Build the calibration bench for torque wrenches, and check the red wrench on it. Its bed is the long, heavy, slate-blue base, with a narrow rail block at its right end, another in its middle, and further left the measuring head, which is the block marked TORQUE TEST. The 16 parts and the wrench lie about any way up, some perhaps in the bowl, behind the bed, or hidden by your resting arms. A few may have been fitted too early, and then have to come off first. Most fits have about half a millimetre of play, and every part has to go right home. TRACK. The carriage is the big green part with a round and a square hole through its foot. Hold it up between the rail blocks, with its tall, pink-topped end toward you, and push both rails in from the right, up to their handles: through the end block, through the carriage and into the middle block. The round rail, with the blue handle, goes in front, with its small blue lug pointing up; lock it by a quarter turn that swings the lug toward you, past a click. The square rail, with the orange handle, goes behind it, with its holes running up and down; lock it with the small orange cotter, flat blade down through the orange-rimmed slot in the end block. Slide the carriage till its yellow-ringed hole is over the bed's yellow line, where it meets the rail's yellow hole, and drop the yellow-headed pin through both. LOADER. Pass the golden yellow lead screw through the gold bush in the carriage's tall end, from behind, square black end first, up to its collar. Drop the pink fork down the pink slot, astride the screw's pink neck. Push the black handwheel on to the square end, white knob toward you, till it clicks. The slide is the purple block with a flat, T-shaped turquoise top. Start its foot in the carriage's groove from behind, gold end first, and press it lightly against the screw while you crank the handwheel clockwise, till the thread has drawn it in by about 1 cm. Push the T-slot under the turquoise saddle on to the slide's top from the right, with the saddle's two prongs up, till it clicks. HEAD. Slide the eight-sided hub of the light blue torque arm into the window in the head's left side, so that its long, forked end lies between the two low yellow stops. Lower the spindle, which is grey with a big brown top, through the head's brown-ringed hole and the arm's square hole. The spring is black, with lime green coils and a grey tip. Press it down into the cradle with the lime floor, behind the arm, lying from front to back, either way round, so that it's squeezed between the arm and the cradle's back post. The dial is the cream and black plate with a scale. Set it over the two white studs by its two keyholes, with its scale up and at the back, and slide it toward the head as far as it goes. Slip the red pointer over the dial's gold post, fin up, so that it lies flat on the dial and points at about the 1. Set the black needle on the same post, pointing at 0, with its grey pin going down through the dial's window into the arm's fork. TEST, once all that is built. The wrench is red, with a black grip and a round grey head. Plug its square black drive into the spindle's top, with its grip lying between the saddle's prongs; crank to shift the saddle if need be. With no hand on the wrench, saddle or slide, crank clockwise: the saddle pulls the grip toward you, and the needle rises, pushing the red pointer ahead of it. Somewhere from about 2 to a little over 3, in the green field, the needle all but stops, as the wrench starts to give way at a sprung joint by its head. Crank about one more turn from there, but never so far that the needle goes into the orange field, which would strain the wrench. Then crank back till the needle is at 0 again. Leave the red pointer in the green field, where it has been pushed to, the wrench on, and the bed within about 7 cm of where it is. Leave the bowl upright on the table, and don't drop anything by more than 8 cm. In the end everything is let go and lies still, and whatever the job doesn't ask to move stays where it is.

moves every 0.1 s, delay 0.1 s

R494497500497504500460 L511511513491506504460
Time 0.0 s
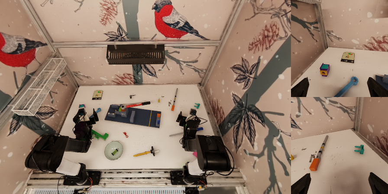C551 R576692374526525593596503472092 L402685373473503596596508526092

R488493501494507501460 L523522526482512508460
R469483502495508500469 L538524543474521512467
R457475504497508500490 L549524552469527515487
R445487498496507498495 L560521550466533516493
R442499493495508496500 L566520543464537516500
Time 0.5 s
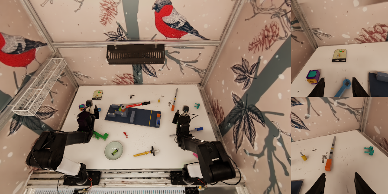C551 R561685376525527593596503473043 L412685388489518598597522507041

R439505486498506496500 L570518528463540516500
R437504483502505497500 L571516516463542515500
R445511485505503498500 L573514498463545513500
R452516491506501500500 L573512485464548510500
R477519501504502500500 L574512470466550507500
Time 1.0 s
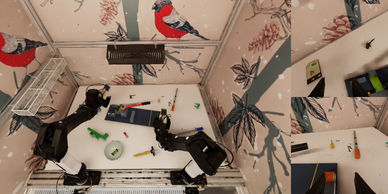C551 R529690371519529594598496481043 L437679403527550583583532454041

R497515509503503500500 L574512460467552503500
R505500511504504502500 L572517453469551499500
R505494510504503503500 L570519450471550495500
R501492506503502502500 L563523454476543493500
R500494505502501501500 L558523461480538491500
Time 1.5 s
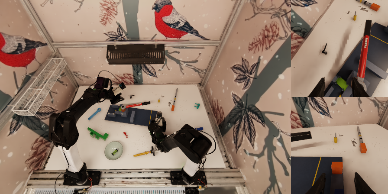C551 R526697371520529594598495481043 L463679397561570537540513409041

R500495504 L540523474487524494500
R500495504 L525521486493512496500
R500495504 L511512491497504498500
R500497503 L506506495498502498500
R500499501 L505502496498502498500
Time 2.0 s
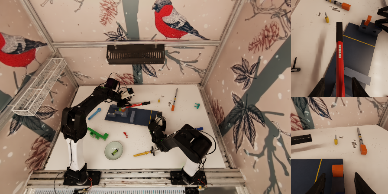C551 R526696372520527594598496480043 L474688391569571514519501402041

R501500500 L505500497499502498500
L505500497499502498500
L505500497499502498500
L505500497
L504500497
L502501498
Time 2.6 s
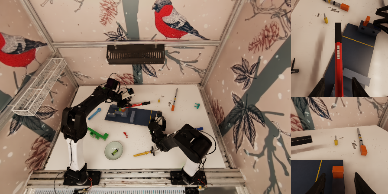C551 R526695372520527594598496480043 L475687391570570513518501402041

hold
hold
L500502500
L499502500
L499502500
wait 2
L503509503499498502500
L505514506499497503500
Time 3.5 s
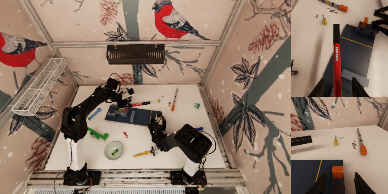C551 R526695372520527594598496480043 L476687390571569512517500401041

L507517507500496504500
L506515507501496503500
L505511507501496503500
L503510507501496502500
L502510506501497502500
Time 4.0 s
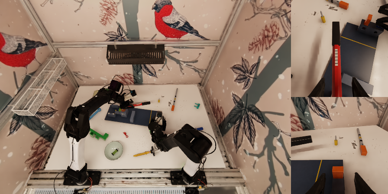C551 R526695372520527594598496480043 L479693391570570512517499401041

L502510504501497502500
L502510502500498502500
L502510501500498502500
L501508502500498502500
L499506502500497502500
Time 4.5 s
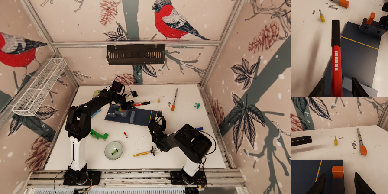C551 R526695372521527594598496480043 L481696391570571511517500401041

L498504503500497502500
L498503502500497502500
L498503502500497502500
L498503502500498502500
L498502502
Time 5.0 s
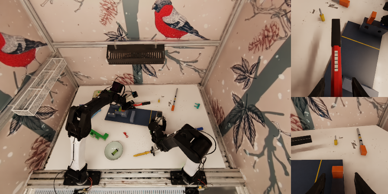C551 R526695372521527594598496480043 L481697391569571512518500402041

L498501502
L499500501
hold
L500499500500500500460
L500499500500500500460
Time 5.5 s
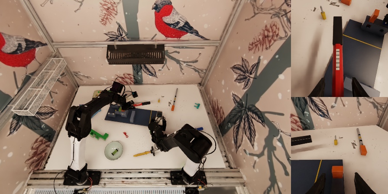C551 R526695372521527594598496480043 L480697392568572513519500402030

L500499500500500500481
L500499500500500500485
L500499500500500500485
L500499500500500500485
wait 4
L500496500
L500493500
L500492500
L501489500
L501486500
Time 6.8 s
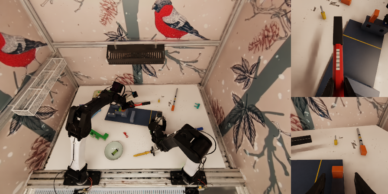C551 R526695372521527594598496480043 L480697392568572513519500402015

L501485500
L501483500
L501483500
L501483501
L501485501
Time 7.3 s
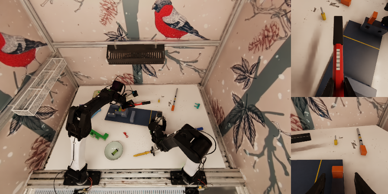C551 R526695372521527594598496480043 L480694392568573512519499402016

L501488500
L501490500
L501490500
L501490501
L501490501
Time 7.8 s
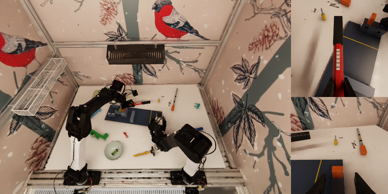C551 R526695372521527594598496480043 L480694392567573512519498402016

L501491501
L501492500
L501493500
L501493500
L501493500
L501494500
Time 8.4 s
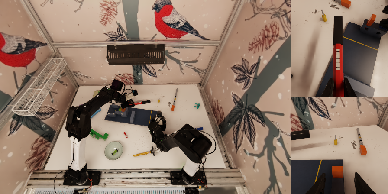C551 R526695372521527594598496480043 L480692392568573513519499402016

L500497500
hold
hold
hold
R498504506 L496483491497501502490
R496507512498499500500 L491465482495501505490
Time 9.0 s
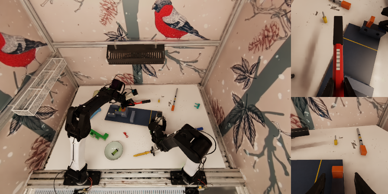C551 R527696372521527594598496480043 L480691392568572513519500402016

R496508515 L479448467493502511490
R493505518 L467441453492502517490
R494504514 L454449453494500520490
R495505511500498501500 L445462458496497521490
R495501508 L431487483500490517490
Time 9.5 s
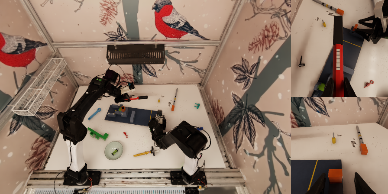C551 R528700376523530593597494478043 L474666383562578513518502402016

R493498507502498501500 L419504507505483513490
R492496507502498502500 L409522523507477510490
R492495506502498502500 L410531529510475509490
R493495506502498502500 L416535525511476508490
R493495505502498502500 L418535521513476507490
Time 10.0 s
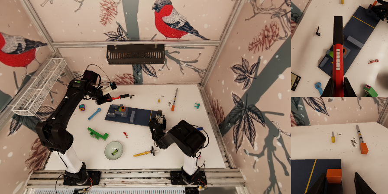C551 R528701377523530593597494478043 L440667382546582532543511411016

R494496505 L417535512513476507490
R496498503 L416534506514475507490
R498500501 L417535497513475508490
L419535491513475509490
L424537483512474508490
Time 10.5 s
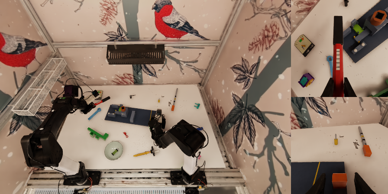C551 R527700378521529593598495479043 L412680379530580552566522428016

L427538477512474508490
L434539470510471501490
L439539466510468496490
L449540470508464483490
L459540475506462472490
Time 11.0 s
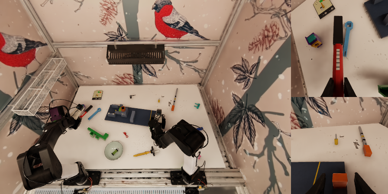C551 R526700378521529593598495480043 L387697364508575565587526459016

L469539487507468471490
L476541493506474475490
L488542496503485485490
L495539497500493494490
L499529497499498498490
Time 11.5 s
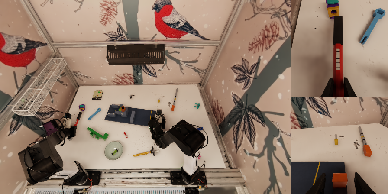C551 R526700378521529593598495480043 L377713357504571570600500494016

L500524495498499499490
L500518495
L501516494
L501515494498499498490
L501515494497499498490
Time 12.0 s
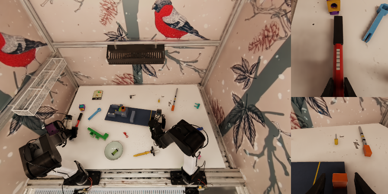C551 R526700378521529593598495480043 L377715357504571571600500494016

L501516493497499498490
L501516493497498498490
L501513493497498498490
L500507496
L500507495
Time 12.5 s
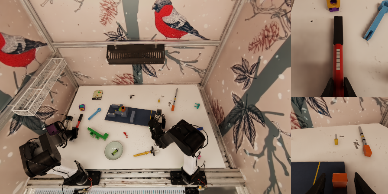C551 R526700378521529593598495480043 L377717357504571571600499495016

L501507495
L501507495497500499490
L501507495497500500490
R500500500500500500460 L501505497
R500500500500500500460 L501502498499500500490
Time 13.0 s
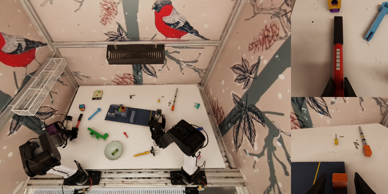C551 R526700378521529593598495480032 L377717357504570571600499495016

R500500500500500500480 L500500500
R500500500500500500480 L500500500500500500521
R500500500500500500480 L500500500500500500521
L500500500500500500518
hold
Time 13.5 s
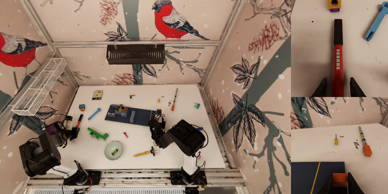C551 R526700378521529593598495480021 L377717357504570571600499495035

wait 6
R500497500
R500495500
R501494500
R500491500
R500488500
R500488500
R501485500
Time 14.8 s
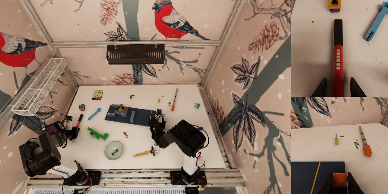C551 R526699378520530593598495480021 L377717357504570571600499495035

R501483499
R501483500
R501482500
R501483500
R501483500
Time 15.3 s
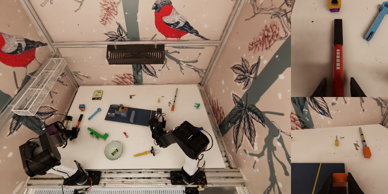C551 R526697378520530593598495481021 L377717357504570571600499495035

R501482499
R501482499
R501482499
R501482500
R500482500
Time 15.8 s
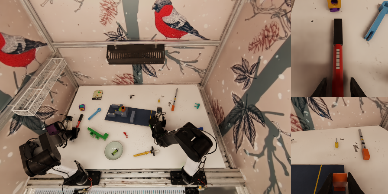C551 R527694378520530593598495481021 L377717357505570571600499495035

R500484500
R500485500
R500487500
R499488500
R499489500
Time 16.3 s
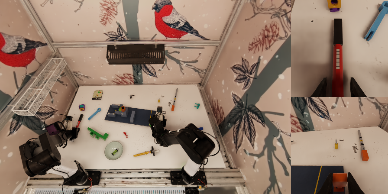C551 R527692378520530593598495481021 L377717357505570571600499495035

R499489500
R500490500
R500492501
R499495502
R498497502
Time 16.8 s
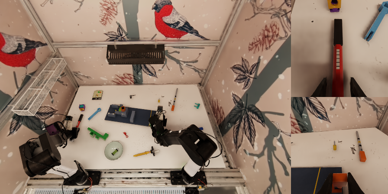C551 R528690378522529593598494479021 L377717357504570571600499495035

R498498501
R498499501
R498499501
R498499501
R498499501
R498499501
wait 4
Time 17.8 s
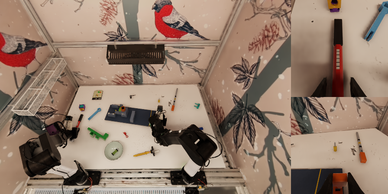C551 R527689378522529593598495479021 L377717357504570571600499495035

hold
hold
hold
R499493498495498496490 L503490494499502500500
R498485497491496493490 L506481488497503499500
R492488497481491486490 L511471483498506498500
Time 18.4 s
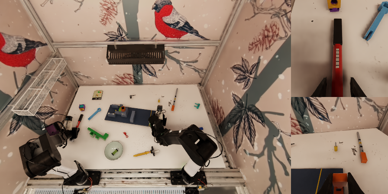C551 R527688378521530593598494480021 L377716356505570571600499495035

R488499497472487480490 L517468481499509497500
R488518491462483474490 L534469477501516495500
R492533482456482470490 L549470474504523492500
R500533470454481471490 L560466472509528492500
R506529462453481472490 L566463471513531492500
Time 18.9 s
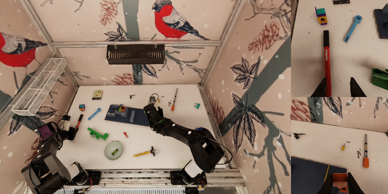C551 R517680382512550586597475501021 L385700349515566574598499481035

R513527451451481475490 L564466472514529493500
R516527442449480476490 L559471473514527494500
R519536434447480479490 L542486480508519494500
R520544428445480480490 L528496486504513495500
R521555423444481483490 L517504491500507495500
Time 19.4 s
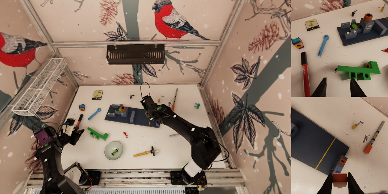C551 R515683372509583555585465539021 L402686341538550578588505454035

R521559421444483486490 L511506494499504496500
R520559421447486489490 L507507496498503496500
R519555425449488492490 L506506497498502497500
R517553437459492494490 L505505497498502497500
R517553449467494494490 L504505497498502498500
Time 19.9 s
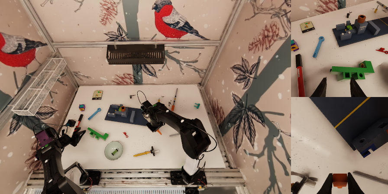C551 R517705351513599505572487568021 L404686340542549576587503451035

R515543464479497494490 L504505498498502498500
R512533477488499495490 L503503499
R511521483492500496490 L502502499
R512514483493500496490
R512511482492500495490
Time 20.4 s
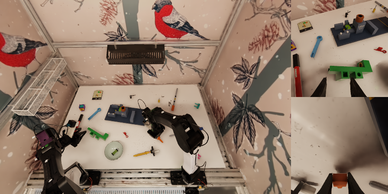C551 R518719345515598490569497572021 L405687339544549575586502449035

R513509481491501495490
R513507482491501495490
R513507482491500495490
R513507481491500495490
R513507481491500495490
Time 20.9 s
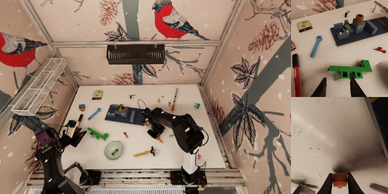C551 R519720344515598490569497572021 L405687339544549575586501449035

R512505483492501495490
R509502488494501496490
R506501491496500497490
R505500493497500498490
R504500495497500498490
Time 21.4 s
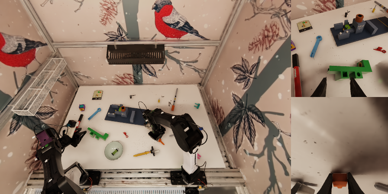C551 R521721341518597485569498572021 L405687339544549575586501449035

R502500497
hold
hold
R499500502
R499500502
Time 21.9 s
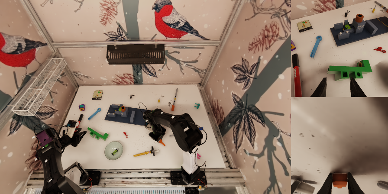C551 R522722339520596482569499572021 L405687339544549575586501449035

R499500502
R499500502
R499500502
R499500502
R499500502
R499500502
R499500502
R499500502
R499500502
R499500502501500501522
R499500502501500501522
R499500502501500501519
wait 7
R501480500500501499500
R502460499499501498500
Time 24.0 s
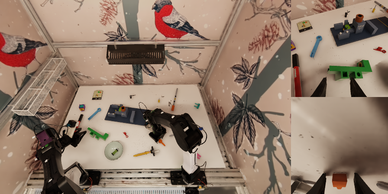C551 R522721340520596482569500572042 L405687339544549575586501449035

R500447514502505498500
R500442525505509498500
R501446544512514501500
R504453556516518502500
R509466569520522503493
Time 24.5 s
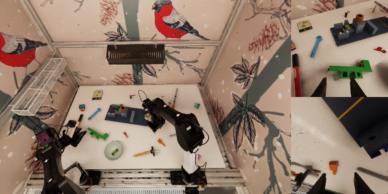C551 R518701357511599495576495564042 L405687339544549575586501449035

R511478578523524504493
R516493581523525505495
R518500586525526506500
R523503587526526506500
R526504589528526506500
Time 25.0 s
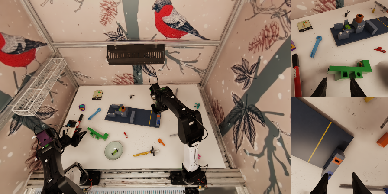C551 R526695384506598518591487539035 L405687339544549575586501449035

R531503587529526506500
R535500586530526506500
R541496584530526507500
R545493583531526507500
R551491579531526506500
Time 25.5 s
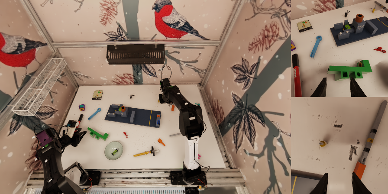C551 R543699412510590543599487505035 L405687339544549575586501449035

R554491575531525506500
R550500565527522505500
R546508557523518504500
R528514539514512502500
R512515524507506501500
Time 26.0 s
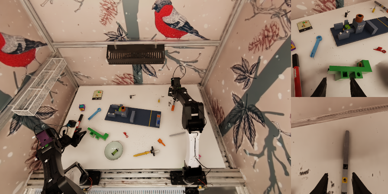C551 R566705434521576561597494475035 L405687339544549575586501449035

R502505515505503500500
R499495512506502500500
R498491511506502500500
R498491510505502500500
R498493509505502500500
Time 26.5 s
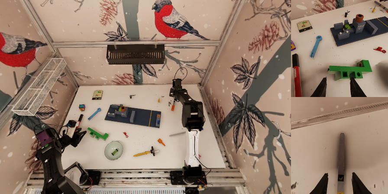C551 R568708435521576561596494474035 L405687339544549575586501449035

R498493508505502500500
R499496506504502500500
R499498504
R498500502
R498501501
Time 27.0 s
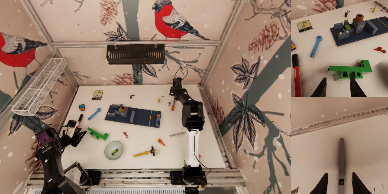C551 R568706437523573564596495472035 L405687339544549575586501449035

hold
hold
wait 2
R504508504500501500500
R507514508501502500500
R508516508
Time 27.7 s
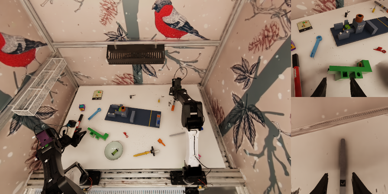C551 R567707438523573564596495472035 L405687339544549575586501449035

R507517506
R506513505
R507508507
R508506506
R508505505500501500500
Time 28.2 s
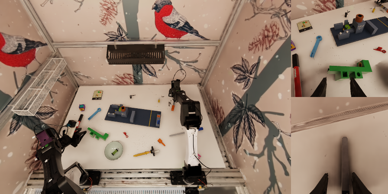C551 R568714440523573564596495471035 L405687339544549575586501449035

R508506503
R507507502
R506509501
R506509500
R506505500
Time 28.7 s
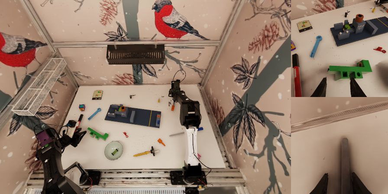C551 R568717442523573564596495471035 L405687339544549575586501449035

R506502500
R506500500
R506501500
R506501500
R505501500
R503501500
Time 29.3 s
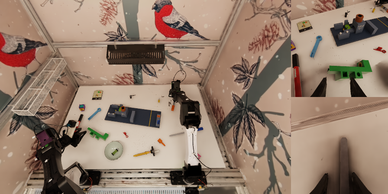C551 R569717442524573564595495470035 L405687339544549575586501449035

hold
hold
hold
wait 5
R499500500499500501466
R499500500499500500466
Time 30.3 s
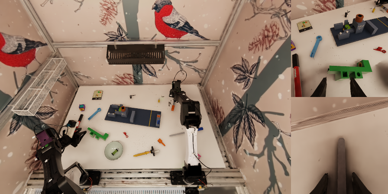C551 R570717442524573564595495470014 L405687339544549575586501449035

R499500499499500500486
R500502497499500500490
R500502497499500500489
R500501497499500500489
R500502497
R500501497
R500501498
R499501498
hold
hold
hold
R501500498
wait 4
R499482494497497500490
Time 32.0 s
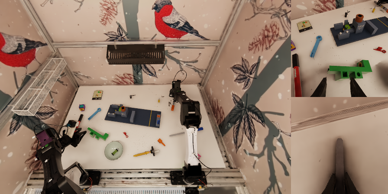C551 R570717442524573564595495470012 L405687339544549575586501449035

R497464489494494499490
R494449474486480497490
R492435465482468494490
R492431458484456494490
R493435453486450495490
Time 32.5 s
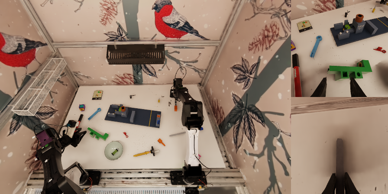C551 R567707432513584552599489495012 L405687339544549575586501449035

R491457447489446498490
R487478444490443500490
R481497438493441504490
R477505435496440507490
R473503432502440512490
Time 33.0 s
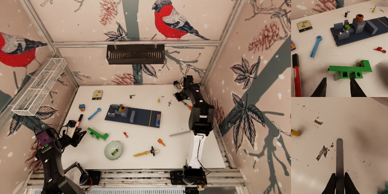C551 R563701412485591538586493550012 L405687339544549575586501449035

R472495434509441517490
R471488438517445521490
R471483441523449524490
R469488451525457523490
R467493461526465522490
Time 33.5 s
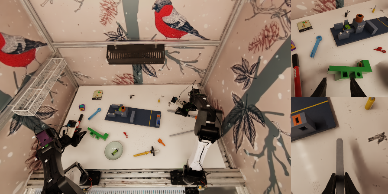C551 R554706383448583521540502592012 L405687339544549575586501449035

R471505477517479516490
R477514490508490510490
R486506504505496505490
R492499508504498504490
R493496507502499504490
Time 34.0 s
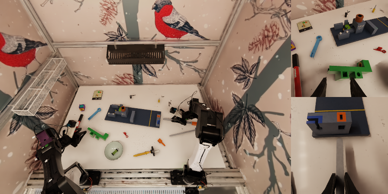C551 R547710372435574517520495598012 L405687339544549575586501449035

R495496505501499504490
R495497504501499505490
R495497504500499505490
R495497504500499504490
R497496504
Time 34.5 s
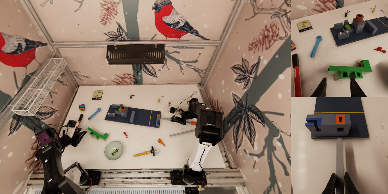C551 R546710373433572518520494598012 L405687339544549575586501449035

R498495502
R499497500
hold
hold
hold
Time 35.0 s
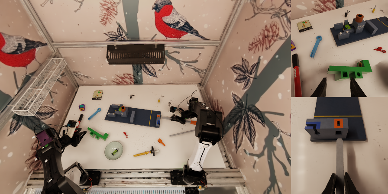C551 R546709373432571518519494598012 L405687339544549575586501449035

hold
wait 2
R498501501
R495501501
R493501502
R493501503
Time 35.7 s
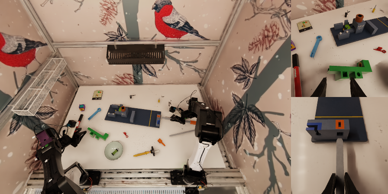C551 R544709373431571517518495598012 L405687339544549575586501449035

R494502504501500499490
R494502504
R494502504
R494502504
R497502503
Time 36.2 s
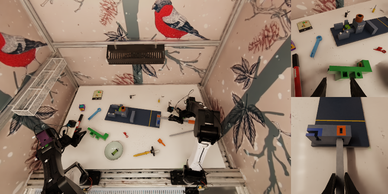C551 R541709374431571516516494598012 L405687339544549575586501449035

R498502503
R499501502
R500501502
R500501502
R500501502
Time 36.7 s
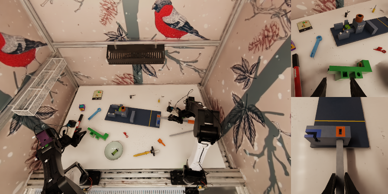C551 R541709374432571516517494598012 L405687339544549575586501449035

R500501501
R500501500
hold
hold
hold
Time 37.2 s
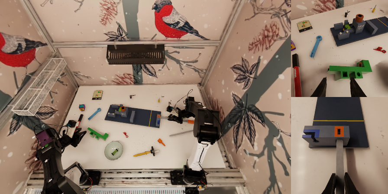C551 R541710375432571517518494598012 L405687339544549575586501449035

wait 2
R497499501
R494499501
R494500501
R491499502
R488499502502499500490
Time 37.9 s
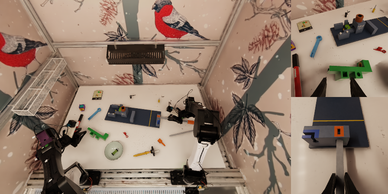C551 R541710374432571517519496598012 L405687339544549575586501449035

R489500502
R491500502502498499490
R498500502
hold
R502500500
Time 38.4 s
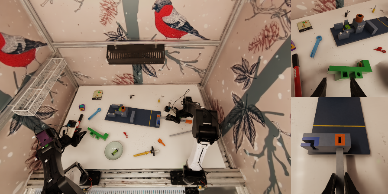C551 R537710375431570517517493598012 L405687339544549575586501449035

R503500500
R503500500
R502500500
hold
R498500500
R496500501
R495500501
R493500502
R491500503
R493500502501501498490
R495500502
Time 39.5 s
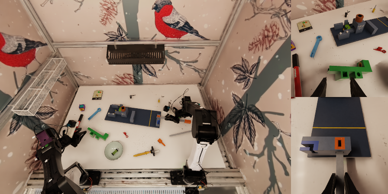C551 R535710375431571517517494598012 L405687339544549575586501449035

R498500501
hold
hold
hold
hold
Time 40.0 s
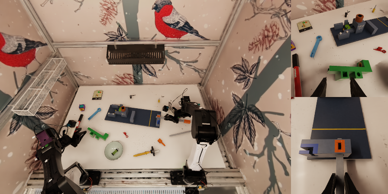C551 R534710375432571517518494598012 L405687339544549575586501449035

hold
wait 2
R497501501
R494500501
R494500501
R493500501
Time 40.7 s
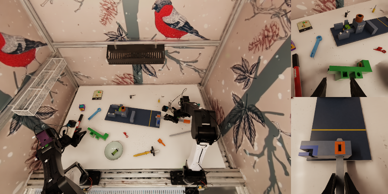C551 R533710376433572517518493598012 L405687339544549575586501449035

R493500501499500501490
R495500501
R497500500
hold
hold
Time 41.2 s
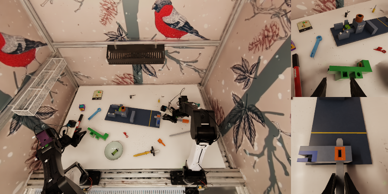C551 R531710376433572517518493598012 L405687339544549575586501449035

hold
R499500501499500501521
R499500501500500501521
R499500501500500501518
hold
hold
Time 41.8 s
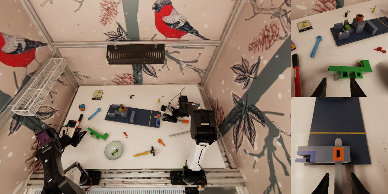C551 R531709377433572518518492598032 L405687339544549575586501449035

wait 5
R506484494497500500500 L502506499487497496500
R513468489495501499500 L503511497474494492500
R526458490491510497500 L509512497460493492500
R538453491488518495500 L513513494451491494500
R552464495481532493500 L517513491446491502500
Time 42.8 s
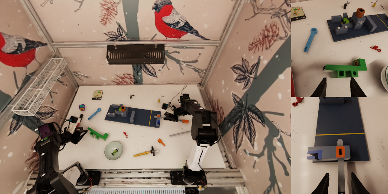C551 R534703375434573516522499598032 L408688341546563562586486451035

R559478496473542491500 L517514487444490509500
R561491494469549492500 L516512485446490519500
R562495492469551492500 L513512484449490527500
R561500489470552492500 L512512485456491537500
R561503488471551492500 L511510487463493544500
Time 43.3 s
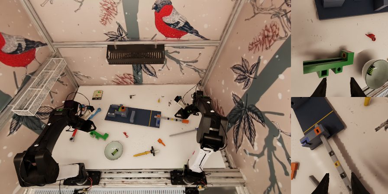C551 R557698377449583522568523570032 L420689345533593515589475463035

R557508487475548493500 L515510491475497549500
R554510487478546493500 L517509497484500552500
R553513488480544493500 L519519499494503546500
R552516487482544494500 L518527501500505539500
R541527491487534495500 L502526493500503525500
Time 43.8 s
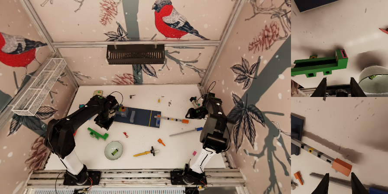C551 R581702373467592521594532507032 L439698347478597492588516455035

R529538494491525495500 L491520491499500514500
R512541493494513497500 L484510494499498508500
R502536492496505498500 L485505494499498506500
R503520497499502497500 L488500497499499505500
R505510501500501496500 L488500496499499506500
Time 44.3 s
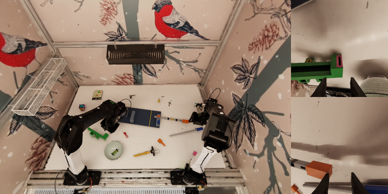C551 R585713369470594517594533486032 L440703345471595492586522454035

R506506501500501496500 L488499495498499506500
R506506500500501497500 L488499495498499506500
R506506499499500497500 L489499494498499505500
R505506498499500497500 L491499494498499504500
R503505498 L493499494498500503500
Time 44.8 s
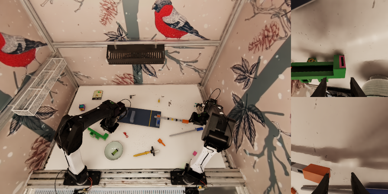C551 R586715370472594518594531485032 L438703345468594492585525455035

R503503498 L497499497
R502502498 L499499498
hold
hold
hold
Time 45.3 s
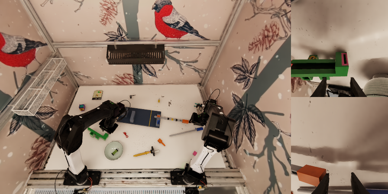C551 R587716370473595518594529485032 L437703344466594491585527454035

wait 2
L500510503501500499500
L500518505502500498500
L501521507503500498500
L501521508503500498500
L502520509503501498500
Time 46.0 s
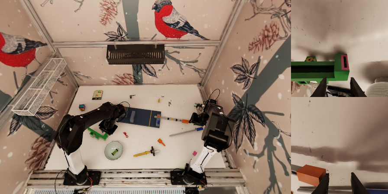C551 R587716370473595518594529485032 L435707343466593490585527455035

L501520507
L501519506
L501515506
L500513505
L499513503500501500500
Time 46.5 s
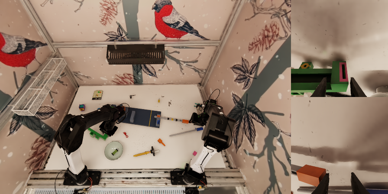C551 R587716370473595518594529485032 L435711344467594492586526456035

L498513501
L499512501
L500511502
L501508504
L501507505
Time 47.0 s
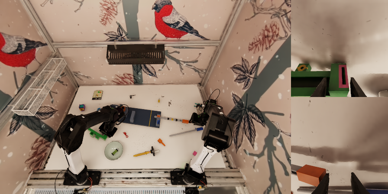C551 R587716370473595518594529485032 L434713342466594491586526456035

L501506504
L501506504
L501506504
L501506504
L500504502
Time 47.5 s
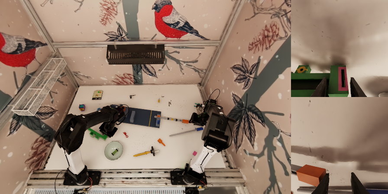C551 R587716370473595518594529485032 L434714343467594492585526455035

L500502501
hold
hold
L500499500499499500465
L500499500499499500465
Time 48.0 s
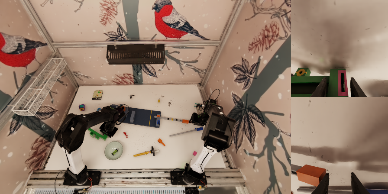C551 R587716370473595518594529485032 L434715344467594492585526455026

L500499500499499500475
L500499500499500500475
L500499500499500500475
hold
hold
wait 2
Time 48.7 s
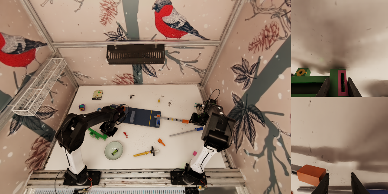C551 R587716370473595518594530485032 L434715344466594491585526455026

hold
L499478496500500501490
L497457493
L499433497505500499490
L501416501512500497490
L510409503518502489490
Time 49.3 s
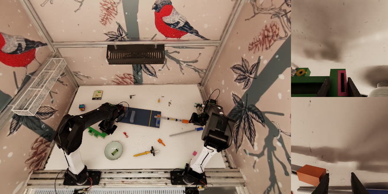C551 R587716370473595518594530485032 L435705345467594493586526455026

L516411503520503483490
L543428508518512468490
L570444515515521454490
L589469522511530449490
L600484529510535448490
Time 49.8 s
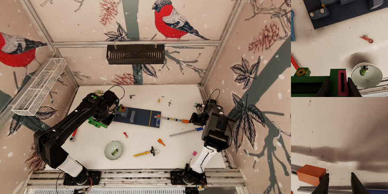C551 R587716370473595518594530485032 L446677348500599514588507452026

L600483532513538448490
L596478533516540449490
L587470528521541449490
L580463523525542449490
L571457517529543449490
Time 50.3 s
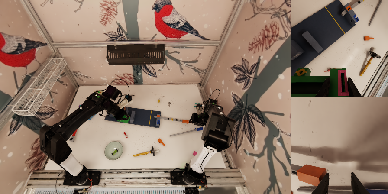C551 R587716370473595518594530485032 L474675357556582509555471422026

L565453514533543449490
L555456510537542450490
L546459506540542450490
L534483503540537455490
L525505501539533459490
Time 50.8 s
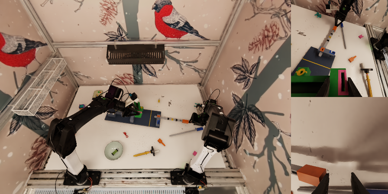C551 R587716370473595518594530485032 L492672362590544493502479402026

L516534497530522471490
L512549497522512481490
L512546494518507486490
L515538492517505487490
L518519491515505488490
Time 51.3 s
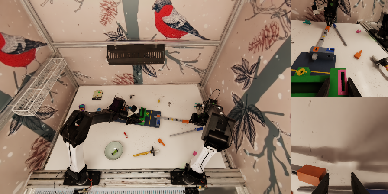C551 R587716370473595518594530485032 L494702361595528484485493401026

L519506488513506490490
L516497489508505493490
L510494492506504494490
L506493494505503495490
L505493494504503496490
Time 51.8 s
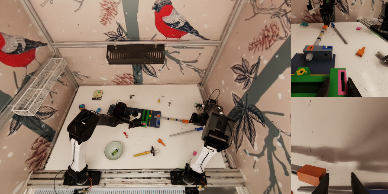C551 R587716370473595518594530485032 L498705360595524483482501402026

L505492494504503496490
L505492494504503496490
L505492495504503496490
L504492496504502496490
L503492498504502496490
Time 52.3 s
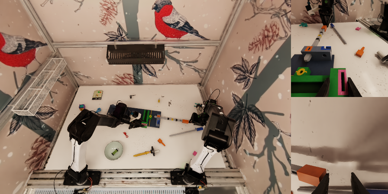C551 R587716370473595518594530485032 L499705358596524482481502402026

L502493500504502497490
L501493501503502497490
L501495501
L501496501
L501497502
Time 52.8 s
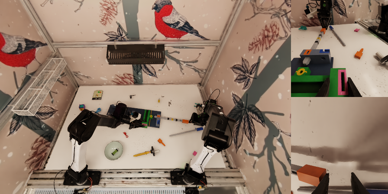C551 R587716370473595518594530485032 L499704358596521481480504402026

L500498502
L500498502
L500498502
L500499502
hold
hold
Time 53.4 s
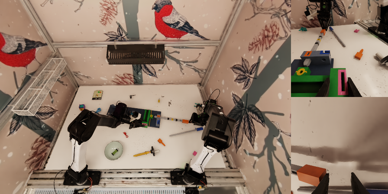C551 R587716370473595518594530485032 L499703358596521481479505402026

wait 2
R500500500500500500493 L502500500499499501490
R500500500500500500493 L504499500
R500500500500500500495 L506498500498499502490
L508498501497499502490
L509498500496499502490
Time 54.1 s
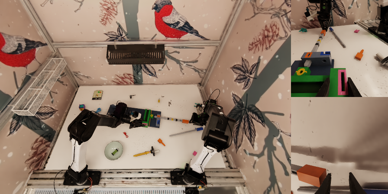C551 R587716369473595518594530485025 L500702358596521480478506403026

L508500500496498503490
L507501500495497503490
L509501500495497504490
L508501499496498503490
L506501499497499502490
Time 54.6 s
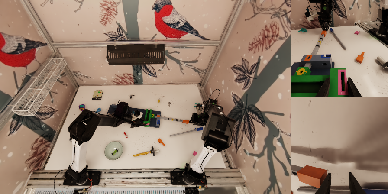C551 R587716369473595518594530485025 L502702358596521480479503402026

L504501499
L503501501
L503501501
L503501501
L502501501
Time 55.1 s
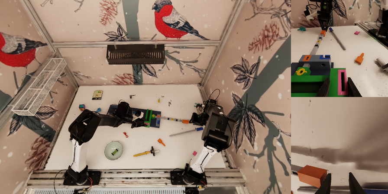C551 R587716369473595518594530485025 L503701358596522480479500402026

hold
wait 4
R494499501
R488499502
R484498503
R481497505
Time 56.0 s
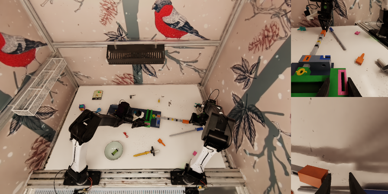C551 R585717369473595516595529486025 L504702358596522480480500402026

R481495506
R475494507
R470493508503500503500
R464493508503499505500
R459493508503498507500
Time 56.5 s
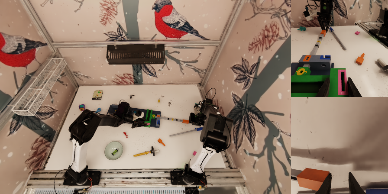C551 R585716370482597516596520482024 L504702358596522480480500402026

R453492508503497510500
R447492507503496512500
R441491505502495515500
R441490505502493518500
R437489504503492520500
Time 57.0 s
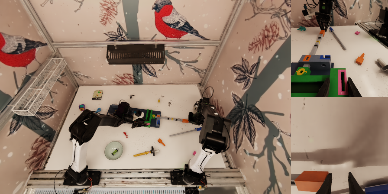C551 R585716371492598517597512478023 L504702358595522480480500402026

R434487504503491522500
R432485503503491523500
R434484502503490523500
R455484502503495517500
R476485502503499510500
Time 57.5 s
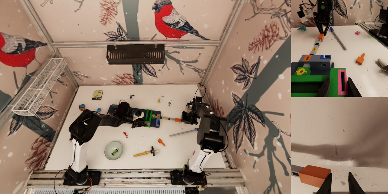C551 R570715372477596515596525487023 L504702358596522481480500402026

R482486502502501506500
R486488503502501504500
R489490502502501503500
R493491503502501502500
R495491503
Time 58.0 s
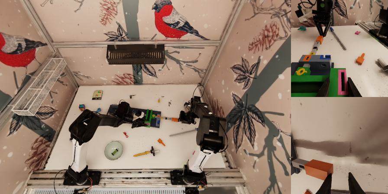C551 R565713372471594516594531487023 L504702358596522481480500402026

R496491503
R496491503
R496492503
R498495502
R501498502
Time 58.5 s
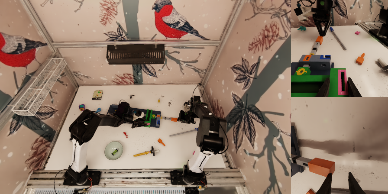C551 R564711372469594517594533488023 L504702358596522481480500402026

R502500501
R503501501
R503501501
R503500501
R503501501
R502501501
R502500501
hold
R502500501
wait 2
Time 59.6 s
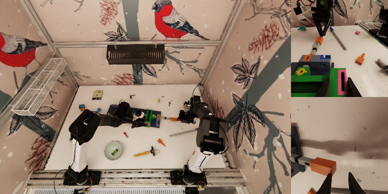C551 R564711372469594517594533487023 L504702358596522481480500402026

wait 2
R506500500
R511500499
R511500499
R509500498
R503501498
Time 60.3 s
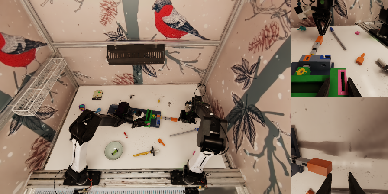C551 R567710372471594519594532486024 L504702358596522481480500402026

R500505499
R500508500499499499500
R500511501
R500511500
R500514500499500499500
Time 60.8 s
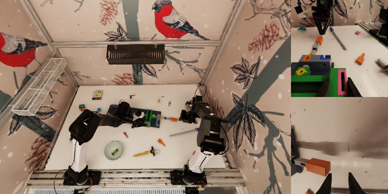C551 R567711373471594519594531487024 L504702358596522481480500402026

R499516499
R499519499498500499500
R498519496497500499500
R497517494496500500500
R497514494496500500500
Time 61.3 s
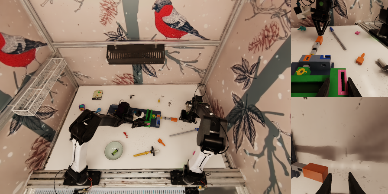C551 R568712374473594521595530487024 L504702358596522481480500402026

R498513494496500501500
R497513493496500501500
R497513493496500501500
R497511494496500501500
R498506496
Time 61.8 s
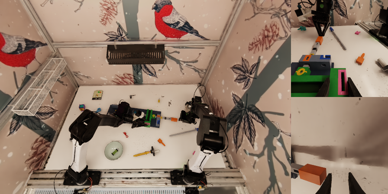C551 R567715373473595519594530486024 L504702358596522481480500402026

R499502499
hold
R495498501501501500500
R491496504
R487497504
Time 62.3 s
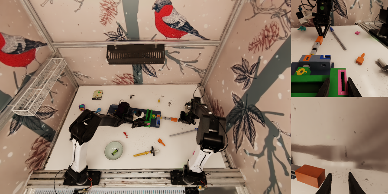C551 R566715373473595518594530486024 L504702358596522481480500402026

R487497505
R487497505
R487498504
R486498504
R486498504
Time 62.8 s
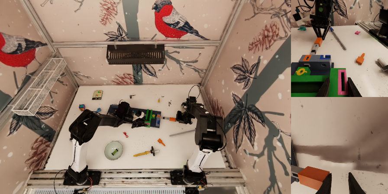C551 R560716374473595517595529486024 L504702358596522481480500402026

R486497505501501500500
R486496505
R491496505
R493496505
R494496506
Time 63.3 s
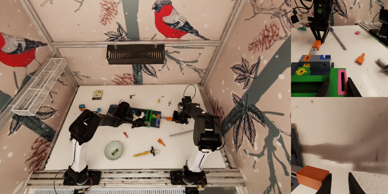C551 R555716374473595516595529486024 L504702358596522481480500402026

R493496507
R495496506
R495496506
R494496505
R493496505502499500500
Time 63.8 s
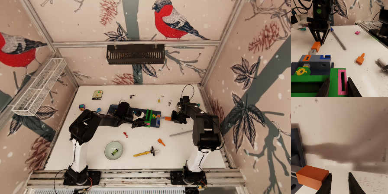C551 R553716374473595516594529485024 L504702358596522481480500402026

R495496504
R498496504
R500496505
R500496505
R500496505
R500496505
R500496504
R500496504
R500496504
R500497503
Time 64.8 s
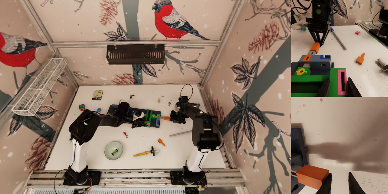C551 R551716375473595517595529486024 L504702358596522481480500402026

R500498502
hold
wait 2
R495500502500501500500 L496495500501500499490
R490500505 L491489501503500497490
R485500506 L489491500503501497490
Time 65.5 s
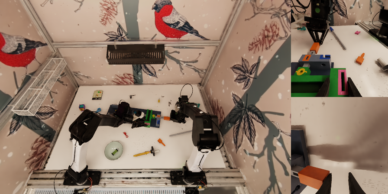C551 R551715376473595518595529486024 L503702358596522481480500402026

R483501505 L487491500503501497490
R485503504 L489494500502501498490
R489505502 L491497500501500499490
R491505502 L492499500
R492505501 L494500500499500500490
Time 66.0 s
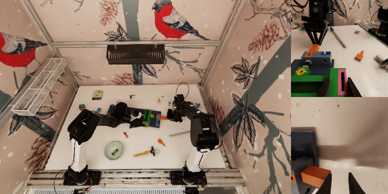C551 R546714377474595519595529486024 L500703358596521481480502402026

R490504501 L495500500
R489503501 L496499499
R487503500 L497499499
R488503500 L497499499
R488503500500498503500 L498499499
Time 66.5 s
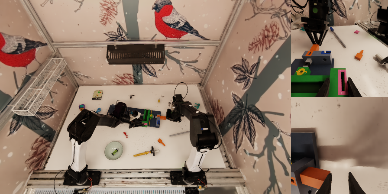C551 R545715378476595519595527484024 L499703359596520481480502402026

R489502500500498504500 L498499499
R489502500500498504500
R489502500500498504500
R489502500500498504500
R489502500500498504500
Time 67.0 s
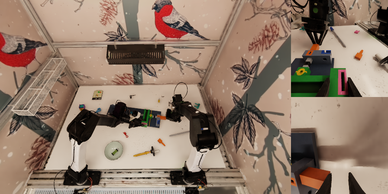C551 R545715378477595519595526484024 L498702359596521481480501402026

R489502500500498504500
R489502500500498503500
R490502500500498503500
R490502500500497503500
R490502500500497504500
R489502500500497504500
R489501500500498504500
R489501500500498504500
R500492497500498501500
R511483494500499498500
R510471490500497498521
R510460487501495497521
R497454475505484494511
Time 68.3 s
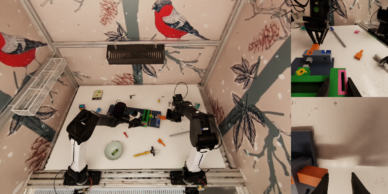C551 R547712376479596516596523484044 L498702359596521481480501402026

R482453464508473492500
R476466444509461487500
R480482428508456482500
R489496422509454478500
R494500426511453478500
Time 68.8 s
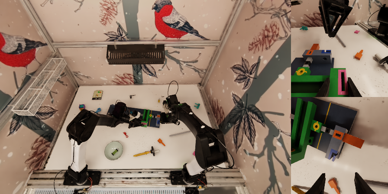C551 R529697358476595521593515534044 L498702359596521481480501402026

R499510440513457480500
R501520451513462483500
R509533469506478486500
R513538484500491489500
R515526499500499492500
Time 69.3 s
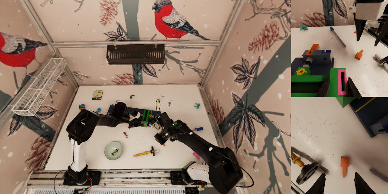C551 R521702336479596520569501572044 L498702359596521481480501402026

R514515504501502493500
R514506504502502494500
R514504503502502494500
R515504502501502494500
R515504501501502494500
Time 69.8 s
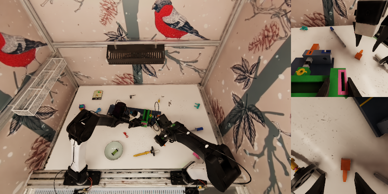C551 R521707337480596519568500573044 L498702359596521481480501402026

R514504500500501495500
R512504499500501496500
R508502498
R503501497
R501499498
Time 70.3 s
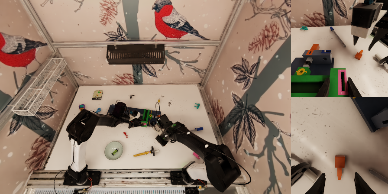C551 R524708337485597520569496572044 L498702359596521481480501402026

hold
hold
hold
hold
hold
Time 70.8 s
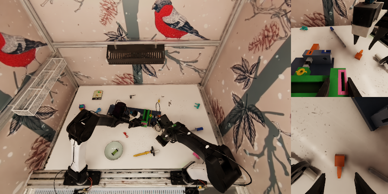C551 R524708337485597520569495572044 L498702359596521481480501402026

hold
R495509505502501501500
R493516509504503502500
R492516510504503502500
R493517511504503502500
R492514510504503502500
R493515508503502501500
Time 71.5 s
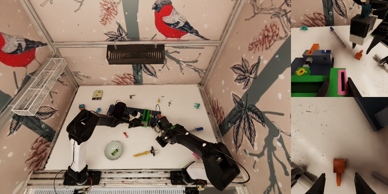C551 R524713338485596523570495571044 L498702359596521481480501402026

R493513507502502501500
R495511506
R497509504501502500500
R498509502500501500500
R498510501499501499500
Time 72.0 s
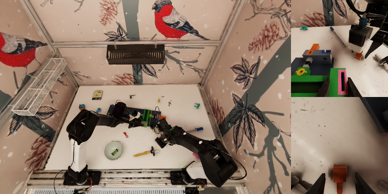C551 R523717338485596523571495571044 L498702359596521481480501402026

R499510500
R499508500
R498505501
R498503502
R497503502
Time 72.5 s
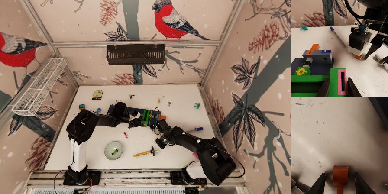C551 R524719337485596522571495571044 L498702359596521481480501402026

R498503502
R498503502
R499503502
R499502501
R499502501
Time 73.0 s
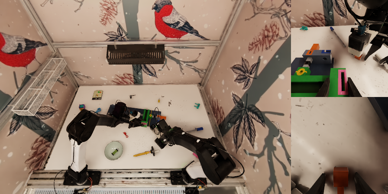C551 R523719338485596522571495570044 L498702359596521481480501402026

R499502501499500500460
R499502501499500500460
R501502501500500499478
R501501501500500499480
R501501501500500499480
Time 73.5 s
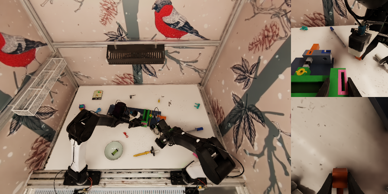C551 R523719338484596522571496570021 L498702359596521481480501402026

R501501501500500499480
R501501501
R501501501
R501501501
R502501501
R501501501
R501501501
R501501501
R501501501
R504485496498496498490
R506468491497491497490
R507462488497473496490
R507461487499456497490
R511479481496445497490
R513494476493440496490
R512498474493437499490
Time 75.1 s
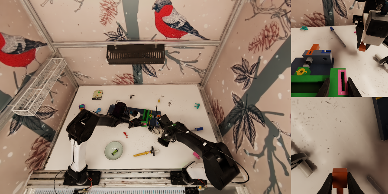C551 R524711334484598515541493591021 L498702359596521481480501402026

R509495475494436502490
R507491480497438507490
R505490482499439510490
R503501488501449511490
R500512492502457511490
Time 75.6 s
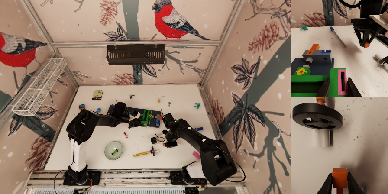C551 R529712326479598497467496594021 L498702359596521481480501402026

R499519494500474508490
R499522493499487505490
R498515493498495504490
R498508493498498504490
R498502494498498503490
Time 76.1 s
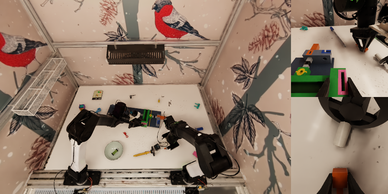C551 R530719323477597493450495586021 L498702359596521481480501402026

R498500494497498503490
R498500494497499503490
R498500494497499503490
R498500494497499503490
R499500494497499503490
R499500494497499502490
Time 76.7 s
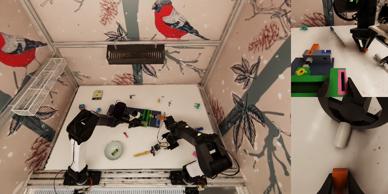C551 R530719323476597493450494586021 L498702359596521481480501402026

R499500494497499502490
R499500494
R499500494
R500500497499500500490
R501500501500501499490
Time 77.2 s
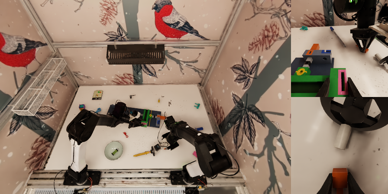C551 R529719323474596492449494586021 L498702359596521481480501402026

R501500501500501499522
R501500501500501499522
R501500500500501498519
R503500498
R504500498
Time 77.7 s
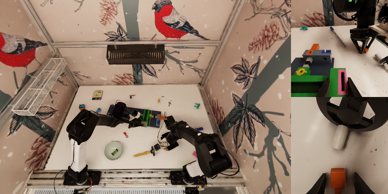C551 R529719324473596493449492586042 L498702359596521481480501402026

R504500499
R504500498
R504500498
R504500499
R504500499
R503500499
R502500500
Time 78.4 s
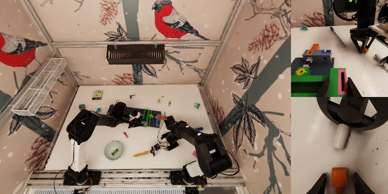C551 R529719323474596492450493586042 L498702359596521481480501402026

hold
hold
hold
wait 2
R503484499499501500500
R507468496498504499500
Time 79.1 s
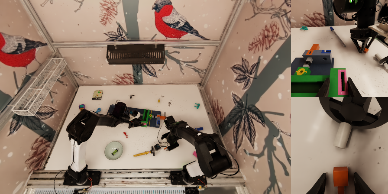C551 R530719323476597491450495587042 L498702359596521481480501402026

R506456501496518498500
R505450507497531498500
R504465507493545496500
R504481505489554495500
R503490504487558495500
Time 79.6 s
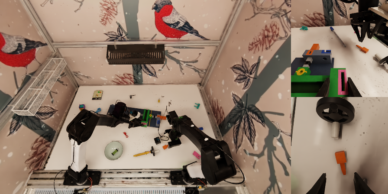C551 R533707325480598491482506598042 L498702359596521481480501402026

R502492507487561495500
R501490510489561495500
R500490511490561494500
R500489511490561494500
R500489511490561494500
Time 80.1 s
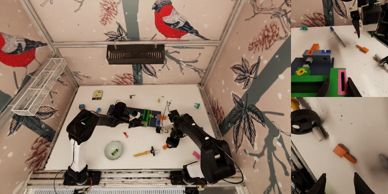C551 R536706327483598487552520583042 L498702359596521481480501402026

R501490511490561495500
R500490511491561495500
R500490511491561494500
R499489511491561494500
R500489512491561494500
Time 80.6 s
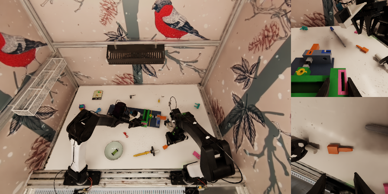C551 R540705329484597483593520531042 L498702359596521481480501402026

R501489512491561494500
R501490512491561494492
R500490512492561494492
R500492513492561494494
R500494515493560494500
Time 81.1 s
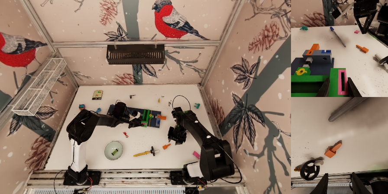C551 R545704329483597480591508460034 L498702359596521481480501402026

R498502517495555496500
R495509518497549497500
R494516513500531499500
R494522505501516501500
R495516505503506502500
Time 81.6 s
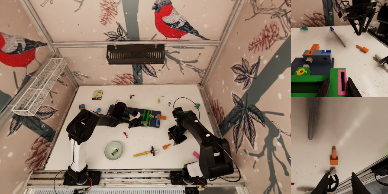C551 R547707328481596480556494417034 L498702359596521481480501402026

R494508509505503503500
R494501513507502503500
R494500512506501503500
R495499510505501503500
R495499509505501503500
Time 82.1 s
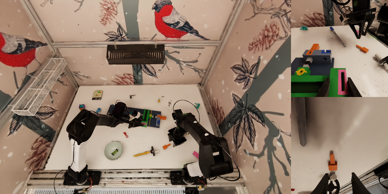C551 R547710327481596480553493415034 L498702359596521481480501402026

R496499508505500503500
R497499506504500502500
R498499503
R499498502
hold
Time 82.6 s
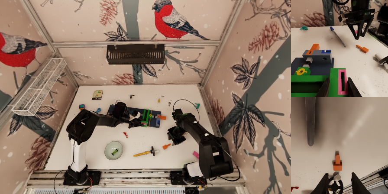C551 R546710329479596484552497415034 L498702359596521481480501402026

hold
hold
hold
R496509503501501500500
R493517505502503500500
R492519506502503500500
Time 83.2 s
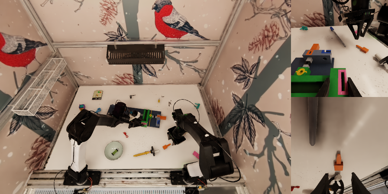C551 R546711330478597486552499415034 L498702359596521481480501402026

R492519505502503500500
R493518505
R494518503
R495516503
R497513501
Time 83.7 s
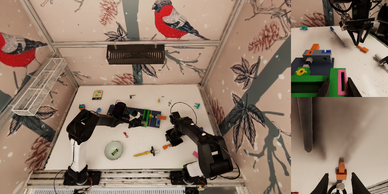C551 R543717330478597488551501414034 L498702359596521481480501402026

R498511499498501500500
R499511496
R500511495497500499500
R500510495497499499500
R500508497
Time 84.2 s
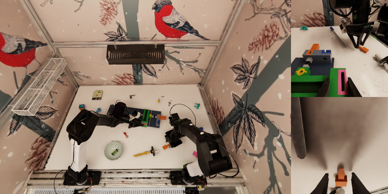C551 R543720329478597487550500414034 L498702359596521481480501402026

R500506499
R500505498
R500504498
R500504498
R500504498
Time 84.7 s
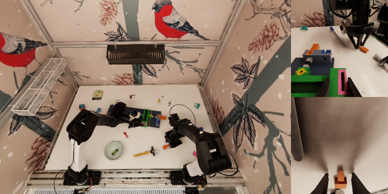C551 R543721329478597486551499414034 L498702359596521481480501402026

R500502499
hold
hold
R501500500500500500467
R501500500500500500467
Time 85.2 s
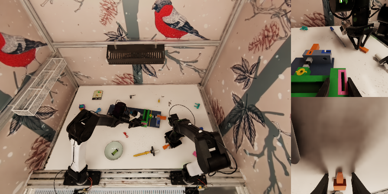C551 R543722329478597485551498414023 L498702359596521481480501402026

R500500500500500500488
R500500500500501500492
R500500500500501500492
R500500500500500500492
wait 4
R505483499500501497492
R509467497500501495492
R510467508505494483492
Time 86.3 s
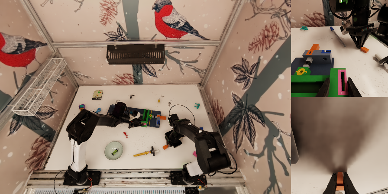C551 R543720328479597484551497414010 L498702359596521481480501402026

R510474519509487472492
R501486527515480463492
R496493533521478460492
R487490536527478462492
R480484539531479466492
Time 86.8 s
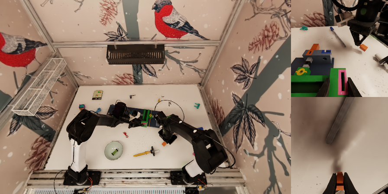C551 R538713336518598500572487431010 L498702359596521481480501402026

R469478540536479472492
R461475539539479475492
R449472531543479479492
R439469526546478482492
R429466512549476488492
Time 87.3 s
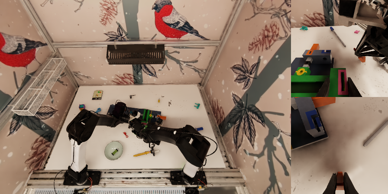C551 R518707343538579548588484455010 L498702359596521481480501402026

R423464502551475493492
R424464487548476498492
R425465476546477502492
R438470471538481506492
R449474469531483508492
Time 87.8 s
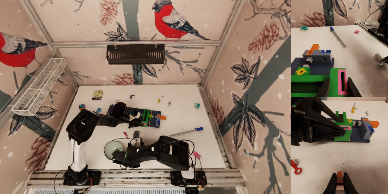C551 R490702334519546587598490484010 L498702359596521481480501402026

R466491480521490508492
R477507489514494507492
R490517499509499503492
R497519502506500501492
R500511504505501500492
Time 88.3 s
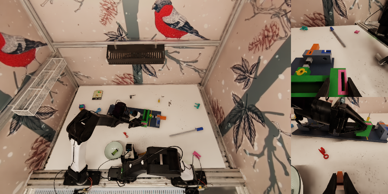C551 R480705325505531595600496496010 L498702359596521481480501402026

R500504504505501500492
R500499503505500501492
R500499502504500500492
R500499502503500500492
R500499502
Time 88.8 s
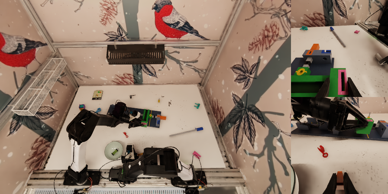C551 R480707326505529596600497496010 L498702359596521481480501402026

R500499502
hold
hold
R500499501502500499522
R500499501502500499522
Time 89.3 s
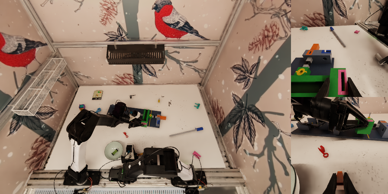C551 R479707326504528596600497496013 L498702359596521481480501402026

R501499501502500499517
R500498501
R500498501
hold
hold
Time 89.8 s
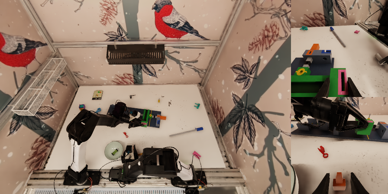C551 R479707326505527596600496496030 L498702359596521481480501402026

hold
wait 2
R503491494498501500500
R506481488497502500500
R506475480494502499500
R507473474491502498500
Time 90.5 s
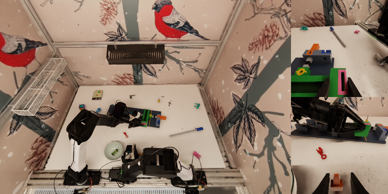C551 R480704324506526596600494495030 L498702359596521481480501402026

R517478480476504493500
R527483490463508489500
R526486500453505491500
R520492504448500494500
R510502499446487499500
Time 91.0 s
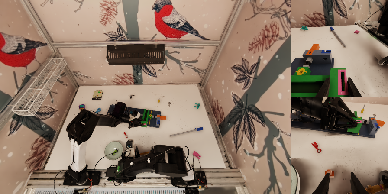C551 R485698323514553584599487492030 L498702359596521481480501402026

R500509491445476505500
R489507487451464513500
R477499486458456522500
R468485487471450530500
R462473489481446536500
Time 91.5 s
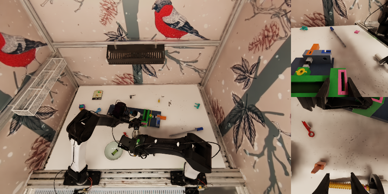C551 R491702329494591542598497519030 L498702359596521481480501402026

R462461491494445540500
R464451493504445543500
R471443492514447544500
R475435493522449544500
R481431491530451544500
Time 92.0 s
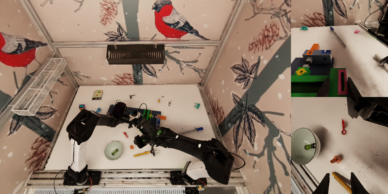C551 R486693331441578518565534568030 L498702359596521481480501402026

R486430490536453543500
R493434488543456542500
R498436486548459541500
R502456488549464536500
R505473491549469533500
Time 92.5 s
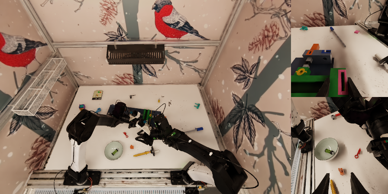C551 R487680331412546513524518595030 L498702359596521481480501402026

R502505492536480524500
R499529493523488516500
R488530491513492511500
R480519494509494510500
R477501493509494510500
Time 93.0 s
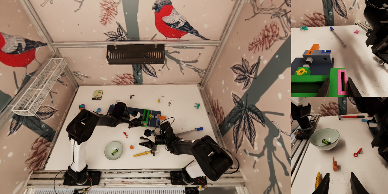C551 R490700328406534509510501600030 L498702359596521481480501402026

R480495491506493508500
R487487493505495508500
R492486494503495507500
R494485495502496506500
R495486494502495506500
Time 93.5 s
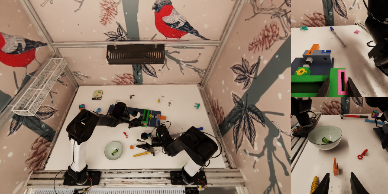C551 R486702327406532508508497600030 L498702359596521481480501402026

R495486494502495506500
R495486493502495506500
R495488493501495505500
R497491493500496504500
R498494496500497502500
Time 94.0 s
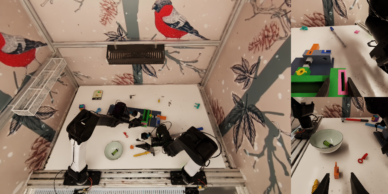C551 R485699326404528507506496600030 L498702359596521481480501402026

R499496498
R500498499
hold
hold
hold
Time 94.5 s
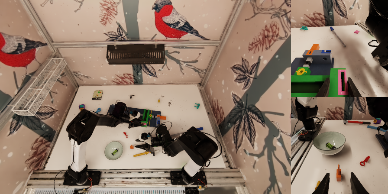C551 R485698325404526505504496600030 L498702359596521481480501402026

hold
hold
hold
hold
hold
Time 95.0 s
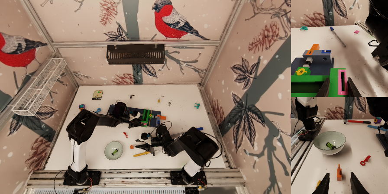C551 R485698325404527504504497600030 L498702359596521481480501402026

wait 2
R493501504502502502500
R487503506503503503500
R483508506503503503500
R482510506502503503500
R488504507502503503500
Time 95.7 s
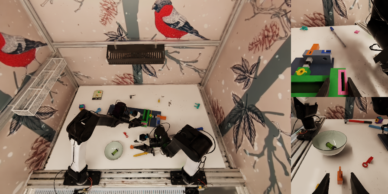C551 R482701325404527504503496600030 L498702359596521481480501402026

R489503506502503503500
R490503506501503502500
R490507504
R492507503
R494507502
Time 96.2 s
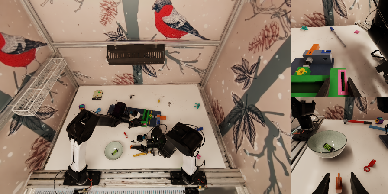C551 R477704325403525506504494600030 L498702359596521481480501402026

R495508501499501500500
R496509501
R496509501498500499500
R496508500
R497506500
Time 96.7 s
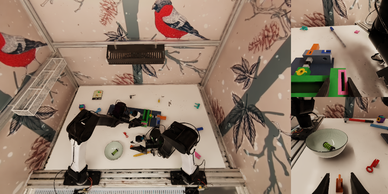C551 R476705325404526505504495600030 L498702359596521481480501402026

R499506500
R500506501
R500505501
R500504501
R501504500
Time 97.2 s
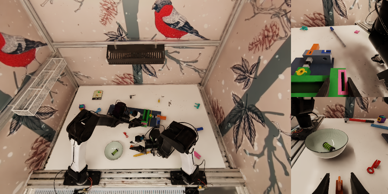C551 R475706325403526505504495600030 L498702359596521481480501402026

R501504499
R501504499
R501504498
R501504498
R501504498
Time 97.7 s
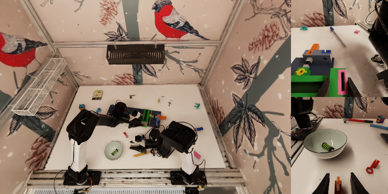C551 R475706325403525506504495600030 L498702359596521481480501402026

R501503498
R501503498
R501503498
R501503498
R501503499
R501503499
R501503499
R501503499499500499470
R501503499499500499470
R501503499499500499489
R501502499
R501502499
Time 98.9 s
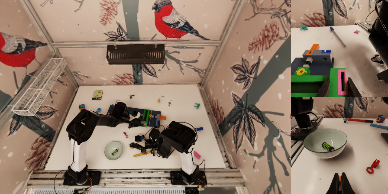C551 R475706325403525506505495600003 L498702359596521481480501402026

R501502499
R501502499
R501502499
R501502499
R501502499
R501502499
R501502499
R501502499
R501502499
R501496499498501498498
R501491500497501497498
R502484502496502493498
R502480505495504491498
R501476514497507487498
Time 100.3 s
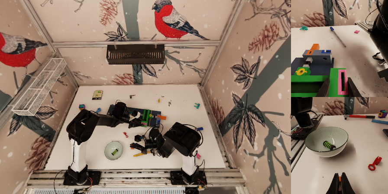C551 R476706325405532505505500600003 L498702359596521481480501402026

R499475522499509484498
R503475524500509480498
R509477521500509477498
R521483515500509472498
R529487511500508468498
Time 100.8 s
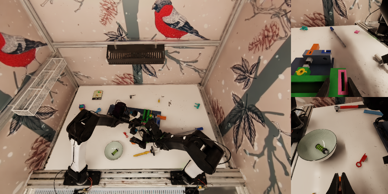C551 R476698331415552512516503599003 L498702359596521481480501402026

R543499505499506461498
R553508501499504455498
R566508496499500449498
R574504493500497446498
R579500492500492446498
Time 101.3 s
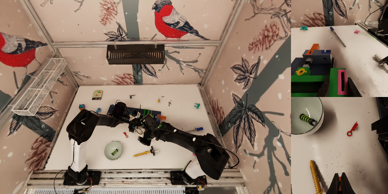C551 R492700333459591511522498597003 L498702359596521481480501402026

R582498491500488447498
R580508490499485450498
R574516492498482454498
R558529494498484465498
R544538497499486474498
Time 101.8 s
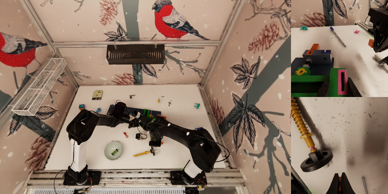C551 R517710327518598503504496600003 L498702359596521481480501402026

R524535500500491487498
R505528506502495497498
R494516509504498503498
R494509508504499504498
R495503507504499504498
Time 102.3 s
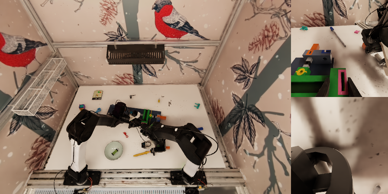C551 R525722323531595499498501600003 L498702359596521481480501402026

R496502507503499503498
R496502507503499503498
R496502507503499503498
R496502507503499503498
R496502507503499503498
R496502507503499503498
R496502507503499503498
R497501504502499502498
R499500501501500501498
R500500500500500500498
R500500500500500500522
R500500500500500500522
R499500501500500500516
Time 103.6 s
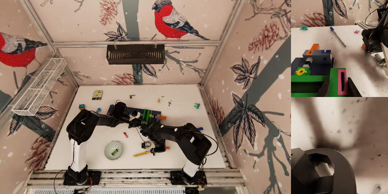C551 R525722322532595499497502600024 L498702359596521481480501402026

R498501504
R498501504
R498501504
R498501503
R498501503
R498501503
R498501503
R498501503
R498501503
R498501503
R498501503
R498486501500500501500
R497472499499500501500
R496460496494498506511
R493452494491497511511
R499461490484497522506
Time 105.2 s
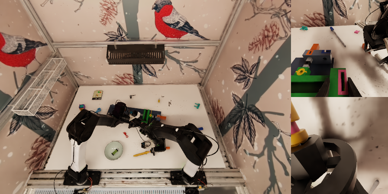C551 R524715322530595496496505600034 L498702359596521481480501402026

R506474488478497530500
R511485490479497537500
R508489490483495541500
R501490494492494545500
R495490501500495549500
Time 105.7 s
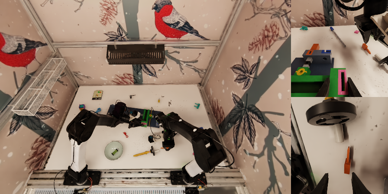C551 R531709321492596474497526596034 L498702359596521481480501402026

R494490509511496550500
R494490515519498551500
R497490519527501546500
R500489521532503541500
R502491516526504529500
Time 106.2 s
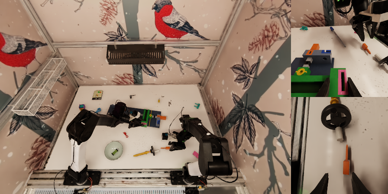C551 R536708322443581489497512599034 L498702359596521481480501402026

R503493512518505519500
R499493509512502511500
R497492507509500508500
R496492506507499506500
R497492506506500505500
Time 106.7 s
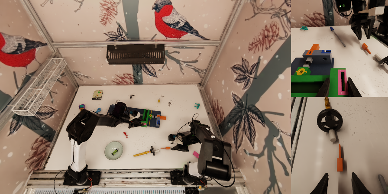C551 R538708323433574501500500600034 L498702359596521481480501402026

R497493505504500504500
R497493505504501504500
R498494504503501503500
R499495503503501502500
R499497502
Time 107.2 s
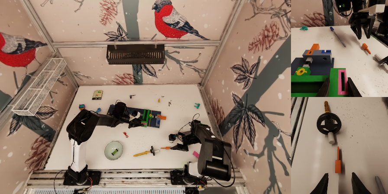C551 R538707324430571503501497600034 L498702359596521481480501402026

R500498502
R500499501
hold
hold
R498510502501500499500
R496518504503501499500
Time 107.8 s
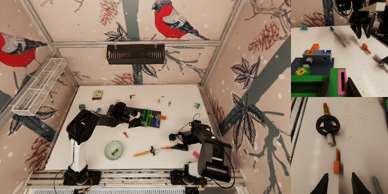C551 R538706325430571505501495600034 L498702359596521481480501402026

R495519503
R494519502
R494517502
R493516500
R494514499
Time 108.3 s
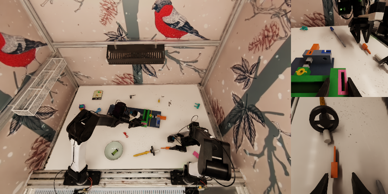C551 R536713325431572507501491600034 L498702359596521481480501402026

R495512498498501501500
R495510496497501501500
R494510494496500501500
R494509493495499501500
R495507494495500501500
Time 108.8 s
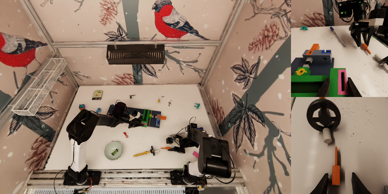C551 R535716324430571507501491600034 L498702359596521481480501402026

R496505495496500500500
R497504496497500500500
R498503496
R498503496
R498503496497501500500
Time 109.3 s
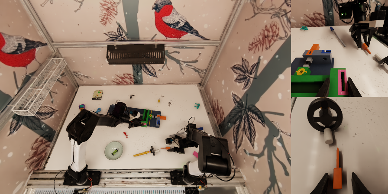C551 R534716324430571506501492600034 L498702359596521481480501402026

R498503497
R499502498
hold
hold
R500500499500500500466
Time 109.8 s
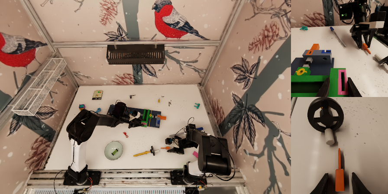C551 R534717323430571505501495600034 L498702359596521481480501402026

R500500500500500500466
R500500500500500500486
R501500500500499500490
R501500500500499500490
R501500500500499500490
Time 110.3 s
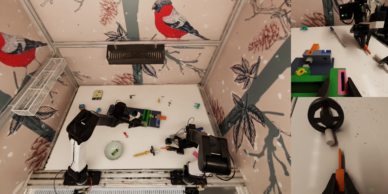C551 R533717323430571505502495600011 L498702359596521481480501402026

hold
hold
hold
hold
hold
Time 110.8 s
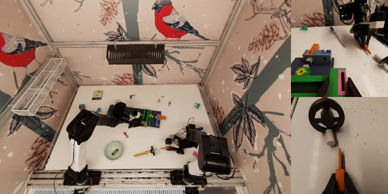C551 R533717323429571504501495600011 L498702359596521481480501402026

hold
hold
R500483498496503499490
R500466495492506499490
R500460507480519499490
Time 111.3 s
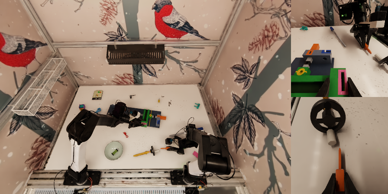C551 R534715323430571503501496600011 L498702359596521481480501402026

R500464516467531499490
R499476523458540499490
R499484527455545499490
R498486528456547499490
R497486530457548499490
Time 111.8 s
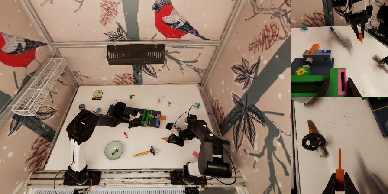C551 R535704334433574503536529588011 L498702359596521481480501402026

R496485532457548499490
R495485533458548500490
R495485534459549500490
R494485533459549500490
R493485533461548501490
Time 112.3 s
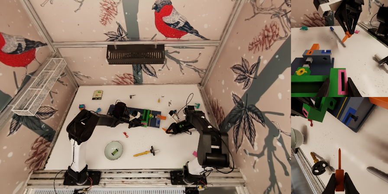C551 R536700349435576502574563526011 L498702359596521481480501402026

R493485533462547501490
R493486532464545502490
R492487531466543502490
R492488530468541502490
R492488529469540502490
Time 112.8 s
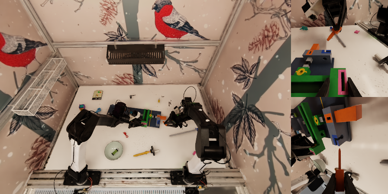C551 R536697358435576502570562465011 L498702359596521481480501402026

R492487529470540503490
R491488528470540503490
R490487529468542503490
R489486532466545504490
R488486535466547505490
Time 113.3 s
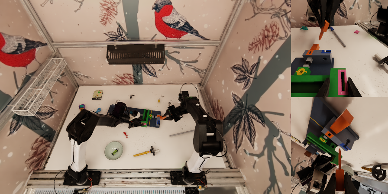C551 R534694366434575504540540418011 L498702359596521481480501402026

R487486537466547506490
R487497535470542506490
R487507535474537505490
R492517522484524503490
R496520513493512501490
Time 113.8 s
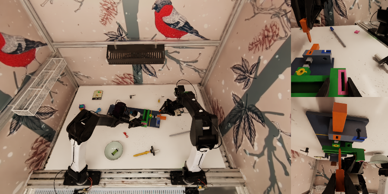C551 R529695374432573506491500400011 L498702359596521481480501402026

R499512509500505501490
R500508506502503500490
R499505507502502500490
R500504506502502500490
R500503506
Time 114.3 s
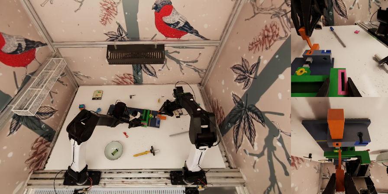C551 R528697374432573507488498401011 L498702359596521481480501402026

R500503506
R500503505
R500502503
R500502502
hold
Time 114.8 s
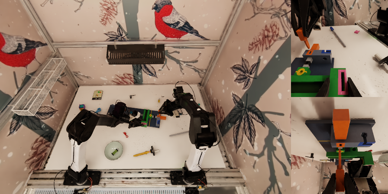C551 R528698376432573509487500401011 L498702359596521481480501402026

hold
hold
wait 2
R498502498500500502490
R496504498500500504490
R495504498500499505490
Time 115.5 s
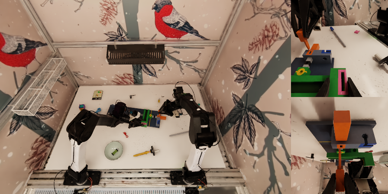C551 R528699375432573509486499401011 L498702359596521481480501402026

R494499500501499505490
R496497501501499504490
R497497501501500504490
R497497500501500503490
R497497500501500503490
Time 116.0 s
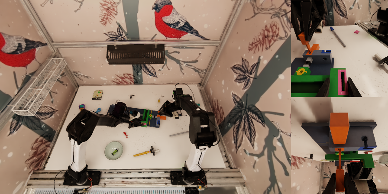C551 R528700375430571509487499401011 L498702359596521481480501402026

R498496500
R498495501
R499496500
R499496500
R500497500
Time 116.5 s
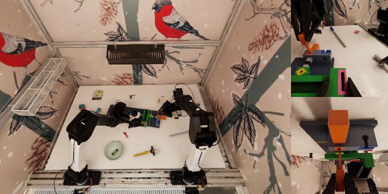C551 R527700375429570509487499401011 L498702359596521481480501402026

R500498500
R500498500
R500498500
hold
hold
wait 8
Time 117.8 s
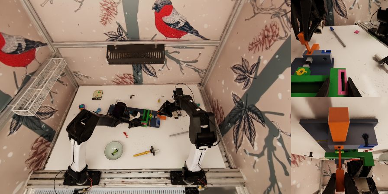C551 R527700375429569509487500401011 L498702359596521481480501402026

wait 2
R500502500
R500503500
R501505500
R501506501
R501505501
R500504501
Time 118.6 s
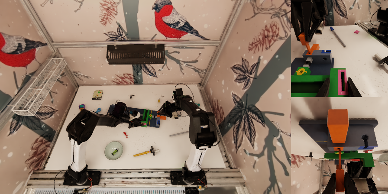C551 R527700375429569509487500401011 L498702359596521481480501402026

R500503500
R500503500
R500503500
R500503500
R500503500
R500503500
R500503500
R500502500
R500502500
R500502500
R500502500
R500502500
R500502500
R500502500
R500502500
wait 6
R501507501
R501513502500501499490
R501516502
R501516501
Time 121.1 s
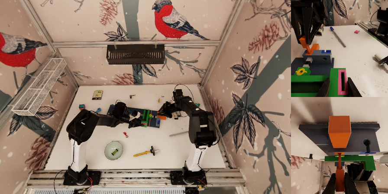C551 R527704375429570510486500401011 L498702359596521481480501402026

R501514501
R501513501499501499490
R501513500
R501513499498501498490
R502510499
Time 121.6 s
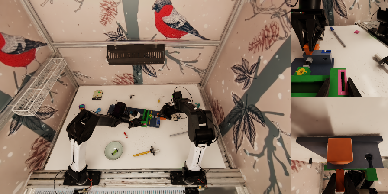C551 R527708375429570509486499401011 L498702359596521481480501402026

R503510496497501498490
R505512494496501497490
R504512494496501497490
R504512494496501496490
R502506497498501498490
R500501499499500500490
hold
hold
R500502499
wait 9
R501501499500500500522
R501501499500500500522
R500501499500500500518
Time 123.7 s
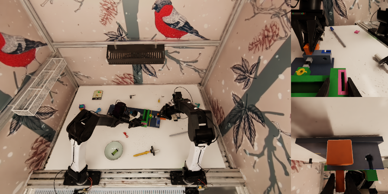C551 R527709375429570509486498401023 L498702359596521481480501402026

R499496500
R500495501
R501496501
R500496501
R500496500
R500496500
R500496500
R500496501
R500496501
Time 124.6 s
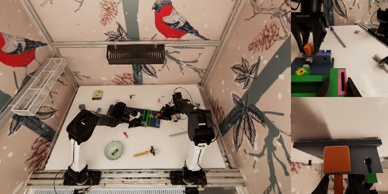C551 R527710375429570508486498401032 L498702359596521481480501402026

R500496501
R499496501
R499497501
R500498501
hold
hold
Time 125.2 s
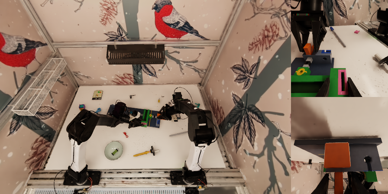C551 R527709375429570509486499401032 L498702359596521481480501402026

R506482497501498499500
R513466492502496498500
R520459493512488494500
R527460495521481491500
R528480493528471485500
R526499490532463481500
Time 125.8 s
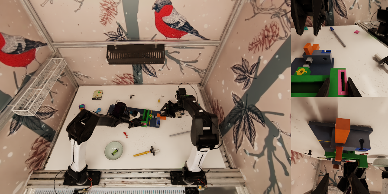C551 R534696374433573511500515401032 L498702359596521481480501402026

R523508489534457478500
R523510490534454478500
R524510488533452478500
R525510488531451477500
R526510486529450477500
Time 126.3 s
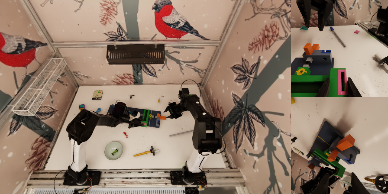C551 R540697372446583511549542423032 L498702359596521481480501402026

R526509487528449478500
R526508486526447478500
R526508486524446478500
R525507486522445478500
R525506486520444479500
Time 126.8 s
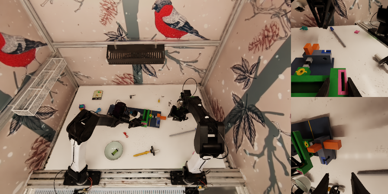C551 R547697369463592511590539481032 L498702359596521481480501402026

R526506486518443479500
R526506485515442479500
R526505484513442480500
R525504483511441480500
R525504482509441481500
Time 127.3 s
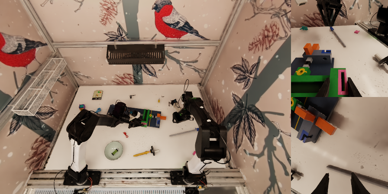C551 R552697363480597511583510555032 L498702359596521481480501402026

R525503482507440481500
R525503482504440482500
R525502482502440482500
R525503483501440482500
R525503485500441483500
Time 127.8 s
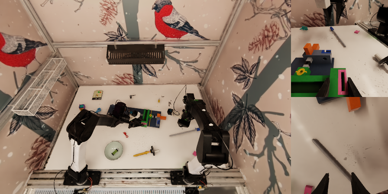C551 R558697356495599511528491596032 L498702359596521481480501402026

R522515488497447485500
R520528490494452487500
R512534490493470493500
R506534491494485497500
R502524497496494500500
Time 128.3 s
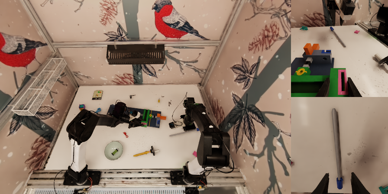C551 R562704349503600507480494598032 L498702359596521481480501402026

R501516500498497500500
R501509502
R501508500
R501508498497499500500
R501508497496499500500
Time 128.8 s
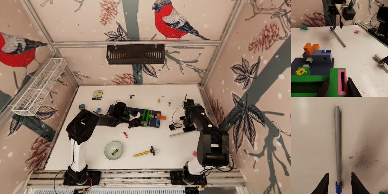C551 R562707349503600508476493597032 L498702359596521481480501402026

R501508497497500500500
R501506498
R501502499
hold
hold
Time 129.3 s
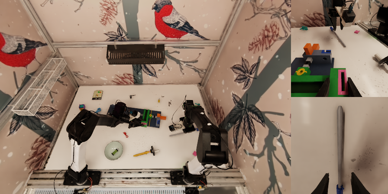C551 R563709348503600505476496597032 L498702359596521481480501402026

hold
R490492496496499511500
R480485492493498521500
R475485496494498526500
R473489500496498528500
R479501497497499519500
R486508495498500510500
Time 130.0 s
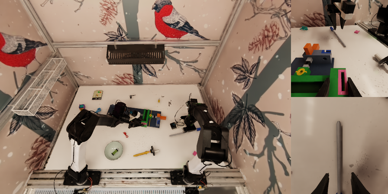C551 R559706348483599500477496597032 L498702359596521481480501402026

R490506496499499504500
R493504497
R494500500
R494499500
R494499499
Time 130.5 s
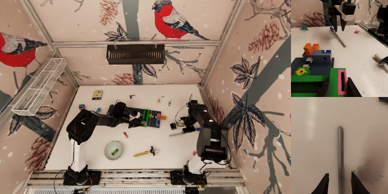C551 R558708347480598499477496597032 L498702359596521481480501402026

R494499499
R495499499
R496500499
R497500499
R498500498
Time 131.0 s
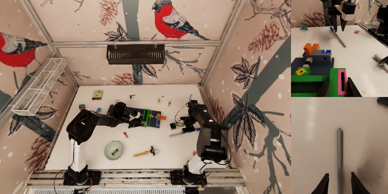C551 R557708347478598499477495597032 L498702359596521481480501402026

R499500498
hold
hold
hold
R498509503501501500500
R497516506502501500500
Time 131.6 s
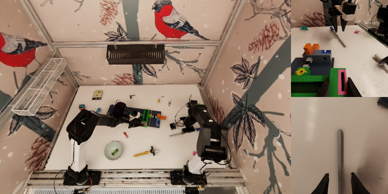C551 R557708347477597499477496597032 L498702359596521481480501402026

R497518507503501500500
R497519508503501500500
R498517508503501500500
R498515507
R498513506
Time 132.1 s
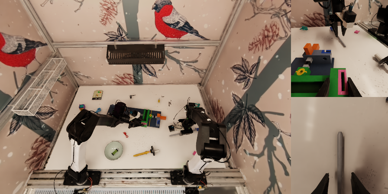C551 R555715347477597500476495597032 L498702359596521481480501402026

R499509506
R499508504
R499508501500501500500
R499509498
R499509498498501500500
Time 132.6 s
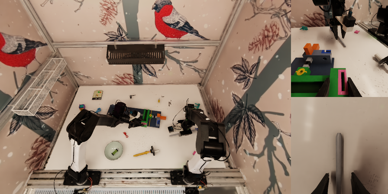C551 R555717346477597500476494597032 L498702359596521481480501402026

R500507500
R500505502
R500503502
R500502502
R500502502
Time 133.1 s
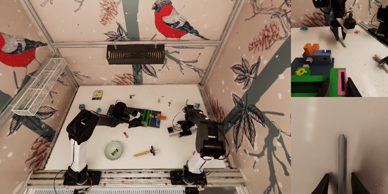C551 R554719346477597499476496597032 L498702359596521481480501402026

R501502502
R501502502
hold
hold
hold
R500500501501500500468
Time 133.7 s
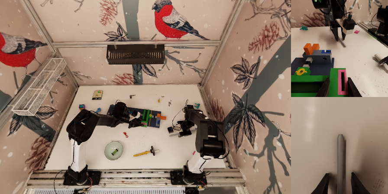C551 R555719346477597499477496597032 L498702359596521481480501402026

R500499500500500500468
R500500500500500500487
R500499499500500500492
R500499499500500500492
R500499499500500500492
R500499500
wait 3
R499482499499503500492
R498465498499506500492
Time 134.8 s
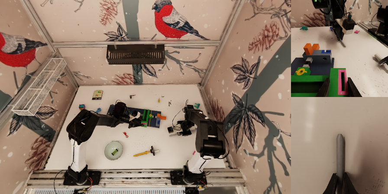C551 R555719346477597499477496597009 L498702359596521481480501402026

R489459518499520502492
R482460540501533502492
R471479549501536504492
R465497547499534505492
R471512527497521504492
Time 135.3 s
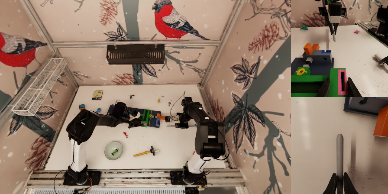C551 R549708358476597506503494600009 L498702359596521481480501402026

R479514514498510501492
R490507509501504500492
R495502508502502500492
R498502507
R499502506
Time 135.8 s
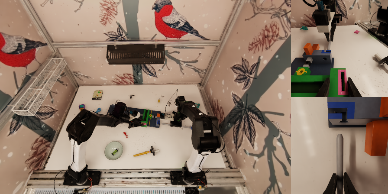C551 R543711362475597505515499599009 L498702359596521481480501402026

R499502506
R499502506
R499501505
R499500504
R500499503
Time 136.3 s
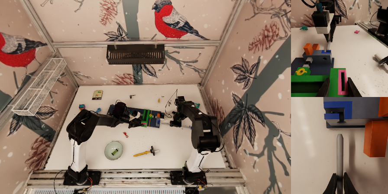C551 R542712362475597505515498599009 L498702359596521481480501402026

R500499502
hold
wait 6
R501493512515501498492
R501487523528502497492
R501484522538502495492
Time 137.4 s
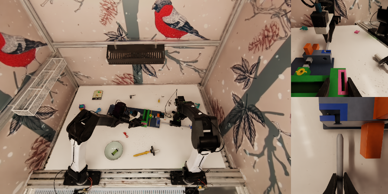C551 R542712364476596514515490598009 L498702359596521481480501402026

R501481522542503495492
R501482521543503495492
R502484520542504495492
R502482520541504495492
R502479519541503496492
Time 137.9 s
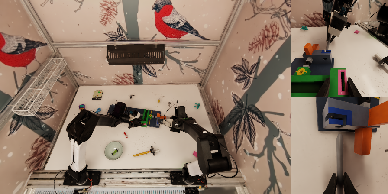C551 R541711363482586548514453587009 L498702359596521481480501402026

R502478518538503496492
R502479515535503497492
R501490508525502497492
R502500502515501497492
R503497504511501498492
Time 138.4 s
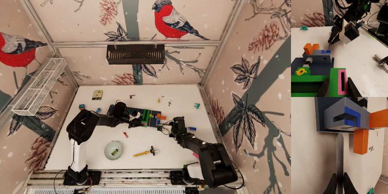C551 R541713360486568572511429570009 L498702359596521481480501402026

R503494506509501499492
R502492507507501499492
R502493505506501499492
R503494504505501499492
R503494504505501499492
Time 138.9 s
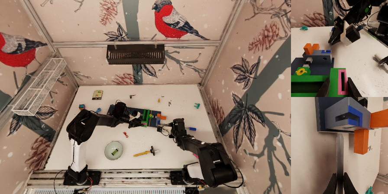C551 R541713361486566574511427567009 L498702359596521481480501402026

R502495503505500499492
R502496502503500499492
R501496502
R501497502
R500497501
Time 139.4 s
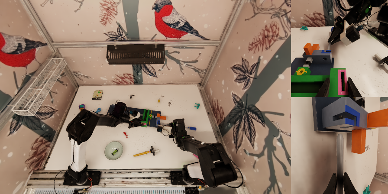C551 R541713362487564576510425565009 L498702359596521481480501402026

R500497501
R500498501
hold
hold
hold
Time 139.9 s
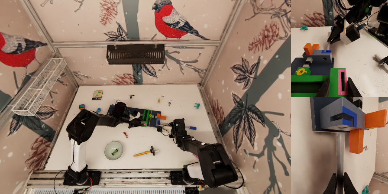C551 R541712362487563576510424564009 L498702359596521481480501402026

R497499500500499501492
R494498500499498502492
R492497500499497502492
R491496500499497503492
R492496501499497503492
R493496502500497503492
R494496502500498502492
R495497501
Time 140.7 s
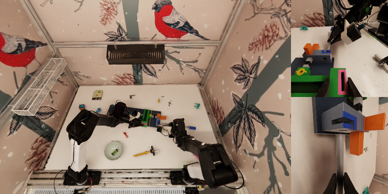C551 R540712361485563576510425565010 L498702359596521481480501402026

R496497502
R496497502
R496497502
R497498501
R498500499
hold
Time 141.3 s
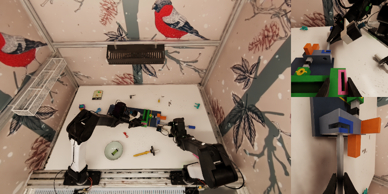C551 R539711362483563576509424565010 L498702359596521481480501402026

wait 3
R499501501
R499501502
R499502503
R499503503
R498503503
R498502503
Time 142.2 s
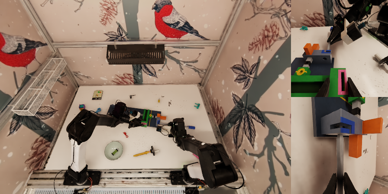C551 R539711362483564575510425565010 L498702359596521481480501402026

R499501503
R499500503
R499500503
R499500503
R499499503
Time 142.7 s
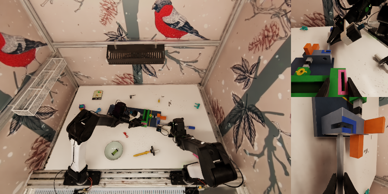C551 R539712362484564575510425566010 L498702359596521481480501402026

R499499502
R499499501
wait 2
R502500500499501499492
R503500500498502498492
R505499500498503497492
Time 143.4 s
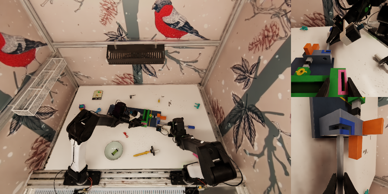C551 R538712363483563576510425565010 L498702359596521481480501402026

R506500500498504497492
R507501498498504497492
R507501498498504497492
R507501498498503498492
R506501498499503498492
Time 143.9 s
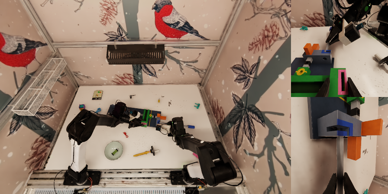C551 R538711363485564575509425566010 L498702359596521481480501402026

R506501498499503498492
R506501498499503498492
R504501498
R503500499
hold
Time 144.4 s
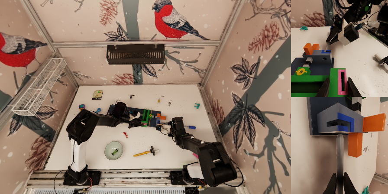C551 R540712363488565575510426566010 L498702359596521481480501402026

hold
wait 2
R498499501
R496499501
R495500502
R493500502499499500492
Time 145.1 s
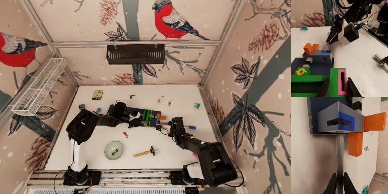C551 R539711363488565575510426566010 L498702359596521481480501402026

R495501501
R497502501
R498503501
R498503501
R498503500
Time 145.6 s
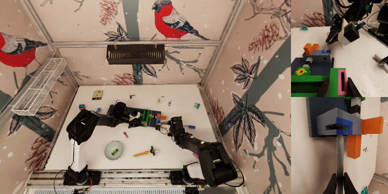C551 R539711363488566575509426567010 L498702359596521481480501402026

R498503501
R498502500
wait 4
R497500501
R494500501
R494501501501500501492
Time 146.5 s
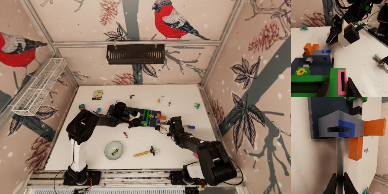C551 R538712363488566574509426567010 L498702359596521481480501402026

R494500501
R491500502
R491500502
R492500502
R492500502501498502492
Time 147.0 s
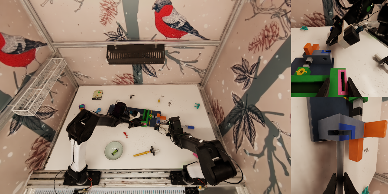C551 R537712363490566575510426567010 L498702359596521481480501402026

R492500502501497502492
R492499502501497502492
R492499502501497502492
R491499502501497502492
R492499502501497502492
R492499501501497502492
R492498500501497502492
R493496498501497502492
R494496498501497502492
R495497498501498502492
R495497498501498502492
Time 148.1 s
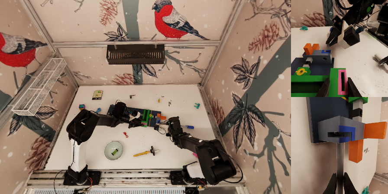C551 R537712363490566575510426566010 L498702359596521481480501402026

R495497498501498502492
R495497498501497502492
R495497498501497502492
R495497498501498502492
R495497498501497502492
R495497498501498502492
R496497498501498502492
R496497499501498502492
R496498499501498502492
R496498499
R495499501
R494500502
R494500502
R494500502
R494500502
R494500502
R494500502
R495500501
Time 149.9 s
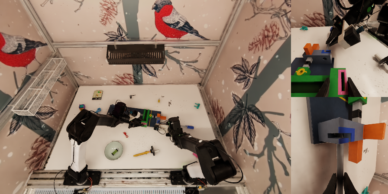C551 R536712363489565575510425566010 L498702359596521481480501402026

R497500501
hold
hold
hold
hold
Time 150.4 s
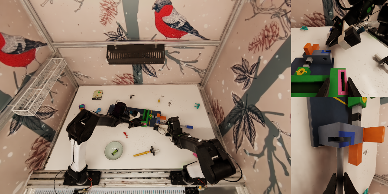C551 R535712364488565575510425566010 L498702359596521481480501402026

hold
R497500501
R494500501500500499492
R494499501
R494499501500501498492
R493499502
R494499502
R496499502
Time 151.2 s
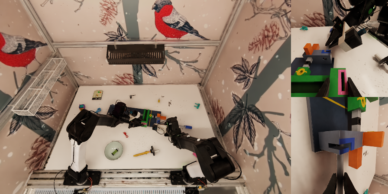C551 R534712364489564576511425565010 L498702359596521481480501402026

R498499501
R498499501
R498499501
hold
hold
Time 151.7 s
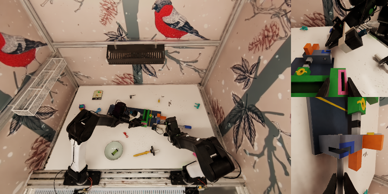C551 R533712364489564576510425565010 L498702359596521481480501402026

hold
hold
hold
R499500501
R496501502
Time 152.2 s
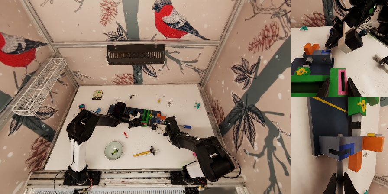C551 R532712364489565575510425566010 L498702359596521481480501402026

R495501502
R497501502
hold
R502501501
R502501501
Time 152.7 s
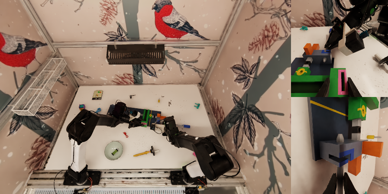C551 R530712364488565575509425566010 L498702359596521481480501402026

R502501501
R502501501
R502501501
R502501501
R502501501
R502501501
R502501501
R501500500
R500500500
R500500500500500500522
R500500500500500500522
R501500500500500500518
R506504498
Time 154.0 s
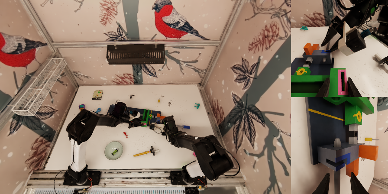C551 R528710366485563577510424564030 L498702359596521481480501402026

R508507496497502497500
R508507495497502497500
R508507495497502497500
R507506495498502497500
R505505496498501497500
R504504497
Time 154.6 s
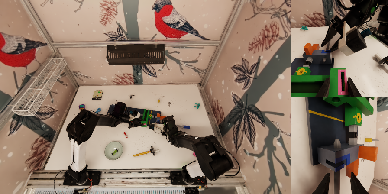C551 R529711365486564576510425565030 L498702359596521481480501402026

R503503497
R502502498
R501501498
hold
hold
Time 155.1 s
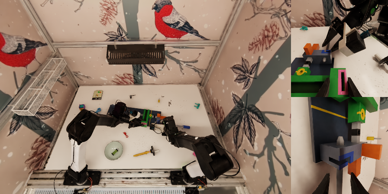C551 R530712364488565575509426566030 L498702359596521481480501402026

hold
hold
hold
hold
hold
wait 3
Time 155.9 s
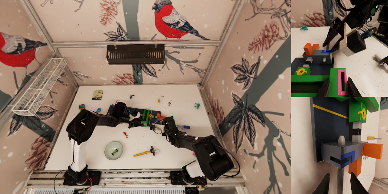C551 R530712364488565575508425566030 L498702359596521481480501402026

hold
R502492493498501500500
R505484485496502499500
R508474477493503501500
R509471473490505504500
R521487484478516511500
R533504495468527516500
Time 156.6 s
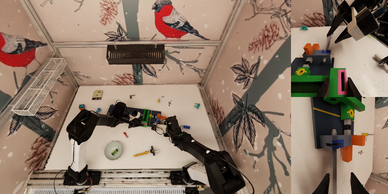C551 R532702359488566574512427567030 L498702359596521481480501402026

R544514500463535520500
R545513497464537523500
R540507492469537525500
R538503491472537525500
R533504490475534524494
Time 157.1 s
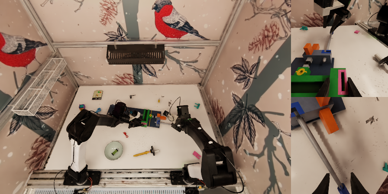C551 R554701365499587549562463569030 L498702359596521481480501402026

R529505489478532523494
R523505488480529522500
R520504489482527521500
R519503489483528521500
R519504489483529522500
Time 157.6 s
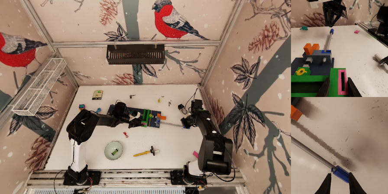C551 R570702363493595531590492543025 L498702359596521481480501402026

R519504488483530522500
R519503487483530523500
R522503490485531523500
R525503491486533523500
R519517496490527519500
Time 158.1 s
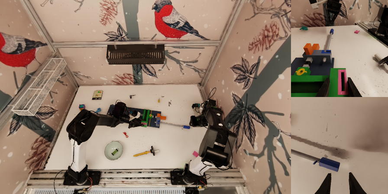C551 R585704361482596522598518503025 L498702359596521481480501402026

R512529500494520514500
R498532498495510510500
R490530494496504507500
R491519496497502505500
R493510499498501504500
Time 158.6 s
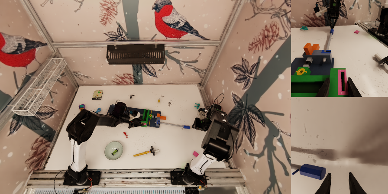C551 R588713359477595519596526487025 L498702359596521481480501402026

R496505501499501504500
R495505500498501504500
R495505499498501504500
R494505498497501505500
R495504498498501504500
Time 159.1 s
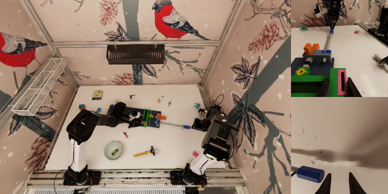C551 R588714359477595520596526487025 L498702359596521481480501402026

R496502498498500503500
R497500499
R499499499
hold
hold
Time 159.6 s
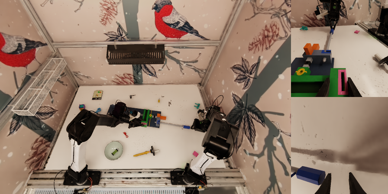C551 R587716358473595517595529486025 L498702359596521481480501402026

R501498502
R501498502
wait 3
R498500500500501500500
R495500500500501501500
R492499501499501502500
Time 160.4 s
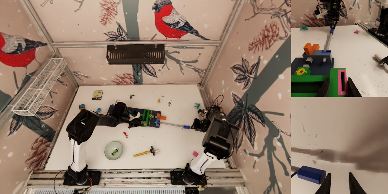C551 R587715358473595518594529485025 L498702359596521481480501402026

R490499501
R489499501
R490498501498500501500
R491498501
R490497501
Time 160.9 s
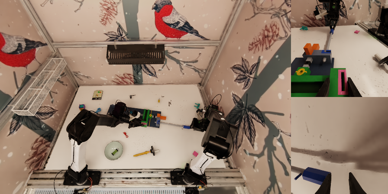C551 R585715359473595517594530485025 L498702359596521481480501402026

R487498501498500501500
R485497501497500502500
R482497501497500503500
R479497500498499504500
R500500500500500500500
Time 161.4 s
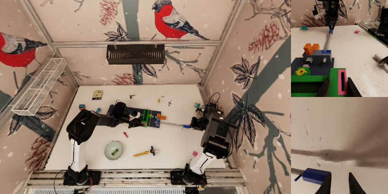C551 R585715360477596515595526482024 L498702359596521481480501402026

R500500500500500500500
hold
R498500501
R497498501502499503500
R495497501503497505500
R494496500504497507500
R492496501504496508500
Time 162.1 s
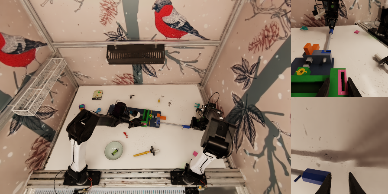C551 R584715360476596515595526483024 L498702359596521481480501402026

R490495500502497507500
R489495499500498506500
R488494499498499505500
R488494498497500504500
R487497499497500503500
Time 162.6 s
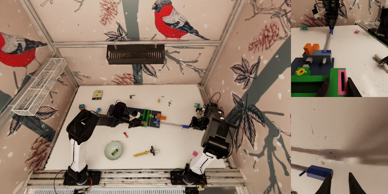C551 R583713360472595515594530484024 L498702359596521481480501402026

R485500499497500503500
R483501498497500503500
R481501499497499503500
R478501500498499504500
R475501501498498505500
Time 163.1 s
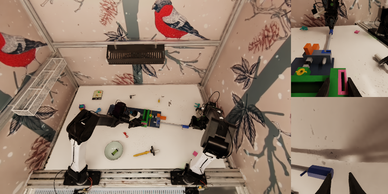C551 R583713360475596513594527481024 L498702359596521481480501402026

R500500500500500500500
R500500500500500500500
hold
R497500500
R501503502504498502500
R504506504507497502500
R503506505507496502500
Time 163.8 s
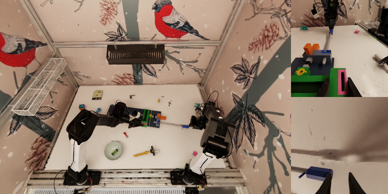C551 R583713361476596513595526481024 L498702359596521481480501402026

R502510503507496501500
R501512501508496501500
R500512499506497500500
R501510497504498500500
R501507498503498499500
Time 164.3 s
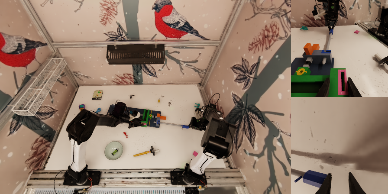C551 R583716362473594519594530486024 L498702359596521481480501402026

R500508496501499500500
R499510493
R500508494
R500507494
R500505496
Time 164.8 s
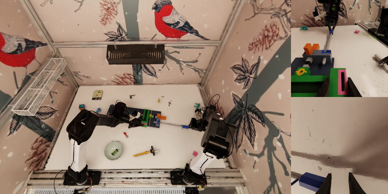C551 R583717361472594520594530486024 L498702359596521481480501402026

R500505496
R500505496
R500505496
R501503497
R501501499
hold
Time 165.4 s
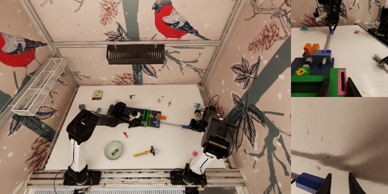C551 R583718360472594520594531487024 L498702359596521481480501402026

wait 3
R498498500498501500500
R496496500497501500500
R494495499496502499500
R492494500495502500500
R491494501495502500500
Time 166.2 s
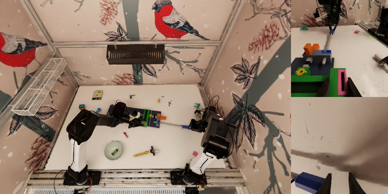C551 R582719359473594518594530486024 L498702359596521481480501402026

R489493502496501501500
R489494501497501502500
R487493501496501502500
R485492501496500503500
R482492502496500503500
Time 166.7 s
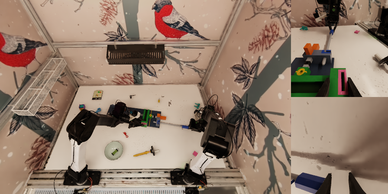C551 R582718360475595516595528484024 L498702359596521481480501402026

R480492502496500504500
R479492501496500505500
R478491501496500505500
R476491500496500506500
R475491500496500506500
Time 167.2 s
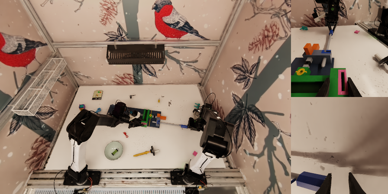C551 R580718360476596513595526483024 L498702359596521481480501402026

R473491501496499507500
R471490501496499508500
R469489501496499508500
R472490501496500507500
R473490501497500507500
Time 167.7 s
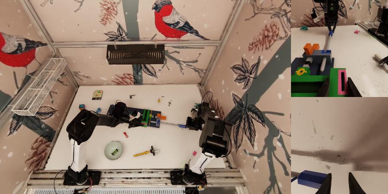C551 R577717360477597510595525482024 L498702359596521481480501402026

R473491501497500507500
R474490501497500507500
R471490503498499508500
R468490503498499508500
R470491504499499508500
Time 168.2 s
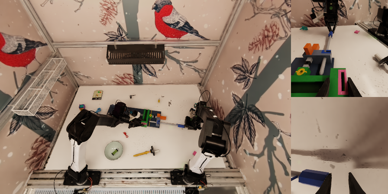C551 R575716360478597507595523480024 L498702359596521481480501402026

R467492505499499509500
R500500500500500500500
hold
hold
R496500501
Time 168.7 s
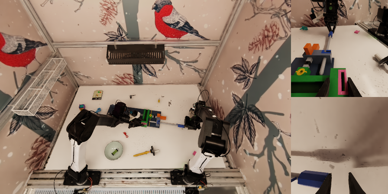C551 R575716360481598506596520479024 L498702359596521481480501402026

R490499502502499502500
R485498503503499503500
R481496504505499504500
R476493505506499504500
R471492506507498505500
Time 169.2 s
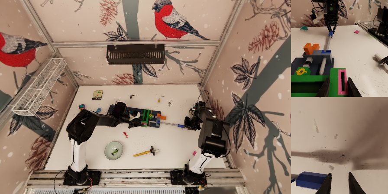C551 R575717360482598508596520480024 L498702359596521481480501402026

R467492507507498507500
R473493506505498507500
R483493506505501505500
R488493507505501502500
R489493506505501501500
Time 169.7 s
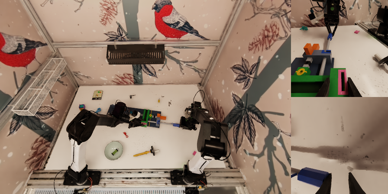C551 R566716362475596513595527485024 L498702359596521481480501402026

R491493506505501501500
R492494506504501501500
R492494505504501501500
R490494506505501501500
R491494505504501500500
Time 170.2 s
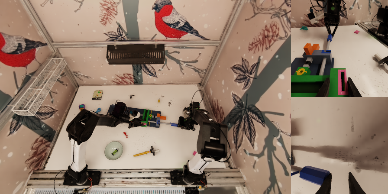C551 R563715362473595516595530487024 L498702359596521481480501402026

R494494505504501500500
R498495505503502499500
R499495504
R500495503
R500495503
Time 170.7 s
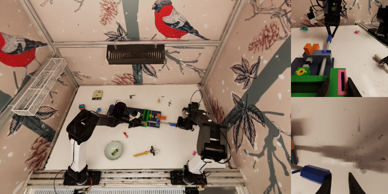C551 R561715362472594518594531487024 L498702359596521481480501402026

R500496503
R501498502
hold
hold
hold
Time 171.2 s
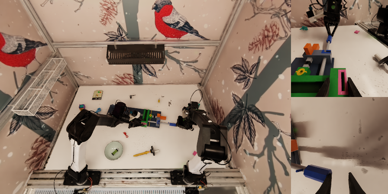C551 R560714363472594519594531486024 L498702359596521481480501402026

hold
hold
hold
hold
hold
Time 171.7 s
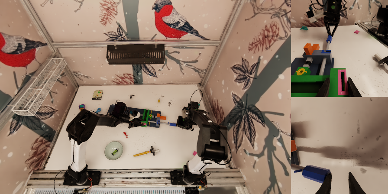C551 R561714363473594519594530486024 L498702359596521481480501402026

R495501502
R490502504499501500500
R487503505
R486503505
R487503505
R486504505
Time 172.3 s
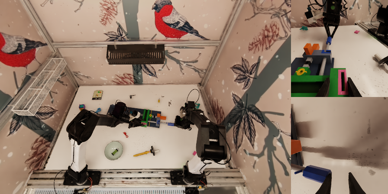C551 R557714364474595519595529487024 L498702359596521481480501402026

R486504506
R486505506
R487505506
R487505506
R491505505
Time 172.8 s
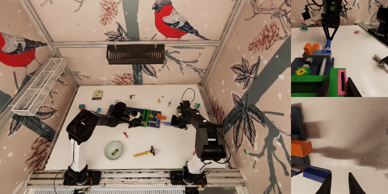C551 R551714365474594519595529487024 L498702359596521481480501402026

R492505506
R493504506
R492505506
R494504506
R494503505
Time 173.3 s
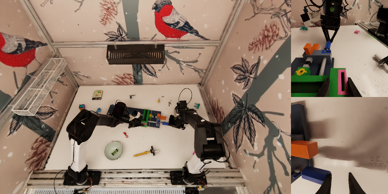C551 R547714365474595519595529486024 L498702359596521481480501402026

R493503505499500500500
R491503504
R494503504
R497503504
R500503504
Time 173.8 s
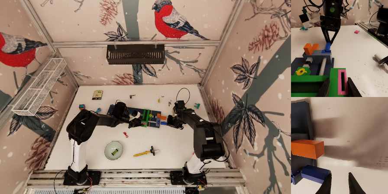C551 R545714365474595519595529487024 L498702359596521481480501402026

R500503504
R500503504
R500503504
R500503504
R500502502
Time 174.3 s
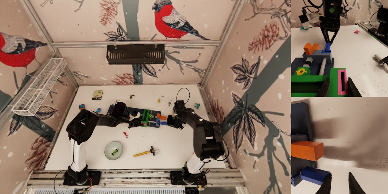C551 R545715366474595518595529486024 L498702359596521481480501402026

hold
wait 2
R497500502
R494501503
R492501504
R493501503
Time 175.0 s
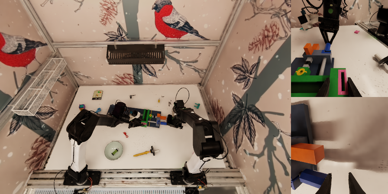C551 R544716367474595518595528485024 L498702359596521481480501402026

R492499502
R491498500500499501500
R491498500
R493498500
R494499500
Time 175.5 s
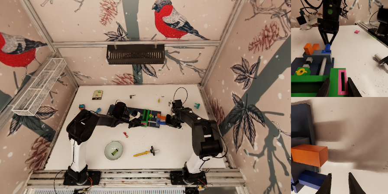C551 R543716367475595518595527485024 L498702359596521481480501402026

R494499500
R494499500
R494499500
R494499500
R494499500
R494499500
R494499500
R503491497500499500500
R512484495500498498500
R512472493500495497507
R512462493501492496507
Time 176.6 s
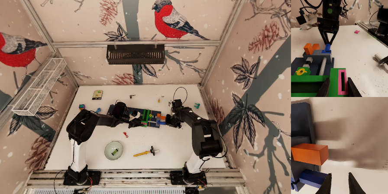C551 R543714367476596516595526486025 L498702359596521481480501402026

R509468494502481492500
R507479494501471488500
R507493490500461484500
R507501487499456480500
R508503487499450479500
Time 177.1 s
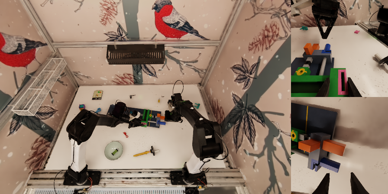C551 R539703370478596516597520515030 L498702359596521481480501402026

R509500489499447478500
R508497490499444479500
R509497490499442479500
R509497489497442479500
R509497489497442480500
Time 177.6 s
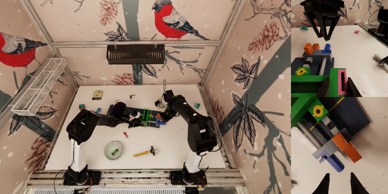C551 R532701369488599509569501573030 L498702359596521481480501402026

R507503493497447482500
R507509495498452483500
R511517493497469487500
R515522491496484490500
R518517492497494493500
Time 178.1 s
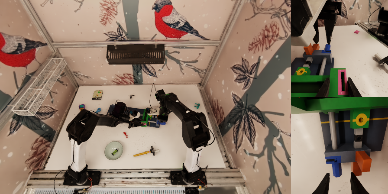C551 R525704368497600507517494598030 L498702359596521481480501402026

R519514491496498493500
R518510492497499494500
R518508493497499494500
R518508492496500493500
R519507491496500493500
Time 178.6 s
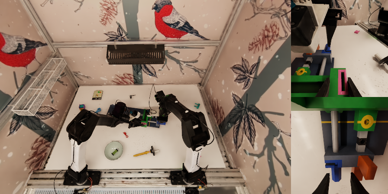C551 R525706367497600507515493599030 L498702359596521481480501402026

R516506491496500494500
R513504492496500496500
R509502496498501497500
R504500498
hold
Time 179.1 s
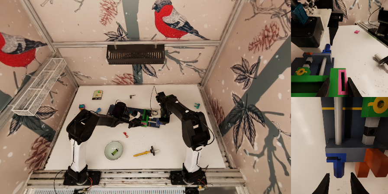C551 R529707366502600504514495599030 L498702359596521481480501402026

hold
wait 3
R498504501499500502500
R497508501498500503500
R497510502497500504500
R496512503497500505500
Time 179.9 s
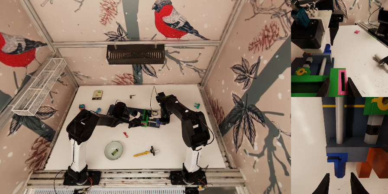C551 R529709365503600503514497599030 L498702359596521481480501402026

R496509504499499505500
R496508503500499504500
R496508502501499502500
R497507502
R497504503
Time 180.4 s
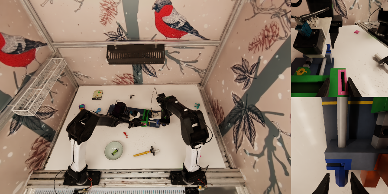C551 R530712364501600500515500599030 L498702359596521481480501402026

R496502504
R496501504
R496501504
R496501504
R497501503
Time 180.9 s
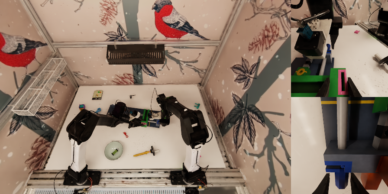C551 R530713365501600500515500599030 L498702359596521481480501402026

R497501502
R498500501
hold
hold
R500500500500500500470
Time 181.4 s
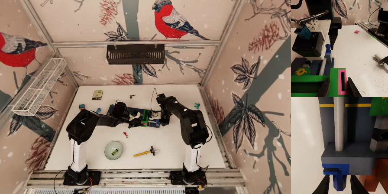C551 R529713365500600501514499599030 L498702359596521481480501402026

R500500500500500500470
R500500500500500500482
R500500500500500500482
R500500500500500500482
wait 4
R496493511513501500490
R492487522526503500490
R494485523535504498490
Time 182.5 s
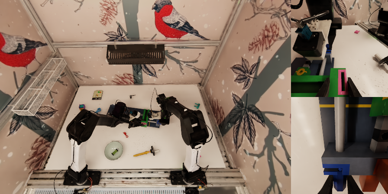C551 R529713365500600504514496599019 L498702359596521481480501402026

R494483525539504498490
R494481525540505498490
R494479524540505499490
R494478522540505499490
R494476521540505499490
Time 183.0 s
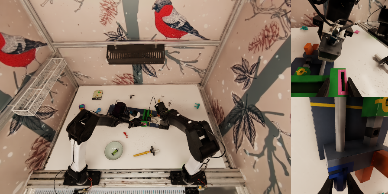C551 R529713365506592539513460591019 L498702359596521481481501402026

R494475520538504500490
R494475518537504500490
R494480516534503500490
R494486513531503499490
R494485512529503500490
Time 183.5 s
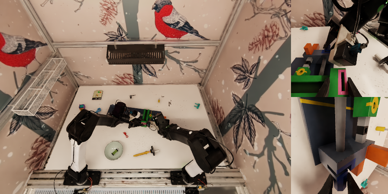C551 R529712365513570571509428569019 L498702359596521481481501402026

R494485511528502501490
R494485510526502501490
R494485509525502502490
R494485508523501502490
R493485507522501502490
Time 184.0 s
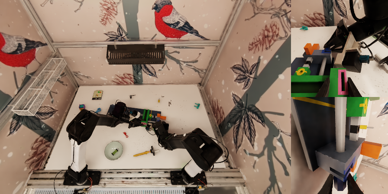C551 R529712365516549586505413548020 L498702359596521481481501402026

R494485506520500503490
R494485506519500503490
R494486505518500503490
R494487504517500502490
R494489503515499502490
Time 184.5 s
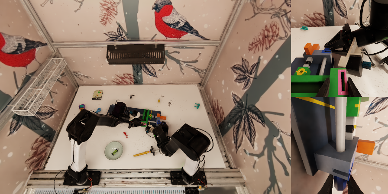C551 R529712365518533593502406534020 L498702359596521481481501402026

R495490502512499502490
R495494501509499502490
R496498500505498501490
R496498500504498501490
R496498500502498501490
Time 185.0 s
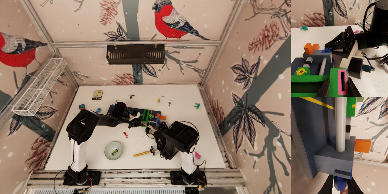C551 R529712365518524595501403524020 L498702359596521481481501402026

R496498500
R496499500
R496499500
R496499500
R496499500
R496499500
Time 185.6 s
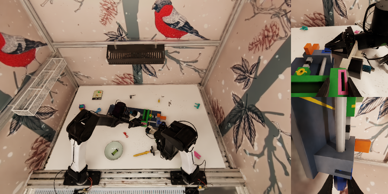C551 R529712365518523596501403523020 L498702359596521481481501402026

R496499500
R496499500
R496499500
R496499500
R497499500
R497499500
R497499500
R497499500
R497499500
R497499500
R497499500
R497499500
R497499500
R497499500
R497499500
R497499501
R497499500
R497499501501499501524
R497499501501499501524
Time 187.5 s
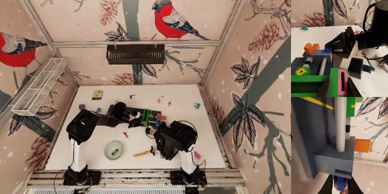C551 R528712365517523596501403523022 L498702359596521481481501402026

R498499501501500501520
R514500502500507498500
R514500503500507499500
R513500502500507499500
R511500501500506499500
R510500501500506499500
R510500501500506499500
R508499501500505499500
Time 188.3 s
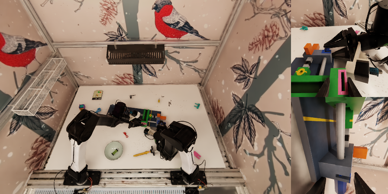C551 R526712365513523596501403523042 L498702359596521481480501402026

R505499500501503499500
R503499500
R502498500
hold
hold
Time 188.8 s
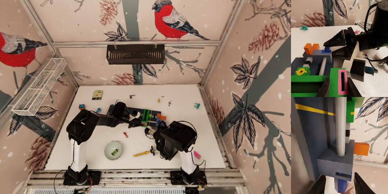C551 R527712365516523596501403523042 L498702359596521481480501402026

hold
hold
R499503498494498501500
R498508497488497501500
R498509496483497503500
R497511494480496505500
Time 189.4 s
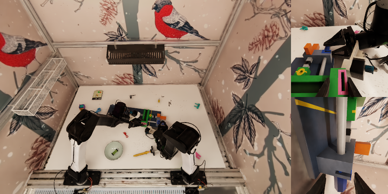C551 R528711365515528595502404528042 L498702359596521481480501402026

R496514493477496505500
R497517491475495505500
R496517490473495506500
R496517488471495507500
R494515486468494508500
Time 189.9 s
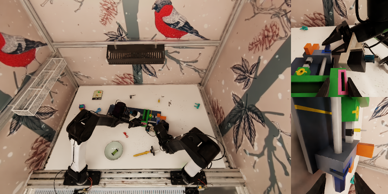C551 R528711365510547588508412547042 L498702359596521481480501402026

R494514483466494509500
R494518479461493509500
R495522475457493509500
R495519473454493511500
R494515471453493513500
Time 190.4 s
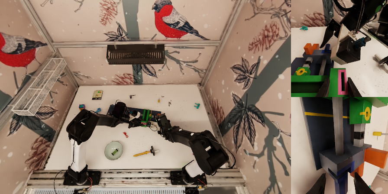C551 R527713366499578562515438577042 L498702359596521481480501402026

R494511470452493514500
R493507468452493515500
R493504468452492515500
R493501468452492515500
R493499470455493515500
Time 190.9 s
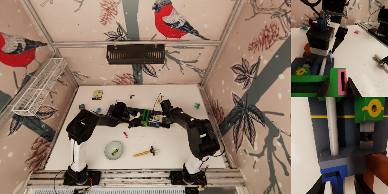C551 R528713367485596525519478596042 L498702359596521481480501402026

R493496473457494515500
R495496482469496511500
R496496493479497509500
R497498496489498506500
R497499497494498504500
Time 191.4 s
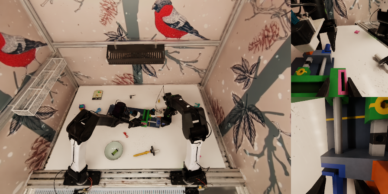C551 R527713366473595487517518597042 L498702359596521481481501402026

R497500497497498503500
R497500499498499503500
R497500499498499503500
R497500499498499503500
R497500500498499503500
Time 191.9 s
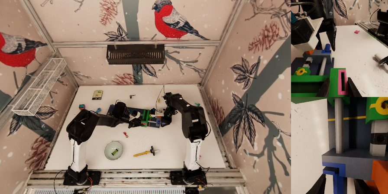C551 R527713365471595485515520597042 L498702359596521481480501402026

R497500500
R497500500
R498500501500500501460
R498500501500500501460
R499499498499500500481
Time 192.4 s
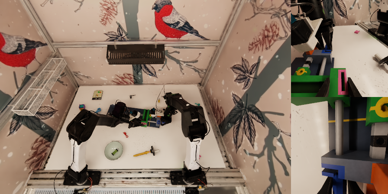C551 R527713366470594484514521597020 L498702359596521481481501402026

R499499499500500500482
R499499499500500500482
R499499499500500500482
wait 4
R496495510512501500490
R492491521524502501490
R495489522532502499490
R496488524536502498490
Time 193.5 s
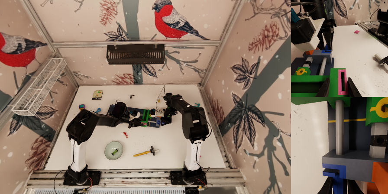C551 R527713366471596494515510598020 L498702359596521481481501402026

R496487522536502498490
R496486520535503498490
R496492511526501499490
R496499502517500498490
R497499501511500497490
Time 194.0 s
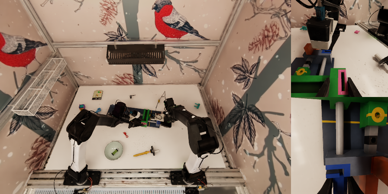C551 R527713366473594521515482597020 L498702359596521481480501402026

R497499501507500497490
R497499501505500498490
R497499501504500498490
R497499501504500498490
R497499501504500498490
R497499501504500498490
R497499501504500498490
R497499501504500498523
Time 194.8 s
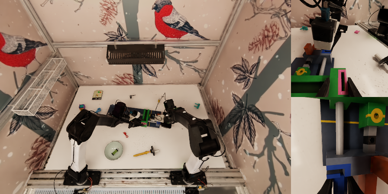C551 R527713366474593525515478596020 L498702359596521481480501402026

R497499501504500498523
R497499501504500498520
R503499498502502498500
R504498498
R503497498
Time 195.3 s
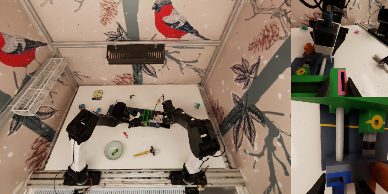C551 R525713366475593529513474596042 L498702359596521481480501402026

R502498499
R502500498
R502501498
R501501498
R501501498
R501500498
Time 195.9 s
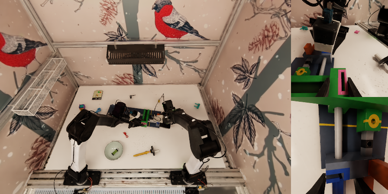C551 R525713366476592530514473595042 L498702359596521481480501402026

hold
hold
hold
hold
hold
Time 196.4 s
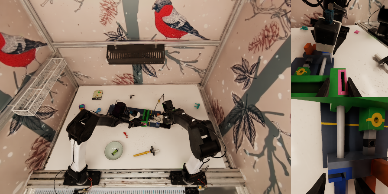C551 R526713366476593529514474596042 L498702359596521481480501402026

R503483496498500502500
R506468490495501503500
R507452499498505504500
R507444510501510505500
R503445533507520509500
R499449551511528512500
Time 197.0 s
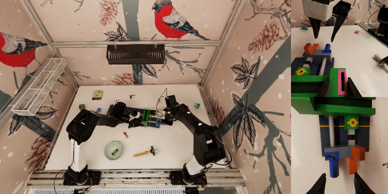C551 R528696369475591534523472593042 L498702359596521481480501402026

R496457570519536520486
R495462584525542526486
R496477585527544532492
R498486583528543536500
R502492570527540540500
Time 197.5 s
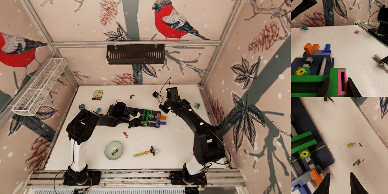C551 R528683393476571566569465563029 L498702359596521481480501402026

R504488563528538543500
R506484551529533543500
R507482543529529543500
R504506535521519530500
R501529531514511518500
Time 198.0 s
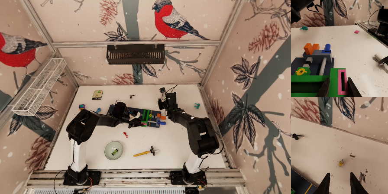C551 R531687407481544588596492525029 L498702359596521481480501402026

R500534525507505508500
R500532519503503502500
R502511514504502501500
R502497513506502501500
R502491512507502502500
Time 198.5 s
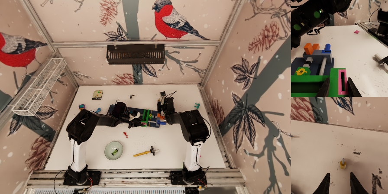C551 R530701411481545588597496523029 L498702359596521481480501402026

R502491512506502501500
R502492511506502501500
R502493511505502501500
R502495509504502501500
R503498506503502501500
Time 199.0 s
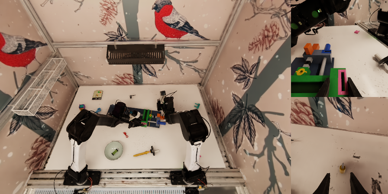C551 R530699412481541589597496522029 L498702359596521481480501402026

R503499503
hold
hold
hold
R500502499
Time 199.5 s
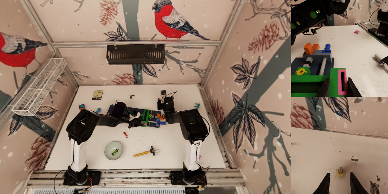C551 R531698414483539591598496520029 L498702359596521481480501402026

R499502499
R499502499
R499502499
R499502499
R499502499
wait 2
R498508506
R498514511500499499500
R497513512
R498509512
R498502512
R498500512503499500500
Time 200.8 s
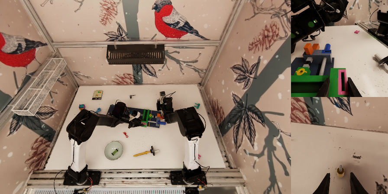C551 R531705416483541590598496520029 L498702359596521481480501402026

R498502510
R499501507
R499501507
R499501507
R499502508
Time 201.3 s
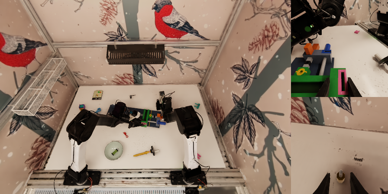C551 R530708419483541590598496520029 L498702359596521481480501402026

R499502507501499500500
R500500505
R500497504
R500496503
R500496503
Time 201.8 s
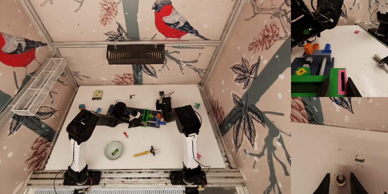C551 R530709420483541590598496520029 L498702359596521481480501402026

R500497503
R501497502
R501498502
hold
hold
hold
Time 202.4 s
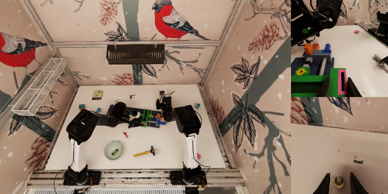C551 R530708421483540590598496520029 L498702359596521481480501402026

hold
hold
hold
R499499500500500500472 L500500500500500500521
R499500500500500500472 L500500500500500500521
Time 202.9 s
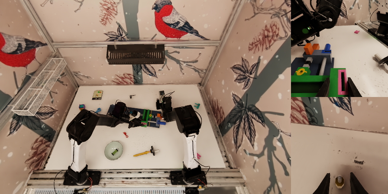C551 R530708421483540590598496521020 L498702359596521481480501402027

R499500500500500500490 L500500500500500500518
hold
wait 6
R498485496496499503496
R495469493492498506496
R486462482481495521496
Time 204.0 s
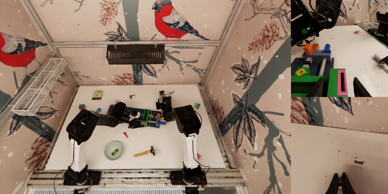C551 R530708421482543589598497521005 L498702359596520481480501402046

R477457472472493536496
R476462465466494545496 L490487499500501501500
R478473459460496547496 L480474498500502500500
R481483452456498546496 L476460501506503499500
R481482449454499545496 L474451506511503496500
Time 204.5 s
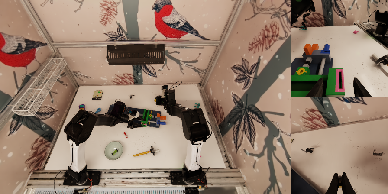C551 R525697414458554573588542521005 L495699358596521480480502402046

R482476448454500543496 L484446513525505494500
R484468449455501541496 L493443516536507492500
R486464450456501539496 L501454520544508490500
R487463450455501537496 L504466522548508490500
R489462449453502536496 L504478523550507490492
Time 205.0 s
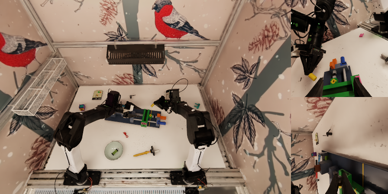C551 R520695399431557544557581484005 L492678366597518483477542412046

R490460448451502536496 L506482525552506490492
R493458451454502533496 L513496523546504492495
R495458455457501530496 L519509521538503493500
R497470467467501521496 L523514510521502496500
R499483477476500514496 L525514502508501499500
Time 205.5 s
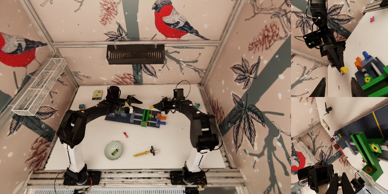C551 R517687384412543520522575437005 L496673374598514486480585451038

R500489485485500509496 L519507499
R500489490492500506496 L511504502
R501490492495500504496 L504505507499497501500
R501491493496499504496 L502506507498497501500
R500491493497499503496 L502507507498497502500
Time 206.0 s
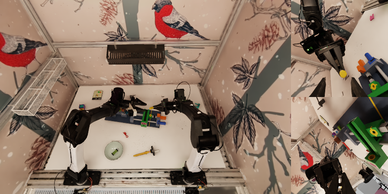C551 R517686381410540516518569430005 L501673372598514484480587455038

R500491493498499503496 L502507506497498502500
R501492494 L502507505497498502500
R501492496 L500507504497499501500
R501494497 L500506501497499501500
R500496498 L500504500
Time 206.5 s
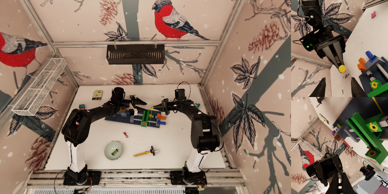C551 R517685380409538515516568428005 L502675374598515486480586454038

hold
hold
hold
hold
L507503500500499501500
L514504501
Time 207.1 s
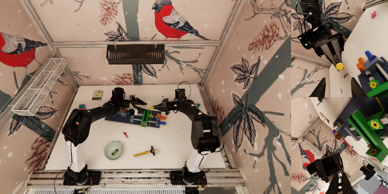C551 R517684380408538515516568428005 L502675374598515486480586453038

L517505502500498501500
L519503502500498501500
L513499502
L510495502
L509495501
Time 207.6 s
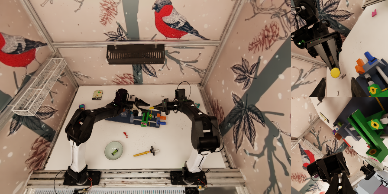C551 R517684380408538515516568428005 L506678374598517488479584450038

L510495499503501498500
L512495498503502498500
L512495498503502498500
L510494498503501498500
L507493499503501498500
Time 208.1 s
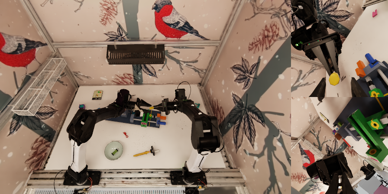C551 R517684380408538515516568428005 L509678373598517487479584450038

L504493500503500498500
L503494501503500498500
L503494501503500499500
L503494501503500499500
L503495501
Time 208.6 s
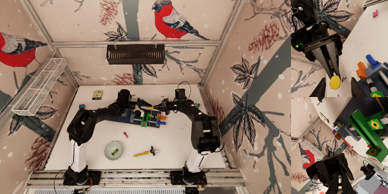C551 R517684380408538515516568428005 L510678373598517487479584451038

L502496500
L501498500
hold
hold
L500499500501501499462
L500499500501501499462
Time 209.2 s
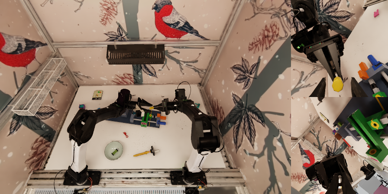C551 R517684380408537515516568428005 L511677373598516487479585452016

L500499500500500500484
L500499500500500500486
L500499500500500500486
L500499500500500500486
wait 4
R500501500500500500522
R500501500500500500522
R500501500500500500517
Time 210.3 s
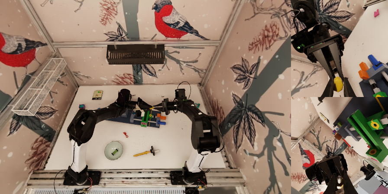C551 R517684379409538515516568428025 L511676373598516487480586453015

hold
L499502499
L499502499
R508496498 L499502499
R516492497 L499502499
R516492497 L499502499
R517488497 L499502499
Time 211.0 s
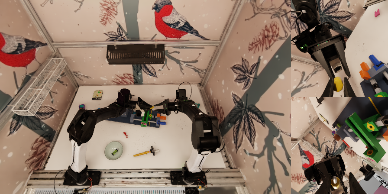C551 R521685379409539516516567428025 L511676373598516487480586453015

R514484496 L499502499
R514483495501498502500 L499502499
R513484495500498503500 L499502499
R511486495500498503500 L499502499
R507487495499498503500 L499502499
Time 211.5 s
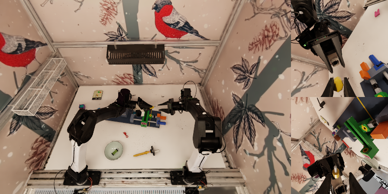C551 R526683379410540516517568428025 L511676373598516487480586453015

R506488496499499503500
R506489497499499503500
R508488497499499503500
R508487498500499503500
R505489499500499503500
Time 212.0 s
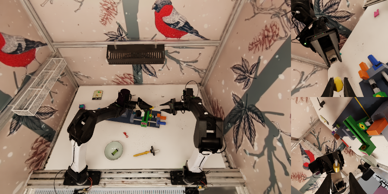C551 R529681377410540516518568429025 L511677373598516487479585452015

R502492498499499503500
R500493499498499503500
R500493500499500503500
R500493501499500503500
R500493501499500503500
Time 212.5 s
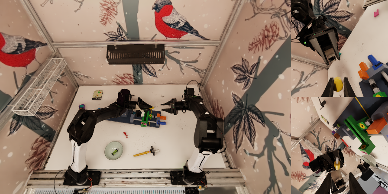C551 R529681377410540515518568429025 L511677373598516487479585452015

R501494500499500503500
R501495500
hold
hold
hold
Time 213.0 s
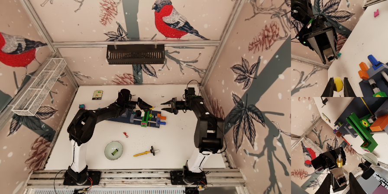C551 R530679377409537515516569429025 L511677373598516487479585452015

hold
hold
R510494495505498498500 L504510507489497507490
R520488489511497495500 L508521514478493514490
R533487484529496489500 L511525523469488521490
R539491479544495483500 L512531526462485526490
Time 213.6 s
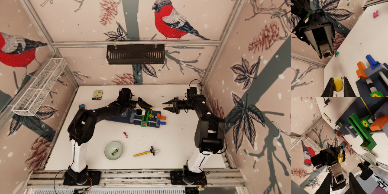C551 R535676377409538518518574436025 L512677376597522489475577442015

R538496472552494476500 L508536520459483530490
R536502469554494472500 L503539513457482533490
R533510470552493468500 L495539501458482535490
R533514473551493465500 L489537493459483536490
R531518474550493462500 L482536485462483536490
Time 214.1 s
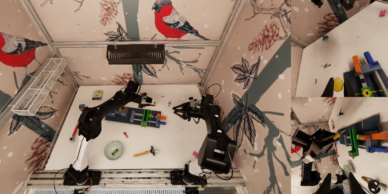C551 R550670365421544542544589488025 L516682383587549491470537412015

R530520474548493459500 L478533481465484535490
R529523474546492456500 L480538481472487529490
R528525475544492454500 L483542484479489523490
R527529476540492452500 L489541488486494515490
R526531476537492451500 L494535494493497508490
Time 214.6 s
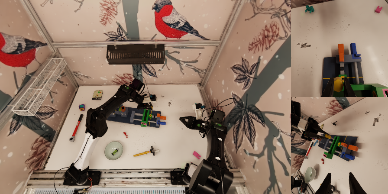C551 R558673353439548563576558529025 L511688379572568486477505403015

R524530479531493452500 L498527497496499504490
R523530481527494455500 L500519500498499502490
R516528486517496467500 L503507503
R512527490508498479500 L503505504
R507520496503498488500 L503505502
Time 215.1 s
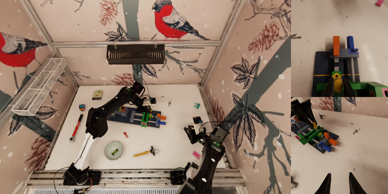C551 R563680343460549578589501545025 L510694377569571484478499402015

R506515498500499492500 L502504502
R504512499499500495500 L502504502
R503511499499501496500 L501505501
R503511499498501497500 L501505500
R503511499498501498500 L501505500
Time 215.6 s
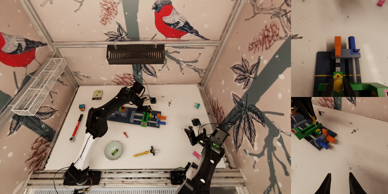C551 R564682343462549578589496546025 L510694378569571485479500402015

R502509499 L501505499
R502506500 L500504499
R501503500 L500503500
hold
hold
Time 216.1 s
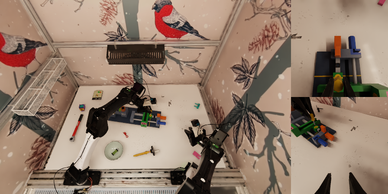C551 R565684342463551578589495546025 L511696378569571484479499402015

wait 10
L500501500
L500504500
L500506500500500501490
L500508500
L500510500
L500512500500500502490
L501510499
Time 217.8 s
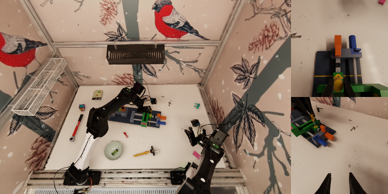C551 R565684342463551578589495546025 L511696378568571485479499402015

L501510499
L501507499
L501506499
L500505499
L500505499
L500505499
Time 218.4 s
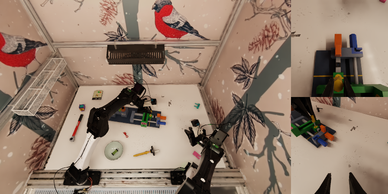C551 R565684342463551578589495546025 L511698378568572485479499402015

L500504499
hold
hold
hold
hold
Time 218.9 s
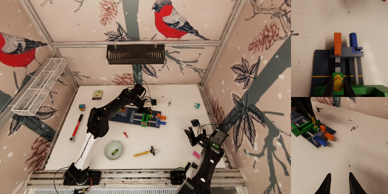C551 R565684342463551578589495546025 L511699378567572485479499402015

hold
L500501501501499499490
L501503503502499499490
L500507502
L500506502
L500506501501499500490
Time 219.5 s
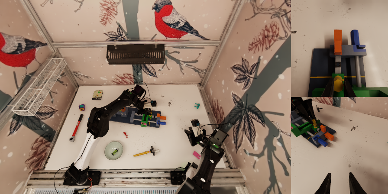C551 R565684342463551578589495546025 L511704378567572485479499402015

L500504501
L498507500500499501490
L497512499500499502490
L494516498498499504490
L491519496497499506490
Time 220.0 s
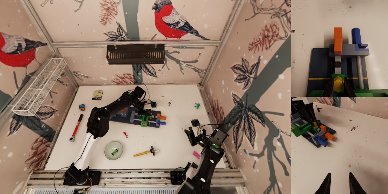C551 R565684342463551578589495546025 L511705378568572486479500402015

L491518496497499506490
L492518496497499506490
L495510498498499504490
L498502499499499501490
L498502499
L498503499
L498503499
L498503499
L498503499
L498503499
L498503499
L498503499
L499501499500500501490
L501500500500500500490
L501500500500500500521
L501499500500500500521
L501499500500500500518
hold
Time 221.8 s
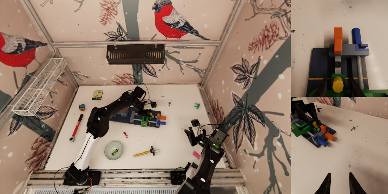C551 R565684342463551578589495546025 L511705378568572486479500402035

hold
hold
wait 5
R492502501493497500511 L493480499
R484503501485493500511 L486460497500501500500
R470501502478485496506 L483439500503501497500
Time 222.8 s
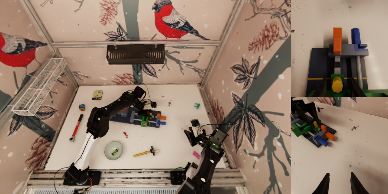C551 R561685342459554573587499550036 L511704377567572484479498402035

R464497504475481492500 L484422502507501493500
R456497501475477487500 L480407505511499488500
R453500497475475484500 L480397505514498484500
R452503491477474480500 L464406507513494485500
R452504488479473477500 L449422508509491487500
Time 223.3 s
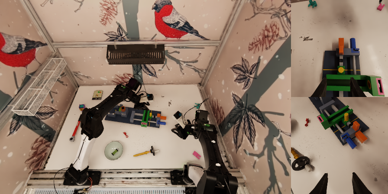C551 R538684345444576533560510579036 L504677380574567494483511402035

R452508482483473474500 L432446509504487491500
R452510479486472472500 L425460511501485492500
R454514473490471469500 L423468505500484493500
R455515471494470468500 L425467499501484492500
R455518466499469469500 L427467490503483492500
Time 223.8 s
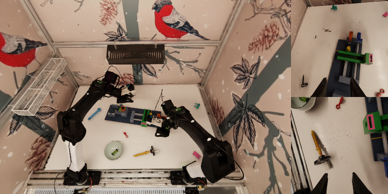C551 R509689334463593494519514597036 L474666385577563511506510401035

R454519463503468470500 L427467485504483492500
R459526464506471475500 L428471479504482492500
R462532466508475480500 L430475476504482492500
R483531479506486487500 L433483468504481492500
R495526492505494494500 L435488464504481492500
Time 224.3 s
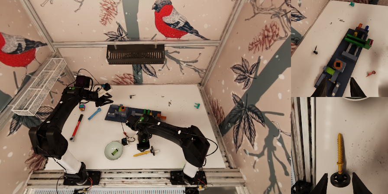C551 R490700315493599485481513597036 L445661379574560530532508406035

R503514505504500498500 L440494457505480492500
R504508507504501498500 L443497454505479492500
R501501508504501499500 L450506449506478493500
R502501507504501499500 L455511448506477493500
R503501506503501498500 L462521448507476494500
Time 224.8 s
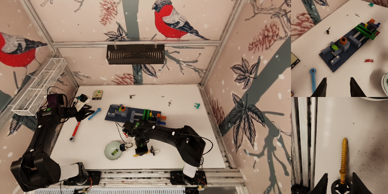C551 R489705313495599486478513597036 L419665360564555554562505422035

R503501506503501498500 L465527450508475494500
R503500505503501498500 L473535459508478496500
R503500504 L479539469508482497500
R502500502 L490536482504490497500
L496531491501495497500
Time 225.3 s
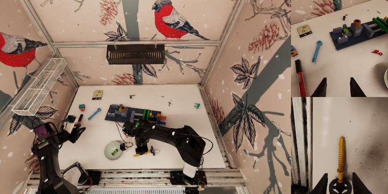C551 R489705314497599489479510597036 L406682341544551574585501448035

L500514498503500499500
L500504501504501500500
L499498501505501500500
L500497501505501500500
L501497500504501500500
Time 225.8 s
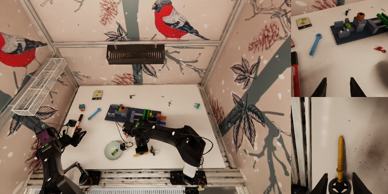C551 R490705315497599490479510597036 L405688340543551574587499450035

L502497500504501501500
L502498500503501500500
hold
hold
hold
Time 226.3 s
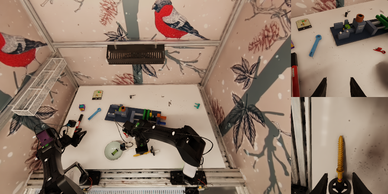C551 R490705315497599490479510597036 L405688340544549575586499450035

hold
hold
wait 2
R496511502502501502500
R494520503504502503500
R492521504505502503500
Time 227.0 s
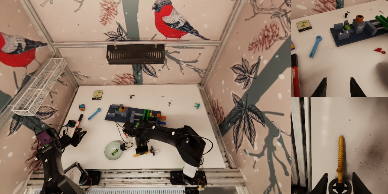C551 R490707314497599489480510597036 L405687340544549575586500449035

R490519505506502504500
R490517506506501504500
R493518503505501502500
R493515502504500502500
R492510502503500502500
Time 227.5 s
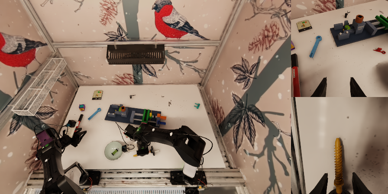C551 R490714315495600493482506598036 L405687340544549575586500449035

R495510502502499501500
R497510500501499499500
R500512498
R501513498500499498500
R501514497500498497500
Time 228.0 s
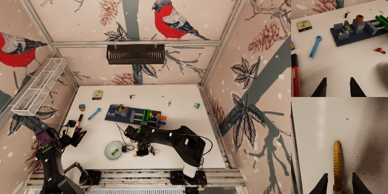C551 R490716314494600494483505598036 L405687340544549575586500449035

R499511498
R498509499
R498508500
R498508500
R499506500
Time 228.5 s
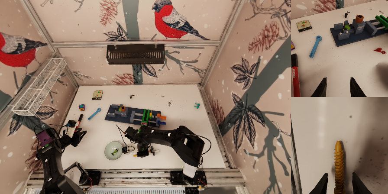C551 R490717314496600493482506598036 L405687340544549575586500449035

R499503500
hold
R500500500500500500465
R500500500499500500465
R500500500499500500485
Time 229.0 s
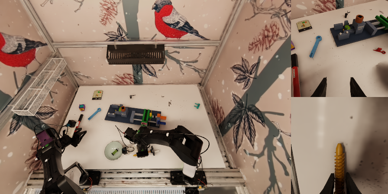C551 R490719314496600494481505598015 L405687340544549575586500449035

R500500500499500500488
R500500500499500500488
R500500500499500500488
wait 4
R503481499499502499490 L496508506493495502540
R506462498500505499490 L493516512487491504540
R496450514502519499490 L498520521483488506531
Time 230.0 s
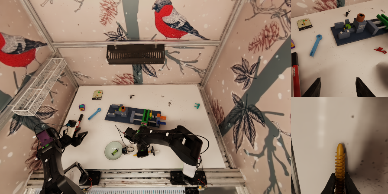C551 R491718314498600493482507598013 L406688340543552574587499451063

R486444530504532501490 L500520528482485508510
R477449549507546505490 L507515535485482509505
R477460560508554506490 L510508539490479510500
R481474564506557506490 L516497543498477510500
R482479567506558508490 L520488546505475509500
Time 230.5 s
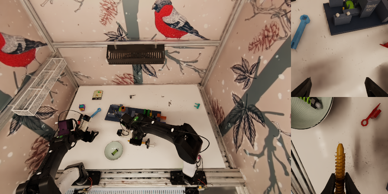C551 R481699333489599502529501596013 L417700347532575558590495457083

R485479570506559510490 L529480544511474506500
R486478572507559512490 L535476542515473502500
R488477575507559514490 L544469536520473497500
R490478576507558516490 L549464532523473493500
R494479575507556517490 L557459522526474487500
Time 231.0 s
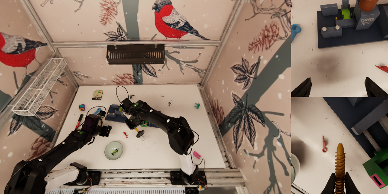C551 R479694357484598513579504561014 L436700354518574565595503470083

R496480574508554518490 L561455514528474482500
R499485571508550518490 L565453501529477476500
R501490569508546518490 L567451492529479471500
R503497550507533513490 L566456488525484469500
R504502533506521509490 L565462487521489469500
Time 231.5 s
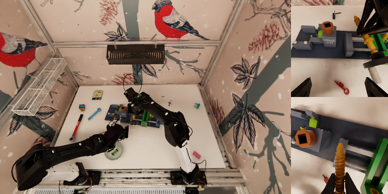C551 R483694383481594527598519503014 L468692347521550584598490481083

R501497519506512505490 L541477503513492479500
R500495513506507504490 L519489517508494488500
R498491511506505503490 L504489521505494493500
R499492510506504502490 L503487516505496494500
R499491510506504502490 L506486508504498495500
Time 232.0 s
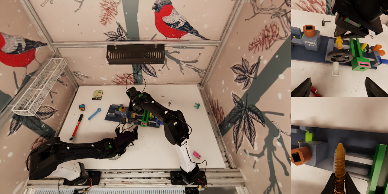C551 R483696385480594529598522497014 L477692347523542588597480484083

R499491510506504502490 L507487507504499496500
R500491508505503502490 L506488506504498497500
R500492506504502501490 L506488506504498497500
R501492503503501501490 L504490505503498497500
R500492502 L501493504502499498500
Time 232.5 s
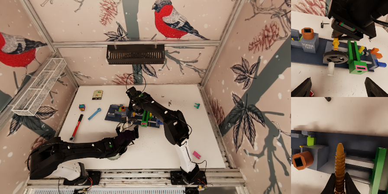C551 R483695387480592533597523495014 L479690348524539589596477484083

R501493500 L499497502
R500493500 L499498501
R500493499 L498499501
R500495499
R500497500
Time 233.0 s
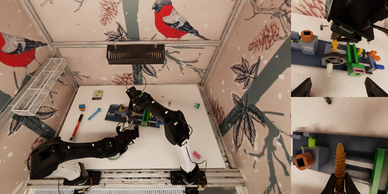C551 R483694387480592535597523494014 L479688349524538589596476484083

hold
hold
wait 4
L503501506503502499500
L507502513505503498500
L507507518506504498500
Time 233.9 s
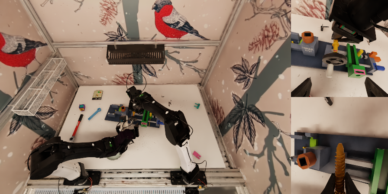C551 R483693387480591535597524495014 L479687351524535591596475484083

L506516518504505500500
L506517516502505501500
L508513514502505500500
L509511511501505500500
L509509509500505500500
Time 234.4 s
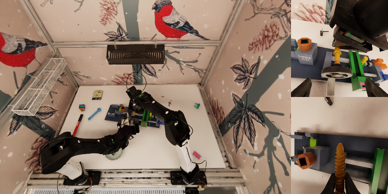C551 R483693387480591535597524495014 L479691359524531592596478483083

L508506505500504499500
L507505505500503499500
L507506505
L505508507499502500500
L505509507
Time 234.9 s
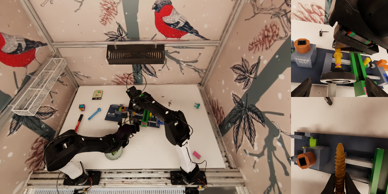C551 R484693387480591535597524495014 L479693361524531592596478482083

L505507505498502500500
L506505502
L506504500498502499500
L506506499498503500500
L505507499498503500500
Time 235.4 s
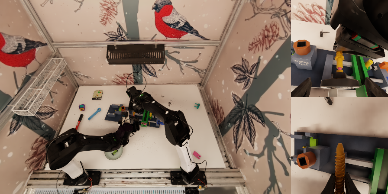C551 R483693387480592535597524495014 L479693363523531592596478483083

L505507499498503500500
L504506499
L503504499
L502501500
L501500500
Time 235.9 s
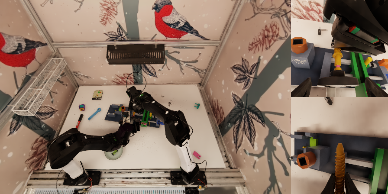C551 R483693387480591535597524495014 L480695363526533591596478481083

hold
L500499500500499499460
L500500500500499500460
L500499500500499500460
L500499500501499500460
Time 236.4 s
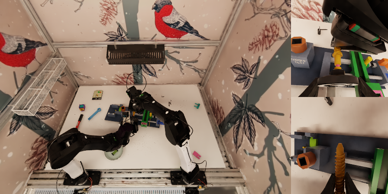C551 R484693387480592535597524495014 L481695363526533591596478481059

L500499500500499500460
L500499500500499500460
hold
hold
hold
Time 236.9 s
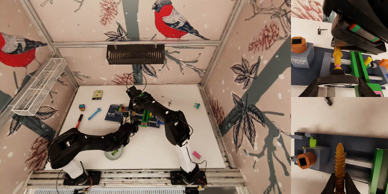C551 R484693387479591535597524495014 L481695363525533591596478482059

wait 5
R501498504502501500490 L500502499500501500490
R502496509504502500490 L500505497499501501490
R502493513506503501490 L500508495498502502490
R503490517507504501490 L500510494497503503490
R504488521509505501490 L501512492497503504490
R505485524511505501490 L501515491496504504490
R505485525510505501490 L500515490496504504490
R505485526510505501490 L500515488496504504490
R504487525509505501490 L500514486496504504490
R505488523508504501490 L500513484497504503490
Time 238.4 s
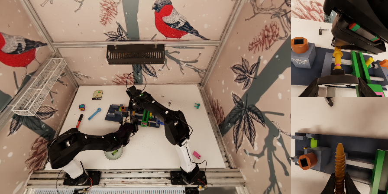C551 R483693388479591536597524494014 L480695363524533591596479483059

R505491518506503501490 L500511483497504502490
R502494511503501501490 L499508484498503501490
R500496506 L497504489
R500499502500499499490 L496500491500500499490
R501502498498498498490 L495497491
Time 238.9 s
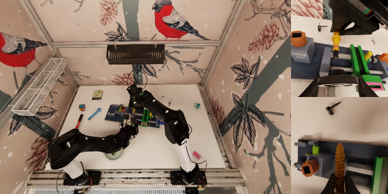C551 R484691392479590539596526493014 L481698360525535590596480481059

R502502498498498498490 L496497492
R502501498 L496497493
R502500498 L496500494
R502499499 L496501494
R502498500 L496501494
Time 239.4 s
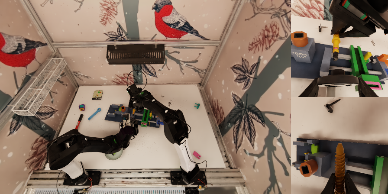C551 R484692392480591537597525493014 L481696359524534591596479482059

R501498500 L496501494
R501498501 L497500495
L499500497
hold
hold
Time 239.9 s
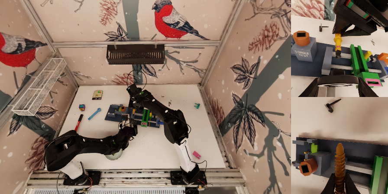C551 R484692392480591537597524494014 L479696358525534591596479482059

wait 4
R519510497493501492490 L503494496501510498490
R537519493486502484490 L504488493502519496490
R554526494482504479490 L497487490503524496490
R565532494479505476490 L493485492505525496490
R553524491486505482490 L491494494504518499490
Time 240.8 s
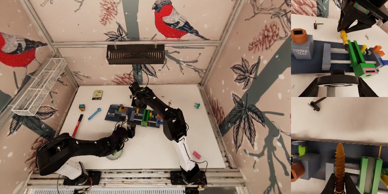C551 R493695393491596528599513490014 L476696354538535586592478469059

R535513489495504490490 L491503496502512501490
R518513481497501494490 L498502499502508501490
R508514479497499497490 L500499502502505500490
R500501488 L503493503503503499490
R498496492 L504491504504502498490
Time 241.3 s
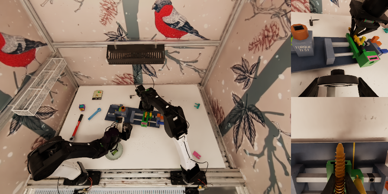C551 R505706390504599517599499484014 L472699352547537580588479458059

R498496493 L503491504504501498490
R498497492 L502491505504501498490
R498497492 L501493504503500498490
R498497493 L501496503
R498497494 L501498501
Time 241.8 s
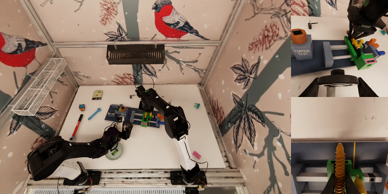C551 R505705390503598518599500484014 L473697353548534581588479457059

R500497497
R501497499
R501496501 L500502500
R501497501 L500502500
R501497501 L500502500
R501498501 L500502500
R501498501
R500498501
hold
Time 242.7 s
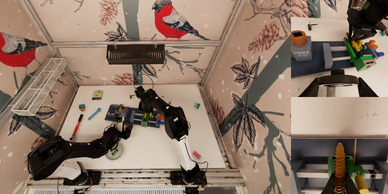C551 R504705388503598518599499485014 L473696353548533581587479456059

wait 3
R499499498
R499499495499500499490
R499500492498500499490
R499502490496500498490
R498503489496500499490
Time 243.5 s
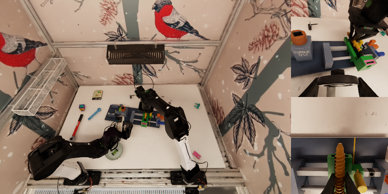C551 R505704387504599517599499485014 L473697353548533581588479457059

R497503488496500499490
R497503488496501499490
R498503488496501498490
R499503490496501498490
R499503490496500499490
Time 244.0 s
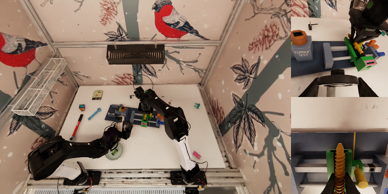C551 R504705385505599514599498485014 L473697353548533581588479457059

R498503490496499499490
R498503490496499499490
R498503490496499499490
R499503490496499498490
R499503491497499498490
R499503491497499499490
R499503491496500499490
R499503491496500500490
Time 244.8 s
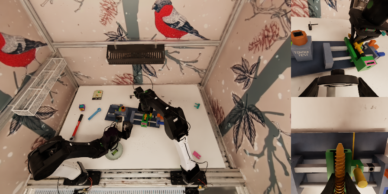C551 R504705385506599515599497484014 L473697353548533581588479457059

R499503491496500500490
R499504490496499500490
R498505489496499500490
R498505489496499500490
R498505489496499500490
R498505489496499500490
R498505489496499500490
R498505490496499500490
R498505490496499500490
R498505489496499500490
R498505489496499500490
R498505492496499500490
R498504496496499501490
R498504496496499501490
R498504498496498501490
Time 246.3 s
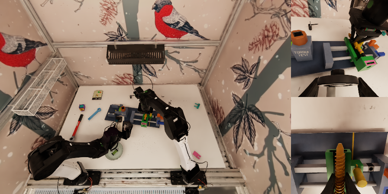C551 R504704385506599515599496484014 L473697353548534581588479457059

R499505500497498501490
R499508500497498500490
R500511500497498500490
R501511500497498500490
R500512500497498500490
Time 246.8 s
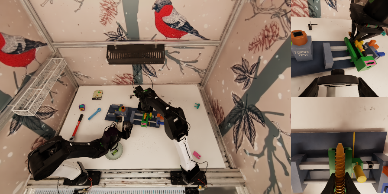C551 R504702385505599515599497484014 L473697353548534581588479457059

R500512500497499500490
R500512500497499500490
R501512500497499500490
R501511500
R502509500
R502509500
R502509500
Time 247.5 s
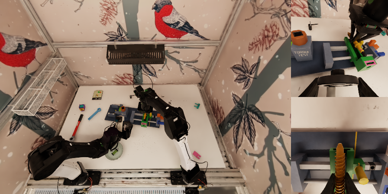C551 R503703385503599513599499486014 L473697353548534581588479457059

R502508500
R502509497
R502510494499500497490
R502510494499500497490
R502511491499501496490
R503512488498501495490
R504511488498501495490
R505508488498500495490
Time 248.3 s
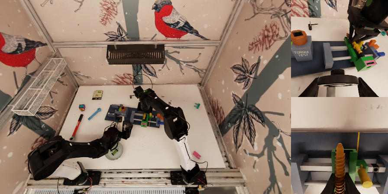C551 R503704386502599514599500486014 L473697353548534581588479457059

R505506487497500495490
R505505487497500495490
R504505487497500496490
R504505487497500496490
R504505487497500496490
R504505487497500496490
R504504487497500496490
R504504487497499496490
R504504487497499496490
R506505486497500496490
R507504484497500496490
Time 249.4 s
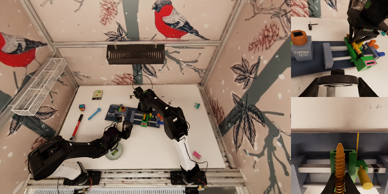C551 R503705386503599515599499485014 L473697353548534581588479457059

R507504484497500496490
R506502484497499496490
R506502484496499496490
R506502484496499496490
R506502484496500496490
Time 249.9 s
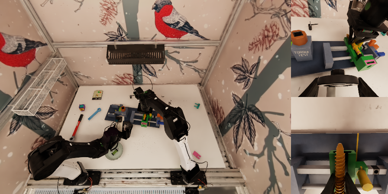C551 R503706386503599516599499485014 L473697353548534581588479457059

R506502484496499496490
R506502484496499496490
R506502484496499496490
R506502487496499497490
R506501489495499497490
R505501489495499497490
R505500492495499497490
R505501495495499498490
R504501498495499498490
R504501500496499499490
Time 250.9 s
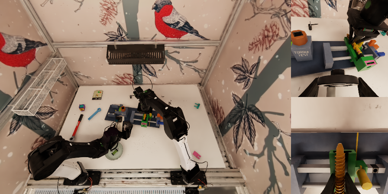C551 R503705385504599514599498485014 L473697353548534581588479457059

R504501500497499499490
R504501499
R504501499
R504502500
R503502500
R503501500
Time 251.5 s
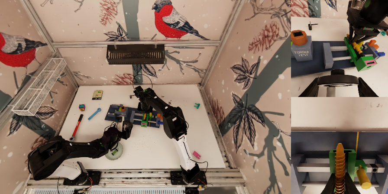C551 R503705385503599511599498486014 L473697353548534581588479457059

R503501500
R503502500
R503502500
R503502500
R503502500
R502501500
hold
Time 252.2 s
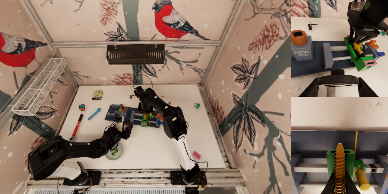C551 R504706385504599510599497487014 L473697353548534581588479457059

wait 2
R500499499
R500499497
R500500494
R499500492500500499490
R499500491
R499500489
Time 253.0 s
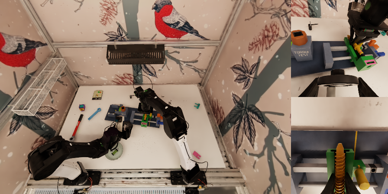C551 R504706385505599511599497487014 L473697353548534581588479457059

R499500489
R499500490
R499500490
R499500490
R499500490
R499500490
R499500490
R499500490
R499499489
R499497488
R499497488
R499497488
R499497488
R499497488
R499497488
R499497488
R499497488
R499497488
R499498491
R500499494497501500490
R500500496496501501490
R500501499496501501490
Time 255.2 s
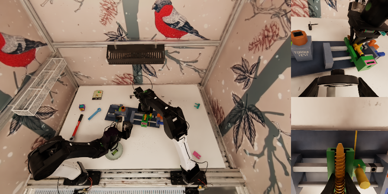C551 R504706384505599512599496487014 L473697353548534581588479457059

R500502501495501502490
R500502502496501502490
R500502501497501502490
R498502500498501503490
R498502500498501503490
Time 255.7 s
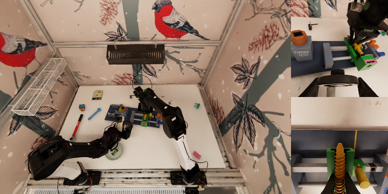C551 R504706385506599509599495487014 L473697353548534581588479457059

R497502500498501503490
R498502500498500503490
R498502500498500502490
R497502500
R497502500
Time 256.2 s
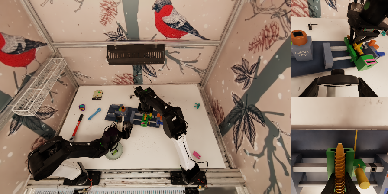C551 R504706385505600508599496487014 L473697353548534581588479457059

R498502500
R498502500
R499502500
R499502500
R499502498499501501490
R499502495498501501490
R499503492496501501490
R499503489495501500490
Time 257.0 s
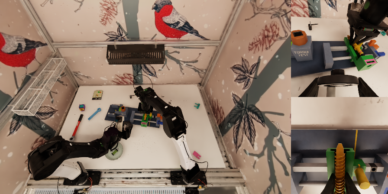C551 R504706385504600507599497486014 L473697353548534581588479457059

R500503490495501500490
R500503490496501500490
R500503490496501500490
R500503490496501500490
R500503490496501500490
R500503490496501500490
R500503490496500500490
R500503490496501500490
R500502489496501500490
R500502487496500500490
R500502487496500500490
R500502487496501500490
R500502488496501500490
R500502488496500500490
R500502488496500500490
R500502487496500500490
R500502488496501500490
R500502488496501500490
R500502490496500500490
R499501493496500500490
R499501495495500500490
R499501497495500500490
R499501499496501501490
R499501501
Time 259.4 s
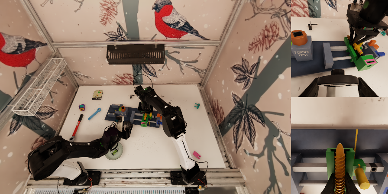C551 R504706385504600504599497486014 L473697353548534581588479457059

hold
hold
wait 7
R498501497499500500490
R498501494
R498501494
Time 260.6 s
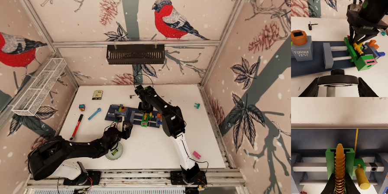C551 R504706385503600502599497486014 L473697353548534581588479457059

R498501491497500499490
R497502489496500499490
R497502488496500499490
R497502488496500499490
R497502489497500499490
R497502489497500499490
R497502489497500499490
R497502489497500499490
R497502489497500499490
R497502489497500499490
R497502489497500499490
R497501488497500499490
R496500487497500499490
R496500487497500499490
R496500487497500499490
R496500487497500499490
R496500487497500499490
R496500487497500499490
R496500487497500499490
R496500487497500499490
R496500487497500499490
R497500489497500499490
R498500492497500500490
R499500494497500500490
R500501496497500500490
R501501499
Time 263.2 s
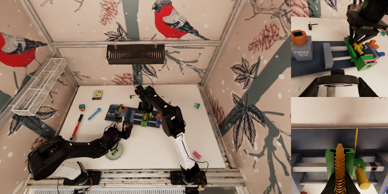C551 R504706385503600502599497485014 L473697353548534581588479457059

R502501499
R501501499
hold
R502501499
R502501499
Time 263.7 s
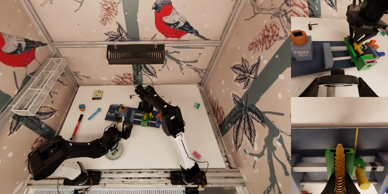C551 R504706385503600500599497485014 L473697353548534581588479457059

R501501499
R501501499
hold
R501501499
R501501496
R501501493498500499490
R501502493
R501502490497500499490
R500502487497500499490
R500502487496500499490
R501502487496500498490
R501502487496500498490
R500502487496500498490
R501502487496500498490
R501502487496500498490
R501502487496500498490
R501502487496500498490
R501502487496500498490
R502502486496500498490
R502502484496500498490
R502502484496500498490
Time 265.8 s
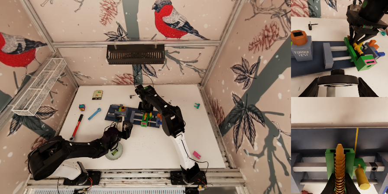C551 R504706385502600500599498485014 L473697353548534581588479457059

R502502485496500498490
R502502485496500498490
R502502485496500498490
R502502485496500498490
R502502485495500498490
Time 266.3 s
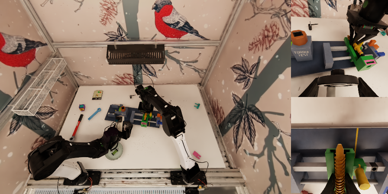C551 R504706385502600501599499485014 L473697353548534581588479457059

R502502485495500498490
R502502485495500498490
R501494493502500498490
R499487502509500498490
R499486505512500498490
R499485508514500497490
R499485509514500497490
R500488510512500497490
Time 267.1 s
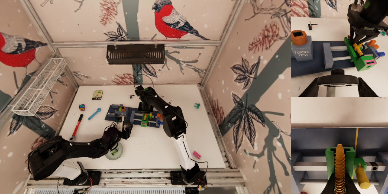C551 R504706384502600505599499485014 L473697353548534581588479457059

R501490510510500497490
R502493509509500497490
R502495509509500497490
R502495509509500497490
R502495509508500497490
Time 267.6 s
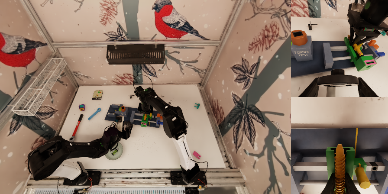C551 R504706384503600507599498485014 L473697353548534581588479457059

R502495509508500497490
R502495509508500497490
R502495509508500497490
R502495509508500497490
R502495509508500497490
R502495509508500497490
R502495509508500497490
R502495509508500497490
R502494506508500497490
R501494503508500497490
R501493500508500497490
R501493499507500497490
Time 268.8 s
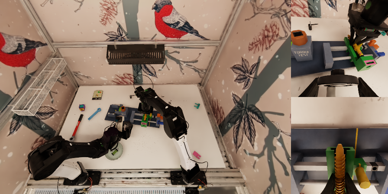C551 R504706384502600508599499485014 L473697353548534581588479457059

R501494500506500496490
R501494501506500496490
R502494501506500497490
R502494501505500497490
R502494501505500497490
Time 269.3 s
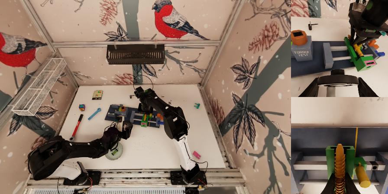C551 R504706383502600509599499485014 L473697353548534581588479457059

R502494502505500496490
R502494502505500497490
R502494502505500497490
R502494503506500497490
R502494503505500497490
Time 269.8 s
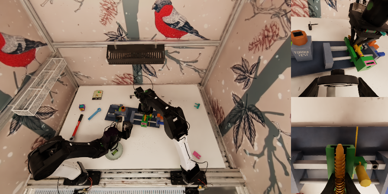C551 R504706383503600509599499485014 L473697353548534581588479457059

R502494503505500497490
R501494503505500497490
R501494503505500497490
R501494503505500497490
R501486501508501498490
R500479499510501499490
R500479500510500499490
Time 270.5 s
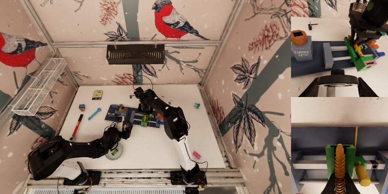C551 R504705383503599512599498485014 L473697353548534581588479457059

R500481500508500499490
R500485500506500499490
R500488499504500499490
R500491499504500498490
R500493499503499498490
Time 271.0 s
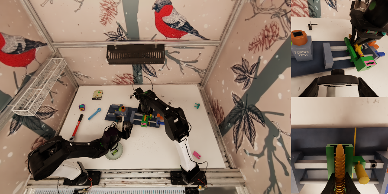C551 R504705383504599514599498484014 L473697353548534581588479457059

R501496499503499498490
R501499499502499497490
R501499498502499497490
R501498498502499497490
R501498499502499497490
R501498499502499497490
R501498499502499497490
R501498499502499497490
R501498499
R501498499
R501498499
R500486507507501500490
R500474516512502502490
R500477516511501502490
R500481515510501501490
R500481515510501501490
R500481515510501501490
R500481515510501501490
R500481515510501502490
R500481514509501501490
R501483512508501501490
R501485510507501501490
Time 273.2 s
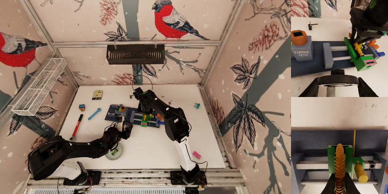C551 R504703384506598518599497484014 L473697353548534581588479457059

R500488507505501502490
R499492504502501502490
R500497501
R501502499
R500503499
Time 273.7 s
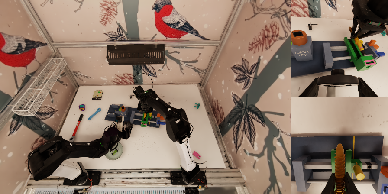C551 R504699386504597523599500484014 L473697353548534581588479457059

R500503499
R499502499
R499503499
R499503499
R500505498
R500505499
R500505499
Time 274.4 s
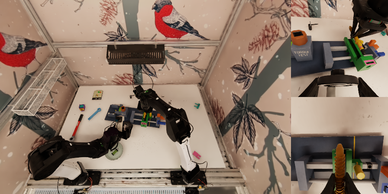C551 R503699386503597523599501483014 L473697353548534581588479457059

R500504499
R500504499
R500504499
R500504500
R500503500
hold
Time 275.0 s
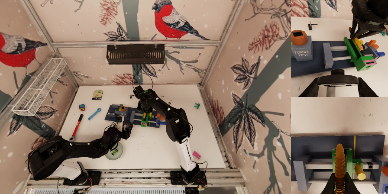C551 R503700386503597522599500484014 L473697353548534581588479457059

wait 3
R502504500498499499490
R503507500495498498490
R503509499493498498490
R504508499494498499490
R506507500496498499490
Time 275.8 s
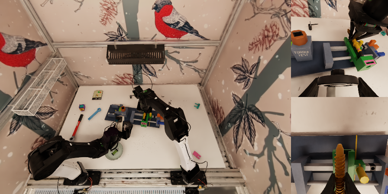C551 R503702387504598519599499484014 L473697353548534581588479457059

R505505502
R503506504
R502505501500499500490
R502502500
R503500500
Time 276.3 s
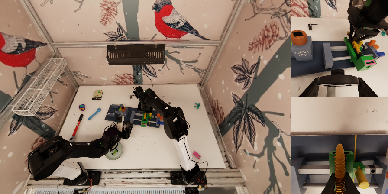C551 R504704386505599516599498484014 L473697353548534581588479457059

R503500499
R503499499
R503499499
R503499499
R502497500
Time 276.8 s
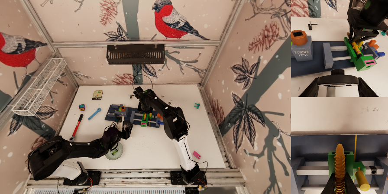C551 R504706386505599516599497484014 L473697353548534581588479457059

R502495501
R502495500
R502495500
R501495501
R500496501
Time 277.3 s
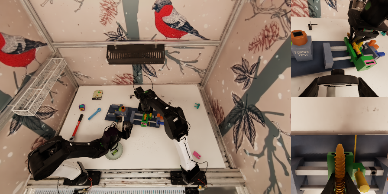C551 R504705386504599516599498485014 L473697353548534581588479457059

R499496500
R499497500
R499497500
R499498500
hold
hold
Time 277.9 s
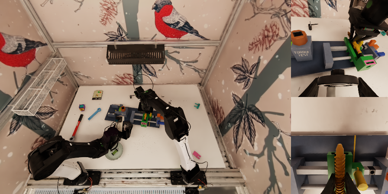C551 R504705386504599516599498485014 L473697353548534581588479457059

R500499499
R500499498499500499490
R500499496498500499490
R500499494
R499500493
R499501492
R499501493
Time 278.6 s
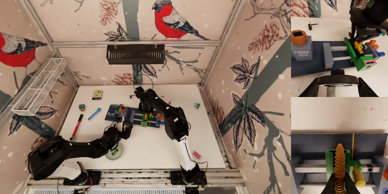C551 R505704386505599515599497485014 L473697353548534581588479457059

R499503494
R498505495
R498506495
R498506495
R498506494
R498505495
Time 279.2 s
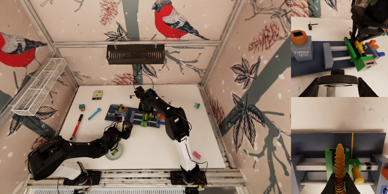C551 R505703385505599516599497485014 L473697353548534581588479457059

R499504495
R498503495
R498503495
R499501496
R502501499
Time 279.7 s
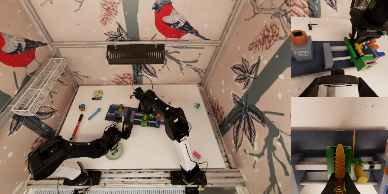C551 R504704383505599515599497485014 L473697353548534581588479457059

R503500503
R503499504
R502499503
R501499503
R500499503
R500499502
R500499503
R500499502
R500499502
R500499502
R500499502
R500499502
R500499502
R500499502
R500499502
R499493501502501500490
R498488499504501501490
R498489496504501501490
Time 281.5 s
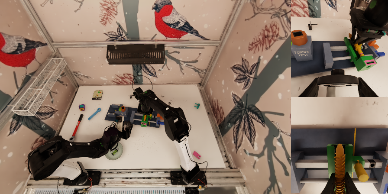C551 R504704383505599515599497485014 L473697353548534581588479457059

R497490493503501501490
R499496492
R499498491500500500490
R499501490499499499490
R499504488
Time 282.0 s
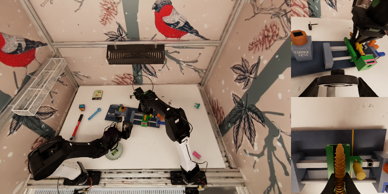C551 R504703383505598517599498483014 L473697353548534581588479457059

R499505488497498499490
R499504488
R498501491
R498501491
R498501491
R498501491
R499501492
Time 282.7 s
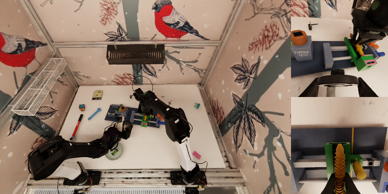C551 R504704382506598516599497484014 L473697353548534581588479457059

R499501494
R500501496
R500501498
R500501498
hold
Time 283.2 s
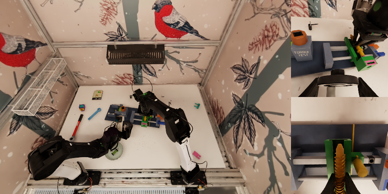C551 R504704381506599516599497485014 L473697353548534581588479457059

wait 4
R500501497
R499501495
R498501495
R498500497
hold
R499500503
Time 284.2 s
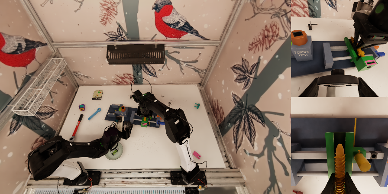C551 R503704378506599513599496486014 L473697353548534581588479457059

R500500504
R500500505
R500500505
R500500505
R499500505
R499500505
R499500505
R500500504
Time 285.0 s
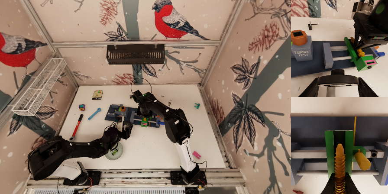C551 R503705378506599513599496485014 L473697353548534581588479457059

R500500504
R500500503
R500500502
hold
hold
hold
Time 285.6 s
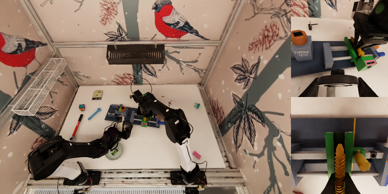C551 R503704378506599514599496485014 L473697353548534581588479457059

hold
R499494500502500501490
R497488499504501502490
R497489497504501502490
R496490495504500502490
R496495493502499501490
R497497493500499501490
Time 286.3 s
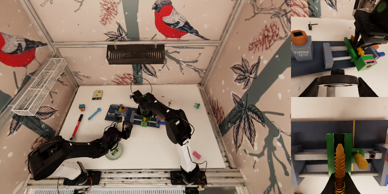C551 R503703379506598519599497484014 L473697353548534581588479457059

R497500492
R498502491498499500490
R498502491
R498502492
R499502492
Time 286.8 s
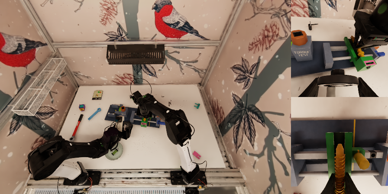C551 R503704378506598519599497484014 L473697353548534581588479457059

R499502492
R499501492
R499501493
R499502494
R499501495
R499501496
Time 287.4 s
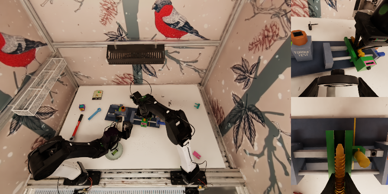C551 R503704377506598519599497484014 L473697353548534581588479457059

R499501496
R500501497
hold
hold
hold
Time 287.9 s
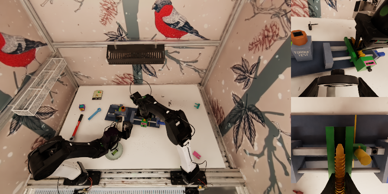C551 R502704376506598517599497485014 L473697353548534581588479457059

hold
R499496496499500501490
R498491491499500502490
R498494488498500501490
R499497487497499500490
R500498490
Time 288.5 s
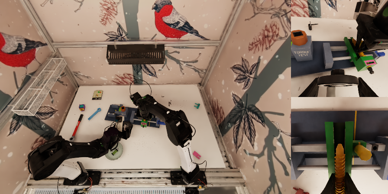C551 R502704374506599516599497484014 L473697353548534581588479457059

R500500489497499499490
R501503488496498499490
R501504488495498498490
R501504488495498498490
R501504488495498498490
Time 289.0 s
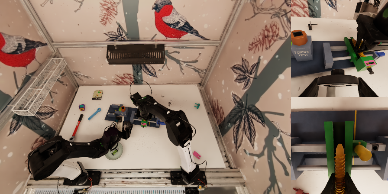C551 R502704374505598517599497484014 L473697353548534581588479457059

R501503491496498498490
R501502494497499498490
R501501497498499499490
R501501497
R501501497
R501502497
R501501497
R501501497
R501501497
R501501497
R501501497
R501502497
R501502497
R501502497
R501502497
R501502497
R501502497
R501502497
R501502497
R501502497
R501502497
R501502497
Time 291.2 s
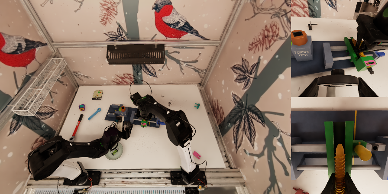C551 R502704374506598516599497485014 L473697353548534581588479457059

R501502497
R501501497499500499522
R501501498499500499522
R500501498500500499518
R497500511505501501500
R497500512506501501500
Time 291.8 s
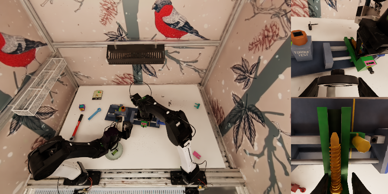C551 R503705371507599511599495486034 L473697353548534581588479457059

R496500511505501501500
R496500511505501501500
R497500510505501501500
R498499509504501501500
R499498507503501501500
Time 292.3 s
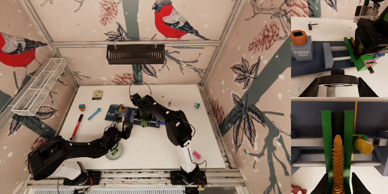C551 R502705372506599513599496486034 L473697353548534581588479457059

R501498504
R501499502
R502499501
hold
hold
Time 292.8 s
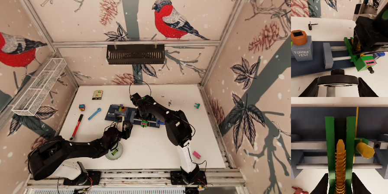C551 R502705373506599515599497485034 L473697353548534581588479457059

hold
R504479496500498499500 L500498498499509501490
R508458494501497498500 L500495495498518502490
R527448494501491496500 L489493496499524502490
R544443496501484495500 L480493495499527502490
R567455491499479492500 L474497494500524502490
R582470490497475489500 L474497491501522502490
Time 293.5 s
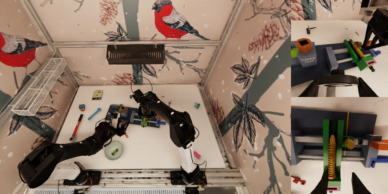C551 R508694373508598516600493493034 L465693357559533574581478446059

R587487479493473487500 L479501491500516501490
R583495473490470487500 L482504495499509501490
R578497465489469489500 L492506494498507501490
R575496461488468491500 L499506493498505501490
R570498453487468493500 L502504493499505501490
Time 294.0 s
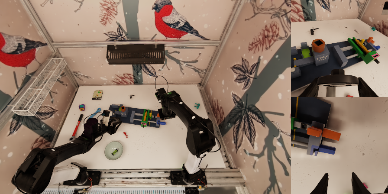C551 R541691364518598509596481520034 L455692359565533568576479438059

R566500448486467494500 L502503494500504501490
R559505441484466496500 L501503495500503501490
R555507436483465497500 L501503495
R547512434483466499500 L500502497
R541516433483466501500
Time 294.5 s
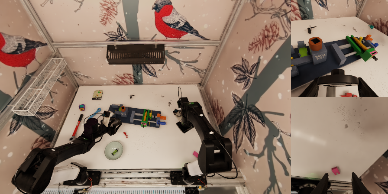C551 R568695340524597497581482556034 L456693357567534566574479436059

R531525441486471503500
R524532450489476504500
R512533466491485504500
R504531479492492504500
R499518494496496503500
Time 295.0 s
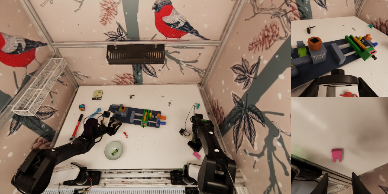C551 R577708318523596485568496574034 L456693357567534566573479435059

R498509499499498503500
R498502500
R498501498
R497501497
R497501496
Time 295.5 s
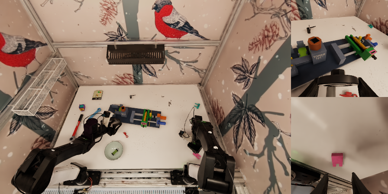C551 R577710319523596485567496574034 L456693357567534566574479436059

R497500496
R497500497
R498499498
R498500498
R498500498
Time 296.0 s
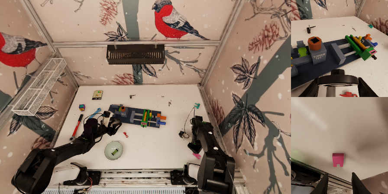C551 R577710319521597485566497575034 L456693357567534566574479436059

R499500498
R499500498
hold
hold
hold
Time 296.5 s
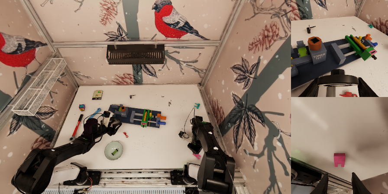C551 R576710318521597484566498575034 L456693357567534566574479436059

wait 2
R503510503501500499500
R505518505503500499500
R505519507503499499500
R506518508504499499500
R506516509504499499500
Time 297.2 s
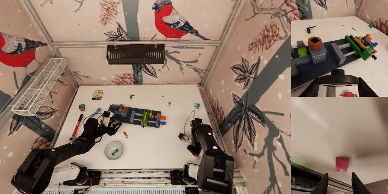C551 R576715317521597484566498575034 L456693357567534566574479436059

R506516507503500499500
R506514507
R505511506
R504510503501500499500
R503509501
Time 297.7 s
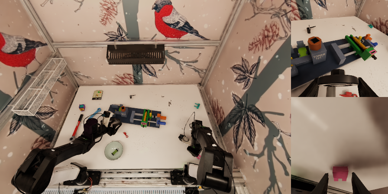C551 R577720317521597485567497575034 L456693357567534566574479436059

R502509500499500500500
R503508500
R503505502
R503503503
R503502504
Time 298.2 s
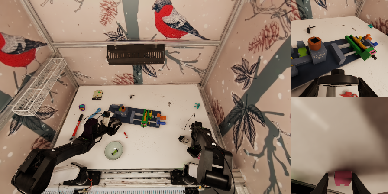C551 R577722315520597484567499574034 L456693357567534566574479436059

R502502504
R502502504
R502502503
R502502503
R502502503
R502502503501500499466
R502502503501500499466
R501502501500500500477
R501502501500500500477
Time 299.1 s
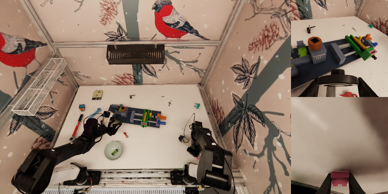C551 R578722316521597484567498575024 L456693357567534566574479436059

R501502501500500500477
R501502501
R501502501
R501502501
R501502501
R501502501
R501502501
R501502501
R501502501
R503488501501502498490
R504474500501503496490
R509464521508506488490
R512459542516509480490
R505464565527511476490
R497469578535514474490
R485470582542515479490
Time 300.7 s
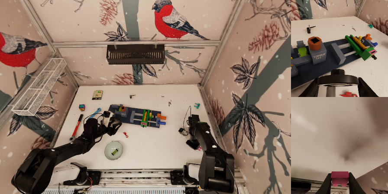C551 R579711329535593498567476571024 L456693357567534566574479436059

R476467584547515483490
R466462579551516490490
R458459576552515495490
R449457568553515502490
R442456562554514508490
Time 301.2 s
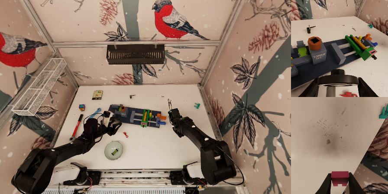C551 R563701356552576539564435542024 L456693357567534566574479436059

R435455552555514514490
R431454545554513519490
R428453535553513525490
R425452527552512530490
R424452516550511536490
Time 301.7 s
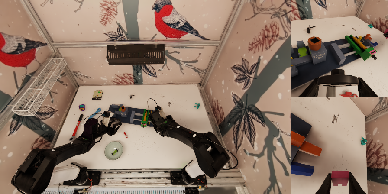C551 R538692367545557569574433507024 L456693357567534566574479436059

R423453507548510540490
R425456495545508544490
R426458487542507547490
R435473482534505542490
R445489480526504537490
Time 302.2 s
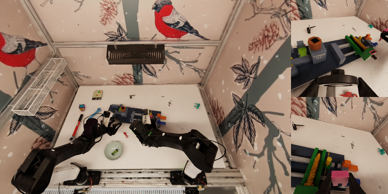C551 R506682362524532592595474484024 L456693357567534566574479436059

R469502488516503523490
R488509495508503511490
R500502500506504507490
R501495502505505506490
R501491502505505506490
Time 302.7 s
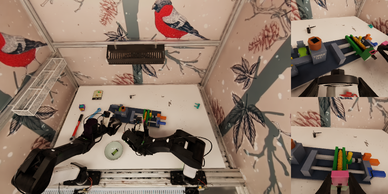C551 R498687358518528594598486485024 L456693357567534566574479436059

R501491502505504506490
R501491502505504505490
R501491502505504505490
R501492502504503504490
R500494502503502503490
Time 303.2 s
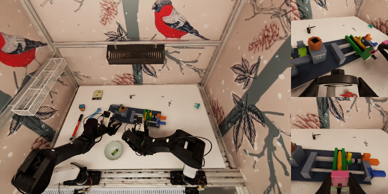C551 R498686358520526594598489482024 L456693357567534566574479436059

R499496501502501502490
R499497501
hold
hold
hold
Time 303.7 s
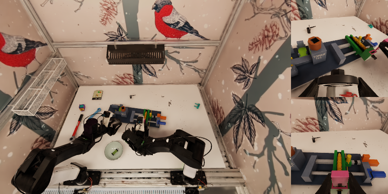C551 R499685358521525595598492481024 L456693357567534566574479436059

hold
R500502500500500501490
R500504500
R501506501501501502490
R501507501501501503490
R503508500501501503490
R504508500501501503490
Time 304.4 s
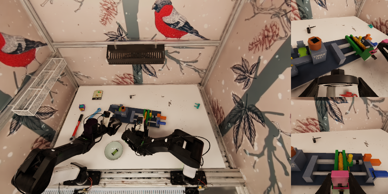C551 R498686359520524595598495480024 L456693357567534566574479436059

R506509500501501503490
R506510500
R506508499
R504506499
R504505499
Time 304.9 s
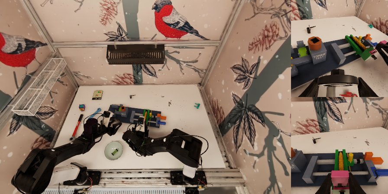C551 R498687359520523595598498480024 L456693357567534566574479436059

R504505498
R504506498
R505506498
R504505499
R503503499
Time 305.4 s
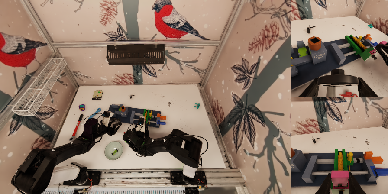C551 R499688358520524595598498480024 L456693357567534566574479436059

hold
hold
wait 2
R499506500
R498513501498499500490
R498517501
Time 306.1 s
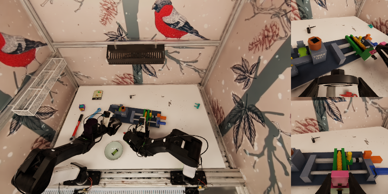C551 R499690358521524595598498479024 L456693357567534566574479436059

R498517500497499499490
R498517499497498498490
R498517499496498497490
R499518498495497495490
R499518497493496494490
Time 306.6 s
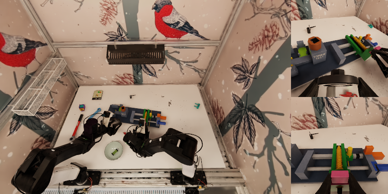C551 R499694359522525594598496479024 L456693357567534566574479436059

R500517497493496495490
R500516497493496495490
R499516497494496495490
R499508499497497497490
R499500500499499500490
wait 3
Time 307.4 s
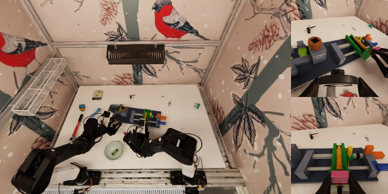C551 R500694359522525594598496479024 L456693357567534566574479436059

hold
R499501500499499499522
R499501500499499499522
R499501500499499499520
hold
R498499500
R498498500
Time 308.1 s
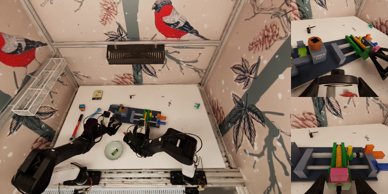C551 R500695359521526594598495479045 L456693357567534566574479436059

R498498500
R499498500
R499498500
R499498500
R499498500
R499498500
R499498500
R499498500
R499498500
R499498501
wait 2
R501491494500501500500
R503483487500503500500
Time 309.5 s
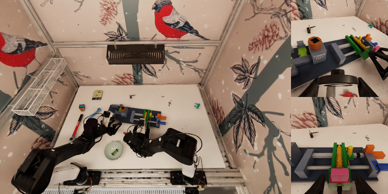C551 R499695359521526594598495480045 L456693357567534566574479436059

R505475481500503498500
R505470476501503497500
R506461477498501494500 L504504506493490499490
R507453480495499492500 L507508513487480498490
R521462499485497489500 L523506512484473495490
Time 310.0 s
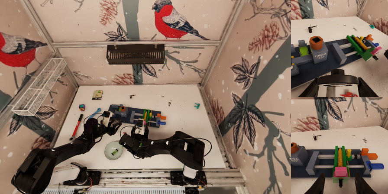C551 R497681352520527594598495481045 L457694357564536568577476441059

R536477515476495487500 L534502512484468493490
R553508524467493483500 L544498502488467489490
R559529526462490482500 L547495495492465486490
R559539515459484485500 L550499481496468483490
R558541506459480489500 L551501473499470480490
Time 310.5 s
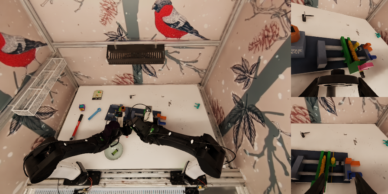C551 R514675362523549584597483484045 L478694354551542575585462464059

R557538493461476495500 L546510473502477480490
R554533485464473500500 L542514477504483479490
R546526475470470506500 L523515493504489486490
R539521470476468511500 L508513506503494493490
R528515465484467515500 L502501511503496495490
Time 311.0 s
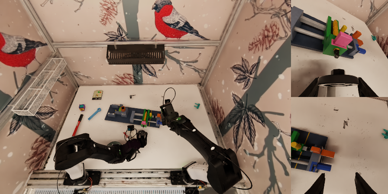C551 R543683365511578562598480507045 L497705341544537582584450477059

R520510464491466517500 L501496509502497496490
R511505464501466518500 L501498504502498498490
R506500465508467519500 L501499502
R502496467518469518500 L500500502
R499491471525471516500 L500502502
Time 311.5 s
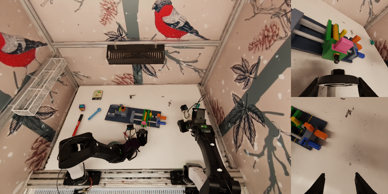C551 R561684353480576562594498533045 L497704343544534583581446478059

R497493474528476512500 L500502502
R498492479530481508500
R498500484522488507500 L501498501
R500506488513493506500 L501497501
R495504494507494506500 L501498500
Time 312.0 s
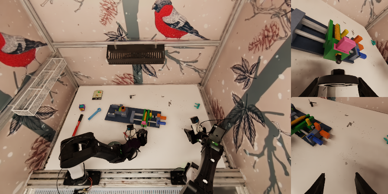C551 R567684344469557576591493541045 L497705344543534584582447479059

R492501496505495505500
R490500498503495505500
R490501498502496506500
R491502498501497506500
R491502497501497506500
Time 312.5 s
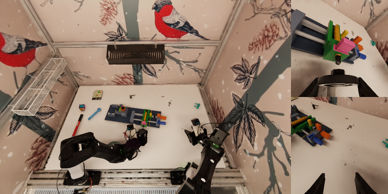C551 R566684343467553578590491544045 L497704344543533584582447479059

R493502497500498505500
R496500498500498504500
R498500499
R498501499
hold
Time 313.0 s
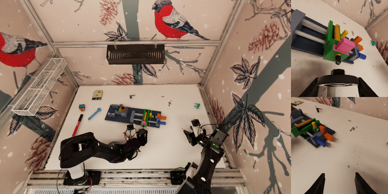C551 R565684343463550578589495546045 L497704344543533584582447479059

hold
hold
hold
hold
L500499502
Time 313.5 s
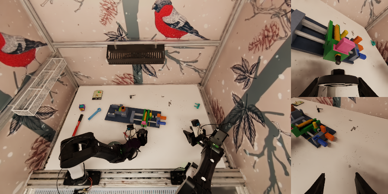C551 R565684343463551578589495546045 L497704344543533584582447479059

L501499504499500501490
L501499506
L501500507498500502490
L499502507497501503490
L500503506496502504490
L500504503497502503490
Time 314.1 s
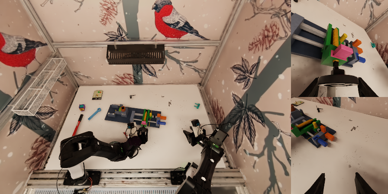C551 R565684343463551578589495546045 L498703346542534584583447480059

L500502501497501502490
hold
hold
hold
L499499502
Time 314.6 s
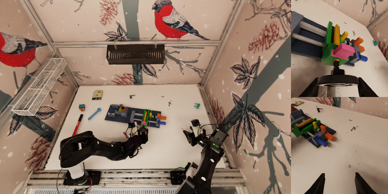C551 R565684343463551578589495546045 L498704346541536583584449480059

L499498501
L499498501
L499498501
hold
L499499501
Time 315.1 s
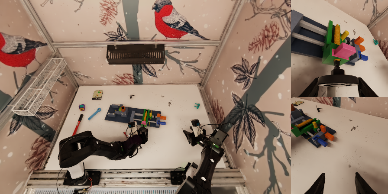C551 R565685343463551578589495546045 L498704346542537583584449481059

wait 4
L498498502
L497497503
L497497503
L497498503
L497499503
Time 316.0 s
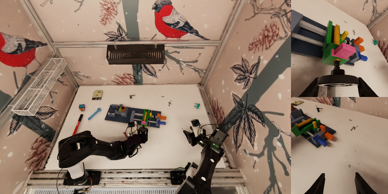C551 R565685343463551578589495546045 L498704346543538582583448481059

L497499503
L497499503
L497499503
L497499503
L497499502
L497498499
L496498497
L496498497
L497499497
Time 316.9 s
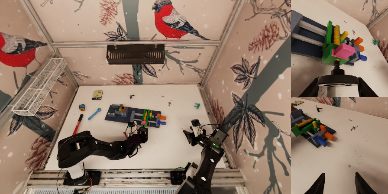C551 R565685343463551578589495546045 L497703347543537582583448481059

L498501496
L498502496
L498502496
L498502496
L499502496
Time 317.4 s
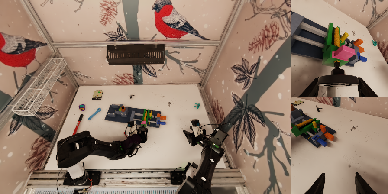C551 R565685343463551578589495546045 L497703347542537583583448481059

L500501496
L501501497
L501500498
L501500498
L501500498
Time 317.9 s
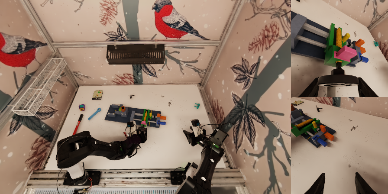C551 R565685343463551578589495546045 L496703347541537584584449482059

L501501498
L501501499
L502501499
hold
L501501499
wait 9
L503503499
L504504499
L503504499
L502504500
L502505501
L501505501
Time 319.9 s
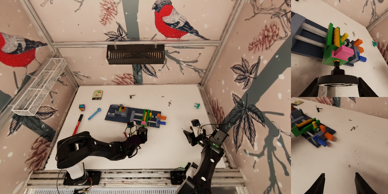C551 R565684343463551578589495546045 L497702346542536583583448481059

L501505501
L501505501
L501504501
L501502501
L502499501
L502498501
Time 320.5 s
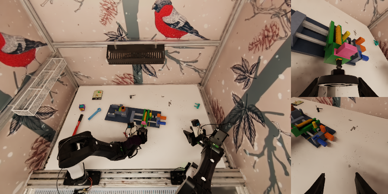C551 R565684343463551578589495546045 L496704346541537583584449481059

L502498501
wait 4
L499500501
L498500502
L499500503
L500500503
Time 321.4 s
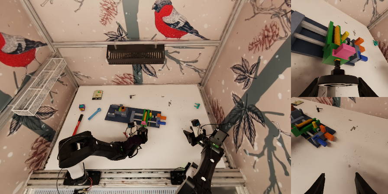C551 R565684343463551578589495546045 L497704346542537583583448481059

L500499503
L499499503
L498499503
L498500503
L498499503
L498500502
L498499502
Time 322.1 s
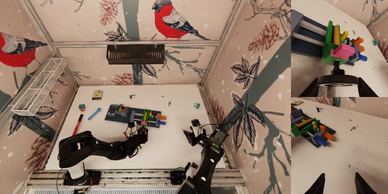C551 R565684343463551578589495546045 L498704346542537583583448481059

L498499502
L498499501
L498499501
L499499501
L498499501
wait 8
L498499500
L497498500
L497498500
L498498500
L498498500
L498498501
L497498501
L498498502
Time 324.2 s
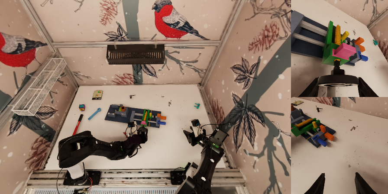C551 R565684343463551578589495546045 L497704346542537583584448481059

L498499501
L501500498
L502500498
L502500498
L502500497
L502500498
L502500498
L502500498
L502500498
L502500498
L501500498
L501500498
hold
L502502503500501501490
L503504508499501503490
L504500512499500502490
L504496516500499500490
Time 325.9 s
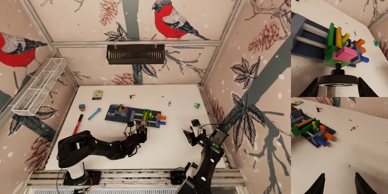C551 R565684343463551578589495546045 L496703348541537583584449481059

L501492519501496498490
L498487520503494496490
L499487518503494496490
L499488518503494496490
L500490515503495497490
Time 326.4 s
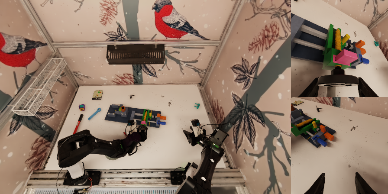C551 R565684343463551578589495546045 L497703349542538583584449481059

L500493513502496498490
L501495511501497499490
L502497509
L502499507500499500490
L503501505
L503501504499500500490
L503501505
L503501505
L503501505
L503501505
L503501505
L502501505
L502501504
L501501503
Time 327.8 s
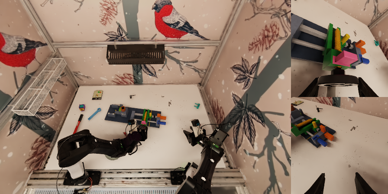C551 R565684343463551578589495546045 L497703350542539582584449481059

hold
hold
hold
hold
L501501499500500500522
L501500499500500500522
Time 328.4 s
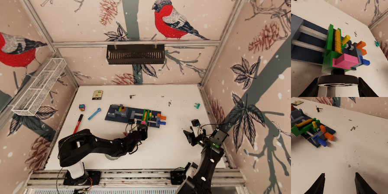C551 R565684343463551578589495546045 L497703351542539582584449481060

L501500499500500500519
L499502498
L498504498
L498504498
L498504498
L498504498
L498504499
L498504499
L498504499
L498504499
L498504499
L498503499
L498503499
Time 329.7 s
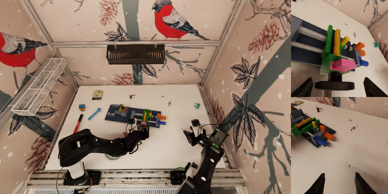C551 R565684343463551578589495546045 L498702351542538583584449481080

L499502499
hold
hold
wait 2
L495489493500499501500
L489479486499498502500
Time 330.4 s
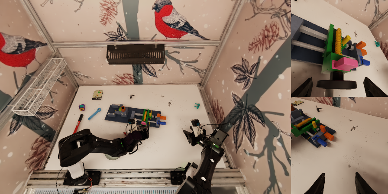C551 R565684343463551578589495546045 L497703351541539582584450482080

L486466484500500503500
L487455485501502502500
L483474510500501507500
L479498531498501514500
L477509542497500516500
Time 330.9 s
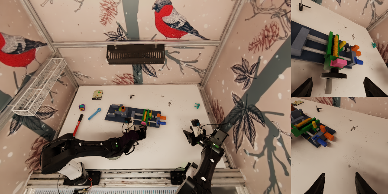C551 R565684343463551578589495546045 L492693348539541583586453483080

L478506542497501514500
L476499541497503513500
L471496547497504513500
L465494550497503512473
L463495548496502511473
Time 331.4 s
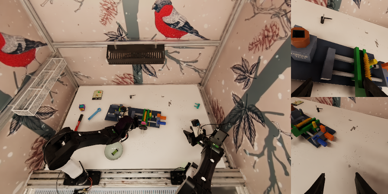C551 R565684343463551578589495546045 L474696371522551583595470493068

L470495536497503509485
L476494529497504507500
L479494523497505506500
L478494524498505505500
L474493525498504505500
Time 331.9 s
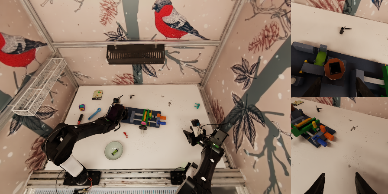C551 R565684343463551578589495546045 L461697382514557581598480497053

L471494526498504505500
L461496528497503506500
L453499530497503506500
L442501531497502508500
L419505538498496510500
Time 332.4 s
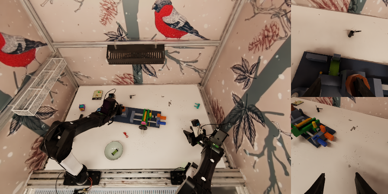C551 R565684343463551578589495546045 L452697389520562576598482489053

L394508541499489513500
L369511544501481517500
L369514532499483517500
L416502517499498511500
L436494514501505507500
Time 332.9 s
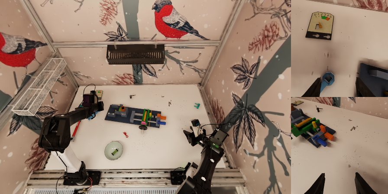C551 R565684343463551578589495546045 L408704400499570572600495506053

L434494511502505505500
L432498504501503504500
L438499501501503503500
L456494502502503502500
L468489504503503501500
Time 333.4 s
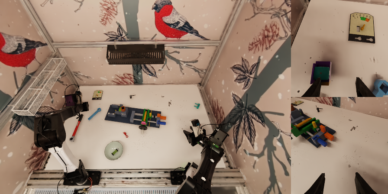C551 R565684343463551578589495546045 L381707400492571570599500511053

L487487507504504500500
L497488509504505500500
L502490509504505499500
L503490508504504499500
L502490508504504499500
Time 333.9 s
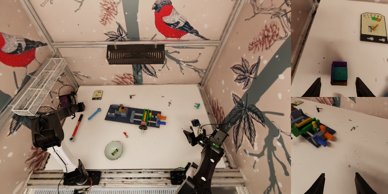C551 R565684343463551578589495546045 L375706399491571570599501511053

L502490508504503499500
L501490508504503500500
L500492506503502500500
L499495504
L499497502
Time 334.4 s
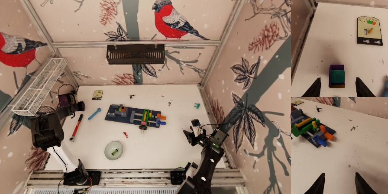C551 R565684343463551578589495546045 L376705401494570571600500508053

L499498502
hold
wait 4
L499508505
L498514509501500501500
L498515509
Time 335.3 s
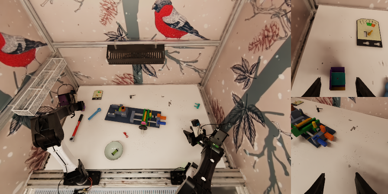C551 R565684343463551578589495546045 L376705402494569572600500508053

L499514508
L500509508
L500508508
L500508506
L500505504
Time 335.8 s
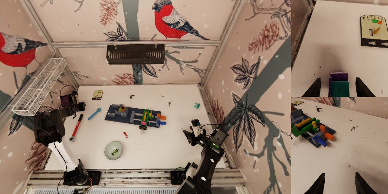C551 R565684343463551578589495546045 L375711405494569572600500508053

L501505503
L501506502500500500500
L502508502
L502509501
L503506501
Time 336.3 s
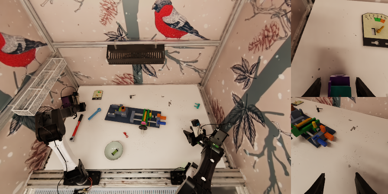C551 R565684343463551578589495546045 L374714406494569573600500508053

L502503501
L503501500
L503502500
L503502499
L503502499
L502502499
L501502498
L501502498
L501502499
L501502499
L501502499
L501502498
L501502498
L501502498
L501502499
L501502499
L500502499
L500502498
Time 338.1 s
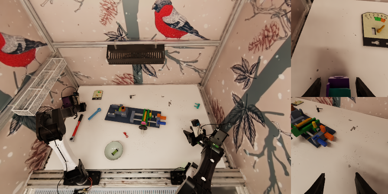C551 R565684343463551578589495546045 L375714406495568573600500507053

hold
hold
hold
hold
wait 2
L499499501499500500460
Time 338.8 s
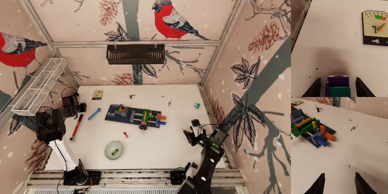C551 R565684343463551578589495546045 L375715406495569572600500508053

L499499501499500500460
L499499501499500500466
L499499501499500500471
L499499501499500500471
L499499501500500500471
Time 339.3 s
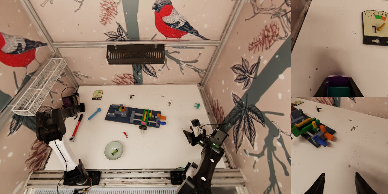C551 R565684343463551578589495546045 L375715406495569572600499508030

hold
hold
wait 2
R502509502488507502495 L500481499499499500490
R504518504476514504495 L501462497498498500490
R500525508466520504500 L517460509496498500490
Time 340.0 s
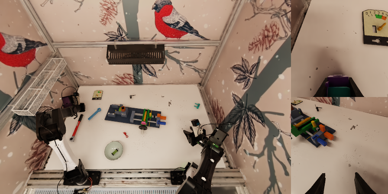C551 R564686343464556574590500544041 L375714405495572570600499508030

R499528510461525502500 L535460521496499500490
R495527511463529497500 L557464532498502500490
R495524512467533493500 L568472532498502499490
R493519513475536488500 L569483525496501499490
R492513515482538485500 L567489521495500500490
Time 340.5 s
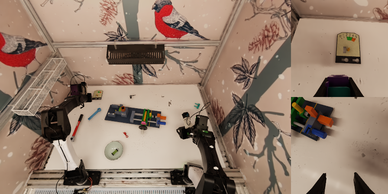C551 R556697349474583550596515526041 L394699418498570571600500503030

R489507517492538483500 L568490515495500500490
R487501519500539481500 L570488513497500501490
R481493518510538483500 L572488508498500501490
R476486520519537484500 L573491505499500501490
R469479516528534489500 L573495500499500501490
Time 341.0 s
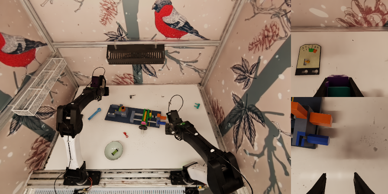C551 R542701352504591542600497496041 L427693426502571570600501496030

R463473514535532493500 L573498497500499501490
R455466506541528500500 L572501493501499501490
R449461501546524505500 L572502491502499500490
R448459493546519512500 L572504487502500500490
R450458489545515517500 L571505485503500500490
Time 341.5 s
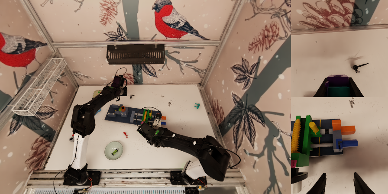C551 R519695349520571568597496475041 L461692424507571571599501489030

R448466479543510524500 L570506481504500500490
R442475470542505530500 L570507478505499499490
R455510476531502524500 L569508474506499498490
R472540487520501517500 L569509472507500497490
R495544510511503507500 L557501470509500494490
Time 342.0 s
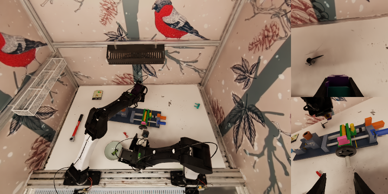C551 R494693335504542591594530482041 L493697413513568572598501482030

R504533523507502502500 L548490471512500491490
R507509526507503501500 L521501478508499494490
R510500523506504499500 L501509484504498498490
R508498513505502497500 L492495497504497497490
R507500506503502496500 L492479505506496496490
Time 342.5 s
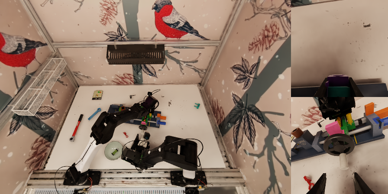C551 R496704341505538592592534481041 L509708399517567572597501476030

R508501503503501495500 L493479505504497497490
R508502502502502495500 L493479505504497497490
R508502502502502495500 L493479505504497497490
R508502502502502495500 L493479504504497497490
R508502502502502495500 L494480504504497498490
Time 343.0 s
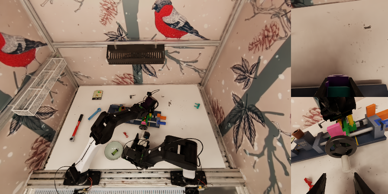C551 R496704342505537593592534482041 L508708399517566573597500477030

R508501501502502496500 L497484504503498498490
R506499501502502498500 L500491503
R504498501
R502499500
hold
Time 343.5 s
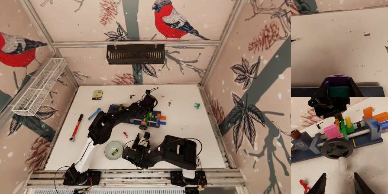C551 R497704342508535593593531481041 L507703400517563575598499479030

hold
hold
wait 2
L500501498501500501490
L500500496501500502490
L500500494502500503490
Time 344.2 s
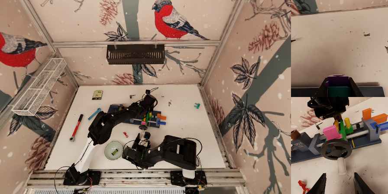C551 R498704342508535593593530480041 L507703401517563576598499480030

L500500492502500504490
L499501493501500503490
L500501493
L501500493
L501501493
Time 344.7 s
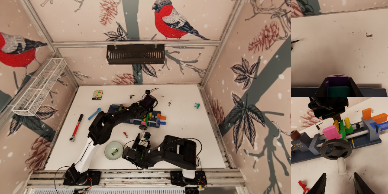C551 R498704342508535593593530480041 L506703401514562577598501481030

L501500493
L501500493
L502499495
L502497497
L501497499
hold
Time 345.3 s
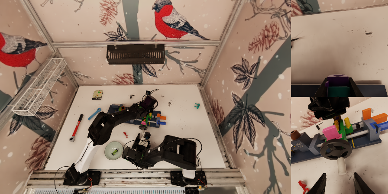C551 R498704342508535593593530480041 L506703399514563577598502480030

hold
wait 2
L500502500
L500503500
L500503498
L499502498
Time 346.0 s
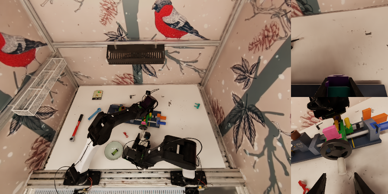C551 R498704342508535593593530480041 L506703399514562577598502480030

L500501497
L500499497
L501497498
L501497499
L502498499
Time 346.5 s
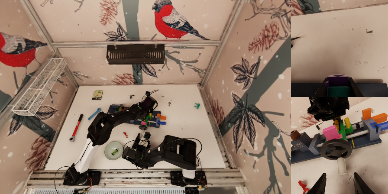C551 R498704342508535593593530480041 L505704398514563577598502480030

L502499499
L501499499
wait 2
L502491496502500498490
L502483493503500496490
L502485490503500496490
L502490487502500497490
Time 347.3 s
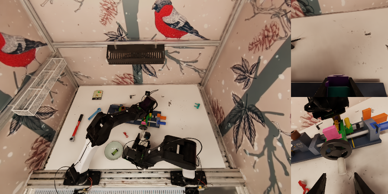C551 R498704342508535593593530480041 L505701396515561578598501480030

L502491488502500497490
L501491490502499496490
L501490491503499496490
L501491489502499497490
L501491487
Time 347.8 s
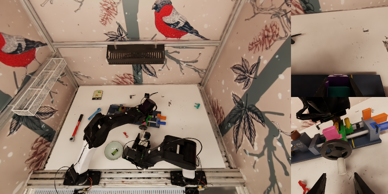C551 R498704342508535593593530480041 L505702393516559579598500480030

L500492483
L500494479499501498490
L499495475
L499501475495501501490
L498505479494500502490
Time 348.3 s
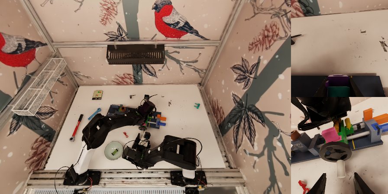C551 R498704342508535593593530480041 L505702391519556580598499478030

L496508482494499502490
L496511482493499503490
L496513482493499504490
L496513482492499504490
L496513482493499504490
L496509485494498502490
L496506488495497501490
L496506488495498502490
L496507487495498502490
L496507487495498502490
L495507487495498502490
L496507487495498502490
L496507487495498502490
L495507487495498502490
L496507487495498502490
L497506490495498502490
L498506493495498502490
L499505495496499501490
L501504498496499501490
L502504501496500501490
L503503502497500501490
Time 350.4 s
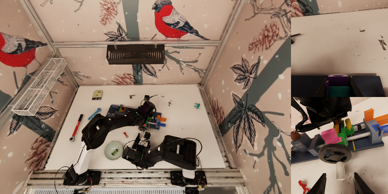C551 R498704342508535593593530480041 L505702390519557580597499478030

L502503502
L502503502
L502503502
L502503502
L502503502
L502503502
L502503502
L503503502
L503503502
L502503502
L502504501
L502505501
L502505501
L502505501
L502505501
L502505501
L502505501
L502505501
L502505501
L502505501
L502505501
L502505501
L502505501
L502505501
L501509499496500501490
L500512497495501502490
L499514495494501503490
L499515495494501503490
L498518494493501504490
L498520492492501504490
L497523491491502505490
L496524490491502505490
L496524490491502505490
L496524490491502505490
L496524490491502505490
L496524490491502505490
L496524490491502505490
L496524490491502505490
L496524490491502505490
L496524490491502505490
L496524490491502505490
L496524490491502505490
L498518493494501504509
L499512496496501502500
L500508498498500501500
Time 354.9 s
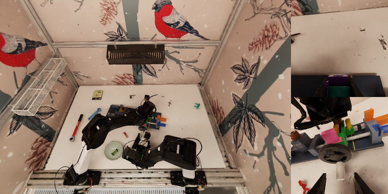C551 R498704342508535593593530480041 L505702390519558579597499478030

L501503500500500500500
L501503500
L501504500
L501504500
L501504500
L501504500
L501504500
L501504500
L501504500
L501504500
L501503500
L501503500
L501503500
L501503500
L501503500
L501503500
L501503500
L501503500
L501503500
L501503500
L501503500
L501503500
L501503500
L500503500
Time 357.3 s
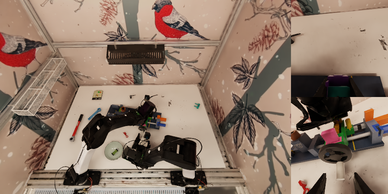C551 R498704342508535593593531480041 L505702391518557580598499478030

L500502500
L500502500
L500502500
L500502500
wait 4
L499503498499500501500
L499506496498501502500
L499508495497501502500
L499509494497501503500
L498511492497501503500
L497513490496501504500
L497514489496501504500
L496514487496501504500
L496514484496501504500
L495514481496501504500
L494513478496501504500
L494513476495502505500
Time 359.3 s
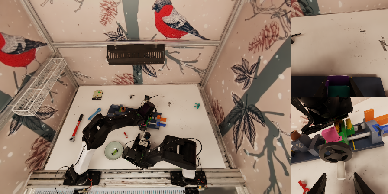C551 R498704342508535593593531480041 L505702391519555581598499479030

L500500500500500500500
L500500500500500500500
hold
hold
L500501498499500501514
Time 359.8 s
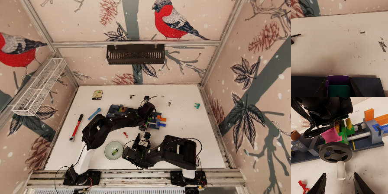C551 R498704342508535593593531480041 L505702391519554582598498479030

L500501498499500500508
hold
L497498500
L497498501
L497498501
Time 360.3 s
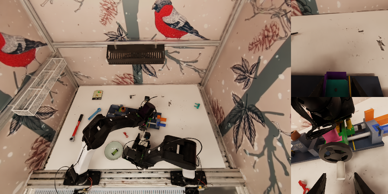C551 R498704342508535593593531480041 L506703390520555581597497478038

L497498501
L497497501499500502500
L497497502498500502500
L498496502497500502500
L500496501496501501500
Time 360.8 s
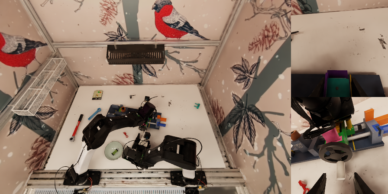C551 R498704342508535593593531480041 L506703390519557580598498478038

L500499500495501501500
L499502499495501501500
L498503500494501501500
L497504500494501501500
L497504501494500501500
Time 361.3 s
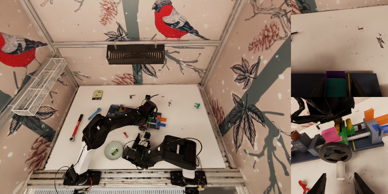C551 R498704342508535593593531480041 L507701389519560578597499477038

L497506501493500502500
L497507501493500502500
L496508500493501502500
L496508500493501502500
L496508500493501502500
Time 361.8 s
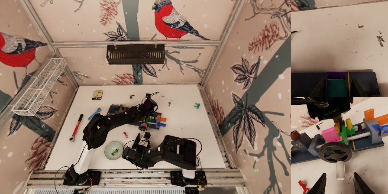C551 R498704342508535593593531480041 L507700389519565573597499476038

L497507500493500502500
L497508500493500502500
L497509500493500502500
L496509500493500502500
L495509500494500502500
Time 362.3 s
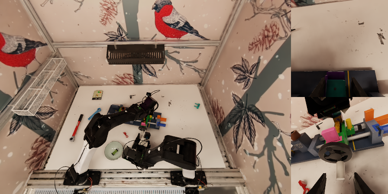C551 R498704342508535593593531480041 L507700390518569570597499475038

L496508499496500501500
L496508500
L497507500
L497507501
L497507501
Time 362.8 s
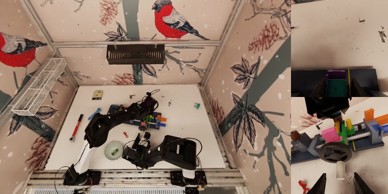C551 R498704342508535593593531480041 L506701389518571568597499475038

L497506500
L499504499
L500502499
L499502499
L499502499
L500502499
L500502499
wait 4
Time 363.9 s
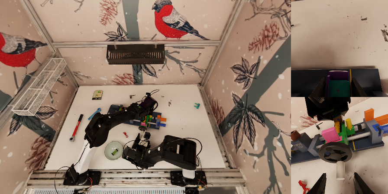C551 R498704342508535593593531480041 L506702390517572567597499476038

hold
L500501502
L501502504
L501503506500500501500
L502501508
L502496508
L502491507
L501490505501500499495
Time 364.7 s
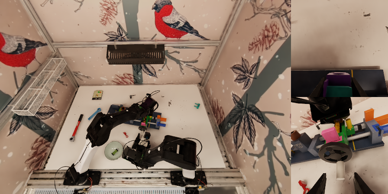C551 R498704342508535593593531480041 L506706390516574566597501476038

L502490505501500499495
L502490506502500499492
L501492505502500499492
L500496502501500500492
L500497502501500500492
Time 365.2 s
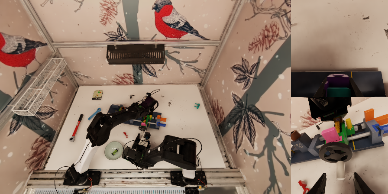C551 R498704342508535593593531480041 L506704391516573566597500476030

L500497502501500500495
L500497502501500500495
L500497501501500500506
L500497501
L500498501
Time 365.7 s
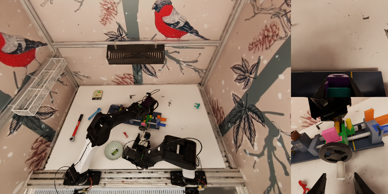C551 R498704342508535593593531480041 L506704391516573566597500476030

L500498501
L500498501
L500498501
L500498501
L500498501
L500498501
L500498501
L500498501
L500498501
L500498501
L500498501
L500498501
L500498501
L501498501
L500498501
L500498501
L500498501
L500498501
L500498501
L500498501
L500498501
L500498501
L500500498499500500500
L500502496498500501500
L500504493497501501500
L499505491495501502500
L499507488494501503500
L499508487494502503500
L499508485493502503500
L498508484491502503500
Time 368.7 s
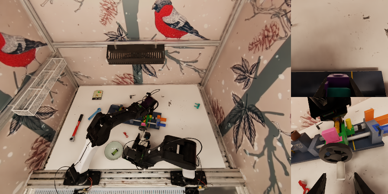C551 R498704342508535593593531480041 L506704391516573566597501476030

L498508482490502504500
L497509480489502504500
L500500500500500500500
L500500500
hold
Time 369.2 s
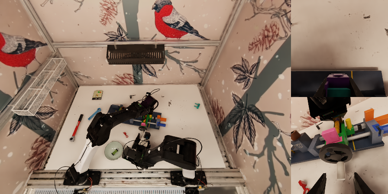C551 R498704342508535593593531480041 L506704391516574565597500476030

L502500498
L500503495498501501500
L499505493497501502500
L499507490496502503500
L498508488495502503500
L497510486493502504500
L496512484492503505500
L496513483492503505500
L496513483492503505500
L496512483492503505500
L496512483492503505500
L495512484492503505500
L495512485492502505500
L494511486493502505500
L494511487493502504500
L495511487493502504500
L494511487493502505500
L494511488494502505500
L494511488494501505500
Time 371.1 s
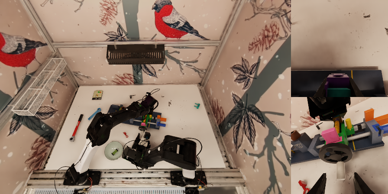C551 R498704342508535593593531480041 L506704391516575564597500476030

L494511488494502505500
L497512485494502504509
L499512483493503504500
L500513482493503504500
L501511484494502503500
L500511484493502503500
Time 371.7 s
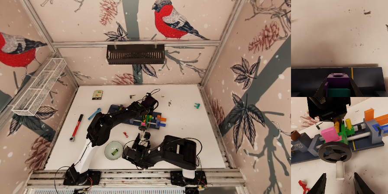C551 R498704342508535593593531480041 L505704390515577562597501475030

L500511483493502503500
L499511483493502503500
L499510484493501502500
L499510484493501502500
L499510483492501502500
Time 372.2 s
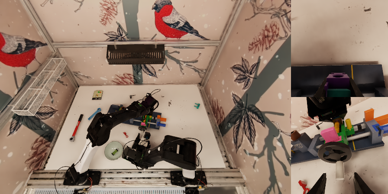C551 R498704342508535593593531480041 L505704388515578561597501475030

L499510482492501503500
L499510482492501503500
L499510483492501503500
L499510484493501502500
L500511486494502502500
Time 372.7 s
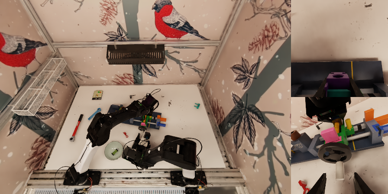C551 R498704342508535593593531480041 L505704387514581558597501475030

L500511487495502502500
L500511487495501502500
L500510488495501502500
L500510488495501502500
L500510489496502502500
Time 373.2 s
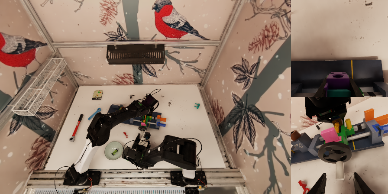C551 R498704342508535593593531480041 L505704386514581557597501475030

L500510489496502502500
L500509490496502502500
L500510490496501502500
R499502505501500500500 L500509488495502502500
R497504508502501500500 L500508487494502503500
R496506510 L500508485494503503500
R498505508 L500508486494503503500
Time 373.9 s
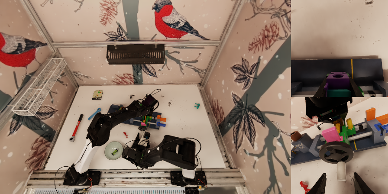C551 R497706343508535593593531480041 L505704385513582556597501475030

R499503508501501500500 L500508487494503503500
R500503507501502500500 L500508486494503503500
R501506507 L500508486494502503500
R501505506 L499508486493502503500
R500502504 L499508485493503503500
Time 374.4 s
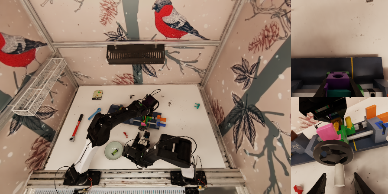C551 R497708345510534594593531479041 L504704385513582555597501475030

R500500503500500499460 L499508485493503502500
R500500502500500498460 L499508486493503502500
R500500502500500498483 L500508486493502502500
R500500502500500498486 L500507487493502502500
R500500502500500499486 L499507487493503502500
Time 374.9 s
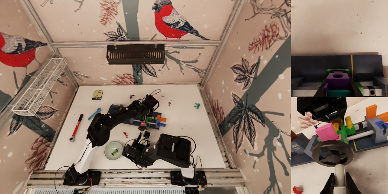C551 R497708345510534594593531479015 L504704384512583554597502475030

R500500502500501499486 L500508487494503502500
R500499502 L500508488494503502500
R501499502 L500508488494503502500
R502499502 L500508488494503502500
R502499502 L500508488494503502500
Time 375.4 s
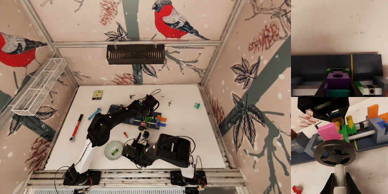C551 R497708346510534593593530479015 L504704383512584553597502475030

R503499502 L500508488494503502500
R497503505501502500490 L500508488494503502500
R491507509502503499490 L500508488494503502500
R484505509501503498490 L500508488494503502500
R482505508499502497490 L499509488494502502500
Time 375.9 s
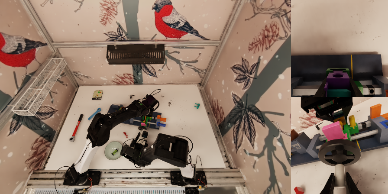C551 R494708346511532594593530479015 L504704383513584553597501475030

R483492507497500500490 L499509488494502502500
R481479508497499505490 L499509488494502502500
R482472508497499508490 L499509488494503502500
R483466508498499510490 L499509488494503502500
R488463507498499510490 L500509489495503502500
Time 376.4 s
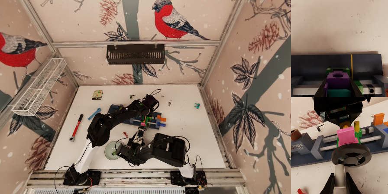C551 R491704347515531594595521477015 L504704383512584553597502475030

R493460506499499510490 L500508489495503502500
R500458505501500511490 L500508489495503502500
R506459505502500511490 L500508489495503502500
R511462504504501511490 L500507490495502502500
R516464503505502511490 L500507490496502502500
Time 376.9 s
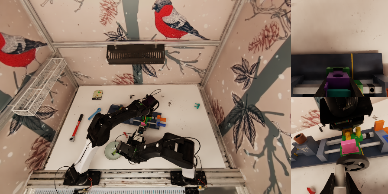C551 R492697347512537592595523479015 L504704383512584552597502475030

R520469502506503510490 L501506491496502501500
R523473501507503510490 L501505491496502501500
R524480501508503509490 L501505492496502501500
R525485501508504509490 L501504492497502501500
R524495501508504506490 L501503492497502501500
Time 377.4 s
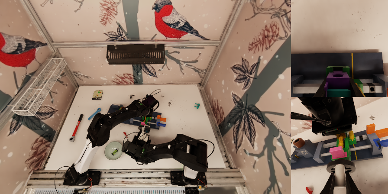C551 R500695345508538592594528480015 L504704383512585552597501475030

R523505501507505504490 L501503493497502501500
R522511501506505502490 L501502493497502501500
R520514502506505502490 L501501494498502501500
R516519502505505500490 L501501494498502501500
R513521503505505500490 L501500495
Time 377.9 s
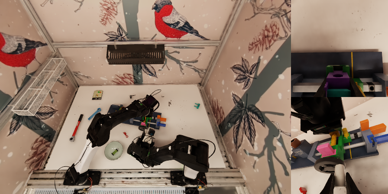C551 R503700345506536593592533481015 L504704382512585552597501476030

R507521504504505499490 L501500496
R505521504504505498490 L501500496
R502520504503506496490 L501500496
R499520505502505494490 L501500497
R498518505500504494490 L501501497
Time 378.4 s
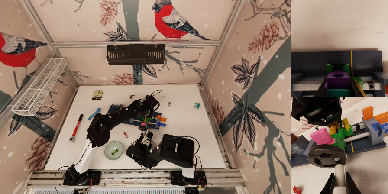C551 R500707345507533594592535481015 L504704381511585551597502475030

R498516505499503495490 L501501498
R499515505497503495490
R502511504497502497490
R504509503496501498490
R504506503496500500490
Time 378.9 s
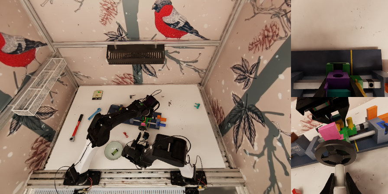C551 R496708346511529595592532479015 L504704381511586551597502475030

R504505503496500500490
R505502502496500500490
R505499502496499499490
R505498501496499499490
R505499502496500499490
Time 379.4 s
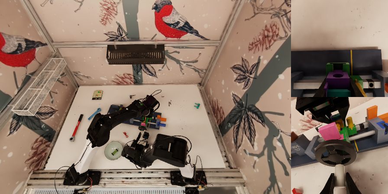C551 R496708346511530595593532479015 L504704381511586551597502475030

R505499502497500499490
R505499502
R505499502
R505499502
R505499502
R505499502
R505499502
R502500501 L501501500499500500514
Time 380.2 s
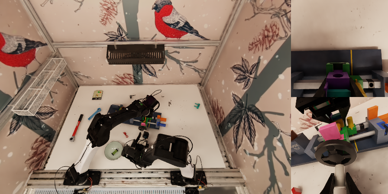C551 R496708346511531594593530479015 L504704381511586550597502474030

R500501500500500500490 L501501500499500500507
R500501500500500500524 L502499505
R500501500500500500524 L504498509504498497500
R500501500500500500520 L502498510504498498500
R499501498 L502497513505497497500
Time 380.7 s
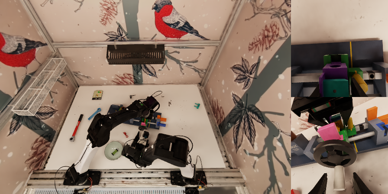C551 R497708346512531594593530478038 L503705377511589545596503471037

R498501498 L502497513505497497500
R498501498 L503497512505497497500
R498501498 L502497512505498498500
R498501498 L502497510504498498500
R499500498 L503497509504498498500
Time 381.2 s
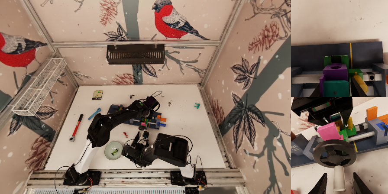C551 R497708347512531594593530478038 L504705378511588546596503472037

L503498508504499498500
L503498506503499498500
L503498504
L503498503
L503498503
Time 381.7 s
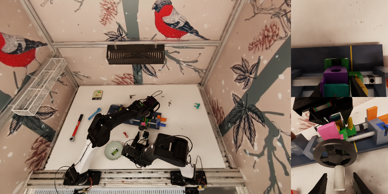C551 R497708347512531594593530478038 L504705379511587548596503473037

L503498502
L502499501
L501501497
L499502494497501501500
L498503493496501502500
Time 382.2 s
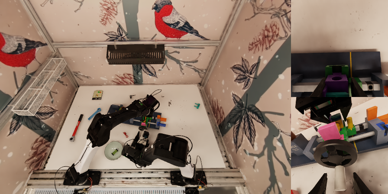C551 R497708347512531594593530478038 L505704382512585552597501475037

L498503493496501502500
L498503493497501502500
L498502493497501502500
L498502494497501502500
L498502494498501502500
L499501496
hold
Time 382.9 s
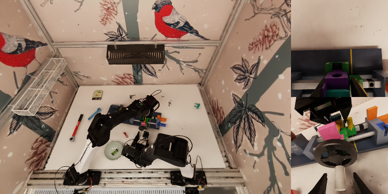C551 R497708347512531594593530478038 L504705380512586549597502474037

hold
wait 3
L499483497501500499500
L498468494502499499500
L498460492
L498453492503500498500
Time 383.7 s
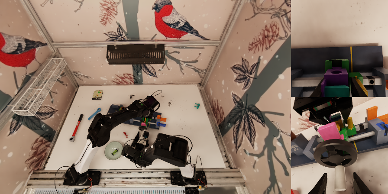C551 R497708346512531594593530478038 L504704378510588547596504473037

L500447497505501494500
L502444500506502491500
R503495493499501501500 L502447506508507486500
R505491485499502501500 L502451510509512482500
R506486478499502500500 L495456512510516480500
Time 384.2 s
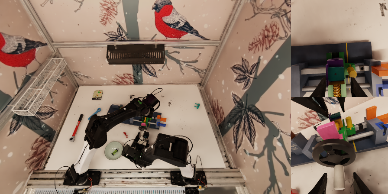C551 R498708344512533594593528478038 L504694375518586547594498467037

R506482476500502499500 L490459516512517479500
R505468481500502496516 L483463516515518479500
R506454486499502494516 L482464513518520478500
R506436499497501487509 L480464505523523478500
R508426509495499481500 L478463501527525478500
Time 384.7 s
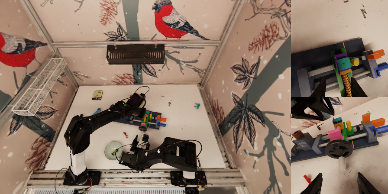C551 R496698337511535593594527479053 L495692375541579546586485451037

R515444532487499465500 L474465494531525479500
R521468552480498451500 L473465489534524480500
R530491568473498444500 L471469480536523482500
R533503570468495444500 L470471474538523483500
R537507567465491449500 L470475470537520486500
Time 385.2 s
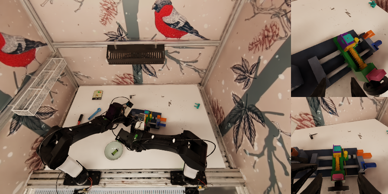C551 R502677359532543584595482473054 L478695363568556547565486425037

R540505565464489454500 L471478468535517488500
R546504561463487460500 L478486475526512492500
R548503559463486464500 L482495482517507496500
R553505554463485469500 L491491495512503497500
R556506551463484472500 L495487501510501497500
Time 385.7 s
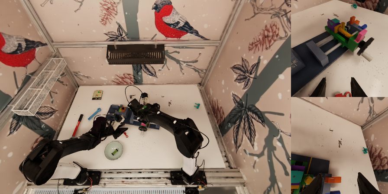C551 R520677383550554567578438492054 L468700351577545546554496416037

R560508546464483476500 L497481506509501496500
R562510544464482479500 L497481507508500496500
R565513540466481482500 L497483506508500496500
R566515538468480485500 L497484506507500497500
R568519533470480488500 L498487504506500497500
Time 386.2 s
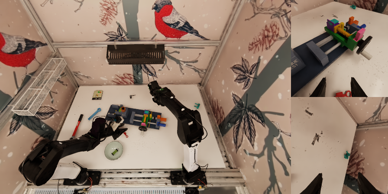C551 R547680402559564550557424530054 L467699351578542547553498415037

R569522531472479490500 L499492502504500498500
R569529527474479492500 L499497500
R568535524476479493500 L499500500
R567540516477480496500
R566543510476481497500
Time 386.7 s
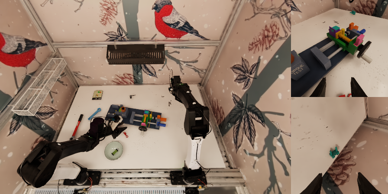C551 R581692408560572534539436566054 L467696352579537549553501415037

R554546506476485502500
R543549506475490505500
R523537512483493506500
R512524513490496505500
R502513506495497504500
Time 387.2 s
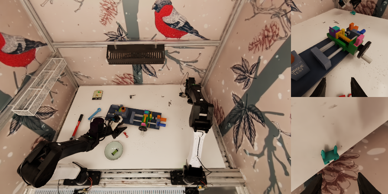C551 R600707410557580520535454582054 L467696352579537549553501415037

R500506504497498504500
R498507503498498503500
R499506504499498503500
R498508504499499503500
R499508504499499503500
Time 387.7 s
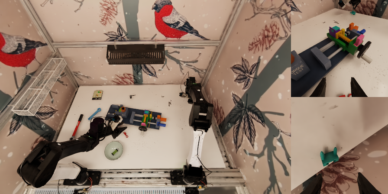C551 R600707410556580520534456583054 L467696352579537549553501415037

R498507503
R499506501
R500502500
hold
hold
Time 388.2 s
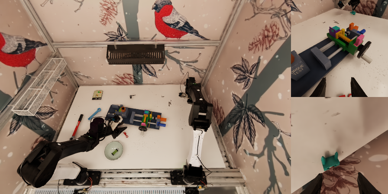C551 R599709411554582520534457584054 L467696352579537549553501415037

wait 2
R506509492494502502500
R509516485489504504500
R510518482487504504500
R510520481486504504500
R508517483487503504500
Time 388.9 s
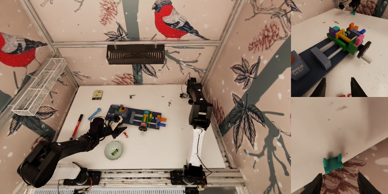C551 R602713408552585510538467586054 L467696352579537549553501415037

R505512488491502503500
R503511490492501503500
R503510492493501502500
R503509495494501502500
R502510494494500502500
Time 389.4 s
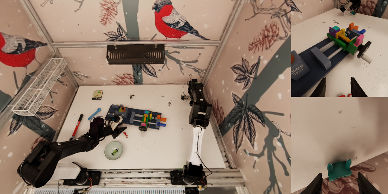C551 R604718408549587503540474588054 L467696352579537549553501415037

R502508495495500501500
R503506498497500501500
R502504501
R502503499
R501502496
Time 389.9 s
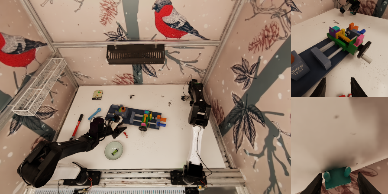C551 R605720409549587502540476588054 L467696352579537549553501415037

R500502495
R500501495
R500501495
R501501496
R501501497
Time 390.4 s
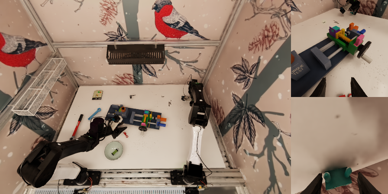C551 R605720408548588501541477588054 L467696352579537549553501415037

R500501498
hold
hold
hold
R499501500500500500460
R499501500500500500460
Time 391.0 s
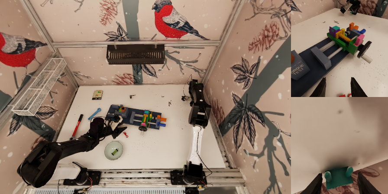C551 R606720407548588500541478589047 L467696352579537549553501415037

R499501499500500500461
R500501499500500500461
R500501500500500500461
R499501500
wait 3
R498497499501500499490
R497493499503500499490
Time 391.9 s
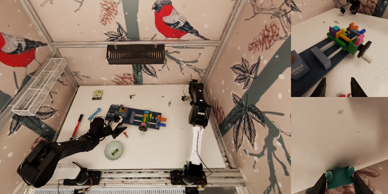C551 R606720407548587500541477589040 L467696352579537549553501415037

R496489499505501498490
R495484500507501498490
R494478502510501498490
R494472504512501497490
R494467507514501496490
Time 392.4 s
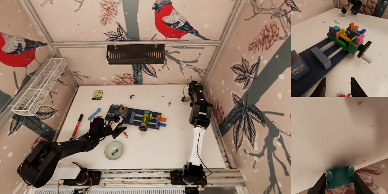C551 R605720404550587501540476588040 L467696352579537549553501415037

R494462512517501496490
R497463515516501496490
R500466516514501496490
R502472515511501497490
R501477512509501497490
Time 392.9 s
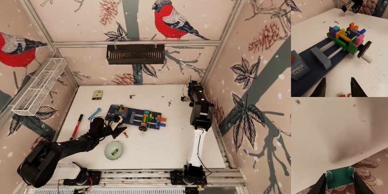C551 R603716404551586508540468586040 L467696352579537549553501415037

R501478510508501497490
R501478509507501497490
R501478508506501497490
R501482506505501498490
R501488505504501499490
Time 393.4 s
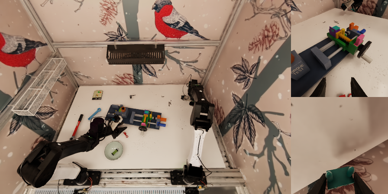C551 R603713405552585511540464585040 L467696352579537549553501415037

R501493504
R501497503
hold
hold
hold
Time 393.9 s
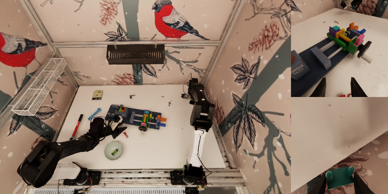C551 R603710407553584513540461583040 L467696352579537549553501415037

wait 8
R482494509509499509490
R463486519518498518490
R439479523524496528490
R421473524528494535490
R412471519527492539490
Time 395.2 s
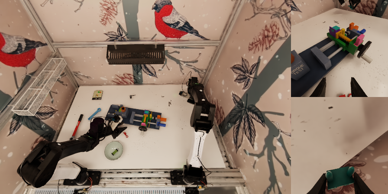C551 R591704411537588530546455577040 L467696352579537549553501415037

R409473514525491541490
R410472506521490542490
R411469500519488541490
R412464493518486541490
R413459488517484541490
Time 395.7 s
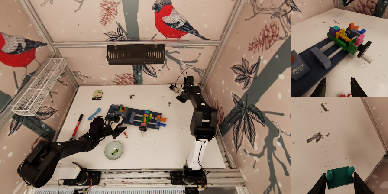C551 R560691411492584554558460571040 L467696352579537549553501415037

R414459481516482541490
R415460477516479541490
R418470467514476541490
R421477461514474540490
R430500454511474536490
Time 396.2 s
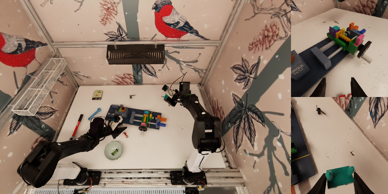C551 R532680398446561559557475578040 L467696352579537549553501415037

R438516451509475532490
R449526456507480525490
R457525463507484519490
R469520479506490512490
R478521488503494507490
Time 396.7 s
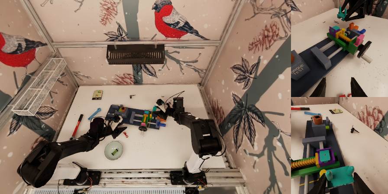C551 R514692381422541546545486588040 L467696352579537549553501415037

R488513495502497504490
R493508495501497503490
R496506495501498502490
R497508494
R497509494499498502490
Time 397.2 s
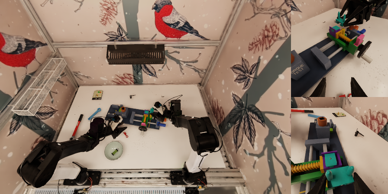C551 R512693381421538547544484588040 L467696352579537549553501415037

R497510493498498501490
R497509494498498501490
R497505495
R498502497
hold
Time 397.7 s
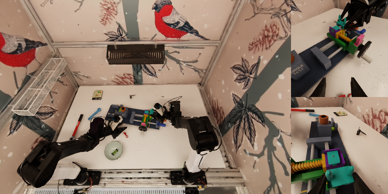C551 R511696380420538546544485589040 L467696352579537549553501415037

hold
hold
hold
R498500500499499500490
R496500500498499499490
R494499500497499499490
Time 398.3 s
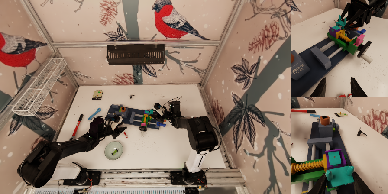C551 R510696379419538545543486589040 L467696352579537549553501415037

R492498501497499499490
R495496504
R498496506
R501497506
R501497506
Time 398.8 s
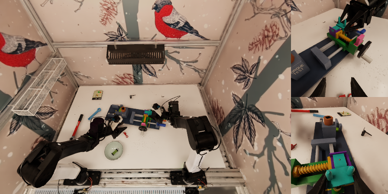C551 R508696378418539542541488591040 L467696352579537549553501415037

R501496506
R501496506
R501497505
R501499503
R501500502
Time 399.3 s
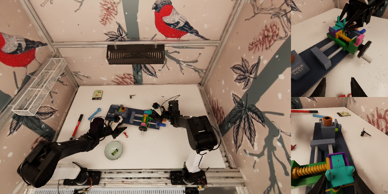C551 R508695379418539542541488590040 L467696352579537549553501415037

R501499502
R501499502
hold
hold
hold
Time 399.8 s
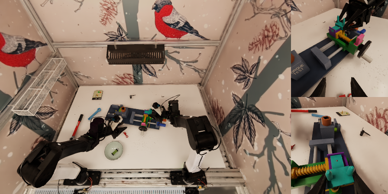C551 R508695380419540543542488590040 L467696352579537549553501415037

hold
hold
R500498500
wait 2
R499498500
R498498501
R497498501
R496499501
R496500500
R497500500
R498500500
R498500500
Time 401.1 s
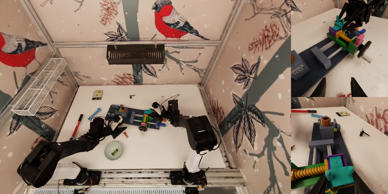C551 R508695380419540543542488590040 L467696352579537549553501415037

R498500500
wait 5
R496502501499500500490
R493503502498500499490
R490503502
R490503502
R487502502499499498490
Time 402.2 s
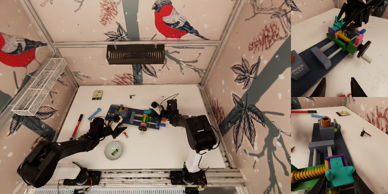C551 R506695381419541542542490590040 L467696352579537549553501415037

R488502502
R485500501501498499490
R481497501503496500490
R478494498504495501490
R475491496505493501490
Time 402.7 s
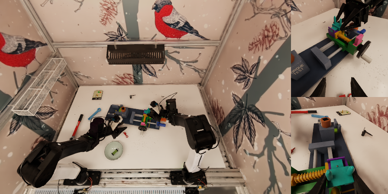C551 R505695381419542541542492590040 L467696352579537549553501415037

R475491496506493501490
R475491496506493501490
R478493497505494501490
R480494498505496500490
R482496499504496500490
R485498500504497499490
R487499501503498499490
R486499501503498499490
R486499501503498499490
R486499501503498499490
R486499501503498499490
R486499501503498499490
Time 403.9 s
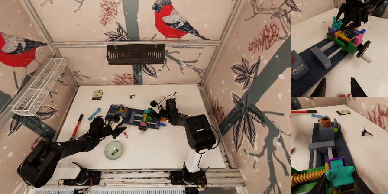C551 R505695381419542541542493591040 L467696352579537549553501415037

R486499501504498499490
R486499501504498499490
R486499501504498499490
R490499500503498499490
R492500500502499499490
R495500500
R498500499501499500490
R501501499
R503501499500500500490
R502501499
R502501499
R502501499500500500514
R502501499500500500512
R502501499500500500511
R502501498
R501501498
R501501497
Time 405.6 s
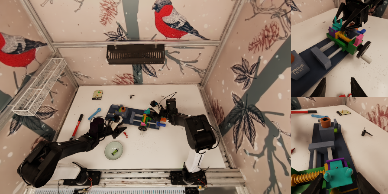C551 R505695381419542541542493591051 L467696352579537549553501415037

R500501497
R500501497
R500501497
R501501497
R501501498
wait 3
R499500498500497500500
R499501498499495500500
R499500498499494500500
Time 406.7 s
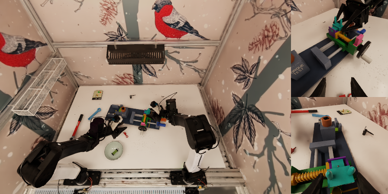C551 R505696380418543539540494591051 L467696352579537549553501415037

R499498501499494500500
R500498504500495500500
R500499504500495500500
R501502504499496500500
R501503504498496500500
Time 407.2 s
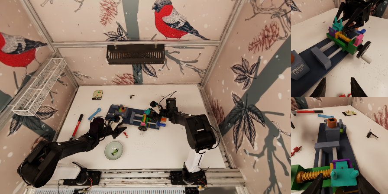C551 R504694379416542534534493594051 L467696352579537549553501415037

R501503504498496500500
R501503504499495500500
R501503504499495500500
R501504504499495500500
R501504503498496501500
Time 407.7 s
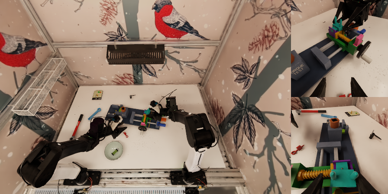C551 R504694379414542529529493595051 L467696352579537549553501415037

R500504503498496501500
R500503504499496501500
R500501506
R501501505
R501502505
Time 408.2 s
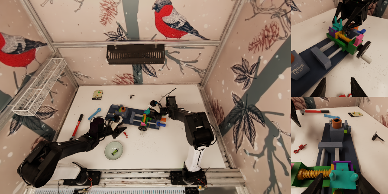C551 R504694380413542525525494597051 L467696352579537549553501415037

R502503504499500500495
R502503505499500500495
R502503505499500500495
R501503504499500500495
R500502502499500500495
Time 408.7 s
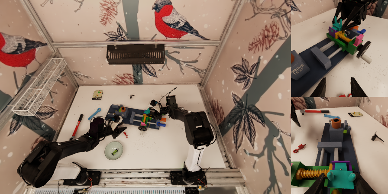C551 R504694380413542525525494597045 L467696352579537549553501415037

R500500500500500500495
R500499500500500500495
R500499500500500500495
R500499501500500500495
R500499501500500500495
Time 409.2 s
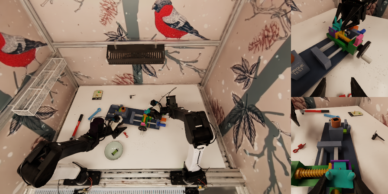C551 R504695381413542524525495597038 L467696352579537549553501415037

R500499501501500500495
R500500500501500500508
hold
hold
hold
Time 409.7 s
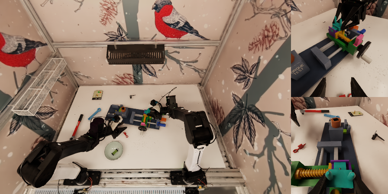C551 R504695381413542524525495597038 L467696352579537549553501415037

R500501500500499499500
hold
R500502500
R499502500499499498500
hold
R499502499499498498500
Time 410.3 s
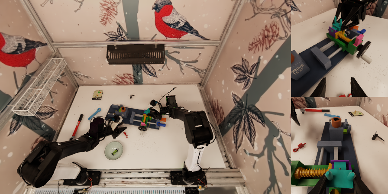C551 R504695381413543524523494597038 L467696352579537549553501415037

R499502499499498498500
R499502499499498498500
hold
R499502499499499498500
R500502499
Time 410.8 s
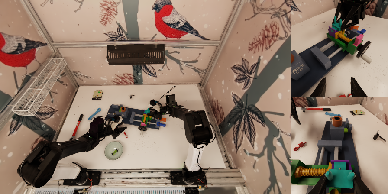C551 R504695381413544522521494597038 L467696352579537549553501415037

R500502500499499498500
R500502500499499498500
R500502500499499498500
R500502500499499498500
R501502500499499497500
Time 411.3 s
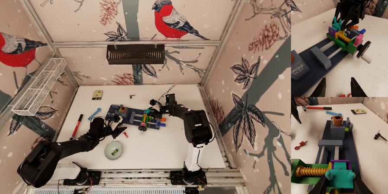C551 R504695381413546520520494598038 L467696352579537549553501415037

R500502500
R499502500
R497501502
R495500503
R492500504501500500500
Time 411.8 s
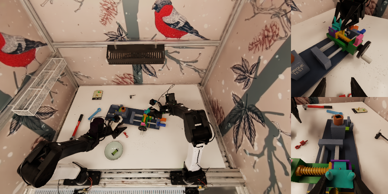C551 R504695381414547519519495598038 L467696352579537549553501415037

R489499504
R487497504502499501500
R484495503502498502500
R485493501503497503500
R487491499503497503500
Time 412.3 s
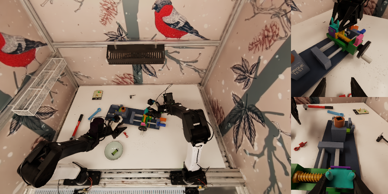C551 R501695381414547518517493598038 L467696352579537549553501415037

R490491499502498503500
R491491499502498503500
R494494499501499502500
R496495500
R499497500500500501500
R501499501499501500500
R502500501
R502499501
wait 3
R499499500499501500521
R499499500499501500521
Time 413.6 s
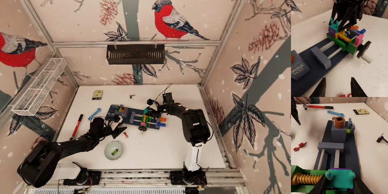C551 R500695381414547518517493598042 L467696352579537549553501415037

R499499500499501500512
hold
R500498500
R500498500
R500498500
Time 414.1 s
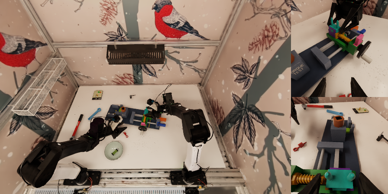C551 R500695382414548519518494598058 L467696352579537549553501415037

R499498500
R500498500
R500498500
hold
R500498500
R500498500
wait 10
R508485496 L492509511495497507500
R517472492500499499500 L483518522489494514500
R517461494497502495500 L469519539485490520500
R514456500495505492500 L459518548483488524500
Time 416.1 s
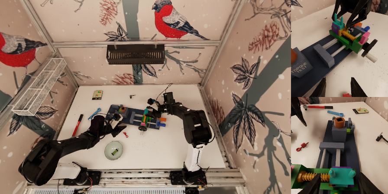C551 R503689380415549519519494598058 L464697359573546551557501418037

R494472510490511487500 L446517546480487526500
R478494515485517482500 L439517540477488527500
R457504517484525481500 L429516529474489526500
R442506519486530481500 L425515520472490526500
R434509517490534486500 L420515506470492524500
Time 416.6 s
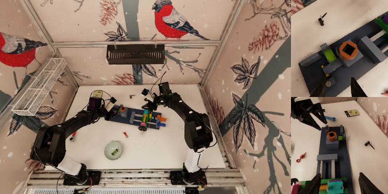C551 R493676385424560527530494595058 L444696381549570552570504429037

R432509516494535491500 L419515497468494522500
R441525510496529495500 L418516488468495519500
R449536510498522498500 L419516484468496516500
R471539511498514498500 L429523483473497512500
R487536513498508498500 L439528486477497509500
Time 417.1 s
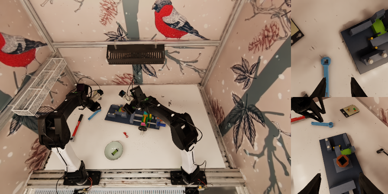C551 R462682383439569538551497586058 L409697391522592532579503439037

R498522514500506499500 L467531486484499505500
R500513512501504499500 L490528490491500502500
R501511511501504499500 L502517491495501500500
R501513509500504498500 L504511493497501500500
R501513509500504499500 L504506495497501500500
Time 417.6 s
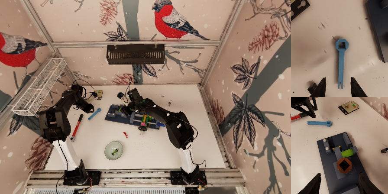C551 R462684384439569539552497585058 L400705389517596523581499441037

R501513509500503499500 L503505495497501500500
R501512507 L504505494496501500500
R502509505 L504505494496501500500
R502504503 L503505494497501500500
L502505494497501500500
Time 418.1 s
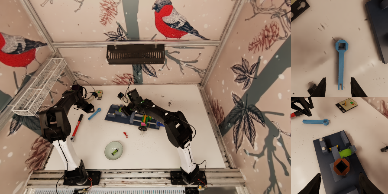C551 R462688386441570541554497584058 L400706390517596523581500441037

L500504494
L500504495
L500503496
L500502498
hold
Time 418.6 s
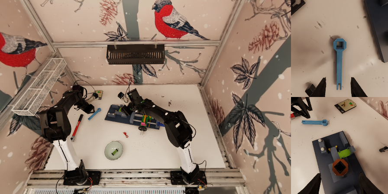C551 R462687387441569542555497584058 L401707389517596521580499440037

hold
hold
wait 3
R496507503500501499500 L501509504501500499500
R493513506500502498500 L502516507502501499500
R492515507501503498500 L503519508502501499500
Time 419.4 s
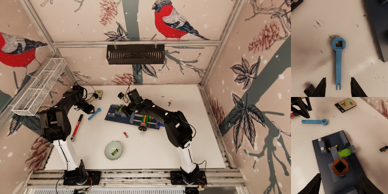C551 R462689387442570541555497583058 L401708388517596520580498440037

R490513508501503498500 L503517509503501499500
R489504509503502500500 L503512510504501499500
R488499508504501501500 L503509510505501499500
R487497506504500502500 L503508509504501499500
R487495505503500502500 L504506508504501499500
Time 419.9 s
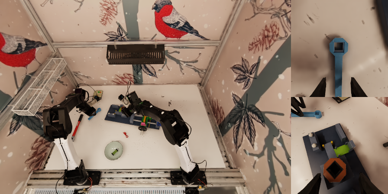C551 R462697389446573542558496582058 L401715388518596519580497440037

R488496504503500502500 L504505507503501499500
R488497504 L504505505
R489499503502499501500 L504506504501500499500
R490499502 L503505503
R490497501 L503503504
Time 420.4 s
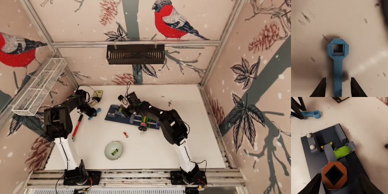C551 R461699390446573542558496581058 L401719388518597519580497440037

R491496501 L502500505
R491496501 L502499505
R491495501 L502499505
R492495500 L503499505
R493496500 L502499504
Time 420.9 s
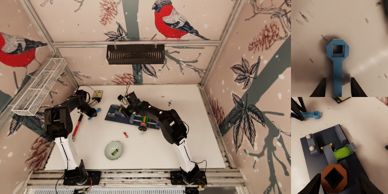C551 R460699391445572542557496582058 L401719389518596520580498440037

R496496500 L502499503
R498497501 L502499502
hold
hold
R501500500500500500460 L501499500500500499463
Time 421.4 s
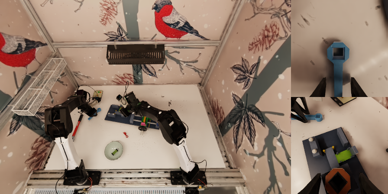C551 R458698390445571543557495582058 L402719389518596521580498439037

R501500500500500500460 L500499500500500499463
R501500500500500500461 L500499500500500499485
R502500502500501500468 L500500500500500500490
R502500501500501500468 L499500500500500500490
R501500501500500500468 L499499500500500500490
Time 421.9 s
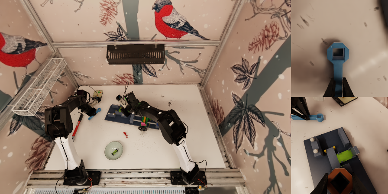C551 R458698390444571542556495582034 L402719389519596521580498439011

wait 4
R500497500501500501507
R499494501
R498491501502500502500
R498489502503500502500
R497486503503500503500
R497483504504500504500
R496480504504500504500
R496477505505500505500
R495475505506500505500
R494472506506499506500
R494469507507499506500
R493466508508500507500
R492463508508499508500
R492462508508499508500
R494462507508500507500
R494462505507500506500
R495459505507500506500
R496457506506500506500
R496454506507500506500
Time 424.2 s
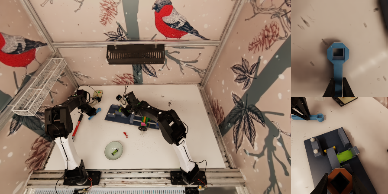C551 R458698390444572542556495582034 L402719390519596521580498439012

R496453505507500506500
R495454505507500507500
R496452505507500507500
R496450505507500507500
R497452504506500506500
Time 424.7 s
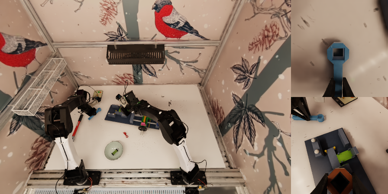C551 R458696390445572541556496583034 L402719390519596521580498439012

R497456503505500505500
R498462502504500504500
R499468501503500503500
R500468501503500502500
R501468500503500502500
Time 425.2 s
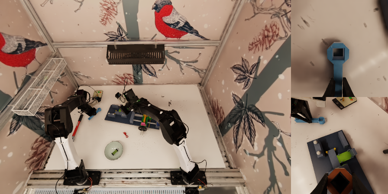C551 R458692390445573541556496583034 L402719390519596521580498439012

R501467500503500502500
R501468499503500503500
R501467499503500503500
R501468498503500503500
R501466498503500503500
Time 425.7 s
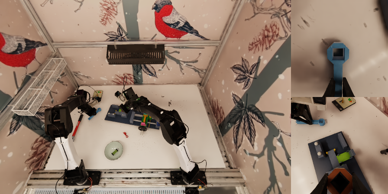C551 R458689390446574541557496582034 L402719390519596521580498439012

R501465499503500503500
R501465499503500504500
R500466500504500504500
R500469500504500504500
R500470500503500504500
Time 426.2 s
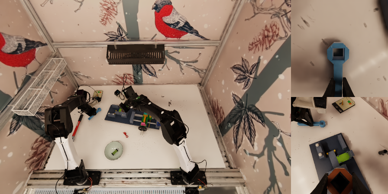C551 R458687391446574541557496582034 L402719390519596521580498439012

R500471499503499504500
R500473499503499503500
R500476497503499503500
R500477497503499503500
R500478498503500503500
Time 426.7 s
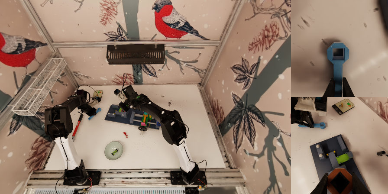C551 R458684391446573542557495582034 L402719390519596521580498439012

R500483499502500503500
R500491499
hold
R499503499
R499503499
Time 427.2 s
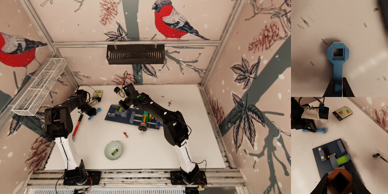C551 R458678391444570544557494582034 L402719390519596521580498439012

R499503500
R499503500
R499503500
R499503500
R500503500
R500503500
R500503500
R500503500
R500503500
R500503500
R500503501
R500503500
R500503500
R500503500
R499490491501502500500 L502488494497502500490
R498478482502503501500 L504475488494504500490
R495480462502504502500 L514462490493516500490
R492480443503504503500 L523455492493528501490
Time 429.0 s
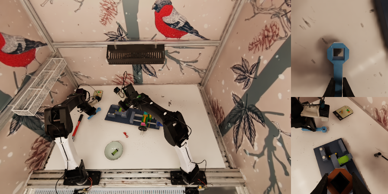C551 R458678388444571544558495581034 L402715389519596518578496438012

R492492432503503504500 L537456496495540502490
R493503433504503504500 L547466495494548502490
R501516443503504503500 L551484489492551502490
R507523451503504502500 L550493485491552502490
R509524466502503500500 L549501484493551501490
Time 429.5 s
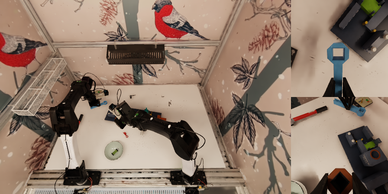C551 R455686355444573540555497583034 L419697395521597508532501405012

R509522476501502498500 L548503486495550500490
R505508491 L546514488497544500490
R503498499503503501500 L544523490498537499490
R501492503503502502500 L530526488497522499490
R501491503503502502500 L518525488496510499490
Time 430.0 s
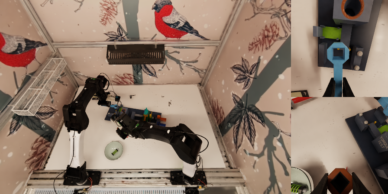C551 R457694349446575539556497583034 L437700393520598497480501402012

R502492502503502502500 L507519491496503499490
R502492502503501501500 L502511495
R502493501 L502505498
R501495500 L502505496
L501505496
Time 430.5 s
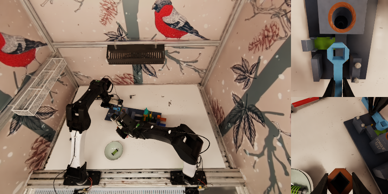C551 R457692350446573541557496582034 L439703392520598495478499403012

L501505495
R501502499 L502503497
L502501498
L501500499
hold
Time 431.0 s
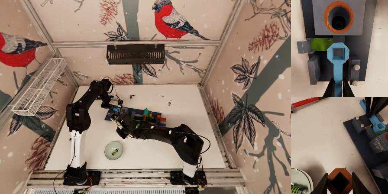C551 R457692349446573541557496582034 L439704391521598493478498403012

hold
hold
hold
L500506501
L501511502
L501514503
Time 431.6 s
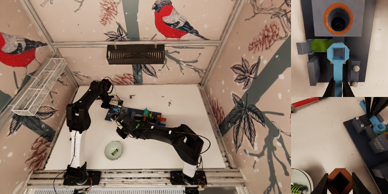C551 R457692349446573541557495582034 L439705391521597493477498403012

L501512503
L501512503
L502512503
L502513502
L501512502
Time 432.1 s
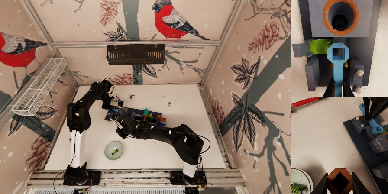C551 R457692349446573541557495582034 L440708392521597494477499403012

L501512499
L501511498499500501490
L501509497
L501505500
L501502501
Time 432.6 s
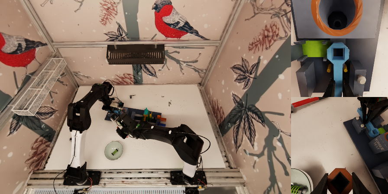C551 R457692349446573541557495582034 L439711391521597492477497403012

L501502501
hold
hold
hold
hold
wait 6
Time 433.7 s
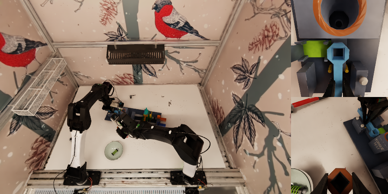C551 R457692349446573541557495582034 L439712391521597493478498403012

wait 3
L502499500
L505498500501499501490
L507499500
L509499499
L511499498
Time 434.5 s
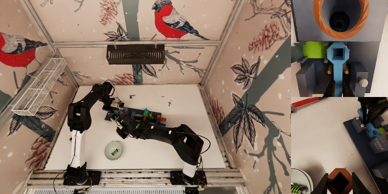C551 R457692349446573541557495582034 L440712391521598493479497402012

L513500498500500501490
L510500498
L513500498
L516501497
L518501497
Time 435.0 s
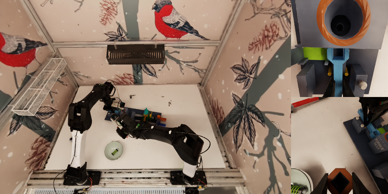C551 R457692349446573541557495582034 L441712391519598493481496402012

L519501496500503499490
L519501497500504498490
L519502497500504498490
L519502497500504497490
L519502497500504497490
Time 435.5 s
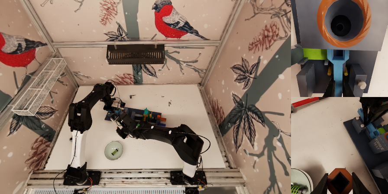C551 R457692349446573541557495582034 L441711390517598493482496402012

L519502497500504497490
L519502497500504497490
L519502497500504497490
L519502497500504497490
L515502497500504497490
L512502498500504497490
L510502498500504497490
L509502498500504497490
L506502499500504496490
L503502499500504496490
L502502499499504496490
L502501499499503496490
L503501499499503497490
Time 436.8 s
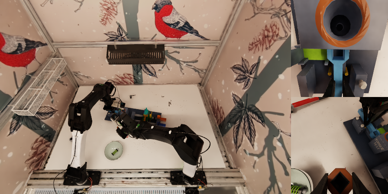C551 R457692349446573541557495582034 L441711391518598493480497402012

L503501499499502497490
L502501499499502498490
hold
hold
hold
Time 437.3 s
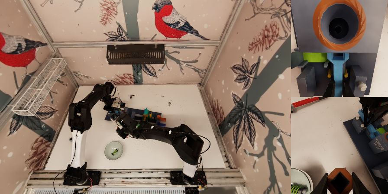C551 R457692349446573541557495582034 L442712390520598492478497403012

hold
hold
hold
hold
L501499499
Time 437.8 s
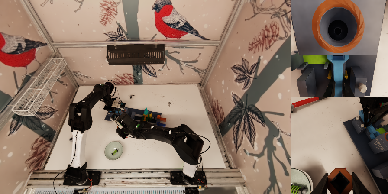C551 R457692349446573541557495582034 L442712390520598492477497403012

L504499498
L505499498
L506498498
L508498498
L510498497
L510498497
L510498498
L507498499
L505498499
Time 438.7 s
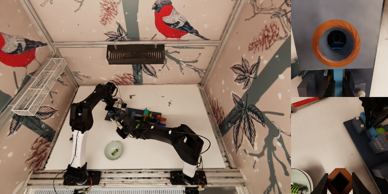C551 R457692349446573541557495582034 L445712389520598491476496403012

L503498500
L502498500
L502498500
L502498500
L502498500
L502498500
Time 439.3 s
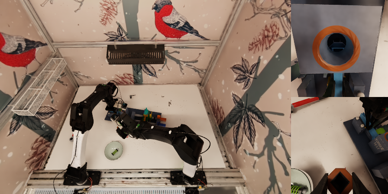C551 R457692349446573541557495582034 L445712389520598491477496403012

L501498501
L500498501
L500498501
L499498501
L499498501
L499498501
L499498501
L499498501
L499498501
L499498501
L499499501
L499498501
L499499501
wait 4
L501499501501499499490
L503499500501498498490
L505500500500497498490
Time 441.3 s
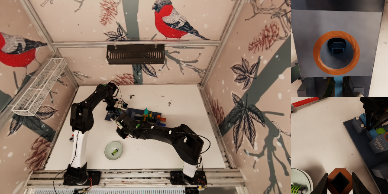C551 R457692349446573541557495582034 L446712389520598491477496403012

L507500499500496497490
L509501499500496497490
L510501499499496496490
L510501499499497496490
L509501499499497496490
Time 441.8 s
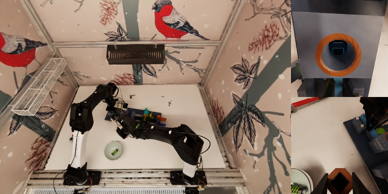C551 R457692349446573541557495582034 L447712389521598493480497402012

L507501498499498497490
L507501498499498497490
L507501498499499497490
L506501498499499497490
L506501499
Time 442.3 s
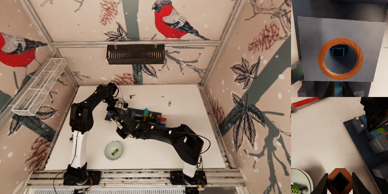C551 R457692349446573541557495582034 L447712389522597492482496402012

L504500499
L503500500
hold
hold
hold
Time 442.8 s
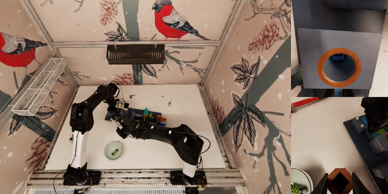C551 R457692349446573541557495582034 L449712388523597492482496402012

hold
L499500501500500500514
L499500501500500500508
L499500501500500500507
hold
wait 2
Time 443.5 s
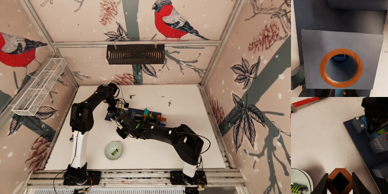C551 R457692349446573541557495582034 L449712389524597493482497402020

hold
hold
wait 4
L499501498
hold
hold
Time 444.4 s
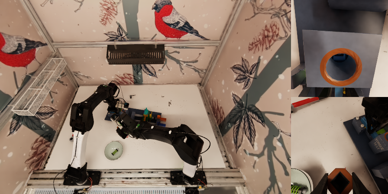C551 R457692349446573541557495582034 L449712389524597492482497402020

hold
L498485497499500499500
L497469495
R500497509498503498500 L497456496500499493500
R500494518497506496500 L495449497501497487500
R496481533497510496500 L487456498502493478500
R494475547497513496500 L482461501505489472500
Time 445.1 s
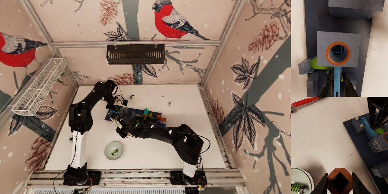C551 R456687352447574542558496581034 L447702388532594492485497401020

R499476557497516495500 L478469496506487467500
R504479561497517495500 L478475495507487464500
R509486565497518496500 L477475493510486462500
R511492569498519497500 L476471492513486461500
R511511562499517498500 L474469486515485463500
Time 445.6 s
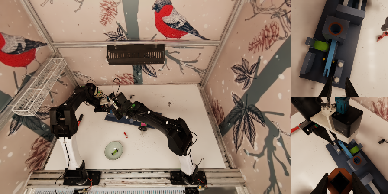C551 R455671378455572553574496568034 L432697382566575503508496400020

R509528553499514499500 L474467484516485466500
R507538527498508497500 L480479485512488475500
R501535512498504498500 L485490487507491482500
R498521505 L494495495505496489500
R497513505 L499494498505499494500
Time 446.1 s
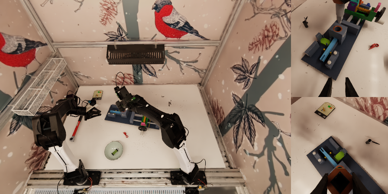C551 R460679390463574556580495560034 L422694374582554520526496403020

R496507505 L501492502506500496500
R497506505 L501493501505500497500
R498507505 L501493501505500498500
R498507505 L501494500504500498500
R498507504 L500494500504500499500
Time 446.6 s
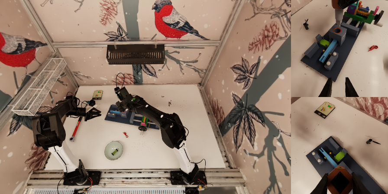C551 R459679390463574556581496559034 L423694374583551521526497403020

R499508503 L500494500503500499500
R499508502 L500496500
R499506501
R500503500
hold
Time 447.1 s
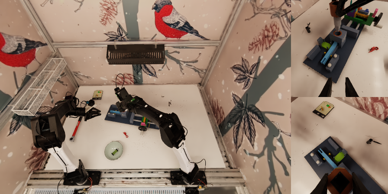C551 R459682391464574557581495558034 L423692374584549522526500403020

hold
hold
R499498501502499501500
R497498503505499503500
R497505503504499502500
R498508502503499502500
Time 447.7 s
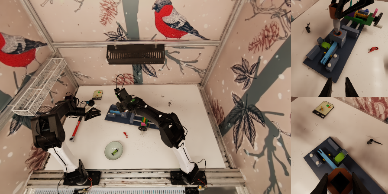C551 R459684391463573557581495558034 L423692374584549522526500403020

R498503502503499502500
R498504502503499501500
R499503501
R500503500
R501506500501499500500
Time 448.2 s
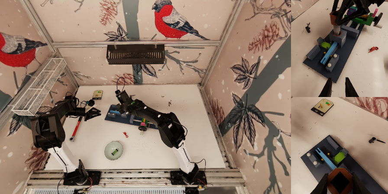C551 R459687391463572558581496558034 L423692374584549522526500403020

R501508499
R501508499500499499500
R500505499
R500503500
R500502500
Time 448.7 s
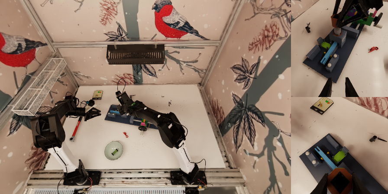C551 R459689391463572558581496558034 L423692374584549522526500403020

R500502499
R500503499
R500503499
R500503499
R500502499
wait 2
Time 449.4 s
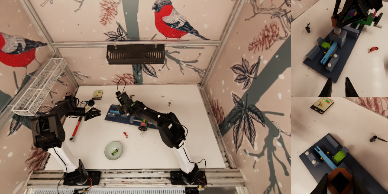C551 R459689391463572558581495558034 L423692374584549522526500403020

hold
hold
R500502500
R500504500
R500505501
R499506501
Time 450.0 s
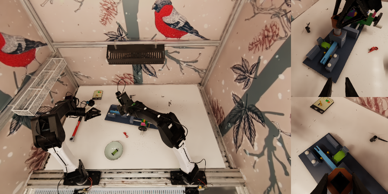C551 R459690391463572558581495559034 L423692374584549522526500403020

R499507501
R499508500
R499506500
R499506500
R499506500
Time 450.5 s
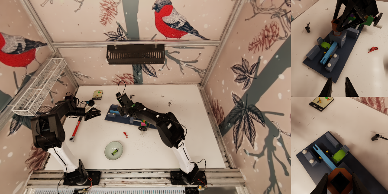C551 R459693391463573558581494559034 L423692374584549522526500403020

R499506499
R498508500
R499508500
R499508500
R499508500
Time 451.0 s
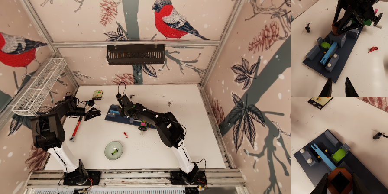C551 R459696391463573558581494559034 L423692374584549522526500403020

R498509499
R500500500
hold
R501500499
R501499498
R501498498
R502498497
R502497497
R503497496
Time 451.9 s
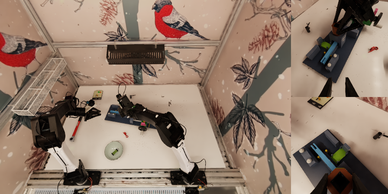C551 R459696391463572558581494559034 L423692374584550522526500403020

R503496496
R503496496
R503496496
R503496496
R507507492496500496500
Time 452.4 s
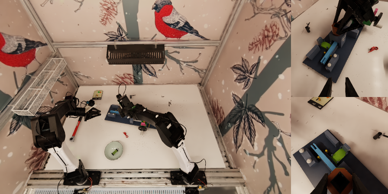C551 R459696391462572559581494559034 L423692374584550522526500403020

R510518488493500493500
R510518488492500493500
R511518488493500493500
R511519489493500494500
R510519489493500494500
R510520489493500494500
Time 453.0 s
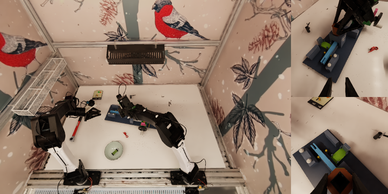C551 R459697391462572559581495559034 L423692374584550522526500403020

R510520489493500494500
R510521489493500493500
R512526486491500492500
R514530485490500491500
R514529485490500491500
R513528486491500491500
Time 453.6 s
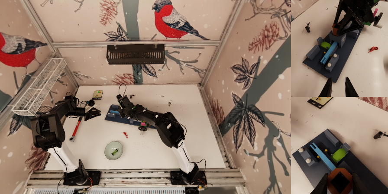C551 R459697390462572559581495559034 L423692374584550522526500403020

R508514491494500495500
R503501496498500498500
R503501496
R504503495497500498500
R504503496497500498500
R504503495497500498500
R504503495497500497500
R504503495497500497500
R504503495497500498500
R504502496497500498500
R503502497
R503502497
R503499497499500499490
R502497497
R502497497499500499520
R502497498499500499520
R502496499500500500515
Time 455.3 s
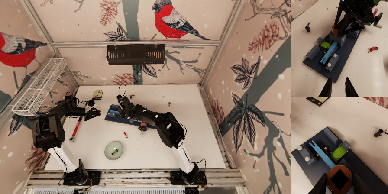C551 R460699389464574557581494559045 L423692374584550522526500403020

R497491503502500503500
R496491503503500503500
R496491503503500503500
R496491503503500503500
R497491504503500503500
R497492504503500503500
R497492503503500503500
R496492503502500503500
R497493503502500502500
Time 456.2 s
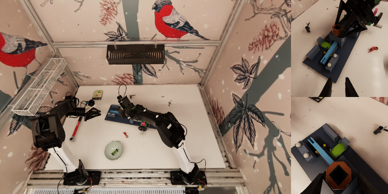C551 R461698389465574557581494559053 L423692374584550522526500403020

R498495503
R498496502
R499497502
R499497501
R499498501
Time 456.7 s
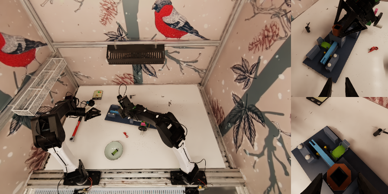C551 R460697389464573558581494559053 L423692374584550522526500403020

R499498501
R499498501
R499498501
R499498501
R499498501
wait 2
R501502499
R501502499
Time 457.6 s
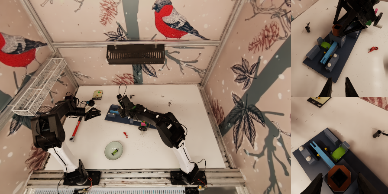C551 R460696390463573558581494559053 L423692374584550522526500403020

R501502499
R501502499
R501502499
R501502499
R501502499
R504484492499498500500 L509501492492498504508
R507466484499495500500 L518501484483497509508
R514457481498484498500 L533503470474496515505
R518457481497474497500 L544503460468497519500
R531481494495461498500 L545506448466494524500
R543505509493452498500 L541509443465491529500
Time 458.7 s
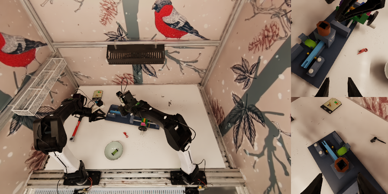C551 R464680386452572550568495573053 L437692364574567506526480406027

R555509518497453502500 L532509436468486534500
R556501518501456507500 L525506434472483538500
R543501511502468507500 L513503431480479542500
R530502508502479505500 L504500432487476545500
R510509499500487503500 L496497438499475542500
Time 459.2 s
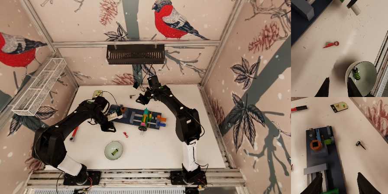C551 R488675398435568534540493591053 L452692340544589488543467416027

R498515493497490502500 L492494446508475538500
R494518493495493501500 L492506460513479528500
R495519494494495500500 L496518473515483519500
R496519495494497500500 L493529486509489513500
R496519496494497500500 L494531496504494508500
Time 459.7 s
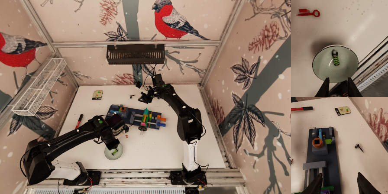C551 R490673398431565530533491594053 L454696316507600497563494422027

R497516497495498500500 L498519504503496503500
R498511497496499500500 L501512506503498501500
R499504498 L502505507504498500500
L501504507504499501500
L500503506503499501500
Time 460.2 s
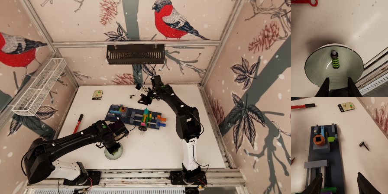C551 R489678397430567526531496595053 L454700316505600497565495424027

L499503505503499501500
L499503504
L499502502
L500501502
hold
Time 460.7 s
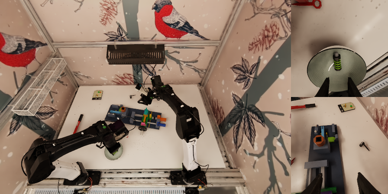C551 R489678397430567526531496595053 L454700317504600500565497424027

hold
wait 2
L504504504504497496500
L508509509509494491500
L508515509510493490500
L509515510511493489500
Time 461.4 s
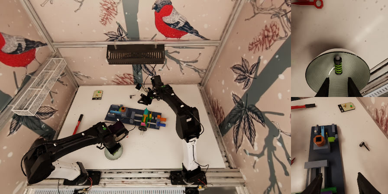C551 R489678397430567526531496595053 L453704317506600503568498426027

L509515510508494491500
L508515508506496494500
L508512507504498495500
L507510505503498497500
L505508504502499498500
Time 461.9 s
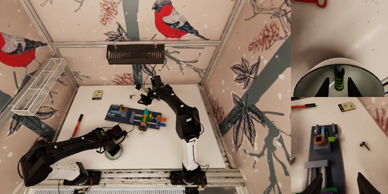C551 R489678397430567526531496595053 L453711318511599509572498430027

L503507502
L501506500500501499500
L500507499
L500507498499501500500
L499507497
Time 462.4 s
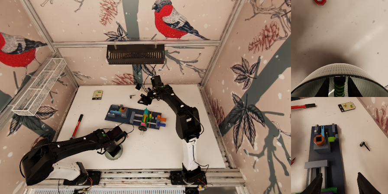C551 R489678397430567526531496595053 L453715317510599509572498431027

L500504498
L501502500
L503500501
L503499501
L504499501
L504499501
L503499501
L503499501
L503499500
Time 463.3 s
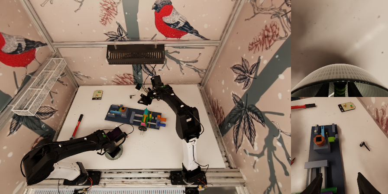C551 R489678397430567526531496595053 L453716317510599508572499431027

L502499500
hold
hold
L501499499500500500473
L500499499500500501473
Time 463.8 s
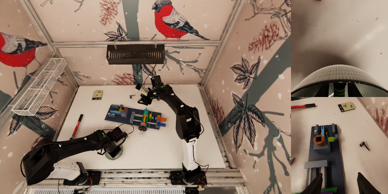C551 R489678397430567526531496595053 L453716317511599509572498430017

L500500499500500501484
L500500500499500501484
L500499500499500501484
hold
hold
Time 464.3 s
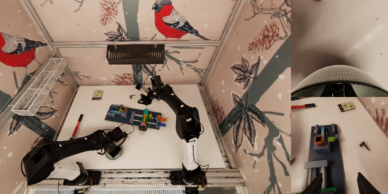C551 R489678397430567526531496595053 L453716317510599508572498430017

hold
hold
L500489500
L500479500
L499468499
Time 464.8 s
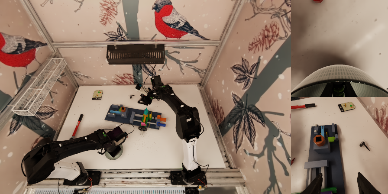C551 R489678397430567526531496595053 L454714318510599508572498430017

L497461498
L495464496
L493470494
L491484493
L492492493
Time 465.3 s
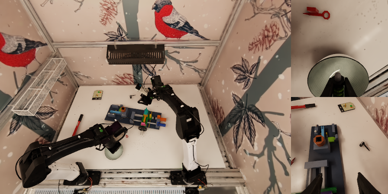C551 R489678397430567526531496595053 L455702319512599510572498430017

L494497494
L496497496
L498497498
L499497499
L499497499
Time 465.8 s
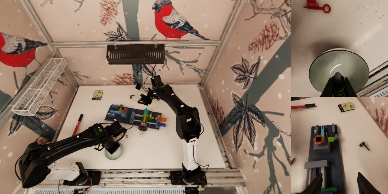C551 R489678397430567526531496595053 L453701318510599508572499430017

L499498499
hold
hold
hold
hold
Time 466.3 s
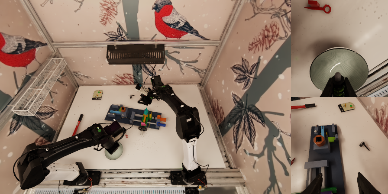C551 R489678397430567526531496595053 L453700318510599508572498430017

L504491506498499499490
L508481512496497499490
L515468529496494497490
L518463541495491496490
L516465554495489494490
L515469560496488493490
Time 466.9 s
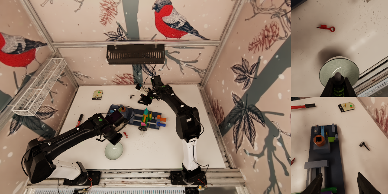C551 R489678397430567526531496595053 L461687331517598509577493437017

L509479567496488492490
L506487571497488492490
L500496575498488491490
L496502577499488491490
L489508577500488491490
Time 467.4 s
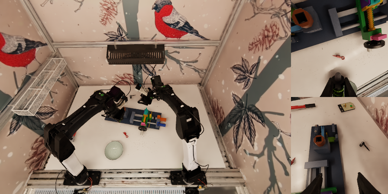C551 R489678397430567526531496595053 L463679358525596512586484452017

L484512578501489491490
L478519578503489491490
L475524580505489490490
L476541564504491492490
L479555551503492494490
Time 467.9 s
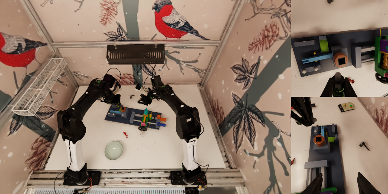C551 R489678397430567526531496595053 L454684388531593519592476468017

L494564525495496498490
L507568508488499501490
L512555504488500501490
L513538505491500500490
L509517505496500499490
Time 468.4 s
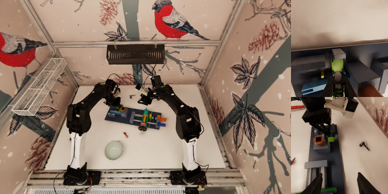C551 R489678397430567526531496595053 L452707395529595510593474475017

L505507505
L502506502
L501508501
L501509500
L501509501
L501509501
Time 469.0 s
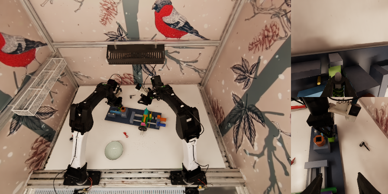C551 R489678397430567526531496595053 L453707397530595511593473475017

L500507501
L499504500
L500500501
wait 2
L500501500
L500502500
L500504499501499500490
L500506499
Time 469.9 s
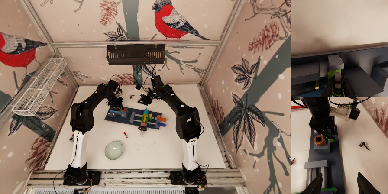C551 R489678397430567526531496595053 L454709397531595509593472476017

L499507499
L499504500
L499502500
hold
hold
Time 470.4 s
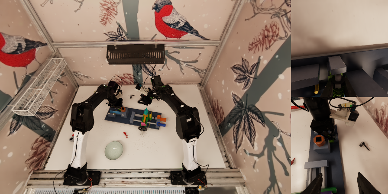C551 R489678397430567526531496595053 L453711396530595509593472477017

hold
hold
hold
hold
L499497500
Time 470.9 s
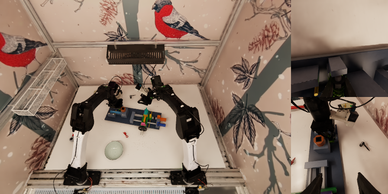C551 R489678397430567526531496595053 L454712396531595509593472477017

L499497500
L499497500
L499500499500499501490
L499502498
L498505498
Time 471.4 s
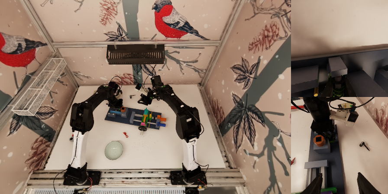C551 R489678397430567526531496595053 L454712396531595510593472477017

L498507497
L498510496498500502490
L498512496498500503490
L495518491495500504490
L493524488493500505490
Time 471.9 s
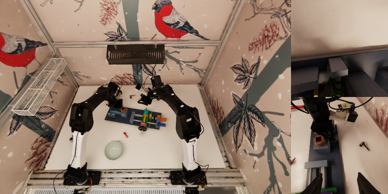C551 R489678397430567526531496595053 L454713396531594511593472477017

L492527485491500506490
L492527485491500506490
L492526486492500506490
L496516492495500504490
L499505498499500502490
L499506498
L499506497
L498506496498500502490
L498506496498500502490
L498506496498500502490
L499506496498500502490
L498506496498500502490
L498506496498500502490
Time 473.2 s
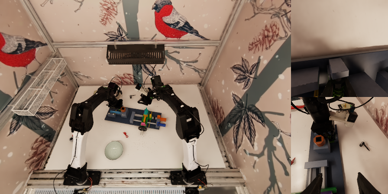C551 R489678397430567526531496595053 L454713396531594512593472477017

L499506497
L499506497
L499506498
L499502499499500500490
L500500501500500499490
L500500501500500499514
L500500501500500499506
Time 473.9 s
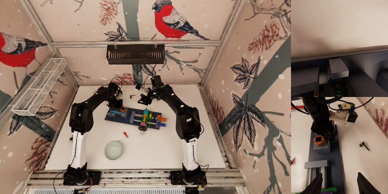C551 R489678397430567526531496595053 L454713396530594512593473477017

L500500500500500499505
hold
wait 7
L498495497498500500500
L496491494497500501500
L496491493496500502500
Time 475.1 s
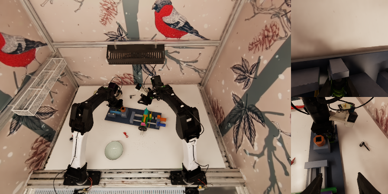C551 R489678397430567526531496595053 L453713396530595512593473477023

L497491493494501504500
L498490494494501505500
L499491496495501505500
L497496497495501505500
L498499499496501506500
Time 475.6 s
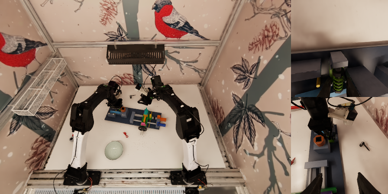C551 R489678397430567526531496595053 L452710395528596507594475478023

L499499500496501506500
L499498501497501506500
L498497501497501506500
L497497501498501506500
L497498501498501506500
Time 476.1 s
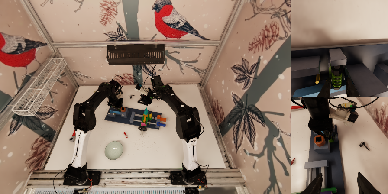C551 R489678397430567526531496595053 L453709394523597502595478479023

L498499501498501506500
L498499502498501505500
L498499501498501505500
L498498501498501505500
L498498502498501505500
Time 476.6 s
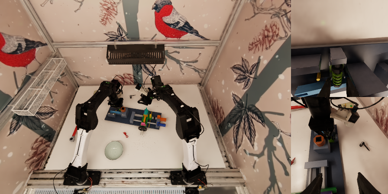C551 R489678397430567526531496595053 L452709394520598499596480479023

L498498502499501505500
L498499501499500504500
L497500500499500504500
L498500502499501504500
L498500502499501504500
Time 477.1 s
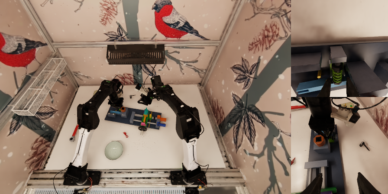C551 R489678397430567526531496595053 L452708394518598497596482479023

L499500501499501504500
L499498499499500503500
L500496501
L500496502501500500486
L500498502501500500486
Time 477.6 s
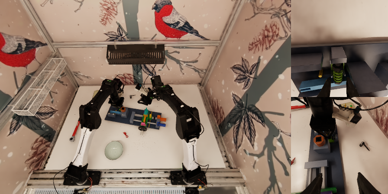C551 R489678397430567526531496595053 L452707395514599496596485478019

L500500501500500500493
hold
hold
L501499503
L501499503
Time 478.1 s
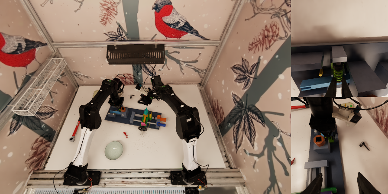C551 R489678397430567526531496595053 L452707394514599496596485478008

hold
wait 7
L500502500
L500504500
L500506500
L500507500
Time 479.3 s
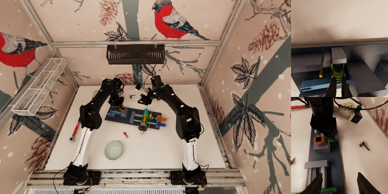C551 R489678397430567526531496595053 L452708395514599495596485478008

L500507501
L501506502
L500505502
L500507502
L499515500499500501500
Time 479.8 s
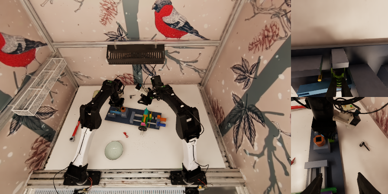C551 R489678397430567526531496595053 L452710394514599495596485478008

L497521498497500503500
L496525497496500504500
L496525497496500504500
L496525497496500503500
L498514500498500502500
L500504502501500500500
L500504502
L499504502
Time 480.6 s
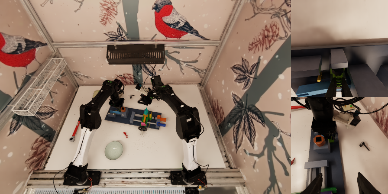C551 R489678397430567526531496595053 L453710394514599495596485478008

L499504502
L499505502
L500505502
L500505502
L499505501
L499504501
L494493510506499500500
L490481518511499499500
L485475524514498498519
L481469530517498498519
L476460534520497497511
L473454534521496498500
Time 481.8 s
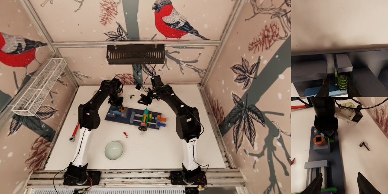C551 R489678397430567526531496595053 L449708399516599503596485478026

L468445538525496498500
L465439541527496498500
L453437546530494500500
L443435550532493501500
L431459551528491503500
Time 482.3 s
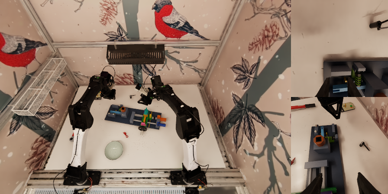C551 R489678397430567526531496595053 L435693413517594529598488483027

L425482551524491505500
L423502546519491507500
L425512542516491507500
L435525538513493507500
L444537533509494506500
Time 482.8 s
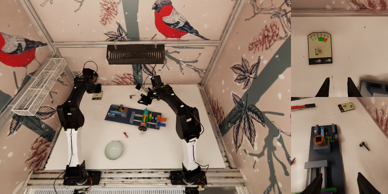C551 R489678397430567526531496595053 L408693426507587548600495495027

L467535522505497504500
L486526515503499502500
L497509510504500501500
L498498510505500501500
L498495509505500501500
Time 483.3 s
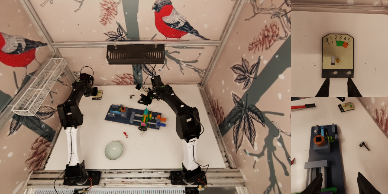C551 R489678397430567526531496595053 L397707430502588548600498500027

L498494508505500501500
L498494508505500501500
L498495507504500501500
L498494506504500501500
L499494504503500501500
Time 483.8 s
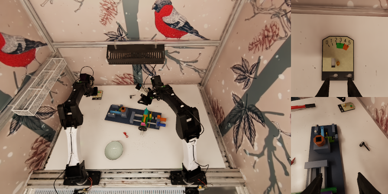C551 R489678397430567526531496595053 L397707431502587550600498499027

L499495502
L499495501
L500494500
L500495500
L500495500
L500495500
L500495500
L500495500
L500495500
L500495500
L500495500
L500496500
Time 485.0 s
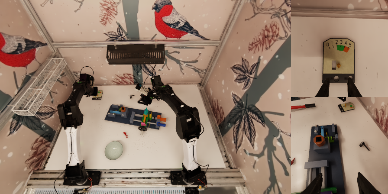C551 R489678397430567526531496595053 L397707432501586551600499499027

L500497500
hold
hold
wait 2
L501509504500501499493
L501516507501501499494
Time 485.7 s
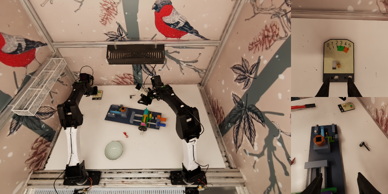C551 R489678397430567526531496595053 L397706432501585552600499499025

L501519509
L501524510
L501529509
L501533508
L501536507
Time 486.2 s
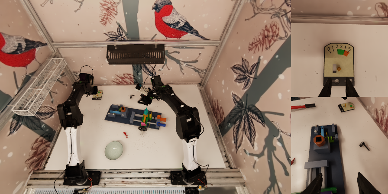C551 R489678397430567526531496595053 L397705434501584555600499499021

L501532506
L501529506
L501527505
L501529505498501499500
L502531503497501499500
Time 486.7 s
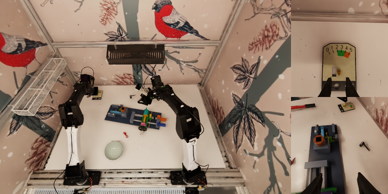C551 R489678397430567526531496595053 L397709435501584555600499499021

L502531502496501499500
L502528502497501499500
L501524502
L501523502
L501523502
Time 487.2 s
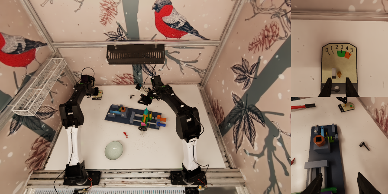C551 R489678397430567526531496595053 L397711436501584554600499499021

L501521501
L501514500
L502503501
L501497502
L501498501
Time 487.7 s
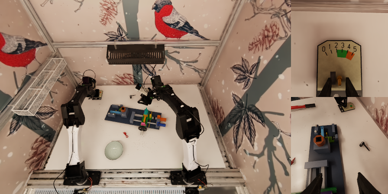C551 R489678397430567526531496595053 L397717436501586552600499499021

L501498500
L501498500
hold
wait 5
L500499500500500500479
L500499500500500500479
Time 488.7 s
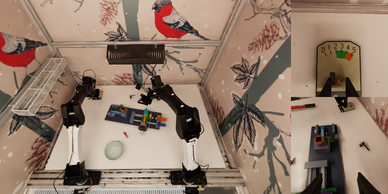C551 R489678397430567526531496595053 L397717436502585552600499498014

L500499500500500500493
hold
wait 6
L501478496
L502456493499499500497
L520439488502501500497
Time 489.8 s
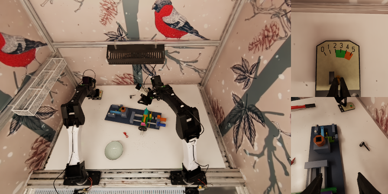C551 R489678397430567526531496595053 L397715435502586550600498498004

L536427485506503501497
L556435470506505500497
L566444461506507500497
L562460450505507500497
L554469447505506500497
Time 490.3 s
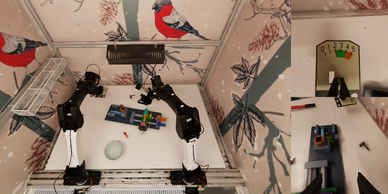C551 R489678397430567526531496595053 L415696423508585551599498489004

L544477443506505500497
L540479442507504499497
L531493448507504499497
L526506456506503499497
L514524475501502500497
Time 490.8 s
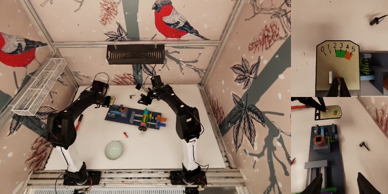C551 R489678397430567526531496595053 L434693396514586549597497477004

L504537489497500502497
L498525502
L497517504
L497510503
L497505503
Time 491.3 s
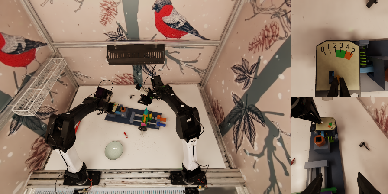C551 R489678397430567526531496595053 L437701390515588546597497474004

L497506503
L497506502
L497506501
L497506500
L498504500
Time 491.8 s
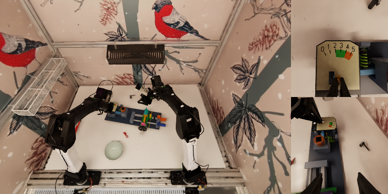C551 R489678397430567526531496595053 L437702390514587547597498475004

hold
hold
hold
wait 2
L499502499501499500497
L499504499
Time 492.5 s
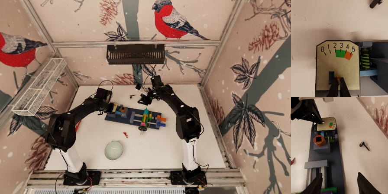C551 R489678397430567526531496595053 L437702391513587547597498476004

L499504499503499500497
L499501501504499499497
L500501502504499499497
L500501500
L501502499
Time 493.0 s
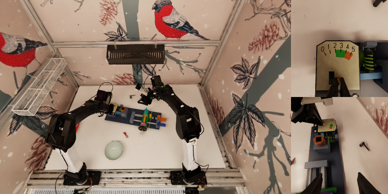C551 R489678397430567526531496595053 L436705391513586549597499477004

L501502499
hold
hold
hold
hold
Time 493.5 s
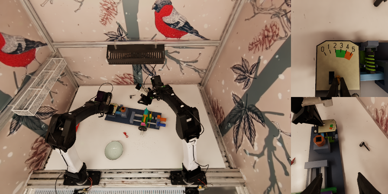C551 R489678397430567526531496595053 L436706391513586550597499477004

L503500498
L505500498
L507500498
L508500497
L510500497
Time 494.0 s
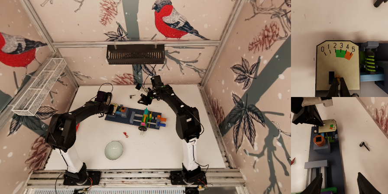C551 R489678397430567526531496595053 L436706391513585551598499478004

L510500497
L509500497
L509500497
L509501497
L509500497
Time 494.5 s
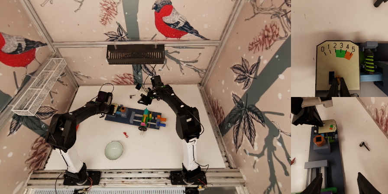C551 R489678397430567526531496595053 L437706390511585551598500479004

L509500497
L509500497
L509500497
L509500497
L508500497500503499497
L507499496500505499497
L507499496500505499497
L506499496500504499497
L508499496500504499497
L510499496500504499497
L510499496500504499497
L510499496500504499497
L510499496500504499497
L510499496500505499497
L510499496500505499497
L510499496499505499497
L510499496499504499497
L510499496499504499497
L507499495499506499497
L504498495499507499497
L504498495499507499497
L504498495499507499497
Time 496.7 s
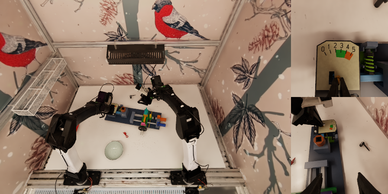C551 R489678397430567526531496595053 L437706390511585551598500479004

L504498495499506499497
L504498495499506499497
L503498495499505499497
L504499495499505499497
L503499495499504499497
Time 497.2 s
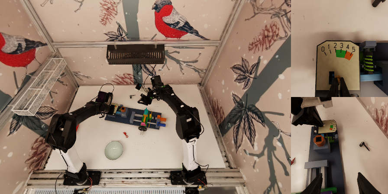C551 R489678397430567526531496595053 L437706390512585552597500477004

L503499495499503499497
L502499495498503499497
L502499495498503499497
L502499495498502499497
L501499498499501499497
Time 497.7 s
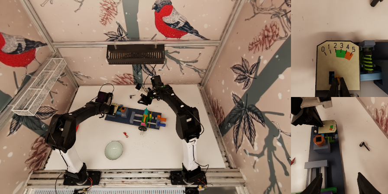C551 R489678397430567526531496595053 L437706390513585552597501475004

L499500500500499500497
L500500500500499500516
L499500499500499500516
L499500500500499500512
L492498503501496501500
L489497505501495501500
L489497505501495501500
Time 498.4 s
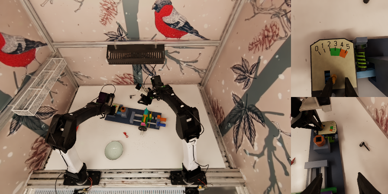C551 R489678397430567526531496595053 L440707389516585550596499471018

L490497505501495501500
L491497504501496501500
L492497504501496501500
L493497504501496501500
L496497504501497501500
L498497504
L499496504
L500497503
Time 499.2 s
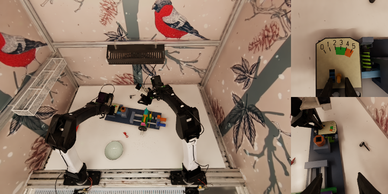C551 R489678397430567526531496595053 L438707389514585550597500475018

L500498502
hold
hold
L498493494496502500500
L496486487491503500500
L484489484485504498500
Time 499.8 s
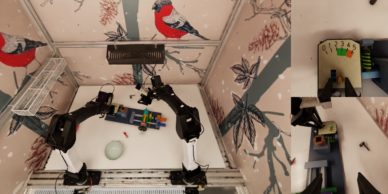C551 R489678397430567526531496595053 L437705390512586549597500476018

L474495482482505496500
L478503481484505496500
L483514481485505496500
L490522483486505495500
L492523488488504495500
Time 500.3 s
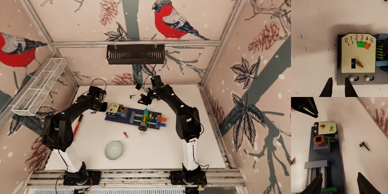C551 R489678397430567526531496595053 L427700388514591539597495477018

L490522492490503495500
L492520493492503496500
L498516494493504496500
L502516495495503497500
L505518496496503498500
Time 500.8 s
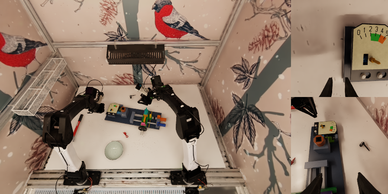C551 R489678397430567526531496595053 L421704387516593533597491478018

L505520496497502498500
L505523496497502499500
L504525496497501499500
L504523495497501499500
L504520495497501499500
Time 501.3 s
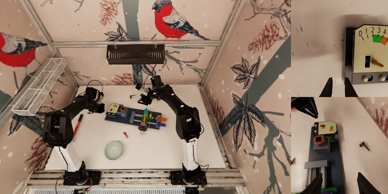C551 R489678397430567526531496595053 L421706388516593534597491478018

L504518494496502499500
L504517494496502499500
L504517493496502499500
L504517493496501499500
L504515494496501499500
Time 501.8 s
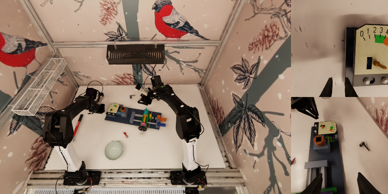C551 R489678397430567526531496595053 L421708387516593533597491478018

L504509496497501499500
L503503499
L503499500
L502499500
hold
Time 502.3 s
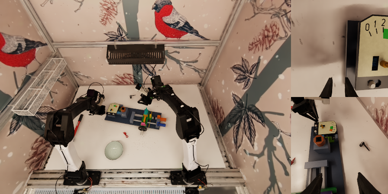C551 R489678397430567526531496595053 L421711386517594530597490478018

hold
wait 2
L504496500501500500500
L508492501503500499500
L511493500
L512494499
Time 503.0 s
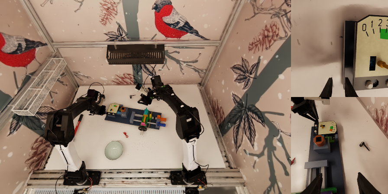C551 R489678397430567526531496595053 L423711386518594530597489477018

L509493499
L506493500502499500500
L507495499501500499500
L509496498
L509496498
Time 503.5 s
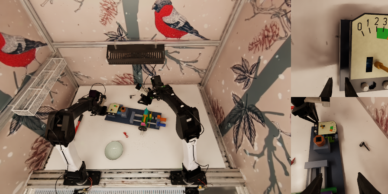C551 R489678397430567526531496595053 L424712386518594530597489478018

L508496498
L509496498
L509496498
L509496498
L509496498
L509496498
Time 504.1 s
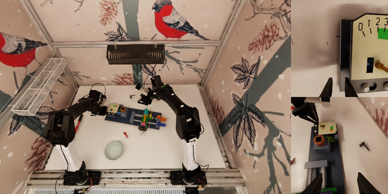C551 R489678397430567526531496595053 L424712386517594531597490478018

L508496498
L508496498
L508496498
L508496498499502498500
L501486496499501497500
L493476495499500496500
L495461491496495497510
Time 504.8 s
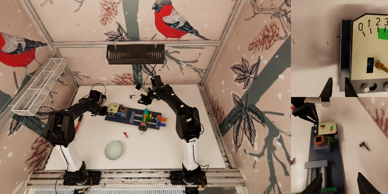C551 R489678397430567526531496595053 L424711385516594531597491479018

L497449489494489497510
L517452482491477499506
L531463471488466501500
L541480459485458504500
L539489456485453508500
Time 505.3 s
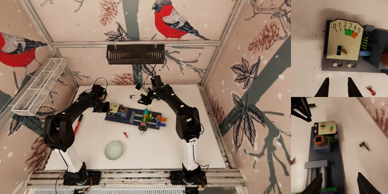C551 R489678397430567526531496595053 L440696378517596524599483498028

L532494455489449511500
L528496456494447514500
L526503454500447515500
L525507455505448515500
L520517463509456513500
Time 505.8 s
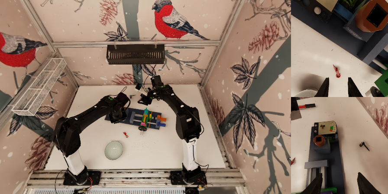C551 R489678397430567526531496595053 L465696356499598519589492545028

L513528469510463511500
L494533485506475511500
L483530501504486510500
L479519513504492509500
L480510515504495508500
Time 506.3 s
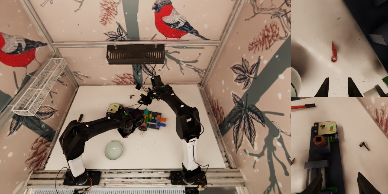C551 R489678397430567526531496595053 L472704343490598519577495564028

L482505515504496508500
L481505514503496508500
L480505513502496509500
L480505512502496509500
L482504510502497508500
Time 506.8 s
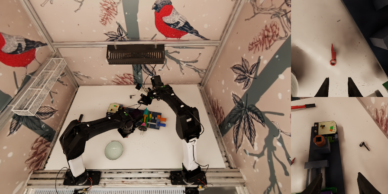C551 R489678397430567526531496595053 L471706345489597521575495566028

L488500506502499506500
L493498502501500504500
L496499500
hold
hold
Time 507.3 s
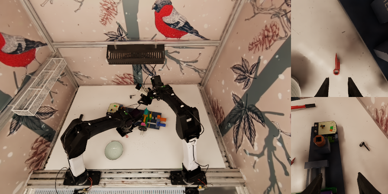C551 R489678397430567526531496595053 L467706347482596522574498567028

hold
L502499501
L502499501
L502499501
hold
hold
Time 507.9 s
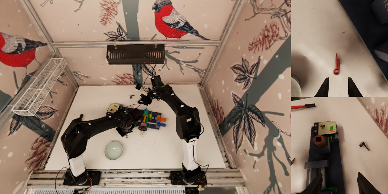C551 R489678397430567526531496595053 L467706347482596522574499567028

L502509503501500498494
L502517505501500497494
L503521506501500497500
L501523504
L502520502
L501518501
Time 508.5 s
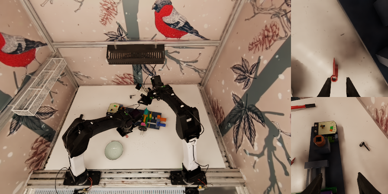C551 R489678397430567526531496595053 L467711349482596523574497568023

L501516501
L501513500
L500512498
L499512497499501499500
L498513496
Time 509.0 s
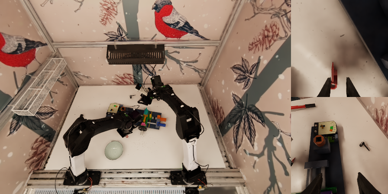C551 R489678397430567526531496595053 L466715349483596524574497567023

L498511496498500500500
L499510496
L500507497
L500506497
L500505497
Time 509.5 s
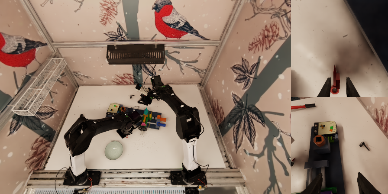C551 R489678397430567526531496595053 L466717349482596523574498568023

L500504497
L500504497
L501503498
L501501499
hold
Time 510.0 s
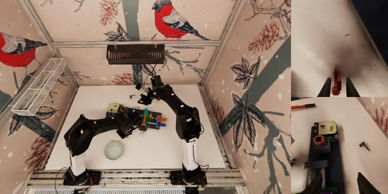C551 R489678397430567526531496595053 L466718348482596522574498568023

hold
hold
hold
L500500500501500500478
L500500500501500500478
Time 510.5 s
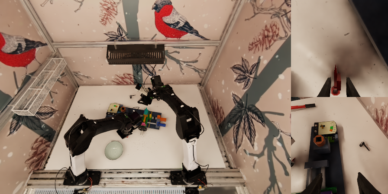C551 R489678397430567526531496595053 L466718348483596522574498568015

L500499500501500500492
L498501498
L498501498
L498501498
L498501498
L498501497
L498501498
L498501498
L498501498
L498501498
L498501498
L498501498
L495481495497502502496
L492462492496504503496
L493448506493511503496
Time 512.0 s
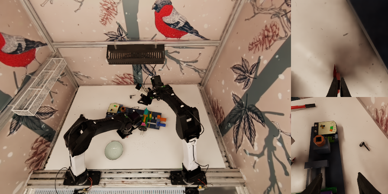C551 R489678397430567526531496595053 L464717347480596520574502567005

L500437526493518499496
L499434550497523495496
L493439558499528494496
L485447559502530495496
L482450560505532495496
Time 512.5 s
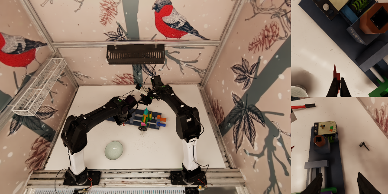C551 R489678397430567526531496595053 L462693366490597523587497550005

L475454560507533497496
L471457562509534498496
L466484562506533501496
L463508561502531503496
L470535549499524503496
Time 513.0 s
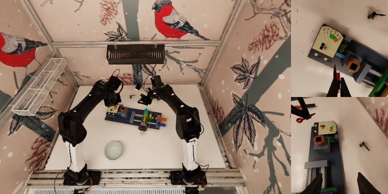C551 R489678397430567526531496595053 L446683388499596529598495520005

L478547540499518502496
L492536522501511500496
L501522513503506498496
L507506511506503497496
L508496514507502496496
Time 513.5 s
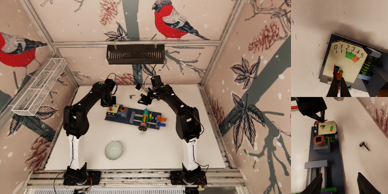C551 R489678397430567526531496595053 L438700393497598519600501509005

L508490516508502496496
L508488516508502496496
L508488515508502497496
L508488514507502497496
L506488512506501497496
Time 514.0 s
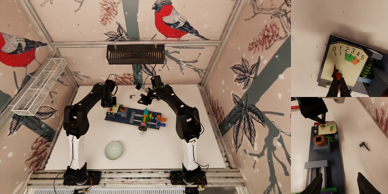C551 R489678397430567526531496595053 L438702394498598521600500508005

L505489510505501497496
L504490507504500498496
L502493505503500499496
L501495502
L500496500
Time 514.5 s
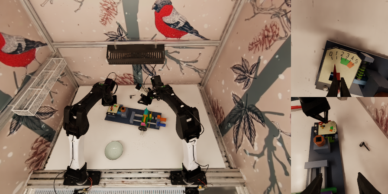C551 R489678397430567526531496595053 L439700396501597525600497507005

L500496500
L500496499
L500497499
L500497499
L500498499
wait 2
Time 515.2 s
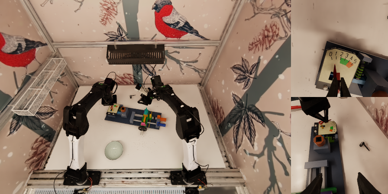C551 R489678397430567526531496595053 L440699397501597526600497507005

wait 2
L500496502503500500496
L502492504506501499496
L502498504505501500496
L501508503503501500496
L500513502
L499518500
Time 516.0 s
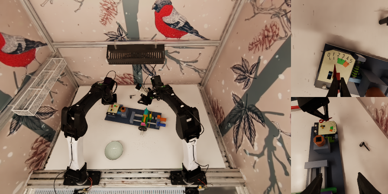C551 R489678397430567526531496595053 L441697397503595530600495506005

L499517501499500501496
L499518500498500501496
L498519500
L498519499497500502496
L498521497496500502496
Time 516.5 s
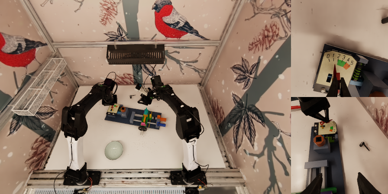C551 R489678397430567526531496595053 L441699397503595531600495506005

L497522496496500502496
L497522496496500502496
L497520497496500502496
L498517499497500502496
L498516499497500502496
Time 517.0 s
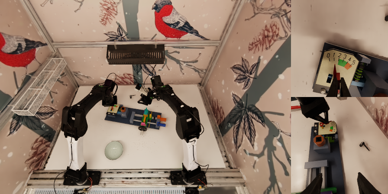C551 R489678397430567526531496595053 L440700397503595530600495506005

L498516499497500502496
L498516499497500502496
L498516499497500502496
L498515499497500502496
L499511498
L499505499
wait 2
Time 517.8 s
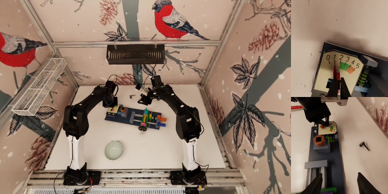C551 R489678397430567526531496595053 L440704396501596527600497507005

hold
L500499501
L500500501
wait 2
L500501501
L500503501
L500505501
L500506501
L500505500
L500505500
L500505500
L500505500
L500505500
L500504500
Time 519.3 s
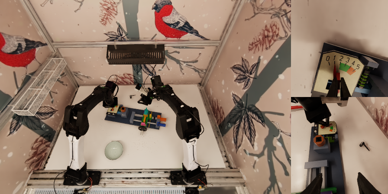C551 R489678397430567526531496595053 L440705397501596527600497506005

hold
hold
hold
L500499500500500499516
L500499500500500499516
L500499500500500499513
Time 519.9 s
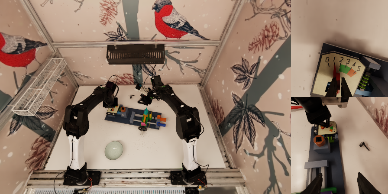C551 R489678397430567526531496595053 L440706397501596527600497506013

hold
L500498499
L500498499
L501499498
L501499498
L501498498
L500499499
hold
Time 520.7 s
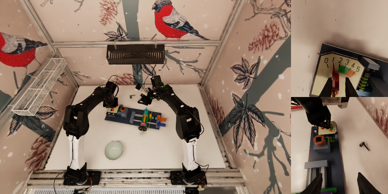C551 R489678397430567526531496595053 L440706397502596527600497506020

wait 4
L500498501
L500498501
L500498501
L500498501
L500498501
L500498501
L501498501
hold
L500498501
hold
R498508517500510496467 L500481497500498499500
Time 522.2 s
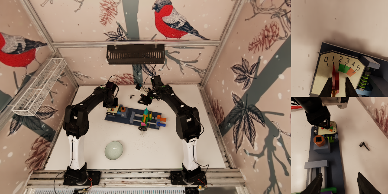C551 R489678397430567526531496595053 L440706396502596527600497506020

R495516534499521493467 L502463494499497497500
R487523552500534493482 L504449498500490486516
R480529563500544494500 L506442501501483476516
R474531563501549499500 L502447504501474465509
R471526563504552504500 L499452509500469459500
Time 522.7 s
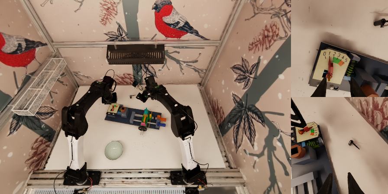C551 R484684409445572542555494583021 L442693398512595529598483514035

R472525553505544507500 L497455509498468455500
R472525545506536508500 L499455512498470452500
R483522532504522506500 L498448510497472450500
R492520522503511503500 L496443508496474449500
R500510514502506501500 L492438504495477449500
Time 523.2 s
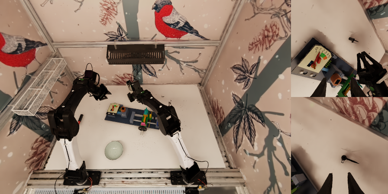C551 R472698423463570561583495556021 L435675403548578540559438552036

R500501511503504501500 L489435500494480449500
R500497511504503501500 L486436495494485452500
R501500509503503501500 L483438492494488456500
R501501509503503501500 L484459494495492467500
R501501508503503501500 L486479497495494478500
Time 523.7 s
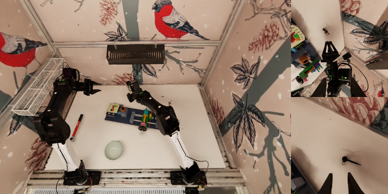C551 R471698424463569562584495555021 L425655403570550551506425566036

R501502507502502500500 L494492498496498486500
R501503505 L500497498498500492500
R502503503 L502498499499501494500
R502501502 L501499499500501496500
R501499501 L501500500500501497500
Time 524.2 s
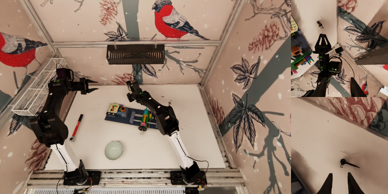C551 R471699425464568564584494553021 L423653403573546551497428569036

L500500500500501497500
hold
hold
L499502501
hold
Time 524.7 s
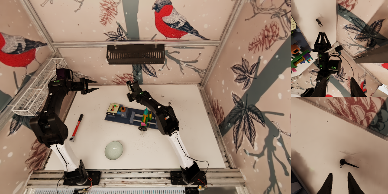C551 R472699426464568564585494553021 L424652402575544550496428569036

hold
L500502500
L500502500
L500502500
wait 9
R499508504500500501500
R497514508
R497516510501501501500
R498517509
R498514507
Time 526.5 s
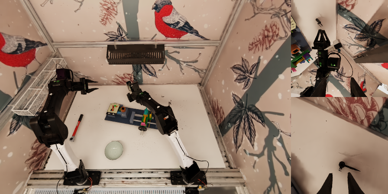C551 R471703428465568564585494553021 L424652402575543550496427569036

R497508508
R497505508
R498503506
R498504505
R498505505
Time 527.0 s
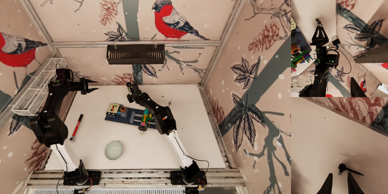C551 R470707429465568564585494553021 L424652402575543550496427569036

R498507506
R498507504
R499505503
R499501503
R499499503
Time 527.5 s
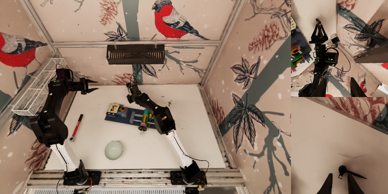C551 R470709430465568564585494553021 L424652403575543550496428569036

R499499503
R500501501
R501502500
hold
R501502500
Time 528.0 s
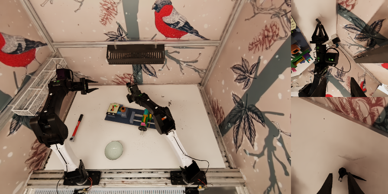C551 R469708431464567565585494552021 L424653403575543550496428569036

R501503499
R501503499
R501503498
R500503498
R500503499
R500502499
R500502499
R500502499
R500502499
R500502499
R500502499
R500502499
R500502499
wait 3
R500500499499500500480
R500501499499500500480
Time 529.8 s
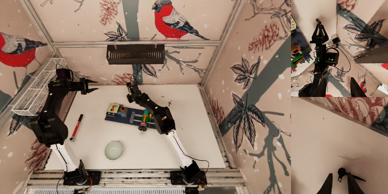C551 R470708431464567565585495552014 L424653403575544550496428569036

R500500500500500500493
hold
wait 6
R496473501501501504498
R493447502503502508498
R477424508506507526498
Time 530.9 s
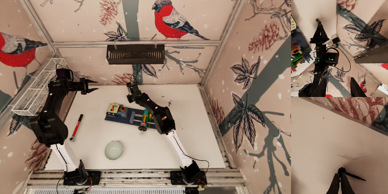C551 R470708431464568565585496552003 L424653403575544550496428569036

R461407513510512543498
R453402509510512556498
R447396503510510563498
R448396491508505566498
R453392484507502567498
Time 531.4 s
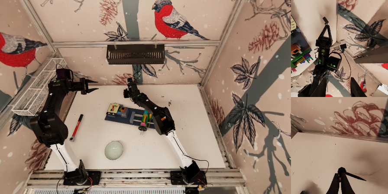C551 R459693434448543574584539537003 L424653403575544550496428569036

R462388476505498567498
R470382470505495568498
R478381462504491567498
R483382455503487566498
R490391451503484560498
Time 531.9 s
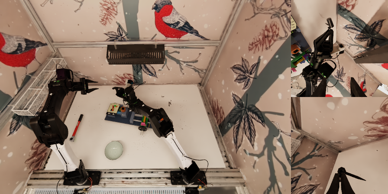C551 R449680426432509573545583532003 L424653403575544550496428569036

R495400449502483554498
R498428460502487539498
R500452472501491526498
R502460482503494516498
R503464487504496510498
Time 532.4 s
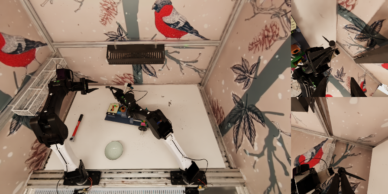C551 R444669416427480565500596528003 L424653403575544550496428569036

R503465489505498508498
R503466490506498506498
R502466491506499505498
R502466491506499505498
R502467491506499505498
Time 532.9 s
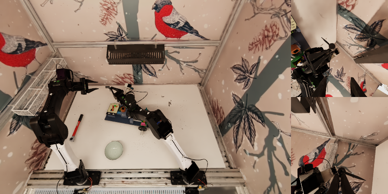C551 R445668415427478564495596528003 L424653403575544550496428569036

R502471492506499504498
R501480494504499503498
R499494498
R498506501
R498510502
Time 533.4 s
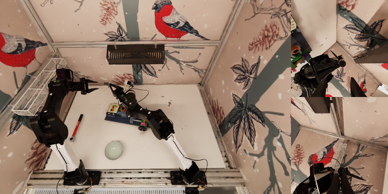C551 R445657412428470562490594534003 L424653403575544550496428569036

R498510502
R498510502
R498509502
R498509502
R499509502
R499508502
R499507502
R499506501
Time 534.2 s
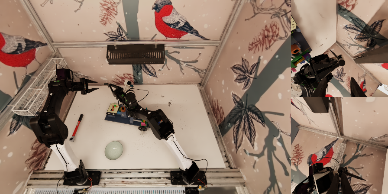C551 R445658413427471562490594533003 L424653403575544550496428569036

R499506501
R499505501
R499505501
R499504501
hold
hold
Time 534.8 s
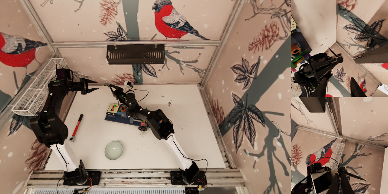C551 R445660413427472563491594532003 L424653403575544550496428569036

R501497500
R501497500
R501497500
R501497500 L506505509501499500494
R501497500 L511509516501498500494
R501497500 L511510518
R501497500 L513508518
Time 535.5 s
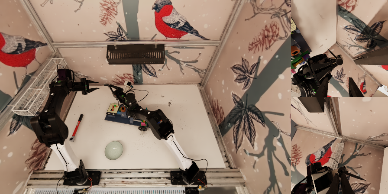C551 R445660413427472563491594532003 L425655404575544550496428569030

R501497500 L511505516
R500497500 L510503515
R500497500 L510503513
R500497500 L506502510
R500497500 L505502507501499500500
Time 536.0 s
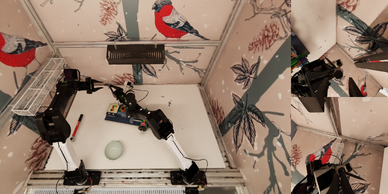C551 R445660413427472563491594532003 L430658408574544550496428569030

R500497500 L505501506
R500497500 L508501505501501500500
R500498500 L510502505
L509502505
L506499505
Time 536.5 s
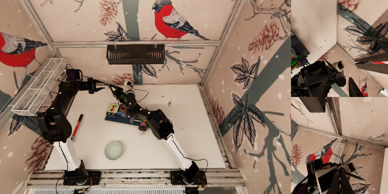C551 R445660413427472562491594532003 L433659409575544549496429570030

L503497504
L501498504
L501498504
L501498503
L501498503
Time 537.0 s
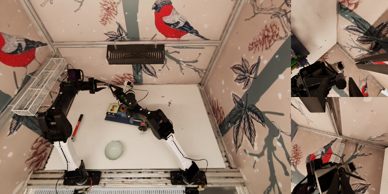C551 R445660413427472562491594532003 L433659409575544549496428570030

L501498503
L501499502
hold
hold
hold
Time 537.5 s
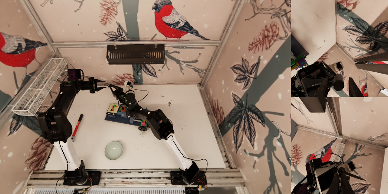C551 R445660413427472562491594532003 L433659410575543550496427569030

hold
L500500500499500499470
L500500500499500499470
L500500500499500500487
L500500500499500500487
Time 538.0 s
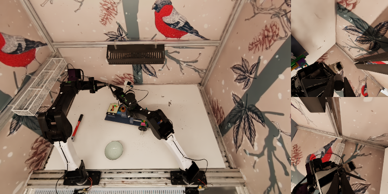C551 R445660413427472563491594532003 L433659410575543550496427569014

L500500500499500500487
hold
hold
hold
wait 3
R500499499500500500520
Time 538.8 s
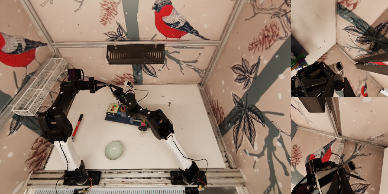C551 R445660413427472563492594532003 L433659410575544550496428569014

R501499499500500500520
R501499499500500500515
L500498500
L500498501
L500498501
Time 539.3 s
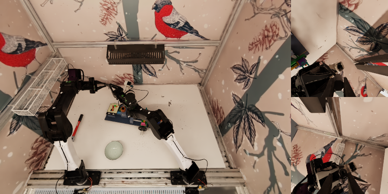C551 R445660413427472563491594533022 L433659410575544550496429570014

R505503495 L500498501
R511505491 L500498501
R515506487 L500498501
R517496487 L500498501
R516493489 L499497500
R515489491503500503500 L499497500
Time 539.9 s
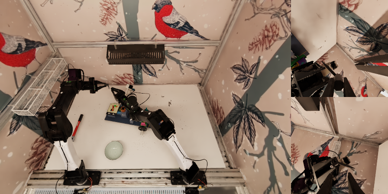C551 R448666409426475563493595530022 L434659410574544550496429570014

R513487492503500503500 L500498499
R512488493503500502500
R512488494
R512489494
R512490495
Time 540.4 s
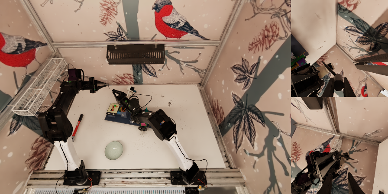C551 R450666405426474562492595531022 L434659410574544550496428569014

R511490497
R509490499
R507490501
R507490501
R507490502
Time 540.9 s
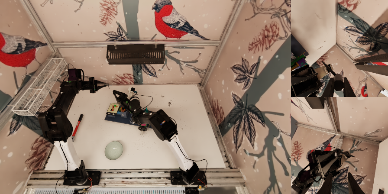C551 R451666404426473561492595532022 L434659410574544550496428569014

R506491502
R505494502 L500498499
R502499501 L500498499
R500503500 L500498499
R499504500 L501498499
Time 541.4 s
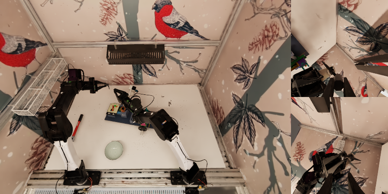C551 R453663405427471562491594533022 L434659410574544550496428570014

R499503500 L501498499
R499503500 L500498499
R499503500
R499503500
R499503500
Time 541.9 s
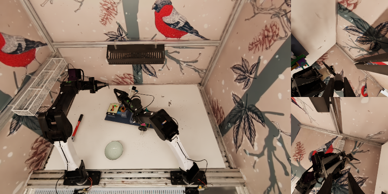C551 R453663405427471562491594533022 L434659410575544550496428569014

R499502500
R499503500
R499502500
R499502500
R499502500
R499502500
R499502500
R499502500
R499502500
hold
R500502501
R499505506503502487519
R499509511508504474519
R503517517513504460510 L501502498509504510490
R510518521517503451500 L502503496517507520490
R519518521521499447500 L502512494525511531490
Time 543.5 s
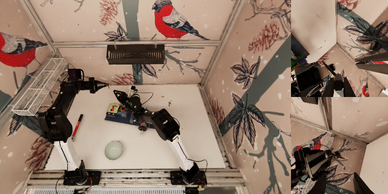C551 R453670407423489563516592536040 L434659410574544550499426567014

R523520517522495445500 L504521492528514538490
R528523507522488445500 L504529491529518543490
R531525500521483445500 L501534492528520546490
R538522488520476447500 L498534492527522547490
R543518480519471449500 L496532490527524547490
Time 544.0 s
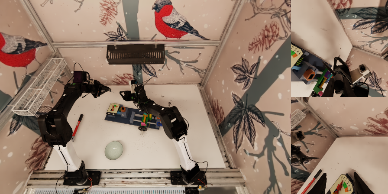C551 R463677413423528558562554557040 L438666405564557551544418536014

R549510468518465453500 L494529489525526547490
R553504460517460458500 L493527488524528547490
R552495454515459466500 L492525487523529547490
R551488452513459472500 L491526485521530547490
R538490465509469482500 L490525486520531546490
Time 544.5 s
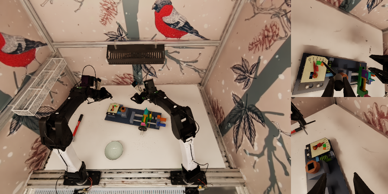C551 R482680402429562535547505588040 L440677397547573549587452487014

R525494478506478489500 L490522489519532545490
R512498486503487495500 L491535492514529539490
R504498490501492498500 L493548496509525533490
R500495494501495500500 L494546498504515521490
R499493497500497501500 L495538501500506511490
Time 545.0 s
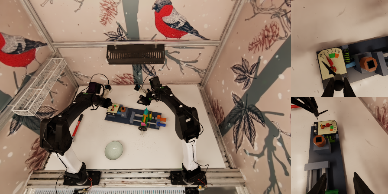C551 R487680396431568526532496595040 L440688390534583545588490453014

R499493498500497502500 L495525506500501506490
R498492499 L496518508500499504490
R498493500 L496514507501499504490
R499495500 L496514506500499503490
L496514506500499503490
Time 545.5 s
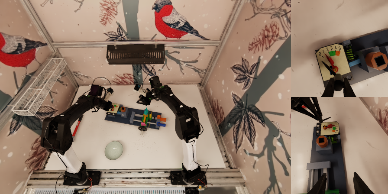C551 R487678395430567524529496596040 L439693389532584544586494449014

L496513505500499503490
L497512504499499503490
L497508502
L499503502
hold
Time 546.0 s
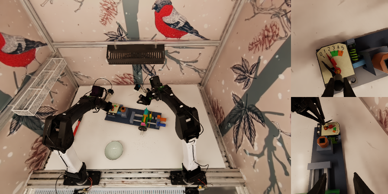C551 R487678395429567524529497596040 L438697390529585544587496450014

L501498501
L501498501
L501498501
L501498501
L501498501
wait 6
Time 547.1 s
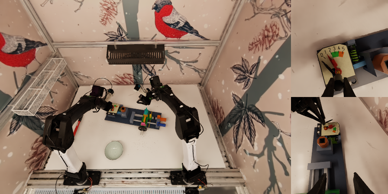C551 R487678395429567524529497596040 L438696391529585544587496450014

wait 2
L500495501503500500490
L501489503507500500490
L502493502506500500490
L501497501505500500490
L500500499504500500490
L499501498
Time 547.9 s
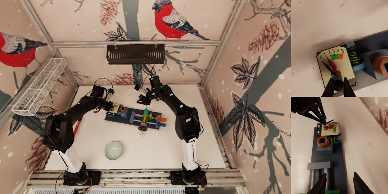C551 R487678395429567524529497596040 L439696391529584546586498449014

L499503497502500500490
L499503496501500500490
L499502497
L499502497
L499501497
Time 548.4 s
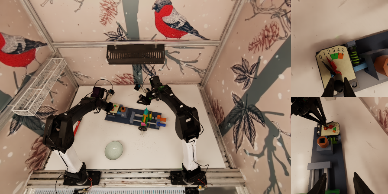C551 R487678395429567524529497596040 L439698391529584546586498449014

L499500497
L499500497
L499499498
L500496499
L500495499
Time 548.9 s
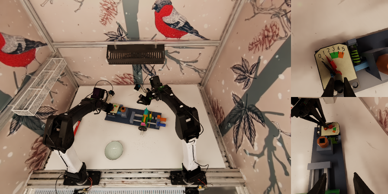C551 R487678395429567524529497596040 L439700390529584546586498450014

L500495500
L500496500
hold
hold
hold
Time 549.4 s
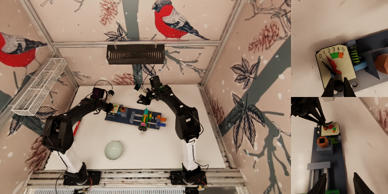C551 R487678395429567524529497596040 L439699390529583547586499450014

L500502500
L500503500
L500505500
L500507500
L500508500
L500509500
L500509500
L500510500
L500509500
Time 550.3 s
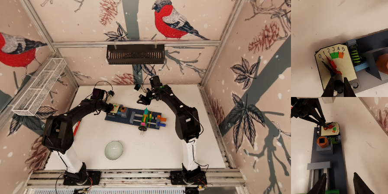C551 R487678395429567524529496596040 L439700390529583548586499449014

L500508500
L500508500
L500508500
L500508500
L500507500
L500507500
L500507500
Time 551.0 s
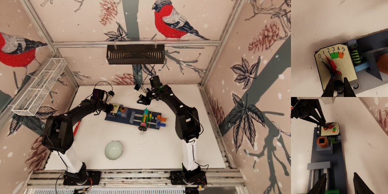C551 R487678395429567524529496596040 L439700390529583548586499449014

L500507500
L500506500
L500504500
hold
hold
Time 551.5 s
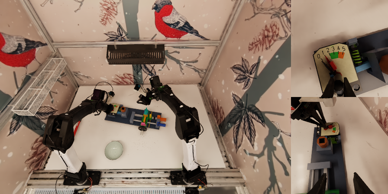C551 R487678395429567524529496596040 L439702390529583547586499449014

hold
hold
L500501500
L500503500
L500503500
L500502500
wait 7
L500502499499500500514
L500502499499500500514
L500502499499500500513
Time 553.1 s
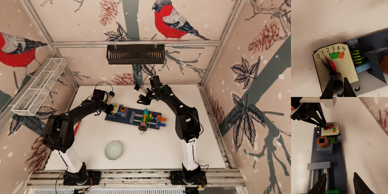C551 R487678395429567524529496596040 L439703390529583547586499449021

L500498500
L500496501
L500496500
L500496501
L500496501
L500496501
L500496500
L500496501
L500496501
L500496501
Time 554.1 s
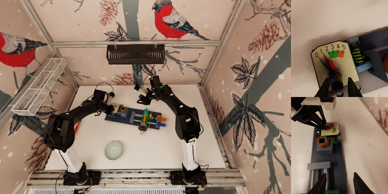C551 R487678395429567524529496596040 L439704390529584546586498450028

L500496501
L500497501
L500497501
L500497501
hold
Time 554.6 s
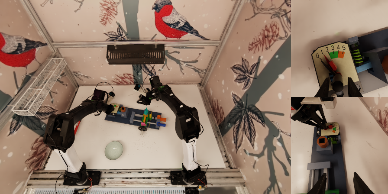C551 R487678395429567524529496596040 L439703390529584546586498450028

hold
R501500493490511492500 L499481497
R502500486481522485500 L498463494
R500485473477534480500 L490452494503500499510
R495476458475542478500 L482450494505499498510
R498480447479549478500 L458475489505495498506
R505482445484554478500 L437497487505492497500
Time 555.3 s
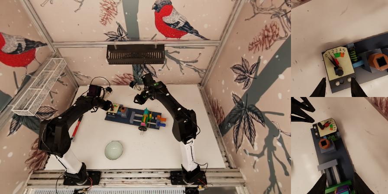C551 R481671389452583529559506581040 L434686390529580553587501451037

R515489446492558481500 L425516477504490497500
R519486452502561484500 L425521472504489497500
R522489455513561491500 L432519467507490498500
R525493457522560496500 L437515465509491499500
R526503461529557504500 L441516459510490499500
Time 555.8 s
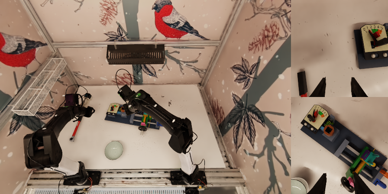C551 R480671368489590542592494538040 L404693378519579558595500470038

R521503468538554511500 L444518455510489500500
R516512472544547519500 L453520452509489501500
R510518473548541525500 L460521451508489501500
R510532473548533530500 L473522460505492500500
R509539474548526535500 L483524468502493498500
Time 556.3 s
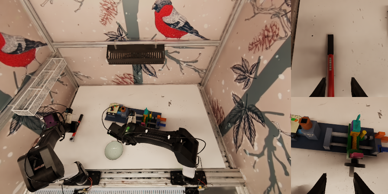C551 R486684347513568572599495487040 L381702357504575566600501493038

R517541474544517535500 L495517484501498498500
R522542473540510533500 L501510494
R518525493527504522500 L503503501503502499500
R509508514516502513500 L503503501502502499500
R506493524509503507500 L503503500502502498500
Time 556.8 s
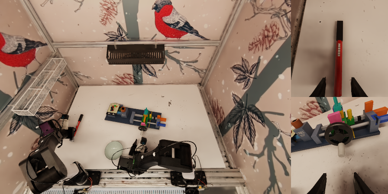C551 R494707334508539592594529480040 L377706351501575566600501498038

R511492522507504500500 L504504499
R512493511506502496500 L503504499
R511494504505501495500 L503504499
R510493502504501495500 L501502500
R511494502504502495500 L500502500
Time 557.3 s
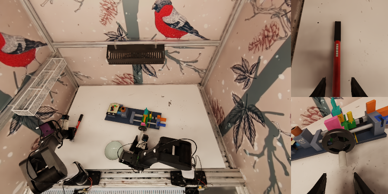C551 R494707339508537593592533479040 L378706351503574567600499496038

R512494501504502495500 L500502499
R512494501504502495500 L501503499
R511495501504502496500 L500503499
R508495501503501497500 L500502499
R504495501
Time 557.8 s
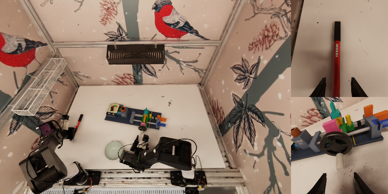C551 R496706339510534594593529479040 L378707351504574567600499496038

R501496501
R500498500
hold
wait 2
L496506508501500502500
L494512514502500503500
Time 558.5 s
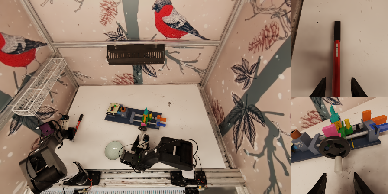C551 R497705339511532594593529479040 L378707351503574567600499496038

L494512515502500503500
L494512514502500503500
L494508515502500503500
L495509513502500503500
L497507511
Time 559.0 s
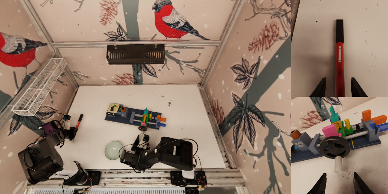C551 R497705339511532594593529479040 L376714355504574567600499495038

L498505508501499502500
L500506506
L501508503499499500500
L502509502
L502509502498500499500
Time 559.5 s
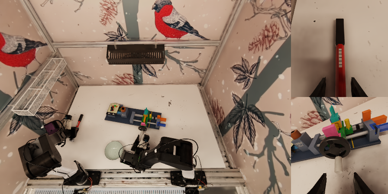C551 R497705339511532594593529479040 L376716356504574568600500494038

L502507502
L501504502
L501501503
L501500503
L501500503
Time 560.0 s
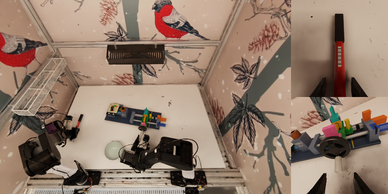C551 R497705339511532594593529479040 L376718356505574567600499494038

L501500503
L500500502
hold
L498500501
hold
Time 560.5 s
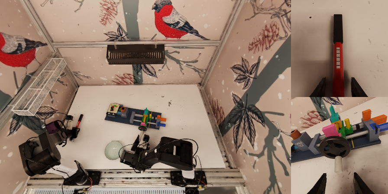C551 R497705339511533594593529479040 L377718357505575567600499494038

hold
hold
L500499501
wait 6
L500499501500500500462
L499499501500500500462
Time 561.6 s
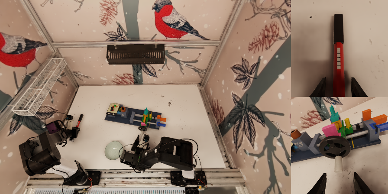C551 R497705339511533594593529479040 L377718357504575567600499494017

L499499501500500501483
L499499501500500500486
L500499501500500500486
L500499500500500500486
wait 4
L506484497499500497490
L512469494497500493490
L534460496495503481490
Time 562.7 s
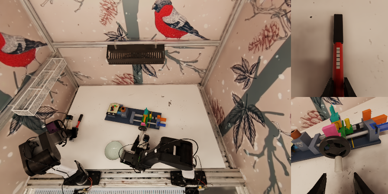C551 R497705339511533594593529479040 L377715357505575565600498495016

L555460499494507469490
L579472496488510456490
L593481491483511448490
L595477486479510446490
L592470482476509447490
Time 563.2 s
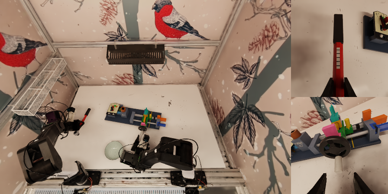C551 R497705339511533594593529479040 L396701360536573558592464486016

L585460480474509452490
L581453480473510456490
L574451484476514466490
L569451487479518475490
L564454496490526490490
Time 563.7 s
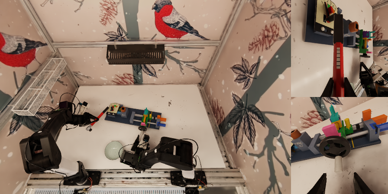C551 R497705339511533594593529479040 L428684359576558528563423487016

L561458502499532501490
L554469508512536512490
L546479512521537519490
L535490514527536523490
L528495517530535525490
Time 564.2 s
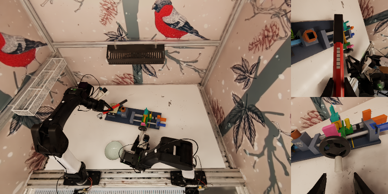C551 R497705339511533594593529479040 L450668366577564507558436449016

L524498518532534525490
L524498519533534526490
L527497518533535525490
L529495518534537524490
L539500514532541516490
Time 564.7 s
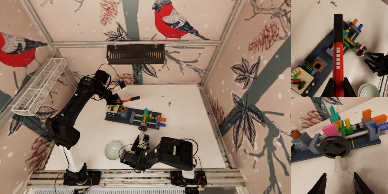C551 R497705339511533594593529479040 L466662375560580510537484408016

L549504511530545510490
L543530511515542494490
L535551513501539481490
L514569515490527477490
L500574517487516477490
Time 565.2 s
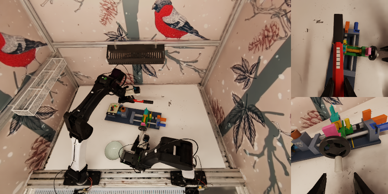C551 R497705339511533594593529479040 L483673382565576497486507401016

L495556505490508485490
L498533496495504492490
L503511494499503494490
L505501494499503495490
L503498494499503497490
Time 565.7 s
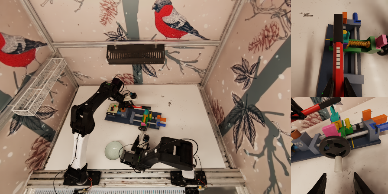C551 R497705339511533594593529479040 L480690384570570488484499401016

L502498493499502497490
L502498493499502497490
L501498493498502497490
L501497493498502498490
L500496494
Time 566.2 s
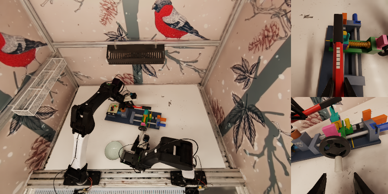C551 R497705339511533594593529479040 L480690384571569487482500402016

L500496495
L500496496
L500497497
L500497498
L500498499
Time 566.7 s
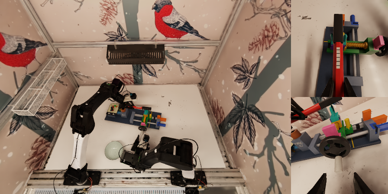C551 R497705339511533594593529479040 L480690383572568485481499402016

L500497500
L500497500
hold
hold
hold
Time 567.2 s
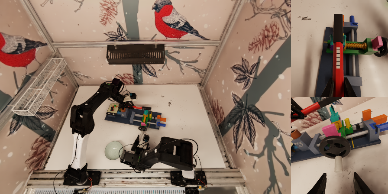C551 R497705339511533594593529479040 L480689383572568486481499402016

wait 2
L500504501501500501490
L500507502501500503490
L500509502502500504490
L500509502502500503490
L498511502501500503490
L497509503501499503490
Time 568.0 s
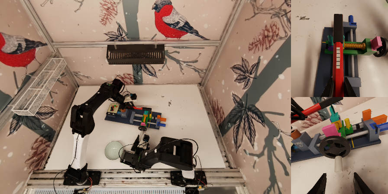C551 R497705339511533594593529479040 L481690382572568484481497402016

L497506505502499502490
L498506505502499502490
L497506504502499502490
L497505504502499502490
L497504504502499503490
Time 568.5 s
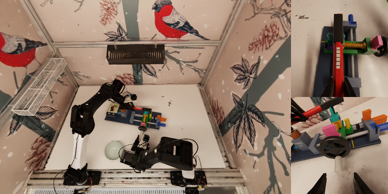C551 R497705339511533594593529479040 L481691382572568484481498402016

L497503504502499503490
L498502504
L499501503
L500500502
hold
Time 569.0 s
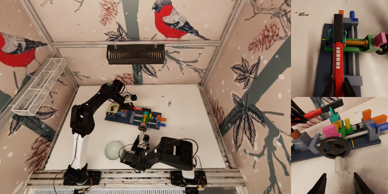C551 R497705339511533594593529479040 L480692382570570486481499402016

hold
hold
L501499501
L501499501
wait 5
L501500500
L501500501
L501500501499501499490
L502501501
L501504500
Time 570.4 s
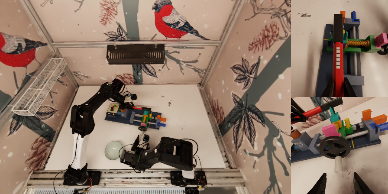C551 R497705339511533594593529479040 L480690384570570488482502402016

L500508498497501500490
L500511496496501501490
L500511496496501501490
L500511496496501501490
L500510497497501500490
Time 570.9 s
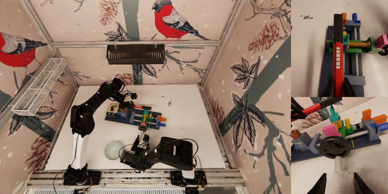C551 R497705339511533594593529479040 L480690384570570488482501402016

L500508498
L500504498
L500503499
L500502499
L500502499
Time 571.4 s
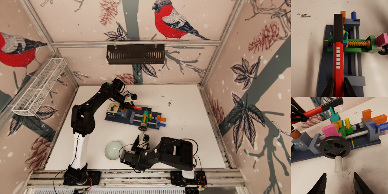C551 R497705339511533594593529479040 L480691384570570486481500402016

L500502499
L499502499
L499502499
hold
hold
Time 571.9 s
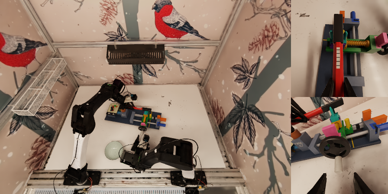C551 R497705339511533594593529479040 L480692383570570485481499402016

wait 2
L500500500
L499502500
L499503500
L500503501
L501503501
L501504501
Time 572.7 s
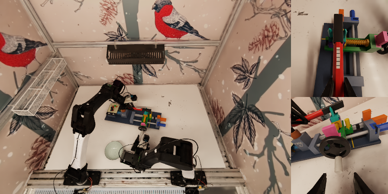C551 R497705339511533594593529479040 L480693383570570485481498402016

L500503501
hold
L501498501
L501498501
L501498501
L501498501
L500498501
L501498501
L500498501
L501498501
L500498501
L500498501
L500498501
L500498501
L500498501
L500498501
L500498501
L500498501
hold
L500498501
hold
L501498501
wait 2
L500500500
L500502500
L500504500
L500506500
L500505500
L500505500
L500505500
L500505500
L500506500
L500505500
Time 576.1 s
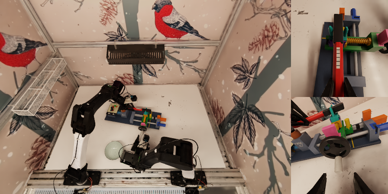C551 R497705339511533594593529479040 L480695383570570485481499402016

L500503500
hold
hold
hold
L500500500499500500521
L500500500499500500521
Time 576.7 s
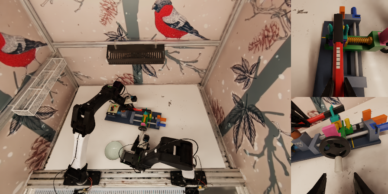C551 R497705339511533594593529479040 L480696383570570485481499402018

L500500500499500500518
hold
L499501498
L499501498
hold
L499501499
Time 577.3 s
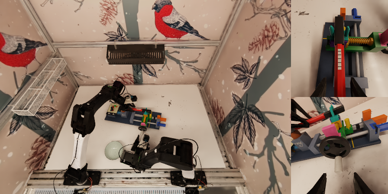C551 R497705339511533594593529479040 L480695384571569486481500402036

L499502499
L499503499
L499504499
L499504499
L499504499
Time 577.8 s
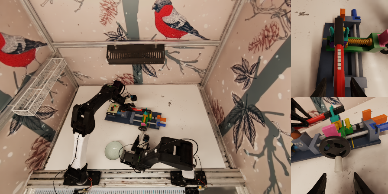C551 R497705339511533594593529479040 L480695384571569486481500402036

L499504500
L500503500
L500503500
hold
hold
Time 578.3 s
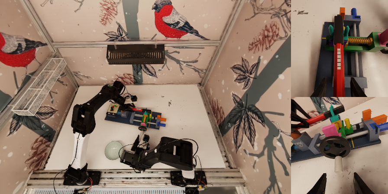C551 R497705339511533594593529479040 L480696383571569485481499402036

hold
R498502504 L491483497500499501500
R497503507 L483465495499499502500
R497504509 L473455501498492505500
R498506510499500500500 L464450510500485507500
R499508509 L451463516497470510500
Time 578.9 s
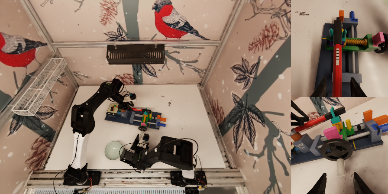C551 R496704341511532594592532479040 L476688385570571487485496401036

R500510509498499498500 L443471521495458512500
R500511509498498497500 L438478520494449512500
R499512510498498497500 L437483523495445510500
R500511509498499497500 L435490521497443508500
R500509508 L434494521499441505500
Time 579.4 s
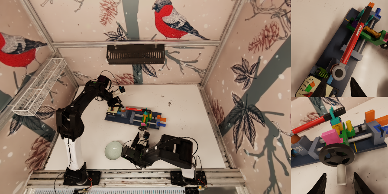C551 R497705345511532594592532478040 L454684388558580512540485410036

R500508505 L433497517501440502500
R500508503 L433497515503440500500
R500508501 L438498510505445499500
R500508501 L442498506507449498500
R501508501 L457502502505462499500
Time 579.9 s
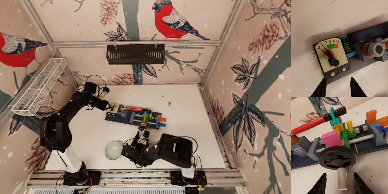C551 R497705346511533594592532478040 L433691386540585536585481451036

R501508501 L469505500503474500500
R501508501 L482499505504485501500
R500505500 L488494506505491501500
R500502500 L491489508507494502500
L491488508507495502500
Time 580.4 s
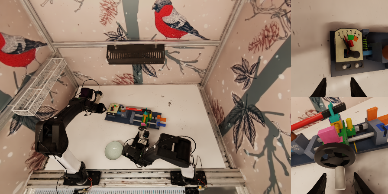C551 R497707346511534594593529479040 L426696383531586541594478474036

L491488507507496502500
L491488506506496502500
L493489505506497502500
L496491504504498502500
L498496502
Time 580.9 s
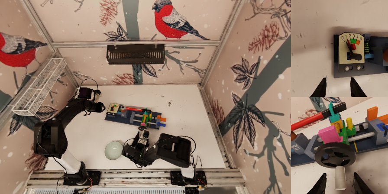C551 R497707346511534594593529479040 L424693385528584547595481476036

hold
hold
hold
hold
R500500500501501501460
R500500500501501501460
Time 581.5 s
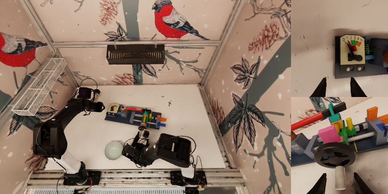C551 R497707346511534594593529479029 L424693385527584547596482477036

R500500500501501501483
R500500500501500500486
R500500500501500500486
R500500500501500500486
hold
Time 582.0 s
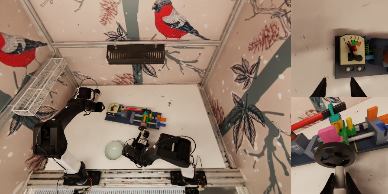C551 R497707346510534594593531479015 L424693385527584547596482477036

hold
hold
hold
R495504503500501498490
R489508507500502498490
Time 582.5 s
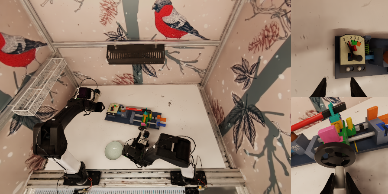C551 R497707346511533594593530479015 L424693385527584547596482477036

R480504507499501498490
R476501507
R477489507496499501490
R477477507496498504490
R478470507497498507490
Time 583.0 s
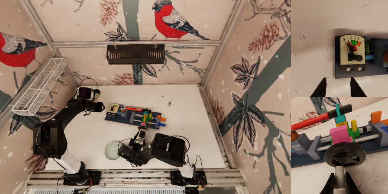C551 R493706347516529594594523477015 L424693385527584547596482477036

R481464506497498510490
R488462505498498510490
R494460504499499510490
R501461504500500509490
R506462503500500509490
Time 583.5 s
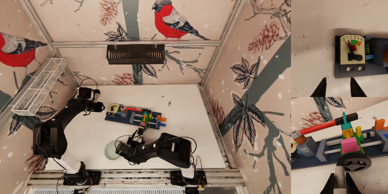C551 R491699347514533594595523478015 L424693385527584547596482477036

R511466502501500509490
R515467501502501510490
R517473501503501510490
R519477500504501509490
R519482500505502509490
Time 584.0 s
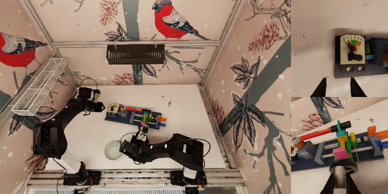C551 R499694346511536593594526479015 L424693385527584547596482477036

R518485501505502509490
R517494502505503508490
R518503502505503505490
R515508502505503504490
R514511502505504503490
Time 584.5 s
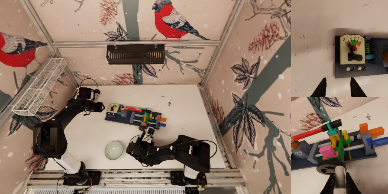C551 R504698345508536593593531480015 L424693385527584547596482477036

R510515503504504501490
R508519504504504500490
R504519504503504499490
R501520505503504498490
R498519505502504496490
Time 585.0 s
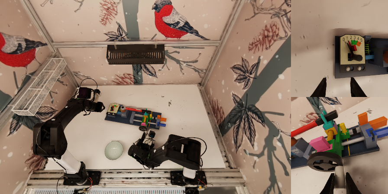C551 R503705345506534594591536481015 L424693385527584547596482477036

R495521505500504493490
R492519505498503492490
R490518505497502492490
R488515505495501493490
R484513505494500493490
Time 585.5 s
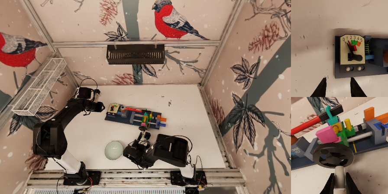C551 R498708346512528595592534479015 L424693385527584547596482477036

R479501506494499497490
R474491507494498501490
R473485508493497504490
R474481507494497505490
R478475507494497506490
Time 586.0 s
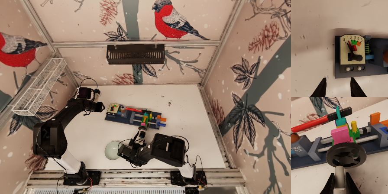C551 R492705347516528595594524477015 L424693385527584547596482477036

R481470506495497508490
R486466505496497509490
R492464504497498509490
R493470504498499509490
R493477505499499508490
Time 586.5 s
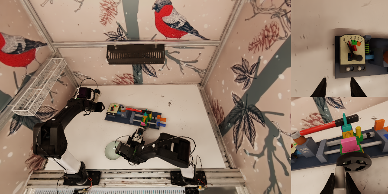C551 R491699347514531594595523478015 L424693385527584547596482477036

R492482505499500508490
R492484505500500508490
R492483505500500508490
R492483505500500508490
R492484505500500508490
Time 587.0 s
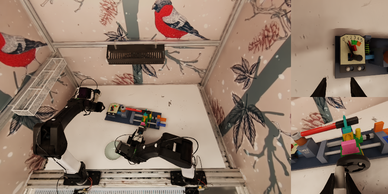C551 R491698347514533593595523478015 L424693385527584547596482477036

R492485505501500508490
R491486505502501508490
R496479504503501508490
R502472503503501509490
R508469502503501510490
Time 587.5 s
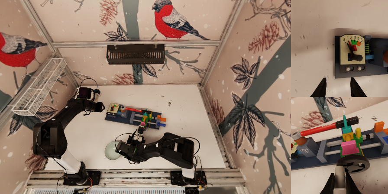C551 R492697347513535593595522478015 L424693385527584547596482477036

R513468501504501511490
R517473500505501510490
R519477499506502509490
R520482499507502508490
R520486499508503508490
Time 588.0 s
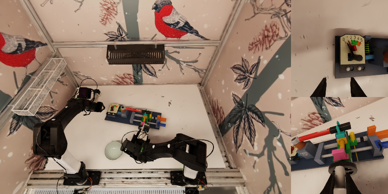C551 R498694346509539592594527479015 L424693385527584547596482477036

R521496499508503504490
R521506499507504502490
R520511499507504500490
R520516499506505499490
R516521500505505498490
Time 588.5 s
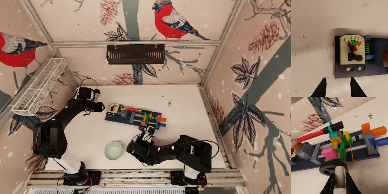C551 R503697345506536593592535481015 L424693385527584547596482477036

R514526500504505496490
R509529501503504495490
R505528502503504496490
R501526502503504495490
R498525503502504494490
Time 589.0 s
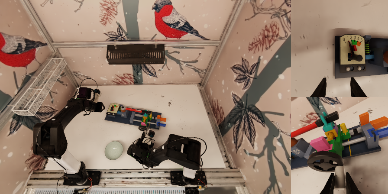C551 R502705345507534594591537481015 L424693385527584547596482477036

R495523504500503492490
R494523504499503491490
R491520504497502491490
R490518504496501491490
R486508505495500494490
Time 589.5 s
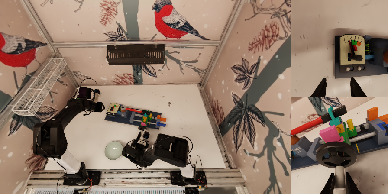C551 R495707347511529595592533479015 L424693385527584547596482477036

R483499505495499497490
R482493506495499499490
R482490506495499500490
R484485505496498502490
R484478505496498504490
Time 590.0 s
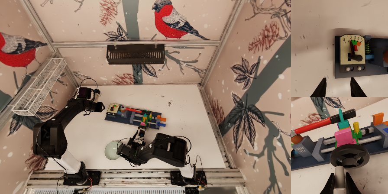C551 R492704347515530594594525477015 L424693385527584547596482477036

R487472505497498506490
R490468504498498507490
R496467503499499508490
R501467503500499508490
R506468502502500508490
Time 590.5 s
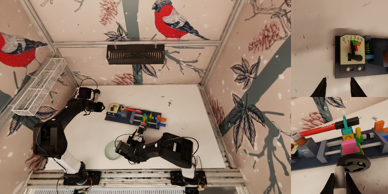C551 R491698347513534593595524478015 L424693385527584547596482477036

R511469501503500509490
R516471500505501508490
R518475499506502507490
R512478500507502506490
R505485501507503505490
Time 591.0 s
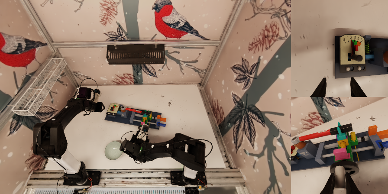C551 R497694346510538592594527479015 L424693385527584547596482477036

R501489501507503504490
R500491501507504503490
R501494501507504503490
R501496501507503502490
R502499501506503502490
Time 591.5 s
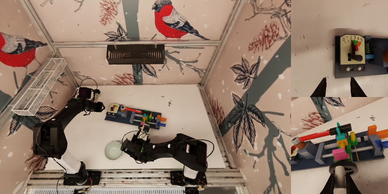C551 R497694347509538592594528479015 L424693385527584547596482477036

R503502500506503501490
R503504500506503499490
R504504500505503499490
R505503500504503498490
R506503499504503497490
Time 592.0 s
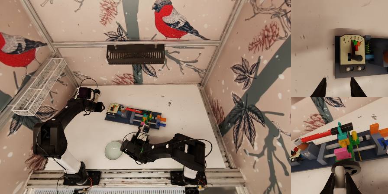C551 R496694347508536593593531480015 L424693385527584547596482477036

R506503499504503497490
R506502500504503497490
R506502500503503497490
R506502500503502498490
R506502500502502498490
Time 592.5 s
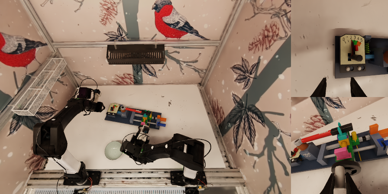C551 R496694346509535593593531479015 L424693385527584547596482477036

R506502500
R504501500
R504501500
R504501500
R504501500
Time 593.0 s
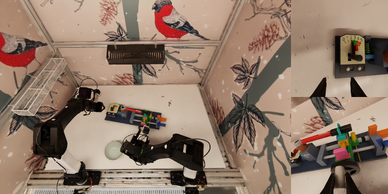C551 R497694346510533594593531479015 L424693385527584547596482477036

R504501500
R503501500
R502501501
R502501501
R502501501
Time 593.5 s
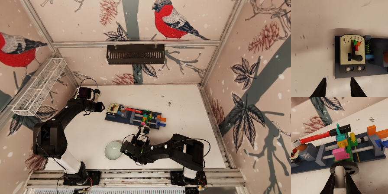C551 R497694346510533594593530479015 L424693385527584547596482477036

R502501501
R509494501499501502490
R517486502499501504490
R524487501499501505490
R524489501500501507490
R518499502503502506490
R516509501504503502490
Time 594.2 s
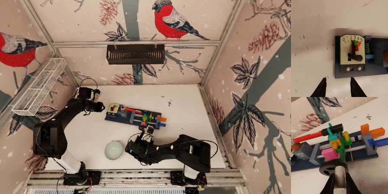C551 R503696345507538592592533479015 L424693385527584547596482477036

R514515501505503500490
R512520502504504498490
R507522503503503498490
R503522504503503497490
R499523504501503496490
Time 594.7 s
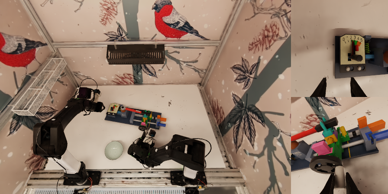C551 R504702345507535594591537480015 L424693385527584547596482477036

R496525505500503495490
R491523505498502494490
R488523506496501494490
R485519506494500494490
R480517507493498496490
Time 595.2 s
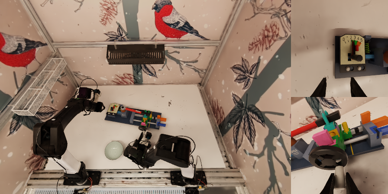C551 R499707346514528595592532477015 L424693385527584547596482477036

R476508507492498499490
R473500508492497501490
R471490509492496504490
R469481509493496507490
R470474509495497509490
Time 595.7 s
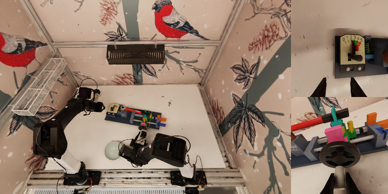C551 R495706347517529594594523476015 L424693385527584547596482477036

R474468509496497510490
R480464508496497511490
R486461507497497512490
R493460506498498511490
R499461505499498510490
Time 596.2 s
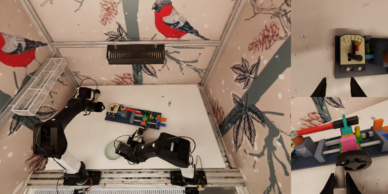C551 R492698347515533593594524477015 L424693385527584547596482477036

R505465504499499510490
R509467504500499510490
R512470503501500510490
R513473502502500510490
R509476503503500509490
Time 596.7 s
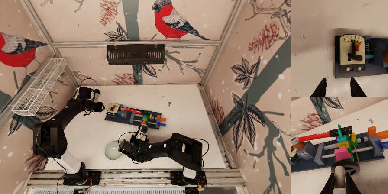C551 R498694346513537592594525477015 L424693385527584547596482477036

R501482504504501508490
R495485505504501508490
R494487505505501507490
R494489504504501507490
R495492504504501506490
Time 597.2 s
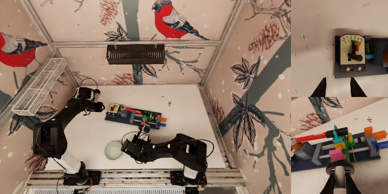C551 R499694346512537592594526478015 L424693385527584547596482477036

R495495504504501505490
R495498503503501505490
R495500503503501504490
R496499503502501504490
R496499504501501504490
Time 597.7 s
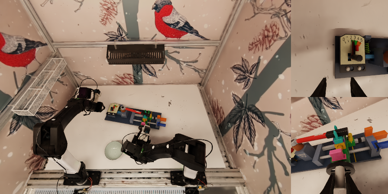C551 R499694346512535593594527478015 L424693385527584547596482477036

R496499504501500504490
R496499504500500504490
R496499504500500504490
R496499504500500503490
R496499504500500504490
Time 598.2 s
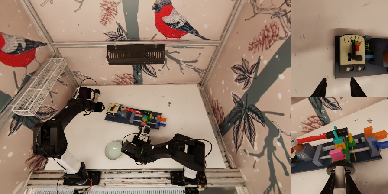C551 R499694346512534593593528478015 L424693385527584547596482477036

R496499504500500504490
R490497506500500503490
R484494509499501502490
R474494510499501504490
R466495512500500506490
R469502511501500508490
R472506511501500510490
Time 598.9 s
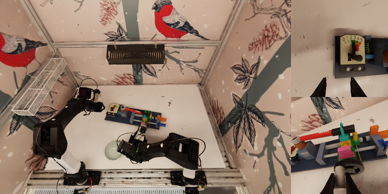C551 R493696347514535593594524477015 L424693385527584547596482477036

R477510510501500511490
R480513509501500511490
R484515508501500511490
R487517508501499512490
R493519507499498512490
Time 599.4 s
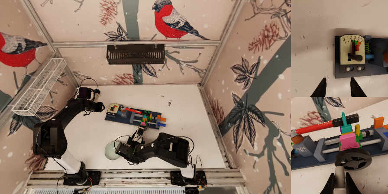C551 R491702347516531594594523476015 L424693385528584547596482477036

R497522506497497512490
R501515505496497511490
R506511504495497511490
R513510502494497508490
R517507501494496506490
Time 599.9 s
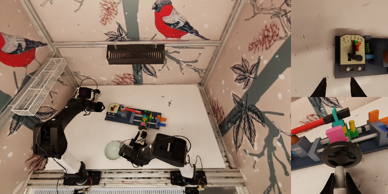C551 R495706346514529595592530477015 L424693385528584547596482477036

R519503501494496504490
R520501501493496502490
R520497501493497500490
R522495500493498498490
R521490501494499497490
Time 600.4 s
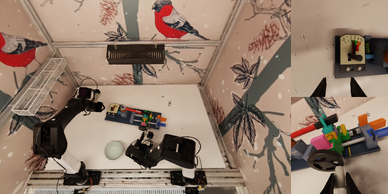C551 R503704345510531595591535479015 L424693385528584547596482477036

R521486501495500495490
R518483501495500495490
R516481501497501494490
R511479502498502494490
R508475503500503493490
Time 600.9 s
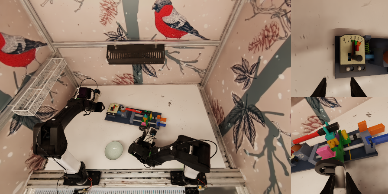C551 R504697345506536593591537480015 L424693385528584547596482477036

R502478504501504492490
R497480505501504493490
R489479506503504496490
R483479507504504498490
R476481509505504502490
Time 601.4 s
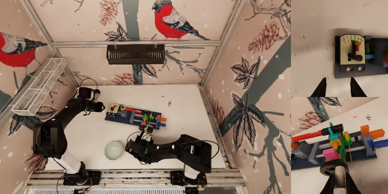C551 R502695346510539591594526478015 L424693385528584547596482477036

R471484510505503505490
R470490510505503507490
R469495510504502508490
R471501510504502509490
R472504510503501510490
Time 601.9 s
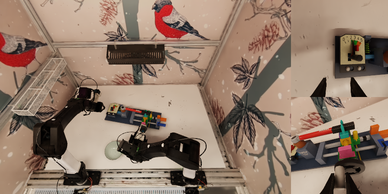C551 R494695347513536592594524477015 L424693385528584547596482477036

R476508510503501511490
R478511509502500511490
R482513509502500512490
R485515508501499512490
R490518507499498513490
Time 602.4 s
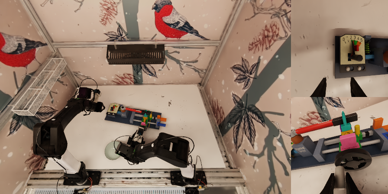C551 R492702347516531594594522476015 L424693385528584547596482477036

R494522506497497512490
R499517505496496512490
R504512504495496512490
R510511503494496509490
R513507502494496508490
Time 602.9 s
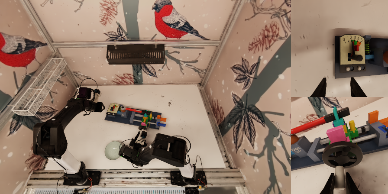C551 R496707346515529595593530477015 L424693385528584547596482477036

R516503502494496506490
R519501501493497504490
R520497501493497502490
R522495500493498499490
R521491501494498497490
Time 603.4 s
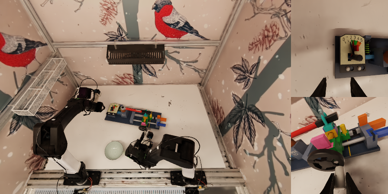C551 R503704345511531595591535478015 L424693385528584547596482477036

R521488501494499496490
R518484502495500495490
R516481502496501494490
R512479502498502494490
R509476503499503493490
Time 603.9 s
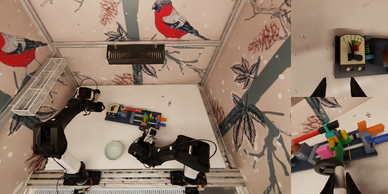C551 R504698345506536593591536480015 L424693385528584547596482477036

R510480502501504494490
R511483502502504495490
R512485502503504497490
R511484502504504498490
R511484502504505498490
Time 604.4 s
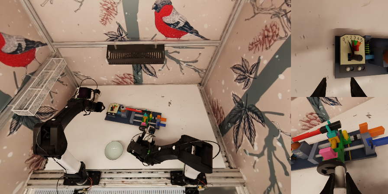C551 R504697345507539592593532480015 L424693385528584547596482477036

R511484502504505498490
R511484502504505498490
R512484502505504499490
R505483503505504497490
R499481505504504496490
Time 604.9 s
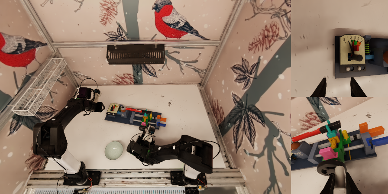C551 R504697345507539592593531479015 L424693385528584547596482477036

R490478507504504497490
R484477508505504498490
R478480509506504501490
R473483509505504504490
R470489510505503507490
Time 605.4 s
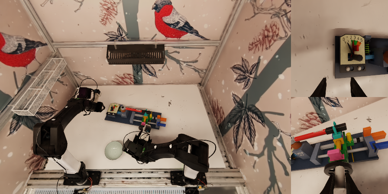C551 R499694346512538592594524478015 L424693385528584547596482477036

R468493510504502508490
R471499510504502509490
R471503510504501510490
R475507510503501510490
R478510509503501511490
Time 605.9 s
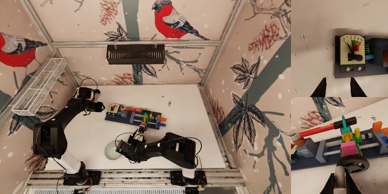C551 R492698347514536592595523477015 L424693385528584547596482477036

R481512509502500512490
R484514509501500512490
R489517508499499512490
R493522506497498512490
R498517505497497513490
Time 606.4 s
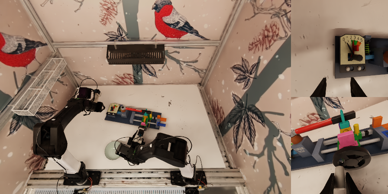C551 R492703347517530594594524476015 L424693385528584547596482477036

R502511505496496514490
R509510503495496511490
R513508502494496509490
R514504502494496507490
R517502501493496505490
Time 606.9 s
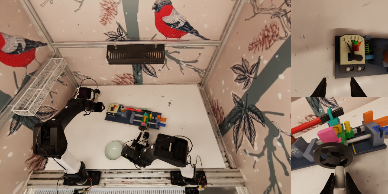C551 R499707346514529595592532477015 L424693385528584547596482477036

R518499501493497502490
R521496500493497500490
R521492501493498498490
R522489501494499496490
R519485502495500495490
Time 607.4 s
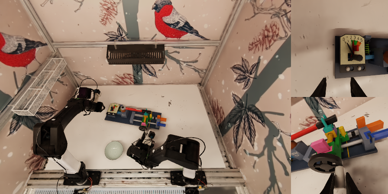C551 R504703344509532594591536479015 L424693385528584547596482477036

R517482502496501494490
R513479502497502494490
R510476502499503494490
R505479503500503492490
R501481504501504492490
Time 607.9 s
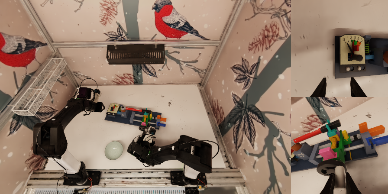C551 R504697345507537593592534480015 L424693385528584547596482477036

R493479506502504495490
R486477507503504498490
R480480508505504500490
R475483509505503503490
R471488510505503505490
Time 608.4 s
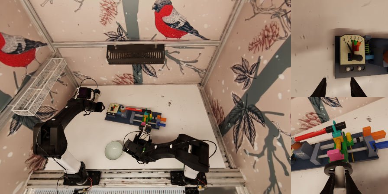C551 R500694346511538592594525478015 L424693385528584547596482477036

R469491510504502508490
R470498510504502508490
R472502510504502509490
R475506510503501510490
R477510509503501510490
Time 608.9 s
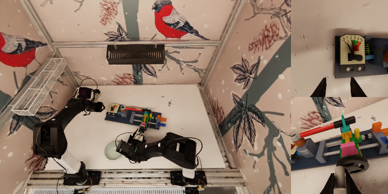C551 R492698347514536592595523477015 L424693385528584547596482477036

R481511509502500511490
R483514509501500512490
R487516508500499513490
R492521507498498513490
R497517506497497513490
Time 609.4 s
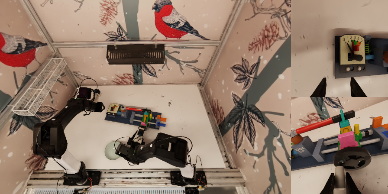C551 R492703347516530594594524476015 L424693385528584547596482477036

R500511505496496514490
R503509504495496511490
R503507504495496509490
R501505505494496508490
R501505505494496506490
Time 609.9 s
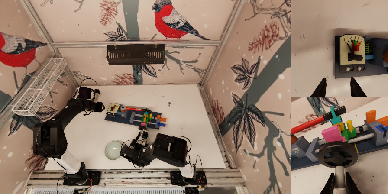C551 R496707346514529595592531477015 L424693385528584547596482477036

R500505504494497505490
R499505504493497503490
R498506504493497502490
R498502503493497501490
R499498502493497501490
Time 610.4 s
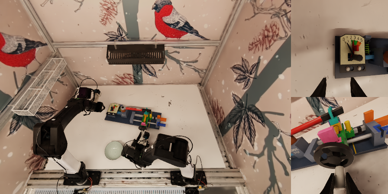C551 R498707346514529595592531477015 L424693385528584547596482477036

R498499503493497502490
R497499503493497503490
R496501503494497504490
R495501503495497504490
R494501504495498505490
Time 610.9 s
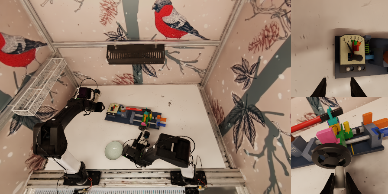C551 R499706346514531594593527477015 L424693385528584547596482477036

R495501504495498505490
R494501504495498505490
R494501504495498505490
R497500502497499503490
R500499500500500501490
R500499500500500501524
R499499501500500501524
R498500501499499502520
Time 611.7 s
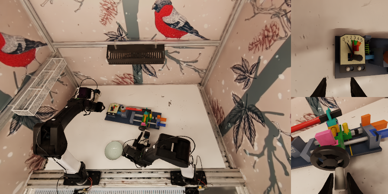C551 R501705346518528594593525475038 L424693385528584547596482477036

R493503498497497503500
R490504497496496503500
R489504497496496504500
R491499491496497504500
R492493485497498504500
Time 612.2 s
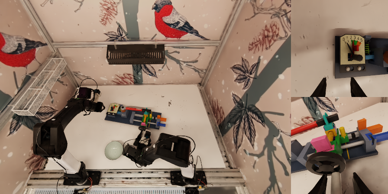C551 R502705346519527594593525474038 L424693385528584547596482477036

R493493481497498502500
R493494480498498501500
R497496486
R499496488
R498495489
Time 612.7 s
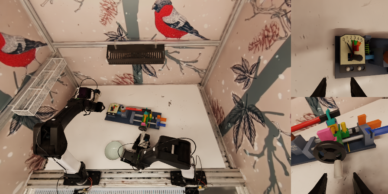C551 R500705341517530594593525475038 L424693385528584547596482477036

R496493489500500500500
R496494492
R497495493
R496496493500499500500
R493495493501499501500
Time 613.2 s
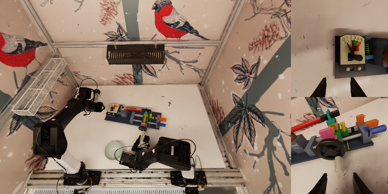C551 R499704338517531593593526474038 L424693385528584547596482477036

R493496493
R494496496
R496497497
R499499498
R498499498
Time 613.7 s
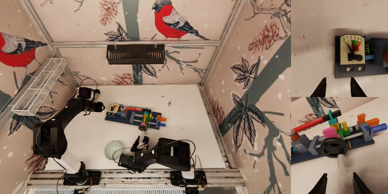C551 R498703337516531594593528475038 L424693385528584547596482477036

R497499498
R497499498
R498499499
R499499499
hold
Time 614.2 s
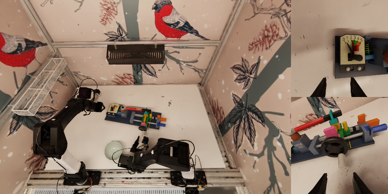C551 R497703336516531594593527475038 L424693385528584547596482477036

hold
hold
hold
hold
hold
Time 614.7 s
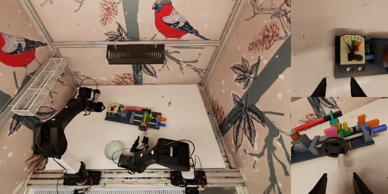C551 R497703336516530594593527475038 L424693385528584547596482477036

hold
hold
hold
hold
hold
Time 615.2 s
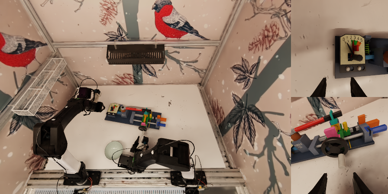C551 R497703336516530594593527475038 L424693385528584547596482477036

hold
hold
hold
hold
hold
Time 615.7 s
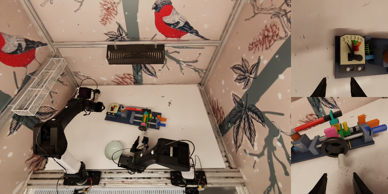C551 R497703336516530594593527475038 L424693385528584547596482477036

done
